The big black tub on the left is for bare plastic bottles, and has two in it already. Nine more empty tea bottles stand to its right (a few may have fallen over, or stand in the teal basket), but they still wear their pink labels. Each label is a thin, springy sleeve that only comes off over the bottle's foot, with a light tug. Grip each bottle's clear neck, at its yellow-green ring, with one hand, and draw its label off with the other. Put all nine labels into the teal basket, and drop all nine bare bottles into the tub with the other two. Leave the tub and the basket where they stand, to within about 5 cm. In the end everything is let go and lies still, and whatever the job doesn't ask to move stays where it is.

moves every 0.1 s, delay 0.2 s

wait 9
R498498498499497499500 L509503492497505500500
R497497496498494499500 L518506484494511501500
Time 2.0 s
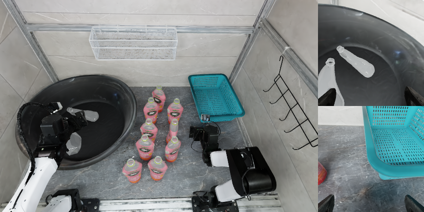C552 R564701376501542591600497501094 L407666363489543589592470526094

R495489494499490497500 L527502474494516503500
R495481493500487496500 L534497468494521505500
R495482494500489496500 L530497473495518505500
R494476494501486494500 L529498472495519506500
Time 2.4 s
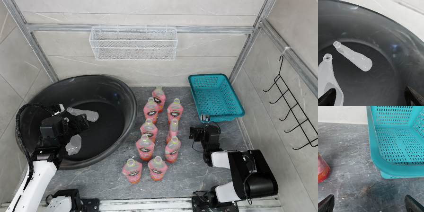C552 R563698375496543590600495507094 L413666358498547588594472517094

R493469495502484492500 L530495470495520507500
R495467497504485493500 L527491473497518506500
R491462498505484492500 L528486471498518506500
R488465496504483491500 L529487469498518506500
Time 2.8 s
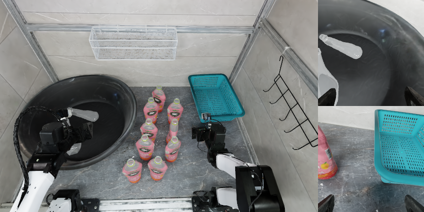C552 R563689373488540591598489518094 L421666350511551585597477501094

R488468496503484491500 L527488470498517506500
R486463496505484491500 L527488468498518506500
R482462497505483490500 L527487467499518507500
R483466497504484491500 L524489470499517506500
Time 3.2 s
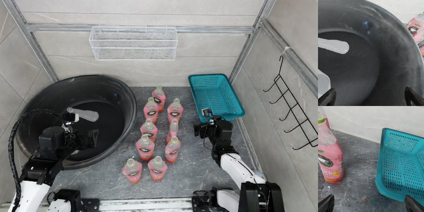C552 R561679373478536591593480531094 L430663341523553582597482485094

R479464497505484490500 L522490470499517506472
R476463496504484490500 L518490471499516507472
R476466496504485491500 L517490473499515507484
R472463496505484491500 L517489473500516507500
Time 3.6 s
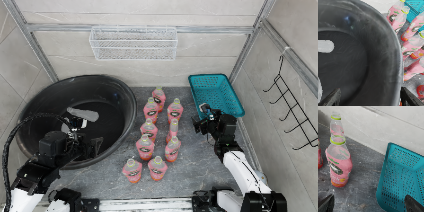C552 R556668373469534589586470542094 L439661333535557574593486466067

R470464495505483491500 L514491474500515507500
R470466494504484491500 L512491476500514506500
R469465495505484491500 L512491477501514506500
R468468495504484490500 L512490478501514506500
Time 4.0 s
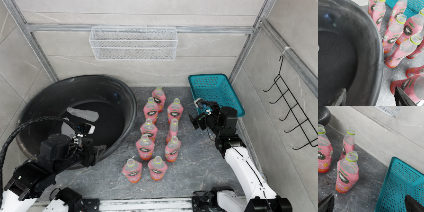C552 R548656373458531585576460552094 L447659325546560565586490449067

R467470495504484490500 L512490479501515506500
R466470496504484490500 L513492480501515506500
R466470495504484490500 L515494480501515506500
R469473495504484491500 L516496481501515506500
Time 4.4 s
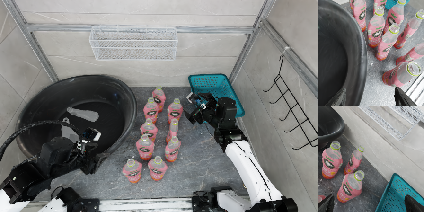C552 R539645373449530580563450559094 L452657318553563557577494436067

R469473495505484490500 L518497481501515506500
R471475495504484490500 L518497484501514506500
R472477495504485491500 L517498485501513505500
R481485495503489493500 L511496491501509503500
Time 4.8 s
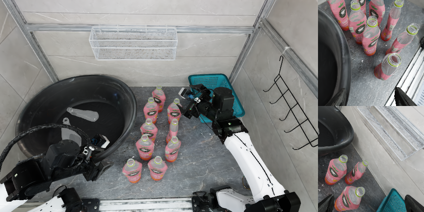C552 R529635373440530574549441564094 L459658311559567545563497422067

R484489494502490494500 L509496493501507502500
R485491495501491495500 L509496493502507502500
R485488496502491496500 L510496493502507502500
R486489496502492496500 L510496494502506502500
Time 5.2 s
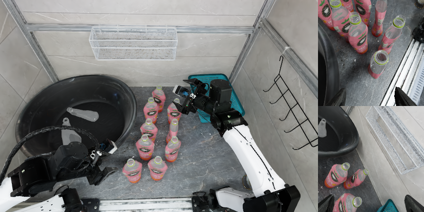C552 R525630373435532569539436566094 L463660308560570538555498417067

R488491495502493497500 L508495497502505501500
R489491496501494497500 L507494497502504500500
R490492496501494497500 L507492497502504499500
R490491496501494498500 L508492497502505499500
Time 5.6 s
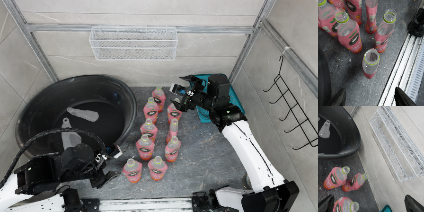C552 R522627373433532567534433566094 L466662306560573534550499413067

R490492496501494498500 L508492498502504499500
R492495495501495499500 L507491499502503499500
R493496496500496499500 L505489500503502498500
R495497496500497500500 L504488501503501497500
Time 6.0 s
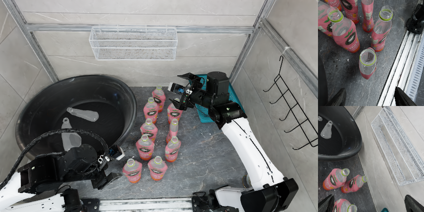C552 R520625373431532565530431566094 L467663304559574531546500411067

R495497496 L503489502503501497500
R496497496 L502489502503501497500
R496497496 L502489502503501497500
R496497497 L502490502502501497500
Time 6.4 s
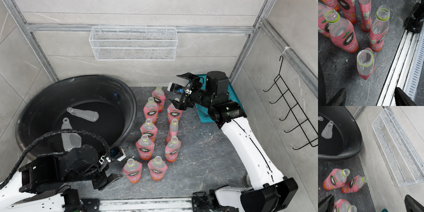C552 R520625373431533564529431566094 L468662304560574531546500411067

R497497498 L502493501
R499498499 L501496500
hold
hold
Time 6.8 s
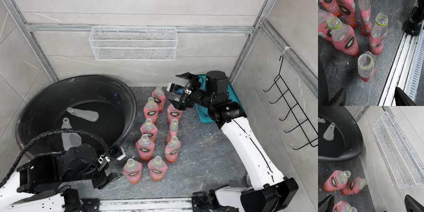C552 R519624372429532563528431567094 L469660304562572532545501411067

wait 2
L508500506501500498500
L516501512502500496500
L524510518501500497500
L528523521500500500500
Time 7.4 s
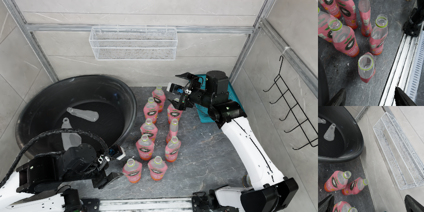C552 R519624372429532563528431567094 L470659306563570533545502411067

L526532518
L523533513498501502500
L518525508
L514518506499501500500
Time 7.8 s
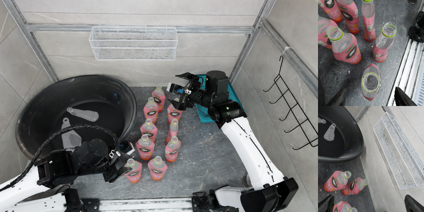C552 R519624372429532563528431567094 L477667312561572533546502411067

L509513503
L506513502
L502513500498500501460
L500513499498500502460
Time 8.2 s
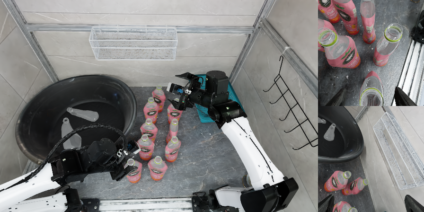C552 R519624372429532563528431567094 L481669314562571533546502411067

L499512498498500502460
L499512498498500503471
L499512498498500503474
L499512498498500503474
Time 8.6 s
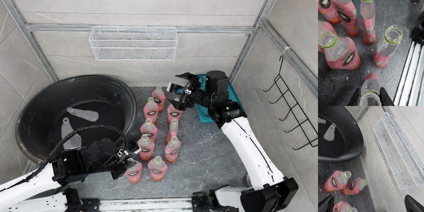C552 R519624372429532563528431567094 L481669314563570534546502411027

L499512498498500503474
L495506496496500504490
L491501494495500505490
L486485492494500504490
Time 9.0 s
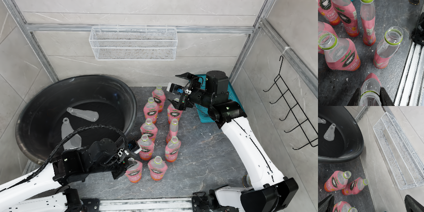C552 R519624372429532563528431567094 L482669314563570534546502411027

L483470490493500503490
L477456489493500499490
L475447489493500496490
L467444487492500494490
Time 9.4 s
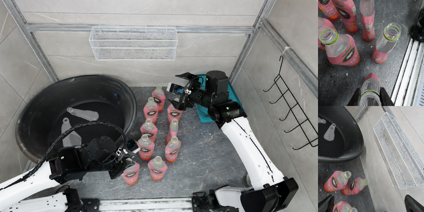C552 R519624372429532563528431567094 L478663313561573531546499411027

L461442484491500493490
L460444485492501492490
L461448485493502492490
L468456489494503492490
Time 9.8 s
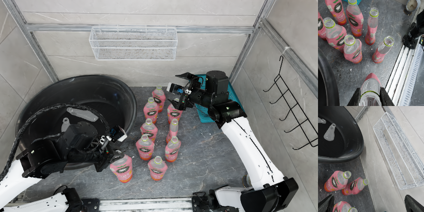C552 R519624372429532563528431567094 L468644314565569531552490415027

L475461491495504491490
L483463502498505490490
L487462513501504489490
L493463519505504488490
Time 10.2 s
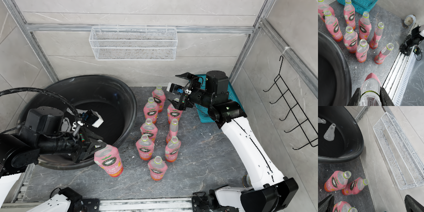C552 R519624372429532563528431567094 L456631317568564535557483420027

L497466521507505488490
L500468521508504488490
L501471515508504490490
L503470519509502490490
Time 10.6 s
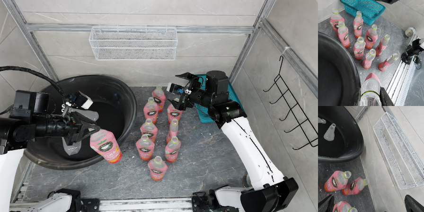C552 R519624372429532563528431567094 L452624329572558538559479422027

L504470525510501489490
L504469534511499488490
L503472529509499489490
L505471531509497489490
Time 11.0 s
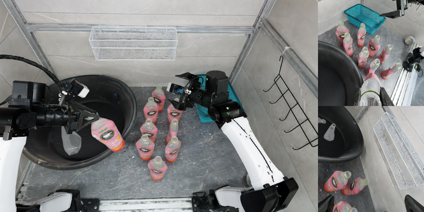C552 R519624372429532563528431567094 L451619337575551542558480421027

L507470533509496488490
L508469539510495486490
L507475530507497488490
L511477531506496487490
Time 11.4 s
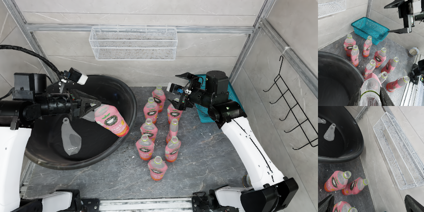C552 R519624372429532563528431567094 L451615349576541550561480423027

L516476533506495485490
L518477533507495485490
L521477536506492483490
L524476537507490482490
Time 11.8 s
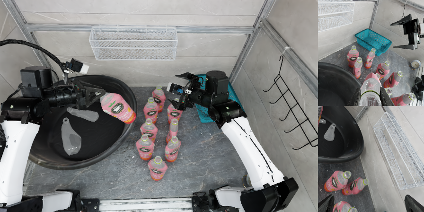C552 R519624372429532563528431567094 L455613359578531554562475425027

L522476531506491483490
L525476529507490482490
L529476526508490481490
L531479523507490482490
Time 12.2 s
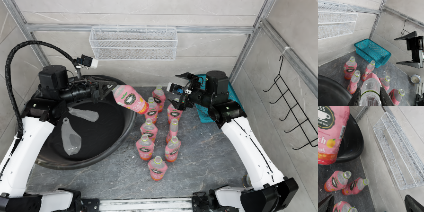C552 R519624372429532563528431567094 L464613368578520559563467429027

L529479519507491483490
L521477516507491485490
L516478511507492487490
L513479507507494489490
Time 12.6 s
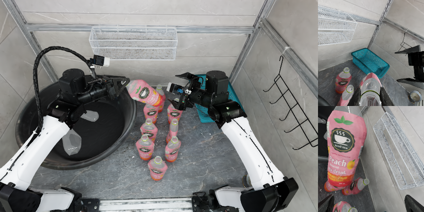C552 R519624372429532563528431567094 L475614373576510564562461432027

L510481506506495491490
L507483505505495493490
L507485504505496494490
L507487503504497494490
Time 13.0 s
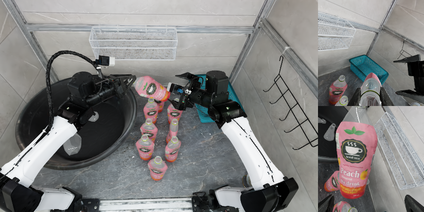C552 R519624372429532563528431567094 L480612375574503567562459433027

L507489503504497494490
L507490503503497494490
L505489502503498495490
L502487501503498496490
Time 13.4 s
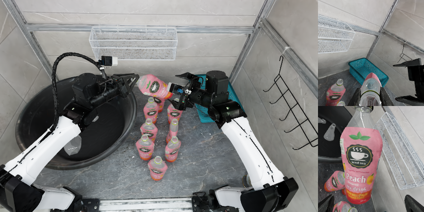C552 R519624372429532563528431567094 L483612376573500569562458434027

L499487501503499496490
L499487500503499496490
L499487500503499497490
L499488500503499497490
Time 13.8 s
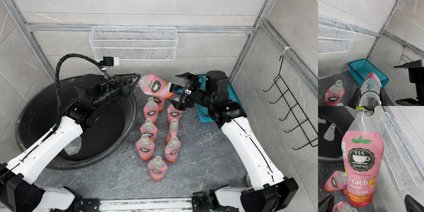C552 R519624372429532563528431567094 L483612376572499569562458434027

L500490500502500498490
L500491499
L500493499
L500493499
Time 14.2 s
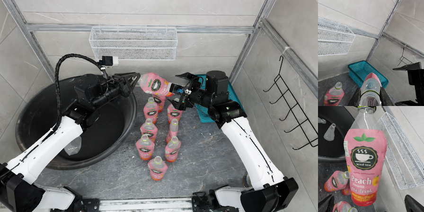C552 R519624372429532563528431567094 L483611376572497570562458434027

L500493499
L500494499
L500497499
hold
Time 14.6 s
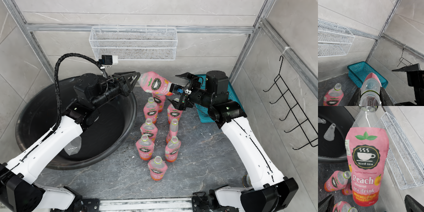C552 R519624372429532563528431567094 L483609376572496570562458434027

hold
hold
R496502507501502501500
R491503514502503502500
R483511522501504502500
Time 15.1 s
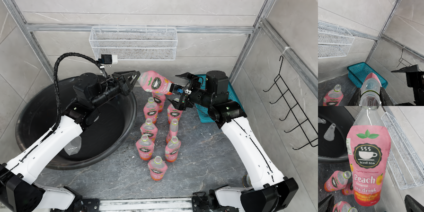C552 R519624372429532563528431567094 L483609376572496570562458434027

R475516526499503503500
R480512521499503503500
R482508520500502503500
R483503519501502503500
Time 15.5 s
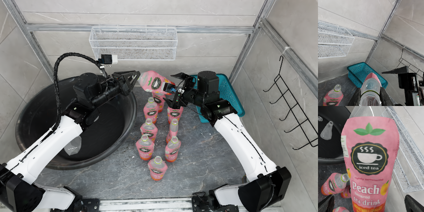C552 R512631379431534564529433568094 L483609376572496570562458434027

R483500517502501503500
R484498515501501503500
R489491511503501503500
R492485507504500503500
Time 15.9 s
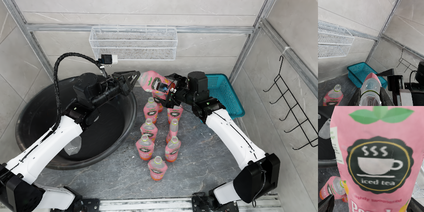C552 R508637384432536563530434569094 L483609376572496570562458434027

R494483504504500503495
R496483502504500503495
R496484502503500503493
R496485501503500503493
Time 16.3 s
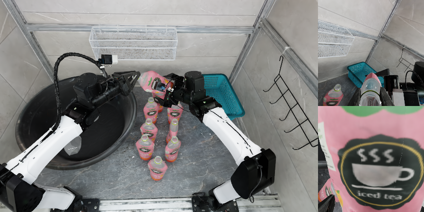C552 R507637385432535564530434569090 L483609376572496570562458434027

R496486501503500503493
R497488501502500502493
R498493501501500502493
R499496501501500501493
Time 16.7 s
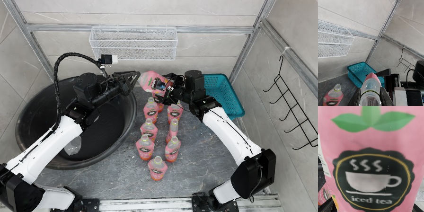C552 R506635385431533565531433567080 L483609376572496570562458434027

R500501500500500500493
R500500500500500500493
R501500500500500500493
R501500500500500500493
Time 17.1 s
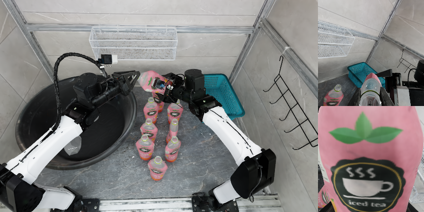C552 R505634385431532565532433567071 L483609377571496570562458434027

R501500500500500500493
R501500500500500500493 L501501499
R501500500500500500493 L502501499
R501500500500500500493 L502501498
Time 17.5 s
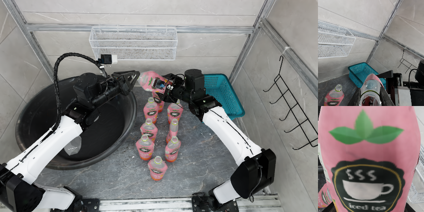C552 R505634385431532565532433567067 L482609377571496571563458435027

R500500500500500500495 L502501498
R500500500500500500506 L502500498
R512509503501498501500 L491494492499503500490
R524517507502497502500 L479487486497504501490
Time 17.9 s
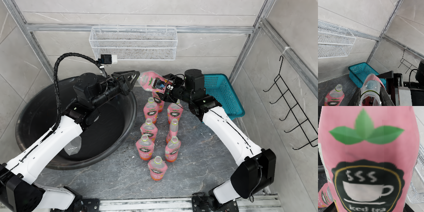C552 R505633385431532565531433567066 L482609377571496571563458435027

R523518506502496502500 L479485485497505501490
R533522510501501500500 L471470483501502500490
R544525516499507498500 L462452484506497497490
R555535521497511496500 L454441483510495496490
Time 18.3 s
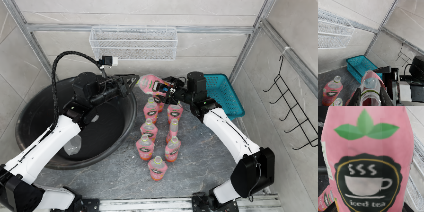C552 R505636384422527556526432569066 L482613375576505565559453434027

R554538524494515495500 L457441486512493495490
R552541527491519493500 L460441488514490495490
R551542529488522492500 L463441490516488495490
R551543530487524492500 L465440492517488494490
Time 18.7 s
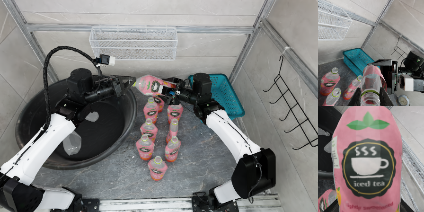C552 R506634382415518549522428566065 L479614373580510559555449434026

R550543531487524492500 L466441493517488494490
R550543531487525492500 L467442493517488494490
R553546532487525491500 L463439492518488494490
R552546531487525491500 L464439492517488494490
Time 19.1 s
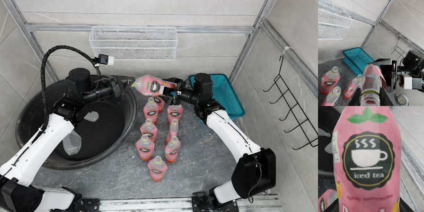C552 R506634382415518549522428566065 L479613372580510559556449434026

R552546531487525492500 L464439492518488494490
R552545531487525492500 L465439492518487494490
R552545531486525492500 L466439492518487494490
R551544531486525491500 L466439492518487494490
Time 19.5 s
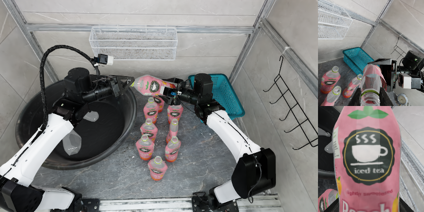C552 R507635382414518549522427565065 L478613372580511559555449434026

R550544531486525491500 L466439493518487494490
R550544530486525491500 L466440493518487494490
R549544530486525491500 L466440493518488494490
R549544530486525491500 L466441493518488494490
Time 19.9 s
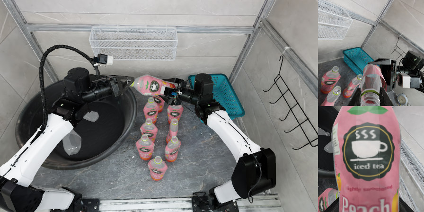C552 R507635382415518549522427565065 L478613372580510559555449434026

R549544530486524491500 L466441493518488494490
R552547531486525491500 L462437492518487494490
R552547531486525491500 L463437492518487494490
R552547531486525491500 L463438492518487494490
R552547531486525491500 L464438492518487494490
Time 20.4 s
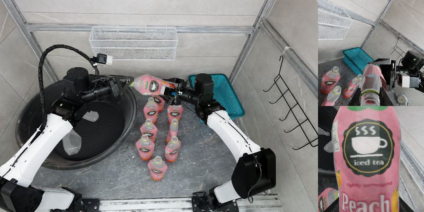C552 R507635382415518549522427565065 L477612372580510559555449434026

R551547531485525491500 L465439492518487494490
R551547531485525492500 L465439492518487494490
R550547530485525492500 L465439492518487494490
R550547530485525492500 L465440492518487494490
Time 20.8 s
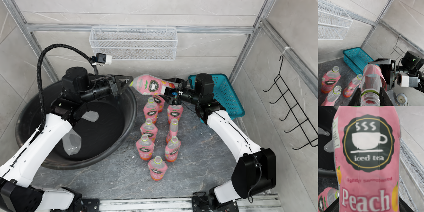C552 R508635383415518549522427565065 L477612372580510559555449434026

R550547530485525492500 L466440493518487494490
R550546530486525492500 L466440493518487494490
R549546530486524492500 L466440493518487494490
R549546530486524492500 L466440493518488494490
R549545530486524492500 L466439493519488494490
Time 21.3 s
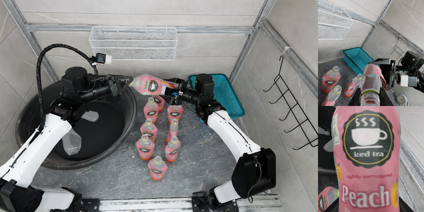C552 R508635383415518549522427565065 L477612372580511559555449435026

R552548530485524491500 L462436491519487494490
R552548530485524491500 L462436491519487494490
R551548530485525491500 L463436491518487494490
R551548531485525492500 L464437492519487494490
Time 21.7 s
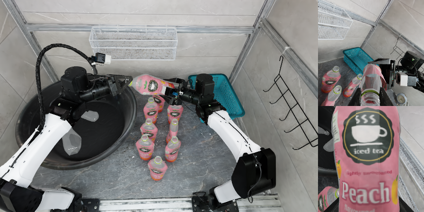C552 R508635383415517549522427565065 L476612372580511559555449434026

R551549531485525491500 L464438492519487494490
R551549531485525491500 L465438492519487494490
R550548530485525491500 L465438492519487494490
R550548530485525491500 L465438492519487494490
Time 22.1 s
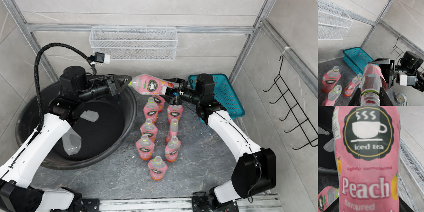C552 R509635383415517549522427565065 L476611372580511559555448434026

R550549530485525491500 L466439492519487494490
R549549530485525491500 L466439492519487494490
R549549530485525491500 L466439492519487494490
R549549530485525491500 L466440492519487494490
R549548529485525491500 L467440492519487494490
R548548529485524491500 L467440493518487494490
R500500500500500500500 L500500500500500500490
hold
R502501502 L498498501
R503502502 L497498501
R503502503 L498498501
R503502503499502500524 L498498501
R503502503499502500524 L498498501
R503502502499502499515 L497498502
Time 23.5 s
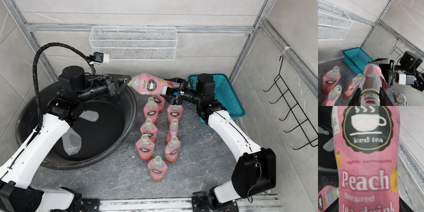C552 R509635383415517550523427564073 L476611371580510558555448434026

R502503501 L497498502
R501503500 L497498503
R501503500 L497498503
R497504500496506495500 L497498502
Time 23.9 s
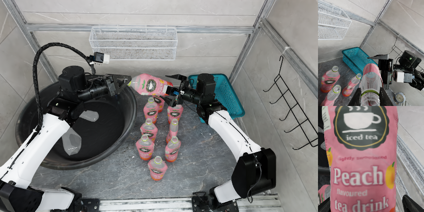C552 R510635384416517552524427564088 L476611371581510558554448434026

R493505500493512490500 L497498502
R486498498493516486500 L498498501
R480491493494517484500 L498498501
R479487492495517484500 L499498500
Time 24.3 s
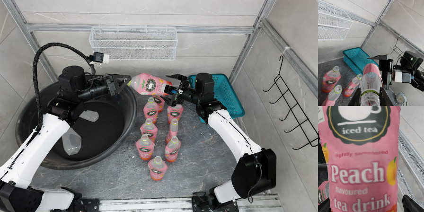C552 R508635385422525558525428565088 L475611371580510559555449434026

R480489493495516485500 L499498500
R490500497495512489495 L499498500
R499509501495509492495
R504513502496506495490
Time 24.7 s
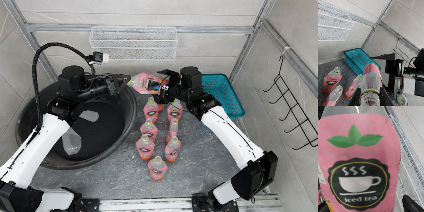C552 R499627381433534566524426563087 L475610372579510560556449435026

R503509502497503497490
R500504501498501499490
R498501499499500500490
R498500499500500500490
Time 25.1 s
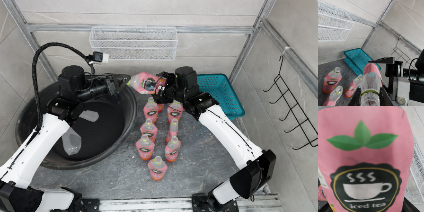C552 R501630381438539568523427564074 L475610372579510560556449435026

R498499500500500500490
R499499501500500500490 L501499498
R499498501500500501490 L501499498
R499498501501500501490 L501498498
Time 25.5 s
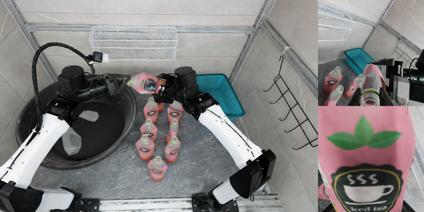C552 R500630381438541567523427565066 L475611372579511560556449435026

R499498501501500501490 L501499498
R499498501501500501495 L501499498
R500498501501500501495 L501499498
R500498501501500501495 L501499498
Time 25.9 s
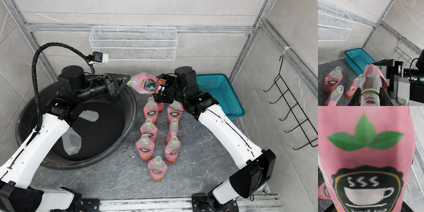C552 R500630381438541567522427565065 L474611372579511560556449435026

R499498501501500501505 L501499498
R499498501 L501499498
L501499498
hold
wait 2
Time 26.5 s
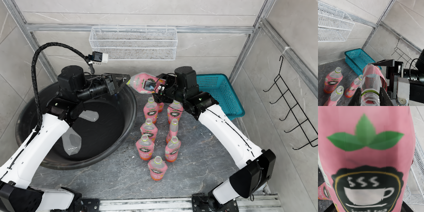C552 R500630381438540567523427564065 L474610372579510561556450435026

L501502500
L501502500
L501502500
L501502500
L500502500
L500503500
L483490494500501499490
L465477487502501499490
L450462481505500498490
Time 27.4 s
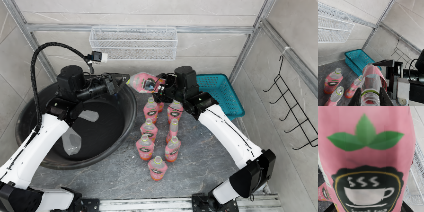C552 R500629381437539567523427564065 L474610372579509561556449434026

R508504503499503498500 L440449479509497498490
R519510510497508496500 L434439479513494498490
R530518516495513493500 L448446484513493499490
R540526522493518489500 L442439484517489499490
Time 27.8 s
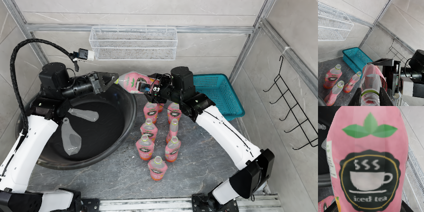C552 R489623375423528558520425563065 L462604367583509555550445433026

R549536528490522486500 L451446490517487499490
R553541531489524485500 L438437488519484499490
R557546535487526483500 L448442490519484501490
R555546533487526484500 L440436486520484501483
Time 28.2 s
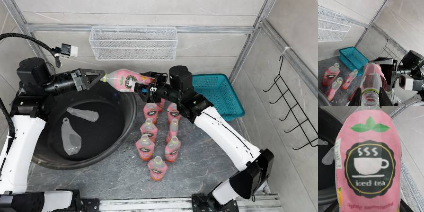C552 R485618372419522554520424561064 L452598365584506554547443433018

R522525507493510490500 L456451486512493502500
R499512491496500495500 L448464500504494501500
R495505491498497497500 L500500500500500500500
R495500492500496499500 L500500500500500500500
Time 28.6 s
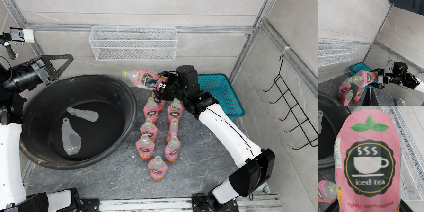C552 R502630384440539570526427563064 L433575357575493566559460430000

R496497495501496500500 L505505500
R497494497502497501500 L484492506503493501500
R497494497502497501500 L489498511502494501500
R498494497501498502500 L492502512500495500500
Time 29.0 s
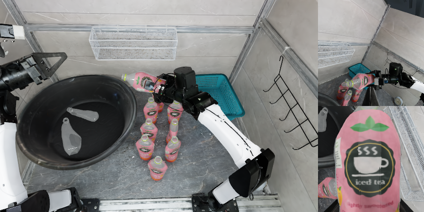C552 R501631382440541569524427565064 L435574354577493563556460427000

R498494498 L492502513500495500500
R499495499 L492502513500495500500
R500495499 L492502512500495500500
R500495500 L493502511500495500500
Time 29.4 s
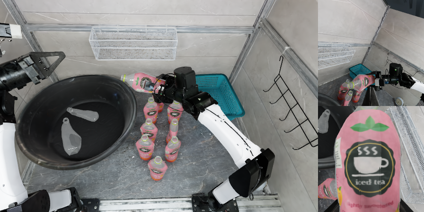C552 R500631382439541567523428565064 L435574354578493563555459427000

R501495500 L495501507501496501500
R501496500 L497500503
R501496500
R500498501
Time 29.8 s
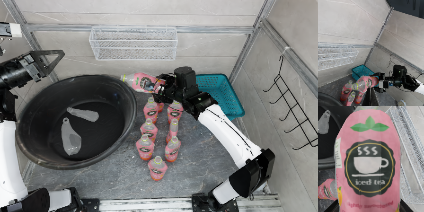C552 R500631382438541567523427565064 L433574357575493566558460429000

hold
hold
hold
hold
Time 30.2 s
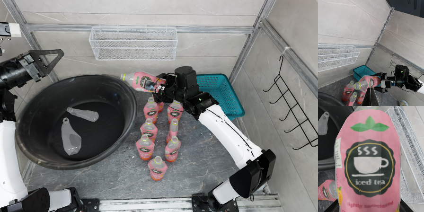C552 R500630382438539568524427564064 L433574357575493566559460430000

R499498496505495500500 L506510498495500497540
R497494491509490502500 L510520497492499495540
R500495486512487501500 L518531492487500493540
R502492483515485500500 L523536488485501491528
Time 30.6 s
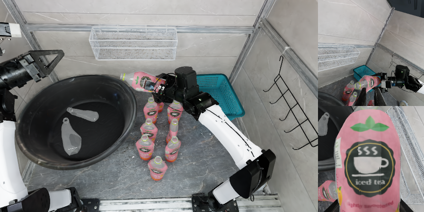C552 R500631380436538566522426564064 L433577357574494567559458431039

R505490484516486499500 L524534486485501491521
R505492484517486499500 L523535487484501490508
R505495484516485498500 L522535488484501490500
R505498485516486498500 L522536490484500490500
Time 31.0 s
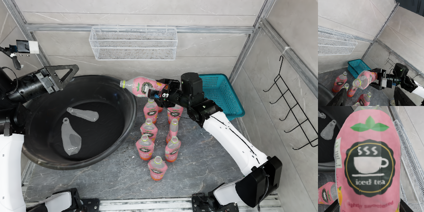C552 R501630375427530561515419557064 L441588353575498566554444437066

R505497485516486498500 L522535489484501490500
R505498484516486498500 L522534489485501490500
R506498484515486497500 L522532489485501489500
R507499485515487497500 L523532488485501489500
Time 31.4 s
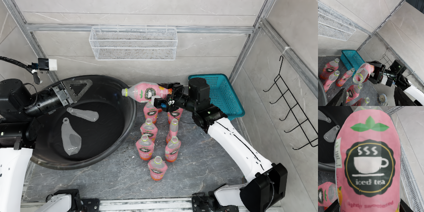C552 R503630371420523555508413548064 L449601349577503564547430447066

R507500486515488497500 L523531488486501489500
R506503487513489497500 L521528489487501490500
R504502490510491497500 L514518493491500492500
R502501494507494498500 L511514495492499492500
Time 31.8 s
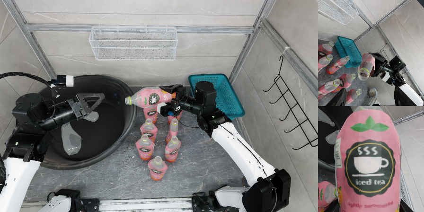C552 R506630367414517548502407537064 L458614344579507560539418458066

R501501497504496498500 L510512494493499493500
R502502499502498499500 L511513493493500493500
R502503500 L510511493494501494500
R503503501 L508508495496501494500
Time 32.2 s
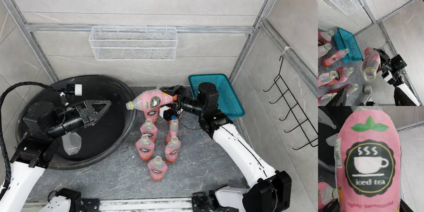C552 R506630365412515544500405532064 L461620342580509560535413466066

R502504501 L507506496497501495500
R501503500 L507505496497501495500
R500503500 L507504495498501495500
L507504494498501495500
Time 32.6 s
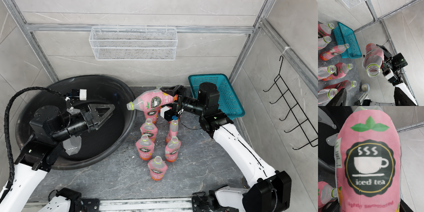C552 R506630366412515544500405531064 L463623342580510559533410470066

L506504494498501495500
L505501496499501496500
L503500497500501497500
L502498497
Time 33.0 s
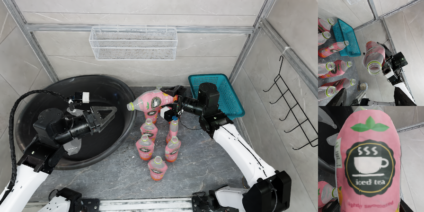C552 R506630366412515544499405531064 L465625340581510558531409473066

L502499497
L502499497
L502499497
L502498498
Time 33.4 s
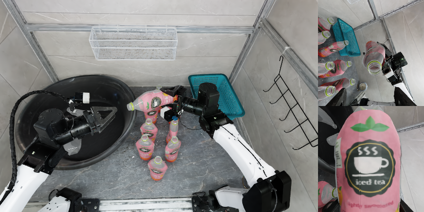C552 R506630366412515544499405531064 L465625341581509558530409473066

L502498498
L501498499
hold
hold
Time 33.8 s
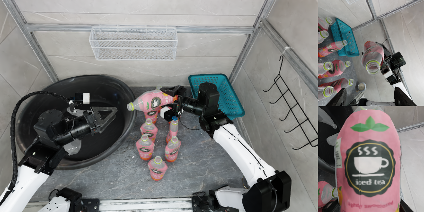C552 R506630366412515544499405531064 L465625340581508558529408472066

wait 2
L506499502500494500500
L513497505501489500500
L523498509501490500500
L523499516500490500500
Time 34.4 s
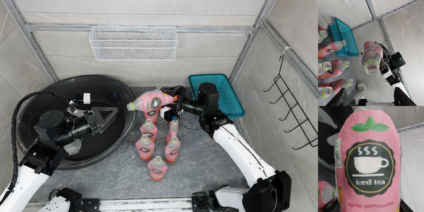C552 R507631366412515544499405532064 L469624339581508558529408472066

L520500520500491500500
L517501523499492500500
L512495520501494499500
L508487515503496498500
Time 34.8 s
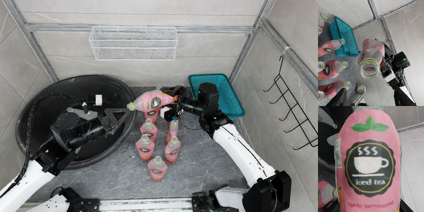C552 R507631366412515544499405532064 L478629342578512561533409476066

L507484512504497497500
L506485508503498497500
L506487507503499498500
L506488507
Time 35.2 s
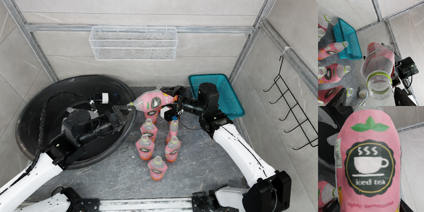C552 R507631366412515544499405532064 L480629346577511563533409477066

L507488508
L506489506
L505489505
L504488505
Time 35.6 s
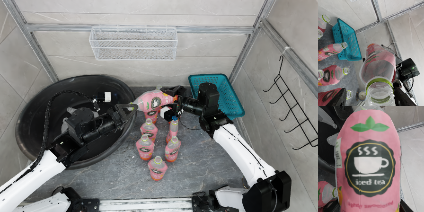C552 R507631366412515545499405532064 L482629348577511563533409477066

L503488504502499499460
L502488504502499499460
L501489502502499499460
R500496500 L500494503500499500471
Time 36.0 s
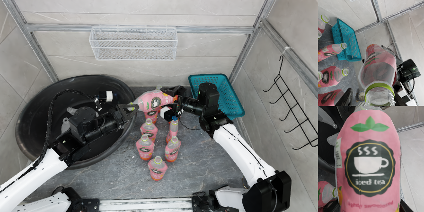C552 R507632366412516545499405533064 L483628348577510563532409475030

R500496500 L500494503500499500472
R500496500 L500494503500499500473
R500496500 L500495503501499500473
R500496500 L500495502
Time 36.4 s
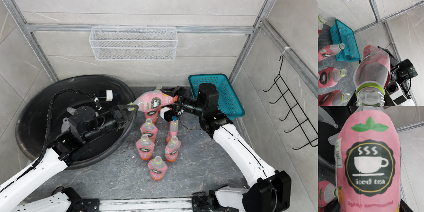C552 R507632366412516545499406533064 L484628348577510563532409476028

R500497500 L499496502
R499497499 L499496501
R499497499 L499496501
R499497499 L499496501
R500498500 L499497501
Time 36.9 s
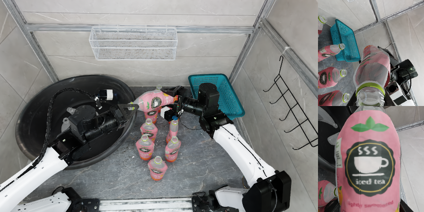C552 R507631366412516545500406533064 L484627348577510563533409476028

R500498500 L499497501
L500497501
L500497501
hold
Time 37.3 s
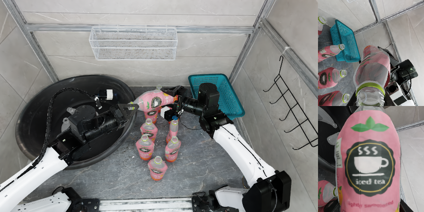C552 R507631366412516545500405532064 L484627348577510564533409475028

hold
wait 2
R513502505500498500500 L493500494499501500490
R527504511499496500500 L486501489498502500490
R528505511499495500500 L485502487
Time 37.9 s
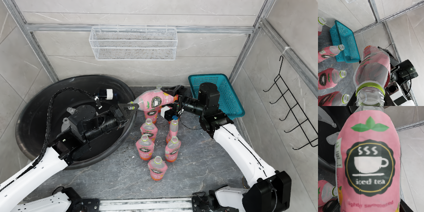C552 R507630366412515545500405532064 L484627348577510564533409475028

R536508523498501500500 L478503487
R546513535497508499500 L470505488497497502490
R557515545496513498500 L464505488497495502490
R555515547496518498500 L464504493497493502490
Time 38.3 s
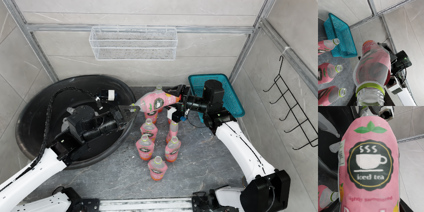C552 R509629363405512528497404528064 L486626344582509556529409472028

R552517551495524497500 L467504495498492502490
R543519545494523497500 L474508496497493502490
R538520543494522497500 L467508490497495502490
R535520542494520497500 L459506483497496502490
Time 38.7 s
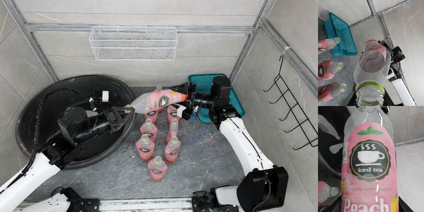C552 R517628366404510528498403526064 L480624342581509558529408473028

R531519538494519497500 L461506482497497502490
R526517533494517497500 L463506479497498502490
R516517523494512497500 L468509479497500502490
R509518517493508498505 L467520488496498505490
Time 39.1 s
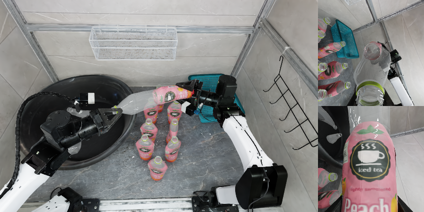C552 R524628373408511539500403526061 L468622339577508563531408475027

R506516513493506499500 L469534496493497509490
R505514511494505499505 L472546504490496512490
R504512509494504500500 L484547504489499511490
R503508505496502500505 L483547502489499511490
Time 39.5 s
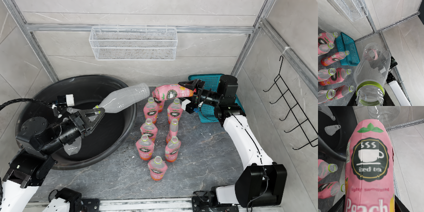C552 R526631376411513543500404528057 L454621339568507573535410476027

R501505502 L479545501490498512490
R500502500498500500505 L471547504491494513490
L481542500491497510490
R499501499499500500505 L482544498491498510490
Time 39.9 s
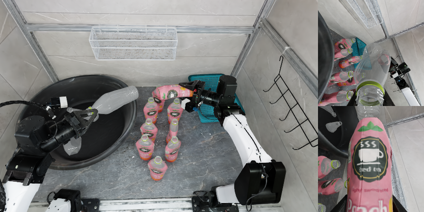C552 R526633378412515545500405531052 L444628342559516579545412485027

L479545498491497510490
R499499499501499500505 L472548500491494512490
L483542497492498509490
R499499499501499500505 L484542496492499509490
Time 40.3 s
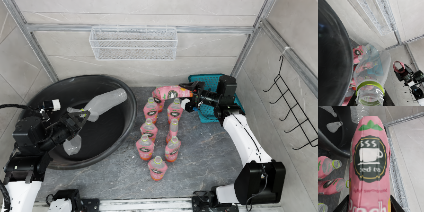C552 R526633378412515545500405532047 L435636344548525584554416494027

L481545497491497510490
R499499499501499500505 L476548498491495511490
L476552498490495511490
L475554498489494511490
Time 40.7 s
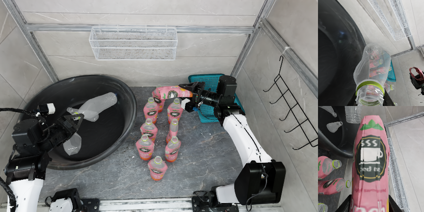C552 R526633378412515545500405532043 L426643346537531587562422502027

L477553498489494511490
L484544497490496508490
L488541497491497507490
L490538497492498506490
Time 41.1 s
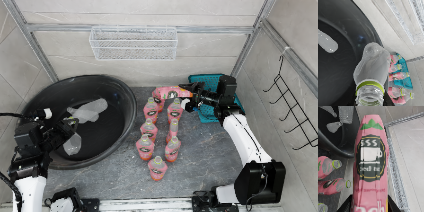C552 R526633378412515545500405532042 L418654347525540588569429513027

L491538497492498505490
L493534497493499504490
L495530496494499503490
L496526496494500503490
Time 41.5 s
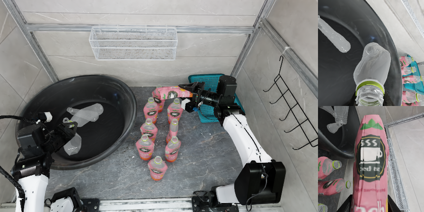C552 R526633377412515544499405531042 L414660347518545587572433519027

L497525496494500502490
L498524496494501502490
L498526495494501502490
L499527495494501502490
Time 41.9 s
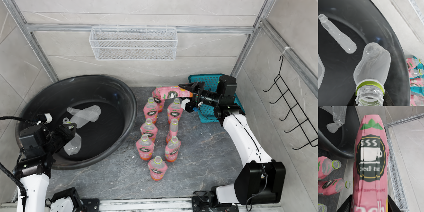C552 R526633378412515544499405531042 L412663348515547587574436522027

L500524494495501501490
L502520494495502500490
L503517494495502500490
L504517494495503499490
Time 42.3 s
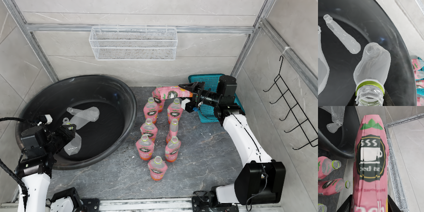C552 R526633378412515544499405531042 L411665348512548587574438524027

L504516494495503499490
L505516494496503499490
L506515494496503499490
L506512495496503498490
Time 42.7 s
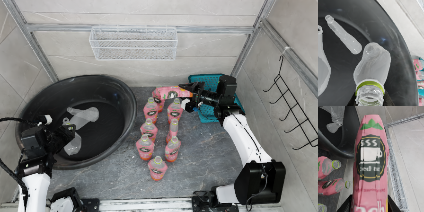C552 R526633378412515544499405531042 L410666348512549587575438525027

L504506497497502498490
L503502498
L502500498
L500500499
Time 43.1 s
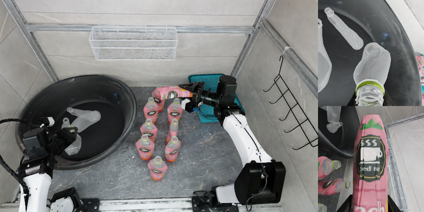C552 R526633378412515544499405531042 L412670347514551585574438525027

hold
hold
hold
L500499500501500500540
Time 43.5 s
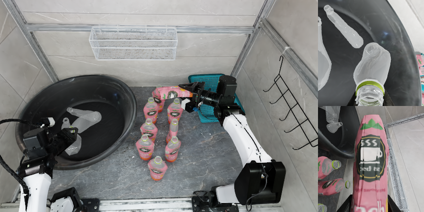C552 R526633378412515544499405531042 L412670346515552584574438525027

L500499501501500501540
L500500501500500500533
hold
hold
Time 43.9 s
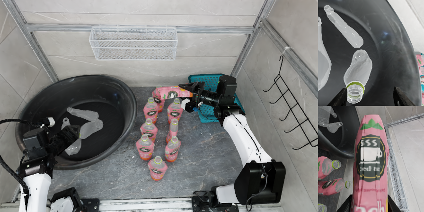C552 R526633378412515544499405531042 L412670346515552584574438525066

hold
hold
R507497507503503504500 L504493489499504500500
R514494514506506507500 L509487477498507499500
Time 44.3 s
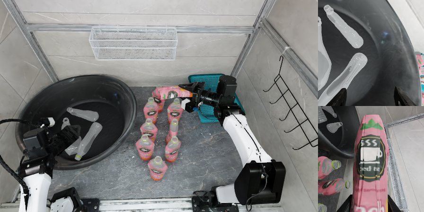C552 R526633378412515544499405531042 L412670346515552584574438525066

R523503522502510513500 L515479470500513504500
R529512526496512517500 L522471468504518509500
R523511521495510515500 L521481476503517508500
R523508521494511517500 L525490480502519509500
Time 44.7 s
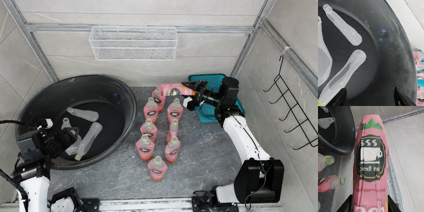C552 R531635383414507551510405529042 L414664340519550584578440518066

R525505521494512519500 L528497483500520510500
R529511524491515521500 L534496483502523512500
R532515527489516523500 L538494484505524513500
R531512526489517524500 L538497485505524513500
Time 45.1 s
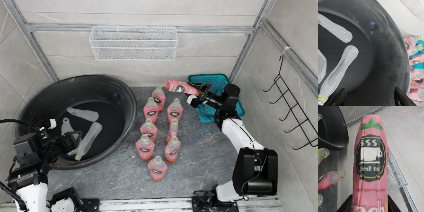C552 R538640389419498559528411535042 L421661336529551581586449501066

R531510525490517525500 L536500487505523514500
R531509524490518525500 L534502488504521514500
R531510523490518526500 L533502489504520515500
R532510523490519526500 L533501490505519515500
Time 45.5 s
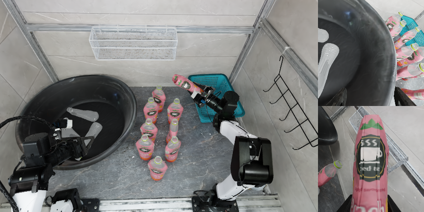C552 R545646397429491570550424541042 L435661332546551573587460473066

R532511522490519526500 L533499491506518515500
R532511521490519525500 L533497493507517514500
R531512520491519525500 L534494494507516513500
R524509514493515519500 L522492499506509509500
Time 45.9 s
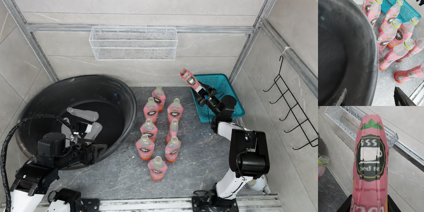C552 R552650404444486582571442539042 L450663326557556559581472448066

R522510513493514518500 L522491498506508508500
R522510512493514518500 L525490497507509508500
R520511512494513517500 L528490494506511508500
R519513512494513517500 L531490493506511507500
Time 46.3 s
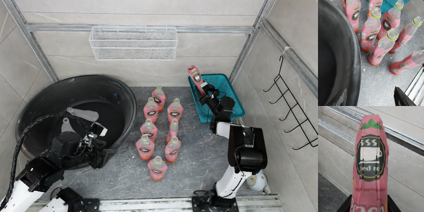C552 R558653409458485589584458533042 L460663323561560551573482434066

R517511512494513517500 L532490493505510507500
R516509512495513517500 L533489492505511507500
R516507512495513517500 L536489491505511507500
R517507513495513517500 L536491491505511507500
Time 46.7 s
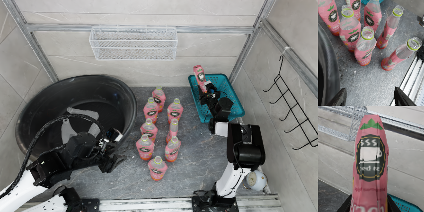C552 R562658412470487594593473526042 L472662318564565540561489421066

R517506513495513517500 L537492490505512506500
R517508513495513517500 L538492489505512506500
R516511513494513516500 L539491489506512506500
R516512513494513516500 L541490488506513505500
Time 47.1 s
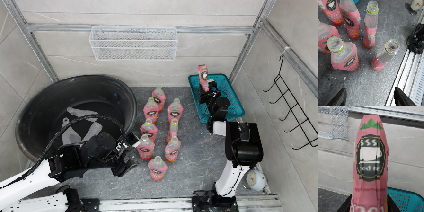C552 R566660416481488598598488517042 L485662314564571531549495413066

R513510510495510513500 L530492493505509504500
R514511511495512515500 L515494499504504502500
R516514513493514518500 L504494502503501500500
R517517516492516521500 L501493503
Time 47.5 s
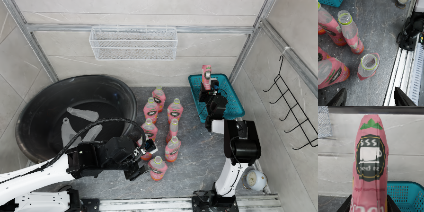C552 R569663419492492599600501508042 L496662310563573525537499407066

R519519517491517522500 L501493503
R520521516491518523500 L501493502
R520523516490519523500 L501493502
R518525515490519523500 L501494502
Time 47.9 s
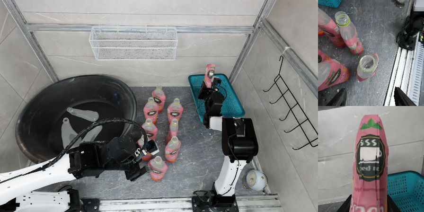C552 R573666424506499600598520494042 L496661310563573525536500407066

R517526514490519523500 L500496502
R516527513490519523500
R516527512489519523500
R515527511489519523500
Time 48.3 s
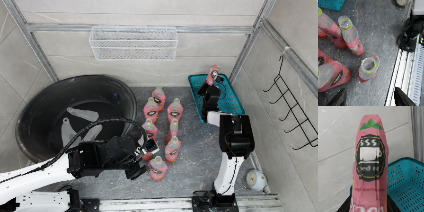C552 R576671430521511597589539477042 L496660311564572526537501407066

R514528510489519523500
R512530509489519523500
R510533509488518523500
R509534508488518522500
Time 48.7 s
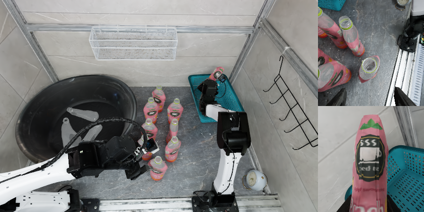C552 R580675436532524592574555460042 L496660311564572527537501407066

R508534506488518522500
R508535505488519522500
R508535505489519522500
R508537505489519522500
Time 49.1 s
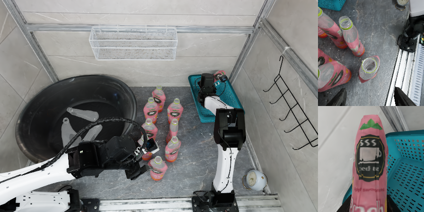C552 R582681441538540584553565445042 L496660311564572527537501407066

R508539505489518522500
R510542504490518522500
R510542502490517520500
R508539498491513516500
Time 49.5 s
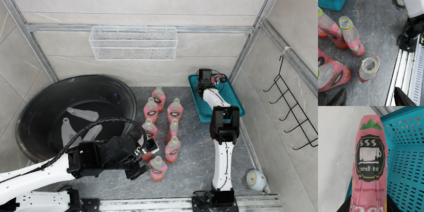C552 R582687447539553575528571435042 L496660311564572527537501407066

R509535495491511513500
R509530494493508510500
R508524496494507507500
R507522496495506506500
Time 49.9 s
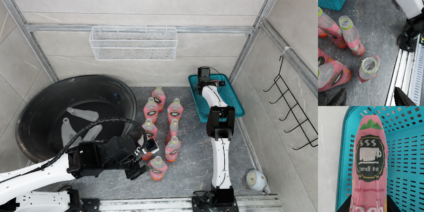C552 R583696449538563568511570430042 L496660311564572527537501407066

R506520497496505504500
R506519496496504504500
R507518497496504503500
R508516499496504503500
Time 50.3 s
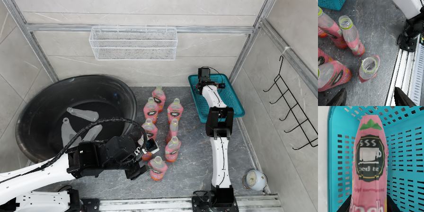C552 R583700449536566566504569428042 L496660311564572526537501407066

R508514498497504502500
R507512496496503501500
R506511494496503500500
R506509495496502499500
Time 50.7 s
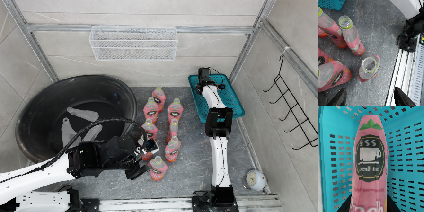C552 R583701450535568565500569428042 L496660311564572527537501407066

R506509495497502499500
R506509496497502499500
R506508496497502499500
R505507496498501499500
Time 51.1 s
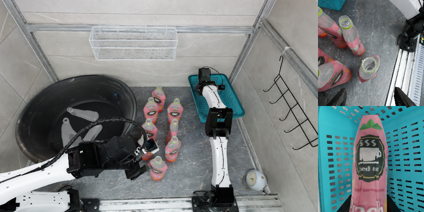C552 R583702450535569564500568427042 L496660311564572527537501407066

R504504497
R502499499
R501496500
R501495500
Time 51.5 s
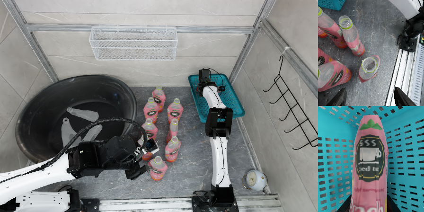C552 R585705449536570562499566425042 L496660311564572527537501407066

R500495500
R500495500
R500494499
R500494499
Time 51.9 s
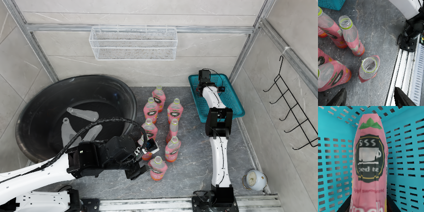C552 R585706449536570562499567426042 L496660311564572527537501407066

R499494499
R499494499
R499494499500500500537 L508502504500500499500
R499494499500500500537 L515504507501500498500
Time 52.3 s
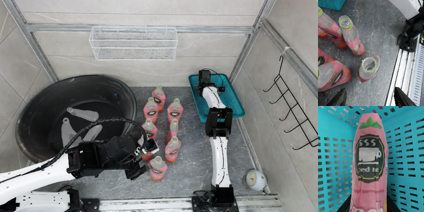C552 R585706449536569562500567426042 L496660311564572527537501407066

R499493500500500500521 L524513511
R499492501 L529520514
R499492503 L528525514500499499500
R500490504 L524528512
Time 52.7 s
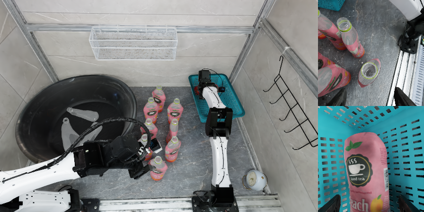C552 R585707448536571560500565424077 L501662313564572527537502407066

R498484501503500499500 L517525509499499500500
R496480496503500498500 L512520508
R492474487502498496500 L508514506
R490471481500497494500 L505513505500499500500
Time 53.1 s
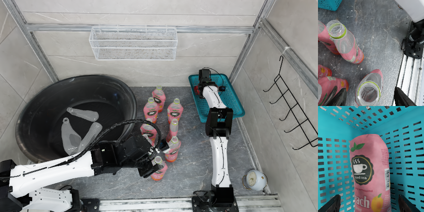C552 R585702448537570561500566425077 L507669315564573526537502407066

R486470480500495493500 L503512503499499501460
R483471481501494492500 L501512502499499502460
R484475478499492490500 L500512502499499502460
R486476477498491489500 L500510502499499501471
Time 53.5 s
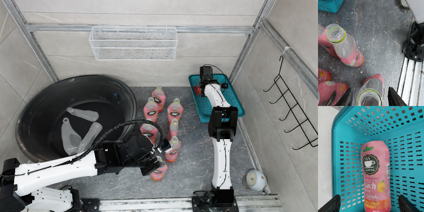C552 R583690441539567563506567426077 L508669316564572527537502407029

R489481482499492490500 L500510501499500501474
R489480481499491488500 L499510501499500502474
R487481478498490487500 L498510501499499502474
R486480475496489486500 L497510500499500503490
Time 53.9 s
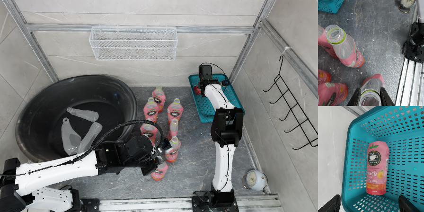C552 R580679433540563566518565426077 L509669316565571527537502407027

R489486484498492489500 L496510500498500503490
R490485484498491488500 L496510499498500503490
R490487480497490486500 L496510499498500504490
R489490477495489486500 L496510498499500504490
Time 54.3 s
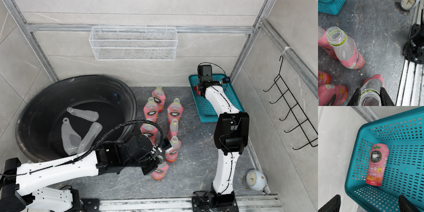C552 R577670425541559569532562428077 L509669317566570527537501407027

R487483476496487485500 L494502497498500503490
R487478476497486483500 L493495495497500503490
R490485479496488485500 L493493495497500503490
R489485477495487483500 L490474492495498496490
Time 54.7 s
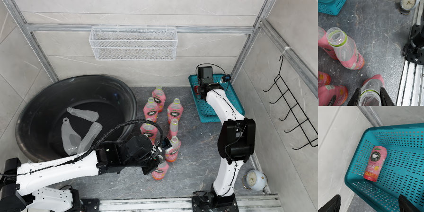C552 R574663416541556572549554431077 L509669317566570528537501407027

R488484475494485481500 L488457489493496489490
R487484469493483479500 L482447484491494482490
R486480468494482478500 L480438481491493474490
R486480469494482477500 L480439480491492470490
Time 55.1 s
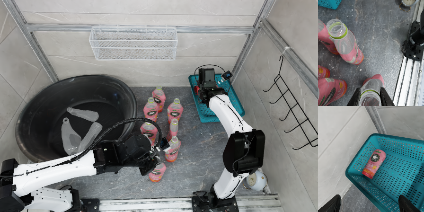C552 R571654406540551576566542438077 L505668314564573525540496409027

R486483471493482477500 L480447480490492469490
R489495483493487482500 L491456486493494474490
R489498482492487482500 L493456488493494473490
R488500479491486481500 L492452488493494470490
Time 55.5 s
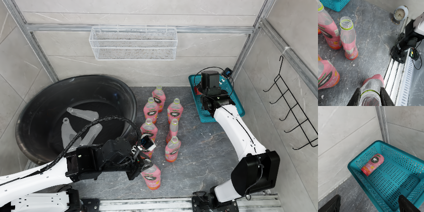C552 R569641394536543582582527450077 L496660309574563525546480414027

R488505482491488484500 L493454490495495473490
R487498479492487483500 L492447492496495470490
R486495478492486482500 L492444494495494468490
R488503483491488485500 L493450495496496472490
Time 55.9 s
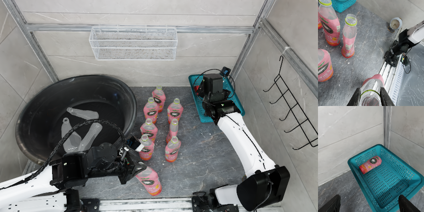C552 R567636386534540585590512459077 L491658306580553527549467419027

R487501480491488483516 L491445498497495470490
R485500478491487481516 L490440504497494468490
R485504484491488484509 L491446503498496472490
R485501479492488483500 L489439508500495469490
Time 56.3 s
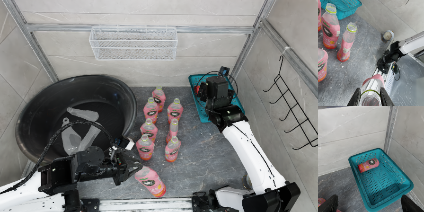C552 R564630378529538588595496470092 L487654306586541529548454425027

R484499476491487480500 L488433512501494467490
R480496472491485478500 L486431520502492465490
R481493471492485478500 L485427524503492465490
R486494480494489482500 L488432517505495469490
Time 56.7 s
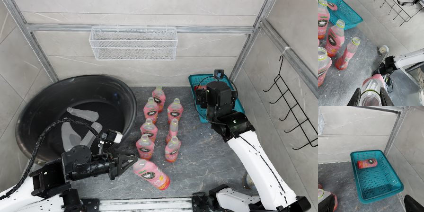C552 R560625368524537590596478484093 L483647312589526538546442433027

R485494480494490482500 L489432517507496469490
R483494479494489481500 L489434519508496469490
R482496482494490483500 L488438518509495472490
R483494479495491482500 L489439520510495472490
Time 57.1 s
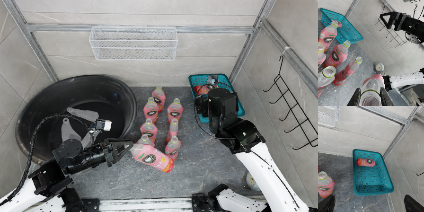C552 R556620358518535592592461497093 L479639322587510548541432439027

R482494478495491481500 L489437522511494471490
R482497480495491482500 L488439522511494472490
R483498481496492483500 L491448523510494475490
R482499480496493483500 L493455523508495477490
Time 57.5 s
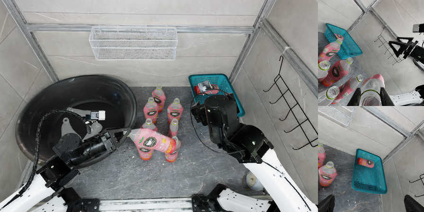C552 R550615349512534593584447509093 L477636334582498558537425445027

R477498479496491482500 L494462527507494478490
R472498478497490481500 L493459516508496481490
R468500478498489480500 L493454502511498484490
R471504483498492483500 L492449491513500486490
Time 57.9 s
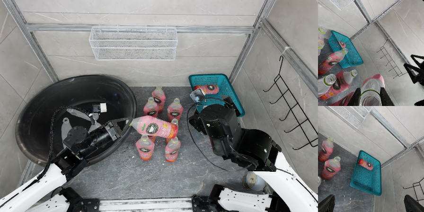C552 R546610339503532595575436519093 L478639345577495564534419453027

R467508486498492484500 L492450489514500487490
R463509486498491485500 L492454490513500489490
R464508486499491488500 L492456490512500490490
R462511487499491488500 L493461491511500491490
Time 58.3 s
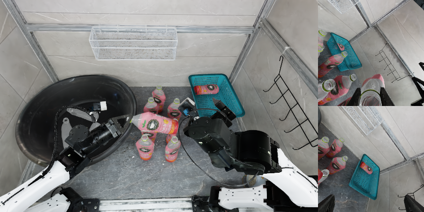C552 R537609332495532595561426529093 L477636346576490564530418451027

R458515488500490487500 L495468493509500493490
R463514490500491489500 L497477496506500495490
R460519492500490487500 L499486498503500498490
R457524495501490485500 L500495500
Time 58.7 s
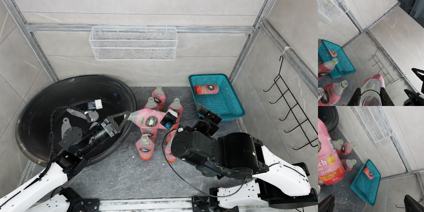C552 R526611327486533593549420536093 L476628344575479562525421444027

R455527496501489485500
R457529498500490486500 L501503501
R461527500500491489500 L501504501
R464526501499492490500 L501504501
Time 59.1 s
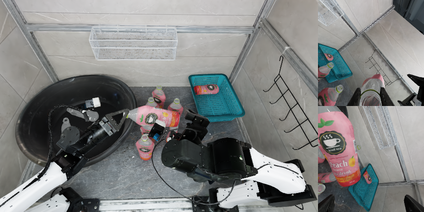C552 R520615326483533593535414537093 L476625343575477562524422442027

R468524501499493492500 L501504501
R472520501498494494500 L501504501
R474519500498495495500 L501503501
R476519500498495495500 L500503501
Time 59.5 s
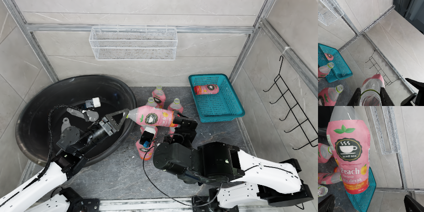C552 R514620326480533592525411538093 L476626343575477562524422443027

R477520501498496495500 L500502500
R477522501498496495500
R479520501498497496500
R481518501498497496500
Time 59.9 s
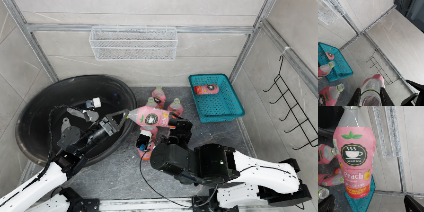C552 R511622326478534592521410538093 L476626344575478562524421443027

R483515501498497496500
R484514501498497497500
R485514501497498497500
R486515501497498498500
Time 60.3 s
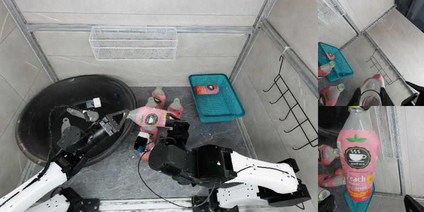C552 R510623326477534591518409538093 L476626344575478562524421443027

R487514501497499498500
R488513501498499498500
R490510500
R495506500
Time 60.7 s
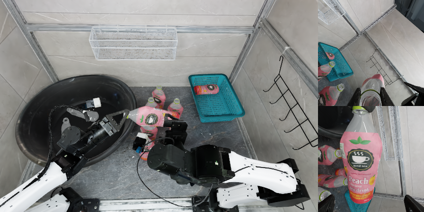C552 R508625326477535591516410540093 L476626344575478562524421443027

hold
hold
hold
hold
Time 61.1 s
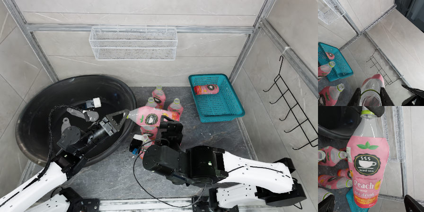C552 R507626326476536590515410540093 L476626344575478562524421443027

R500502504500499504500
R499504507499498509500
R502508516500498508500
R503507522501497508500
R500507529502497505500
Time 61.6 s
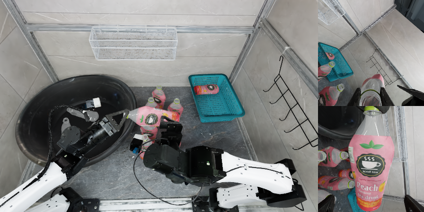C552 R507630329476537590518411542093 L476626343575478562524421443027

R494506532502497502500
R489503529502496501500
R488502525502496500500
R488502518502495499500
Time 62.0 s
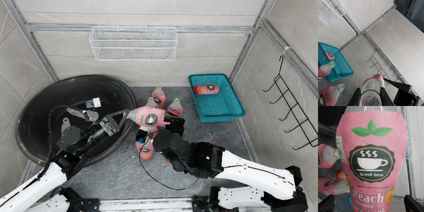C552 R510635340478536590521411541093 L476626343575478562524421443027

R489502513501496499500
R491500508501496500500
R493499506501497500500
R495499503501498500495
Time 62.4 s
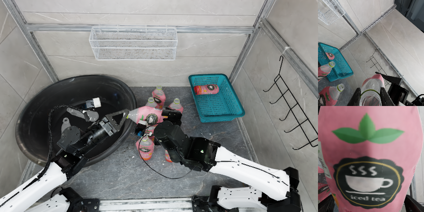C552 R508637345477536590520411541093 L476626343575478562524421443027

R496499501501498500495
R496499500501498500490
R497499500500498499490
R497498500500499500490
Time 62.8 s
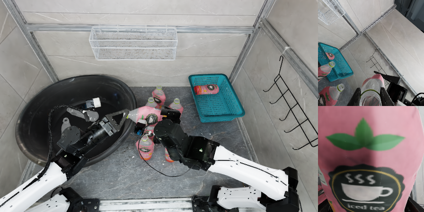C552 R507637346476536590519411541086 L476626343575478562524421443027

R498498500500499500490
R498498500501499500490
R499497500501499500490
R499498500501500500490
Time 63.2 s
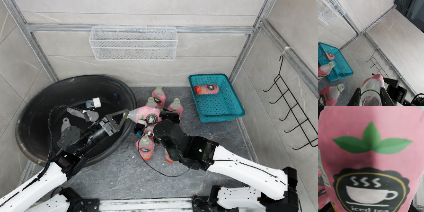C552 R507637346476536590519411541071 L476626344575478563525421443027

R500498500500500500490
R500499500500500500490
R500499499500500500490 L502501499
R500500499500500500490 L502501499
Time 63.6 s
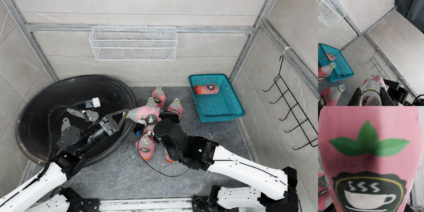C552 R506637346475536590519411541065 L475626344574478563525421444027

R500500500500500500495 L502501499
R501500500500500500495 L502501499
R515505499499498500495 L489497494500505501490
R528510499498496501505 L476494489501508502490
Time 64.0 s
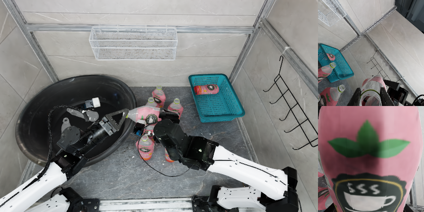C552 R506637346475536590519411540064 L475626344574478563525421444027

R536513498498496501500 L471492486501509502490
R553511502500503499500 L461484492502502498490
R571509509502513497500 L451474500504493495490
R574509515502520494500 L456473506505488494490
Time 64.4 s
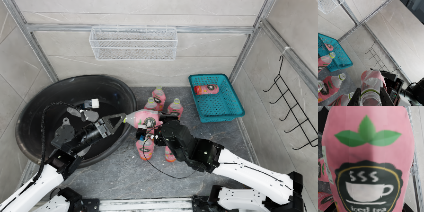C552 R504639342454536581515413547065 L472629339585485551520420443027

R573509519502527492500 L464472508505486493490
R556508510502519494500 L471477504503491495500
R530512502500507495500 L478486504499496496500
R527514501499505496500 L476489506498496497500
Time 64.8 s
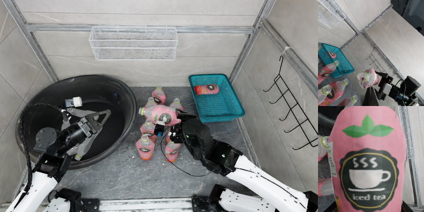C552 R522639347470535589520411542064 L460623340578478558523424440000

R500500500500500500500 L500500500500500500500
R500500500500500500500 L500500500500500500500
hold
R503496500 L495500504
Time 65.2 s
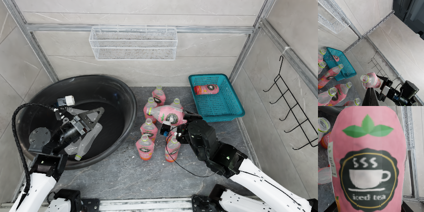C552 R527642348475536590519411541064 L457623341577478560524423441000

R502496499 L496500504
R502496499 L497501504
R502496499 L497500503
R502496499 L498500502
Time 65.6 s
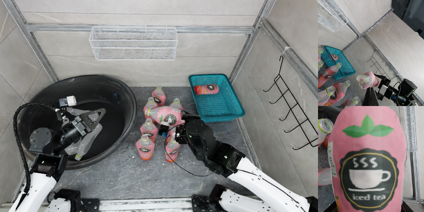C552 R527642348475537590518411542064 L456623341576478561525423442000

R502496499 L499500502
R501497499 L499500502
hold
hold
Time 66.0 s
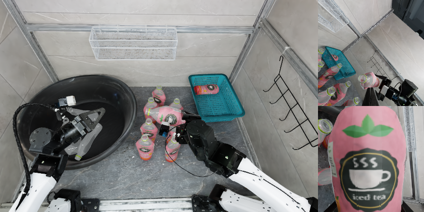C552 R527641348475536590519411541064 L455623342576478561525423442000

hold
hold
R497500497499496500500 L507505496500502501540
R495500493499491500500 L513508492500505502540
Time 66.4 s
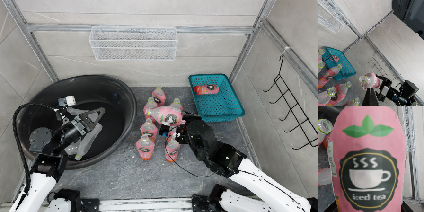C552 R527641348474536590519411541064 L455623342575478562525423442000

R496498489499487498500 L523515486501508505540
R497497486500484496500 L530520480502511506528
R497498485500483494500 L534523476503513507521
R495498484500482493500 L534524476503513508508
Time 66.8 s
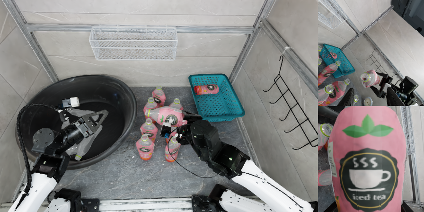C552 R528640346467535588517411542064 L461625339580480556523423440058

R495500488499486494500 L523516485503508506500
R495499489500486494500 L521515487503507506500
R495499490500487494500 L519515488503507505500
R496499490500488495500 L521516487503507505500
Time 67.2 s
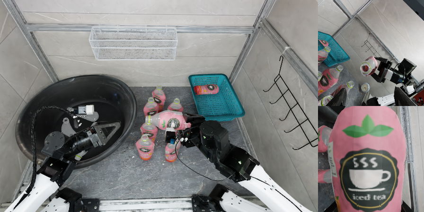C552 R528638342458536583508410543064 L470630332588483545519427435066

R496498491500490496500 L515513490502506504500
R497499492500491496500 L513511493502504504500
R497499493500492496500 L511509493502504503500
R498499494500493497500 L512510493501504503500
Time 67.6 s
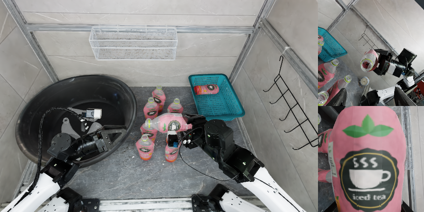C552 R528638341452537579502410544064 L475633328591486538517429432066

R498499494500494497500 L511510493501504503500
R498499495500494497500 L509509494501503503500
R498499495500494497500 L509508494501503503500
R499499496501495498500 L509509494501504503500
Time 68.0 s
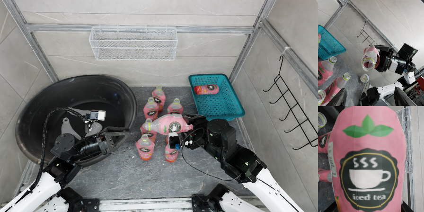C552 R528637339449538577499410543064 L478635327593487535516430431066

R499500495501495498500 L509510495500504503500
R498500496500496498500 L507508496500503502500
R498502497500496498500 L505506496
R498502498499497498500 L503505497
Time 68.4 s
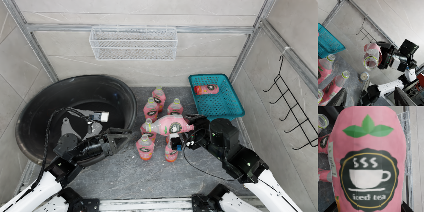C552 R528636339447537576498409542064 L481637326594489532516430430066

R499501498 L502504497
R498501498 L502503497
R499501499 L502502497
L501501498
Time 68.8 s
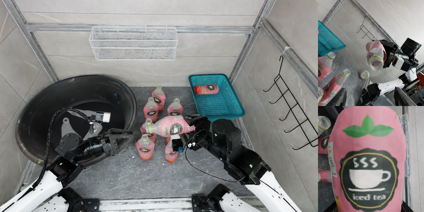C552 R528635338445537575496409542064 L481638326594490532516430431066

R499502501
hold
hold
hold
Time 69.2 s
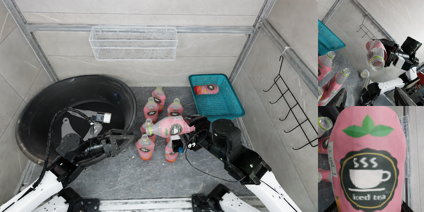C552 R528636338445538574495409542064 L481638325594491532516430431066

hold
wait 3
L507495500500496501500
L513490501500492502500
L524487503501493503500
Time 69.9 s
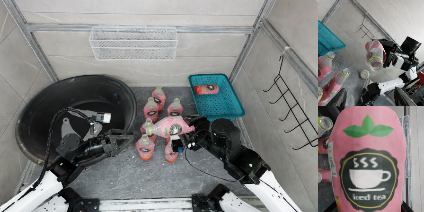C552 R528636338445538574495410542064 L482638325594490531516430430066

L526483509502493502500
L524485512502493501500
L521492513500494501500
L516491512501495500500
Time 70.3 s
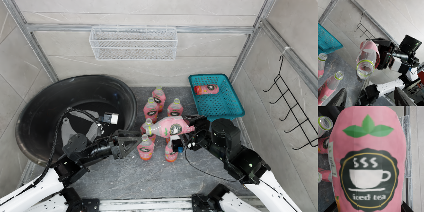C552 R528636338445538574495410542064 L491636324594493532519431430066

L513484511502496498500
L511483509503497497500
L508484506503498497500
L507485505502499497500
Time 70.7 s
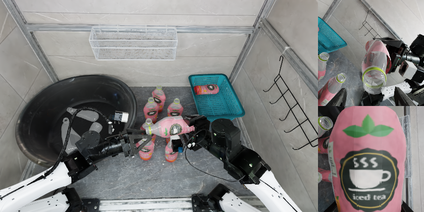C552 R528636338445538574495410542064 L497638327594497534523431432066

L507484504502499497500
L508484504502499497500
L507485503502499498500
L505486504502499498500
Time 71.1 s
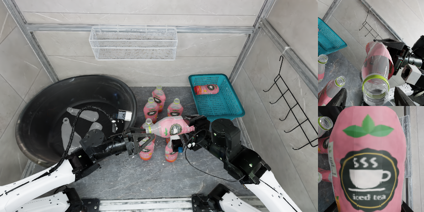C552 R528636338445538574495410542064 L499638327594497534523431432066

L504486504502499498500
L503487503502499498460
L502487502502499498460
L501486502502499497460
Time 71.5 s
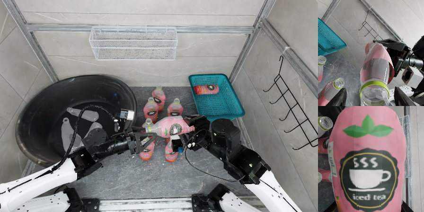C552 R528636338445538574495410542064 L501638328594497534523431432049

L501488503501499498472
L500489503501499498474
L501489503501499498475
L500489502501499498475
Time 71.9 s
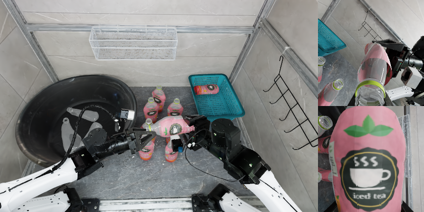C552 R528636338445538575495409542064 L501637328594496534523431431026

L500490501
R499501499 L499492501
R499502499 L499493501
R499503498 L499494500
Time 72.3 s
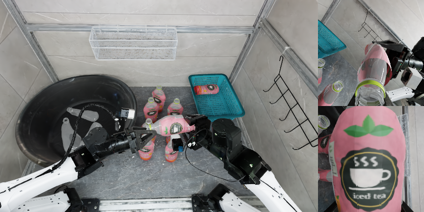C552 R528635338446536576497409541064 L501636328594496535523432431026

R498503498 L499494500
R499504498 L500495500
R500504499 L499496500
R500504499 L499496500
R500504499 L500496500
R499504499 L500496500
R499504499 L499496500
R499504499 L500496500
R500504499 L500496500
R500504499 L500496500
R500504499 L499496500
R500503499 L499497500
R500504499 L500497500
R500504499 L500497499501500499523
R500503499 L500497500501500499523
R500503499 L499497500501500499520
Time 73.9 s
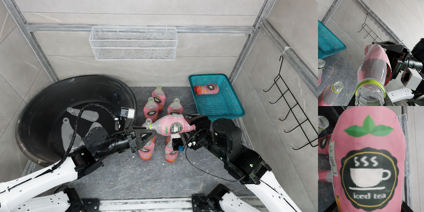C552 R528635338445536576497409541064 L501635329593496535523431431028

R501498502 L501510499500501503500
R503498504502503500500 L502518498499502506500
R503497504502503501500 L502518498499502506500
R502497504502503501500 L502518498499502506500
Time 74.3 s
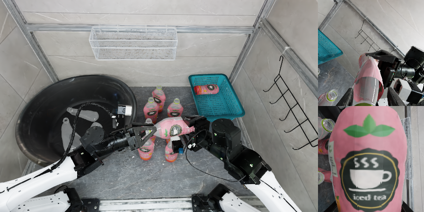C552 R527636337444539573494410543064 L501630329592489537520431430048

R502497504502503501500 L499516497499502506500
R502496503502503501500 L496514496498502505500
R502495503502502501500 L496511496498502504500
R501494503502502502500 L494506498
R501495502 L493504499
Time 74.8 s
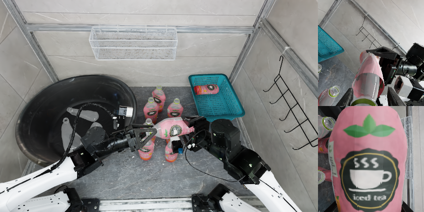C552 R528637337445539574494410543064 L500632328593493535521431430048

R501496501 L494504500
R500498500 L496504500
L498505500499500502460
L499506500499500502460
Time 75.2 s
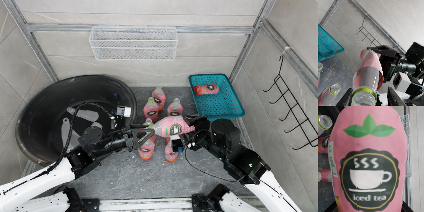C552 R528636338446537575495409542064 L499632328594493535521432430048

L499504499500500501470
L499504499500500501473
L499504499500500501473
L499504499500500501473
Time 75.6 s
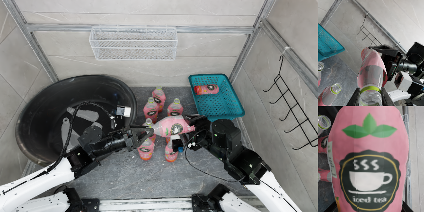C552 R528636338445537575496409541064 L499632328593494535521431431028

L500503499
L500503499
L500503500
L500503501
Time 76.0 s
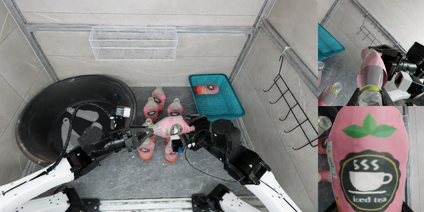C552 R528636338445537575496409541064 L498632328593494535521431431028

L500502500
L501502500
L501502500
L500502501
L500502501
L500502501
L501502500
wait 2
R512502499498494502500 L491503497499501501490
R523505497496488504500 L482504493499502502490
R536505502498492502500 L478504490499503502490
R548506511500504498500 L473500491
R563505524504519493500 L469496494500499500490
R565505531505526491500 L469495498500497500490
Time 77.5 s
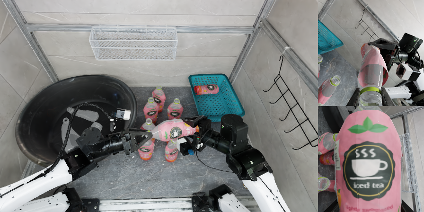C552 R528637334425536555492412546065 L497635324596497528518430431028

R553502526506521491500 L467492495
R546502524505517491500 L462492494498498498490
R534501519503512493500 L467493493497499498490
R519500511502505495500 L469492491497500498490
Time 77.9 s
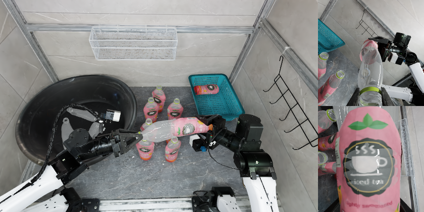C552 R545638341439536571498410544063 L486634323595497532522432430028

R505498503502500496505 L469493491496501498490
R500496499503498497500 L467494506494496500490
R499495498503498497505 L469494519493492502490
R499495498503498497505 L473491526493490502490
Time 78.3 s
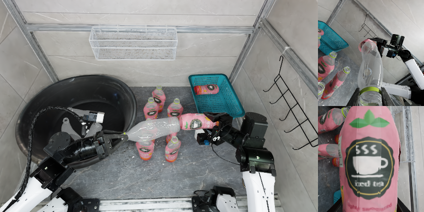C552 R550639345446538575499410544057 L474632322593496536525433430028

R499496498503498497500 L471490528494489503490
R499497498502498498505 L468490526497488503490
R499499498 L466491525498488503490
R499499498500499500505 L466494522498488504490
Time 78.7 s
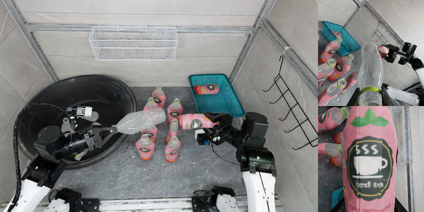C552 R550638344446537575496409542052 L463633332587504549538430440028

L465496521499488504490
R499499499500499501505 L464497520499487505490
L474495514500491503490
R499500500500500501505 L475497514501491504490
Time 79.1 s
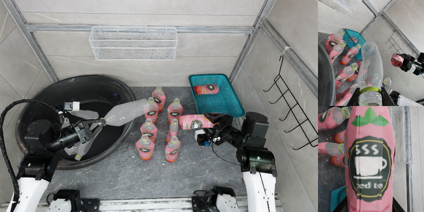C552 R550638344445537575496409542048 L450636339577511562551431449028

L472500516501490505490
R500500500500500500505 L465502521501486506490
L474498517502489505490
L475501516502490506490
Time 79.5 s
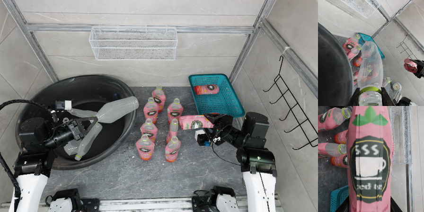C552 R550638344445537575496409542043 L441640344569517571560432458028

L472504519502488507490
L464509523501485508490
L463515526500484509490
L464519525499484509490
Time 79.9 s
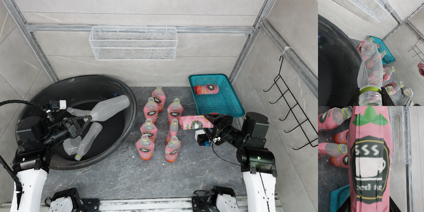C552 R550638344445537575496409542042 L433644348561522576568436464028

L465522524498484509490
L464524525498484509490
L464522526499484509490
L465520526500484509490
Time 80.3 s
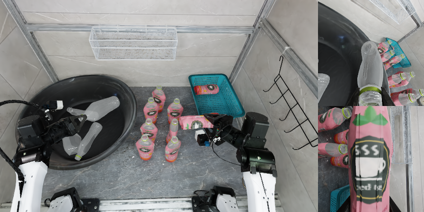C552 R550638344445537575496409542042 L424654354548532581577441477028

L472512521502487507490
L475507519502488507490
L477504517503489506490
L479504517502490505490
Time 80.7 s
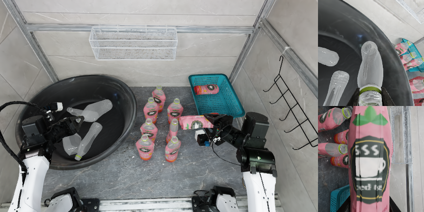C552 R550638344445537575496409542042 L417662358538539584583446488028

L481504515502491504490
L483502514502492503490
L484499513503492502490
L485499512503493502490
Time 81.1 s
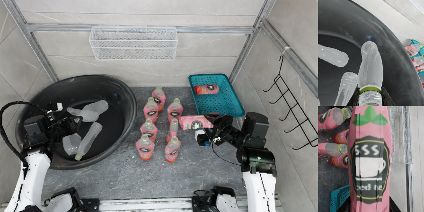C552 R550638344445537575496409542042 L414666361532542585586449493028

L486498511503493502490
L486498511502493502490
L486498511502493501490
L488496510503494501490
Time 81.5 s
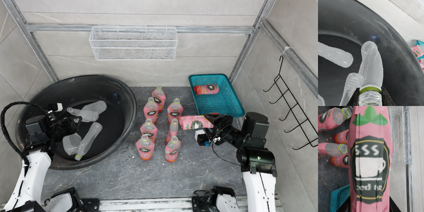C552 R550638344445537575496409542042 L412669362529544585587451496028

L490494509503495500490
L491492508504495500490
L492492507504496500490
L492492507504496500490
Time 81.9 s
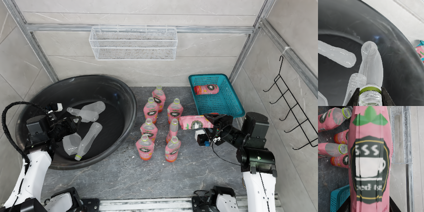C552 R550638344445537575496409542042 L411670363527545585588452497028

L492492507503496500490
L493493506503496499490
L495494504502497499490
L497494503501498499490
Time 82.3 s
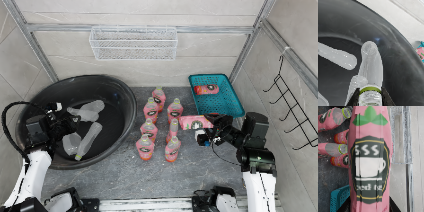C552 R550638344445537575496409542042 L410669364525543587588453498028

L498496502
L499497501
L500497501
L500496501
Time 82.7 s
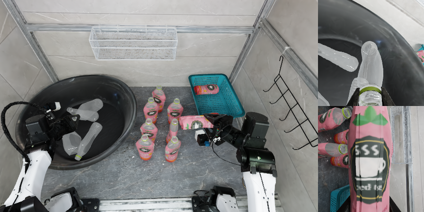C552 R550638344445537575496409542042 L409669364524543587588452499028

L500496500
L501497500
hold
hold
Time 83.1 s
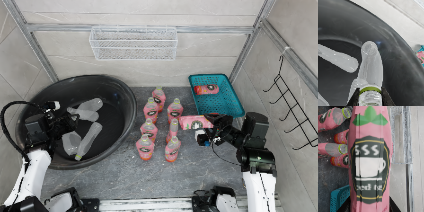C552 R550638344445537575496409542042 L409667365524542588588452499028

L501501499
hold
hold
hold
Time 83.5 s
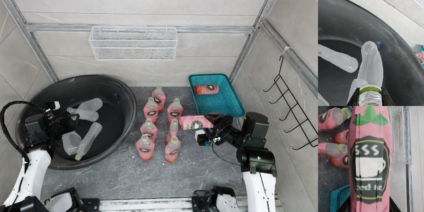C552 R550638344445537575496409542042 L409668365524542587588452499028

hold
hold
hold
L501500500501500500539
L500500500501500500539
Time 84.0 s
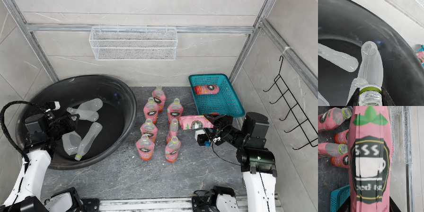C552 R550638344445537575496409542042 L409668365524543587588452500028

L500500500501500500532
hold
hold
hold
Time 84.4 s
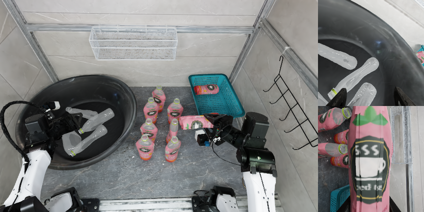C552 R550638344445537575496409542042 L409668365524542587588452499065

hold
R507502513502504498500 L504500486494501496500
R515504526504508496500 L507499473489503493500
R515505526503508496500 L506499474489503493500
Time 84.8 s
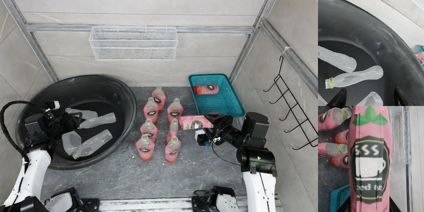C552 R550638344445537575496409542042 L409667365524542588588452499065

R518512532502510495500 L511489476490504492500
R520515535501511495500 L517484478490505491500
R523517540501512495500 L521477476490505490500
R520513532501510496500 L517482481492504492500
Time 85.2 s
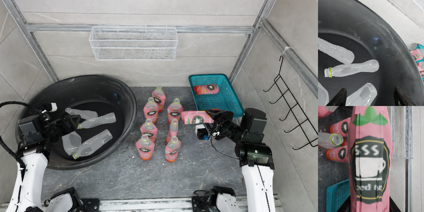C552 R554640353452538579495409541042 L410663358528546584585447501065

R520512532501510495500 L522488483491504490500
R521513533501510495500 L527494485488504488500
R524514538502511495500 L532491486487505486500
R519511530502509496500 L524491489490504489500
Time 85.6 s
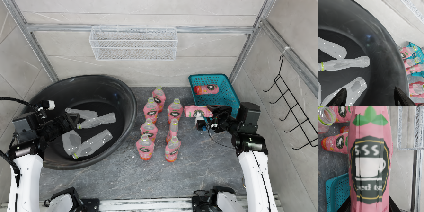C552 R558646363460542581495410544042 L416656354533548581581441501065

R521511530502509495500 L523493490489503489500
R523510531502510495500 L527495490488504487500
R527513538501511495500 L534493490486505486500
R522509530501509496500 L525495492489503489500
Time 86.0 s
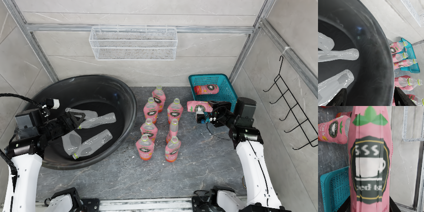C552 R563651373467544583495411545042 L424652352542549576575434501065

R523503530503508495500 L524495492488503489500
R525498533504508495500 L525494491487503488500
R529500539504509494500 L530491490486504487500
R523500530503508495500 L523493491489503489500
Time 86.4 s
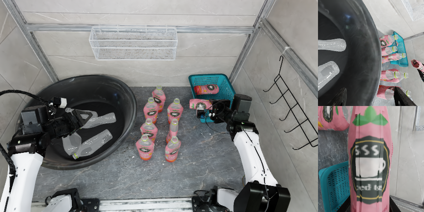C552 R568657382474548584496413549042 L432649350550550570568427503065

R523502529503507495500 L522493490488502489500
R524500532503507494500 L525492489487503488500
R529503539502508494500 L530488488486504487500
R524503530502506495500 L523492490488503490500
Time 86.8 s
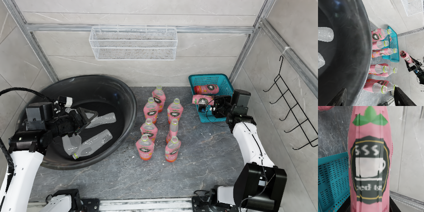C552 R574661391480550584497414551042 L440646348558550564561421506065

R523506528501505495500 L521491490488503490500
R523507529500505495500 L523490488487503489500
R526510537499505495500 L528485486486505487500
R521509527499504496500 L522489488488504490500
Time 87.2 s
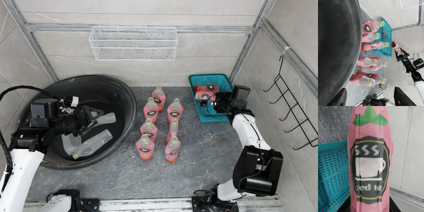C552 R579665400485553584498415553042 L447641346565549558553416510065

R520513525497503497500 L521488489488503490500
R520515526496501497500 L523488487487503489500
R523520532494501498500 L529484485487505488500
R517521522494501498500 L521488489489503490500
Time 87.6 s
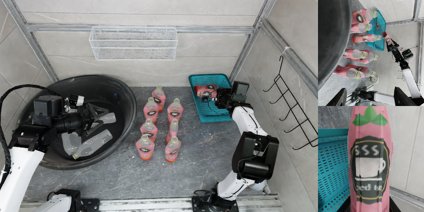C552 R585669410488555582498417555042 L455637343573546551545412514065

R514526518492499499500 L520486490489503490500
R513527520491497500500 L523484490489503489500
R517529528491496501500 L528479488488504488500
R513526518492497501500 L522483491491504490500
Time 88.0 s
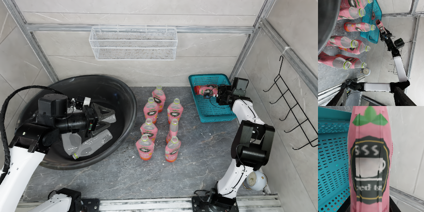C552 R589676418489560579497420560042 L462633339579543545537410521065

R509532514491495502500 L522484491489503490500
R506534514490492503500 L525484488486504489500
R507532519492492503500 L527483486486504489500
R507539515491491504500 L519487491490503492500
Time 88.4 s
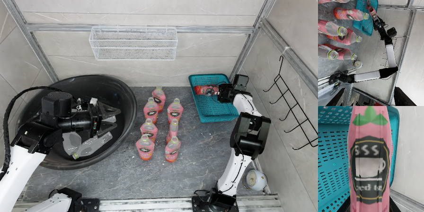C552 R593683426485565574496424565042 L470628335585538537529408527065

R503541508490490505500 L509492497493500495500
R500537507491490505500 L503496501496500497500
R499529503492491505500 L502497502497500498500
R497526500493492504500 L502498501
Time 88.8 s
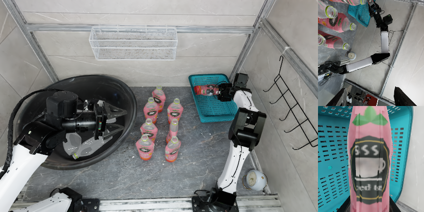C552 R596693433478569569494429570042 L474625332588535532524409533065

R497523499494492504500 L502499501
R497522498495493504500
R498522498495494504500
R498522497495495504500
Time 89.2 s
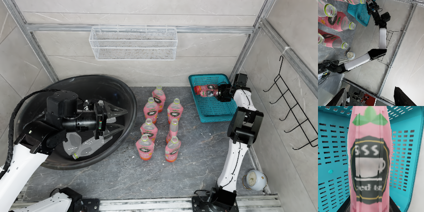C552 R596697434472571565492431572042 L475625333588534532523409535065

R498520498496495503500
R498519498496495503500
R498519498496495503500
R499517497496496503500
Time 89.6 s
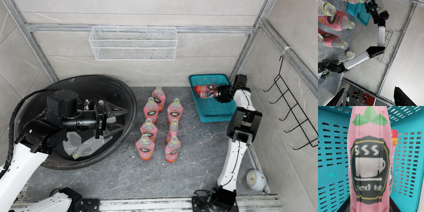C552 R596701435468571563491432573042 L475625333589534531523409535065

R499515495496497502500
R499513494496498502500
R499511495497498502500
R499510496497498502500
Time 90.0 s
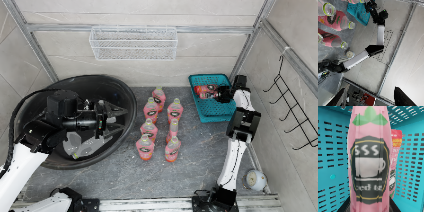C552 R596702435466572561490433573042 L475625333589534531523409535065

R499510497498498502500
R499510497
R499508497
R499505498
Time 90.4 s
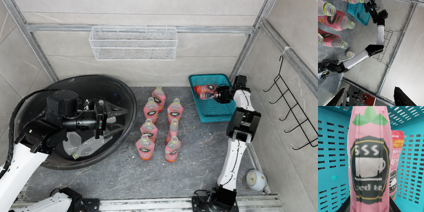C552 R596704435465572560489433574042 L475625333589534531523409535065

R499503498
R499503498
R500503499
R500503499
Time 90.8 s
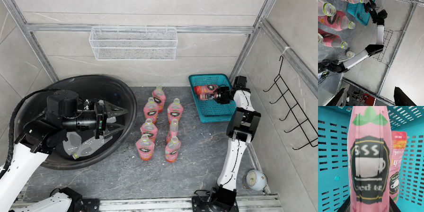C552 R596704435464572559489434574042 L475625333589534531523409535065

R500503499
R500502499
R500502499
hold
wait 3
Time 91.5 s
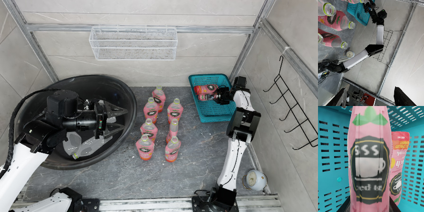C552 R595705434464572559490434575042 L475625333589534531523409535065

hold
R500499501500501499537
R500499501500501499537
R500499501500501499521
R501498501
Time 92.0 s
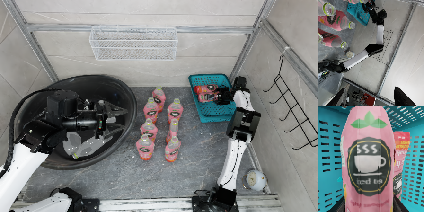C552 R595705434464572559490434575077 L475625333589534531523409535065

R501498501
R501498501
R502489496500501500500 L499500500
R503481490500501501500 L498500500
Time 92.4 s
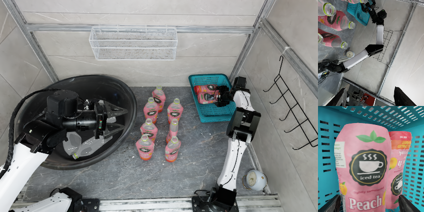C552 R596706434464573559490434575077 L475625333589534531523409535065

R502471485500502502500
R501457482500503502500
R498445485503504501500
R494442487504504501500
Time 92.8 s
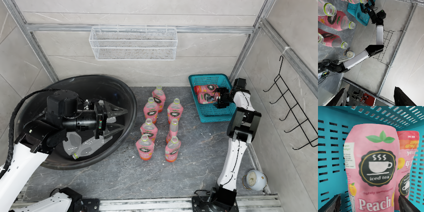C552 R596706430464574556492438578077 L475625333589534531523409535065

R489448486502505502500
R486454486500506502500
R479457485499507503500
R470456485499508504500
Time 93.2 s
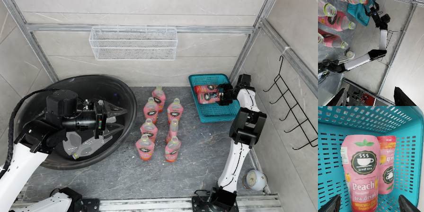C552 R595693427466572560497436576077 L475625333589534531523409535065

R467456487499507504500
R464455489500508504500
R465457490500510504500
R464460488499511504500
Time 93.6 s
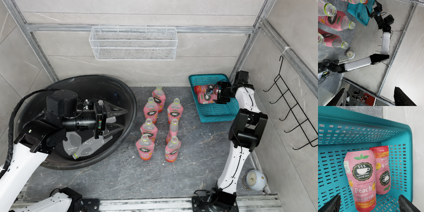C552 R586684423467573560504438578077 L475625333589534531523409535065

R473466492500509503500
R473466493500509503500
R471468492499510504500
R466467490499510504500
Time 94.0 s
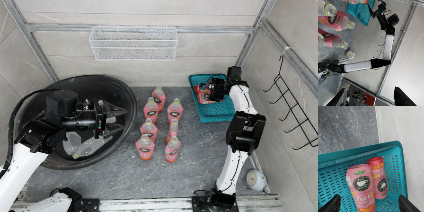C552 R576677421469573561513440579077 L475625333589534531523409535065

R470470490500508504500
R469469491500508504500
R470469491499510504500
R464469491499511504500
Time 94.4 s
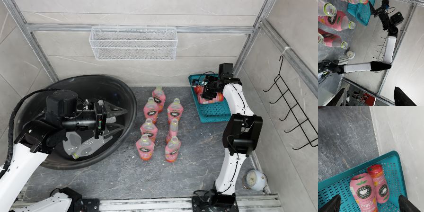C552 R565672419470574561520443579077 L475625333589534531523409535065

R471468493500508503500
R469462494502509503500
R470458495503510504500
R466458494503511504500
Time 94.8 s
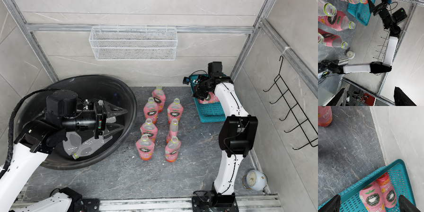C552 R553670417472577558527448581077 L475625333589534531523409535065

R472462494503509503500
R470462493503509504500
R471464493502510504500
R467464493501511504500
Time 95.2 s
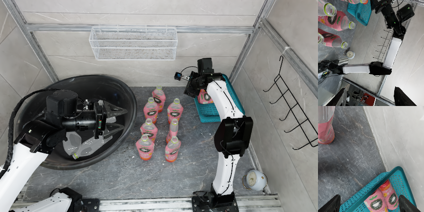C552 R542665416475577559534450579077 L475625333589534531523409535065

R462466492501511505500
R460474491499512505500
R462485490496513505500
R476494493496511504500
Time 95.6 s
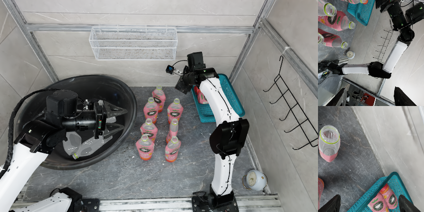C552 R530653413476574563543450575077 L475625333589534531523409535065

R477492491497512504500
R476487489499513505500
R469479489501514507500
R472481491501510506500
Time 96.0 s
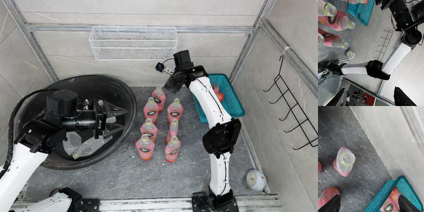C552 R521652410480575563553455572077 L475625333589534531523409535065

R473482486501511507516
R476485483501513508516
R474484478501514510509
R478482482503512509500
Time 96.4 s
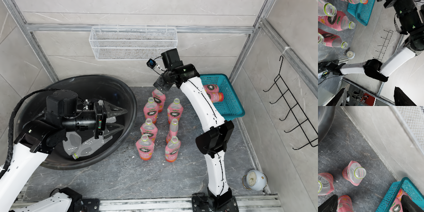C552 R509647406480574565562459567093 L475625333589534531523409535065

R483480474503512510500
R491479467503513510500
R493474460505514512500
R494466471508510512500
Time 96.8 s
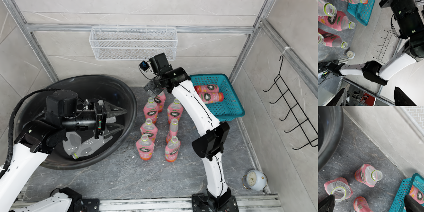C552 R502650398482576563570465562093 L475625333589534531523409535065

R498465471510510513500
R504470470509511512500
R507479465508511511500
R508477463509510511500
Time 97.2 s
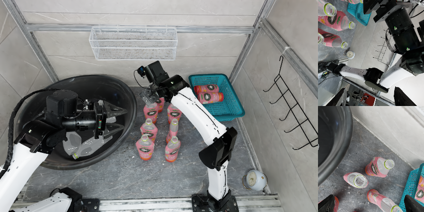C552 R500648386482574565577470556093 L475625333589534531523409535065

R511478462509509512500
R515479463509510512500
R512478475509509510500
R513480476509508510500
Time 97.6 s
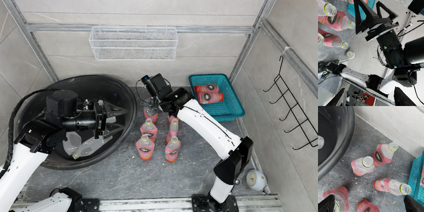C552 R504649372483573566583474550093 L475625333589534531523409535065

R516485474509508509500
R521491466508508508500
R517485473508507508500
R517484475509507509500
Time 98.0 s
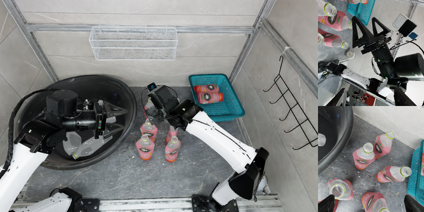C552 R508650361484571569586477545093 L475625333589534531523409535065

R519488474509508508500
R522496467508508507500
R518491475508507507500
R519492476509508508500
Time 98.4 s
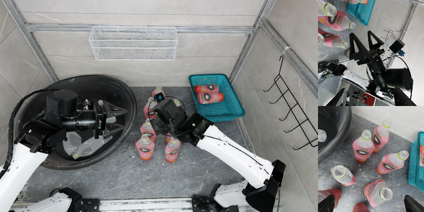C552 R514652351483568572589479540093 L475625333589534531523409535065

R521496475509508508500
R523503468509508507500
R520497477509508507500
R519499479509508508500
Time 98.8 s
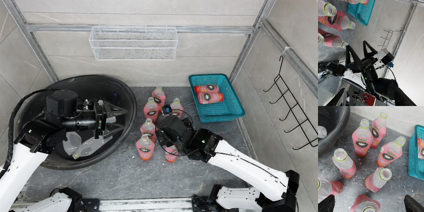C552 R519655341483564575591482536093 L475625333589534531523409535065

R519505478509508508500
R520513471509508509500
R517504481508507508500
R516507485508508510500
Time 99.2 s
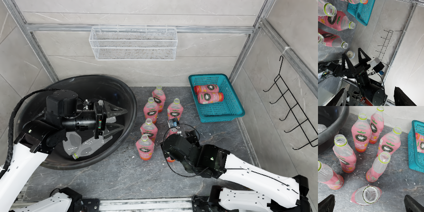C552 R523660331481559578593485534093 L475625333589534531523409535065

R513514485508508511500
R511523480508507511500
R508526484509507512500
R508525491509508513500
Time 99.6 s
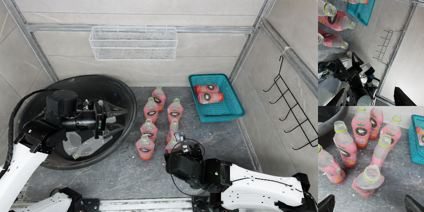C552 R525668324479555580594490532093 L475625333589534531523409535065

R507523496509508512500
R503508500508507512500
R500502504508505511500
R499502506508504508500
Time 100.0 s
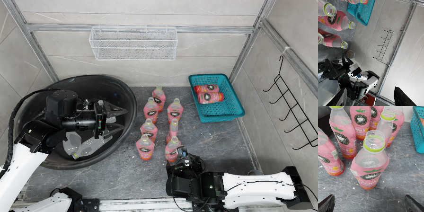C552 R528680320479551583596494528093 L475625333589534531523409535065

R500506505508503505500
R500504505507503505500
R499500504507502505500
R499499504507502504500
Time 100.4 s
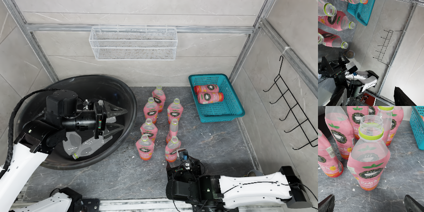C552 R528685320479548585597497526093 L475625333589534531523409535065

R499498504506502503500
R499498504506501503500
R499498503506501502500
R500498503506501501500
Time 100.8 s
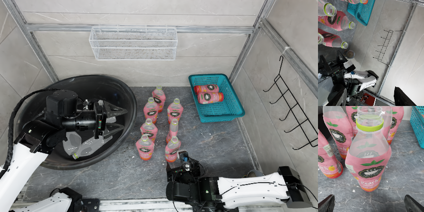C552 R527687321478546586597499525093 L475625333589534531523409535065

R500495503506501501500
R500493503505501501500
R501491503505501501500
R501491503505501501500
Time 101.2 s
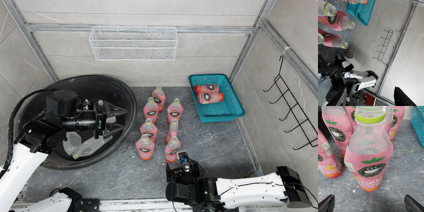C552 R527689321478545586597500525093 L475625333589534531523409535065

R501491503505501500500
R502492503505501500500
R502493502504501499500
R501495501503501500500
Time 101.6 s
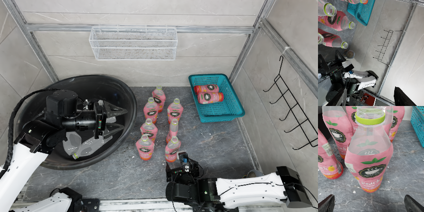C552 R527688321478544587597499525093 L475625333589534531523409535065

R500497500
hold
hold
hold
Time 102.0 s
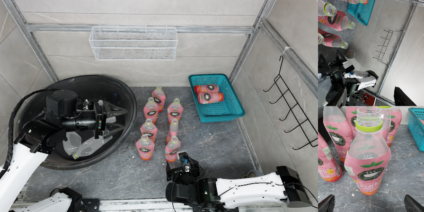C552 R527687322479541589597498524093 L475625333589534531523409535065

hold
R496499502500500503500
R493499504500500506500
R492501508501499506500
R493505511502499504500
R494507513503499502500
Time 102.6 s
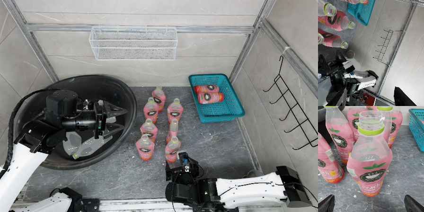C552 R526687322477540589597501524093 L475625333589534531523409535065

R491505512503498503500
R489504512502497504500
R489504512502496504500
R489504512502496504500
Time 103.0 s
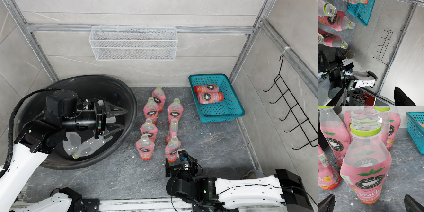C552 R526689326479535591597501522093 L475625333589534531523409535065

R488504511503496504500
R488504511503495504500
R488503512503495504500
R488502513504496505500
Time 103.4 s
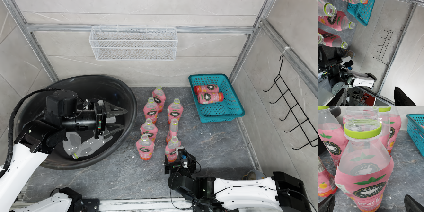C552 R526691330479533592597500522093 L475625333589534531523409535065

R487499513504496506500
R487499512504495506500
R489499512504495506500
R490500511504496505500
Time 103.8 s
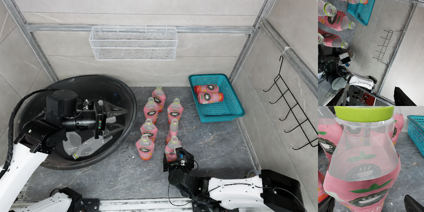C552 R525694334480531593598498522093 L475625333589534531523409535066

R491502510503496503500
R492501508503496503495
R494500506502496503495
R494498503502496504490
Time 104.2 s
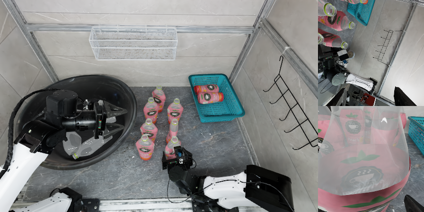C552 R524697337480529594597496522092 L475625333589534531523409535066

R494496502501496504490
R495497501501496503490
R496498501500497503490
R496499500500497503490
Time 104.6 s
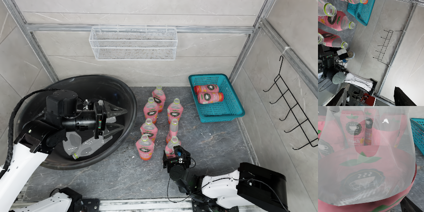C552 R523697338479527594597497523078 L475625333589534531523409535066

R496500500500497502490
R497500500500497502490
R498500500500498501490
R498500500500499501490
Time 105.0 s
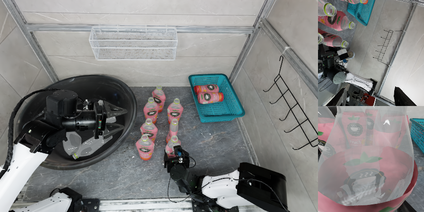C552 R523696338477527594597499524068 L475625333589534531523409535066

R499500500500499500490
R500500500500500500490
R500500500500500500495
R501500500500500500495
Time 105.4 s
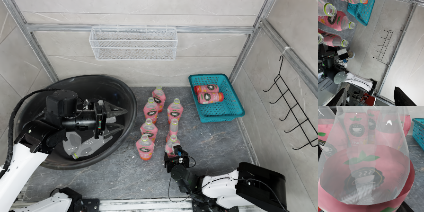C552 R522696338475527593597499526065 L475625333589534531523409535066

R504501499498500495495
R507502497497501490505
R508492496497501488500
R506482496498501487500
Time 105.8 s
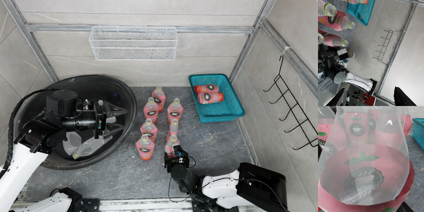C552 R523696338476528593597498526065 L475625333589534531523409535066

R506472494499500484500
R507469490500500480500
R508473484499499473500
R511477481500498468500
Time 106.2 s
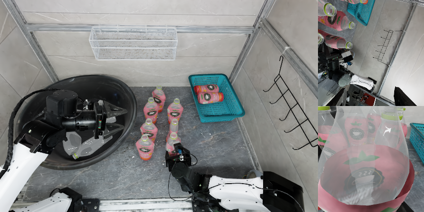C552 R523687337476529593596491527065 L475625333589534531523409535066

R513483478500498465500
R516485477501498464500
R515485479502498465500
R515483481502498467500
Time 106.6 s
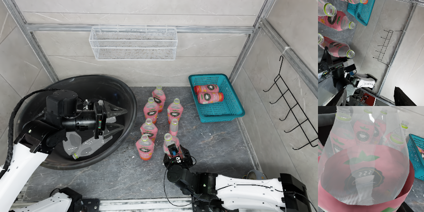C552 R522680330478535591588467534065 L475625333589534531523409535066

R513479485503499470500
R510474488503499472500
R506467496504499474500
R502462501504499476500
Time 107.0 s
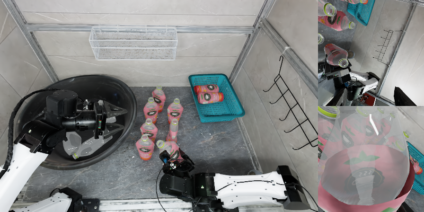C552 R522675323483541590572444540065 L475625333589534531523409535066

R500451514505498474500
R498444525506498470500
R497438535506498467500
R493438538505496465500
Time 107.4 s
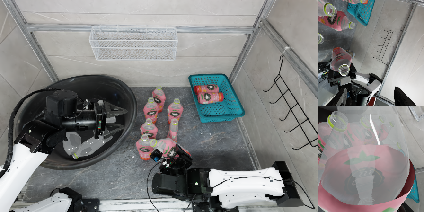C552 R519662326490542590559430539065 L475625333589534531523409535066

R490439539504495464500
R488441539503494464500
R491459525502495473500
R496479511500495481500
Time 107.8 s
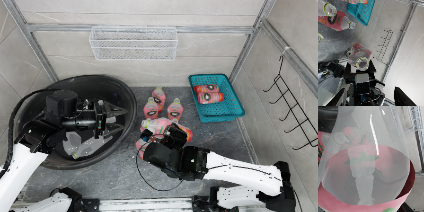C552 R515643340501539592536414536065 L475625333589534531523409535066

R501494501500496488500
R502496499500498493500
R502495499500499496500
R502495499
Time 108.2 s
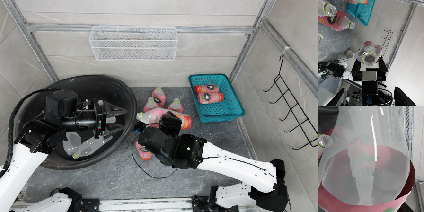C552 R513638343503538593522409536065 L475625333589534531523409535066

R502495499
R501496499
R501498499
hold
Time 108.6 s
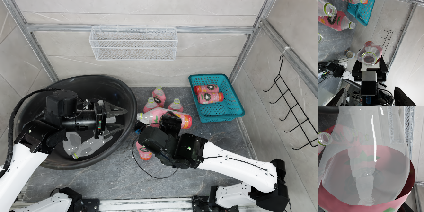C552 R514637343503538593520409537065 L475625333589534531523409535066

hold
hold
hold
L505501507502501499500
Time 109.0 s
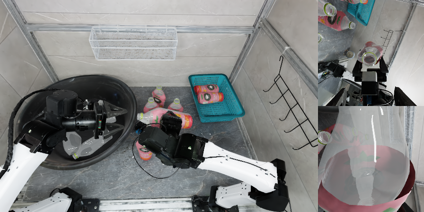C552 R514637343503538592519409537065 L475625333589534531523409535066

L511501513504502498500
L520509519503503498500
L529519523501504499500
L532524519498504500500
L531521515498503500500
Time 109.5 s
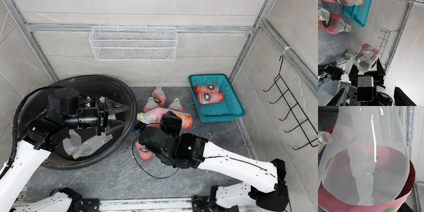C552 R514637343503538592520409537065 L478625337590532531522408531066

L524513510
L519509507
L513509505
L510510504498500500500
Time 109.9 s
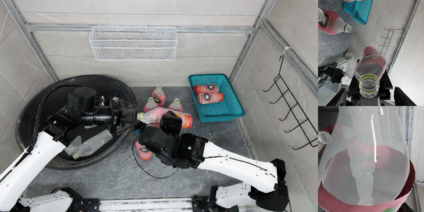C552 R514637343503538593520409536065 L486629340591532528523408531066

L507511504497500501460
L506511503497500501460
L505510502498500501460
R499502500 L504508501499500501472
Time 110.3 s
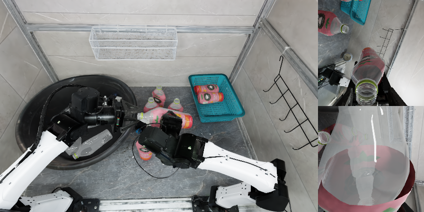C552 R514637343504537593521409535065 L488630341591532528522408532029

R499502500 L504508501499500501475
R499502500 L504508501498500501475
R498502499 L504507501498500501475
R511507500500492503500 L490506496496502501490
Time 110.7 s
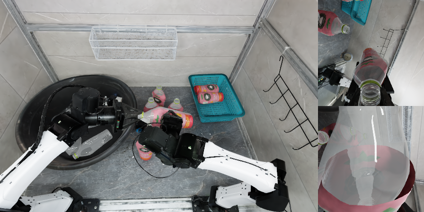C552 R515637343504537593520409535065 L488630341591531528522408532027

R524511501501484507500 L477504491494504502490
R523510499501484507500 L477502489494505501490
R537503502503491501500 L471493492498503500490
R554502509505502495500 L464487497
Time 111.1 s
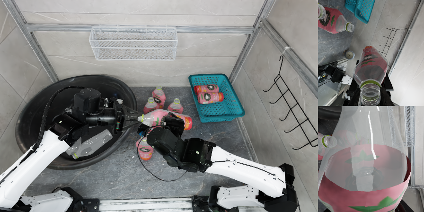C552 R514641341483539591523412542065 L487633339592533521524410537026

R570508511506507493500 L457485497503497501490
R572507510505514491500 L462484498503495501490
R572508511504521488500 L467484500503493502490
R560509509503521488500 L474485496503494501490
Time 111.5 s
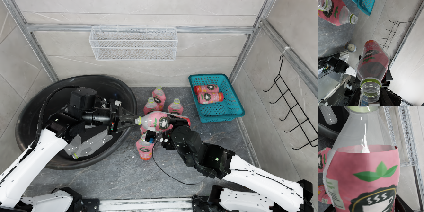C552 R518640342466535587522413543065 L481633339593533518524410537011

R527510501501507493500 L479486490
R522512501500504495500 L472488491
R500500500500500500500 L500500500500500500500
R500500500500500500500 L500500500500500500500
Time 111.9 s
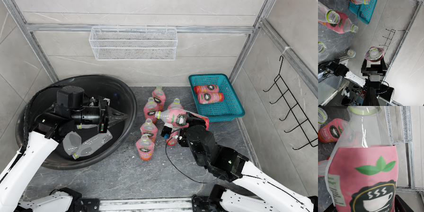C552 R533642345486534593520409537065 L472631341590534526522410538000

R497500500 L505502498
R502498500 L494499503
R501498500 L494498502
L496498500
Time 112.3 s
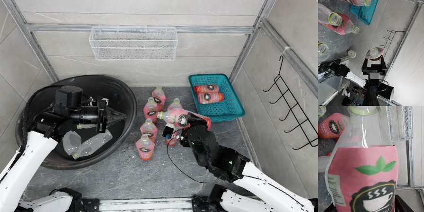C552 R533642345486535593519409537065 L473631341590534526523410538000

R501498499 L496498500
R501498499 L496498500
R501498499 L497498500
R502498500 L498498498
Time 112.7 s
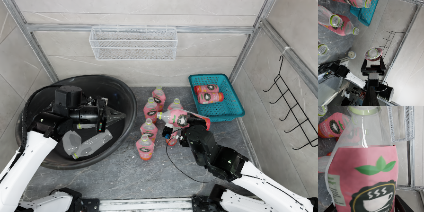C552 R533643345486535593519409537065 L473631341590534527523410538000

R502498500 L500498497
R501498500 L500498497
L500497497
L500497497
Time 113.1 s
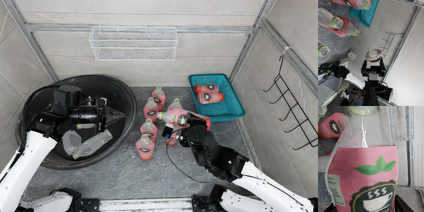C552 R533642345486535593520409537065 L472631341590534527523411539000

L500497498
L500497499
L500496499
L500497499
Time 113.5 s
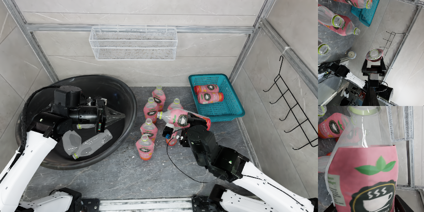C552 R533642345486535593520409537065 L472631341590534526523411539000

L500498500
hold
hold
R495502495497496497500 L500496499508499498540
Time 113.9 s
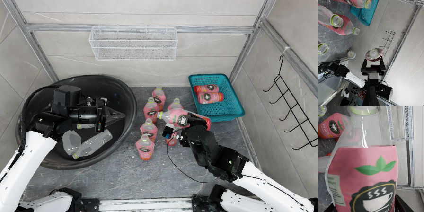C552 R533642345486535593520409537065 L472631341590534526523411539000

R490504491493492493500 L500493499515498496540
R481500486490487490500 L500499491520496494540
R473497482488483487500 L500506488521495493528
R470497479487480485500 L500509486521494492521
R470502478486479482500 L501506488523494492507
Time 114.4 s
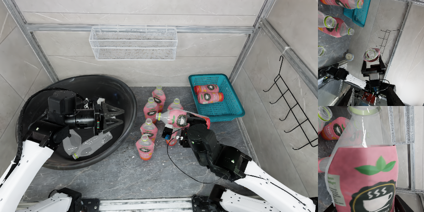C552 R530638342479539590515410542065 L472631336591525532518405525058

R472504477486479481500 L501505489523493491500
R472505477486479481500 L500505489523493491500
R473499478488479483500 L499506489523493491500
R475498481490481484500 L499504490521493491500
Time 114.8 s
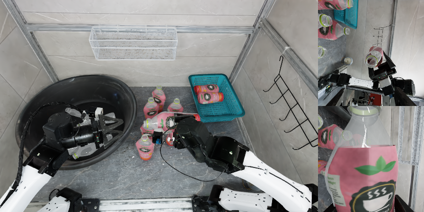C552 R519635338468552579494415553065 L472635328592512538511401504066

R481502484492485487500 L499502495516493493500
R491508488494490489500 L499501495516494493500
R499512491496494491500 L499503496516494494500
R501510493497496493500 L499508494515494495500
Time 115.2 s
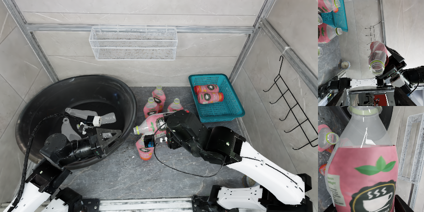C552 R511631334462559571480420556065 L472636322591498541504401486066

R500508495498496494500 L499504498512495496500
R499507495498497495500 L499502500511495497500
R499506496498497495500 L499503501509495497500
R499505497499497496500 L499506499509495498500
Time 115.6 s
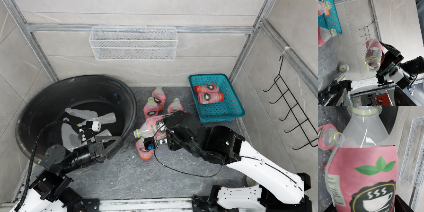C552 R512633333463561570476421557065 L472638319591490541500403476066

R500504498499498497500 L500506497509496498500
R500502499 L500506498509496498500
L500507498508496498500
L499506501506496498500
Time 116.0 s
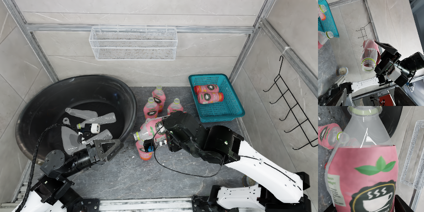C552 R512634332464564568472423557065 L472639317590485541498405468066

L499504503505496499500
L499503505503496499500
L500504504502497499500
L500505504502497500500
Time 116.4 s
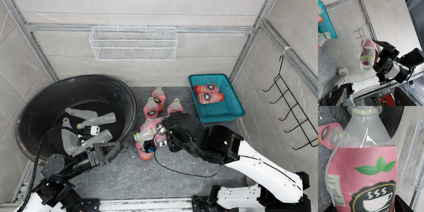C552 R512634332464564568472423557065 L472639316589482541497407464066

L500506504501497500500
L500505503
L500503502
hold
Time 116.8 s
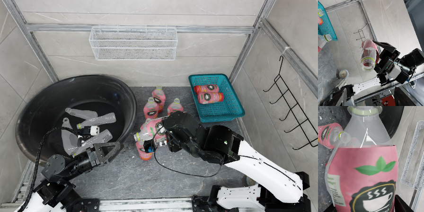C552 R512634332464564568472423557065 L472641317589481543498407464066

hold
hold
hold
hold
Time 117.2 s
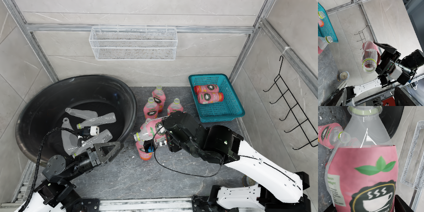C552 R512634332464564568472423557065 L472641317588481544498407463066

L505494504501499498500
L510488508503498497500
L520489512502499497500
L524490515
L521486513502498498500
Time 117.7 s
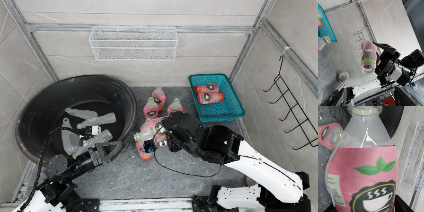C552 R512634332464564568472423557065 L475641319588481543498407463066

L516479510504498496500
L511475508505498495500
L510478507504499496500
L509481506503499497500
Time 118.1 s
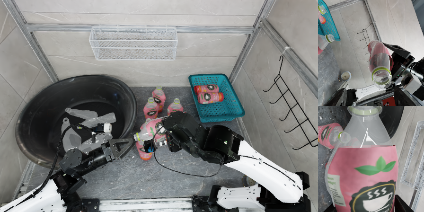C552 R512634332464564568472423557065 L483642322589483543499406465066

L507485504502499497500
L506486503502500497500
L506487504
L506486504
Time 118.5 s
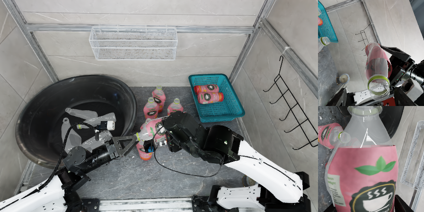C552 R512634332464564568472423557065 L486642324588483543499406465066

L506486504
L506486503
L504486502502500498460
L502486501502500498460
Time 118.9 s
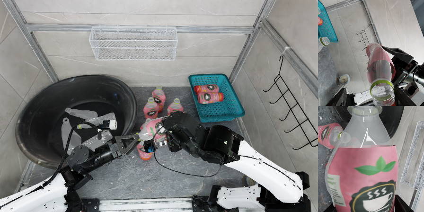C552 R512634332464564568472423557065 L487642325588483543499406465066

L501488502501499499460
L501496503500499501471
L501496503500499501473
L501496503500499501473
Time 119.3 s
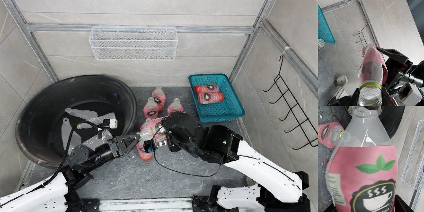C552 R512634333465564568471423557065 L488639324588480543497407463028

L501496503500499500473
L501497502
L500498502
L500498502
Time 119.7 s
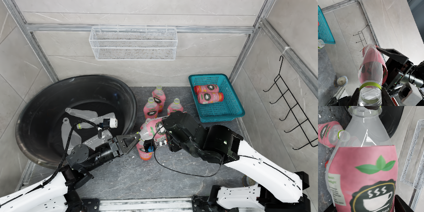C552 R512634333465564569472423557065 L488639325588481543498407462028

L500498501
hold
R498500499
R498501499
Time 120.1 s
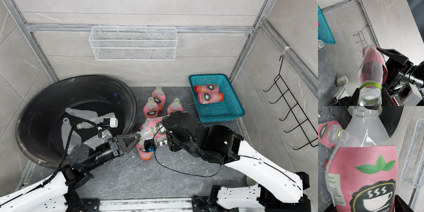C552 R512634333465563569472423557065 L488639325588481543498407462028

R498500499
R498501499
hold
R499501499
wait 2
L492502498499501500490
R499501499 L484505495499502501490
L478506492
R503502500 L477508491
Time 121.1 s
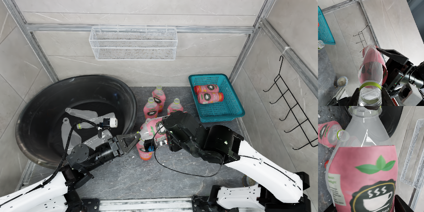C552 R511633333463563568473422557065 L487638325588481543498407463028

R509505502500503496500 L480510492
R515507504501505493500 L485512495
R519508506501507492500 L487513496499500501490
R522507507502508491500 L487512497
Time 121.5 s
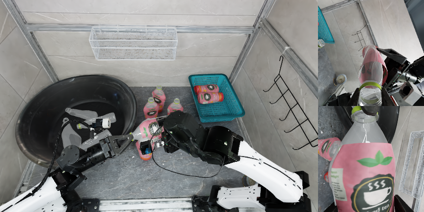C552 R505632330453561563475422557065 L481637323589480542497407463028

R524506508503509491500 L487512497
R526505509503510490500 L486511498
R529505510504510490500 L486511498
R531505511504511489500 L486511499
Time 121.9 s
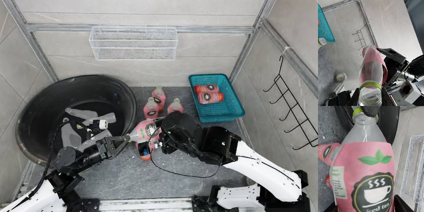C552 R503632329450561561474422557065 L479638322589480541496407464028

R533505511504512489500 L489510499
R536504512505513488500 L492510500
R537505514505513487500 L494510501501497501490
R538505514505513487500 L494510501501497501490
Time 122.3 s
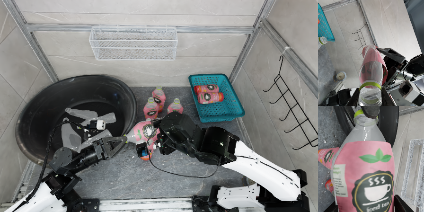C552 R501633328448561559475422558065 L477638321589480541496407465028

R538505514505513487500 L494511501501497501490
R538505514505513487500 L494510501501497501490
R538505514505514487500 L494510501501497501490
R538505514505514487500 L494510502501497501490
R538505514505514487500 L494510502501497501490
R538505514505514487500 L494510502501497501490
R538505514505514487500 L494510502502497501490
R538505514505514487500 L494510502502497501490
R538505514505514487500 L494510502501497501490
R538505514505514487500 L491511501501497501490
R538505514505514487500 L488511500502497501490
R538505514505514487500 L485512499501497501490
R540504515506514487500 L484512499502497501490
R542504516506515487500 L485512499502497501490
R545504517506516486500 L485512500502497502490
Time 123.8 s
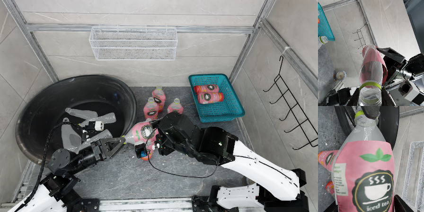C552 R499633327446561557474423558065 L475638320589480540495406465028

R548504519507518485500 L488512501502497502490
R550504520507518485500 L490511502502497502490
R552504520508519484500 L493511503502496502490
R553504521508519484500 L493511503502496502490
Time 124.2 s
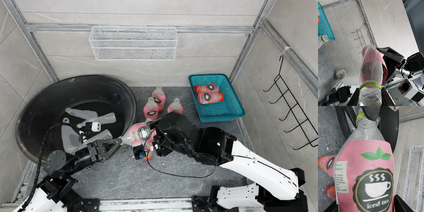C552 R498633326443561555473423558065 L473638319590480540494406465028

R553504521508519484500 L493511503502496502490
R553503521508519484500 L493511503502496502490
R553503521508520484500 L493511503502496502490
R553503521508520484500 L493511503502496502490
R553503521508520484500 L494511503502496502490
R553503521508520484500 L494511504502496502490
R553503521508520484500 L494511504502496501490
R553503521508520484500 L494511504502496502490
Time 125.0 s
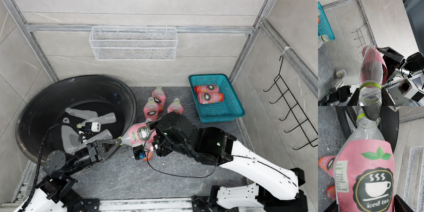C552 R498633326443561555473423558065 L472638319590480540494406465028

R553503521508520484500 L494511504502496502490
R553503521508520484500 L494511504502496502490
R553503521508520484500 L490511503502496502490
R553503521508520484500 L488512502502496502490
R553503522508520484500 L485513501502496501490
R555503522508520484500 L485513501502496501490
R557503523508521484500 L484513502502496502490
R560503524509522483500 L486512502502496502490
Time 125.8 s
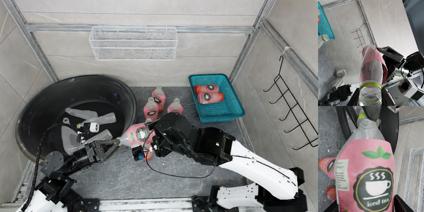C552 R496633325441561553473423558065 L470639318590480539494406465028

R562503525509523482500 L489513503501495502490
R564504526509524481500 L492514504501495502490
R565505527510524481500 L493514505501495502490
R566504527510525481500 L493513506501495502490
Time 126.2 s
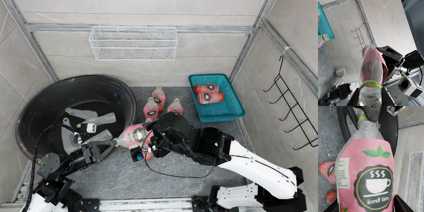C552 R494633324439561551473423558065 L468638317590479539494407465028

R566504527510525481500 L493513505501495502490
R566504527510525481500 L493513505501495502490
R565504527510525481500 L493513505501495502490
R566504527510525481500 L494513506501495502490
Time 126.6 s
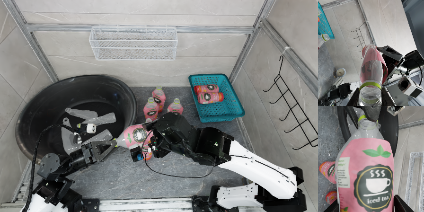C552 R494633324439561551473423558065 L468639317590479539494407465028

R566504527510525481500 L494513506501495502490
R566504528510525481500 L494513506501495502490
R565504527510525481500 L494513506501495502490
R565504527510525481500 L494513506501495502490
R565504527510525481500 L494513506501495502490
R565504528510525481500 L490513505501495502490
R565504528510525481500 L487514504501495502490
R565504528510525481500 L485515503501495502490
R565504526509524481500 L486516502501495502490
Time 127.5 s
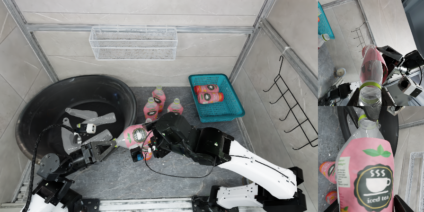C552 R495633325440561552473423558065 L467639317590479539494407465028

R552500520508519485500 L489511498
R543499517507516488500 L490509498
R534499513506513490500 L493508498
R525500510505510491500 L496508497
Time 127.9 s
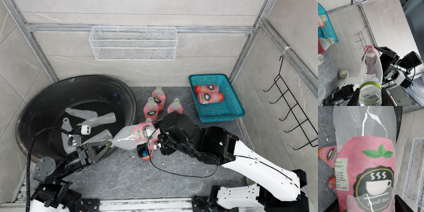C552 R505634329452563561473423559065 L463640318588480543496407464028

R513502505503505494500 L499507496
R497504500 L500506495
R489506498499496500505 L501506495502502501490
R486505497498495501500 L501506495502502501490
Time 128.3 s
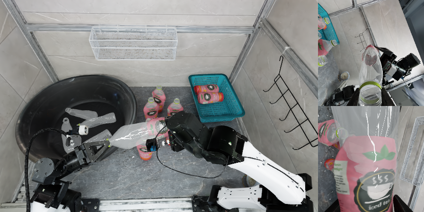C552 R515632333466562571474422557063 L462641318587480545497407464028

R486505497498495502500 L501505496
R486504497498495502500 L501504497
R488502498498496502500 L502502497
R489500498499496503500 L502501497
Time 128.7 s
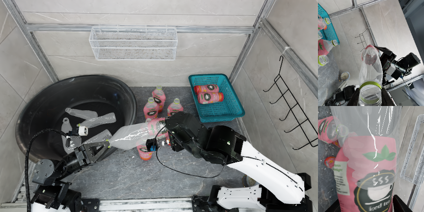C552 R515634333468563570473423557063 L461642318587480545497407464028

R491499498499497503500 L502500497
R493498498500498503500 L501499497
R496498499 L501499498
R497498500
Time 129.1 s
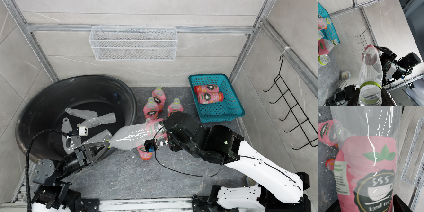C552 R513634333465564569472423557062 L461642318587480545497407464028

hold
hold
hold
hold
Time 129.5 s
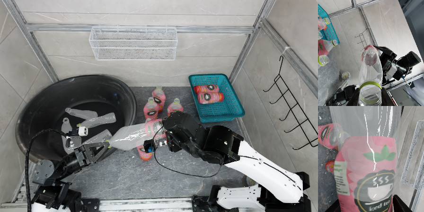C552 R512634332464564568472423557062 L461642318587479544497407462028

R509498501499499501500
R516498501498498501500
R529495503498497502500
R542492506499497501500
R537492505
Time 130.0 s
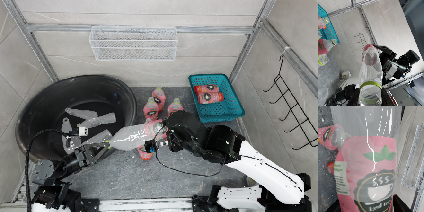C552 R513634333461565565472424559062 L462642317588479544497407462028

R538490505502500499500
R536491507
R535493508501500498500 L499501502
R530498506500499498500 L493500514496496504490
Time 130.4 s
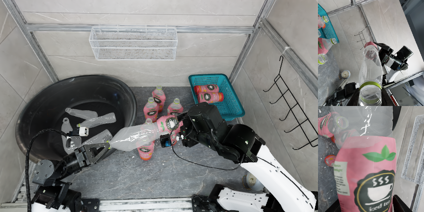C552 R525631337461563567475423558062 L462642317588480542497408462028

R522503504499498499500 L488498525494494509490
R525509509498499499500 L482496532494492511490
R530515516498502498500 L482496529495493512490
R529515518498502498500 L484499522496495511490
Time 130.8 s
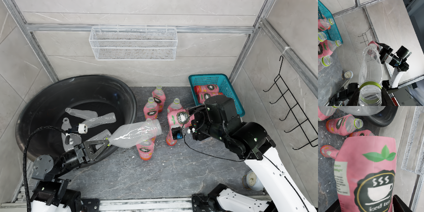C552 R535631342464564568477423559062 L458641324586487549505406466028

R527513519499501498500 L484501519496496510490
R526513521500501498500 L482502519496495509490
R527516523500501497500 L481503520496494509490
R519512517 L486503514497496507490
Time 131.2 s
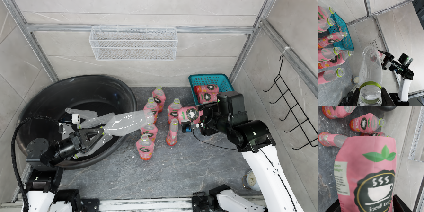C552 R546636350470565569480425562062 L452639331583498555516406471028

R519511518500500498500 L485503514497496508490
R522511521500500498500 L482504515497496508490
R528515525500502498500 L477503519497495509490
R521513519 L482504513498496507490
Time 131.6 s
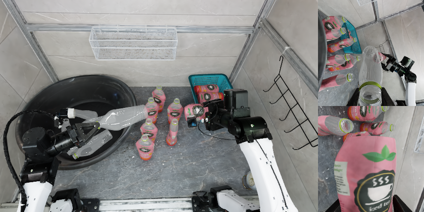C552 R553641358474566570480425563062 L447639337580506560525406475028

R519513519500500498500 L483506511498497508490
R521511521501500498500 L482507511497498508490
R527515526500502498500 L477504515498497509490
R521514519 L483505511498498507490
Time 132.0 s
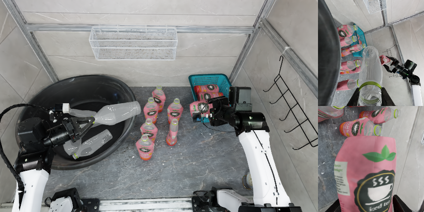C552 R560645366477567571480426564062 L440640343576514564533408480028

R520514520 L483510509497499507490
R521513521501500499500 L482510508497499507490
R526517526500501498500 L476507512498498509490
R519514519 L483506507498499506490
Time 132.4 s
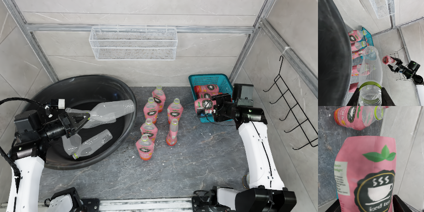C552 R568650374480567571481426564062 L433643349573522565541410484028

R519515520 L484509506498500506490
R521515521499501500500 L482511506497500506490
R526519526 L476512510497500507490
R519513519 L482510506497500505490
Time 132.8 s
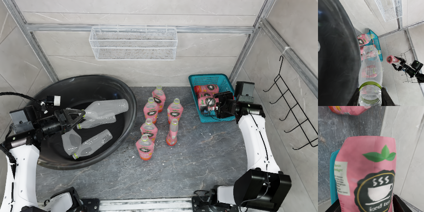C552 R574656382482568571480427565062 L427645353570528566547413487028

R518510520499501500500 L484512503497500506490
R518507523500501500500 L483513503496500506490
R523513529499502501500 L477515507496500507490
R519511520 L482514505496500505490
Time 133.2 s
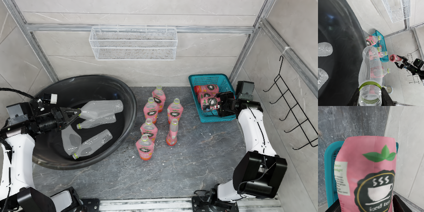C552 R579664389483570569481429568062 L421648356568533565552416488028

R517514519497501502500 L482516503495500505490
R516513520496501503500 L481517502495500506490
R519518527495502504500 L474518506495500506490
R515516518495502503500 L481516503495500504490
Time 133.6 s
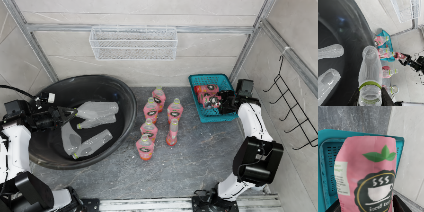C552 R584670397483572567483431570062 L415652359566539564557419491028

R513519516494502504500 L482517501495501504490
R512519518494502506500 L482518500495501505490
R514524524493502507500 L476520503495501505490
R511521515493502507500 L483517501495500503490
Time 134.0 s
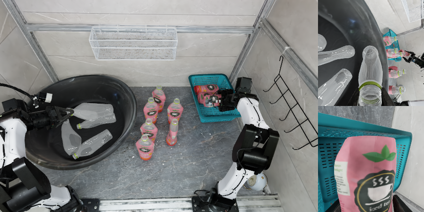C552 R587677405482575564485434573062 L408657362564545562562422493028

R509526511491502507500 L482519500494501503490
R508526510491502508500 L480519501495501504490
R508526512492502508500 L477520503495501504490
R507533508491501509500 L484516499495501502490
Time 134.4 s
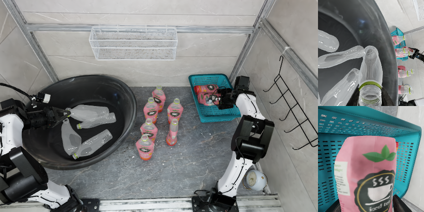C552 R590686413480577560488437577062 L401662364562550560566425494028

R505534504491501509500 L493509495496501500490
R504529503492500508500 L499502494497500499490
R503520501493500507500 L500500494497499498490
R503515499494500507500 L500500494497499498490
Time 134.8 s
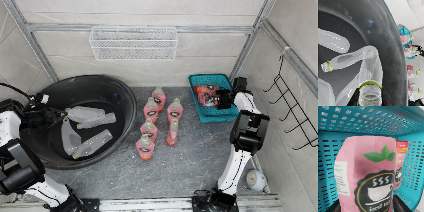C552 R591697417476579556491441580062 L397666365561553559568427494028

R503513497495500506500 L500500494497499498490
R502514495495500506500 L500500495497499498490
R502515494494500505500 L500499497
R502514495495500505500
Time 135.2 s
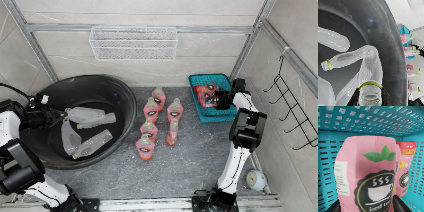C552 R591701418473580554492442581062 L397667364562553558567426496028

R503512496495500505500
R503511497496500505500
R504510497496500504500
R503508496496500504500
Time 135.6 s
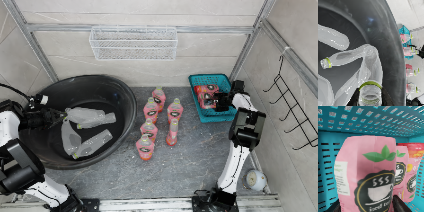C552 R591704419471580552493444582062 L397666364562553558567426496028

R503505496497500503500
R503502495497500503500
R504502495497500503500
R504502495497500503500
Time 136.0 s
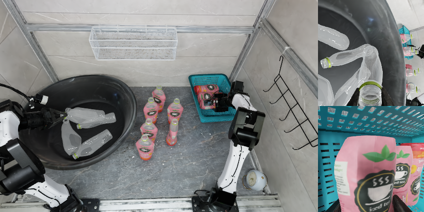C552 R591706419470580552493444583062 L397666364562553558567426497028

R504502495497500503500
R503503494497500503500
R500504494497500502500
R498503496497500501500
R497502498
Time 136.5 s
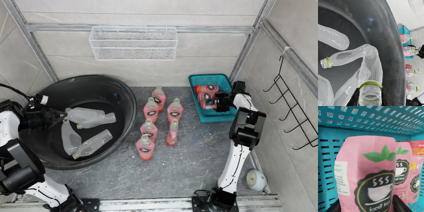C552 R592706418469580551494445583062 L397666364562553558567426497028

R498501499
hold
hold
hold
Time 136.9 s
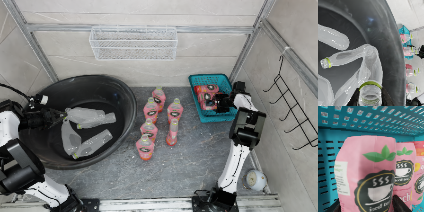C552 R592706417468581549495447584062 L397666364562553558567426497028

R500500500500500500517 L500501500500500500539
R501499500500500500517 L500501500500500500539
R501500500500500500511 L500501500500500500532
hold
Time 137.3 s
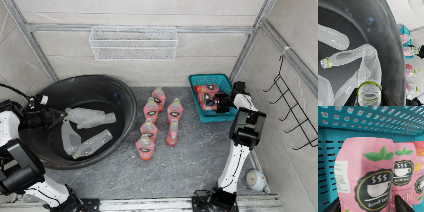C552 R592706417468581549495447584077 L397666364562553558567426497064

hold
hold
hold
R501493496499500501500 L499489492500500497500
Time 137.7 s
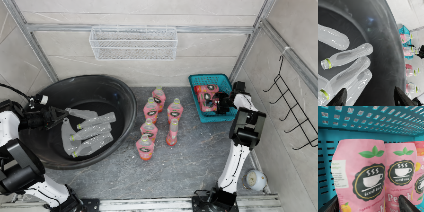C552 R592706417468581549495447584077 L397666364562553558567426496065

R502486490 L497477485499500495500
R502475486499501502500 L512468479502500493500
R504464482499502501500 L531465475505501491500
R503456482501503501500 L549474475504501489500
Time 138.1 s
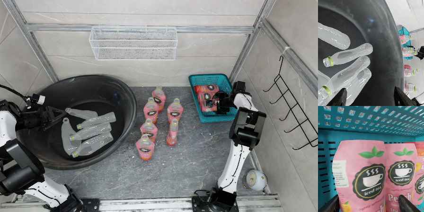C552 R592706416467582547495448586077 L394662362561553560566425499065

R502450485503503500500 L555479479503501489500
R499452487503503500500 L555485485502500489500
R499465489502503501500 L537491494502499491500
R497469488500504501500 L534493495501498490500
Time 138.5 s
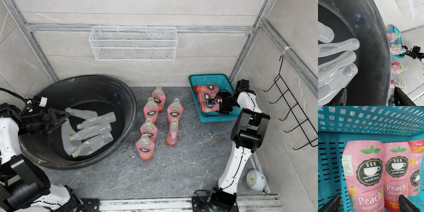C552 R593697412468582548497449586077 L410656354565546560560420496065

R495468488500505500500 L535492495501498490500
R493462487501507500500 L543493491500498489500
R495462489502506499500 L537490493501499491500
R489464487501508499500 L534488493501498490500
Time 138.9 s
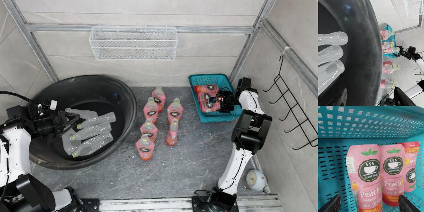C552 R592692410468582547500450587077 L422657351568542560553415498065

R480469485498509499500 L533490493500498489500
R473471483497510499500 L539492489498498487500
R477473485497509499500 L532491492499498490500
R475475486498511500500 L529488492499497489500
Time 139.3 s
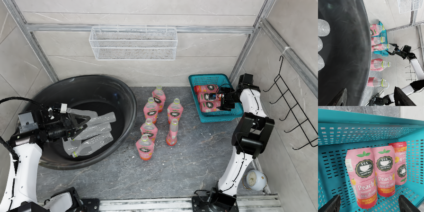C552 R587684407471582549505451587077 L434655347573535559544410499065

R472478487497513500500 L529488492498497488500
R465480487496514501500 L535488488497498486500
R469480489498512500500 L529487490499498488500
R471481488499513501500 L525485490499498487500
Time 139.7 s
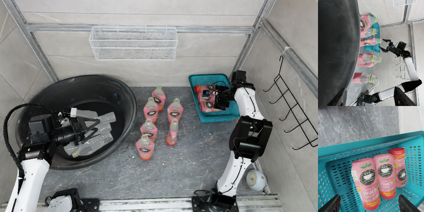C552 R577679404474584548512454588077 L446653342578529556533406502065

R471482485499515503500 L525484488498498486500
R467481485499516504500 L529483483497499485500
R471480489500513503500 L525483486499499487500
R474480483502514505516 L520481485499498486500
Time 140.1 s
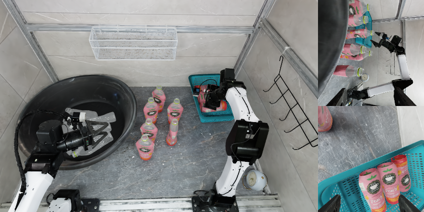C552 R566676401476585546521458588077 L457650336583521552522403505065

R477482475502515507516 L518481483498498485500
R475481468502516510509 L520481478497499484500
R478478478504513508500 L516483483498499486500
R485480475506513510500 L512482480499500487500
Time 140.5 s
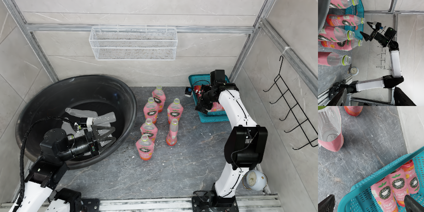C552 R556674393476586545532463587093 L465646328587512548509401508065

R493486470506513511500 L510482477498501487500
R495490460505513513500 L511481469498504486500
R494485470506510512500 L509483474499503487500
R496484472509508513500 L503489488499500490500
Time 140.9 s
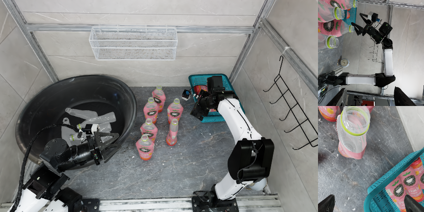C552 R552673382474584548545467583093 L471642318591504541499401511065

R500488469509508514500 L499492500500497493500
R504492461509508515500 L497493504501497494500
R504488473509506512500 L498493503502498495500
R502489475511507513500 L498494502503498496500
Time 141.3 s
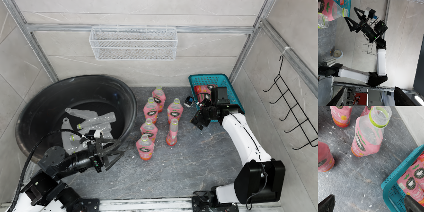C552 R552672369468579552555471578093 L473640314592500539493401515065

R500494473512508515500 L498494501503498497500
R500499472510509515500 L498495501503499497500
R496498474513510517500 L499495500503499498500
R491498479515512519500 L499498500
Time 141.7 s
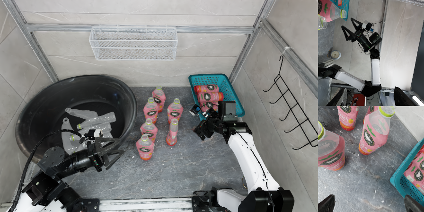C552 R554673358463572559564474572093 L472640314592497540491401514065

R483508480515513523500
R477508484516514525500
R470507493515512525500
R473503501514513523500
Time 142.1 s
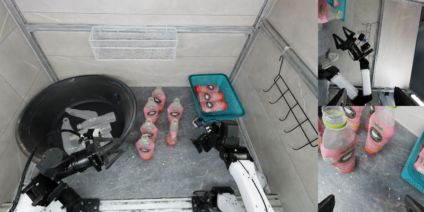C552 R549679348457560568575481564093 L472639315591495540489401512065

R479497508513513521500
R490490511512513516500
R495488512511512513500
R495487511511510511500
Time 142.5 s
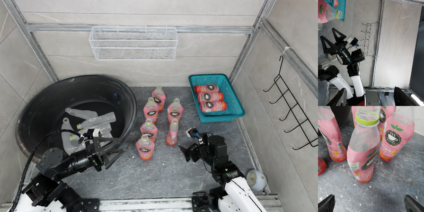C552 R539686344452549572580492559093 L472639315591495540489401512065

R494492509509508510500
R495494507508507509500
R497494507508507508500
R497493506508506507500
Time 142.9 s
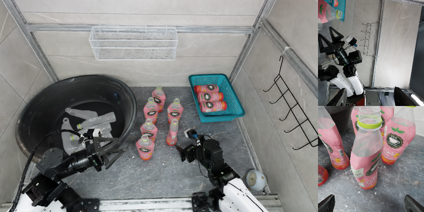C552 R536687345451544575583496556093 L472639315591495540489401512065

R497493506508506507500
R497492506508506507500
R497493506507506507500
R500491506507505506500
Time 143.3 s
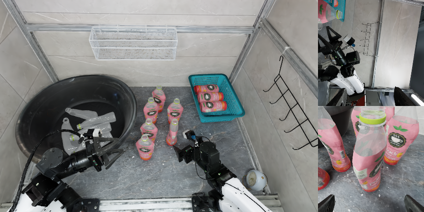C552 R533689345451542577584499554093 L472639315591495540489401512065

R502489506507505505500
R503488505507504504500
R503489504507504504500
R503490503506503504500
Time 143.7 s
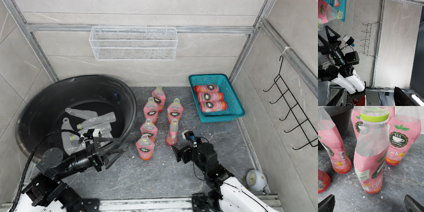C552 R533689345451540578585500553093 L472639315591495541490401512065

R503490503506503503500
R502492503505503503500
R501492503504502502500
R500494502503501502500
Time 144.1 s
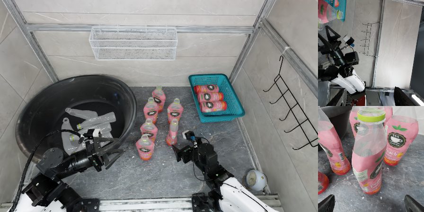C552 R533689346453538579586500551093 L472639315591495541490401512065

R500496501
hold
hold
R500502499
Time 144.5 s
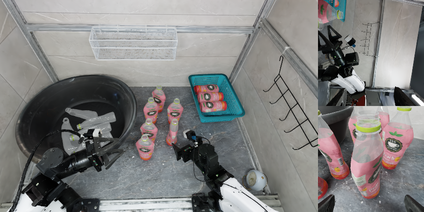C552 R533687346453535581586500550093 L472639315591495541490401512065

R500502499
R500502499
R500502499
R500502499
R500502499
R500502500
R500502500
R498498503502500501500
R496493507505500502500
R494493511507500503500
R492495514508500504500
R491497515508500504500
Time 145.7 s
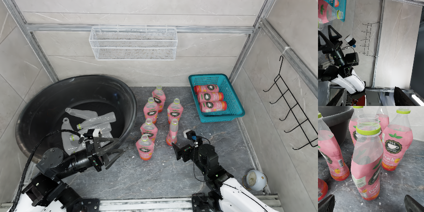C552 R533687347452533582586500550093 L472639315591495541490401512065

R490494516509500504500
R490490517510500505500
R490487518511500506500
R491487517511500506500
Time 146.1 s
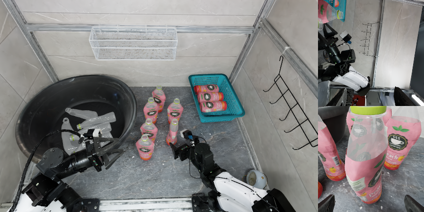C552 R530693351452534581586500551093 L472639315591495541490401512065

R491488517511500505500
R491489516510500505500
R491490516510500505500
R491490517510501505500
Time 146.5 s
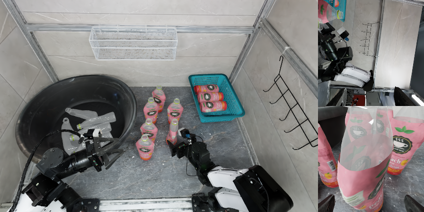C552 R528696355452531582586500551093 L472639315591495541490401512065

R490490518510501505500
R490490518509500505500
R490489519509500505500
R492488516508500504495
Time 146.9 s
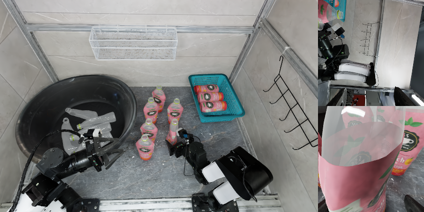C552 R526700358452530582586500551093 L472639315591495541490401512065

R494489513507500504495
R496488509506500503490
R497489507505500503490
R497490506504501502490
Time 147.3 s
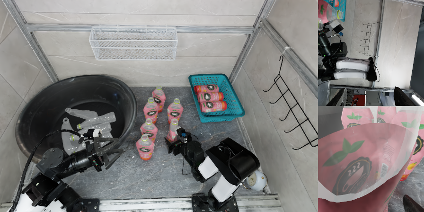C552 R524700360451526583586500551086 L472639315591495541490401512065

R498491506504501502490
R498493506503500502490
R498494505502500501490
R499497503501500501490
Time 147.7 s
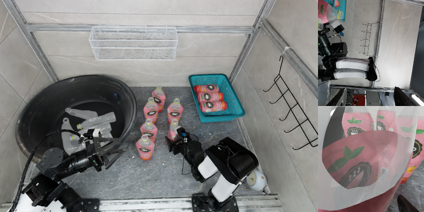C552 R524699361451523584586500551071 L472639315591495541490401512065

R499499501501500500490
R500500500500500500490
R500501500500500500490
R501501500500500500490
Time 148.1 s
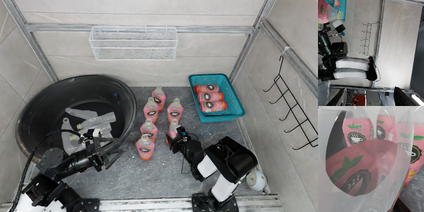C552 R523698362451521584586500551057 L472639315591495541490401512065

R500501500500500500490
R500501500499500500490
R500501499499500500490
R500501500499500500490
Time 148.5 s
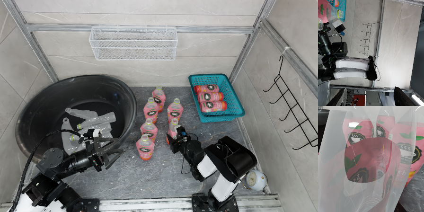C552 R523698362451521584586500551052 L472639315591495541490401512065

R500501500499500499495
R500501500500500499495
R502506497495500496495
R505511495490501492505
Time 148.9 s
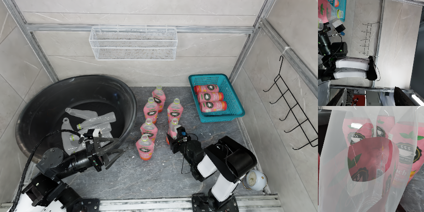C552 R523698362451521584586500551051 L472639315591495541490401512065

R506497493492500487500
R507483493496500484500
R508474492500499479500
R509478490501498474500
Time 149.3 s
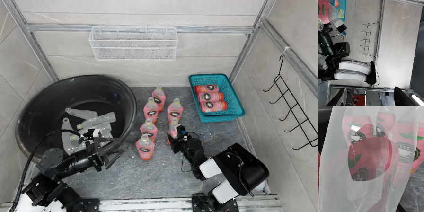C552 R524692361452526584586497550051 L472639315591495541490401512065

R510492488499498469500
R511501486499499467500
R512506486499499466500
R514504486501499466500
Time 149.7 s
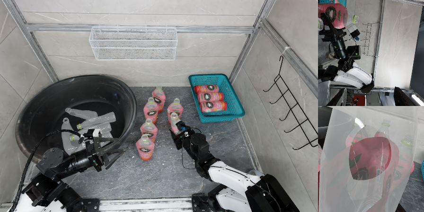C552 R526681359456528585583476551051 L472639315591495541490401512065

R515500487502499466500
R514497487503499467500
R513494487503499467500
R513492486503500467500
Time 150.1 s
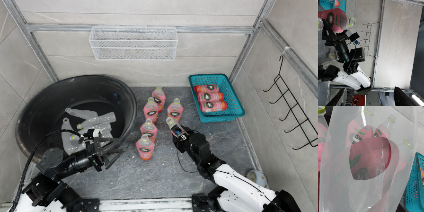C552 R529679355464538585570451552051 L472639315591495541490401512065

R512488485503501466500
R512485483504501466500
R510479481503502466500
R510476479503503466500
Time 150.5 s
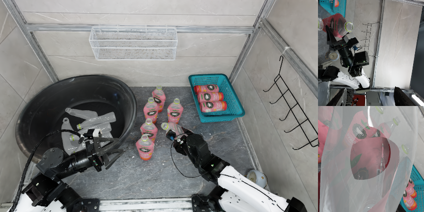C552 R530675350473543586551431551051 L472639315591495541490401512065

R500464476504502466500
R492456474504502466500
R487453474504502466500
R488454477505503466500
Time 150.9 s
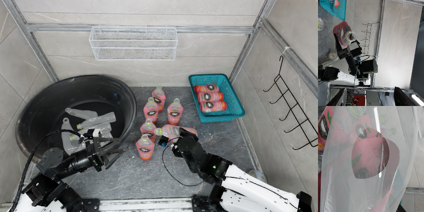C552 R525662341479544587528417548051 L472639315591495541490401512065

R493461480505505467500
R496462481505505468500
R496461483506505471500
R494462484506505472500
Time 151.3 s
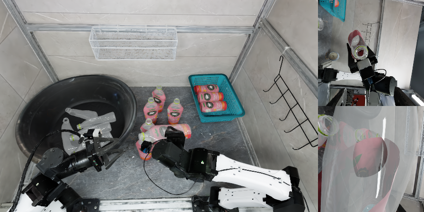C552 R514647334489545588501411546051 L472639315591495541490401512065

R504476490506505478500
R512489495505505484500
R520497499504504488500
R515496501504503492500
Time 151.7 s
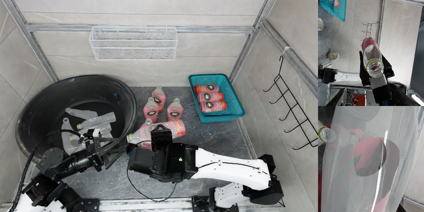C552 R508638329498544590487411543051 L472639315591495541490401512065

R509495501504502494500
R507495501504501496500
R504495501503501496500
R502497500502500498500
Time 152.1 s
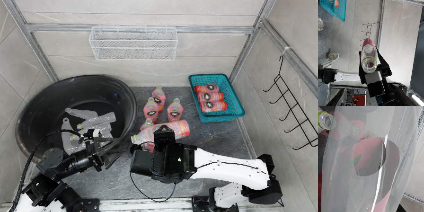C552 R511638329502542591483411542051 L472639315591495541490401512065

hold
hold
hold
hold
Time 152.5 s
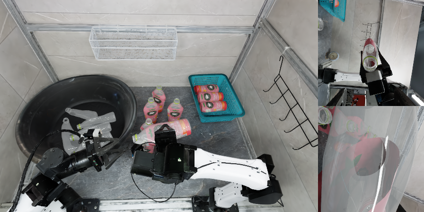C552 R512637329503541591482410540051 L472639315591495541490401512065

hold
L505495505501500499500
L510491510502500497500
L519493516501501498500
L523493517
L521492514
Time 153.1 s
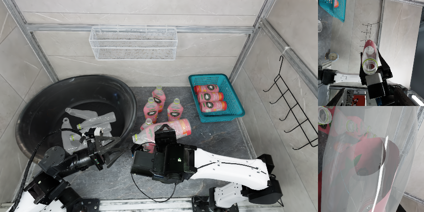C552 R512637329503540591482410540051 L474640317591496540490401512065

L517487510503500497500
L513483507504499496500
L511482505504499497500
L509482505503499497500
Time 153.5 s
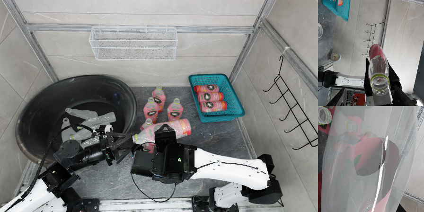C552 R512637329503540591482410540051 L481643321592499538493401515065

L506483504503499497500
L505485504503499497500
L506486503503500497500
L507486503503500497500
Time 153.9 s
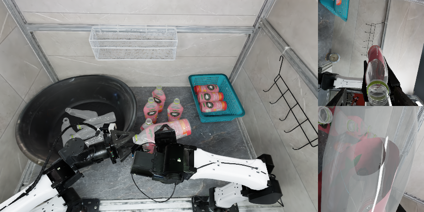C552 R512637329503540591481410540051 L484642322592499539492401515065

L507486503503500498500
L505485502503500497500
L503485502503500497460
L501485501503500497460
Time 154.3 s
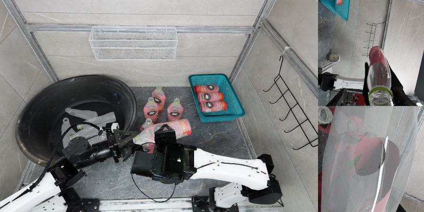C552 R512637329503540591481410540051 L487643323593500538493402516065

L501486500503500498460
R500498501 L501492500501500499471
R500498501 L501492500501500499473
R500498501 L501493500501500499474
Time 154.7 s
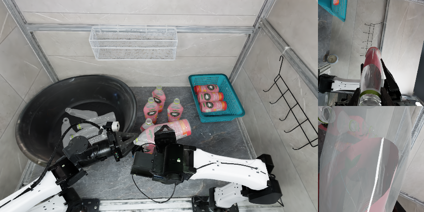C552 R512638329504541591479411541051 L486641324592498539492401514028

R499498501 L501493499501500499474
R499499501 L500494499
L500495499
R498500501 L500495500
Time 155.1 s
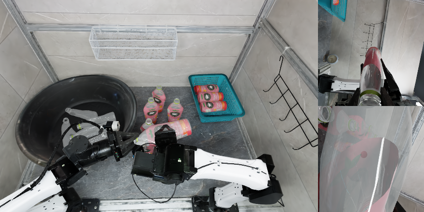C552 R513637329504541591480411540051 L487640324592498539492401514028

R498500500 L500496500
R498500500 L500495500
R498500500 L500496500
R498500500 L500496500
R498500500 L500496499
R498500500 L500496500
R498500500 L500496500
R498500500 L499496500
L499497499
L499497499
L499497499
L499497499
L500497499
L500497499
L500498499
L500498499
L500498499
L500498499
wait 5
L500498500501500500516
L500499500501500500516
L500499499501501500514
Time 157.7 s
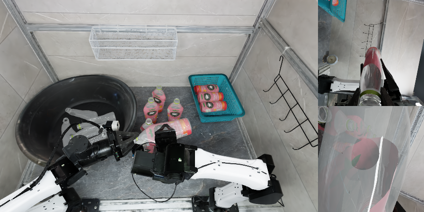C552 R512637330503540591481410540051 L487640324592498539491401514028

R505499500501500495500 L500510501497500503500
R508500500501500492500 L501515503496500504500
R509500500501500492500 L501515503496500505500
R508500500501500492500 L499515504496500504500
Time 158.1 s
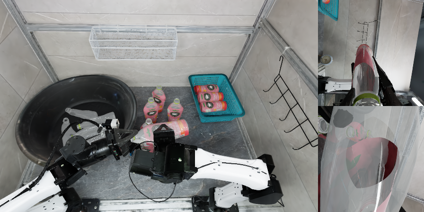C552 R510637329500542591488410542051 L487635323592492538487401510042

R507500500501500493500 L498514506496500504500
R505499500502500495500 L498513507497499503500
R504498500502500496500 L498511506497498503500
R503498500 L499509505498498502460
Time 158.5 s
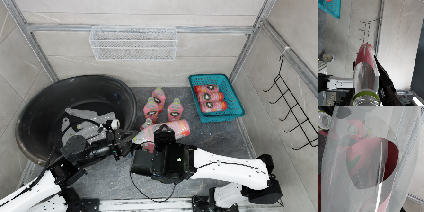C552 R511637329502542591484411542051 L487637323593494537489401512042

L498509505498498502460
L498507505499498502473
L498507505499498502473
L498507505499498501473
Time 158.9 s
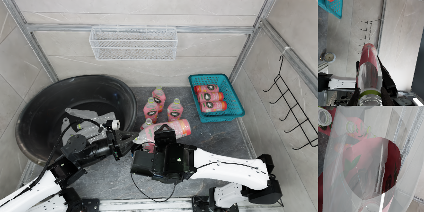C552 R512637329503541591483410541050 L487638323593495536490401513028

L499507504
L499507504
L492509501498500502490
L484512497498502503490
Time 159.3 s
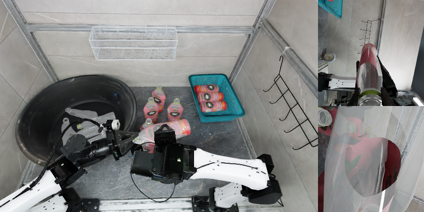C552 R512637329503540591483410540050 L487638323593495536490401512028

L474512497498502503490
R506499502 L467513497498501502490
R512498503500502497500 L465512500498499502490
R520496505501504495500 L465510501498497501490
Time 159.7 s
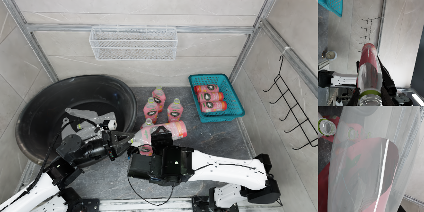C552 R506638327497542591484410541050 L481639322594495532491401513028

R529492508503506493500 L475506501499497501490
R528492507502505493500 L479503501499497500490
R523493504501503495500 L483501501
R520493504501503496500 L481502502
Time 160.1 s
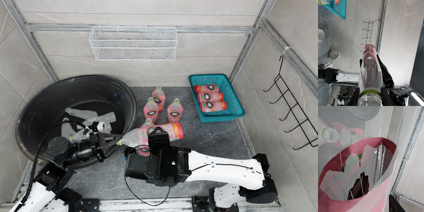C552 R506639328498542591484410541050 L472641322594496534491401513028

R519494503501503496500 L485503502499497500490
R519494503501503496500 L487503503498497500490
R518494503501503496500 L489502504498496500490
R517494503501503497500 L488501504499496500490
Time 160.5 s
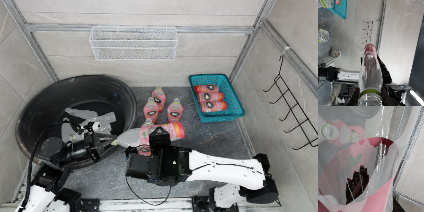C552 R507639328499542591483410541049 L467641321594495534491401513028

R516494503501502497500 L488501505499496500490
R514494503501502497500 L488502505499496500490
R513495503501502498500 L489502505499495499490
R512495502501502498500 L492502505499496499490
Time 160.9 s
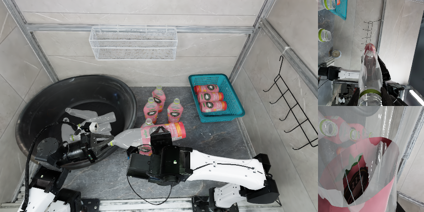C552 R508638328500542591483410541049 L464641321594496534491401513028

R509496501 L495501504499496499490
R505496501501501500505 L497501504499497500490
R502498501 L497502505499497500490
R500499501 L497502505499497500490
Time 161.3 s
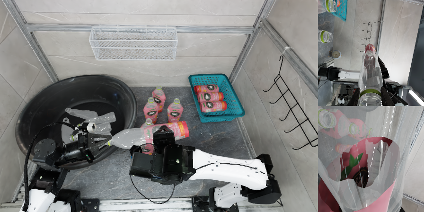C552 R511637329502542591481411541049 L463641321594495535490401512028

R499499501 L497502504499497500490
R498500501500500501505 L498502504499497500490
R497500500 L499502503
R497500500 L499502503
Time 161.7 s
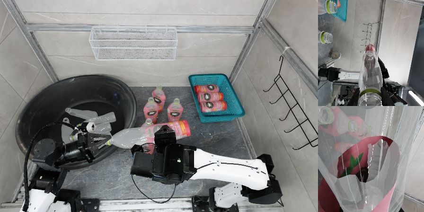C552 R512637329503541591481411541047 L462641322593495536490401512028

R497501499 L499501503
R497501499 L499501502
R497501499 L500501502
R497501499500499501505 L500501502
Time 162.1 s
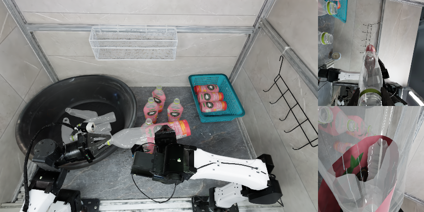C552 R512637329503540591481411540046 L462642322593495536490401512028

R497501499
R497501499
R497501499
R497501499
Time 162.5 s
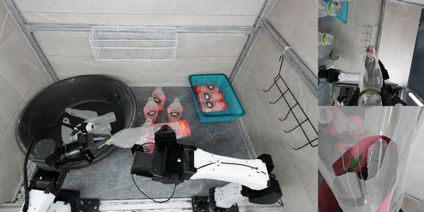C552 R512637329503540591481410540045 L462642323593495538490401513028

R497501499
R497501499
R498502500
R498502500
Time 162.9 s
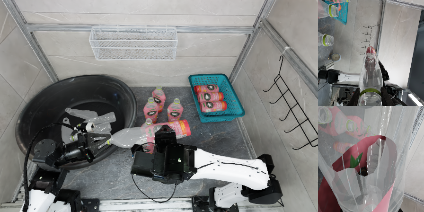C552 R512637329503540592481410540045 L462642323592495538490401513028

R498502500
R498501500
R498501500
R507501501499500501500
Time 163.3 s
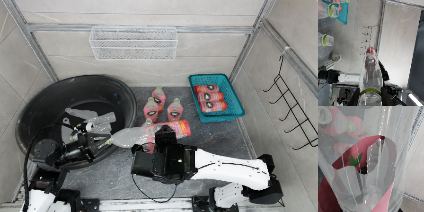C552 R512637329503540592481410540045 L462642323592495538490401513028

R515500502499500502500
R530498503
R543496504
R541494505 L499498499
R549494506499502496500 L498498500
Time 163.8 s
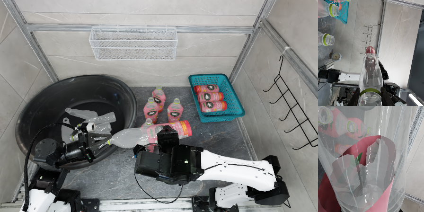C552 R515637329498541591485410541045 L463642323593496537490401514028

R555495507499502494500 L498498500
R550495506500503494500 L498498500
R549495506497503494500 L489498513499495503490
R542496507494502496500 L481498525496492506490
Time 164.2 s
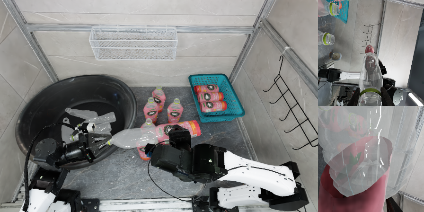C552 R526637330495545589486411544044 L463642323593496538490401514028

R518501505494499499500 L487497517497496506490
R513507508491496500500 L487494513499499507490
R514510513489495501500 L485494511500499508490
R510508512490496502500 L487491508501500506490
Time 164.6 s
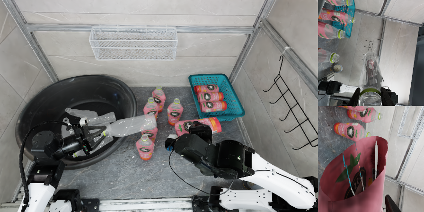C552 R540635333502548588483413547042 L455643333586503551493402518028

R504506514491494504500 L485494509501500507490
R498508517491492505500 L483497508501500507490
R497506516493494506500 L487494504502501506490
R495508519493492506500 L485495504502501507490
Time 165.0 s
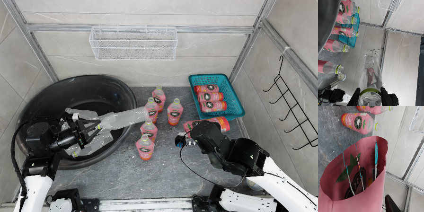C552 R551638337506556582484419556042 L446643340579510561498402519028

R494509523493491507500 L482497504502500508490
R496507523495494507500 L483494502502501506490
R496509527494493507500 L485495503503501507490
R495512533493492506500 L486499505502502507490
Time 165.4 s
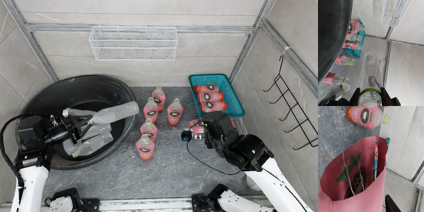C552 R557641341508564577486424564042 L436643346570518569505402520028

R499513535493495506500 L486499505502501507490
R499514538493494506500 L486498506502501507490
R499514539493494507500 L488499507502500508490
R503514542493496507500 L487500509502500508490
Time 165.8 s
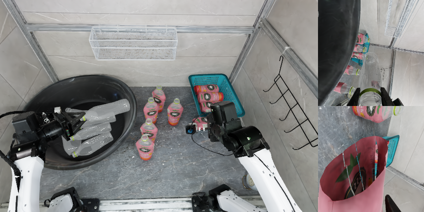C552 R560648349508573568486434573042 L428646350564525572511403523028

R500506536497496507500 L492498506502501506490
R499504537498496507500 L491498507502500506490
R502506539497496507500 L490499509501500506490
R507510544495497507500 L487500512501499507490
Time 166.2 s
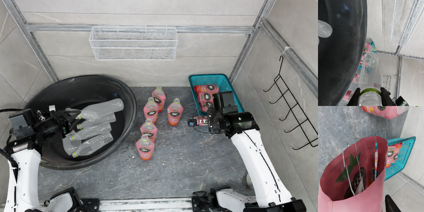C552 R565656358508581558487443581042 L422649354558532575518405526028

R504508537497497507500 L491499509501500505490
R504510535497497507500 L492500509501500505490
R505510536497498507500 L491500511501500505490
R509514542495499507500 L488501515500499506490
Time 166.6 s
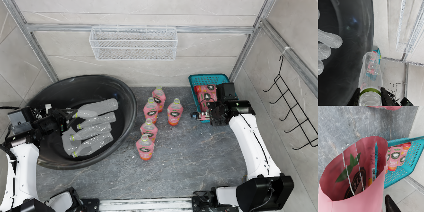C552 R569662366507587549489452587042 L416653358551538577523408530028

R505513534496499507500 L492498511501500505490
R506515532495499507500 L492498512501500505490
R508515532494499508500 L490498513502500506490
R512519538493500508500 L487501517501499507490
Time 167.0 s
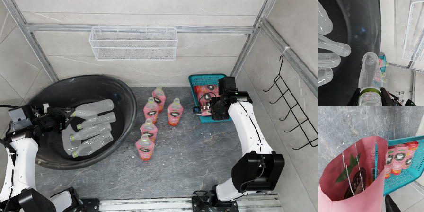C552 R574668375506591542491459591042 L411657362544544578527411535028

R508519529494499507500 L491499513502500505490
R507522525493499507500 L491498514502500505490
R508521526493499508500 L490498516502500506490
R512523534492500508500 L487500519501499507490
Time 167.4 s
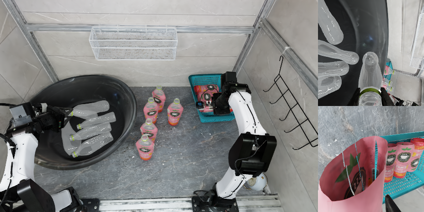C552 R579674384504594534493466594042 L405661365537551578531414541028

R509522527494501507500 L492498515502500505490
R507526523492501508500 L493498516502501505490
R506528521491501508500 L493499517502501505490
R509531528491501509500 L492502521501501505490
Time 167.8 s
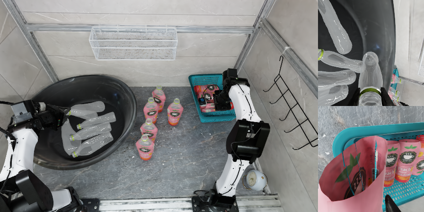C552 R584680392503596527495473596042 L400665369529556577534418546028

R509540525490502509500 L497498516502502503490
R505542517489502510500 L503492511503504502490
R501537512490502509500 L507486507505505500490
R498526509492501508500 L509485506505505500490
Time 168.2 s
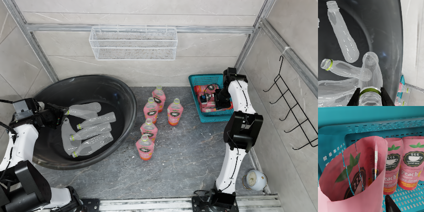C552 R589690401501598519498481598042 L395669372523561576536422551028

R496522506494501508500 L510487506505505499490
R495522503494502508500 L511487505505506498490
R495523501494502508500 L510488505504505498490
R495523502494502508500 L509491503503505498490
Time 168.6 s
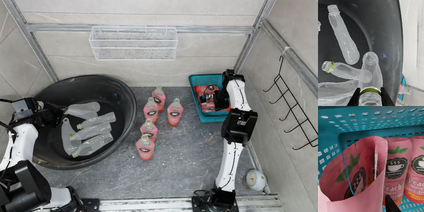C552 R590695404499599513499487599042 L395668373523560577538422550028

R495521503495502508500 L507495502502503498490
R495519503496502507500 L504499500
R495519502496502507500
R495519502495503507500 L501502499
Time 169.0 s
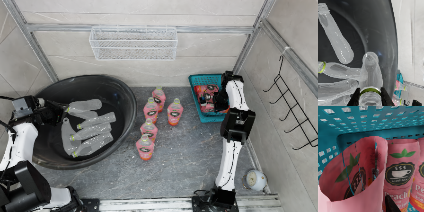C552 R590699404498600509499491600042 L397665374526557578539420545028

R495518503496503507500 L500503499
R495516501496503507500 L500503499
R495513499497503507500 L500503499
R495511499498502507500 L500503499
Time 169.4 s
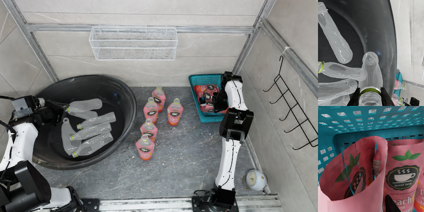C552 R590702405497600507499493600042 L397665374527556578539419545028

R495511501498502506500 L500503499
R495511501498502506500 L500503499
R495510501498502505500 L500503499
R496507500499502504500 L500503499
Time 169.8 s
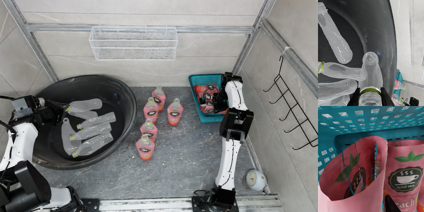C552 R590703405495600506500494600042 L397665374527556578539419545028

R497502500 L500502499
hold
hold
hold
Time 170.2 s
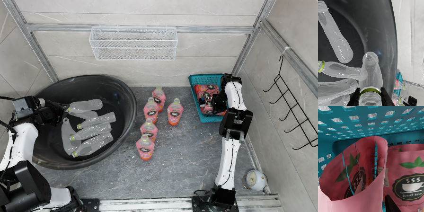C552 R589705405491599505502495600042 L397666374527557578538419545028

hold
hold
R501498501
R501497501
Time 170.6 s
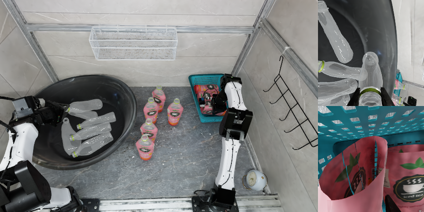C552 R589705404491599504502496600042 L397666374527557578538419546028

R501497501
R501497501
R501496501
R501496501
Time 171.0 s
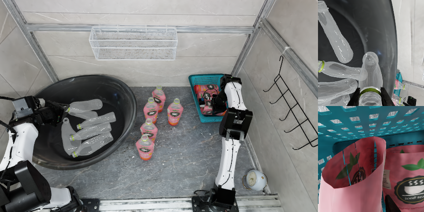C552 R589706404491599504502496600042 L397666374527557578538419546028

R501496501501500499537 L500500500500500501540
R501496501501500499537 L500500500500500501540
R501496501501500499521 L500500500500500500533
R501496501
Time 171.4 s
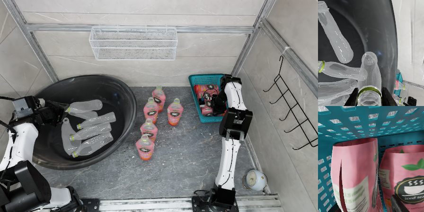C552 R589706404491599504502496600077 L397666374527557578538420546064

R501496501
R501496501
R501496501
R500492498499500500500 L503491489500503497500
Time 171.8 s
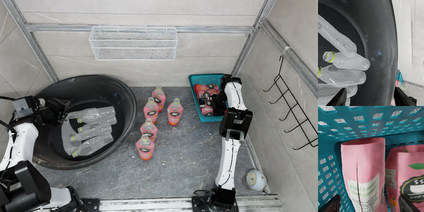C552 R589706404491599504502496600078 L397666374527557578538420546066

R499487495498500501500 L507483479499505494500
R498478495500501502500 L519469467503509492500
R497477493500501503500 L527456460508512492500
R496477493501502505500 L538459463510514491500
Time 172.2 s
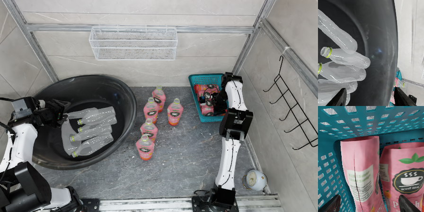C552 R589701406492599508502492600078 L398664370531557576535419547066

R495472496504504506500 L544470467509515491500
R494471497505504507500 L544485473506514490500
R491472495506505508500 L544497475504514489500
R488475492507506510500 L546497477504513488500
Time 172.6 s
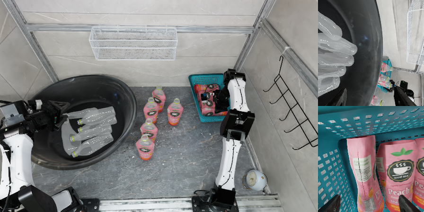C552 R589693405490599512505488599078 L409652360542546579535412532066

R486479490507507510500 L546494479505513488500
R485482493509507511500 L545490480506512488500
R485486497511508511500 L543487480507511488500
R485491498510508511500 L541488480506510489500
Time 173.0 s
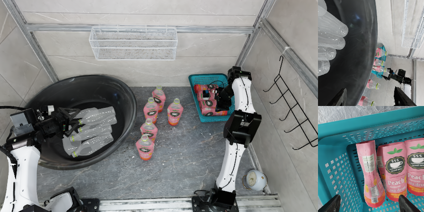C552 R586684400485597519511483598078 L423653353555538574530408525066

R485493498511508512500 L540486479506510488500
R484493500512509512500 L540485479506510488500
R484494498512509512500 L538486479505509488500
R483494499513509512500 L537484478505509488500
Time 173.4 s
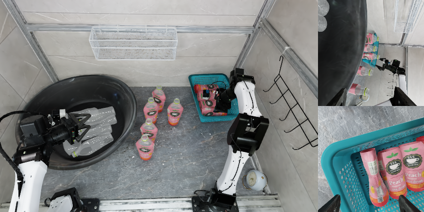C552 R582682395478594528521477595078 L437651346566528570523404517066

R483495500514509512500 L535482479505507488500
R482497500514509512500 L532482480504506488500
R481498500515509513500 L531481480504505488500
R480498500516510513500 L530481481504505487500
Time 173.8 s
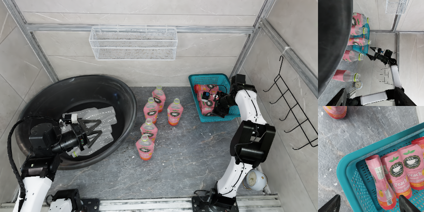C552 R578681390473588539532470590078 L450648337577517561514401509066

R481497501515509513500 L527483485503504488500
R480497500516510513500 L526482485503503488500
R477497499518510514500 L526479484504503488500
R478499500515508513500 L520480488505502490500
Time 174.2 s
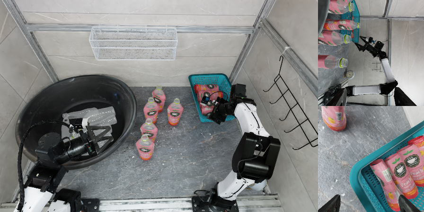C552 R574681385471580552545464582078 L462645329584507553505400505066

R478497502516509513500 L520484487503503491500
R479495504517510513500 L522488485502504492500
R479498500515509512500 L524491482501506492500
R478496497517511513500 L515493490501503494500
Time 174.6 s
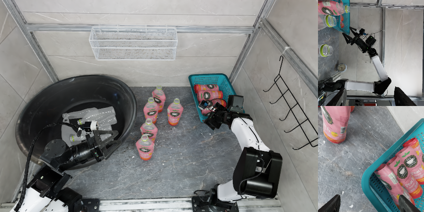C552 R568684380469571564557461572078 L471641322589498545497400502066

R478495497520514514500 L504493501501498496500
R476497494521516516500 L498493507501496497500
R477493495522518517500 L499495505501497498500
R478488498523519519515 L500496504
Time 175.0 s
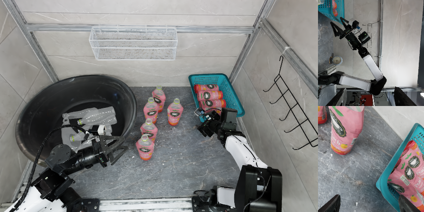C552 R560688372468559574569461561078 L475641318591495541493400502066

R478485499524520520515 L500497503
R476490499520517521509 L500498503
R474493500516514521500 L500499502
R480493502513512519500
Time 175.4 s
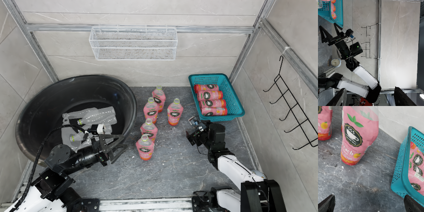C552 R550692366471544585582465546092 L475640319590493542492400501066

R482490514509510518500
R486486523507508518500
R486485528505505517500
R485482528505503515500
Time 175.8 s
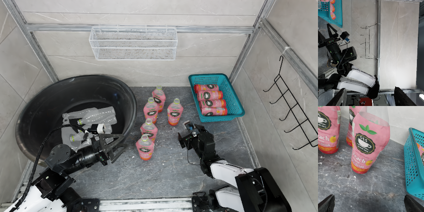C552 R543695366472537589589476538093 L475639320590493542492400501066

R486482522505502512500
R486486517504501511500
R488490514503500510500
R489493514502500510500
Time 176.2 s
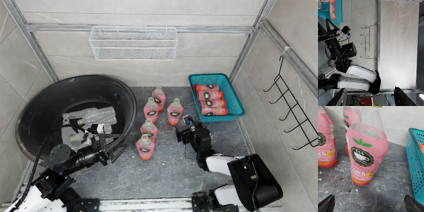C552 R539692372470533590592486536093 L475639320590493542492400501066

R489493514502499509500
R489492514502499509500
R488492513502498509500
R489493512502498509500
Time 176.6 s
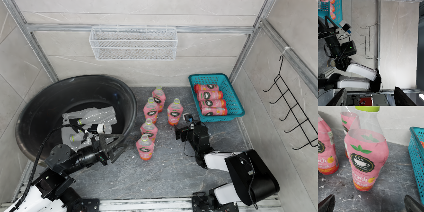C552 R538692375469533589594493535093 L475639320590493542492400501066

R491494509502499507500
R492495508502499505500
R494494507503499503500
R494494507503499502500
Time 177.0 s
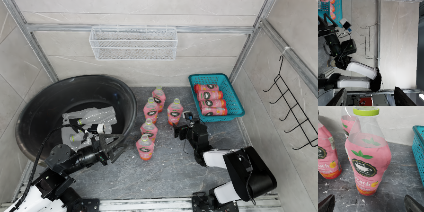C552 R536691376468532589594498535093 L475639320590493542492400501066

R494496506503499502500
R494496506503499502500
R495496504503499502500
R496495503502499501500
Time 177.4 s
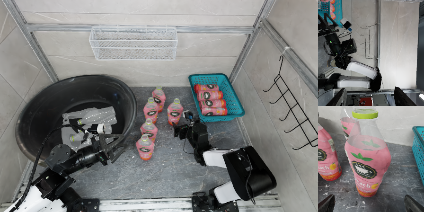C552 R536691377468531589594499535093 L475639320590493542492400501066

R497495501
R498498501
hold
hold
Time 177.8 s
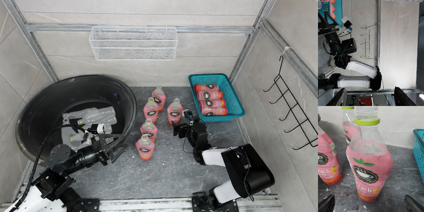C552 R535690378466529590594499535093 L475639320590493542492400501066

R501502499
R501502499
R500502499
R501502499
R501502499
R501502499
R501502499
R498499506503500501500
R496496513507500503500
R493502522509500504500
R491503528511500504500
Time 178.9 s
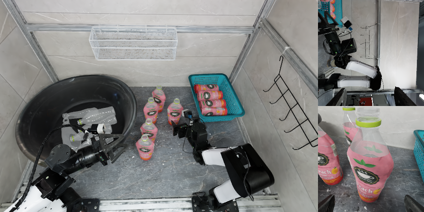C552 R534691379466529590593499536093 L475639320590493542492400501066

R490503532512500505500
R489501532512500505500
R490500530512500505500
R492500527511500505500
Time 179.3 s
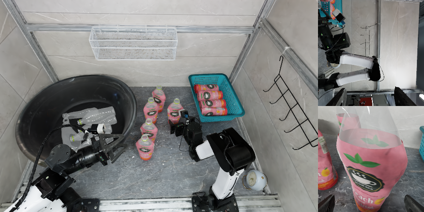C552 R531699387466525590593499536093 L475639320590493542492400501066

R494499519509500504495
R496498514507500503495
R499494508505500503490
R500494505504500502490
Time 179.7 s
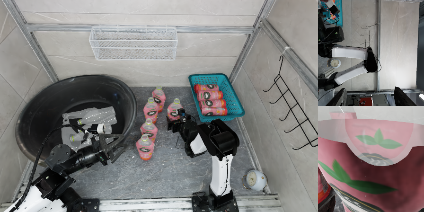C552 R528702394465519592593500536089 L475640320590493542492400501066

R501496502503501502490
R501498501502501501490
R502499501501501501490
R502500501501501501490
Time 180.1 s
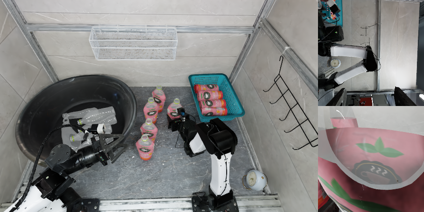C552 R528701395464516592593500536074 L475640320590493542492400501066

R502500501501501501490
R502500501501501500490
R501500501500501500490
R501500500500500500490
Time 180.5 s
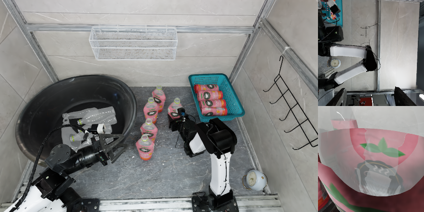C552 R528700395464515592593500536065 L475640320590493542492400501066

R500500500500500500495
R500500500500500500495
R500497497496499496495
R501494495492499492505
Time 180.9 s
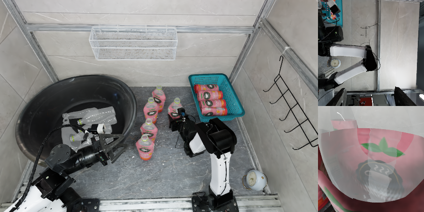C552 R528700395464514592593500536064 L475640320590493542492400501066

R503477490493497485500
R504460485497496479500
R505460480499495475500
R505472476498494472500
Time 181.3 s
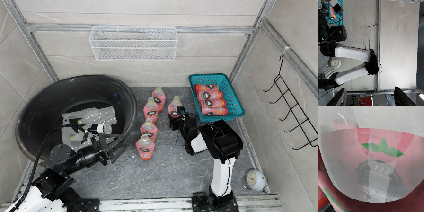C552 R528692394465519591593494537064 L475640320590493542492400501066

R507491474494494469500
R507499473493494468500
R506499472494494468500
R505497471496494468500
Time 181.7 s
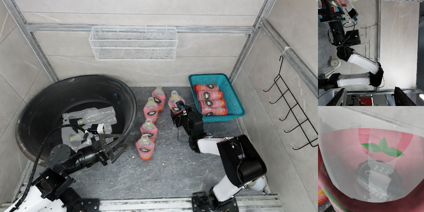C552 R530680388465525590586471541064 L475640320590493542492400501066

R505494471496494468500
R507492472497495468500
R507488472498495468500
R507486472498495468500
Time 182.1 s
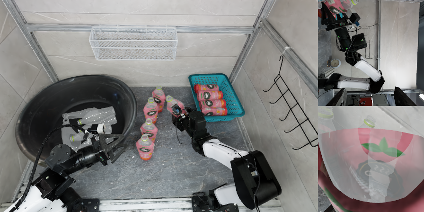C552 R532677381468535588572449547064 L475640320590493542492400501066

R506484469498495468500
R507483468498496468500
R507481464497497467500
R508480461497498466500
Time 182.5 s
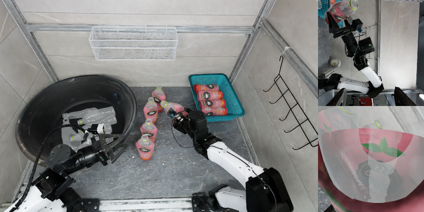C552 R532670373474542587552431549064 L475640320590493542492400501066

R503473456498498466500
R500468452499498466500
R496464451500497467500
R497463451500498468500
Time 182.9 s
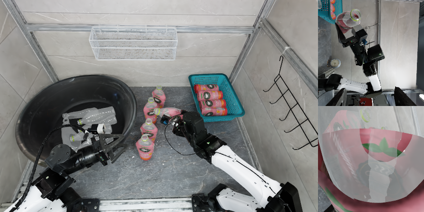C552 R527660361480547586527418551064 L475640320590493542492400501066

R499465453500499468500
R500468455501500468500
R499472459501501468500
R499473461501501470500
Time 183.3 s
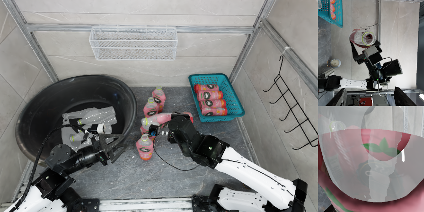C552 R518644346482547586502412548064 L475640320590493542492400501066

R509483475501503477500
R520493487502505484500
R527502496501506489500
R522501498501505492500
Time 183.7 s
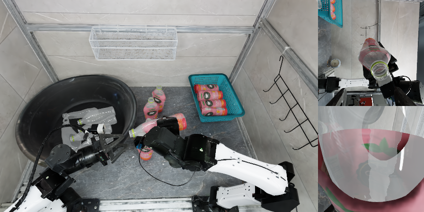C552 R512637336488549586483413547064 L475640320590493542492400501066

R517499499501504495500
R514498499502503496500
R511497499501502497500
R508497499
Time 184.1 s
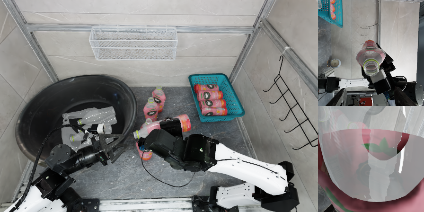C552 R516638336494549587479414547064 L475640320590493542492400501066

R505497499
R502497499
R500497500
R499498500
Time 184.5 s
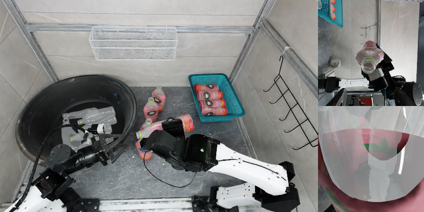C552 R518637336496549587478414547064 L475640320590493542492400501066

hold
hold
hold
hold
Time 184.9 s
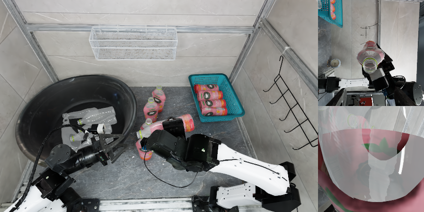C552 R518637336496549587478414547064 L475640320590493542492400501066

L505496504501499499500
L509491508503499497500
L518491512503499497500
L521489512503499497500
L519486510504499497500
L514481509505499496500
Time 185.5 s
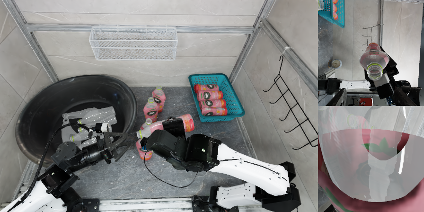C552 R518637336496549587478414547064 L481643323591497542494400504066

L510475508506499494500
L509474505507499494500
L508475504506499494500
R498502499 L506476502506500495500
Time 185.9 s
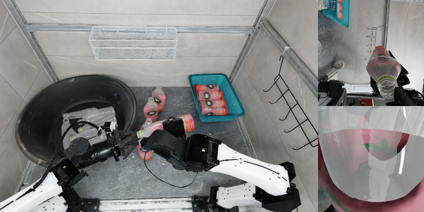C552 R518636336497548588479414546064 L485645326591499543496400506066

R496503499 L506478501505501496500
R495505499 L507478501505501496500
R494505499 L508479501505501496500
R494505498498497500500 L508479500505502496500
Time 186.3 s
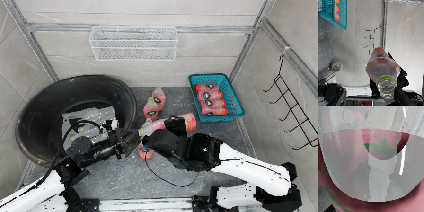C552 R520635337498546589480413545064 L487644327590498544495400505066

R492505497498497500500 L507479498505502496500
R491506497498496501500 L506479498505502496460
R490506497497496501500 L505480497505502496460
R489506497498497502500 L504485497504502497460
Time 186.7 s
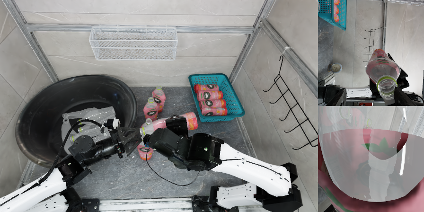C552 R521635337500546589479413545064 L488642328590496544493400504050

R489505498498497503500 L505494497502502500473
R490504498499498503500 L505496497501502500482
R489503498499498504500 L505498496500503501500
R489502499499498504500 L505497496500503501500
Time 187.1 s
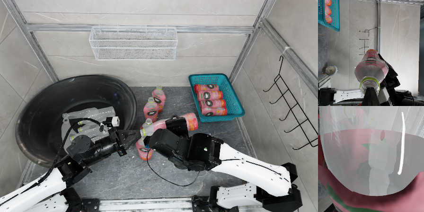C552 R521636337500547588477414546064 L488639329589492545491400501000

R489502499499498504500 L505497496500503501500
R490502499499498504500 L505497496500503501500
R490502499499498504500 L505497496501503501500
R489502499499498504500 L505497496501503501500
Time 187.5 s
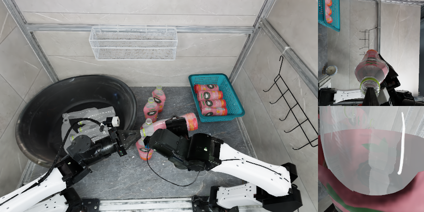C552 R521636337500547588477414546064 L488639329589492545491400501000

R489502499499498504500 L505497496501503501500
R490502499499498504500 L505497496501503500500
R490502499499498504500 L505497496501503500500
R489502499499498504500 L505497496501503501500
R490502499499498504500 L505497496501503501500
R490502499499498504500 L505497496501503500500
R489502499499498504500 L505497496500503500500
R489502499499498504500 L505497496500503500500
R489502499499498504500 L505497496501503500500
R489502499499498504500 L505497496501503500500
R489502499499498504500 L505497496500503500500
R490502499499498504500 L502498495500503501500
R490502499499498504500 L500498493500503501500
R489502499499498504500 L500498493500503501500
R490502499499498504500 L499500494500503501540
R491502499499498504500 L498500494500503501540
R492502499499498503500 L499498494501503500539
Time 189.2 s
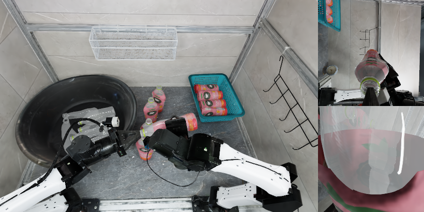C552 R520636337499547588478414546064 L487640328589494545492400502013

R493505498498498499500 L500493494503504498514
R495506498498498498500 L501492493503504498507
R495507498498497497500 L501491493503504497500
R495507498498497497500 L502491493503504497500
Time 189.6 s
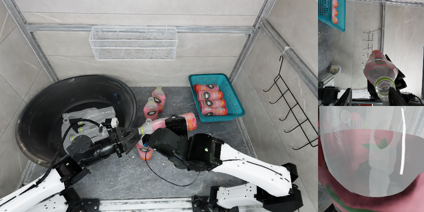C552 R519635337498546589483412545064 L486642329589496545494400504051

R495507498498497497500 L502491493503504497500
R496507498498497496500 L502491493503504497500
R496507498498497496500 L502491493503504497500
R496507498498497496500 L502491493503504497500
R496507498497497496500 L502491493503504497500
R496507498497497496500 L502491493503504497500
R496507498498497496500 L502491493503504497500
R496507498498497496500 L502491493503504497500
R496507498498497496500 L502491493503504497500
R496507498498497496500 L502491493503504497500
R496507498498497496500 L496493490503504498500
R496507498498497496500 L492494488503505498500
R496507498497497496500 L489495486502505498500
R500507499498499495500 L491497487502505499500
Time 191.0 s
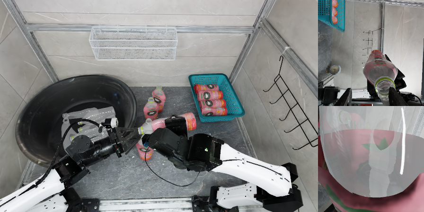C552 R518635337496546589484412545064 L485641328589496545493400503051

R504506500499501495500 L493497489502504499509
R507502501500502495500 L493495490502504498509
R509501501501502496500 L492494491502503498505
R514496504503504497500 L490497493
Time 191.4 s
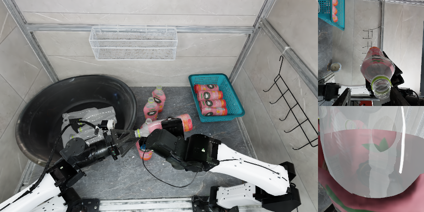C552 R514638335492550586480415548064 L483641325590495543493400503060

R517492504504505499500 L490500495
R515490504504505500500 L493502497
R513490503504505501500 L496504498
R510492503504504501500 L498504499
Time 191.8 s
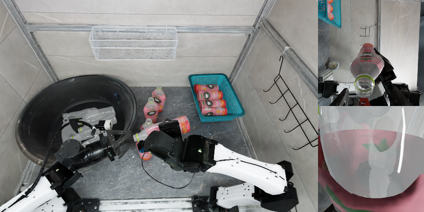C552 R515639335493551586476416548064 L481639323591493542492400501060

R505494503502503501500 L498503499
R502496502 L498502500
R500498501 L497502499
R498498500 L498501500
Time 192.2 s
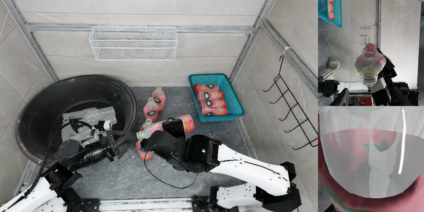C552 R518637336496549587477414547064 L481639323591493541492400501060

R498498500
R498499500
R498500500
R498500500
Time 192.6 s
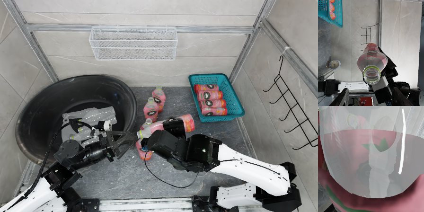C552 R518637336496548587479414546064 L480640323591494541492400502060

R498500500
R498501500
R498502500
R498502500
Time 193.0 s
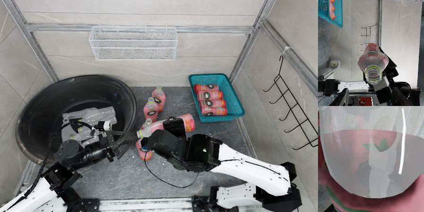C552 R518636336495548587479414546064 L480640323591494541492400502060

R498502500
hold
hold
hold
hold
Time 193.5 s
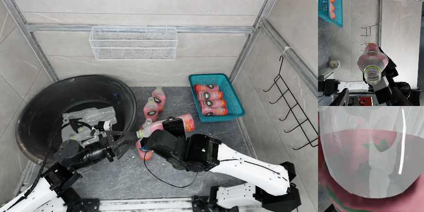C552 R518637336496548587479414546064 L480640323591494541492400502060

L503498503501499499484
L507496505501499499484
L513494507502499499491
L516493508
L517489507502499499500
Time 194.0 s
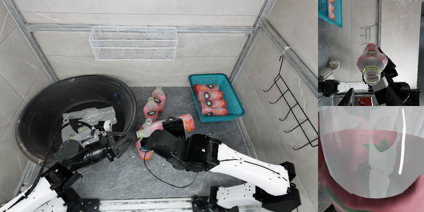C552 R518637336496548587479414546064 L481641324591494542492400502045

L510483505504498498500
L507481504505498497500
L507480503506498497500
R498501499 L510481503505499497500
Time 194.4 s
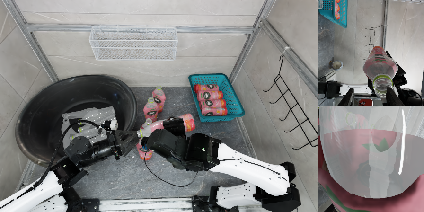C552 R518636337497548588479414547064 L485643326590498543495400506045

R498501499 L511479502506500497500
R497502498 L512479501506501497500
R494503497499497501500 L511479500506501497500
R492504497498497502500 L509480499506501497500
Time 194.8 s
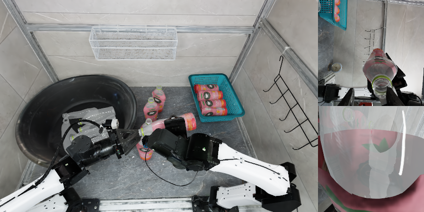C552 R520635337500546589479413545064 L487643328590498544495400506045

R491505497498497502500 L507482498506501497500
R490506497497496501500 L506483498506501497500
R489507497497496501500 L506483497506501497500
R489507497497496501500 L506483497506502497500
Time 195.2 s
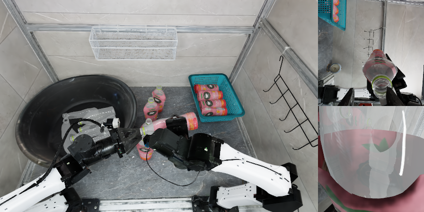C552 R521635337500545589480413544064 L488642328589498545495400506045

R489507497497496501500 L506483497506502498500
R489507497497496501500 L506484497506502498500
R489507497497496501500 L506483497506502498500
R489507497497496501500 L506483497506502498500
R489507497497496501500 L506483497506502497500
R489507497497496501500 L506483497506502497500
R489507497497496501500 L506483497506502497500
R489507497497496501500 L506484497506502498500
R489507497497496501500 L501485494505502498500
R489507497497496501500 L496487491505503499500
R489507497497496501500 L491489489505503499500
R490506497497496501500 L487490488505503499500
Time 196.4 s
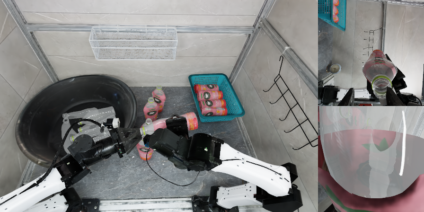C552 R521635337500546589480413545064 L488642328589498545495400506045

R494506498498498499500 L489491488505503499516
R500504500 L491497490503503500516
R508498503502503498500 L496505495501501502521
R512495504503504499500 L498508498501501502513
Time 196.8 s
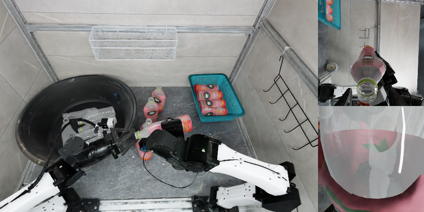C552 R515638335492551586478415548064 L483636325590492543491400501059

R511495504503504499500 L502507500501501502507
R510495503503503499500 L504505501
R509494502503503499500 L508502503
R508496502502503499500 L510499503
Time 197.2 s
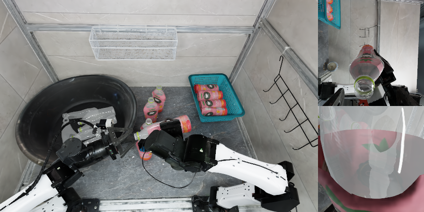C552 R515638335493550586478415548064 L483638324590493543491400502072

R506498501 L513498504
R503499501 L512494504503499500500
L508490503504499499500
L507487503505499498500
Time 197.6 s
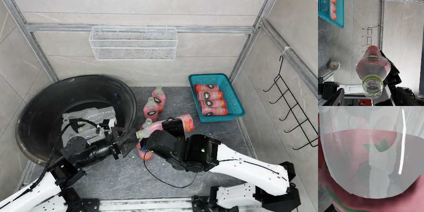C552 R517637336496548587478414546064 L486641326591497542494400505072

L507483503506499497500
L507484503505499497500
L507485503505499498500
L506485503505499498500
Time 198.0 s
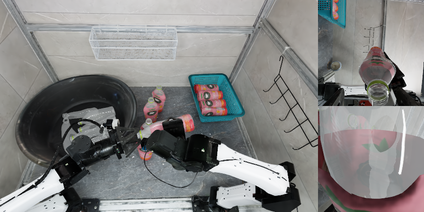C552 R518637336496549587478414547064 L488642327591498542495400506072

L506485502505499498484
L505486501505499498484
L503486501505499498491
L502486501505499498500
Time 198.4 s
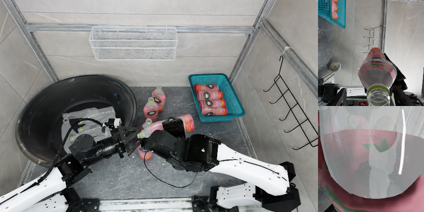C552 R518637336496548587479414547064 L489642327591498542495400506057

L502486501505499498500
L502487501505499498500
L501489500504500498500
L500493500
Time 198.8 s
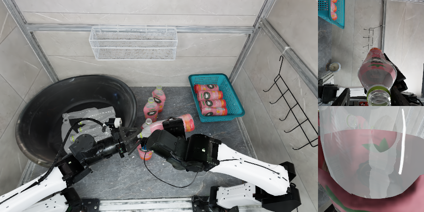C552 R518637336496548587479414547064 L490640328590496543494400503057

L500497500
hold
hold
hold
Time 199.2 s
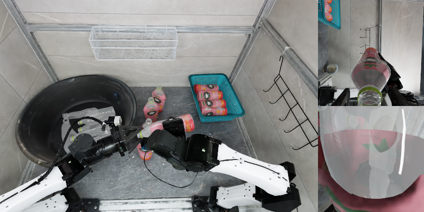C552 R518637336496548587479414547064 L490638328590494543493400501057

hold
L500501500500500501460
L500501501500500501460
L500501501500500501461
L500501500500500500473
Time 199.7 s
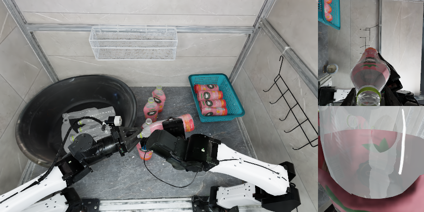C552 R518636336496548588480414547064 L490638328590494543493400501028

L500501499500500500474
L500501500500500500474
L490504496499502501490
L481508492499505502490
L468510489499505501490
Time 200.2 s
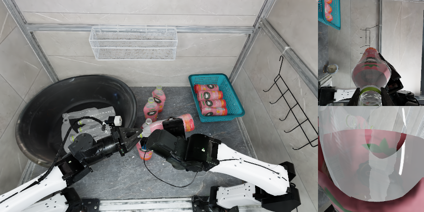C552 R517636336496548587480414547064 L490638328590494543493400501028

R505499500 L460510488499504500490
R514497502503503496500 L457509489499503499490
R526494505505507494500 L458507491
R538493508506511490500 L470506493
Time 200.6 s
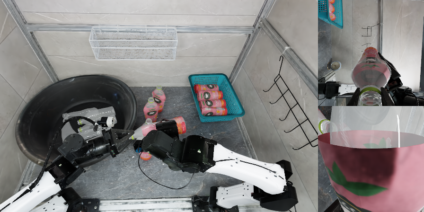C552 R507639333482553583482415550064 L479640326592495540494400501028

R549493511508514487500 L473506496499499499490
R556493514509517485500 L474506498499497499490
R547493510508513487500 L475506499499498498490
R537496506507510487500 L482507500497499499490
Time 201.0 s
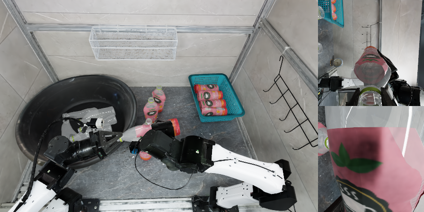C552 R508638334482552583484415550064 L470640324592494539494400499028

R527499504505508488500 L485508501496499499490
R517501503504505491500 L487506501497498499490
R500505499500500496500 L488506500497498498490
R487508497497496501500 L489505500497499498490
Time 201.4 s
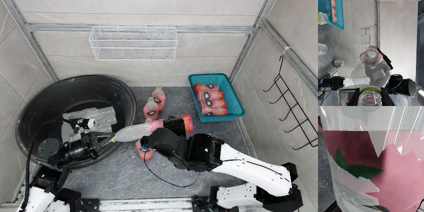C552 R521635337499546589480413545064 L464640324591494540494400498028

R483508496496495503500 L490505500497499498490
R483508497496495504500 L490504500498499498490
R484507497496495504500 L491504500498499498490
R486505497497496504500 L493503501
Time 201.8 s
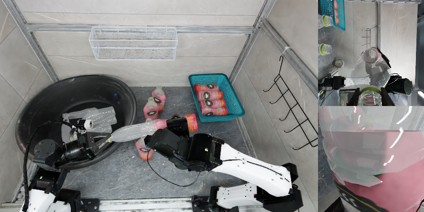C552 R521635337501545589478413545064 L461641324591494541494400499028

R490503498498497503500 L496501501
R493502498498498502500 L498501501
R497501499 L498501502
L498501502499498498490
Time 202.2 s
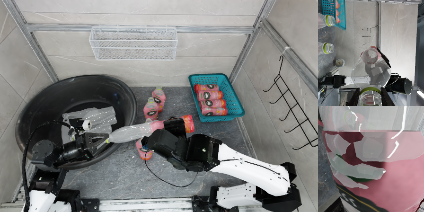C552 R518636336497548588480414546064 L460641324591494540493400500028

L498501502499498498490
L498500502
R501498500 L498499503
R501498500 L498498503
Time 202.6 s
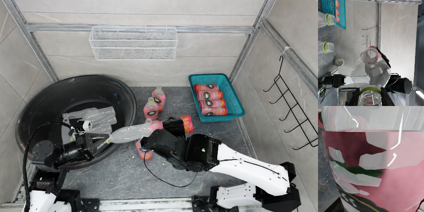C552 R518637336496549587480414547064 L460642323591494540492400501028

R501498500 L498498503
R502498500 L498499503
R502498500 L498499502
R502499500 L499500502
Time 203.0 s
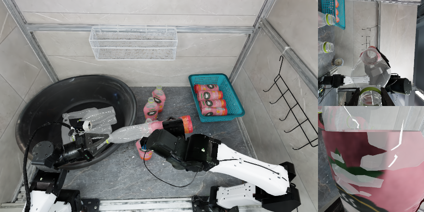C552 R517637336496549587480414547064 L460642324591493540492400501028

R502499500 L499500502
R502500500 L499500502
L499500502
R511499502500499501500 L499500502
R520498504499498502500
R534497505
R543497506499498500500
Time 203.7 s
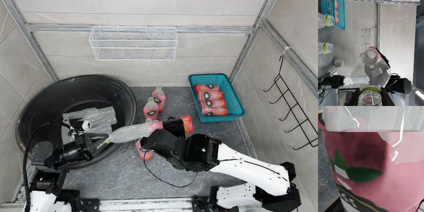C552 R519636336495548587480414547064 L460642324591493541492400501028

R543498506499497499500
R526498505500497500500 L503503496
R516493508500497503500 L497502504496502505490
R510491511499496505500 L489501516492499508490
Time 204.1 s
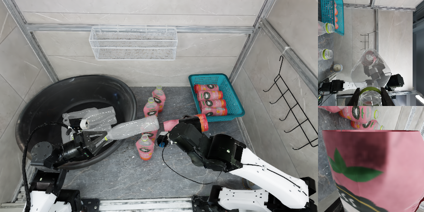C552 R535636338497551586478416549064 L458641326588491546491400499028

R517490521499499506500 L480497526492496511490
R522488527500499507500 L478498527494495512490
R513486522503498507500 L487504514495500510490
R509488526504496507500 L488507509496501510490
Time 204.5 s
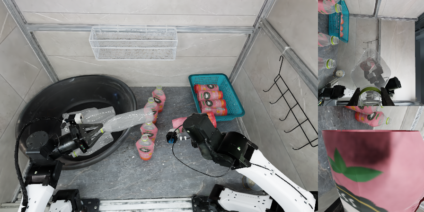C552 R543637343500557582479420555064 L451637336583501556498400505028

R507490531505496506500 L487507509497501510490
R512491534505498505500 L486505511498500509490
R509497538505498504500 L486506510497501509490
R506502541504497503500 L487507507497502508490
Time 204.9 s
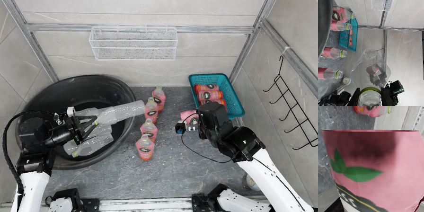C552 R550637351502558581482420558064 L444637342578511561507401508028

R509504545504498502500 L485506507497502508490
R506499538506498503500 L492505502498503506490
R505499538506498503500 L491506500498504506490
R506500540506498503500 L489507500498503506490
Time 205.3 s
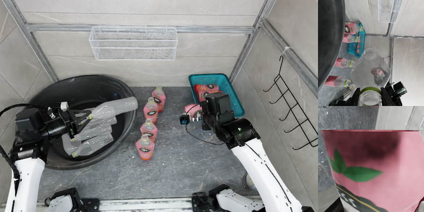C552 R555643361504562578482423562064 L437639348574520565515402513028

R509504546506500502500 L483507504498502507490
R507501538506500502500 L490507500498503505490
R507498538507499502500 L490508498498504505490
R510498540507500502500 L488509498498504505490
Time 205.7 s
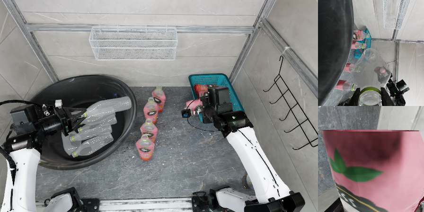C552 R558648372504565576482426565064 L430641351570527567522404516028

R514501546507501502500 L482509500497503506490
R510495539507500502500 L489508498498503504490
R510490540509500503500 L491509495498504504490
R511486543510500503500 L490510494498504504490
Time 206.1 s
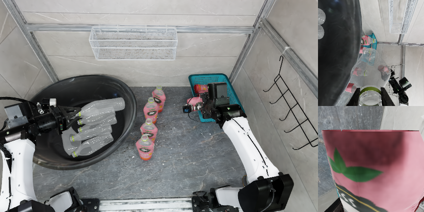C552 R561656381506569572482429568064 L423644354566533567528406519028

R515490549509500502500 L484510496497503505490
R512492540508500502500 L490508496497503503490
R513494539507500501500 L491509494498504503490
R514492541508500501500 L490510494498504503490
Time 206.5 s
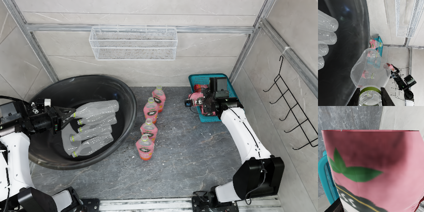C552 R565659391506569572483430569064 L416647354562540568534409522028

R518493548508500501500 L483512496497504503490
R515493539508500501500 L490510496498504501490
R515494539507500501500 L491510495498504501490
R515493541507500502500 L490511494498504502490
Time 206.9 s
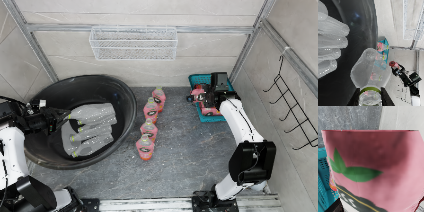C552 R569663401507571570484431571064 L409651354559545567540412525028

R519494548507501502500 L485513496497503502490
R517496537506501501500 L490510497497504501490
R517499536505500501500 L491510497498504500490
R517498539505500501500 L490509496498504501490
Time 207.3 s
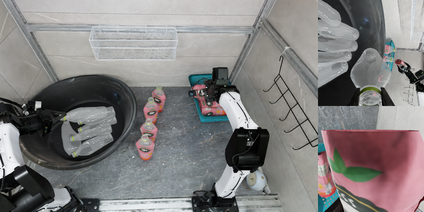C552 R573667412507571570485432572064 L403655354556550566544415527028

R521498546506500501500 L485512497498503501490
R518500535504501501500 L491509497498503499490
R518506532 L492510497498504499490
R517506534 L491509498498504499490
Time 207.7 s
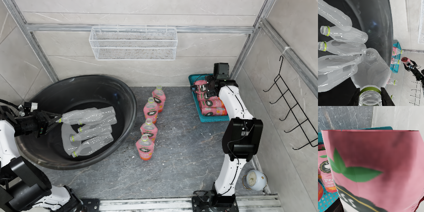C552 R577669423508571570485431571063 L396660355553555565549418529028

R520508541503500501500 L487511499498503499490
R518507532503501500500 L492509498498503498490
R518512530 L500504497499503496490
R517514529 L507498497500504496490
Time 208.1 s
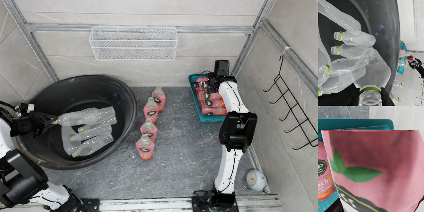C552 R581674433508571570486432572063 L390664355551558563552421531028

R518513534504501501500 L509496497500503495490
R518514530503501501500 L509496497500503494490
R515515522 L509497497500503494490
R511513516 L509496497500502494490
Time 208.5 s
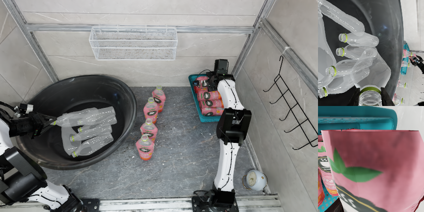C552 R584680441509572569486432572063 L389664355551559563554422531028

R509510513502500501500 L508496498501502494490
R509507513503500501500 L506496499501501496490
R509505513504501501500 L503497500501500497490
R509505511503501501500 L501498501
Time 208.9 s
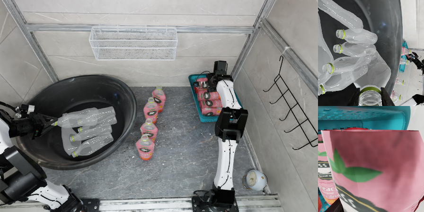C552 R585685444509573567486434574063 L391664354554557561551420530028

R510504511504501501500
R510505512504501501500
R510506510504501501500
R510503511504501501500
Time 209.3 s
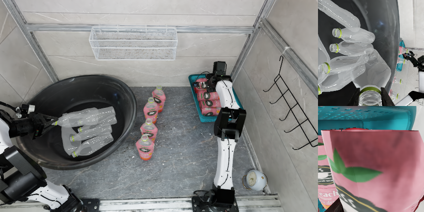C552 R585688445509574567486435575063 L392663354555556562550419529028

R509500510505501501500
R509496510505501501500
R509495509505501501500
R509495509505501501500
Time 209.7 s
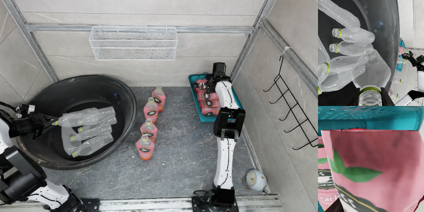C552 R586690445509575566486435575063 L392663354555556562550418529028

R509496508505501501500
R508497507504501500500
R505497506504500500500
R500498505
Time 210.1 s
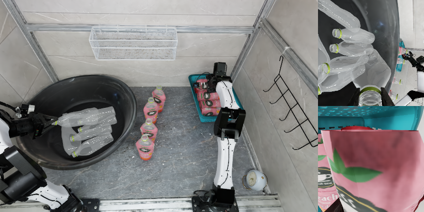C552 R588689446509573567487434574063 L392663354555556562550418530028

R498499503
R498501501
R498503499
R498503499
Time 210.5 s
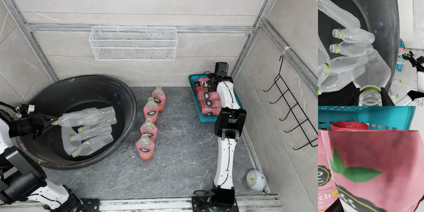C552 R588688448509571570487431571063 L392663354555556562550418530028

R499504498
R499503498
R500503498
hold
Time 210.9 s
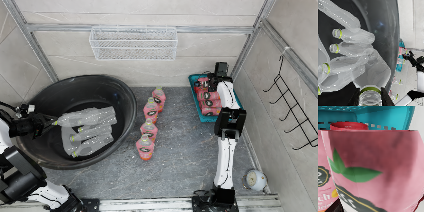C552 R588689448509571570487431572063 L392663354555556562550418530028

hold
hold
R500500499499500500515 L500501500500501500540
R500500499499500500515 L500501499500501500540
R500500499499500500511 L500500499500500500532
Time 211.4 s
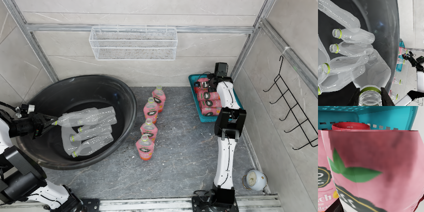C552 R588689448509571570487432572067 L392663354555556562550418530033

L500501500
L500500500
R500498501
R500498501
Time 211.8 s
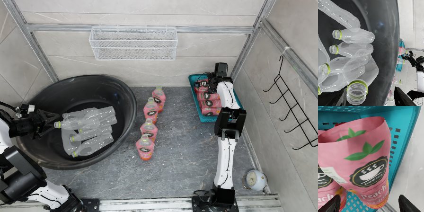C552 R588690447509572569487433573078 L392663354555556562550418530066

R498487493501501501500 L499489493500501498500
R496476486502501502500 L498478486501501495500
R493467476502501504500 L505472484504501496500
R490448471506502505500 L516473486507502496500
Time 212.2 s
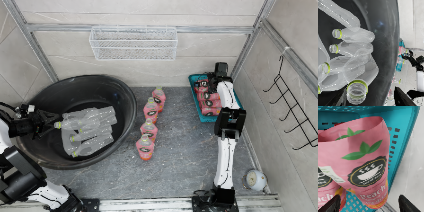C552 R588692446508574567487434574078 L391661353555556562549418530066

R487432470510503506500 L526476487508502496500
R489436479511503505500 L524479490508502497500
R485446478511503506500 L530485492507501495500
R480461474509503508500 L536491495506501494500
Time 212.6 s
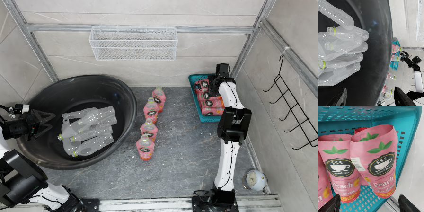C552 R586682436507574566491434575078 L394654349556552565549416525066

R474470465506503510500 L543495496506501492500
R477468475508503508500 L532492499506500494500
R476464477510504509500 L530491500506499493500
R474467474511505510500 L532492500506499492500
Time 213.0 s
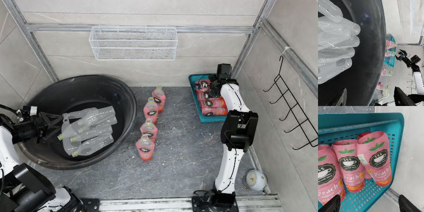C552 R581678427504574567498433574078 L406654346559546566546413520066

R470473467509505512500 L539494497505500491500
R475474475509504510500 L531491499505500492500
R475475477510504511500 L528489498505500491500
R474480475510505512500 L530491497504501490500
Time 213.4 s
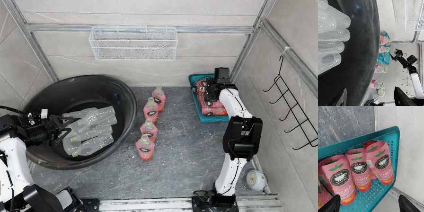C552 R574675417500573569506431572078 L418653344562540567541410516066

R469487468509506514500 L537492492504502489500
R473484475509505512500 L531489494504502491500
R474481477510506512500 L527486493504502490500
R476483476510507513500 L527486492504503489500
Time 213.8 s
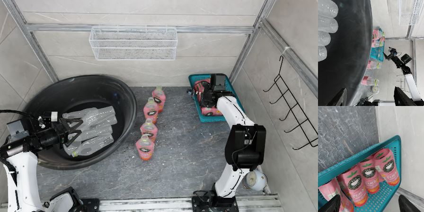C552 R565676408496571570515431571078 L429653341567534566534407512066

R473488468509507514500 L533489487503504487500
R478487474508506511500 L528487488504504489500
R480485474509507512515 L525484488504504489500
R481485473509509513515 L523484487504504489500
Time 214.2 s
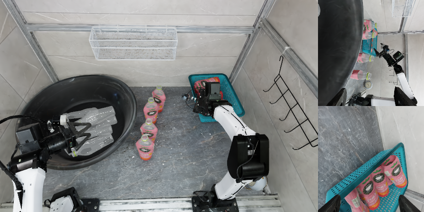C552 R557677398491569572525432569078 L440651335574525563526404508066

R478489466508509514509 L527487483502505487500
R482487473508508512500 L522487486502503489500
R485486473508509513500 L519484485502503489500
R486488471508510514500 L518484484502503489500
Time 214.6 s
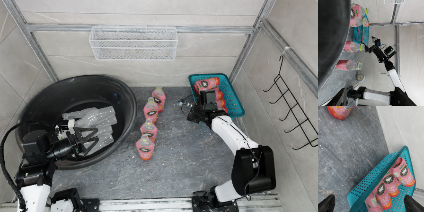C552 R550677388487567573535434566092 L449649329581516557516401505066

R483491464508510515500 L522484479502505488500
R486489471507509513500 L517485483502503490500
R488488472508510513500 L514483481502504490500
R489489470508512514500 L513481478502505490500
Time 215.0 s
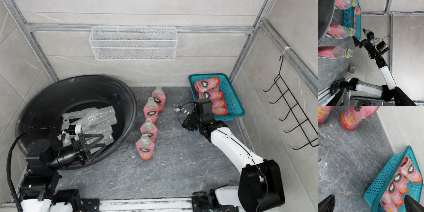C552 R544678377484564575545437563092 L456646321587508549507400503066

R487493462507512515500 L516480470502508489500
R492491471507511513500 L513483476502507491500
R495489472507512514500 L505488490501501493500
R495492469506512515500 L499492503501497495500
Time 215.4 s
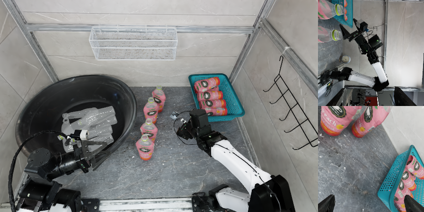C552 R538677366481560578555440559092 L462642310593500537499400502066

R491494461506512516500 L498494506502496497500
R496494470506511514500 L498493504503497497500
R499494471505512514500 L498492503503497497500
R499496469505513515500 L499493503503497497500
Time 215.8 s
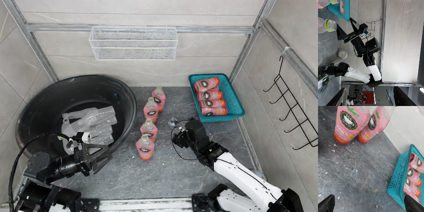C552 R532675355478554581564446554092 L463642310592499538497400504066

R497496466505512515500 L499494502503498498500
R495495464506513517500 L499496502
R497495465506515518500 L499497501
R502497475505514515500
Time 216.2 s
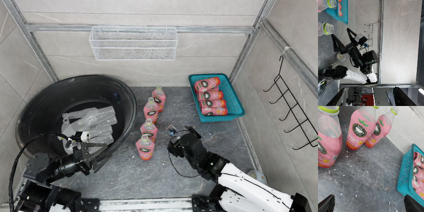C552 R527674344475549584573453550093 L462641311591496540495400502066

R502498477505515517500
R498498478505515519500
R495499478505512518500
R491502481504512519500
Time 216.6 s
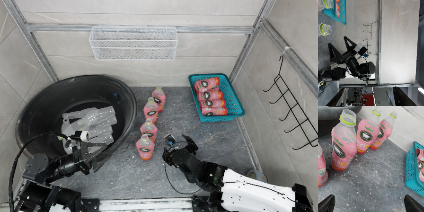C552 R521673333472543586581462545093 L462640311591496540495400501066

R488505483503513519500
R481506481503512521500
R484501485503510520500
R481498493503511523500
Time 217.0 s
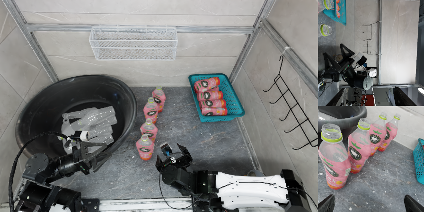C552 R514678325471540587586471542093 L462640312591496541495400501066

R476496498504512527500
R470501499504511526500
R475500499504509523500
R480495503504508521500
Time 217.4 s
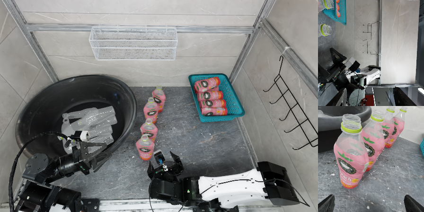C552 R506685322472538588591480537093 L462640311591496540495400501066

R483492507504507519500
R486493508504506515500
R489494508504505512500
R492492508504505511500
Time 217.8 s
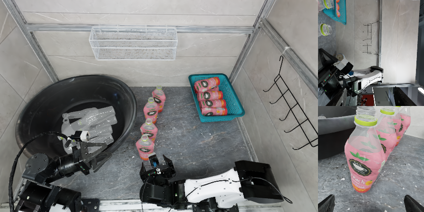C552 R499689321471535589593490534093 L462640311591496540495400501066

R494492508504505509500
R495492508504505508500
R496492508504505507500
R497493508504505506500
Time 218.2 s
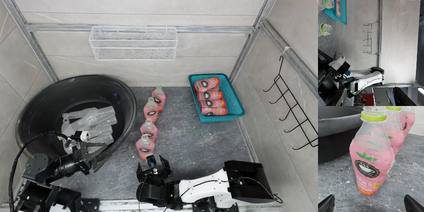C552 R496690322470533590594494533093 L462640311591496540495400502066

R498492507504504506500
R500491506503504505500
R502489505503504505500
R503489504503504504500
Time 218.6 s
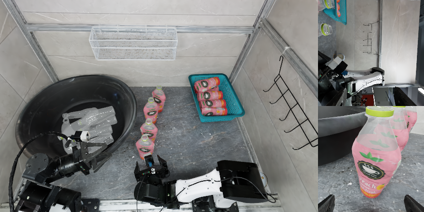C552 R494692323470532590594496533093 L462640311591496540495400502066

R504490504503504504500
R505491504503504503500
R505492504503504503500
R505492504503503503500
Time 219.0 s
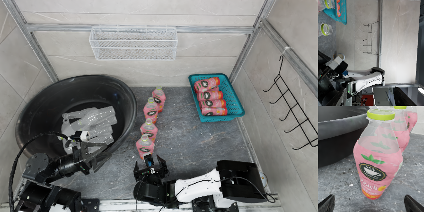C552 R493691323470532590595497532093 L462640311591496540495400502066

R504493503502503503500
R503495502501502502500
R502497500
R502498500
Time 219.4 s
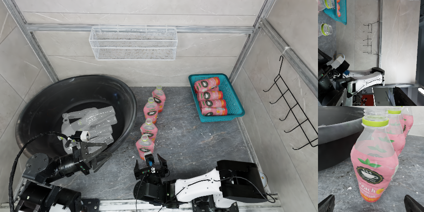C552 R494690324473529592596497529093 L462640311591496540495400502066

hold
hold
hold
R501502500
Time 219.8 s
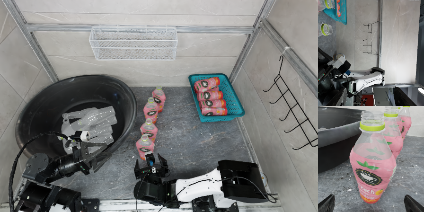C552 R494688324473529592596499529093 L462640311591496540495400502066

R500502500
hold
hold
hold
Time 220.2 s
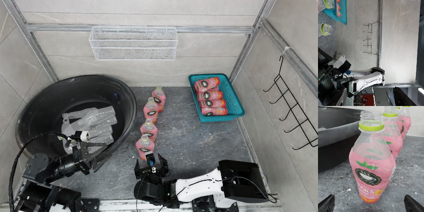C552 R494689324473529592596498529093 L462640311591496540495400502066

R496500502501499504500
R492498505502499508500
R492502510503499507500
R493509512504498504500
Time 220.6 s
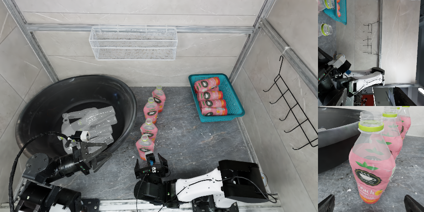C552 R494688325472527592596502528093 L462640311591496540495400502066

R493514514505497501500
R492514513505496501500
R490510514505496502500
R489507514505496503500
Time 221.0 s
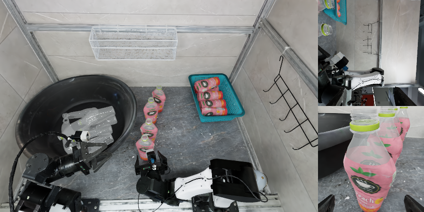C552 R494692330473523594596501527093 L462640311591496540495400502066

R489507514505496503500
R490508514506496502500
R490508513505496501500
R491508513505496501500
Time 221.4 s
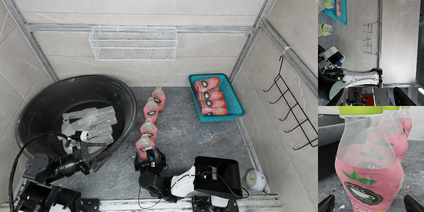C552 R492695336473519595596501527093 L462640311591496540495400502066

R492506512505496501500
R491507511505496501500
R491506508504496500495
R491503506503496501495
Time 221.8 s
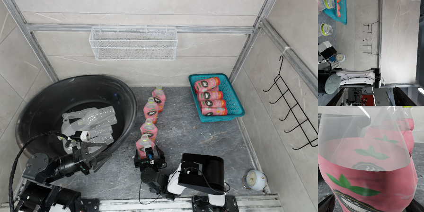C552 R492699340474516595596498526093 L462640311591496540495400502066

R491499503502496502490
R492498500502496502490
R493500499501496501490
R494502499501496500490
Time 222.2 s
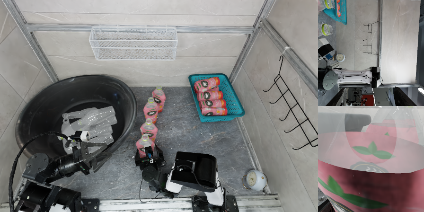C552 R491699342473514595596498527081 L462640311591496540495400502066

R494503499500497500490
R495503499500498500490
R497501499500498500490
R498501499500499500490
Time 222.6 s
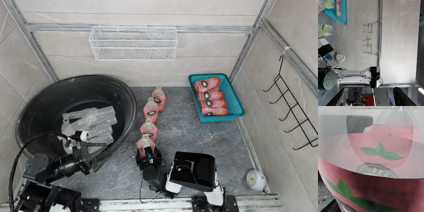C552 R490699342472513595596499529069 L462640311591496540495400502066

R499501499500499499490
R500501499500500499490
R500501499500500499495
R500501499500500500495
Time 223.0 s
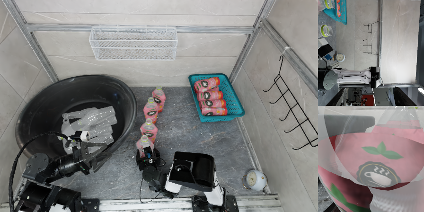C552 R490699342470513595595499530065 L462640311591496540495400502066

R502499499499500495495
R503498499498500491505
R505487496498499487500
R506476494498499485500
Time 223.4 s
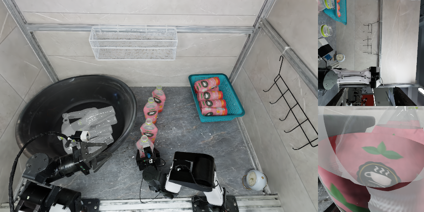C552 R490699342471514595595497530065 L462640311591496540495400502066

R507469490499498483500
R508471487499497481500
R509479483499496476500
R511484482499497474500
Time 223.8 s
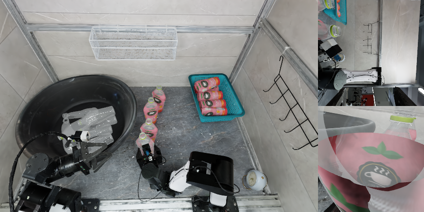C552 R491690340471517594594486532065 L462640311591496540495400502066

R513485481499497472500
R515485480500497471500
R517486479500497470500
R519488479501497469500
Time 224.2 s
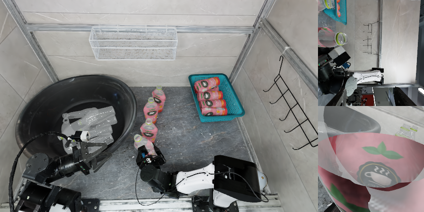C552 R493684334469525592586466538065 L462640311591496540495400502066

R520488480501497468500
R522486481502497469500
R523482484502497470500
R524479486502497471500
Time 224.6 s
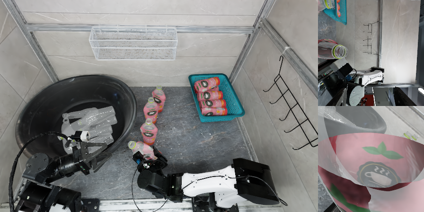C552 R495681327471533590570444544065 L462640311591496540495400502066

R525474490502497471500
R525471492502497472500
R528464500502497473500
R530459506502497473500
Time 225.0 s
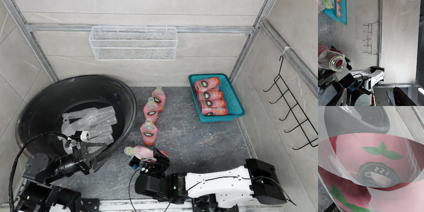C552 R499675323475540588552429547065 L462640311591496540495400502066

R526467507501497479500
R526467510501497479500
R526468512501496477500
R523469511501497480500
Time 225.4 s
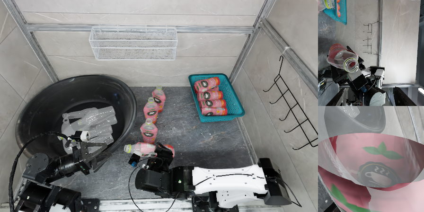C552 R503664325479543588535419548065 L462640311591496540495400502066

R523464512501496480500
R523463512501495478500
R524461513500495475500 L505498505501499499500
R523463511500494475500 L508496510502497499500
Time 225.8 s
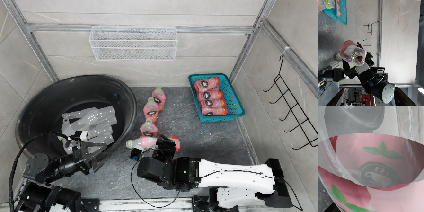C552 R507654330485546587517414548065 L462640311591496540495400502066

R519476506500495478500 L508495510502497499500
R516487504500496480500 L510495513502497499500
R513493502500497483500 L510495514503497499500
R512491503500498487500 L512495513503498499500
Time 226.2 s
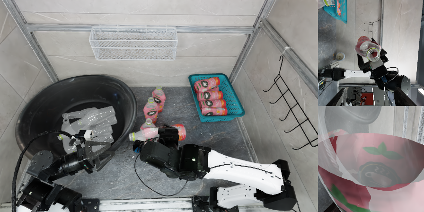C552 R510644333489547587499412548065 L465641314591497540495400503066

R512488503500499490500 L511495510503498499500
R511488503500499493500 L508494508504498499500
R510490502500500493500 L507493507504498499500
R509492501500500494500 L507494506504498499500
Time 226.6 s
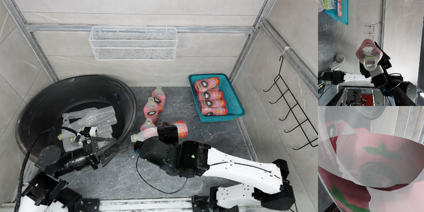C552 R512642334492549587489413548065 L469642317592498540496400504066

R509492501500500494500 L507494505503499499500
R510491502501500495500 L507493504503499498500
R510492502501500496500 L504492503503499498500
R509493501 L502492501503500498500
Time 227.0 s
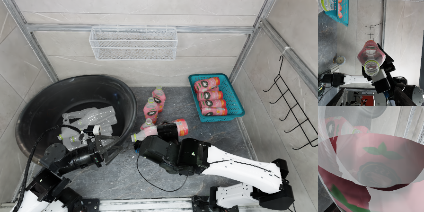C552 R512641335493549587484414548065 L471642319591499541497400504066

R508493500 L500492500503500498500
R508493500 L500492499503500498500
R508493500 L501493498503500498500
R508494500 L501494498503500499500
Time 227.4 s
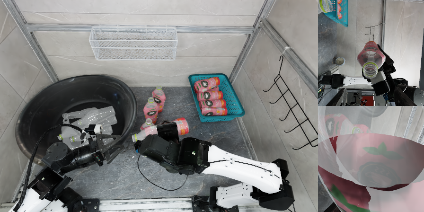C552 R512641335494549587482414547065 L472642320591498541496400504066

R507494500 L500495499
R506495500 L500496499
R505495500 L500497499
R504496500 L500497499
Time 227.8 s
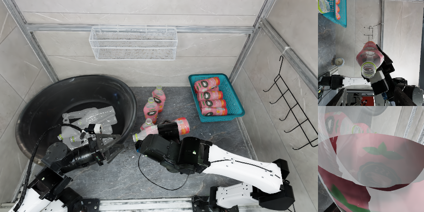C552 R513640335495549587481414548065 L472641320591497541496400502066

R502497500 L500497499
L499498499
L499498499
L499498499
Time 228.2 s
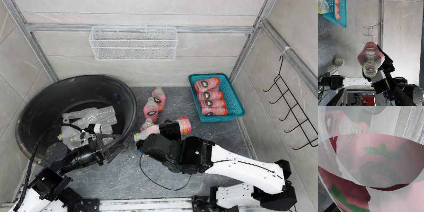C552 R514639335494549587482414548065 L472641320591497541496400502066

L500498499
hold
hold
hold
hold
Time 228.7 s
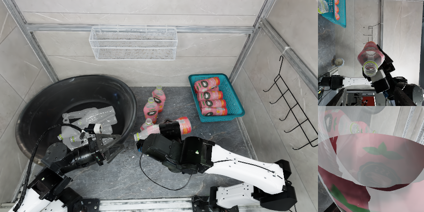C552 R514639335495549587482414547065 L472641320591496541496400501066

hold
hold
hold
hold
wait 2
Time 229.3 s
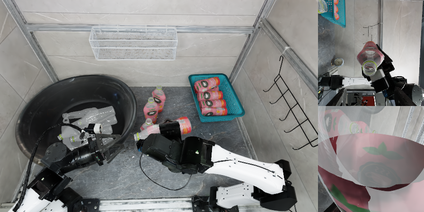C552 R514639335495549587482414547065 L472640320591496541495400501066

L504498503500498499506
L508495507501495498506
L515495508501495498500
L519496511500495498500
L519497513500496498500
L518496513501496498500
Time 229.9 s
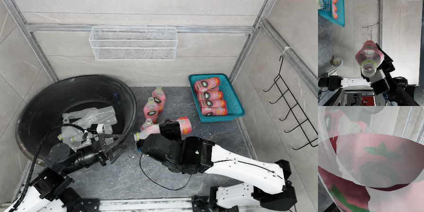C552 R514639335495549587482414547065 L477640319591496541495400501071

L511494511501496498500
L509493509502497498500
L508492508502498498500
L507494506
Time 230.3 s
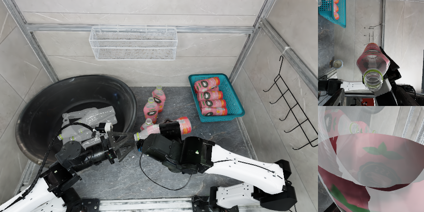C552 R514639335495549587482414547065 L482641322590497543496400502071

L508497506
L507498505
L506497504
L506497504
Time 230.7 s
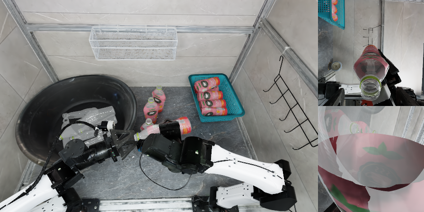C552 R514639335495549587482414547065 L484640324590497544495400502071

L507497504
L506497504
L504497503
L503497503
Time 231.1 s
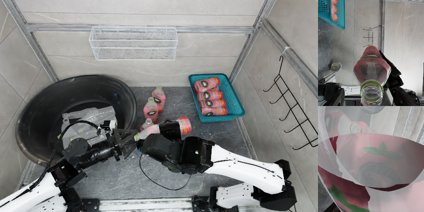C552 R514639335495549587482414547065 L487641325590497544496400502071

L502497502501500499485
L503498502500500499485
L502498502500500500460
L502498501500500500460
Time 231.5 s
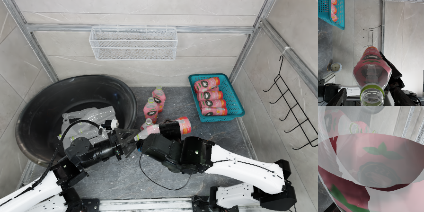C552 R514639335495549587482414547065 L487641325590497544496400502057

L501499501500500500460
L501500501500500500473
L501500501500500500474
L501501501500500500474
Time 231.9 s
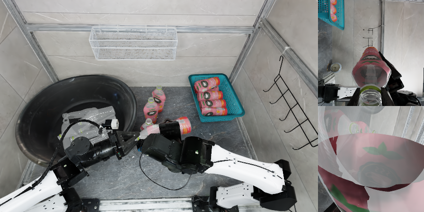C552 R514639335495548587482413547065 L487640325590497544495400502028

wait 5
L491504495499503500490
L482508491498505501490
L470510489498505501490
R504500500 L462510487499505501490
R512498502501503497500 L459509488499503500490
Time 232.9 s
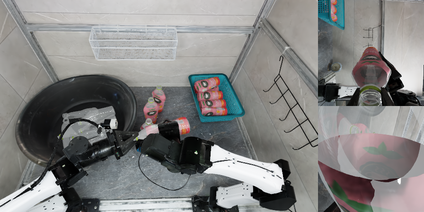C552 R511640334491550586484414548064 L484641325590497543496400502028

R523496505503506494500 L460508490
R534494509505509490500 L472506492
R545494512507512486500 L474506495499500499490
R552494513508514483500 L476506496
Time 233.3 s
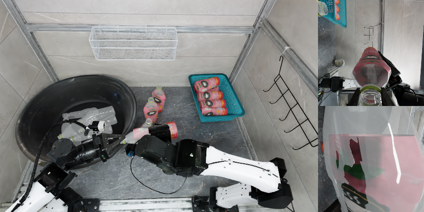C552 R501641331476553581489415552064 L472642323592497540496400501028

R544492511508512487500 L477504495
R538493508507510488500 L483503495499500499490
R533495507506509489500 L487504496
R527497505505508490500 L488505497
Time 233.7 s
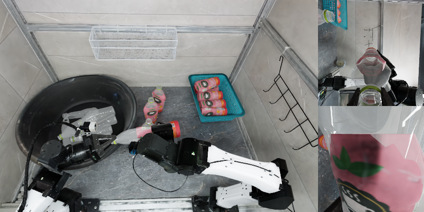C552 R507640333484552584487415550064 L465642323591496542495400500028

R520498504504506491500 L488505497498500499490
R508501500502502494500 L490505497
R492505496498497499500 L492505496498501498490
R483507495496494502500 L492505496
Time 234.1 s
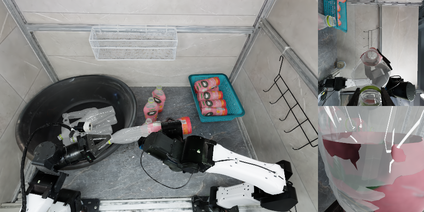C552 R518637336500545589483412545064 L461642323590495544495400499028

R483507496496494503500 L492505496
R483507496496495504500 L495504497
R485507496496495503500 L498504497
R488506497497496502500 L500504497
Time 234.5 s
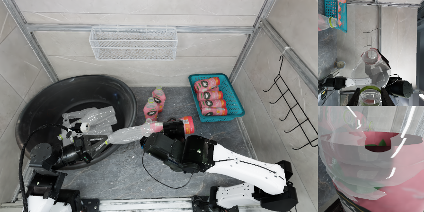C552 R518638336499546589483412545064 L459642322590495544494400500028

R492504498498497501500 L500503498
R496503499 L499503499
R498502500 L499502499
hold
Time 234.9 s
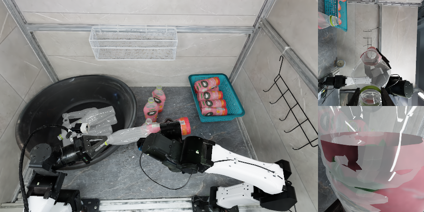C552 R515639335495548587484413547064 L459643322590495543494400501028

hold
hold
R502501500
R502501500
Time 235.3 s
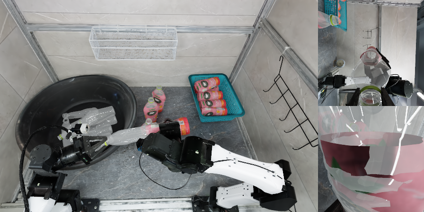C552 R514639335495549587483413547064 L459643322590494543493400501028

hold
hold
R502499500
R502499500
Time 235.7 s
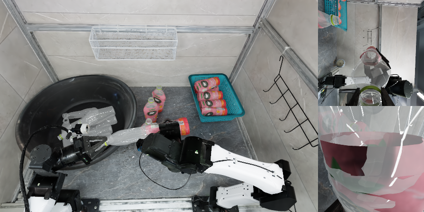C552 R514639335495549587483413547064 L459643322590495543493400501028

R508499502500500501500
R515498503
R528497505499499502500
R537495507
R543496507498498500500
R542497506498497499500
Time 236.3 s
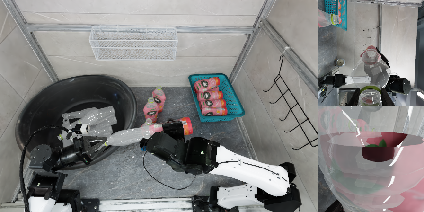C552 R521639337495548587484413547064 L459643321590495542493400502028

R533494508497497501500 L492500514494495502490
R525491510496497504500 L484500527488492504490
R510490508497497505500 L486501525488493504490
R511491513498497506500 L483504524488494505490
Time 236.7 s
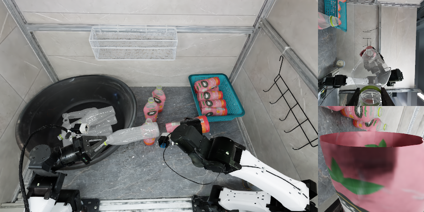C552 R536640339498553585481416551064 L456642325588496548494400503028

R517490520499498506500 L480507521489494506490
R518488520501499507500 L481504517491495506490
R515491523502498506500 L482506515492496506490
R511496528502496505500 L482509511492497506490
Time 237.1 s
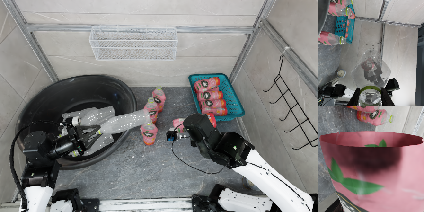C552 R544641345502557582484419557064 L448640334581505558497401513028

R512497532503498504500 L480509512492496506490
R510500536503497503500 L479509511493496506490
R506502538504496503500 L481510509494497506490
R507505541504497503500 L480510508494497507490
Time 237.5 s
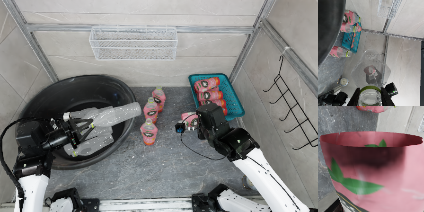C552 R551644353504560580485421560064 L440641340575514565502402519028

R504500534505497503500 L486508505496499505490
R504498535505497503500 L485508505496499506490
R507497537505497503500 L483510507496498507490
R512501542505499503500 L479509509496497508490
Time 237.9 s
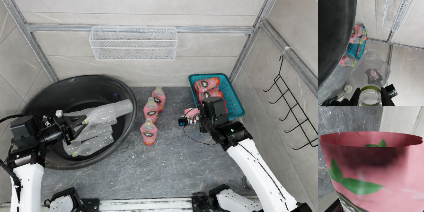C552 R554650362504563578484424563064 L433644344569521569506403524028

R508499535505498503500 L484508507497498506490
R508498535505498503500 L484511507496498507490
R510498537505498502500 L482511508496497507490
R515500543504499502500 L477511511496496508490
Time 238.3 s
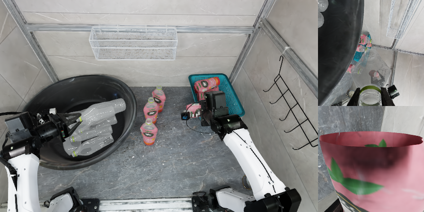C552 R559656372505565576484426565064 L426646348564528572512404527028

R511494536505499502500 L483510507497497507490
R511488537507499502500 L483511507496497507490
R513484540508499502500 L482512508496497508490
R518488546507500502500 L476513512496496509490
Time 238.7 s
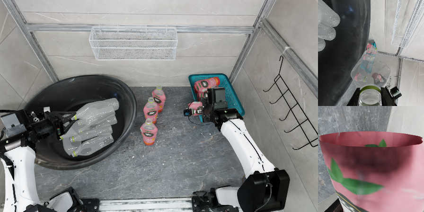C552 R563664380507570571484430570064 L418648351557535575517406530028

R514489538506500502500 L482512508496498507490
R514490537506499502500 L483512508496498507490
R515489539506499502500 L482512509496497508490
R521490546506500502500 L478514512496496509490
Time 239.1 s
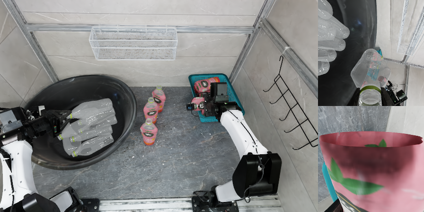C552 R568667390508571570485432572064 L411651355549541576523409534028

R516490538506500502500 L482512509497497507490
R516492537505499502500 L482512511497498507490
R516492538505499501500 L481511513498498508490
R521493545504500501500 L478512517497497509490
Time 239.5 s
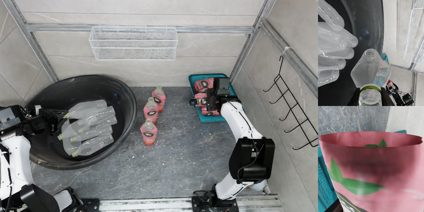C552 R574671400509573568486433573063 L405655358542548577528412539028

R518494535504500501500 L482510513498498508490
R518498533503500501500 L484510513498499507490
R518501533502500501500 L485511514498499507490
R521503541502500501500 L483513517497499508490
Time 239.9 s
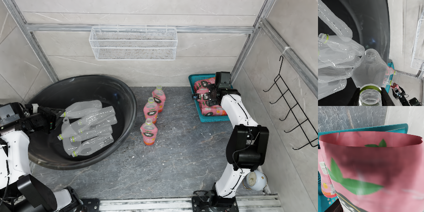C552 R579674410510573567486434574063 L398659362535553577533416543028

R518503533 L488511513498500506490
R517508529500500501500 L494506508499501504490
R515510527500500501500 L500502504500502502490
R516510531500500501500 L503501502500503501490
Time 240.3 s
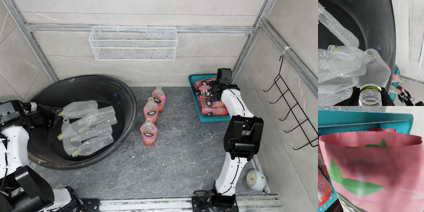C552 R584679420511575565487436576063 L393662366530557577536419546028

R515512527 L503501502499503501490
R513511520500501501500 L504501501499503500490
R509508514500501501500 L504501501499503500490
R507505512 L504502500
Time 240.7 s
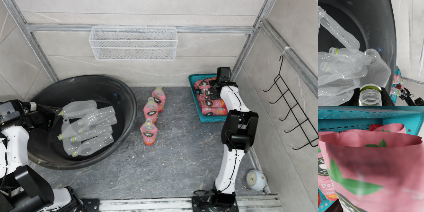C552 R587686427512577563487438578063 L393662366529556577538419545028

R507503512 L503503499
R508502511502501501500 L503502499
R508500512 L503501499
R508499512502501501500 L503500500
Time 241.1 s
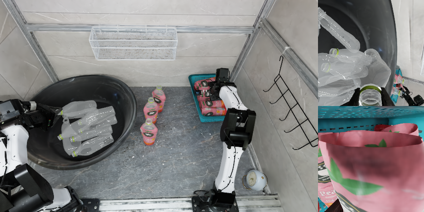C552 R588690429512579561487441579063 L393663366529557576539420545028

R508499511 L503499500
R509500511 L502499500
R508499508
R508496508
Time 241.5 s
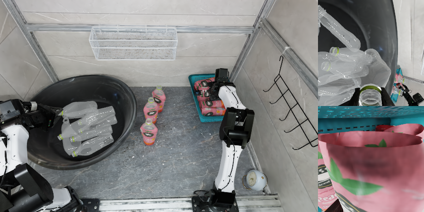C552 R588692430512579560487441580063 L393663366530558576538420546028

R508493507503501501500
R508493507503501501500
R507493507503501501500
R507494507503501501500
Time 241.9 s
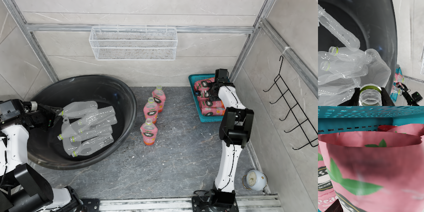C552 R588693430512579560487442580063 L393663366531557576538419545028

R506494506
R503497504
R500498503
R498500502
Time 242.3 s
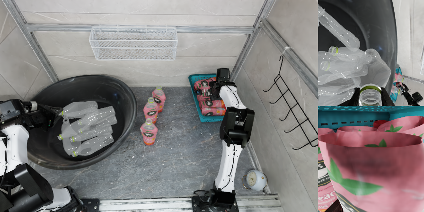C552 R590691432513578561488440579063 L393663366531557576538419545028

R498500501
hold
hold
hold
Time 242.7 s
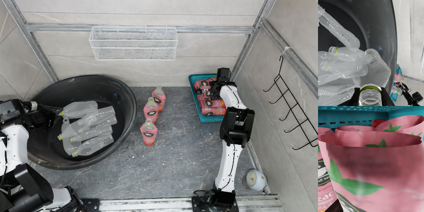C552 R590691432512578561488440579063 L393663366531557576538419545028

R499499501501500500515 L500500500500500500540
R499499501501500500515 L500500500500500500540
R499500500500500500511 L500500500500500500532
R500500499
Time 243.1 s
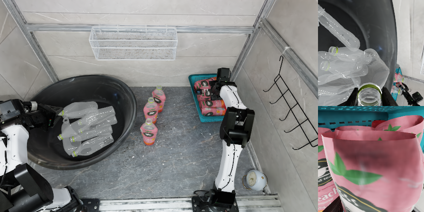C552 R590691432512578562488439579077 L393663366531557576538419545064

hold
hold
hold
R496492491499500502500 L504491489499502496500
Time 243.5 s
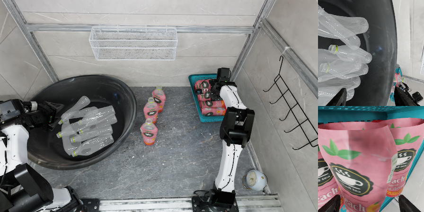C552 R590691432512578562488439579078 L393663366531557576538419545066

R493483482497500503500 L509482477498504492500
R486467469498500507500 L521470467502508490500
R481447459501500510500 L531463459506511490500
R476440456504501513500 L544471461507513490500
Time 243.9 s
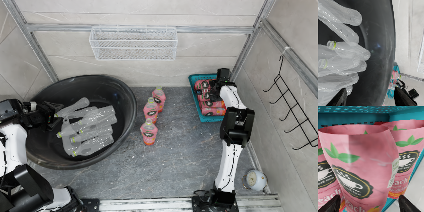C552 R589692429510580559490442581078 L395658363535555575535417545066

R473445459506501514500 L549481467507513490500
R472461462504502515500 L549492474505513490500
R470482464501501517500 L549502477503512489500
R467492467500501518500 L547503480502511488500
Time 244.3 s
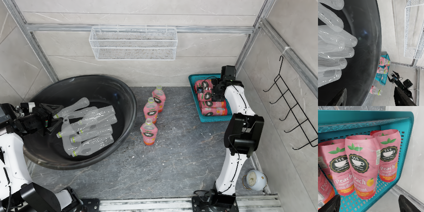C552 R584676417502578563499437578078 L407649353547545576534411532066

R466493467501501518500 L546502481502510488500
R474488479503501513500 L531500488502506491500
R474485482505501513500 L530499488503506491500
R474488483506502515500 L532499488503506491500
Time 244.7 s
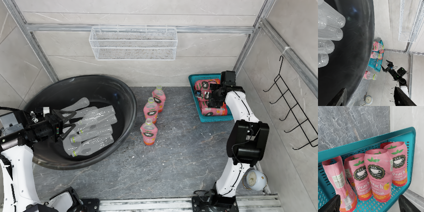C552 R575678406490580559510442581078 L422649347560538571529407525066

R470494477505502517500 L539499484503507490500
R476491484505501513500 L529497488502505492500
R475489487506501513500 L526495489502504491500
R474491486506501514500 L527496489501504490500
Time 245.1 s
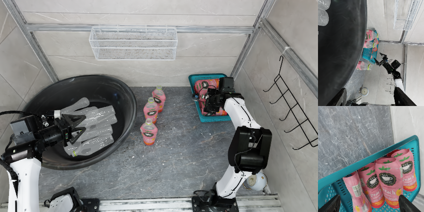C552 R569680399481579559520444580078 L434648342568530567524405518066

R470496479505501516500 L535499484500506488500
R475493484505501513500 L525498489500503491500
R475491485506501514500 L522494490500501491500
R473491484507502515500 L523493490500501490500
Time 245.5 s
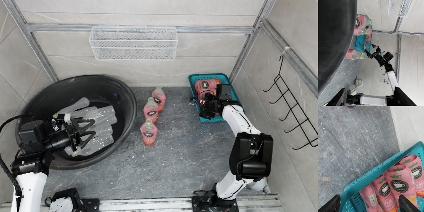C552 R562683393473576560529447580078 L445646335577521561517402514066

R469495479506502517500 L529496487499502489500
R465494476505502519515 L529494486499502488500
R464492476506502520515 L527490490500500488500
R468491479506502519509 L521491495500498490500
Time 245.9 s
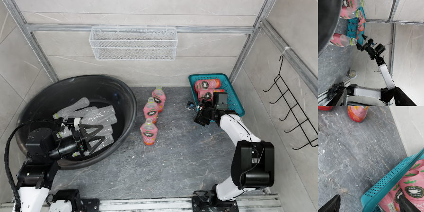C552 R555686385465571561539452579084 L456644328583513554509401511066

R468491478506503519500 L519491496501498490500
R467491478507504520500 L519490497502497490500
R468491478506504519500 L518491497502497490500
R468488477506504519500 L520493493501500491500
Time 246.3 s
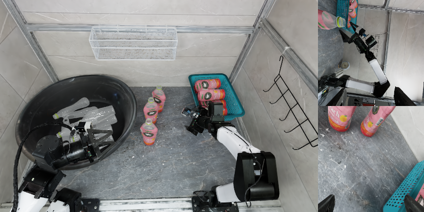C552 R545689376455564562549459577093 L465641323588505547501401511066

R469485479507505520500 L521495491500501492500
R469486477507506519500 L522497489500503492500
R469487477506506520500 L514499496500500494500
R469485480505507520500 L505501506499496496500
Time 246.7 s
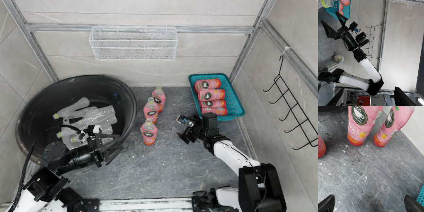C552 R535691365446556563557469576093 L474639316593499538495401510066

R469484481505508521500 L499501512499493498500
R467484484505508521500 L499502510499495499500
R467485487504508521500 L499504508499496499500
R470484492504508520500 L499503507500496499500
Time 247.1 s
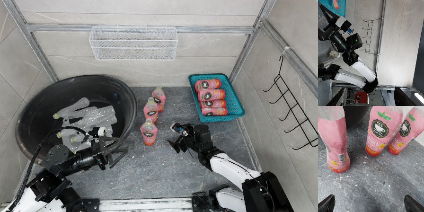C552 R523692355438547563562480576093 L476639315593497538492401511066

R480484498504508517500 L499503505500497499500
R484485502504508514500 L499503504
R486486504504508512500 L500501502
R485488504504506511500
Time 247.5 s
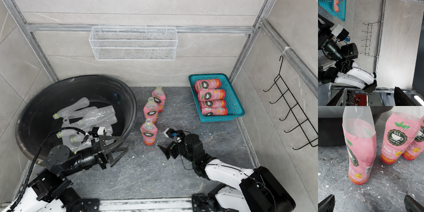C552 R513692350434540564566491574093 L476639317591496540491401511066

R488490503503505510500
R491489504503505509500
R492488503504504508500
R492489503504504507500
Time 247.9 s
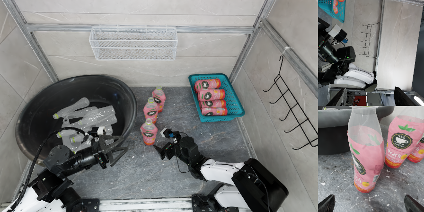C552 R508693349433536565568497573093 L475639317591495541490401510066

R493490502504504506500
R493490502503504506500
R495489503504503505500
R498489504504503505500
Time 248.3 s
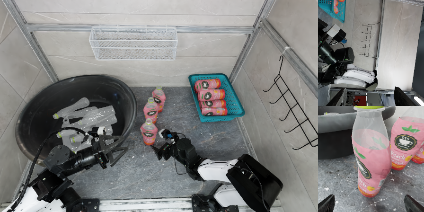C552 R505693349432534565569500572093 L476639317591496541491401510066

R499489504504503504500
R499489503504503503500
R500490503504502503500
R500490503504502502500
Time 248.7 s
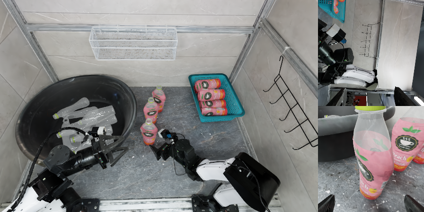C552 R504693349432533566570501571093 L476639317591496541491401510066

R501491503504502502500
R501492503503502502500
R501494502
R500496500
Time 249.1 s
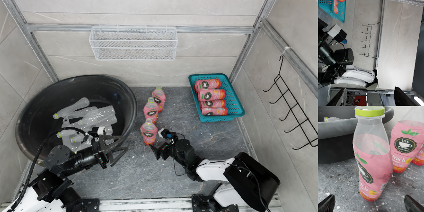C552 R504691350433530568571500570093 L476639317591496541491401510066

hold
hold
hold
hold
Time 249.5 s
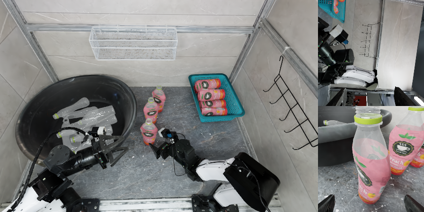C552 R504691350433529568571500570093 L476639317591496541491401510066

R496495505503500503500
R491491509507499506500
R485499516507499507500
R482507520507499506500
R479507524507500507500
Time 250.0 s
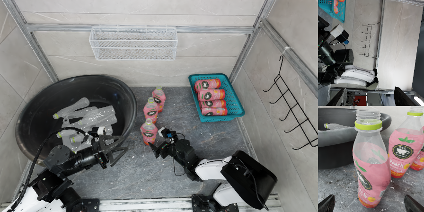C552 R503691351432525569571500570093 L476639317591496541491401510066

R478501526509500508500
R478498525509500509500
R481500522508499508500
R486500517506499506495
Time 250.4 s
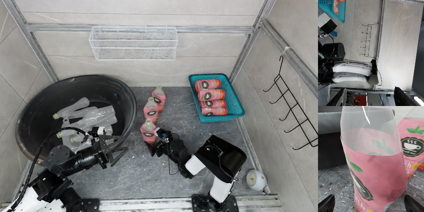C552 R497699358432522570571500570093 L476639317591496541491401510066

R490500513505499504495
R493498508503500503490
R495499505502499502490
R497501504501499501490
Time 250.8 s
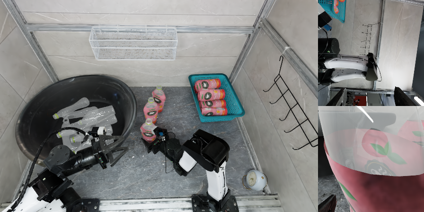C552 R493699361431515571571500570086 L476640317591496541491401510066

R498503504500500500490
R498504503500500500490
R498504503500500500490
R499504503500500500490
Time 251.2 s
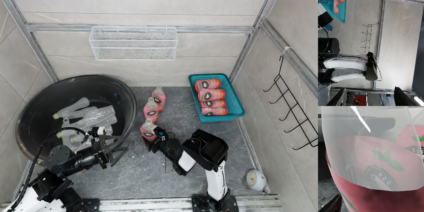C552 R493699362431514571571500570071 L476640317591496541491401510066

R499502501500499500490
R500500500500499500490
R499500500500499500490
R500500500500500500495
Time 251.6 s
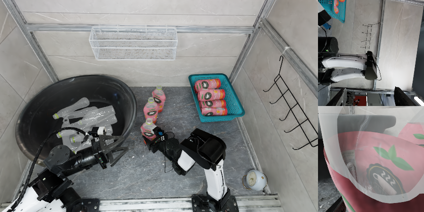C552 R492700362430514570571500570061 L476640317591496541491401510066

R500500500500500500495
R503502499496500494495
R505504497492501489505
R508488494494501483500
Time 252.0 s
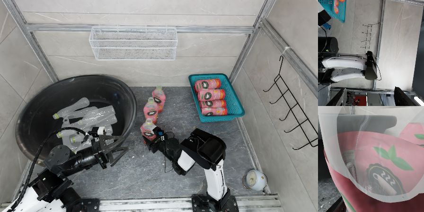C552 R492700362430514570571500571061 L476640317591496541491401510066

R511473491497500480500
R514467487501500476500
R517472485502500472500
R519487483501501468500
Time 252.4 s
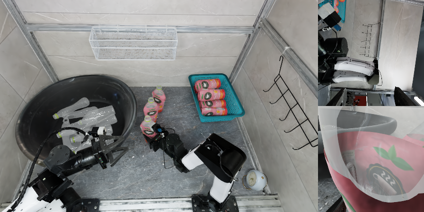C552 R494687360432521570570492571061 L476640317591496541491401510066

R520497480500500465500
R521501479500500464500
R523500479500501464500
R524496479501501465500
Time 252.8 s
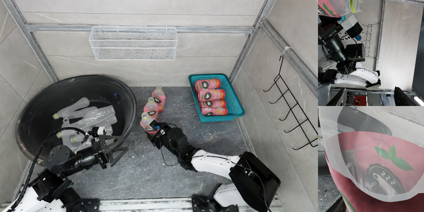C552 R498678356438533571565472570061 L476640317591496541491401510066

R525493479502501465500
R527491479503501465500
R527488479504501465500
R529485480504501466500
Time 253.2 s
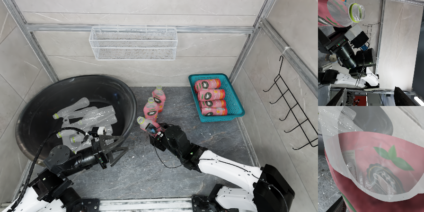C552 R502672351448546572553452569061 L476640317591496541491401510066

R530482480504501466500
R531479481504501466500
R531477480505501466500
R532474480505501466500
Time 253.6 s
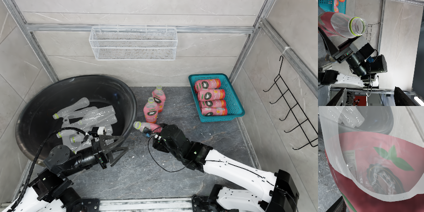C552 R506665346461555574536435567061 L476640317591496541491401510066

R532473480505501466500
R531472481505501466500
R530474482505501466500
R530476482505501466500
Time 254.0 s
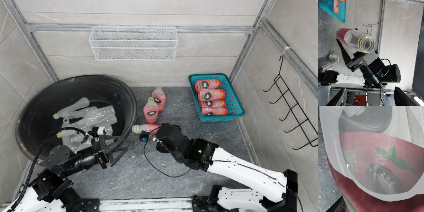C552 R509653340473558577517424563061 L476640317591496541491401510066

R531474483505501466500
R530472483506501467500
R530470483506501468500
R528481488505502475500
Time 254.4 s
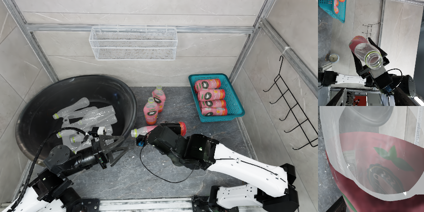C552 R511643335485559579497419559061 L476640317591496541491401510066

R527491494504503482500
R525499498503504487500
R519499498502503491500
R515498499502502493500
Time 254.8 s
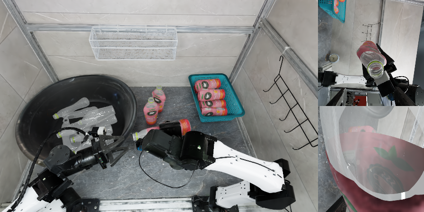C552 R515638332494558581484419557061 L476640317591496541491401510066

R512497499502502494500
R510497499502501495500
R506497499502501497500
R503498500
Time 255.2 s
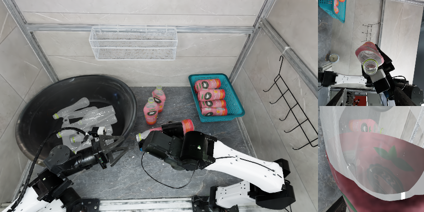C552 R518638332498558582481420556061 L476640317591496541491401510066

R502498500
hold
hold
hold
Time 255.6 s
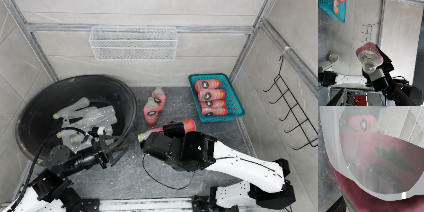C552 R519638332500557582479419555061 L476640317591496541491401510066

L504498503501499499506
L509495507502498498506
L516496510502499498500
L519495512502498498500
L519494511502498497500
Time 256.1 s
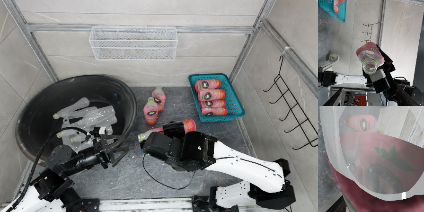C552 R519638332500557582479419555061 L478640318591497540491401511071

L518490510503498497500
L515486509504498496500
L513483509504498496500
L511479507505499495500
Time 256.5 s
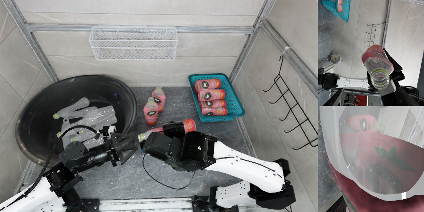C552 R519638332500557582479419555061 L485644321592500540494401514071

L510476506505499494500
L509479505505499495500
L508480504504499496500
L505481503504499496500
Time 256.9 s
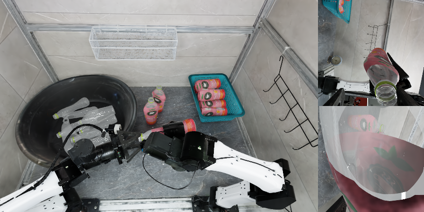C552 R519638332500557582479419555061 L489645323591501541494401514071

L504482503504499496500
L502483502504500496485
L502483502503500496485
L501484501503500497460
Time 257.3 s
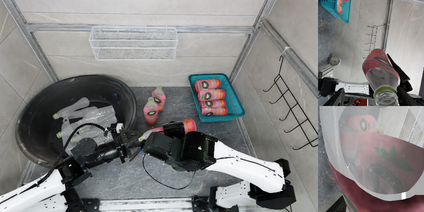C552 R519638332500557582480419555061 L491644324591500541494401514066

L501489501502500498460
L501493501501500499460
L501498501500500500473
L501498501500500500473
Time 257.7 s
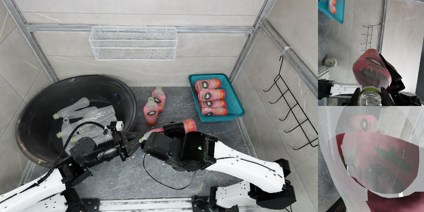C552 R519638332500557582478420556061 L491641324591496541490401511028

L501498500500500500473
R498499500 L500498500
R498500500
R498500500 L491503496499502501490
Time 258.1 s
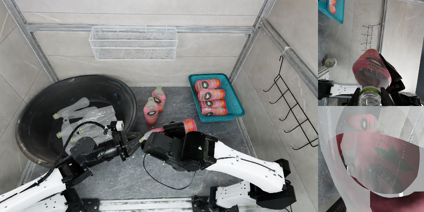C552 R519638332500557582478420555061 L491640325591496541491401511028

R498500500 L482507492499504502490
L471509490499505501490
R503500501 L463511489499504501490
R510500503501502496500 L460512491498503500490
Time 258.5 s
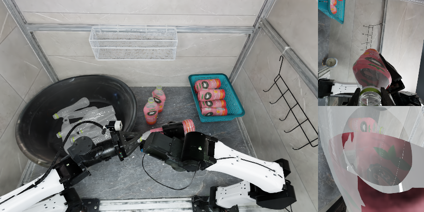C552 R515638331494558582481419556060 L487640324592497540492401510028

R517500504502504493500 L462513492498503500490
R511500502501502495500 L476511493497503500490
R506501499500500496500 L481510494497503499490
R504501499499499497500 L482508494498502499490
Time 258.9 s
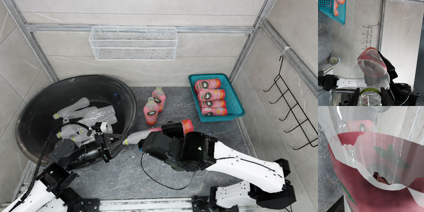C552 R517637332497556583482418555060 L474641322591496540491401509028

R501501499 L480508496
R499501499 L485507496
R497502498 L488505497
R496503498 L490506498
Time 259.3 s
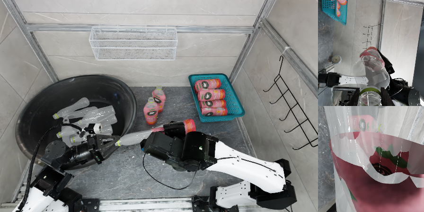C552 R519637332499556583481419555060 L469642321592496540491401509028

R495503498 L490506498498500499490
R495503499 L490506499
R495503499 L490506499
R495503499 L490506500499499498490
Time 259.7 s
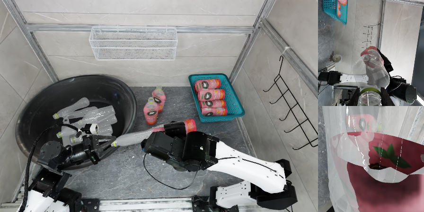C552 R519637332500556583480419555060 L466642321592496539491401510028

R496503499 L491506501
R497502499 L494505501
R497502499 L496503501
R498501500 L498502501
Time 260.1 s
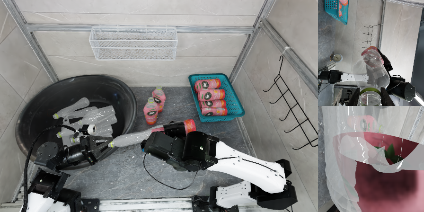C552 R519637332498557582479419555059 L464643321592496539491401511028

L498502501
L498502501
L498502501
L498501501
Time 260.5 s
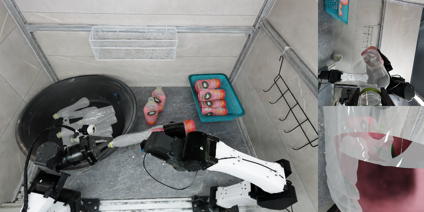C552 R518638332498557582479420556059 L464644321592495539491401511028

L498500502
L499500502
hold
hold
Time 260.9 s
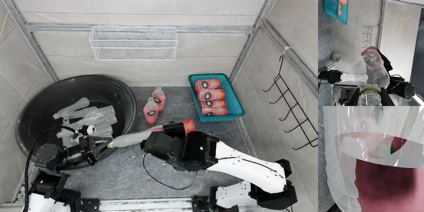C552 R518638332498557582480419556059 L463644321592494539490401511028

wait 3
R508499501500500500505
R515498502
R527497504500500501500
R539495504
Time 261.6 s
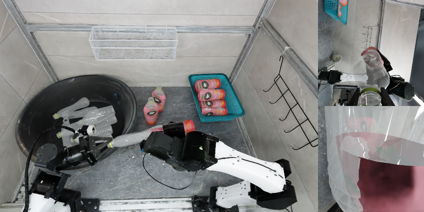C552 R518638332498557582480419556059 L463644321592494540489401511028

R545493503499498501500
R545494502499497500500
R536497502497496500505 L491503509495498505490
R526501503495495500505 L482507520490497510490
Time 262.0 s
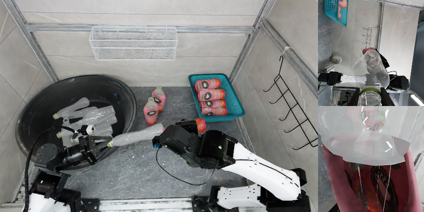C552 R533636335499557582483419556055 L463644322591494542489401510028

R512502503495495500500 L484506518491498510490
R512505507495495500505 L483503516493500510490
R517507510496496500500 L482503513495500510490
R520505511497497500505 L482499512497500509490
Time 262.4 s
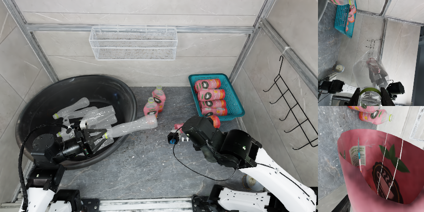C552 R541636337500561579483422560049 L456645331586505551495402519028

R517505513498495501505 L479498514497500510490
R514506519499494501500 L477499512497501510490
R511507519499495500506 L479497510498501509490
R508510523499494500500 L480499507499502508490
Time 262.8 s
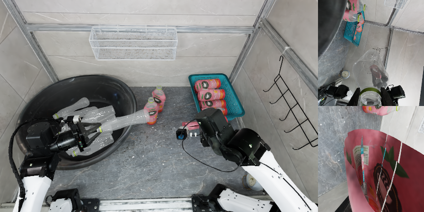C552 R552639342505565576485425564044 L446645339580516558503403523028

R508511527500494500500 L481501504498503507490
R513516532499496499500 L478497506499502507490
R512518535499496499500 L478497506500502507490
R508518537499495500500 L479500505500503507490
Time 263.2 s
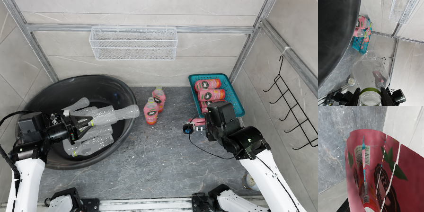C552 R559643349508567574486427567042 L436645345574527562511405528028

R507520538499495500500 L478501505500503507490
R503514529500495500500 L486499502500504504490
R505511528500495501500 L486501501500503504490
R508511531500496501500 L484502501499503504490
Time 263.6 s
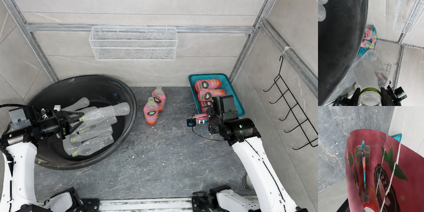C552 R564652359511572569485433573042 L426646350569534563519406530028

R513517536498497500500 L478503506499501505490
R507512529499497500500 L485502504499502503490
R507509529499496501500 L485504503499502504490
R510506531500497501500 L482504503499502504490
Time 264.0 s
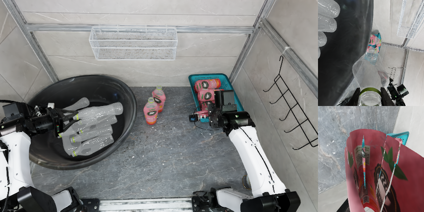C552 R569660368512576564485438577042 L419649353566540564525408532028

R515508537499498501500 L475505507498501505490
R510504529 L483504504498502503490
R509503530499497501500 L484505503498502503490
R512503532499497501500 L482506503497502503490
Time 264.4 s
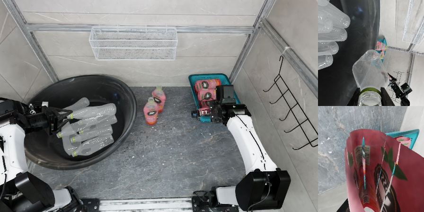C552 R574666377514580559486443581042 L411652356562546564530411535028

R517506538497498501500 L475507507497501504490
R512507526497498501500 L483506505497502502490
R511508525497497501500 L484507503497502502490
R511507527496497502500 L483507503497502502490
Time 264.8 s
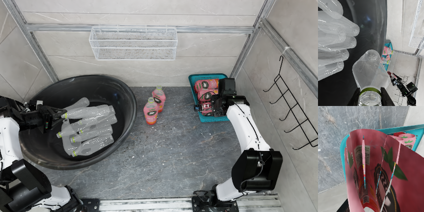C552 R579670387515582555487447583042 L402655358557552563536415538028

R517509534495498502500 L476508506496501503490
R512510524495498502500 L483507504497501501490
R510515520493498502500 L484507504497502501490
R510516521492498502500 L483507504497502501490
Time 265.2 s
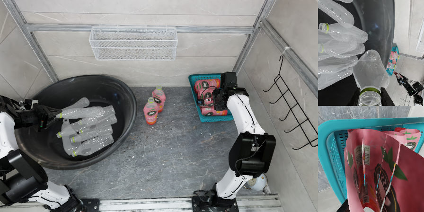C552 R585673397515584552488450586042 L395659361553558562541419541028

R514518530492498502500 L477508507497501502490
R512517520493499502500 L484507504497501500490
R510523515491499502500 L495503500498502498490
R507523512491499502500 L502498498499502497490
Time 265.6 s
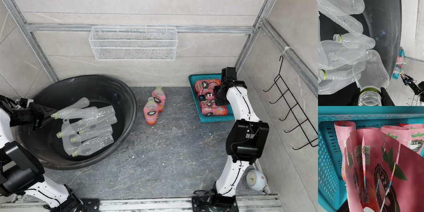C552 R589678406515587546488455589042 L387662363550563560545422544028

R508523516491499502500 L505495498500502496490
R507524512491499502500 L505495498500502496490
R506522505491499502500 L505495498500502495490
R503518500492499502500 L506495498500502495490
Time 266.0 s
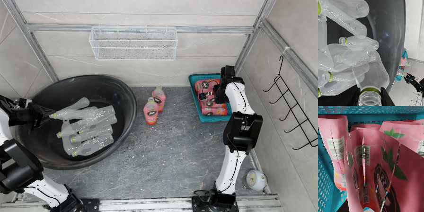C552 R591685412515590540489461592042 L386663363549564560546423545028

R502515498493499502500 L505496499500502495490
R501514498494499502500 L505497499501501495490
R501514498495499502500 L504498500501501496490
R502513499495499501500 L503498500
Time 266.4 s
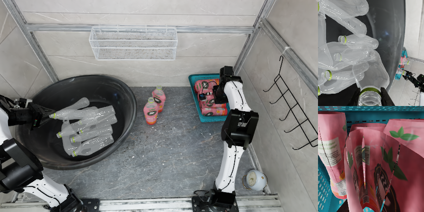C552 R592690413515592535489466594042 L387662362551563558545423544028

R502512499495499501500 L502499500
R502512500495499501500
R502511498496499501500
R502508497496499501500
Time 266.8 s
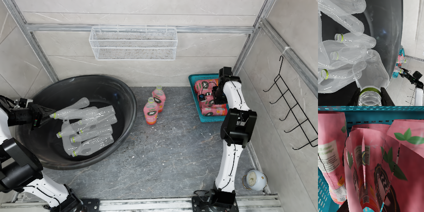C552 R592692415515593533490468594042 L388661362553561559543421543028

R501506496497499501500
R501505496497499501500
R501505497497499501500
R501505496497499501500
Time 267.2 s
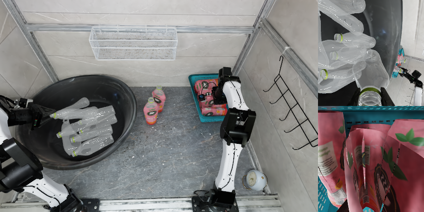C552 R592693415514594532490469595042 L388661362553561559543421543028

R501504497
R500503498
hold
hold
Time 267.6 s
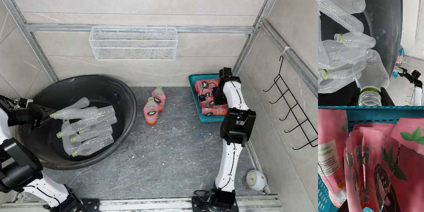C552 R593694414514594530489471595042 L388661362553561559543421543028

R498500501
hold
hold
hold
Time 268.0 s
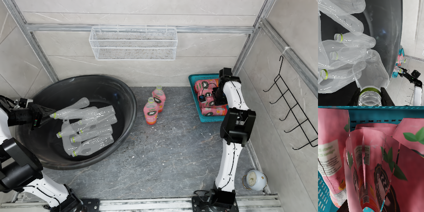C552 R593695414514594530489472595042 L388661362553561559543421543028

hold
hold
R500499500500500500537 L500501500500500500540
R500499500500500500537 L500501500499500500540
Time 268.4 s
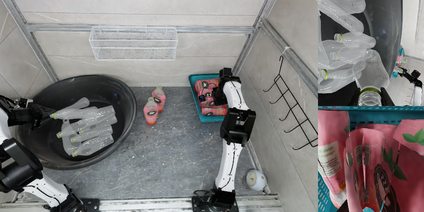C552 R593695414513595530489472595042 L388661362553561559543421543028

R500499500500500500521 L500501500499500500533
hold
hold
hold
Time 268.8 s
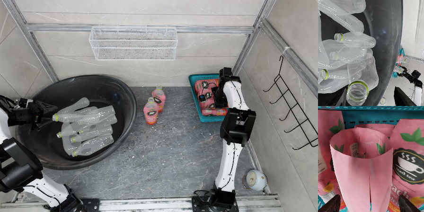C552 R593694414514594530489471595078 L388662363553561559543421543066

hold
R496490493499500502500 L499488494501500499500
R492480487498500504500 L499476487502501496500
R488466486500502507500 L507469484506502496500
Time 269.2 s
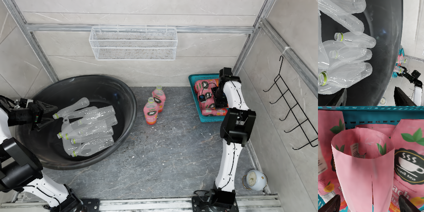C552 R593694414513595530489472595078 L388661362553561559543421544066

R485454488504503508500 L518469483509503496500
R483446489507505509500 L530472483511504496500
R486454489507504507500 L527474486511504498500
R482454488509506509500 L534478488511504498500
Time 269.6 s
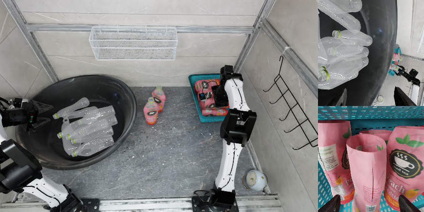C552 R590688411507596529492472596078 L389655358555557561541418540066

R478457487510507512500 L540485491511504497500
R475460486510508514500 L546489491511503495500
R473467487510508515500 L547486493512503495500
R472474490511509516500 L545485496512502495500
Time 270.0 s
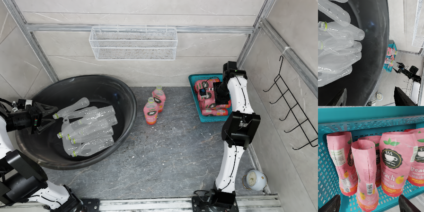C552 R586678407500594533501467594078 L400653354558552563540415533066

R471479492511508516500 L545487497512502495500
R470482495512508516500 L545488496511501493500
R470482498513508516500 L543487495511501493500
R470483498514509516500 L542485496511501492500
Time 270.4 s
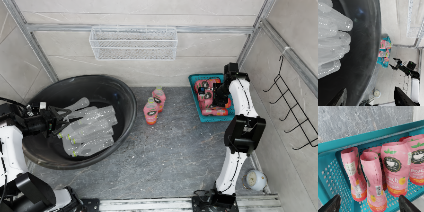C552 R580676403490592537513464592078 L415652351562545565538411525066

R477481501512507512500 L528485500509500494500
R478482502513506512500 L528486498508500493500
R478484503513507513500 L530486496508501493500
R474489497512507515500 L538489491508502492500
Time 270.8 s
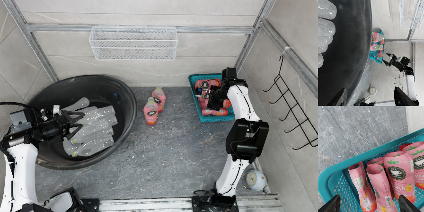C552 R573677401482588543525462589078 L427650349566536566533407518066

R478485500511506512500 L528487495508500494500
R477483502513506512500 L526485495508500493500
R477483502514507513500 L527484494508500492500
R473487497513507515500 L535485489509502491500
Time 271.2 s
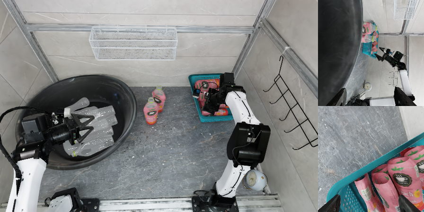C552 R568679398476584548535462586078 L439650345572529564527405513066

R478484500512505512500 L526484492508501493500
R478483502513506513500 L523481492509501492500
R476483501514507514500 L523480490510501491500
R472486497514508516500 L531483483510504489500
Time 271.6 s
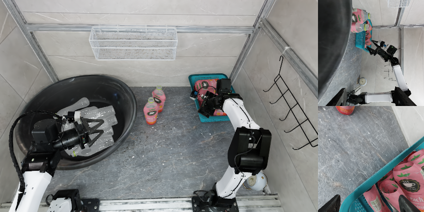C552 R562681396470579553544462581078 L450648340577521560521402507066

R477483500513506512500 L522483487509502491500
R477480502514506513515 L519477486511502490500
R476481502515508514515 L519475483511502489500
R472484497514508516509 L525478477511505488500
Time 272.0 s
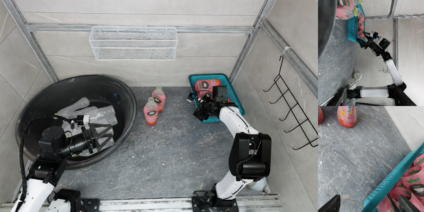C552 R556683393466573559553464576084 L459647334583512555514401501066

R468484496515509517500 L526478472510507487500
R469481498516510517500 L523478471510507487500
R470480498517511518500 L521479469509508487500
R481476503515510513500 L512481480508504490500
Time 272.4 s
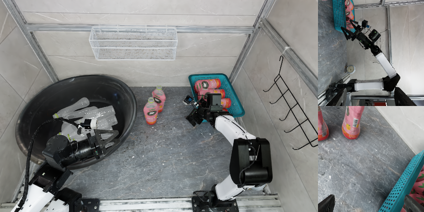C552 R547687388460566564563469571093 L470645324590503544506400495066

R479476501515511514500 L503482492506500492500
R473477498516512516500 L497484501505496493500
R468482492515512517500 L496486502505497494500
R465484492514511519500 L497488501505497495500
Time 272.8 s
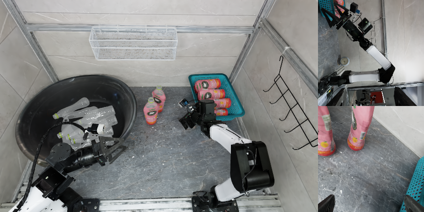C552 R538689386458557570571473565093 L474644319593497538500400492066

R467480496515513520500 L497488500504498495500
R466480496515513521500 L497490499504498496500
R476480499513511517500 L498493499503499497500
R477485501511511517500 L499497499
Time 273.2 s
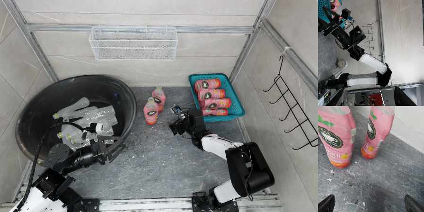C552 R525691379455548575578480559093 L473641319592493540497401489066

R476486502511511517500 L500499500
R473490501510511517500
R477490499509509515500
R485485504510510515500
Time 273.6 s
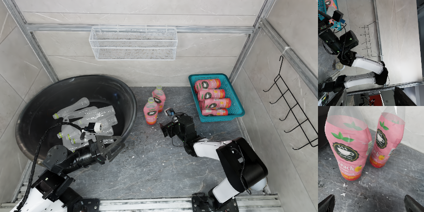C552 R514694377454541579582487555093 L473640319591491540496401487066

R489482506510510514500
R489483506509508513500
R489483505509507512500
R491480506509506511500
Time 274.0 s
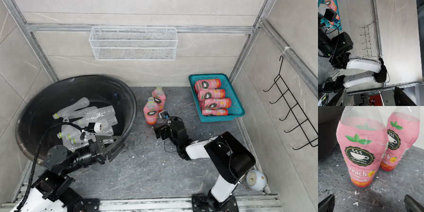C552 R508697377455537582586492550093 L473640319591491540496401487066

R492478507509506511500
R491477507509505511500
R491477506509505510500
R491479505508505510500
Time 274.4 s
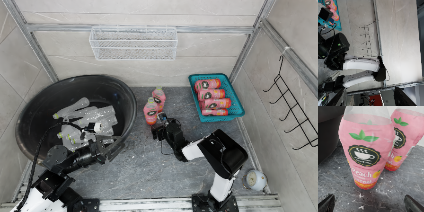C552 R506698378456534584588495548093 L473640319591491540496401487066

R494479504507504509500
R497479504507504508500
R499479504507504507500
R499480504507503507500
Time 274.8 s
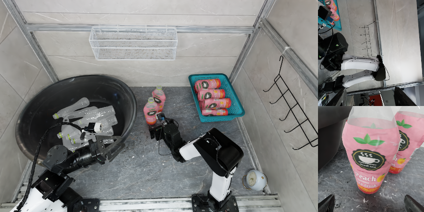C552 R504698378457531584589497546093 L473640319591491540496401487066

R498480503507503506500
R498481503506502506500
R499482502506502505500
R500486502504502504500
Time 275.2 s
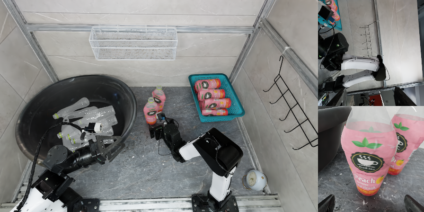C552 R503696378457529586589498545093 L473640319591491540496401487066

R500489501503501503500
R500493500
R500495500
R500497500
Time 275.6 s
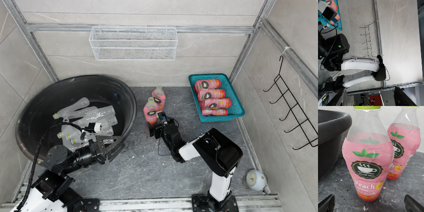C552 R503694379458525587590500544093 L473640319591491540496401487066

R500498500
R500498500
R500498500
R500498500
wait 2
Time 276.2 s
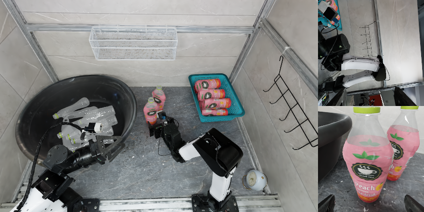C552 R503693379458524587590500544093 L473641319591491540496401488066

hold
hold
R496501507503499502500
R491500515507499504500
R486509525508499504500
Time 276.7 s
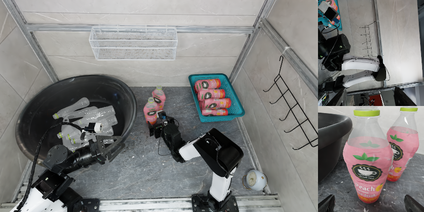C552 R503692379458523588590500544093 L473641319591491540496401488066

R484522530507499503500
R490522524505500501500
R492521523506500501500
R491519524506500501500
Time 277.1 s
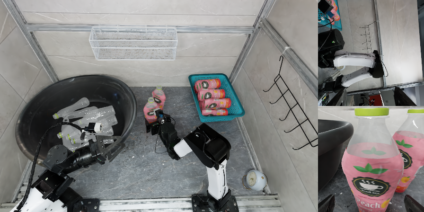C552 R498696387456516589590501544093 L473640319591491540496401487066

R491520523506500500495
R495522517503500499495
R499516508502500498490
R501512504501500498490
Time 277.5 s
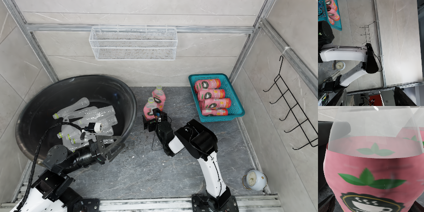C552 R494700394456510589590501544089 L473640319591491540496401487066

R502511502500500498490
R502513501499500498490
R503515501499500498490
R503515501499500498490
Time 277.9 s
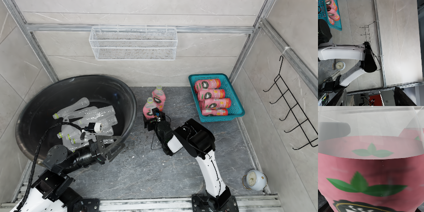C552 R494699395456507590590501544075 L473640319591491540496401487066

R503515501498500497490
R502514500497500497490
R502514499496500497490
R502514499496500497490
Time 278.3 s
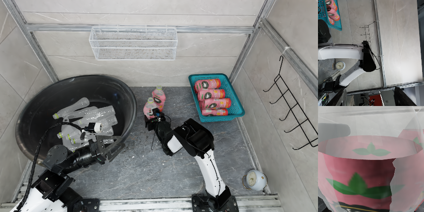C552 R494699395456505590590501544066 L473640319591491540496401487066

R502514499496500497495
R502514499496500497495
R502511497494500493495
R503507495491500490505
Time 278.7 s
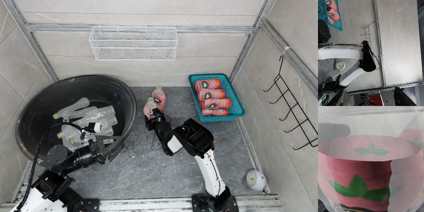C552 R494699396456505589590501544065 L473640319591491540496401487066

R505492488492499484500
R506478481493498479500
R507471474495497475500
R504462471499496474500
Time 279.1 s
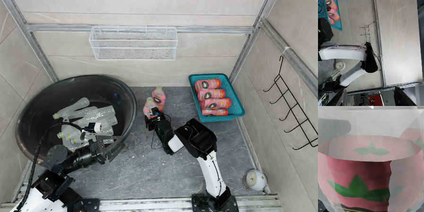C552 R495699393456516588589493545065 L473640319591491540496401487066

R503457470502495475500
R501456468504494475500
R503461467505494475500
R506465467505495475500
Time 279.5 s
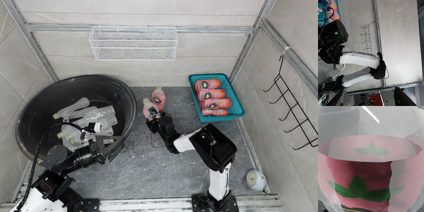C552 R498692385458532585581471551065 L473640319591491540496401487066

R507467466504496475500
R507467467505496475500
R508465467505496475500
R509463468505496476500
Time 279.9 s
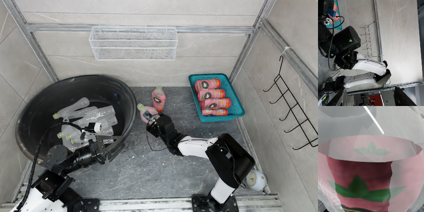C552 R500687375463544582566450556065 L473640319591491540496401487066

R510459469506496476500
R510453470507496477500
R511450470507496477500
R513450469507496477500
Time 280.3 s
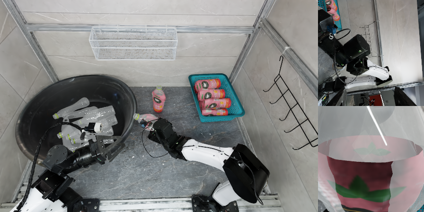C552 R503683364471554579544434561065 L473640319591491540496401487066

R517449468506496477500
R520448467506496477500
R524439466506496478500
R527432465507496479500
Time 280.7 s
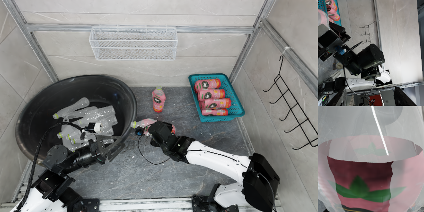C552 R506674354480559578519424562065 L473640319591491540496401487066

R530426464508496479500
R533425462508496480500
R534427462507496480500
R534429462507496481500
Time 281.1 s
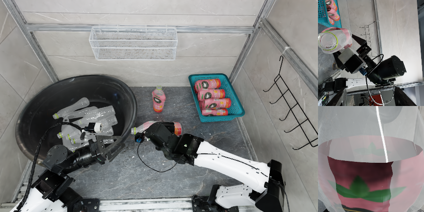C552 R510656343487560579496420560065 L473640319591491540496401487066

R529449474506499487500
R523471486505501492500
R518489496504503496500
R511490498504503500500
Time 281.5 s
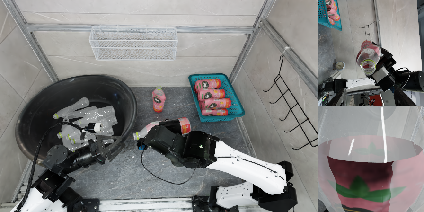C552 R515640334492559580479420556065 L473640319591491540496401487066

R507487500505503504500
R505486500505503506500
R504486500504502507500
R502487499503501506500
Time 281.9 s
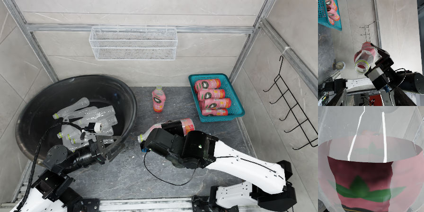C552 R518641334497559581476421556065 L473640319591491540496401487066

R501489499502500505500
R499492500502500504500
R499497500
R498499500
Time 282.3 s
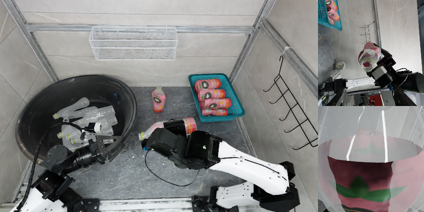C552 R519638334495556582480419555065 L473640319591491540496401487066

R498500500
hold
hold
hold
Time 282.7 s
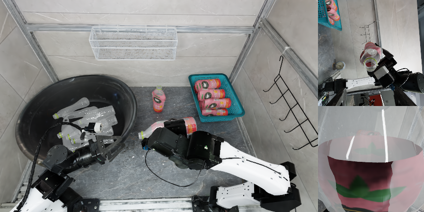C552 R518637334495556583481418554065 L473640319591491540496401487066

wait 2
L505497504500499500506
L510495507501497499506
L518494509501498499500
L522493510502498498500
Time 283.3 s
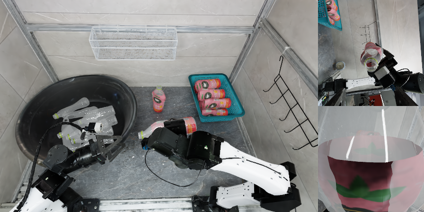C552 R518637334494556583481418554065 L474640320591492540497401488071

L522491512502498498500
L521490512503497497500
L517488510504497497500
L515487509504497497500
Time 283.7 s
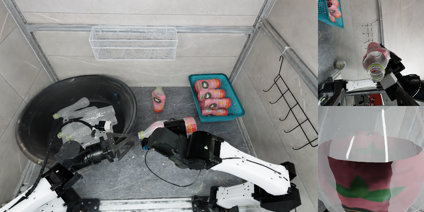C552 R518637334494556583481418554065 L483642323592495539498400490071

L512487508504498497500
L510488507503498497500
L508489505503499497500
L508491504502499498500
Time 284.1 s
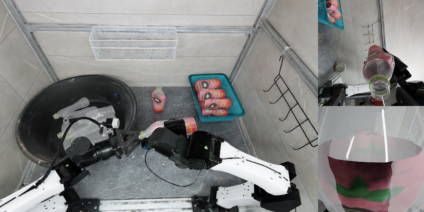C552 R518637334494556583481418554065 L488641326592495540499401490071

L506492503502499498500
L505493502
L502494501502499498485
L502494501502499498485
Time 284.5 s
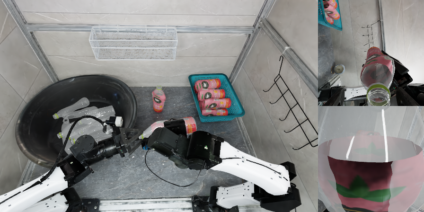C552 R518637334494556583481418554065 L491641327592494540499401489071

L500494501502499498460
L500494500501500498460
L500496500501500499460
L500500500500500500472
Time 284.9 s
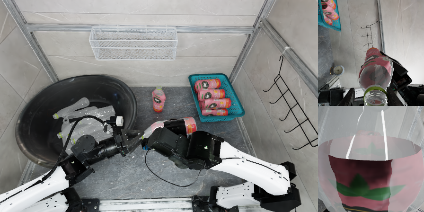C552 R518638334495556583480418554065 L491639327591492540497401488029

L500500500500500500473
L500500500500500500473
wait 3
L491504496499502501490
L482508492499505502490
L469509491499505501490
R504500501 L460512491499504501490
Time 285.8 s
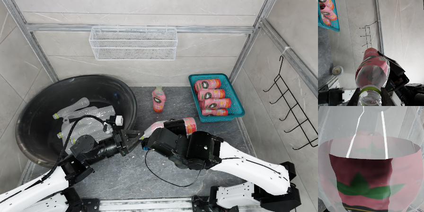C552 R517637334493556583481418554065 L490639327592492539497401488028

R512500503501503496500 L457513492
R524497505502506493500 L458511492500502500490
R537496508504509490500 L471509494
R549495510505512487500 L473508496502499501490
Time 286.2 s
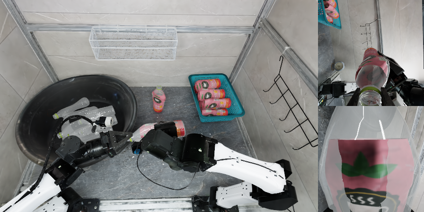C552 R505639331477559578484419556065 L478640325593492536496401490028

R557493513507515485500 L474507499503498501490
R561493514508516483500 L472507500504497501490
R567493516509518481500 L477508501504496501490
R573493518510520480500 L479508503503495501490
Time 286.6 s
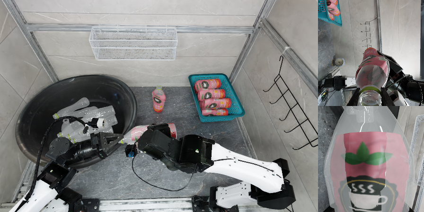C552 R499640328468560573485421559065 L471641323594492534495401491028

R577492519511522478500 L480507504503494501490
R580492521511522477500 L480508506503493501490
R583492522512523476500 L481509507502492501490
R585492523512524476500 L481508508502492500490
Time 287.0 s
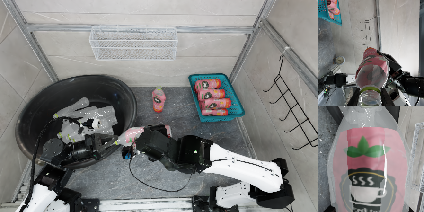C552 R496640327464561571485421560065 L468641322594492532495401490028

R587492524513525475500 L481508509502491500490
R589492524513525474500 L482509510501491500490
R591491525514526474500 L484508511501491500490
R593491525514526474500 L486507511501491500490
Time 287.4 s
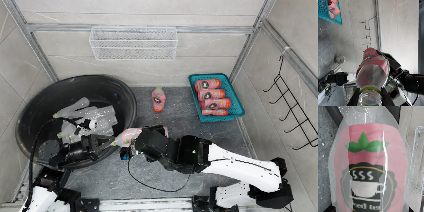C552 R494640326461561569485422561065 L465642321594492532494401490028

R593491526514527473500 L488507512501491500490
R594491526514527473500 L489507512501491500490
R594491526514527473500 L489507512501491500490
R593490526515526473500 L489507512501491500490
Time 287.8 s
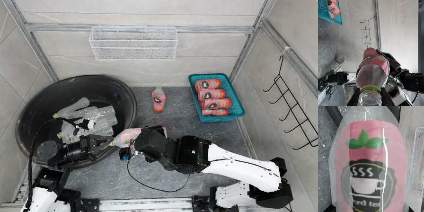C552 R494640326461561569486422561065 L465642321594491532495401490028

R593490526515526473500 L489506512501491500490
R593490526515526473500 L489507512501490500490
R593490526515526473500 L489506512501490500490
R593490526515526473500 L489507512501490500490
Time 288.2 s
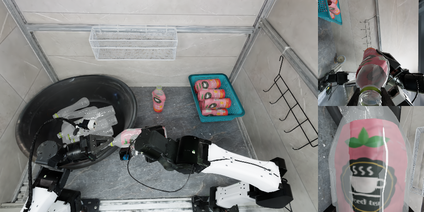C552 R494640326461562569485422561065 L464642321595491532495401489028

R593490526515526474500 L489506512501490500490
R593490526515526474500 L489506512501491500490
R593490526515526474500 L490506512501491500490
R593490526515526474500 L485506509502492500490
R593490526515526474500 L480505506503492500490
R593490526515526473500 L481506506502493500490
R596491527515527472500 L481507506502492500490
R598492528515528471500 L481508508501492500490
R598492528515528471500 L481507507500492500490
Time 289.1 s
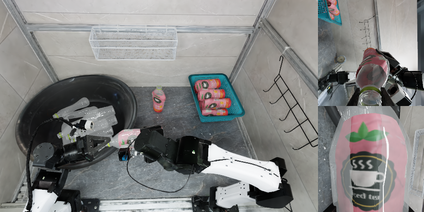C552 R492640326459561568486422562066 L462641320594491532495401487028

R598492528515528471500 L483508509499492500490
R598492528515528471500 L484507509498492499490
R596491528515527472500 L485507510497492498490
R592489526515526473500 L484507509496493498490
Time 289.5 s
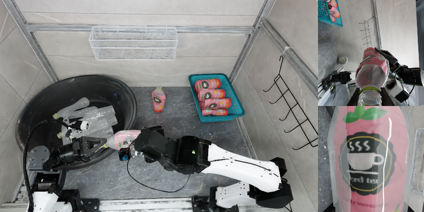C552 R494641326462562568486423562065 L458642320594491533496401484028

R584489523514523475500 L486504507496494498490
R576489521513521477500 L490503505497495498490
R569491519512519479500 L493503505496496498490
R562491516511517481500 L495504505496496498490
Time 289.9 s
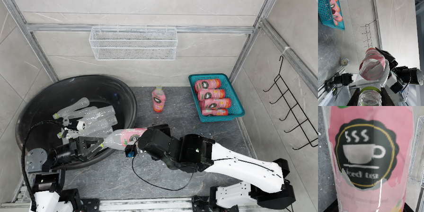C552 R502640329472562574485421560065 L455643321593491536497401484028

R555492514510515483500 L495503504496496498490
R550493513509514484500 L496504504496497498490
R546493513509513486500 L496504504496497498490
R544493512508512486500 L496504504496497498490
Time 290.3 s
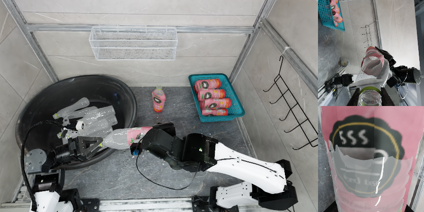C552 R506639330478560577484420558065 L455643321593491537497401484028

R541494510508511487500 L497504504496497498490
R536494509507510488500 L497504503496498498490
R524497505505506491500 L499503501497499499490
R509500501502502494505 L500503500
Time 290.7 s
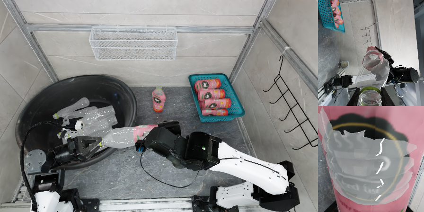C552 R515637333489558581484419556063 L454643322592491539496401486028

R498503499
R492504498498498500505
R490505497497497501500
R489505497497497502505
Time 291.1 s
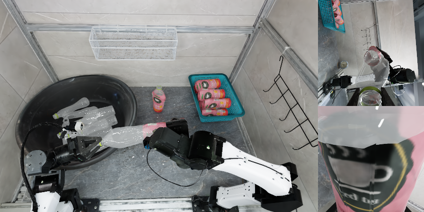C552 R521636335497554584481417553060 L454643322591491540495401487028

R489505497497496502500
R490505498497497502500
R490504498497497502505
R491504498497497502500
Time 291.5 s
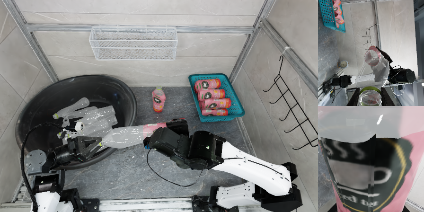C552 R521636335497554584481417553058 L454644322591491540495401488028

R492503498498497502500
R492502498498497502500
R492502498498498502500
R501502500498497504500
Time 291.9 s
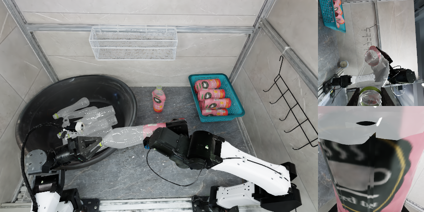C552 R520637335498554584480418553056 L454644322591491540495401489028

R510501501497496505500
R525499503498497504500
R539495505
R548493506 L499498501
R549494507502503495505 L494504515497495502490
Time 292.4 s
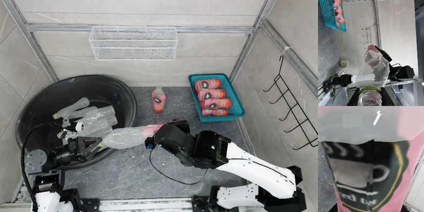C552 R521638335488559580482420557056 L454644321592491538496401488028

R546497507502505494500 L489511529493491504490
R536502507501505493505 L486515538489490505490
R536511512498507492500 L482514540489489507490
R540514517497508492505 L480512538491489509490
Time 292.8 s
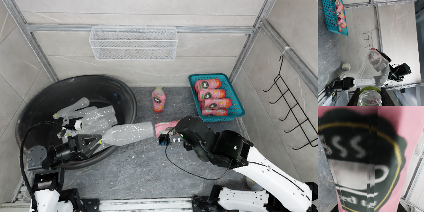C552 R533638338489560579482421558052 L451646328589495546499400491028

R539512517498508493500 L482508530495491509490
R537513519498507493505 L481505526496492510490
R534514521497506492500 L479504524496493510490
R535516524496507492505 L477500523496493510490
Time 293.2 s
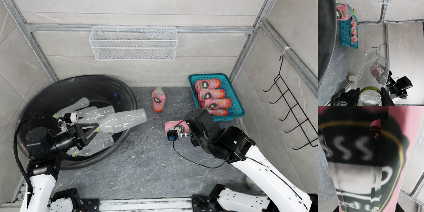C552 R542644344499566575481426565047 L444648341582506557508400499028

R532519525494507491500 L476500521496493510490
R530521526493506491506 L475500519496494509490
R531522527492506491500 L475498518497494509490
R525515519495505493500 L483498511498497506490
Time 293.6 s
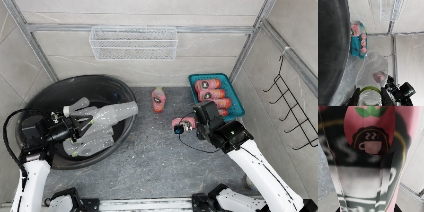C552 R551651352507572569481433572043 L435648350573517566519402505028

R526513518495505493500 L484500510497497506490
R529513520494505493500 L481501511496497506490
R536516525492507492500 L475500516496495507490
R529509518495506493500 L483500510497497505490
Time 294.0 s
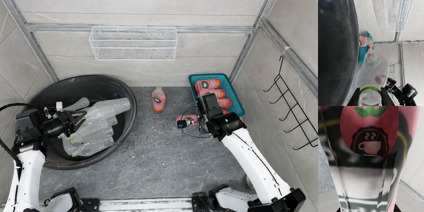C552 R556658360512577562480441578042 L427648355566525571527404509028

R528503519496504494500 L482504508497497505490
R531500520496504494500 L479505509496497506490
R538504526494506494500 L471506514496495507490
R541508527492506493500 L469508515496495508490
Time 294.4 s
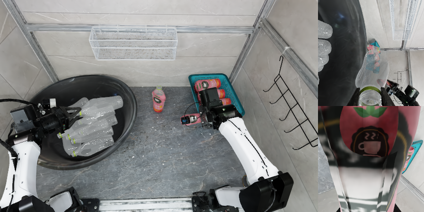C552 R563663368517582554481449584042 L419650360559532574534407514028

R540509525491504493500 L469511514495495509490
R539506524491504493500 L469511514495495509490
R540506522490504493500 L470510515495495509490
R540507520489504493500 L470510515495495509490
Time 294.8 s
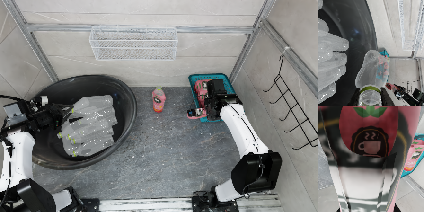C552 R573668379522586546483457588042 L407654365548542577543412521028

R541509517488504494500 L470509516495494508490
R540513515487504494500 L471508516495495508490
R539516514486504494500 L473507517495495507490
R538518513485504494500 L474506518496496506490
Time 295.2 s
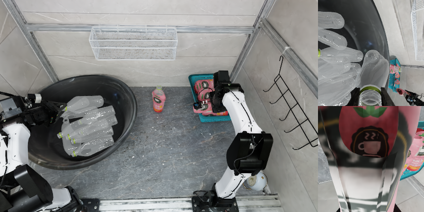C552 R583672391524589539484464592042 L396658370537551578550419530028

R528512503487503495500 L483504512497497503490
R526515499487503495500 L492502505
R523516496486503495500
R524518498486504495500 L502496501
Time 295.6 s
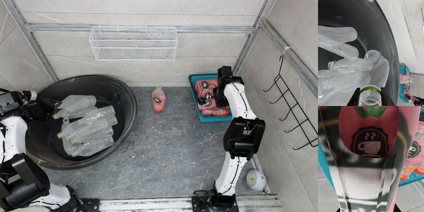C552 R590678399526591531484472595042 L389660374529557577555424535028

R524518496487504495500 L503496501500502497490
R521516489487504495500 L504495501501502497490
R518512486488504494500 L504496501501502497490
R516509486490504494500 L504498500500502497490
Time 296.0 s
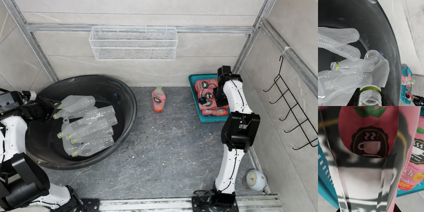C552 R593685403526594524485479597042 L389660375528557577555425536028

R515509486490504494500 L503499500500502497490
R515510487490504495500 L502499500
R516509488491504494500 L502500500
R516507487491504494500
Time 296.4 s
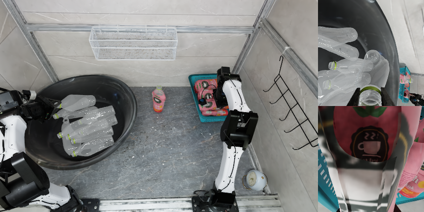C552 R593688404525595520485483597042 L389659375531556577554423535028

R516506486491504494500
R516503486492504494500
R516501485493504494500
R516501484493504494500
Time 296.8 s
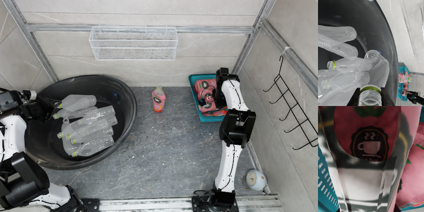C552 R593691404525595518485486598042 L390659375531556577553423534028

R516501484493504494500
R515501484493504494500
R515500485493504494500
R513500486494503495500
R510500489495503496500
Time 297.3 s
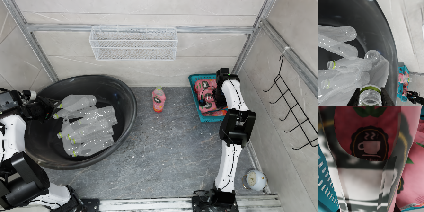C552 R595691403527595516485487598042 L390659375531556577553423534028

R507500491496502497500
R503500495498501498500
hold
R499499502
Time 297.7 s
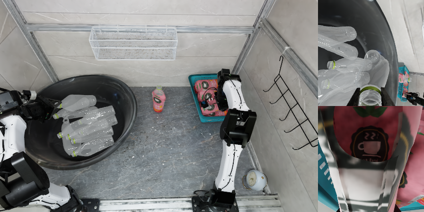C552 R598691400531595510487493599042 L390659375531556577553423534028

R499499502
R498499502
R498499502
R499499502
R499499502
R499499502
R499499502
hold
R500499502501500500536 L500500500500499500539
R500499501501500500536 L500500500500499500539
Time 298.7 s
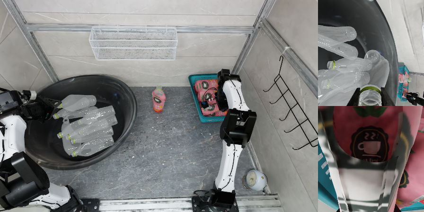C552 R598691400531594510488493599042 L390659375531556577553423534028

R500499501500500500521 L499500500500499500533
hold
hold
hold
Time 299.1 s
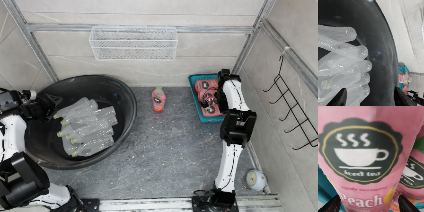C552 R598691401531594511488492599077 L389659375531556577554423534066

hold
R496496493497500502500 L503491490500501498500
R492492486494500504500 L505482481500503495500
R484474489499500507500 L518471470503504493500
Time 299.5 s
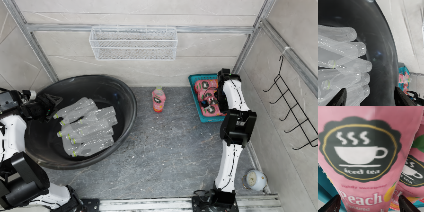C552 R598690401531594512488492599077 L389659375531556577553423535066

R477459494504501510500 L530459464508505493500
R471459493507503514500 L544464466509506492500
R466464490509503517500 L550478471507506489500
R466474485507503517500 L547494479503506487500
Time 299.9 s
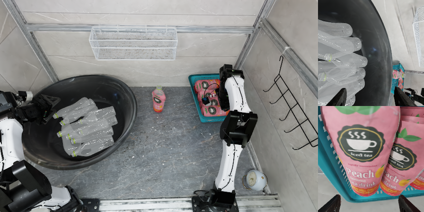C552 R595679400527595516490486599077 L394649366533550580551419529066

R467477483509504518500 L546501485502505487500
R468480484511504518500 L544499487503504487500
R469486486512504519500 L545496486505503488500
R471491491514504519500 L544493486505503488500
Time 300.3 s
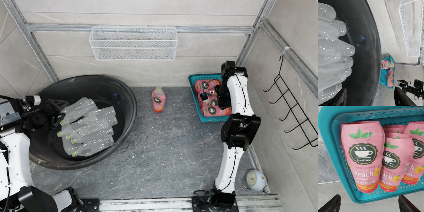C552 R588675394513598518497482598077 L409649360543544579544414525066

R472494494515505519500 L542493487505503488500
R473497495516505519500 L540495488504502488500
R474497497516505519500 L539496488503502488500
R475498497517505519500 L538495487503502488500
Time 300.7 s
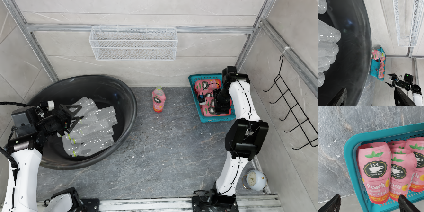C552 R580677388498597523506477597077 L425649355552535578535408518066

R477499498517505519500 L537492486504502488500
R483495502514504514500 L522493492503500491500
R483494504515503514500 L521493491503501491500
R481495503515503515500 L524492490503502490500
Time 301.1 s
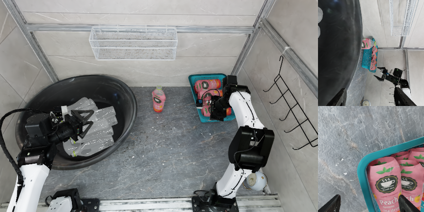C552 R574681383486594531515471595077 L440648349561527575526404513066

R479501495514504517500 L534494483503505489500
R483495500513503514500 L525492487503503491500
R483493503514503515500 L521490488503503491500
R481493505515503516500 L522489487503503490500
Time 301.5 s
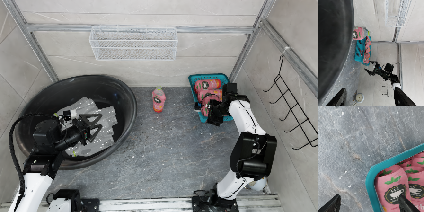C552 R570685380477590537523468592077 L450647344568520571518402510066

R477498499515504518500 L530491481502506489500
R475496501515504519516 L533491476502508488500
R473493505516504519516 L529488475503508488500
R472491508516503519509 L527487475503507487500
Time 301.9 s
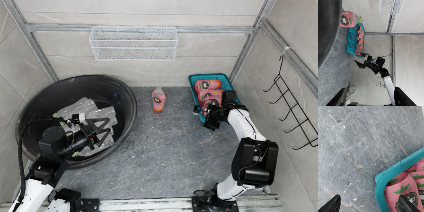C552 R565689377468584544533466588084 L459645338575512565510401507066

R471490510515503520500 L525487473503508488500
R468488511515502520500 L524489471502510490500
R467486512514502520500 L522490470501510491500
R473484511513501516500 L515491478501507493500
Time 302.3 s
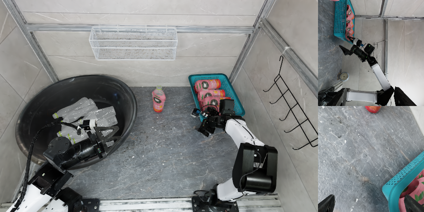C552 R559693377459575552544466583093 L470642327584502554500400504066

R468481517512500518500 L507495489501503495500
R462480523511500521500 L500497500501499497500
R461483523509499521500 L498499503501498498500
R461488525506499521500 L499498502
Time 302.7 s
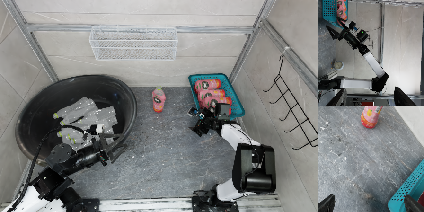C552 R551691380450564558551468580093 L475641321588498547495400504066

R462488528504499521500 L499499501
R459485531504498522500
R469481526506498517500
R470476529507498518500
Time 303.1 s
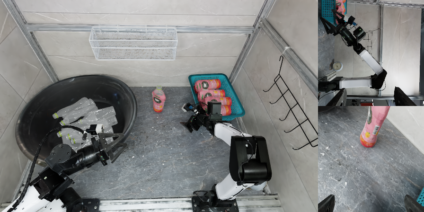C552 R540694387441557557557480580093 L474640321588497547495400503066

R468475531506498518500
R464478534505497519500
R469481526505496516500
R474481521505497515500
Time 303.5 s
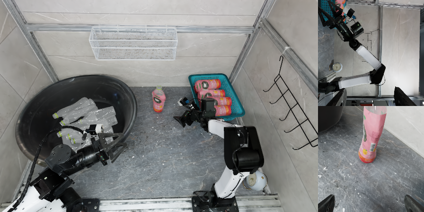C552 R532693395434548557560489579093 L474640321588496548494400502066

R478481519505497513500
R478481518506496512500
R479482516506496511500
R482484512505496510500
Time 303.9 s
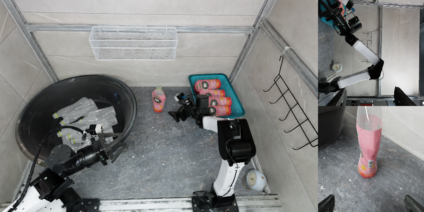C552 R526693401429542557561496579093 L474640321588496548494400502066

R484484510505496508500
R485484509505496507500
R486484508506496507500
R486486507506496507500
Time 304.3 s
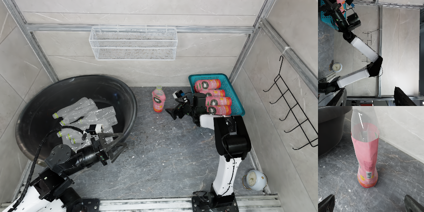C552 R523692405426538556561501579093 L474640321588496548494400502066

R487488507505497506500
R488487505505497505500
R490486503506497504500
R492486502507497503500
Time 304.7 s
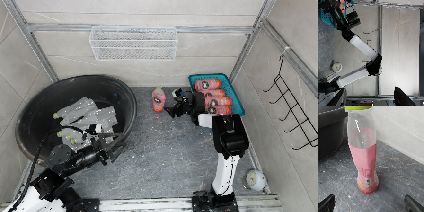C552 R521692407425536556561504579093 L474640321588496548494400502066

R493487501506497503500
R493488501506497502500
R493488501506496502500
R494490501506497502500
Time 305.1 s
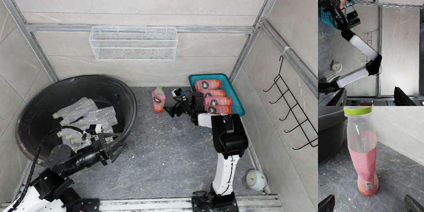C552 R521691407425534556561504579093 L474640321588496548494400502066

R496492501504498502500
R498496500
hold
hold
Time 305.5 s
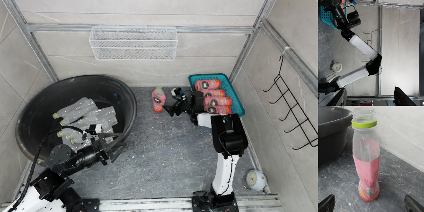C552 R519689407423530556559502581093 L474640321588496548494400502066

hold
R500502499
R500502499
R500502499
R501502500
R501502500
R501502500
R501502500
R495502506503500501500
R489502513506501503500
R479509519507501505500
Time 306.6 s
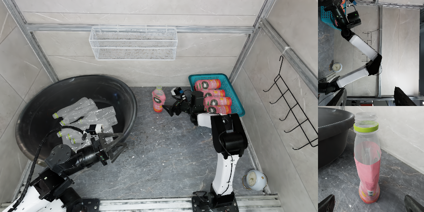C552 R519689407422529556559502581093 L474640321588496548494400502066

R473511524508501507500
R480503521508502506500
R482500520508502506500
R483498521508502506500
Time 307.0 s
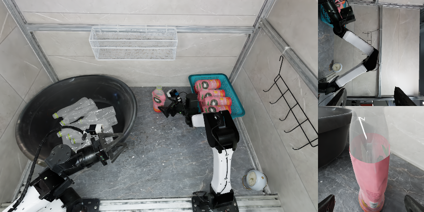C552 R511698411420526554557504582093 L474640321588496548494400502066

R483498521508502506495
R485501516505502505495
R493498510504502503490
R499492509504502502490
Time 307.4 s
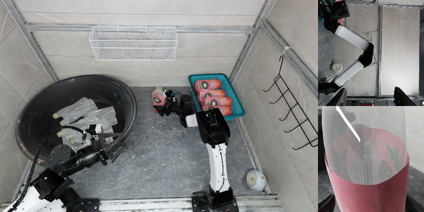C552 R505701415419520555557504582089 L474640321588496548494400502066

R502488508505502502490
R502490507504502501490
R502492506504502501490
R503493505503502501490
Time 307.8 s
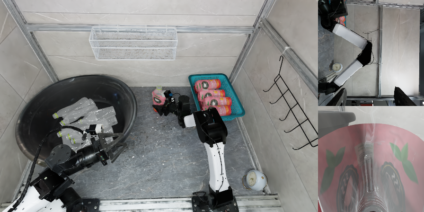C552 R504701416419518555557504582075 L474640321588496548494400502066

R502494505503502501490
R502497503502502500490
R502499502501501500490
R501501501500501500490
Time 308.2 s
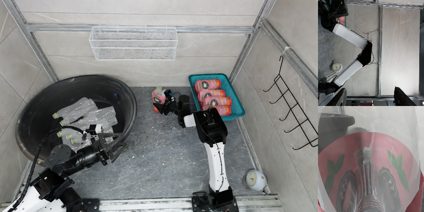C552 R504699417419516557558502582060 L474640321588496548494400502066

R501501500500500500490
R500501500500500500490
R500501500500500500490
R500501499500500500490
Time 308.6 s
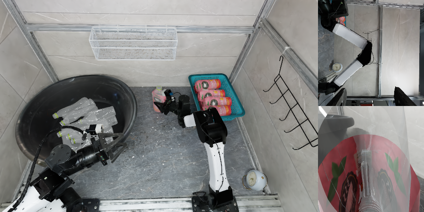C552 R504699417420516557558502581049 L474640321588496548494400502066

R500501499499500500490
R500501500499500500495
R500501499499500500495
R502494497497501496495
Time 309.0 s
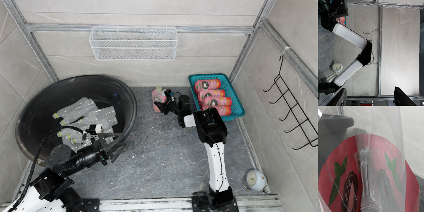C552 R504699417420516557558502581048 L474640321588496548494400502066

R504488495495502493505
R505470483498503485500
R506453471504503479500
R505446459509502475500
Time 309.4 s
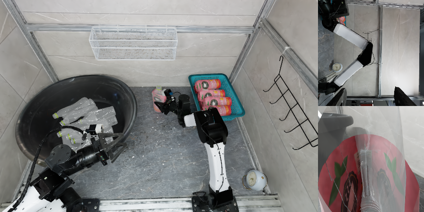C552 R505698417422522559560502580048 L474640321588496548494400502066

R503449454512501473500
R505469452511501471500
R508487452508502470500
R509499464504502476500
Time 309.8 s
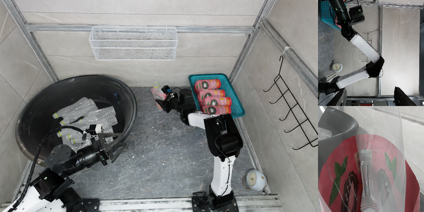C552 R506679405429530563560478577048 L474640321588496548494400502066

R510497464504502476500
R511491462506502476500
R510491465505501480500
R509484462507501479500
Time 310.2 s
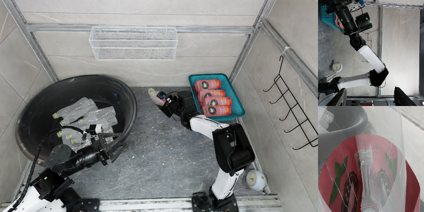C552 R508678395439543566554461575048 L474640321588496548494400502066

R511484461508502477500
R510490465505502480500
R511486463506501479500
R514485463506502477500
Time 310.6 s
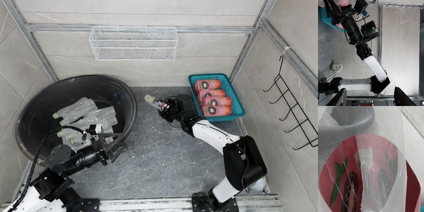C552 R509672384447548570545446571048 L474640321588496548494400502066

R513489466505502480500
R513483461506502478500
R516482459507503475500
R516476453508503471500
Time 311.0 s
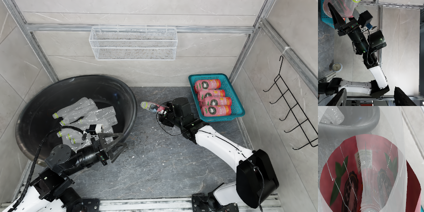C552 R510666375455550574535434566048 L474640321588496548494400502066

R517468452510503470500
R518461455511504470500
R519459456512504470500
R520460456512504470500
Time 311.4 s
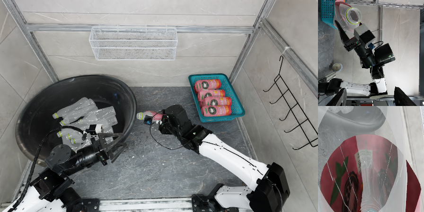C552 R509658361467553578515421560048 L474640321588496548494400502066

R522463456512504470500
R522462457512505471500
R521461457512505472500
R522472472509506480500
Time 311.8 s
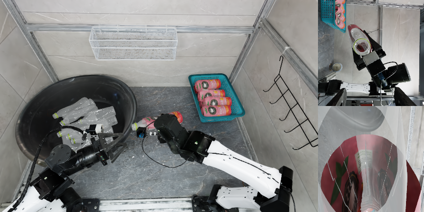C552 R508646346478550584492413549048 L474640321588496548494400502066

R523487488506507486500
R524500499503507490500
R519500500502505493500
R514499499501504496500
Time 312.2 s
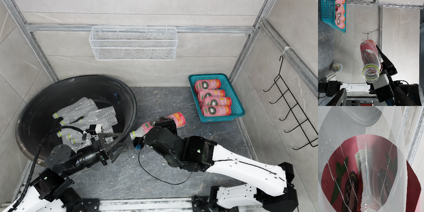C552 R510639339486546588480412543048 L474640321588496548494400502066

R511499499501503497500
R509498499
R505497500
R503497499
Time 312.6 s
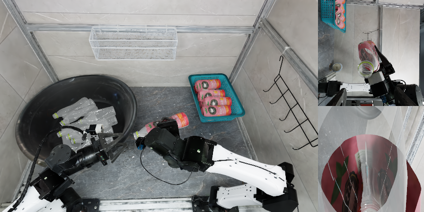C552 R512639339490545589478412543048 L474640321588496548494400502066

R502497499
R501497499
R501497500
R500498500
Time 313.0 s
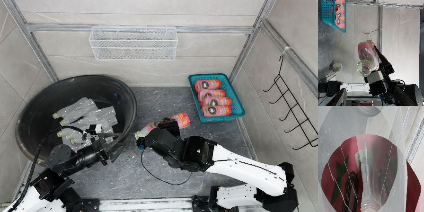C552 R513639339491545589478412542048 L474640321588496548494400502066

hold
hold
hold
L503499503501499497506
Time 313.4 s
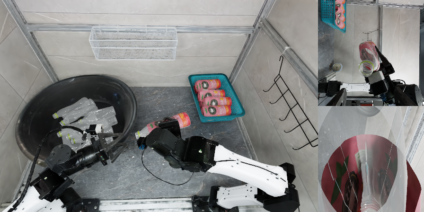C552 R513639339491545589478412542048 L474640321588496548494400502066

L507497506503497494506
L513499509502497494500
L518500511501498495500
L517496513501498495500
L515494512502498495500
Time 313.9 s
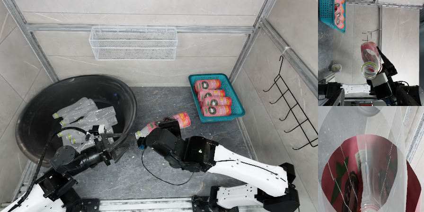C552 R513639339491545589478412542048 L478643322587495548493400502071

L513491510502498495500
L512490508502499496500
L511489507502499496500
L509487507502499496500
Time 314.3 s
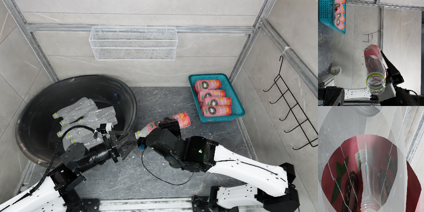C552 R513639339490545589479412542048 L483644326587495549492400503071

L508484505503499496500
L507483505503499496500
L505481503503500495500
L504482503503500496500
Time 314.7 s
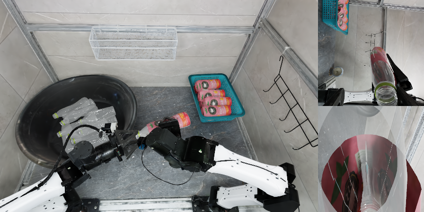C552 R513638339490545589478412542048 L486647328587497549494400504071

L503483502503500496485
L502483502503500496485
L502484501502500496460
L502489501501500497460
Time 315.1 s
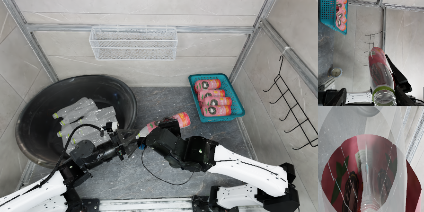C552 R513639339490545589478412542048 L487645328587495549492400503057

L502493501500500499460
L502499501499500500473
L502499501499500500474
L502498501499500500474
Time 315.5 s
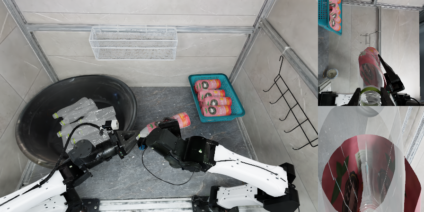C552 R513639339491545589477412542048 L487642329587492549490401501027

L501498501
L501498500
L491504494499503501490
L481510489498505502490
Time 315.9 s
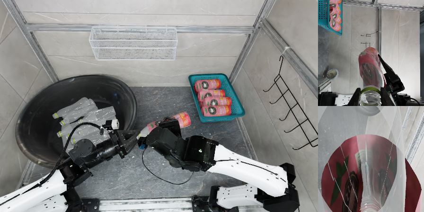C552 R514639339491545589477412543048 L488642329586492550490400501027

L468512486498506502490
R504499501 L460514486499505501490
R513498505502505497500 L470513488498504500490
R526496509504509494500 L470512489499503500490
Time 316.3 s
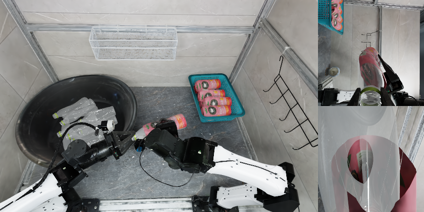C552 R506640336480548586479413544048 L480643327588493547491400502027

R536494512506513492500 L468511491
R540493514508515490500 L472510492500502499490
R549492517509519487500 L473511493500500499490
R557492520510521485500 L474511496
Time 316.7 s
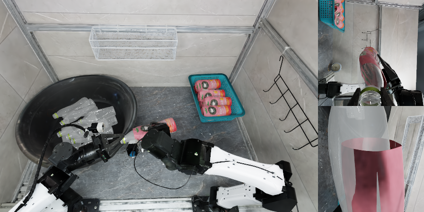C552 R498641333467550580482413547048 L471644324589492545490400502027

R553491518510520487500 L474509496
R550490517510519488500 L481507498500499500490
R549490516510518488500 L484506499
R548491516509518488505 L486506500500498499490
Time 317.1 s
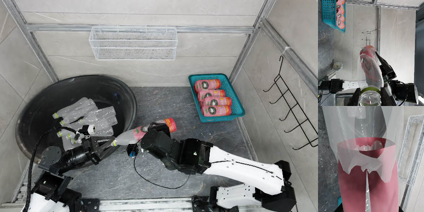C552 R501641335472550582481414546046 L464645323589492545490401502027

R546491514508517489500 L485506500
R546492514508516489500 L486506501500497499490
R545491514508516489500 L487506502500496499490
R545491514508516489500 L487507502500496499490
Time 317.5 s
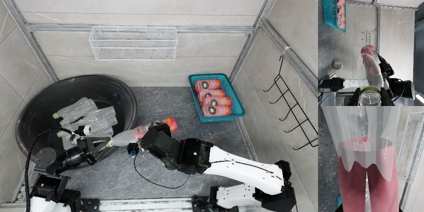C552 R501641335473550582481413546045 L460645322589492545490401502027

R546491514508516489500 L486507503500495499490
R546491514508516489500 L488506504500496499490
R545491514508516489500 L492506505500496499490
R545492513508516488505 L494505505500496499490
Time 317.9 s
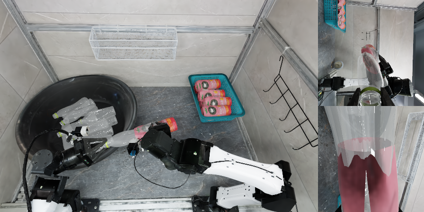C552 R502641335473550582481413546044 L458645321589491545489401502027

R544492513508515489500 L495505505500496499490
R543491512508515489500 L495505505500496499490
R543491512508515489500 L495505505500496499490
R543491512508515489500 L495505505500496499490
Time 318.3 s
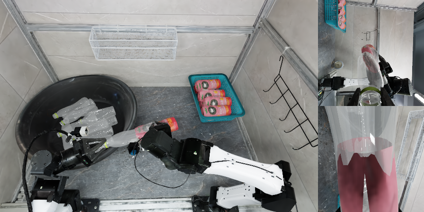C552 R502641335475550583481413546043 L457646321589491545489401502027

R542491512508515489500 L495504505501496500490
R542491512508515489500 L495504505501496500490
R542491512508515490500 L495504505501496500490
R542491512508515490500 L495504505500496499490
R542491512508515490500 L495504505500496499490
R542491512508515490500 L495504505501496500490
R542491512508515490500 L495504505501496500490
R542491512508515490505 L495504505501496500490
R549490514508514490500 L495504505500496499490
R555489516507514491500 L495504505500496499490
R565488518507514490500 L495504505500496500490
R574488520507515490500 L495505505500496500490
R573489519509517488500 L495506505500496500490
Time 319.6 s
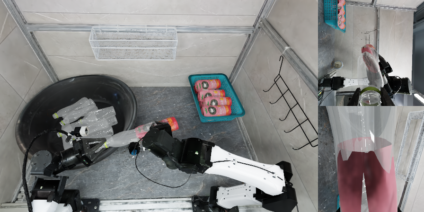C552 R503641336471550581481414547043 L457645321589491545489401502027

R570488519510520487500 L495506505500496500490
R569489520511522486500 L494507506499495500490
R575490521510523485500 L494508506498495500490
R574490520510523486500 L494508506498495500490
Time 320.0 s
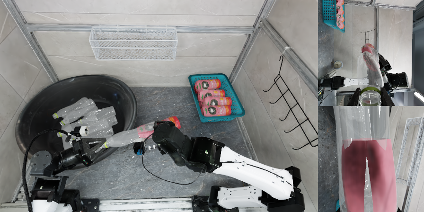C552 R504640336465551579481414547043 L458645321589490545489401501027

R572491519510524485500 L494508506498496500490
R572491519510524486500 L495508506499496500490
R568491518510523487500 L495508506499496500490
R566492518510521487500 L495508505499496500490
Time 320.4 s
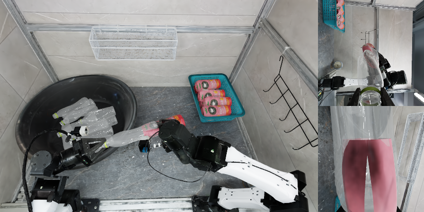C552 R510639338468551580480414547042 L457645321589490545489401501027

R500500500500500500500 L495508505499496500490
R500500500500500500500 L495508505499496500490
L495508505498496500490
L497508504498497500490
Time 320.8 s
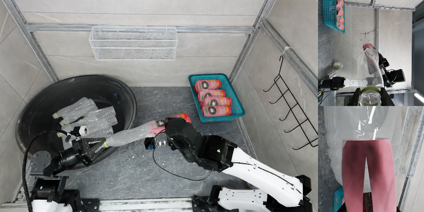C552 R514638339471550582480413546041 L457645322588490546489401500027

R502499500 L497507504
R502499500 L498507505
R502499500 L498506505
R502499500 L499505504
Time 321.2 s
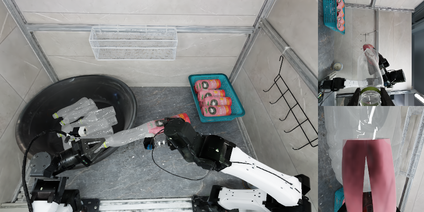C552 R513639339470550581480414546040 L456646322588490547489401500027

R502498500 L499504503
R502498501 L499503502
R502498501 L500503502
R502498501 L500502502
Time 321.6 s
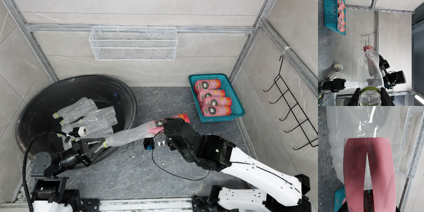C552 R513639339470550581480414546040 L456646322587490548488401501027

R502498501 L500502501
R502498501
R502498501
R502498501
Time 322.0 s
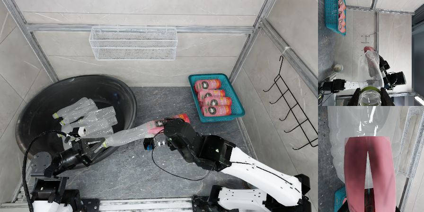C552 R513639339470550581480414546040 L456646323587491549488401501027

R502498501
R502498501
R509498501500499501500
R517498502498497502500
R530495505499498501500
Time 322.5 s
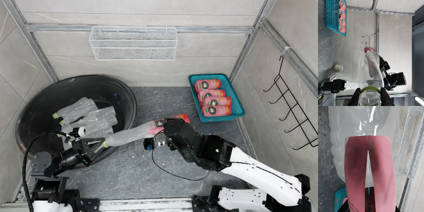C552 R513639339470551581479414546040 L456647323587491549489401502027

R542492508501500501500
R548490511503504499500
R552493516504510500500 L492502512497498504490
R541501515501510501514 L486502521494497507490
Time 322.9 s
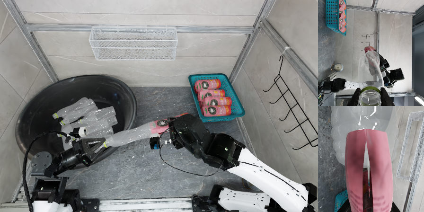C552 R521637342466551579482414548039 L456647323586492550488401503027

R522519515494505501500 L484492522497498509490
R517530519491504501495 L488480514503500509490
R515536520489504502490 L492476507508503509490
R513535521489503504491 L491477507508503509490
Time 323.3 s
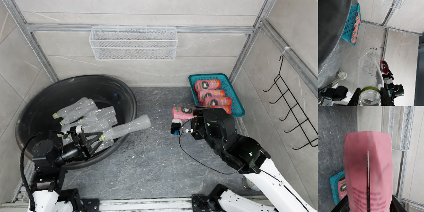C552 R541630348482543589499410543048 L448653334580506560493402520027

R512534522489503506500 L489478509507502510490
R511533523489503507500 L489477509508502509490
R511535524489504507500 L488477508508503509490
R511536526489504508500 L487478509508503509490
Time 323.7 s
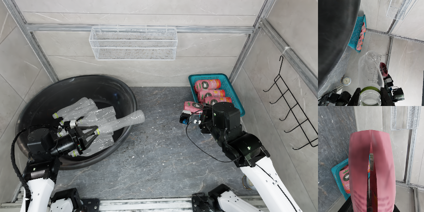C552 R552634355494546589511412546040 L442653340576516564501403523027

R509536525489504508500 L488478509508503509490
R510538526489505509500 L487478508508503509490
R511536526490506510500 L484479507508503509490
R510535525490505510500 L484478507509503508490
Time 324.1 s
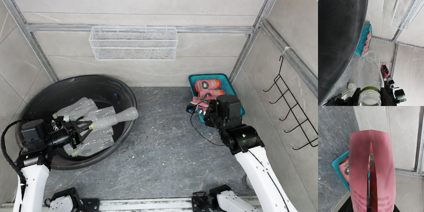C552 R561639363505551586523415548040 L435653345571525565508404528027

R511536527490506511500 L484479507509503508490
R512535528490506512500 L484481507508504507490
R510530526492505511500 L485480506508504507490
R511528527493506512500 L484480507508504507490
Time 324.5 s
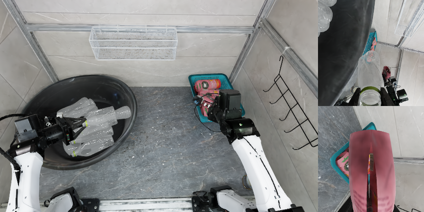C552 R570646371515556581536421549040 L427654348567533567514406532027

R512526528493507512500 L484482506507504507490
R512526527493507512500 L484482506507504506490
R514528527492507512500 L481484507507503506490
R516530526491508512500 L479485508507503506490
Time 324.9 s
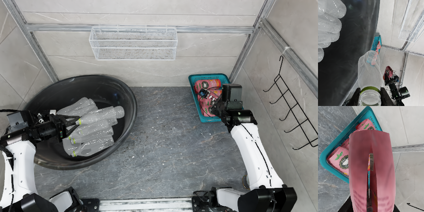C552 R579650379523561576550425545040 L419654350564539566519408535027

R514529524491507512500 L480485508507503506490
R515533524490508512500 L478485508506504507490
R516536522489509513500 L476487508506504508490
R515536520489508513500 L477487508506504507490
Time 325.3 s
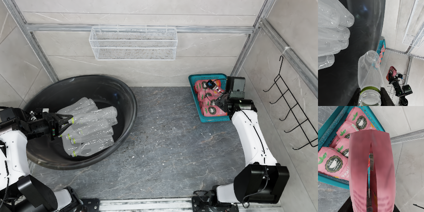C552 R587652388529564571561430538040 L411656352562544565524411538027

R517538520488509513500 L477490507505503508490
R518538519487510513500 L476491506504503508490
R516537518487509513500 L477490507505503508490
R517541518487510513500 L475492507504502508490
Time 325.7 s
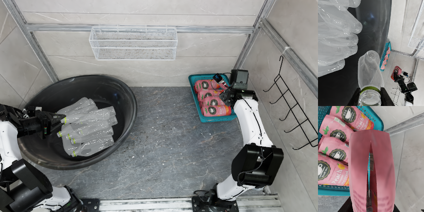C552 R597655397534569565572437530040 L402657353559551563530414541027

R517545517486511514500 L474494506503502508490
R514544515487510513500 L476494507503502508490
R514548515487511514500 L474494507503502508490
R514551514487512515500 L473495507503502509490
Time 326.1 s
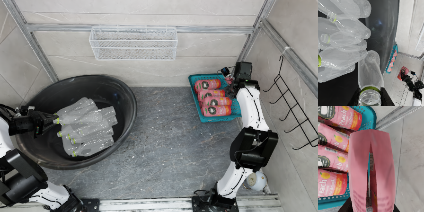C552 R607659405538573557580443519040 L392660353555558560537418545027

R510549513488510514500 L475493507504501508490
R508554510488510514500 L485491507505501505490
R504556506487509514500 L494488507506501503490
R501554506488508513500 L498488508506501502490
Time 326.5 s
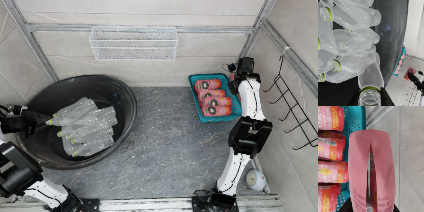C552 R614664412541577549586450507040 L385662353552563558542423547027

R499552504489506513500 L499488508506501502490
R495551499488504512500 L499488508506500501490
R493548497489502511500 L499488508506500501490
R491545497489501510500 L499489508506500501490
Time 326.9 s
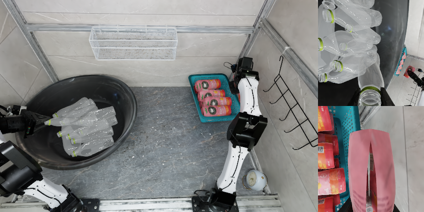C552 R618671416542580543589455498040 L385661353551564557544423546027

R490544496490500510500 L500490507505500500490
R490543497490500509500 L500492506504500500490
R490544497490500509500 L501494505504500499490
R491545497490499509500 L501496503
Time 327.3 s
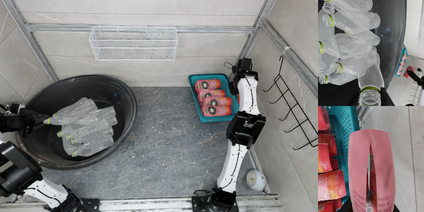C552 R619674416542582540590457494040 L384660354550563559545423544027

R490544497490499509500 L501498502
R489539496490498508500
R489536496490497508500
R488534496490496508500
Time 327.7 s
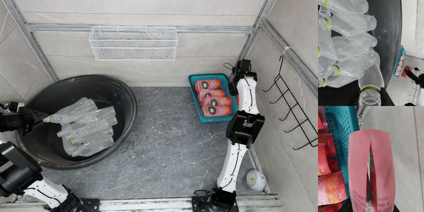C552 R619677417542583538590458492040 L384658355550561561545421542027

R488534495490496508500
R488535494490496508500
R488533495491496507500
R490523496494496506500
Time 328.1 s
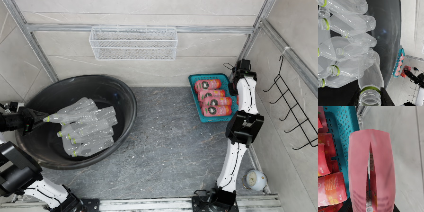C552 R619679416540584536591459493040 L384658355551561561544421542027

R493513497496497503500
R496505499498498502500
R498501501
hold
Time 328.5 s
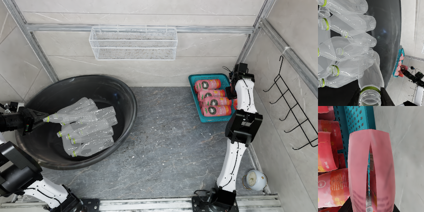C552 R617685415535588532593464497040 L384659355551561561544421542027

R500497502
R501494502
R501493502
R501495502
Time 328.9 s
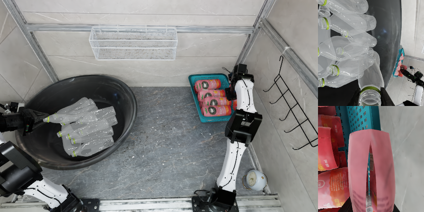C552 R617686415534589530593464498040 L384659355551561561544421542027

R501495502
R500497501
hold
hold
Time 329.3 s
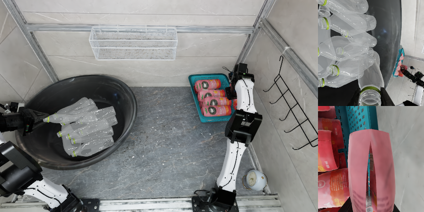C552 R617685415535588531593464498040 L384659355551561561544421542027

hold
R503500501501500500500
R504501502
R505503502
R506506502
R506509501
R505513500
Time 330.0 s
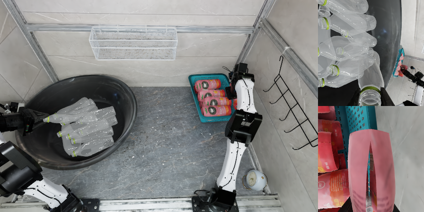C552 R617685416535588532593464498040 L384659355551561561544421542027

R504510499
R503506500
R503504500
R503503499
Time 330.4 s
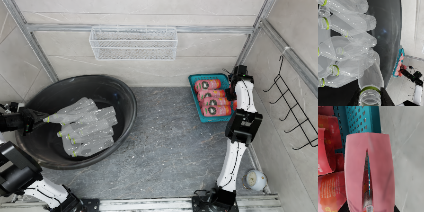C552 R618689416535589531593464498040 L384659355551561561544421542027

R503500499
R503495500503501499500
R503493500503501498500
R504492499502501498500
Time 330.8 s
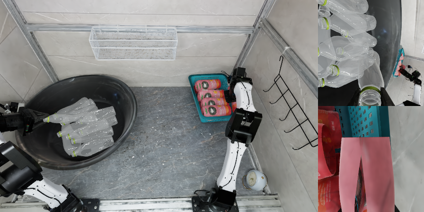C552 R617693416533589530594465499040 L384659355551561561544421542027

R504489499503501498500
R504488499503501498500
R503488499503501498500
R503487498
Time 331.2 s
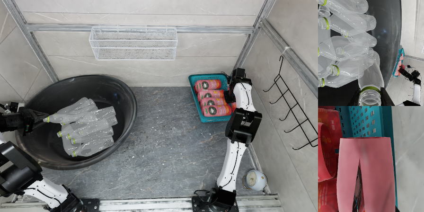C552 R617694416533589530594465499040 L384659355551561561544421542027

R503488498
R503488499
R503492500
R502497500
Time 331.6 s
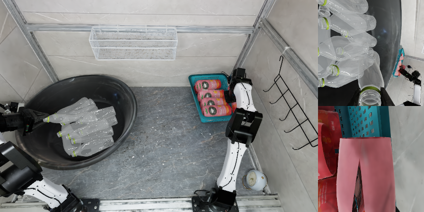C552 R618692415534588532593464498040 L384659355551561561544421542027

hold
hold
hold
R500501500499500500527 L500500500499500500540
R500501500499500500527 L500500500499500500540
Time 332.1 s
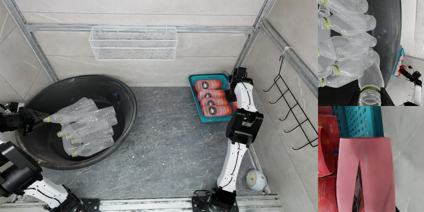C552 R618691415535588532593464498040 L384659355551561561544421542027

R500501500499500500515 L500500500500500500533
hold
R500503500
R500504500
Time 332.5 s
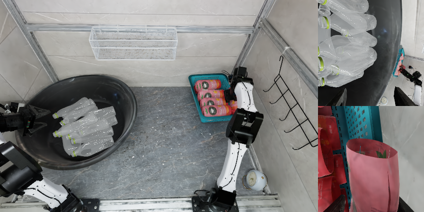C552 R618690416536588533593463497065 L384659355551561561544421543066

R500505500
R500507500
R500507499
R497502496 L498492498504500501500
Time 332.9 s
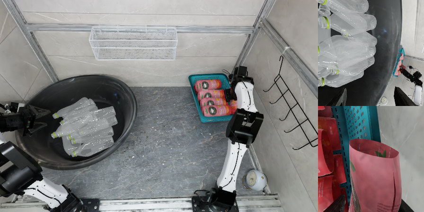C552 R618689416536587533593463497065 L384659355551561561544421543066

R494496492497500501500 L496485496508500501500
R490483490499500500500 L495472495514501504500
R486469491502500499500 L493462495520501507500
R476457486508500497500 L494454496524501509500
R465446481512500496500 L497452498526502510500
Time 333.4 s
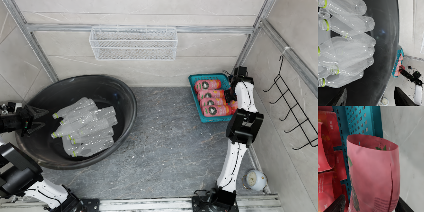C552 R618690413535589530593464498065 L382655353548558565546420538066

R456445479515500495500 L498456500524502510500
R457449485517500495500 L497462501522502509500
R463463488516501496500 L496467502519502508500
R476477492512502497500 L496475502515502506500
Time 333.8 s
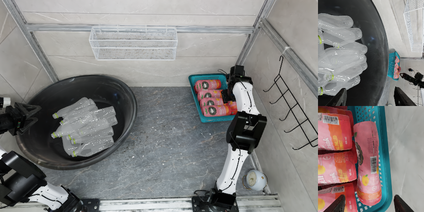C552 R606677405538585537592460498065 L382643352543549576553418522066

R481482494511503498500 L497482503511502504500
R483481495511503498500 L497487503508502503500
R482480494510502498500 L497489502507501503500
R482477495510501499500 L497490502506501503500
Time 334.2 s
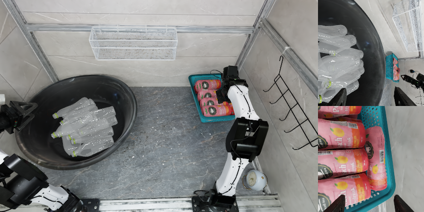C552 R600674402540582541591458494065 L382639352542544579556419515066

R486478496510501499500 L497491502505501502500
R488482495509501499500 L498492502505501502500
R489485495508501499500 L499494502503501501500
R489485496507501499500
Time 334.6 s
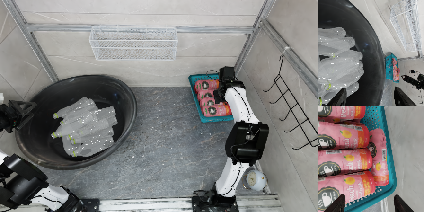C552 R596671400541579545590457492065 L381637352542542581558419512066

R489485497508501499500
R489485496508501500500
R491486496507501500500 L499503500
R493486498506501500500 L499503500
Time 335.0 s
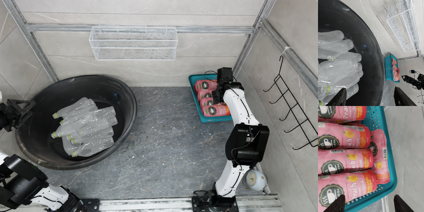C552 R593670399542578547590457491065 L381636352542540581559419510066

R495488499506501500500 L499503500
R496489499505500500500 L499502500
R496489499505500500500 L499502500
R495489499505500500500 L499502500
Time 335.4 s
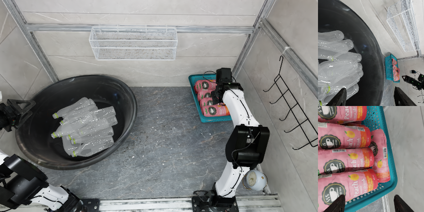C552 R593670399542577547590457491065 L381636352542541581559419510066

R496490500505500500500
R497493500504500500500
R499497501
hold
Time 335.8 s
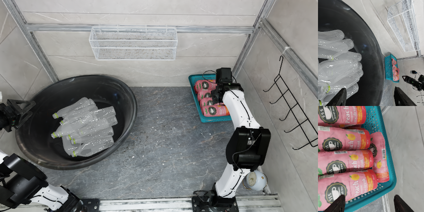C552 R592667399542575551590457489065 L381637352543541581558419510066

R500502501
R500502500
R500502500
R500502500
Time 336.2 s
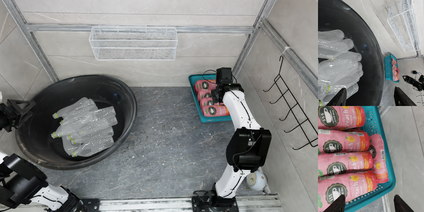C552 R592666399542575551590457488065 L381637352543541581558419510066

R500502500
R500502500
R500502500
R500502500
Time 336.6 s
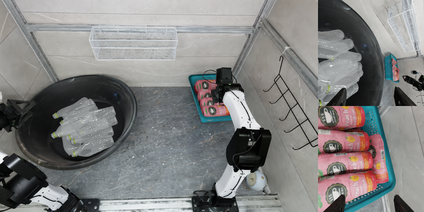C552 R592666399542575552590457488065 L381637352543541581558419510066

hold
R500502500
hold
hold
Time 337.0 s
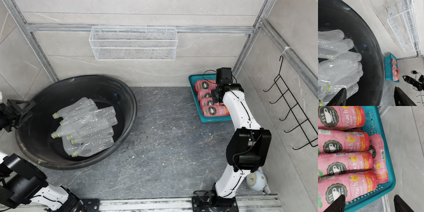C552 R592666399542575552590457488065 L381637352543541581558419510066

hold
hold
hold
hold
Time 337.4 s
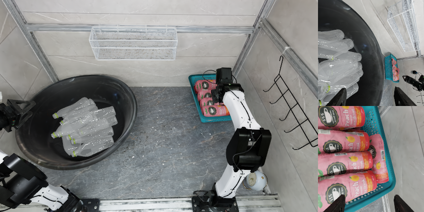C552 R592666399542575551590457488065 L381637352543541581558419510066

done
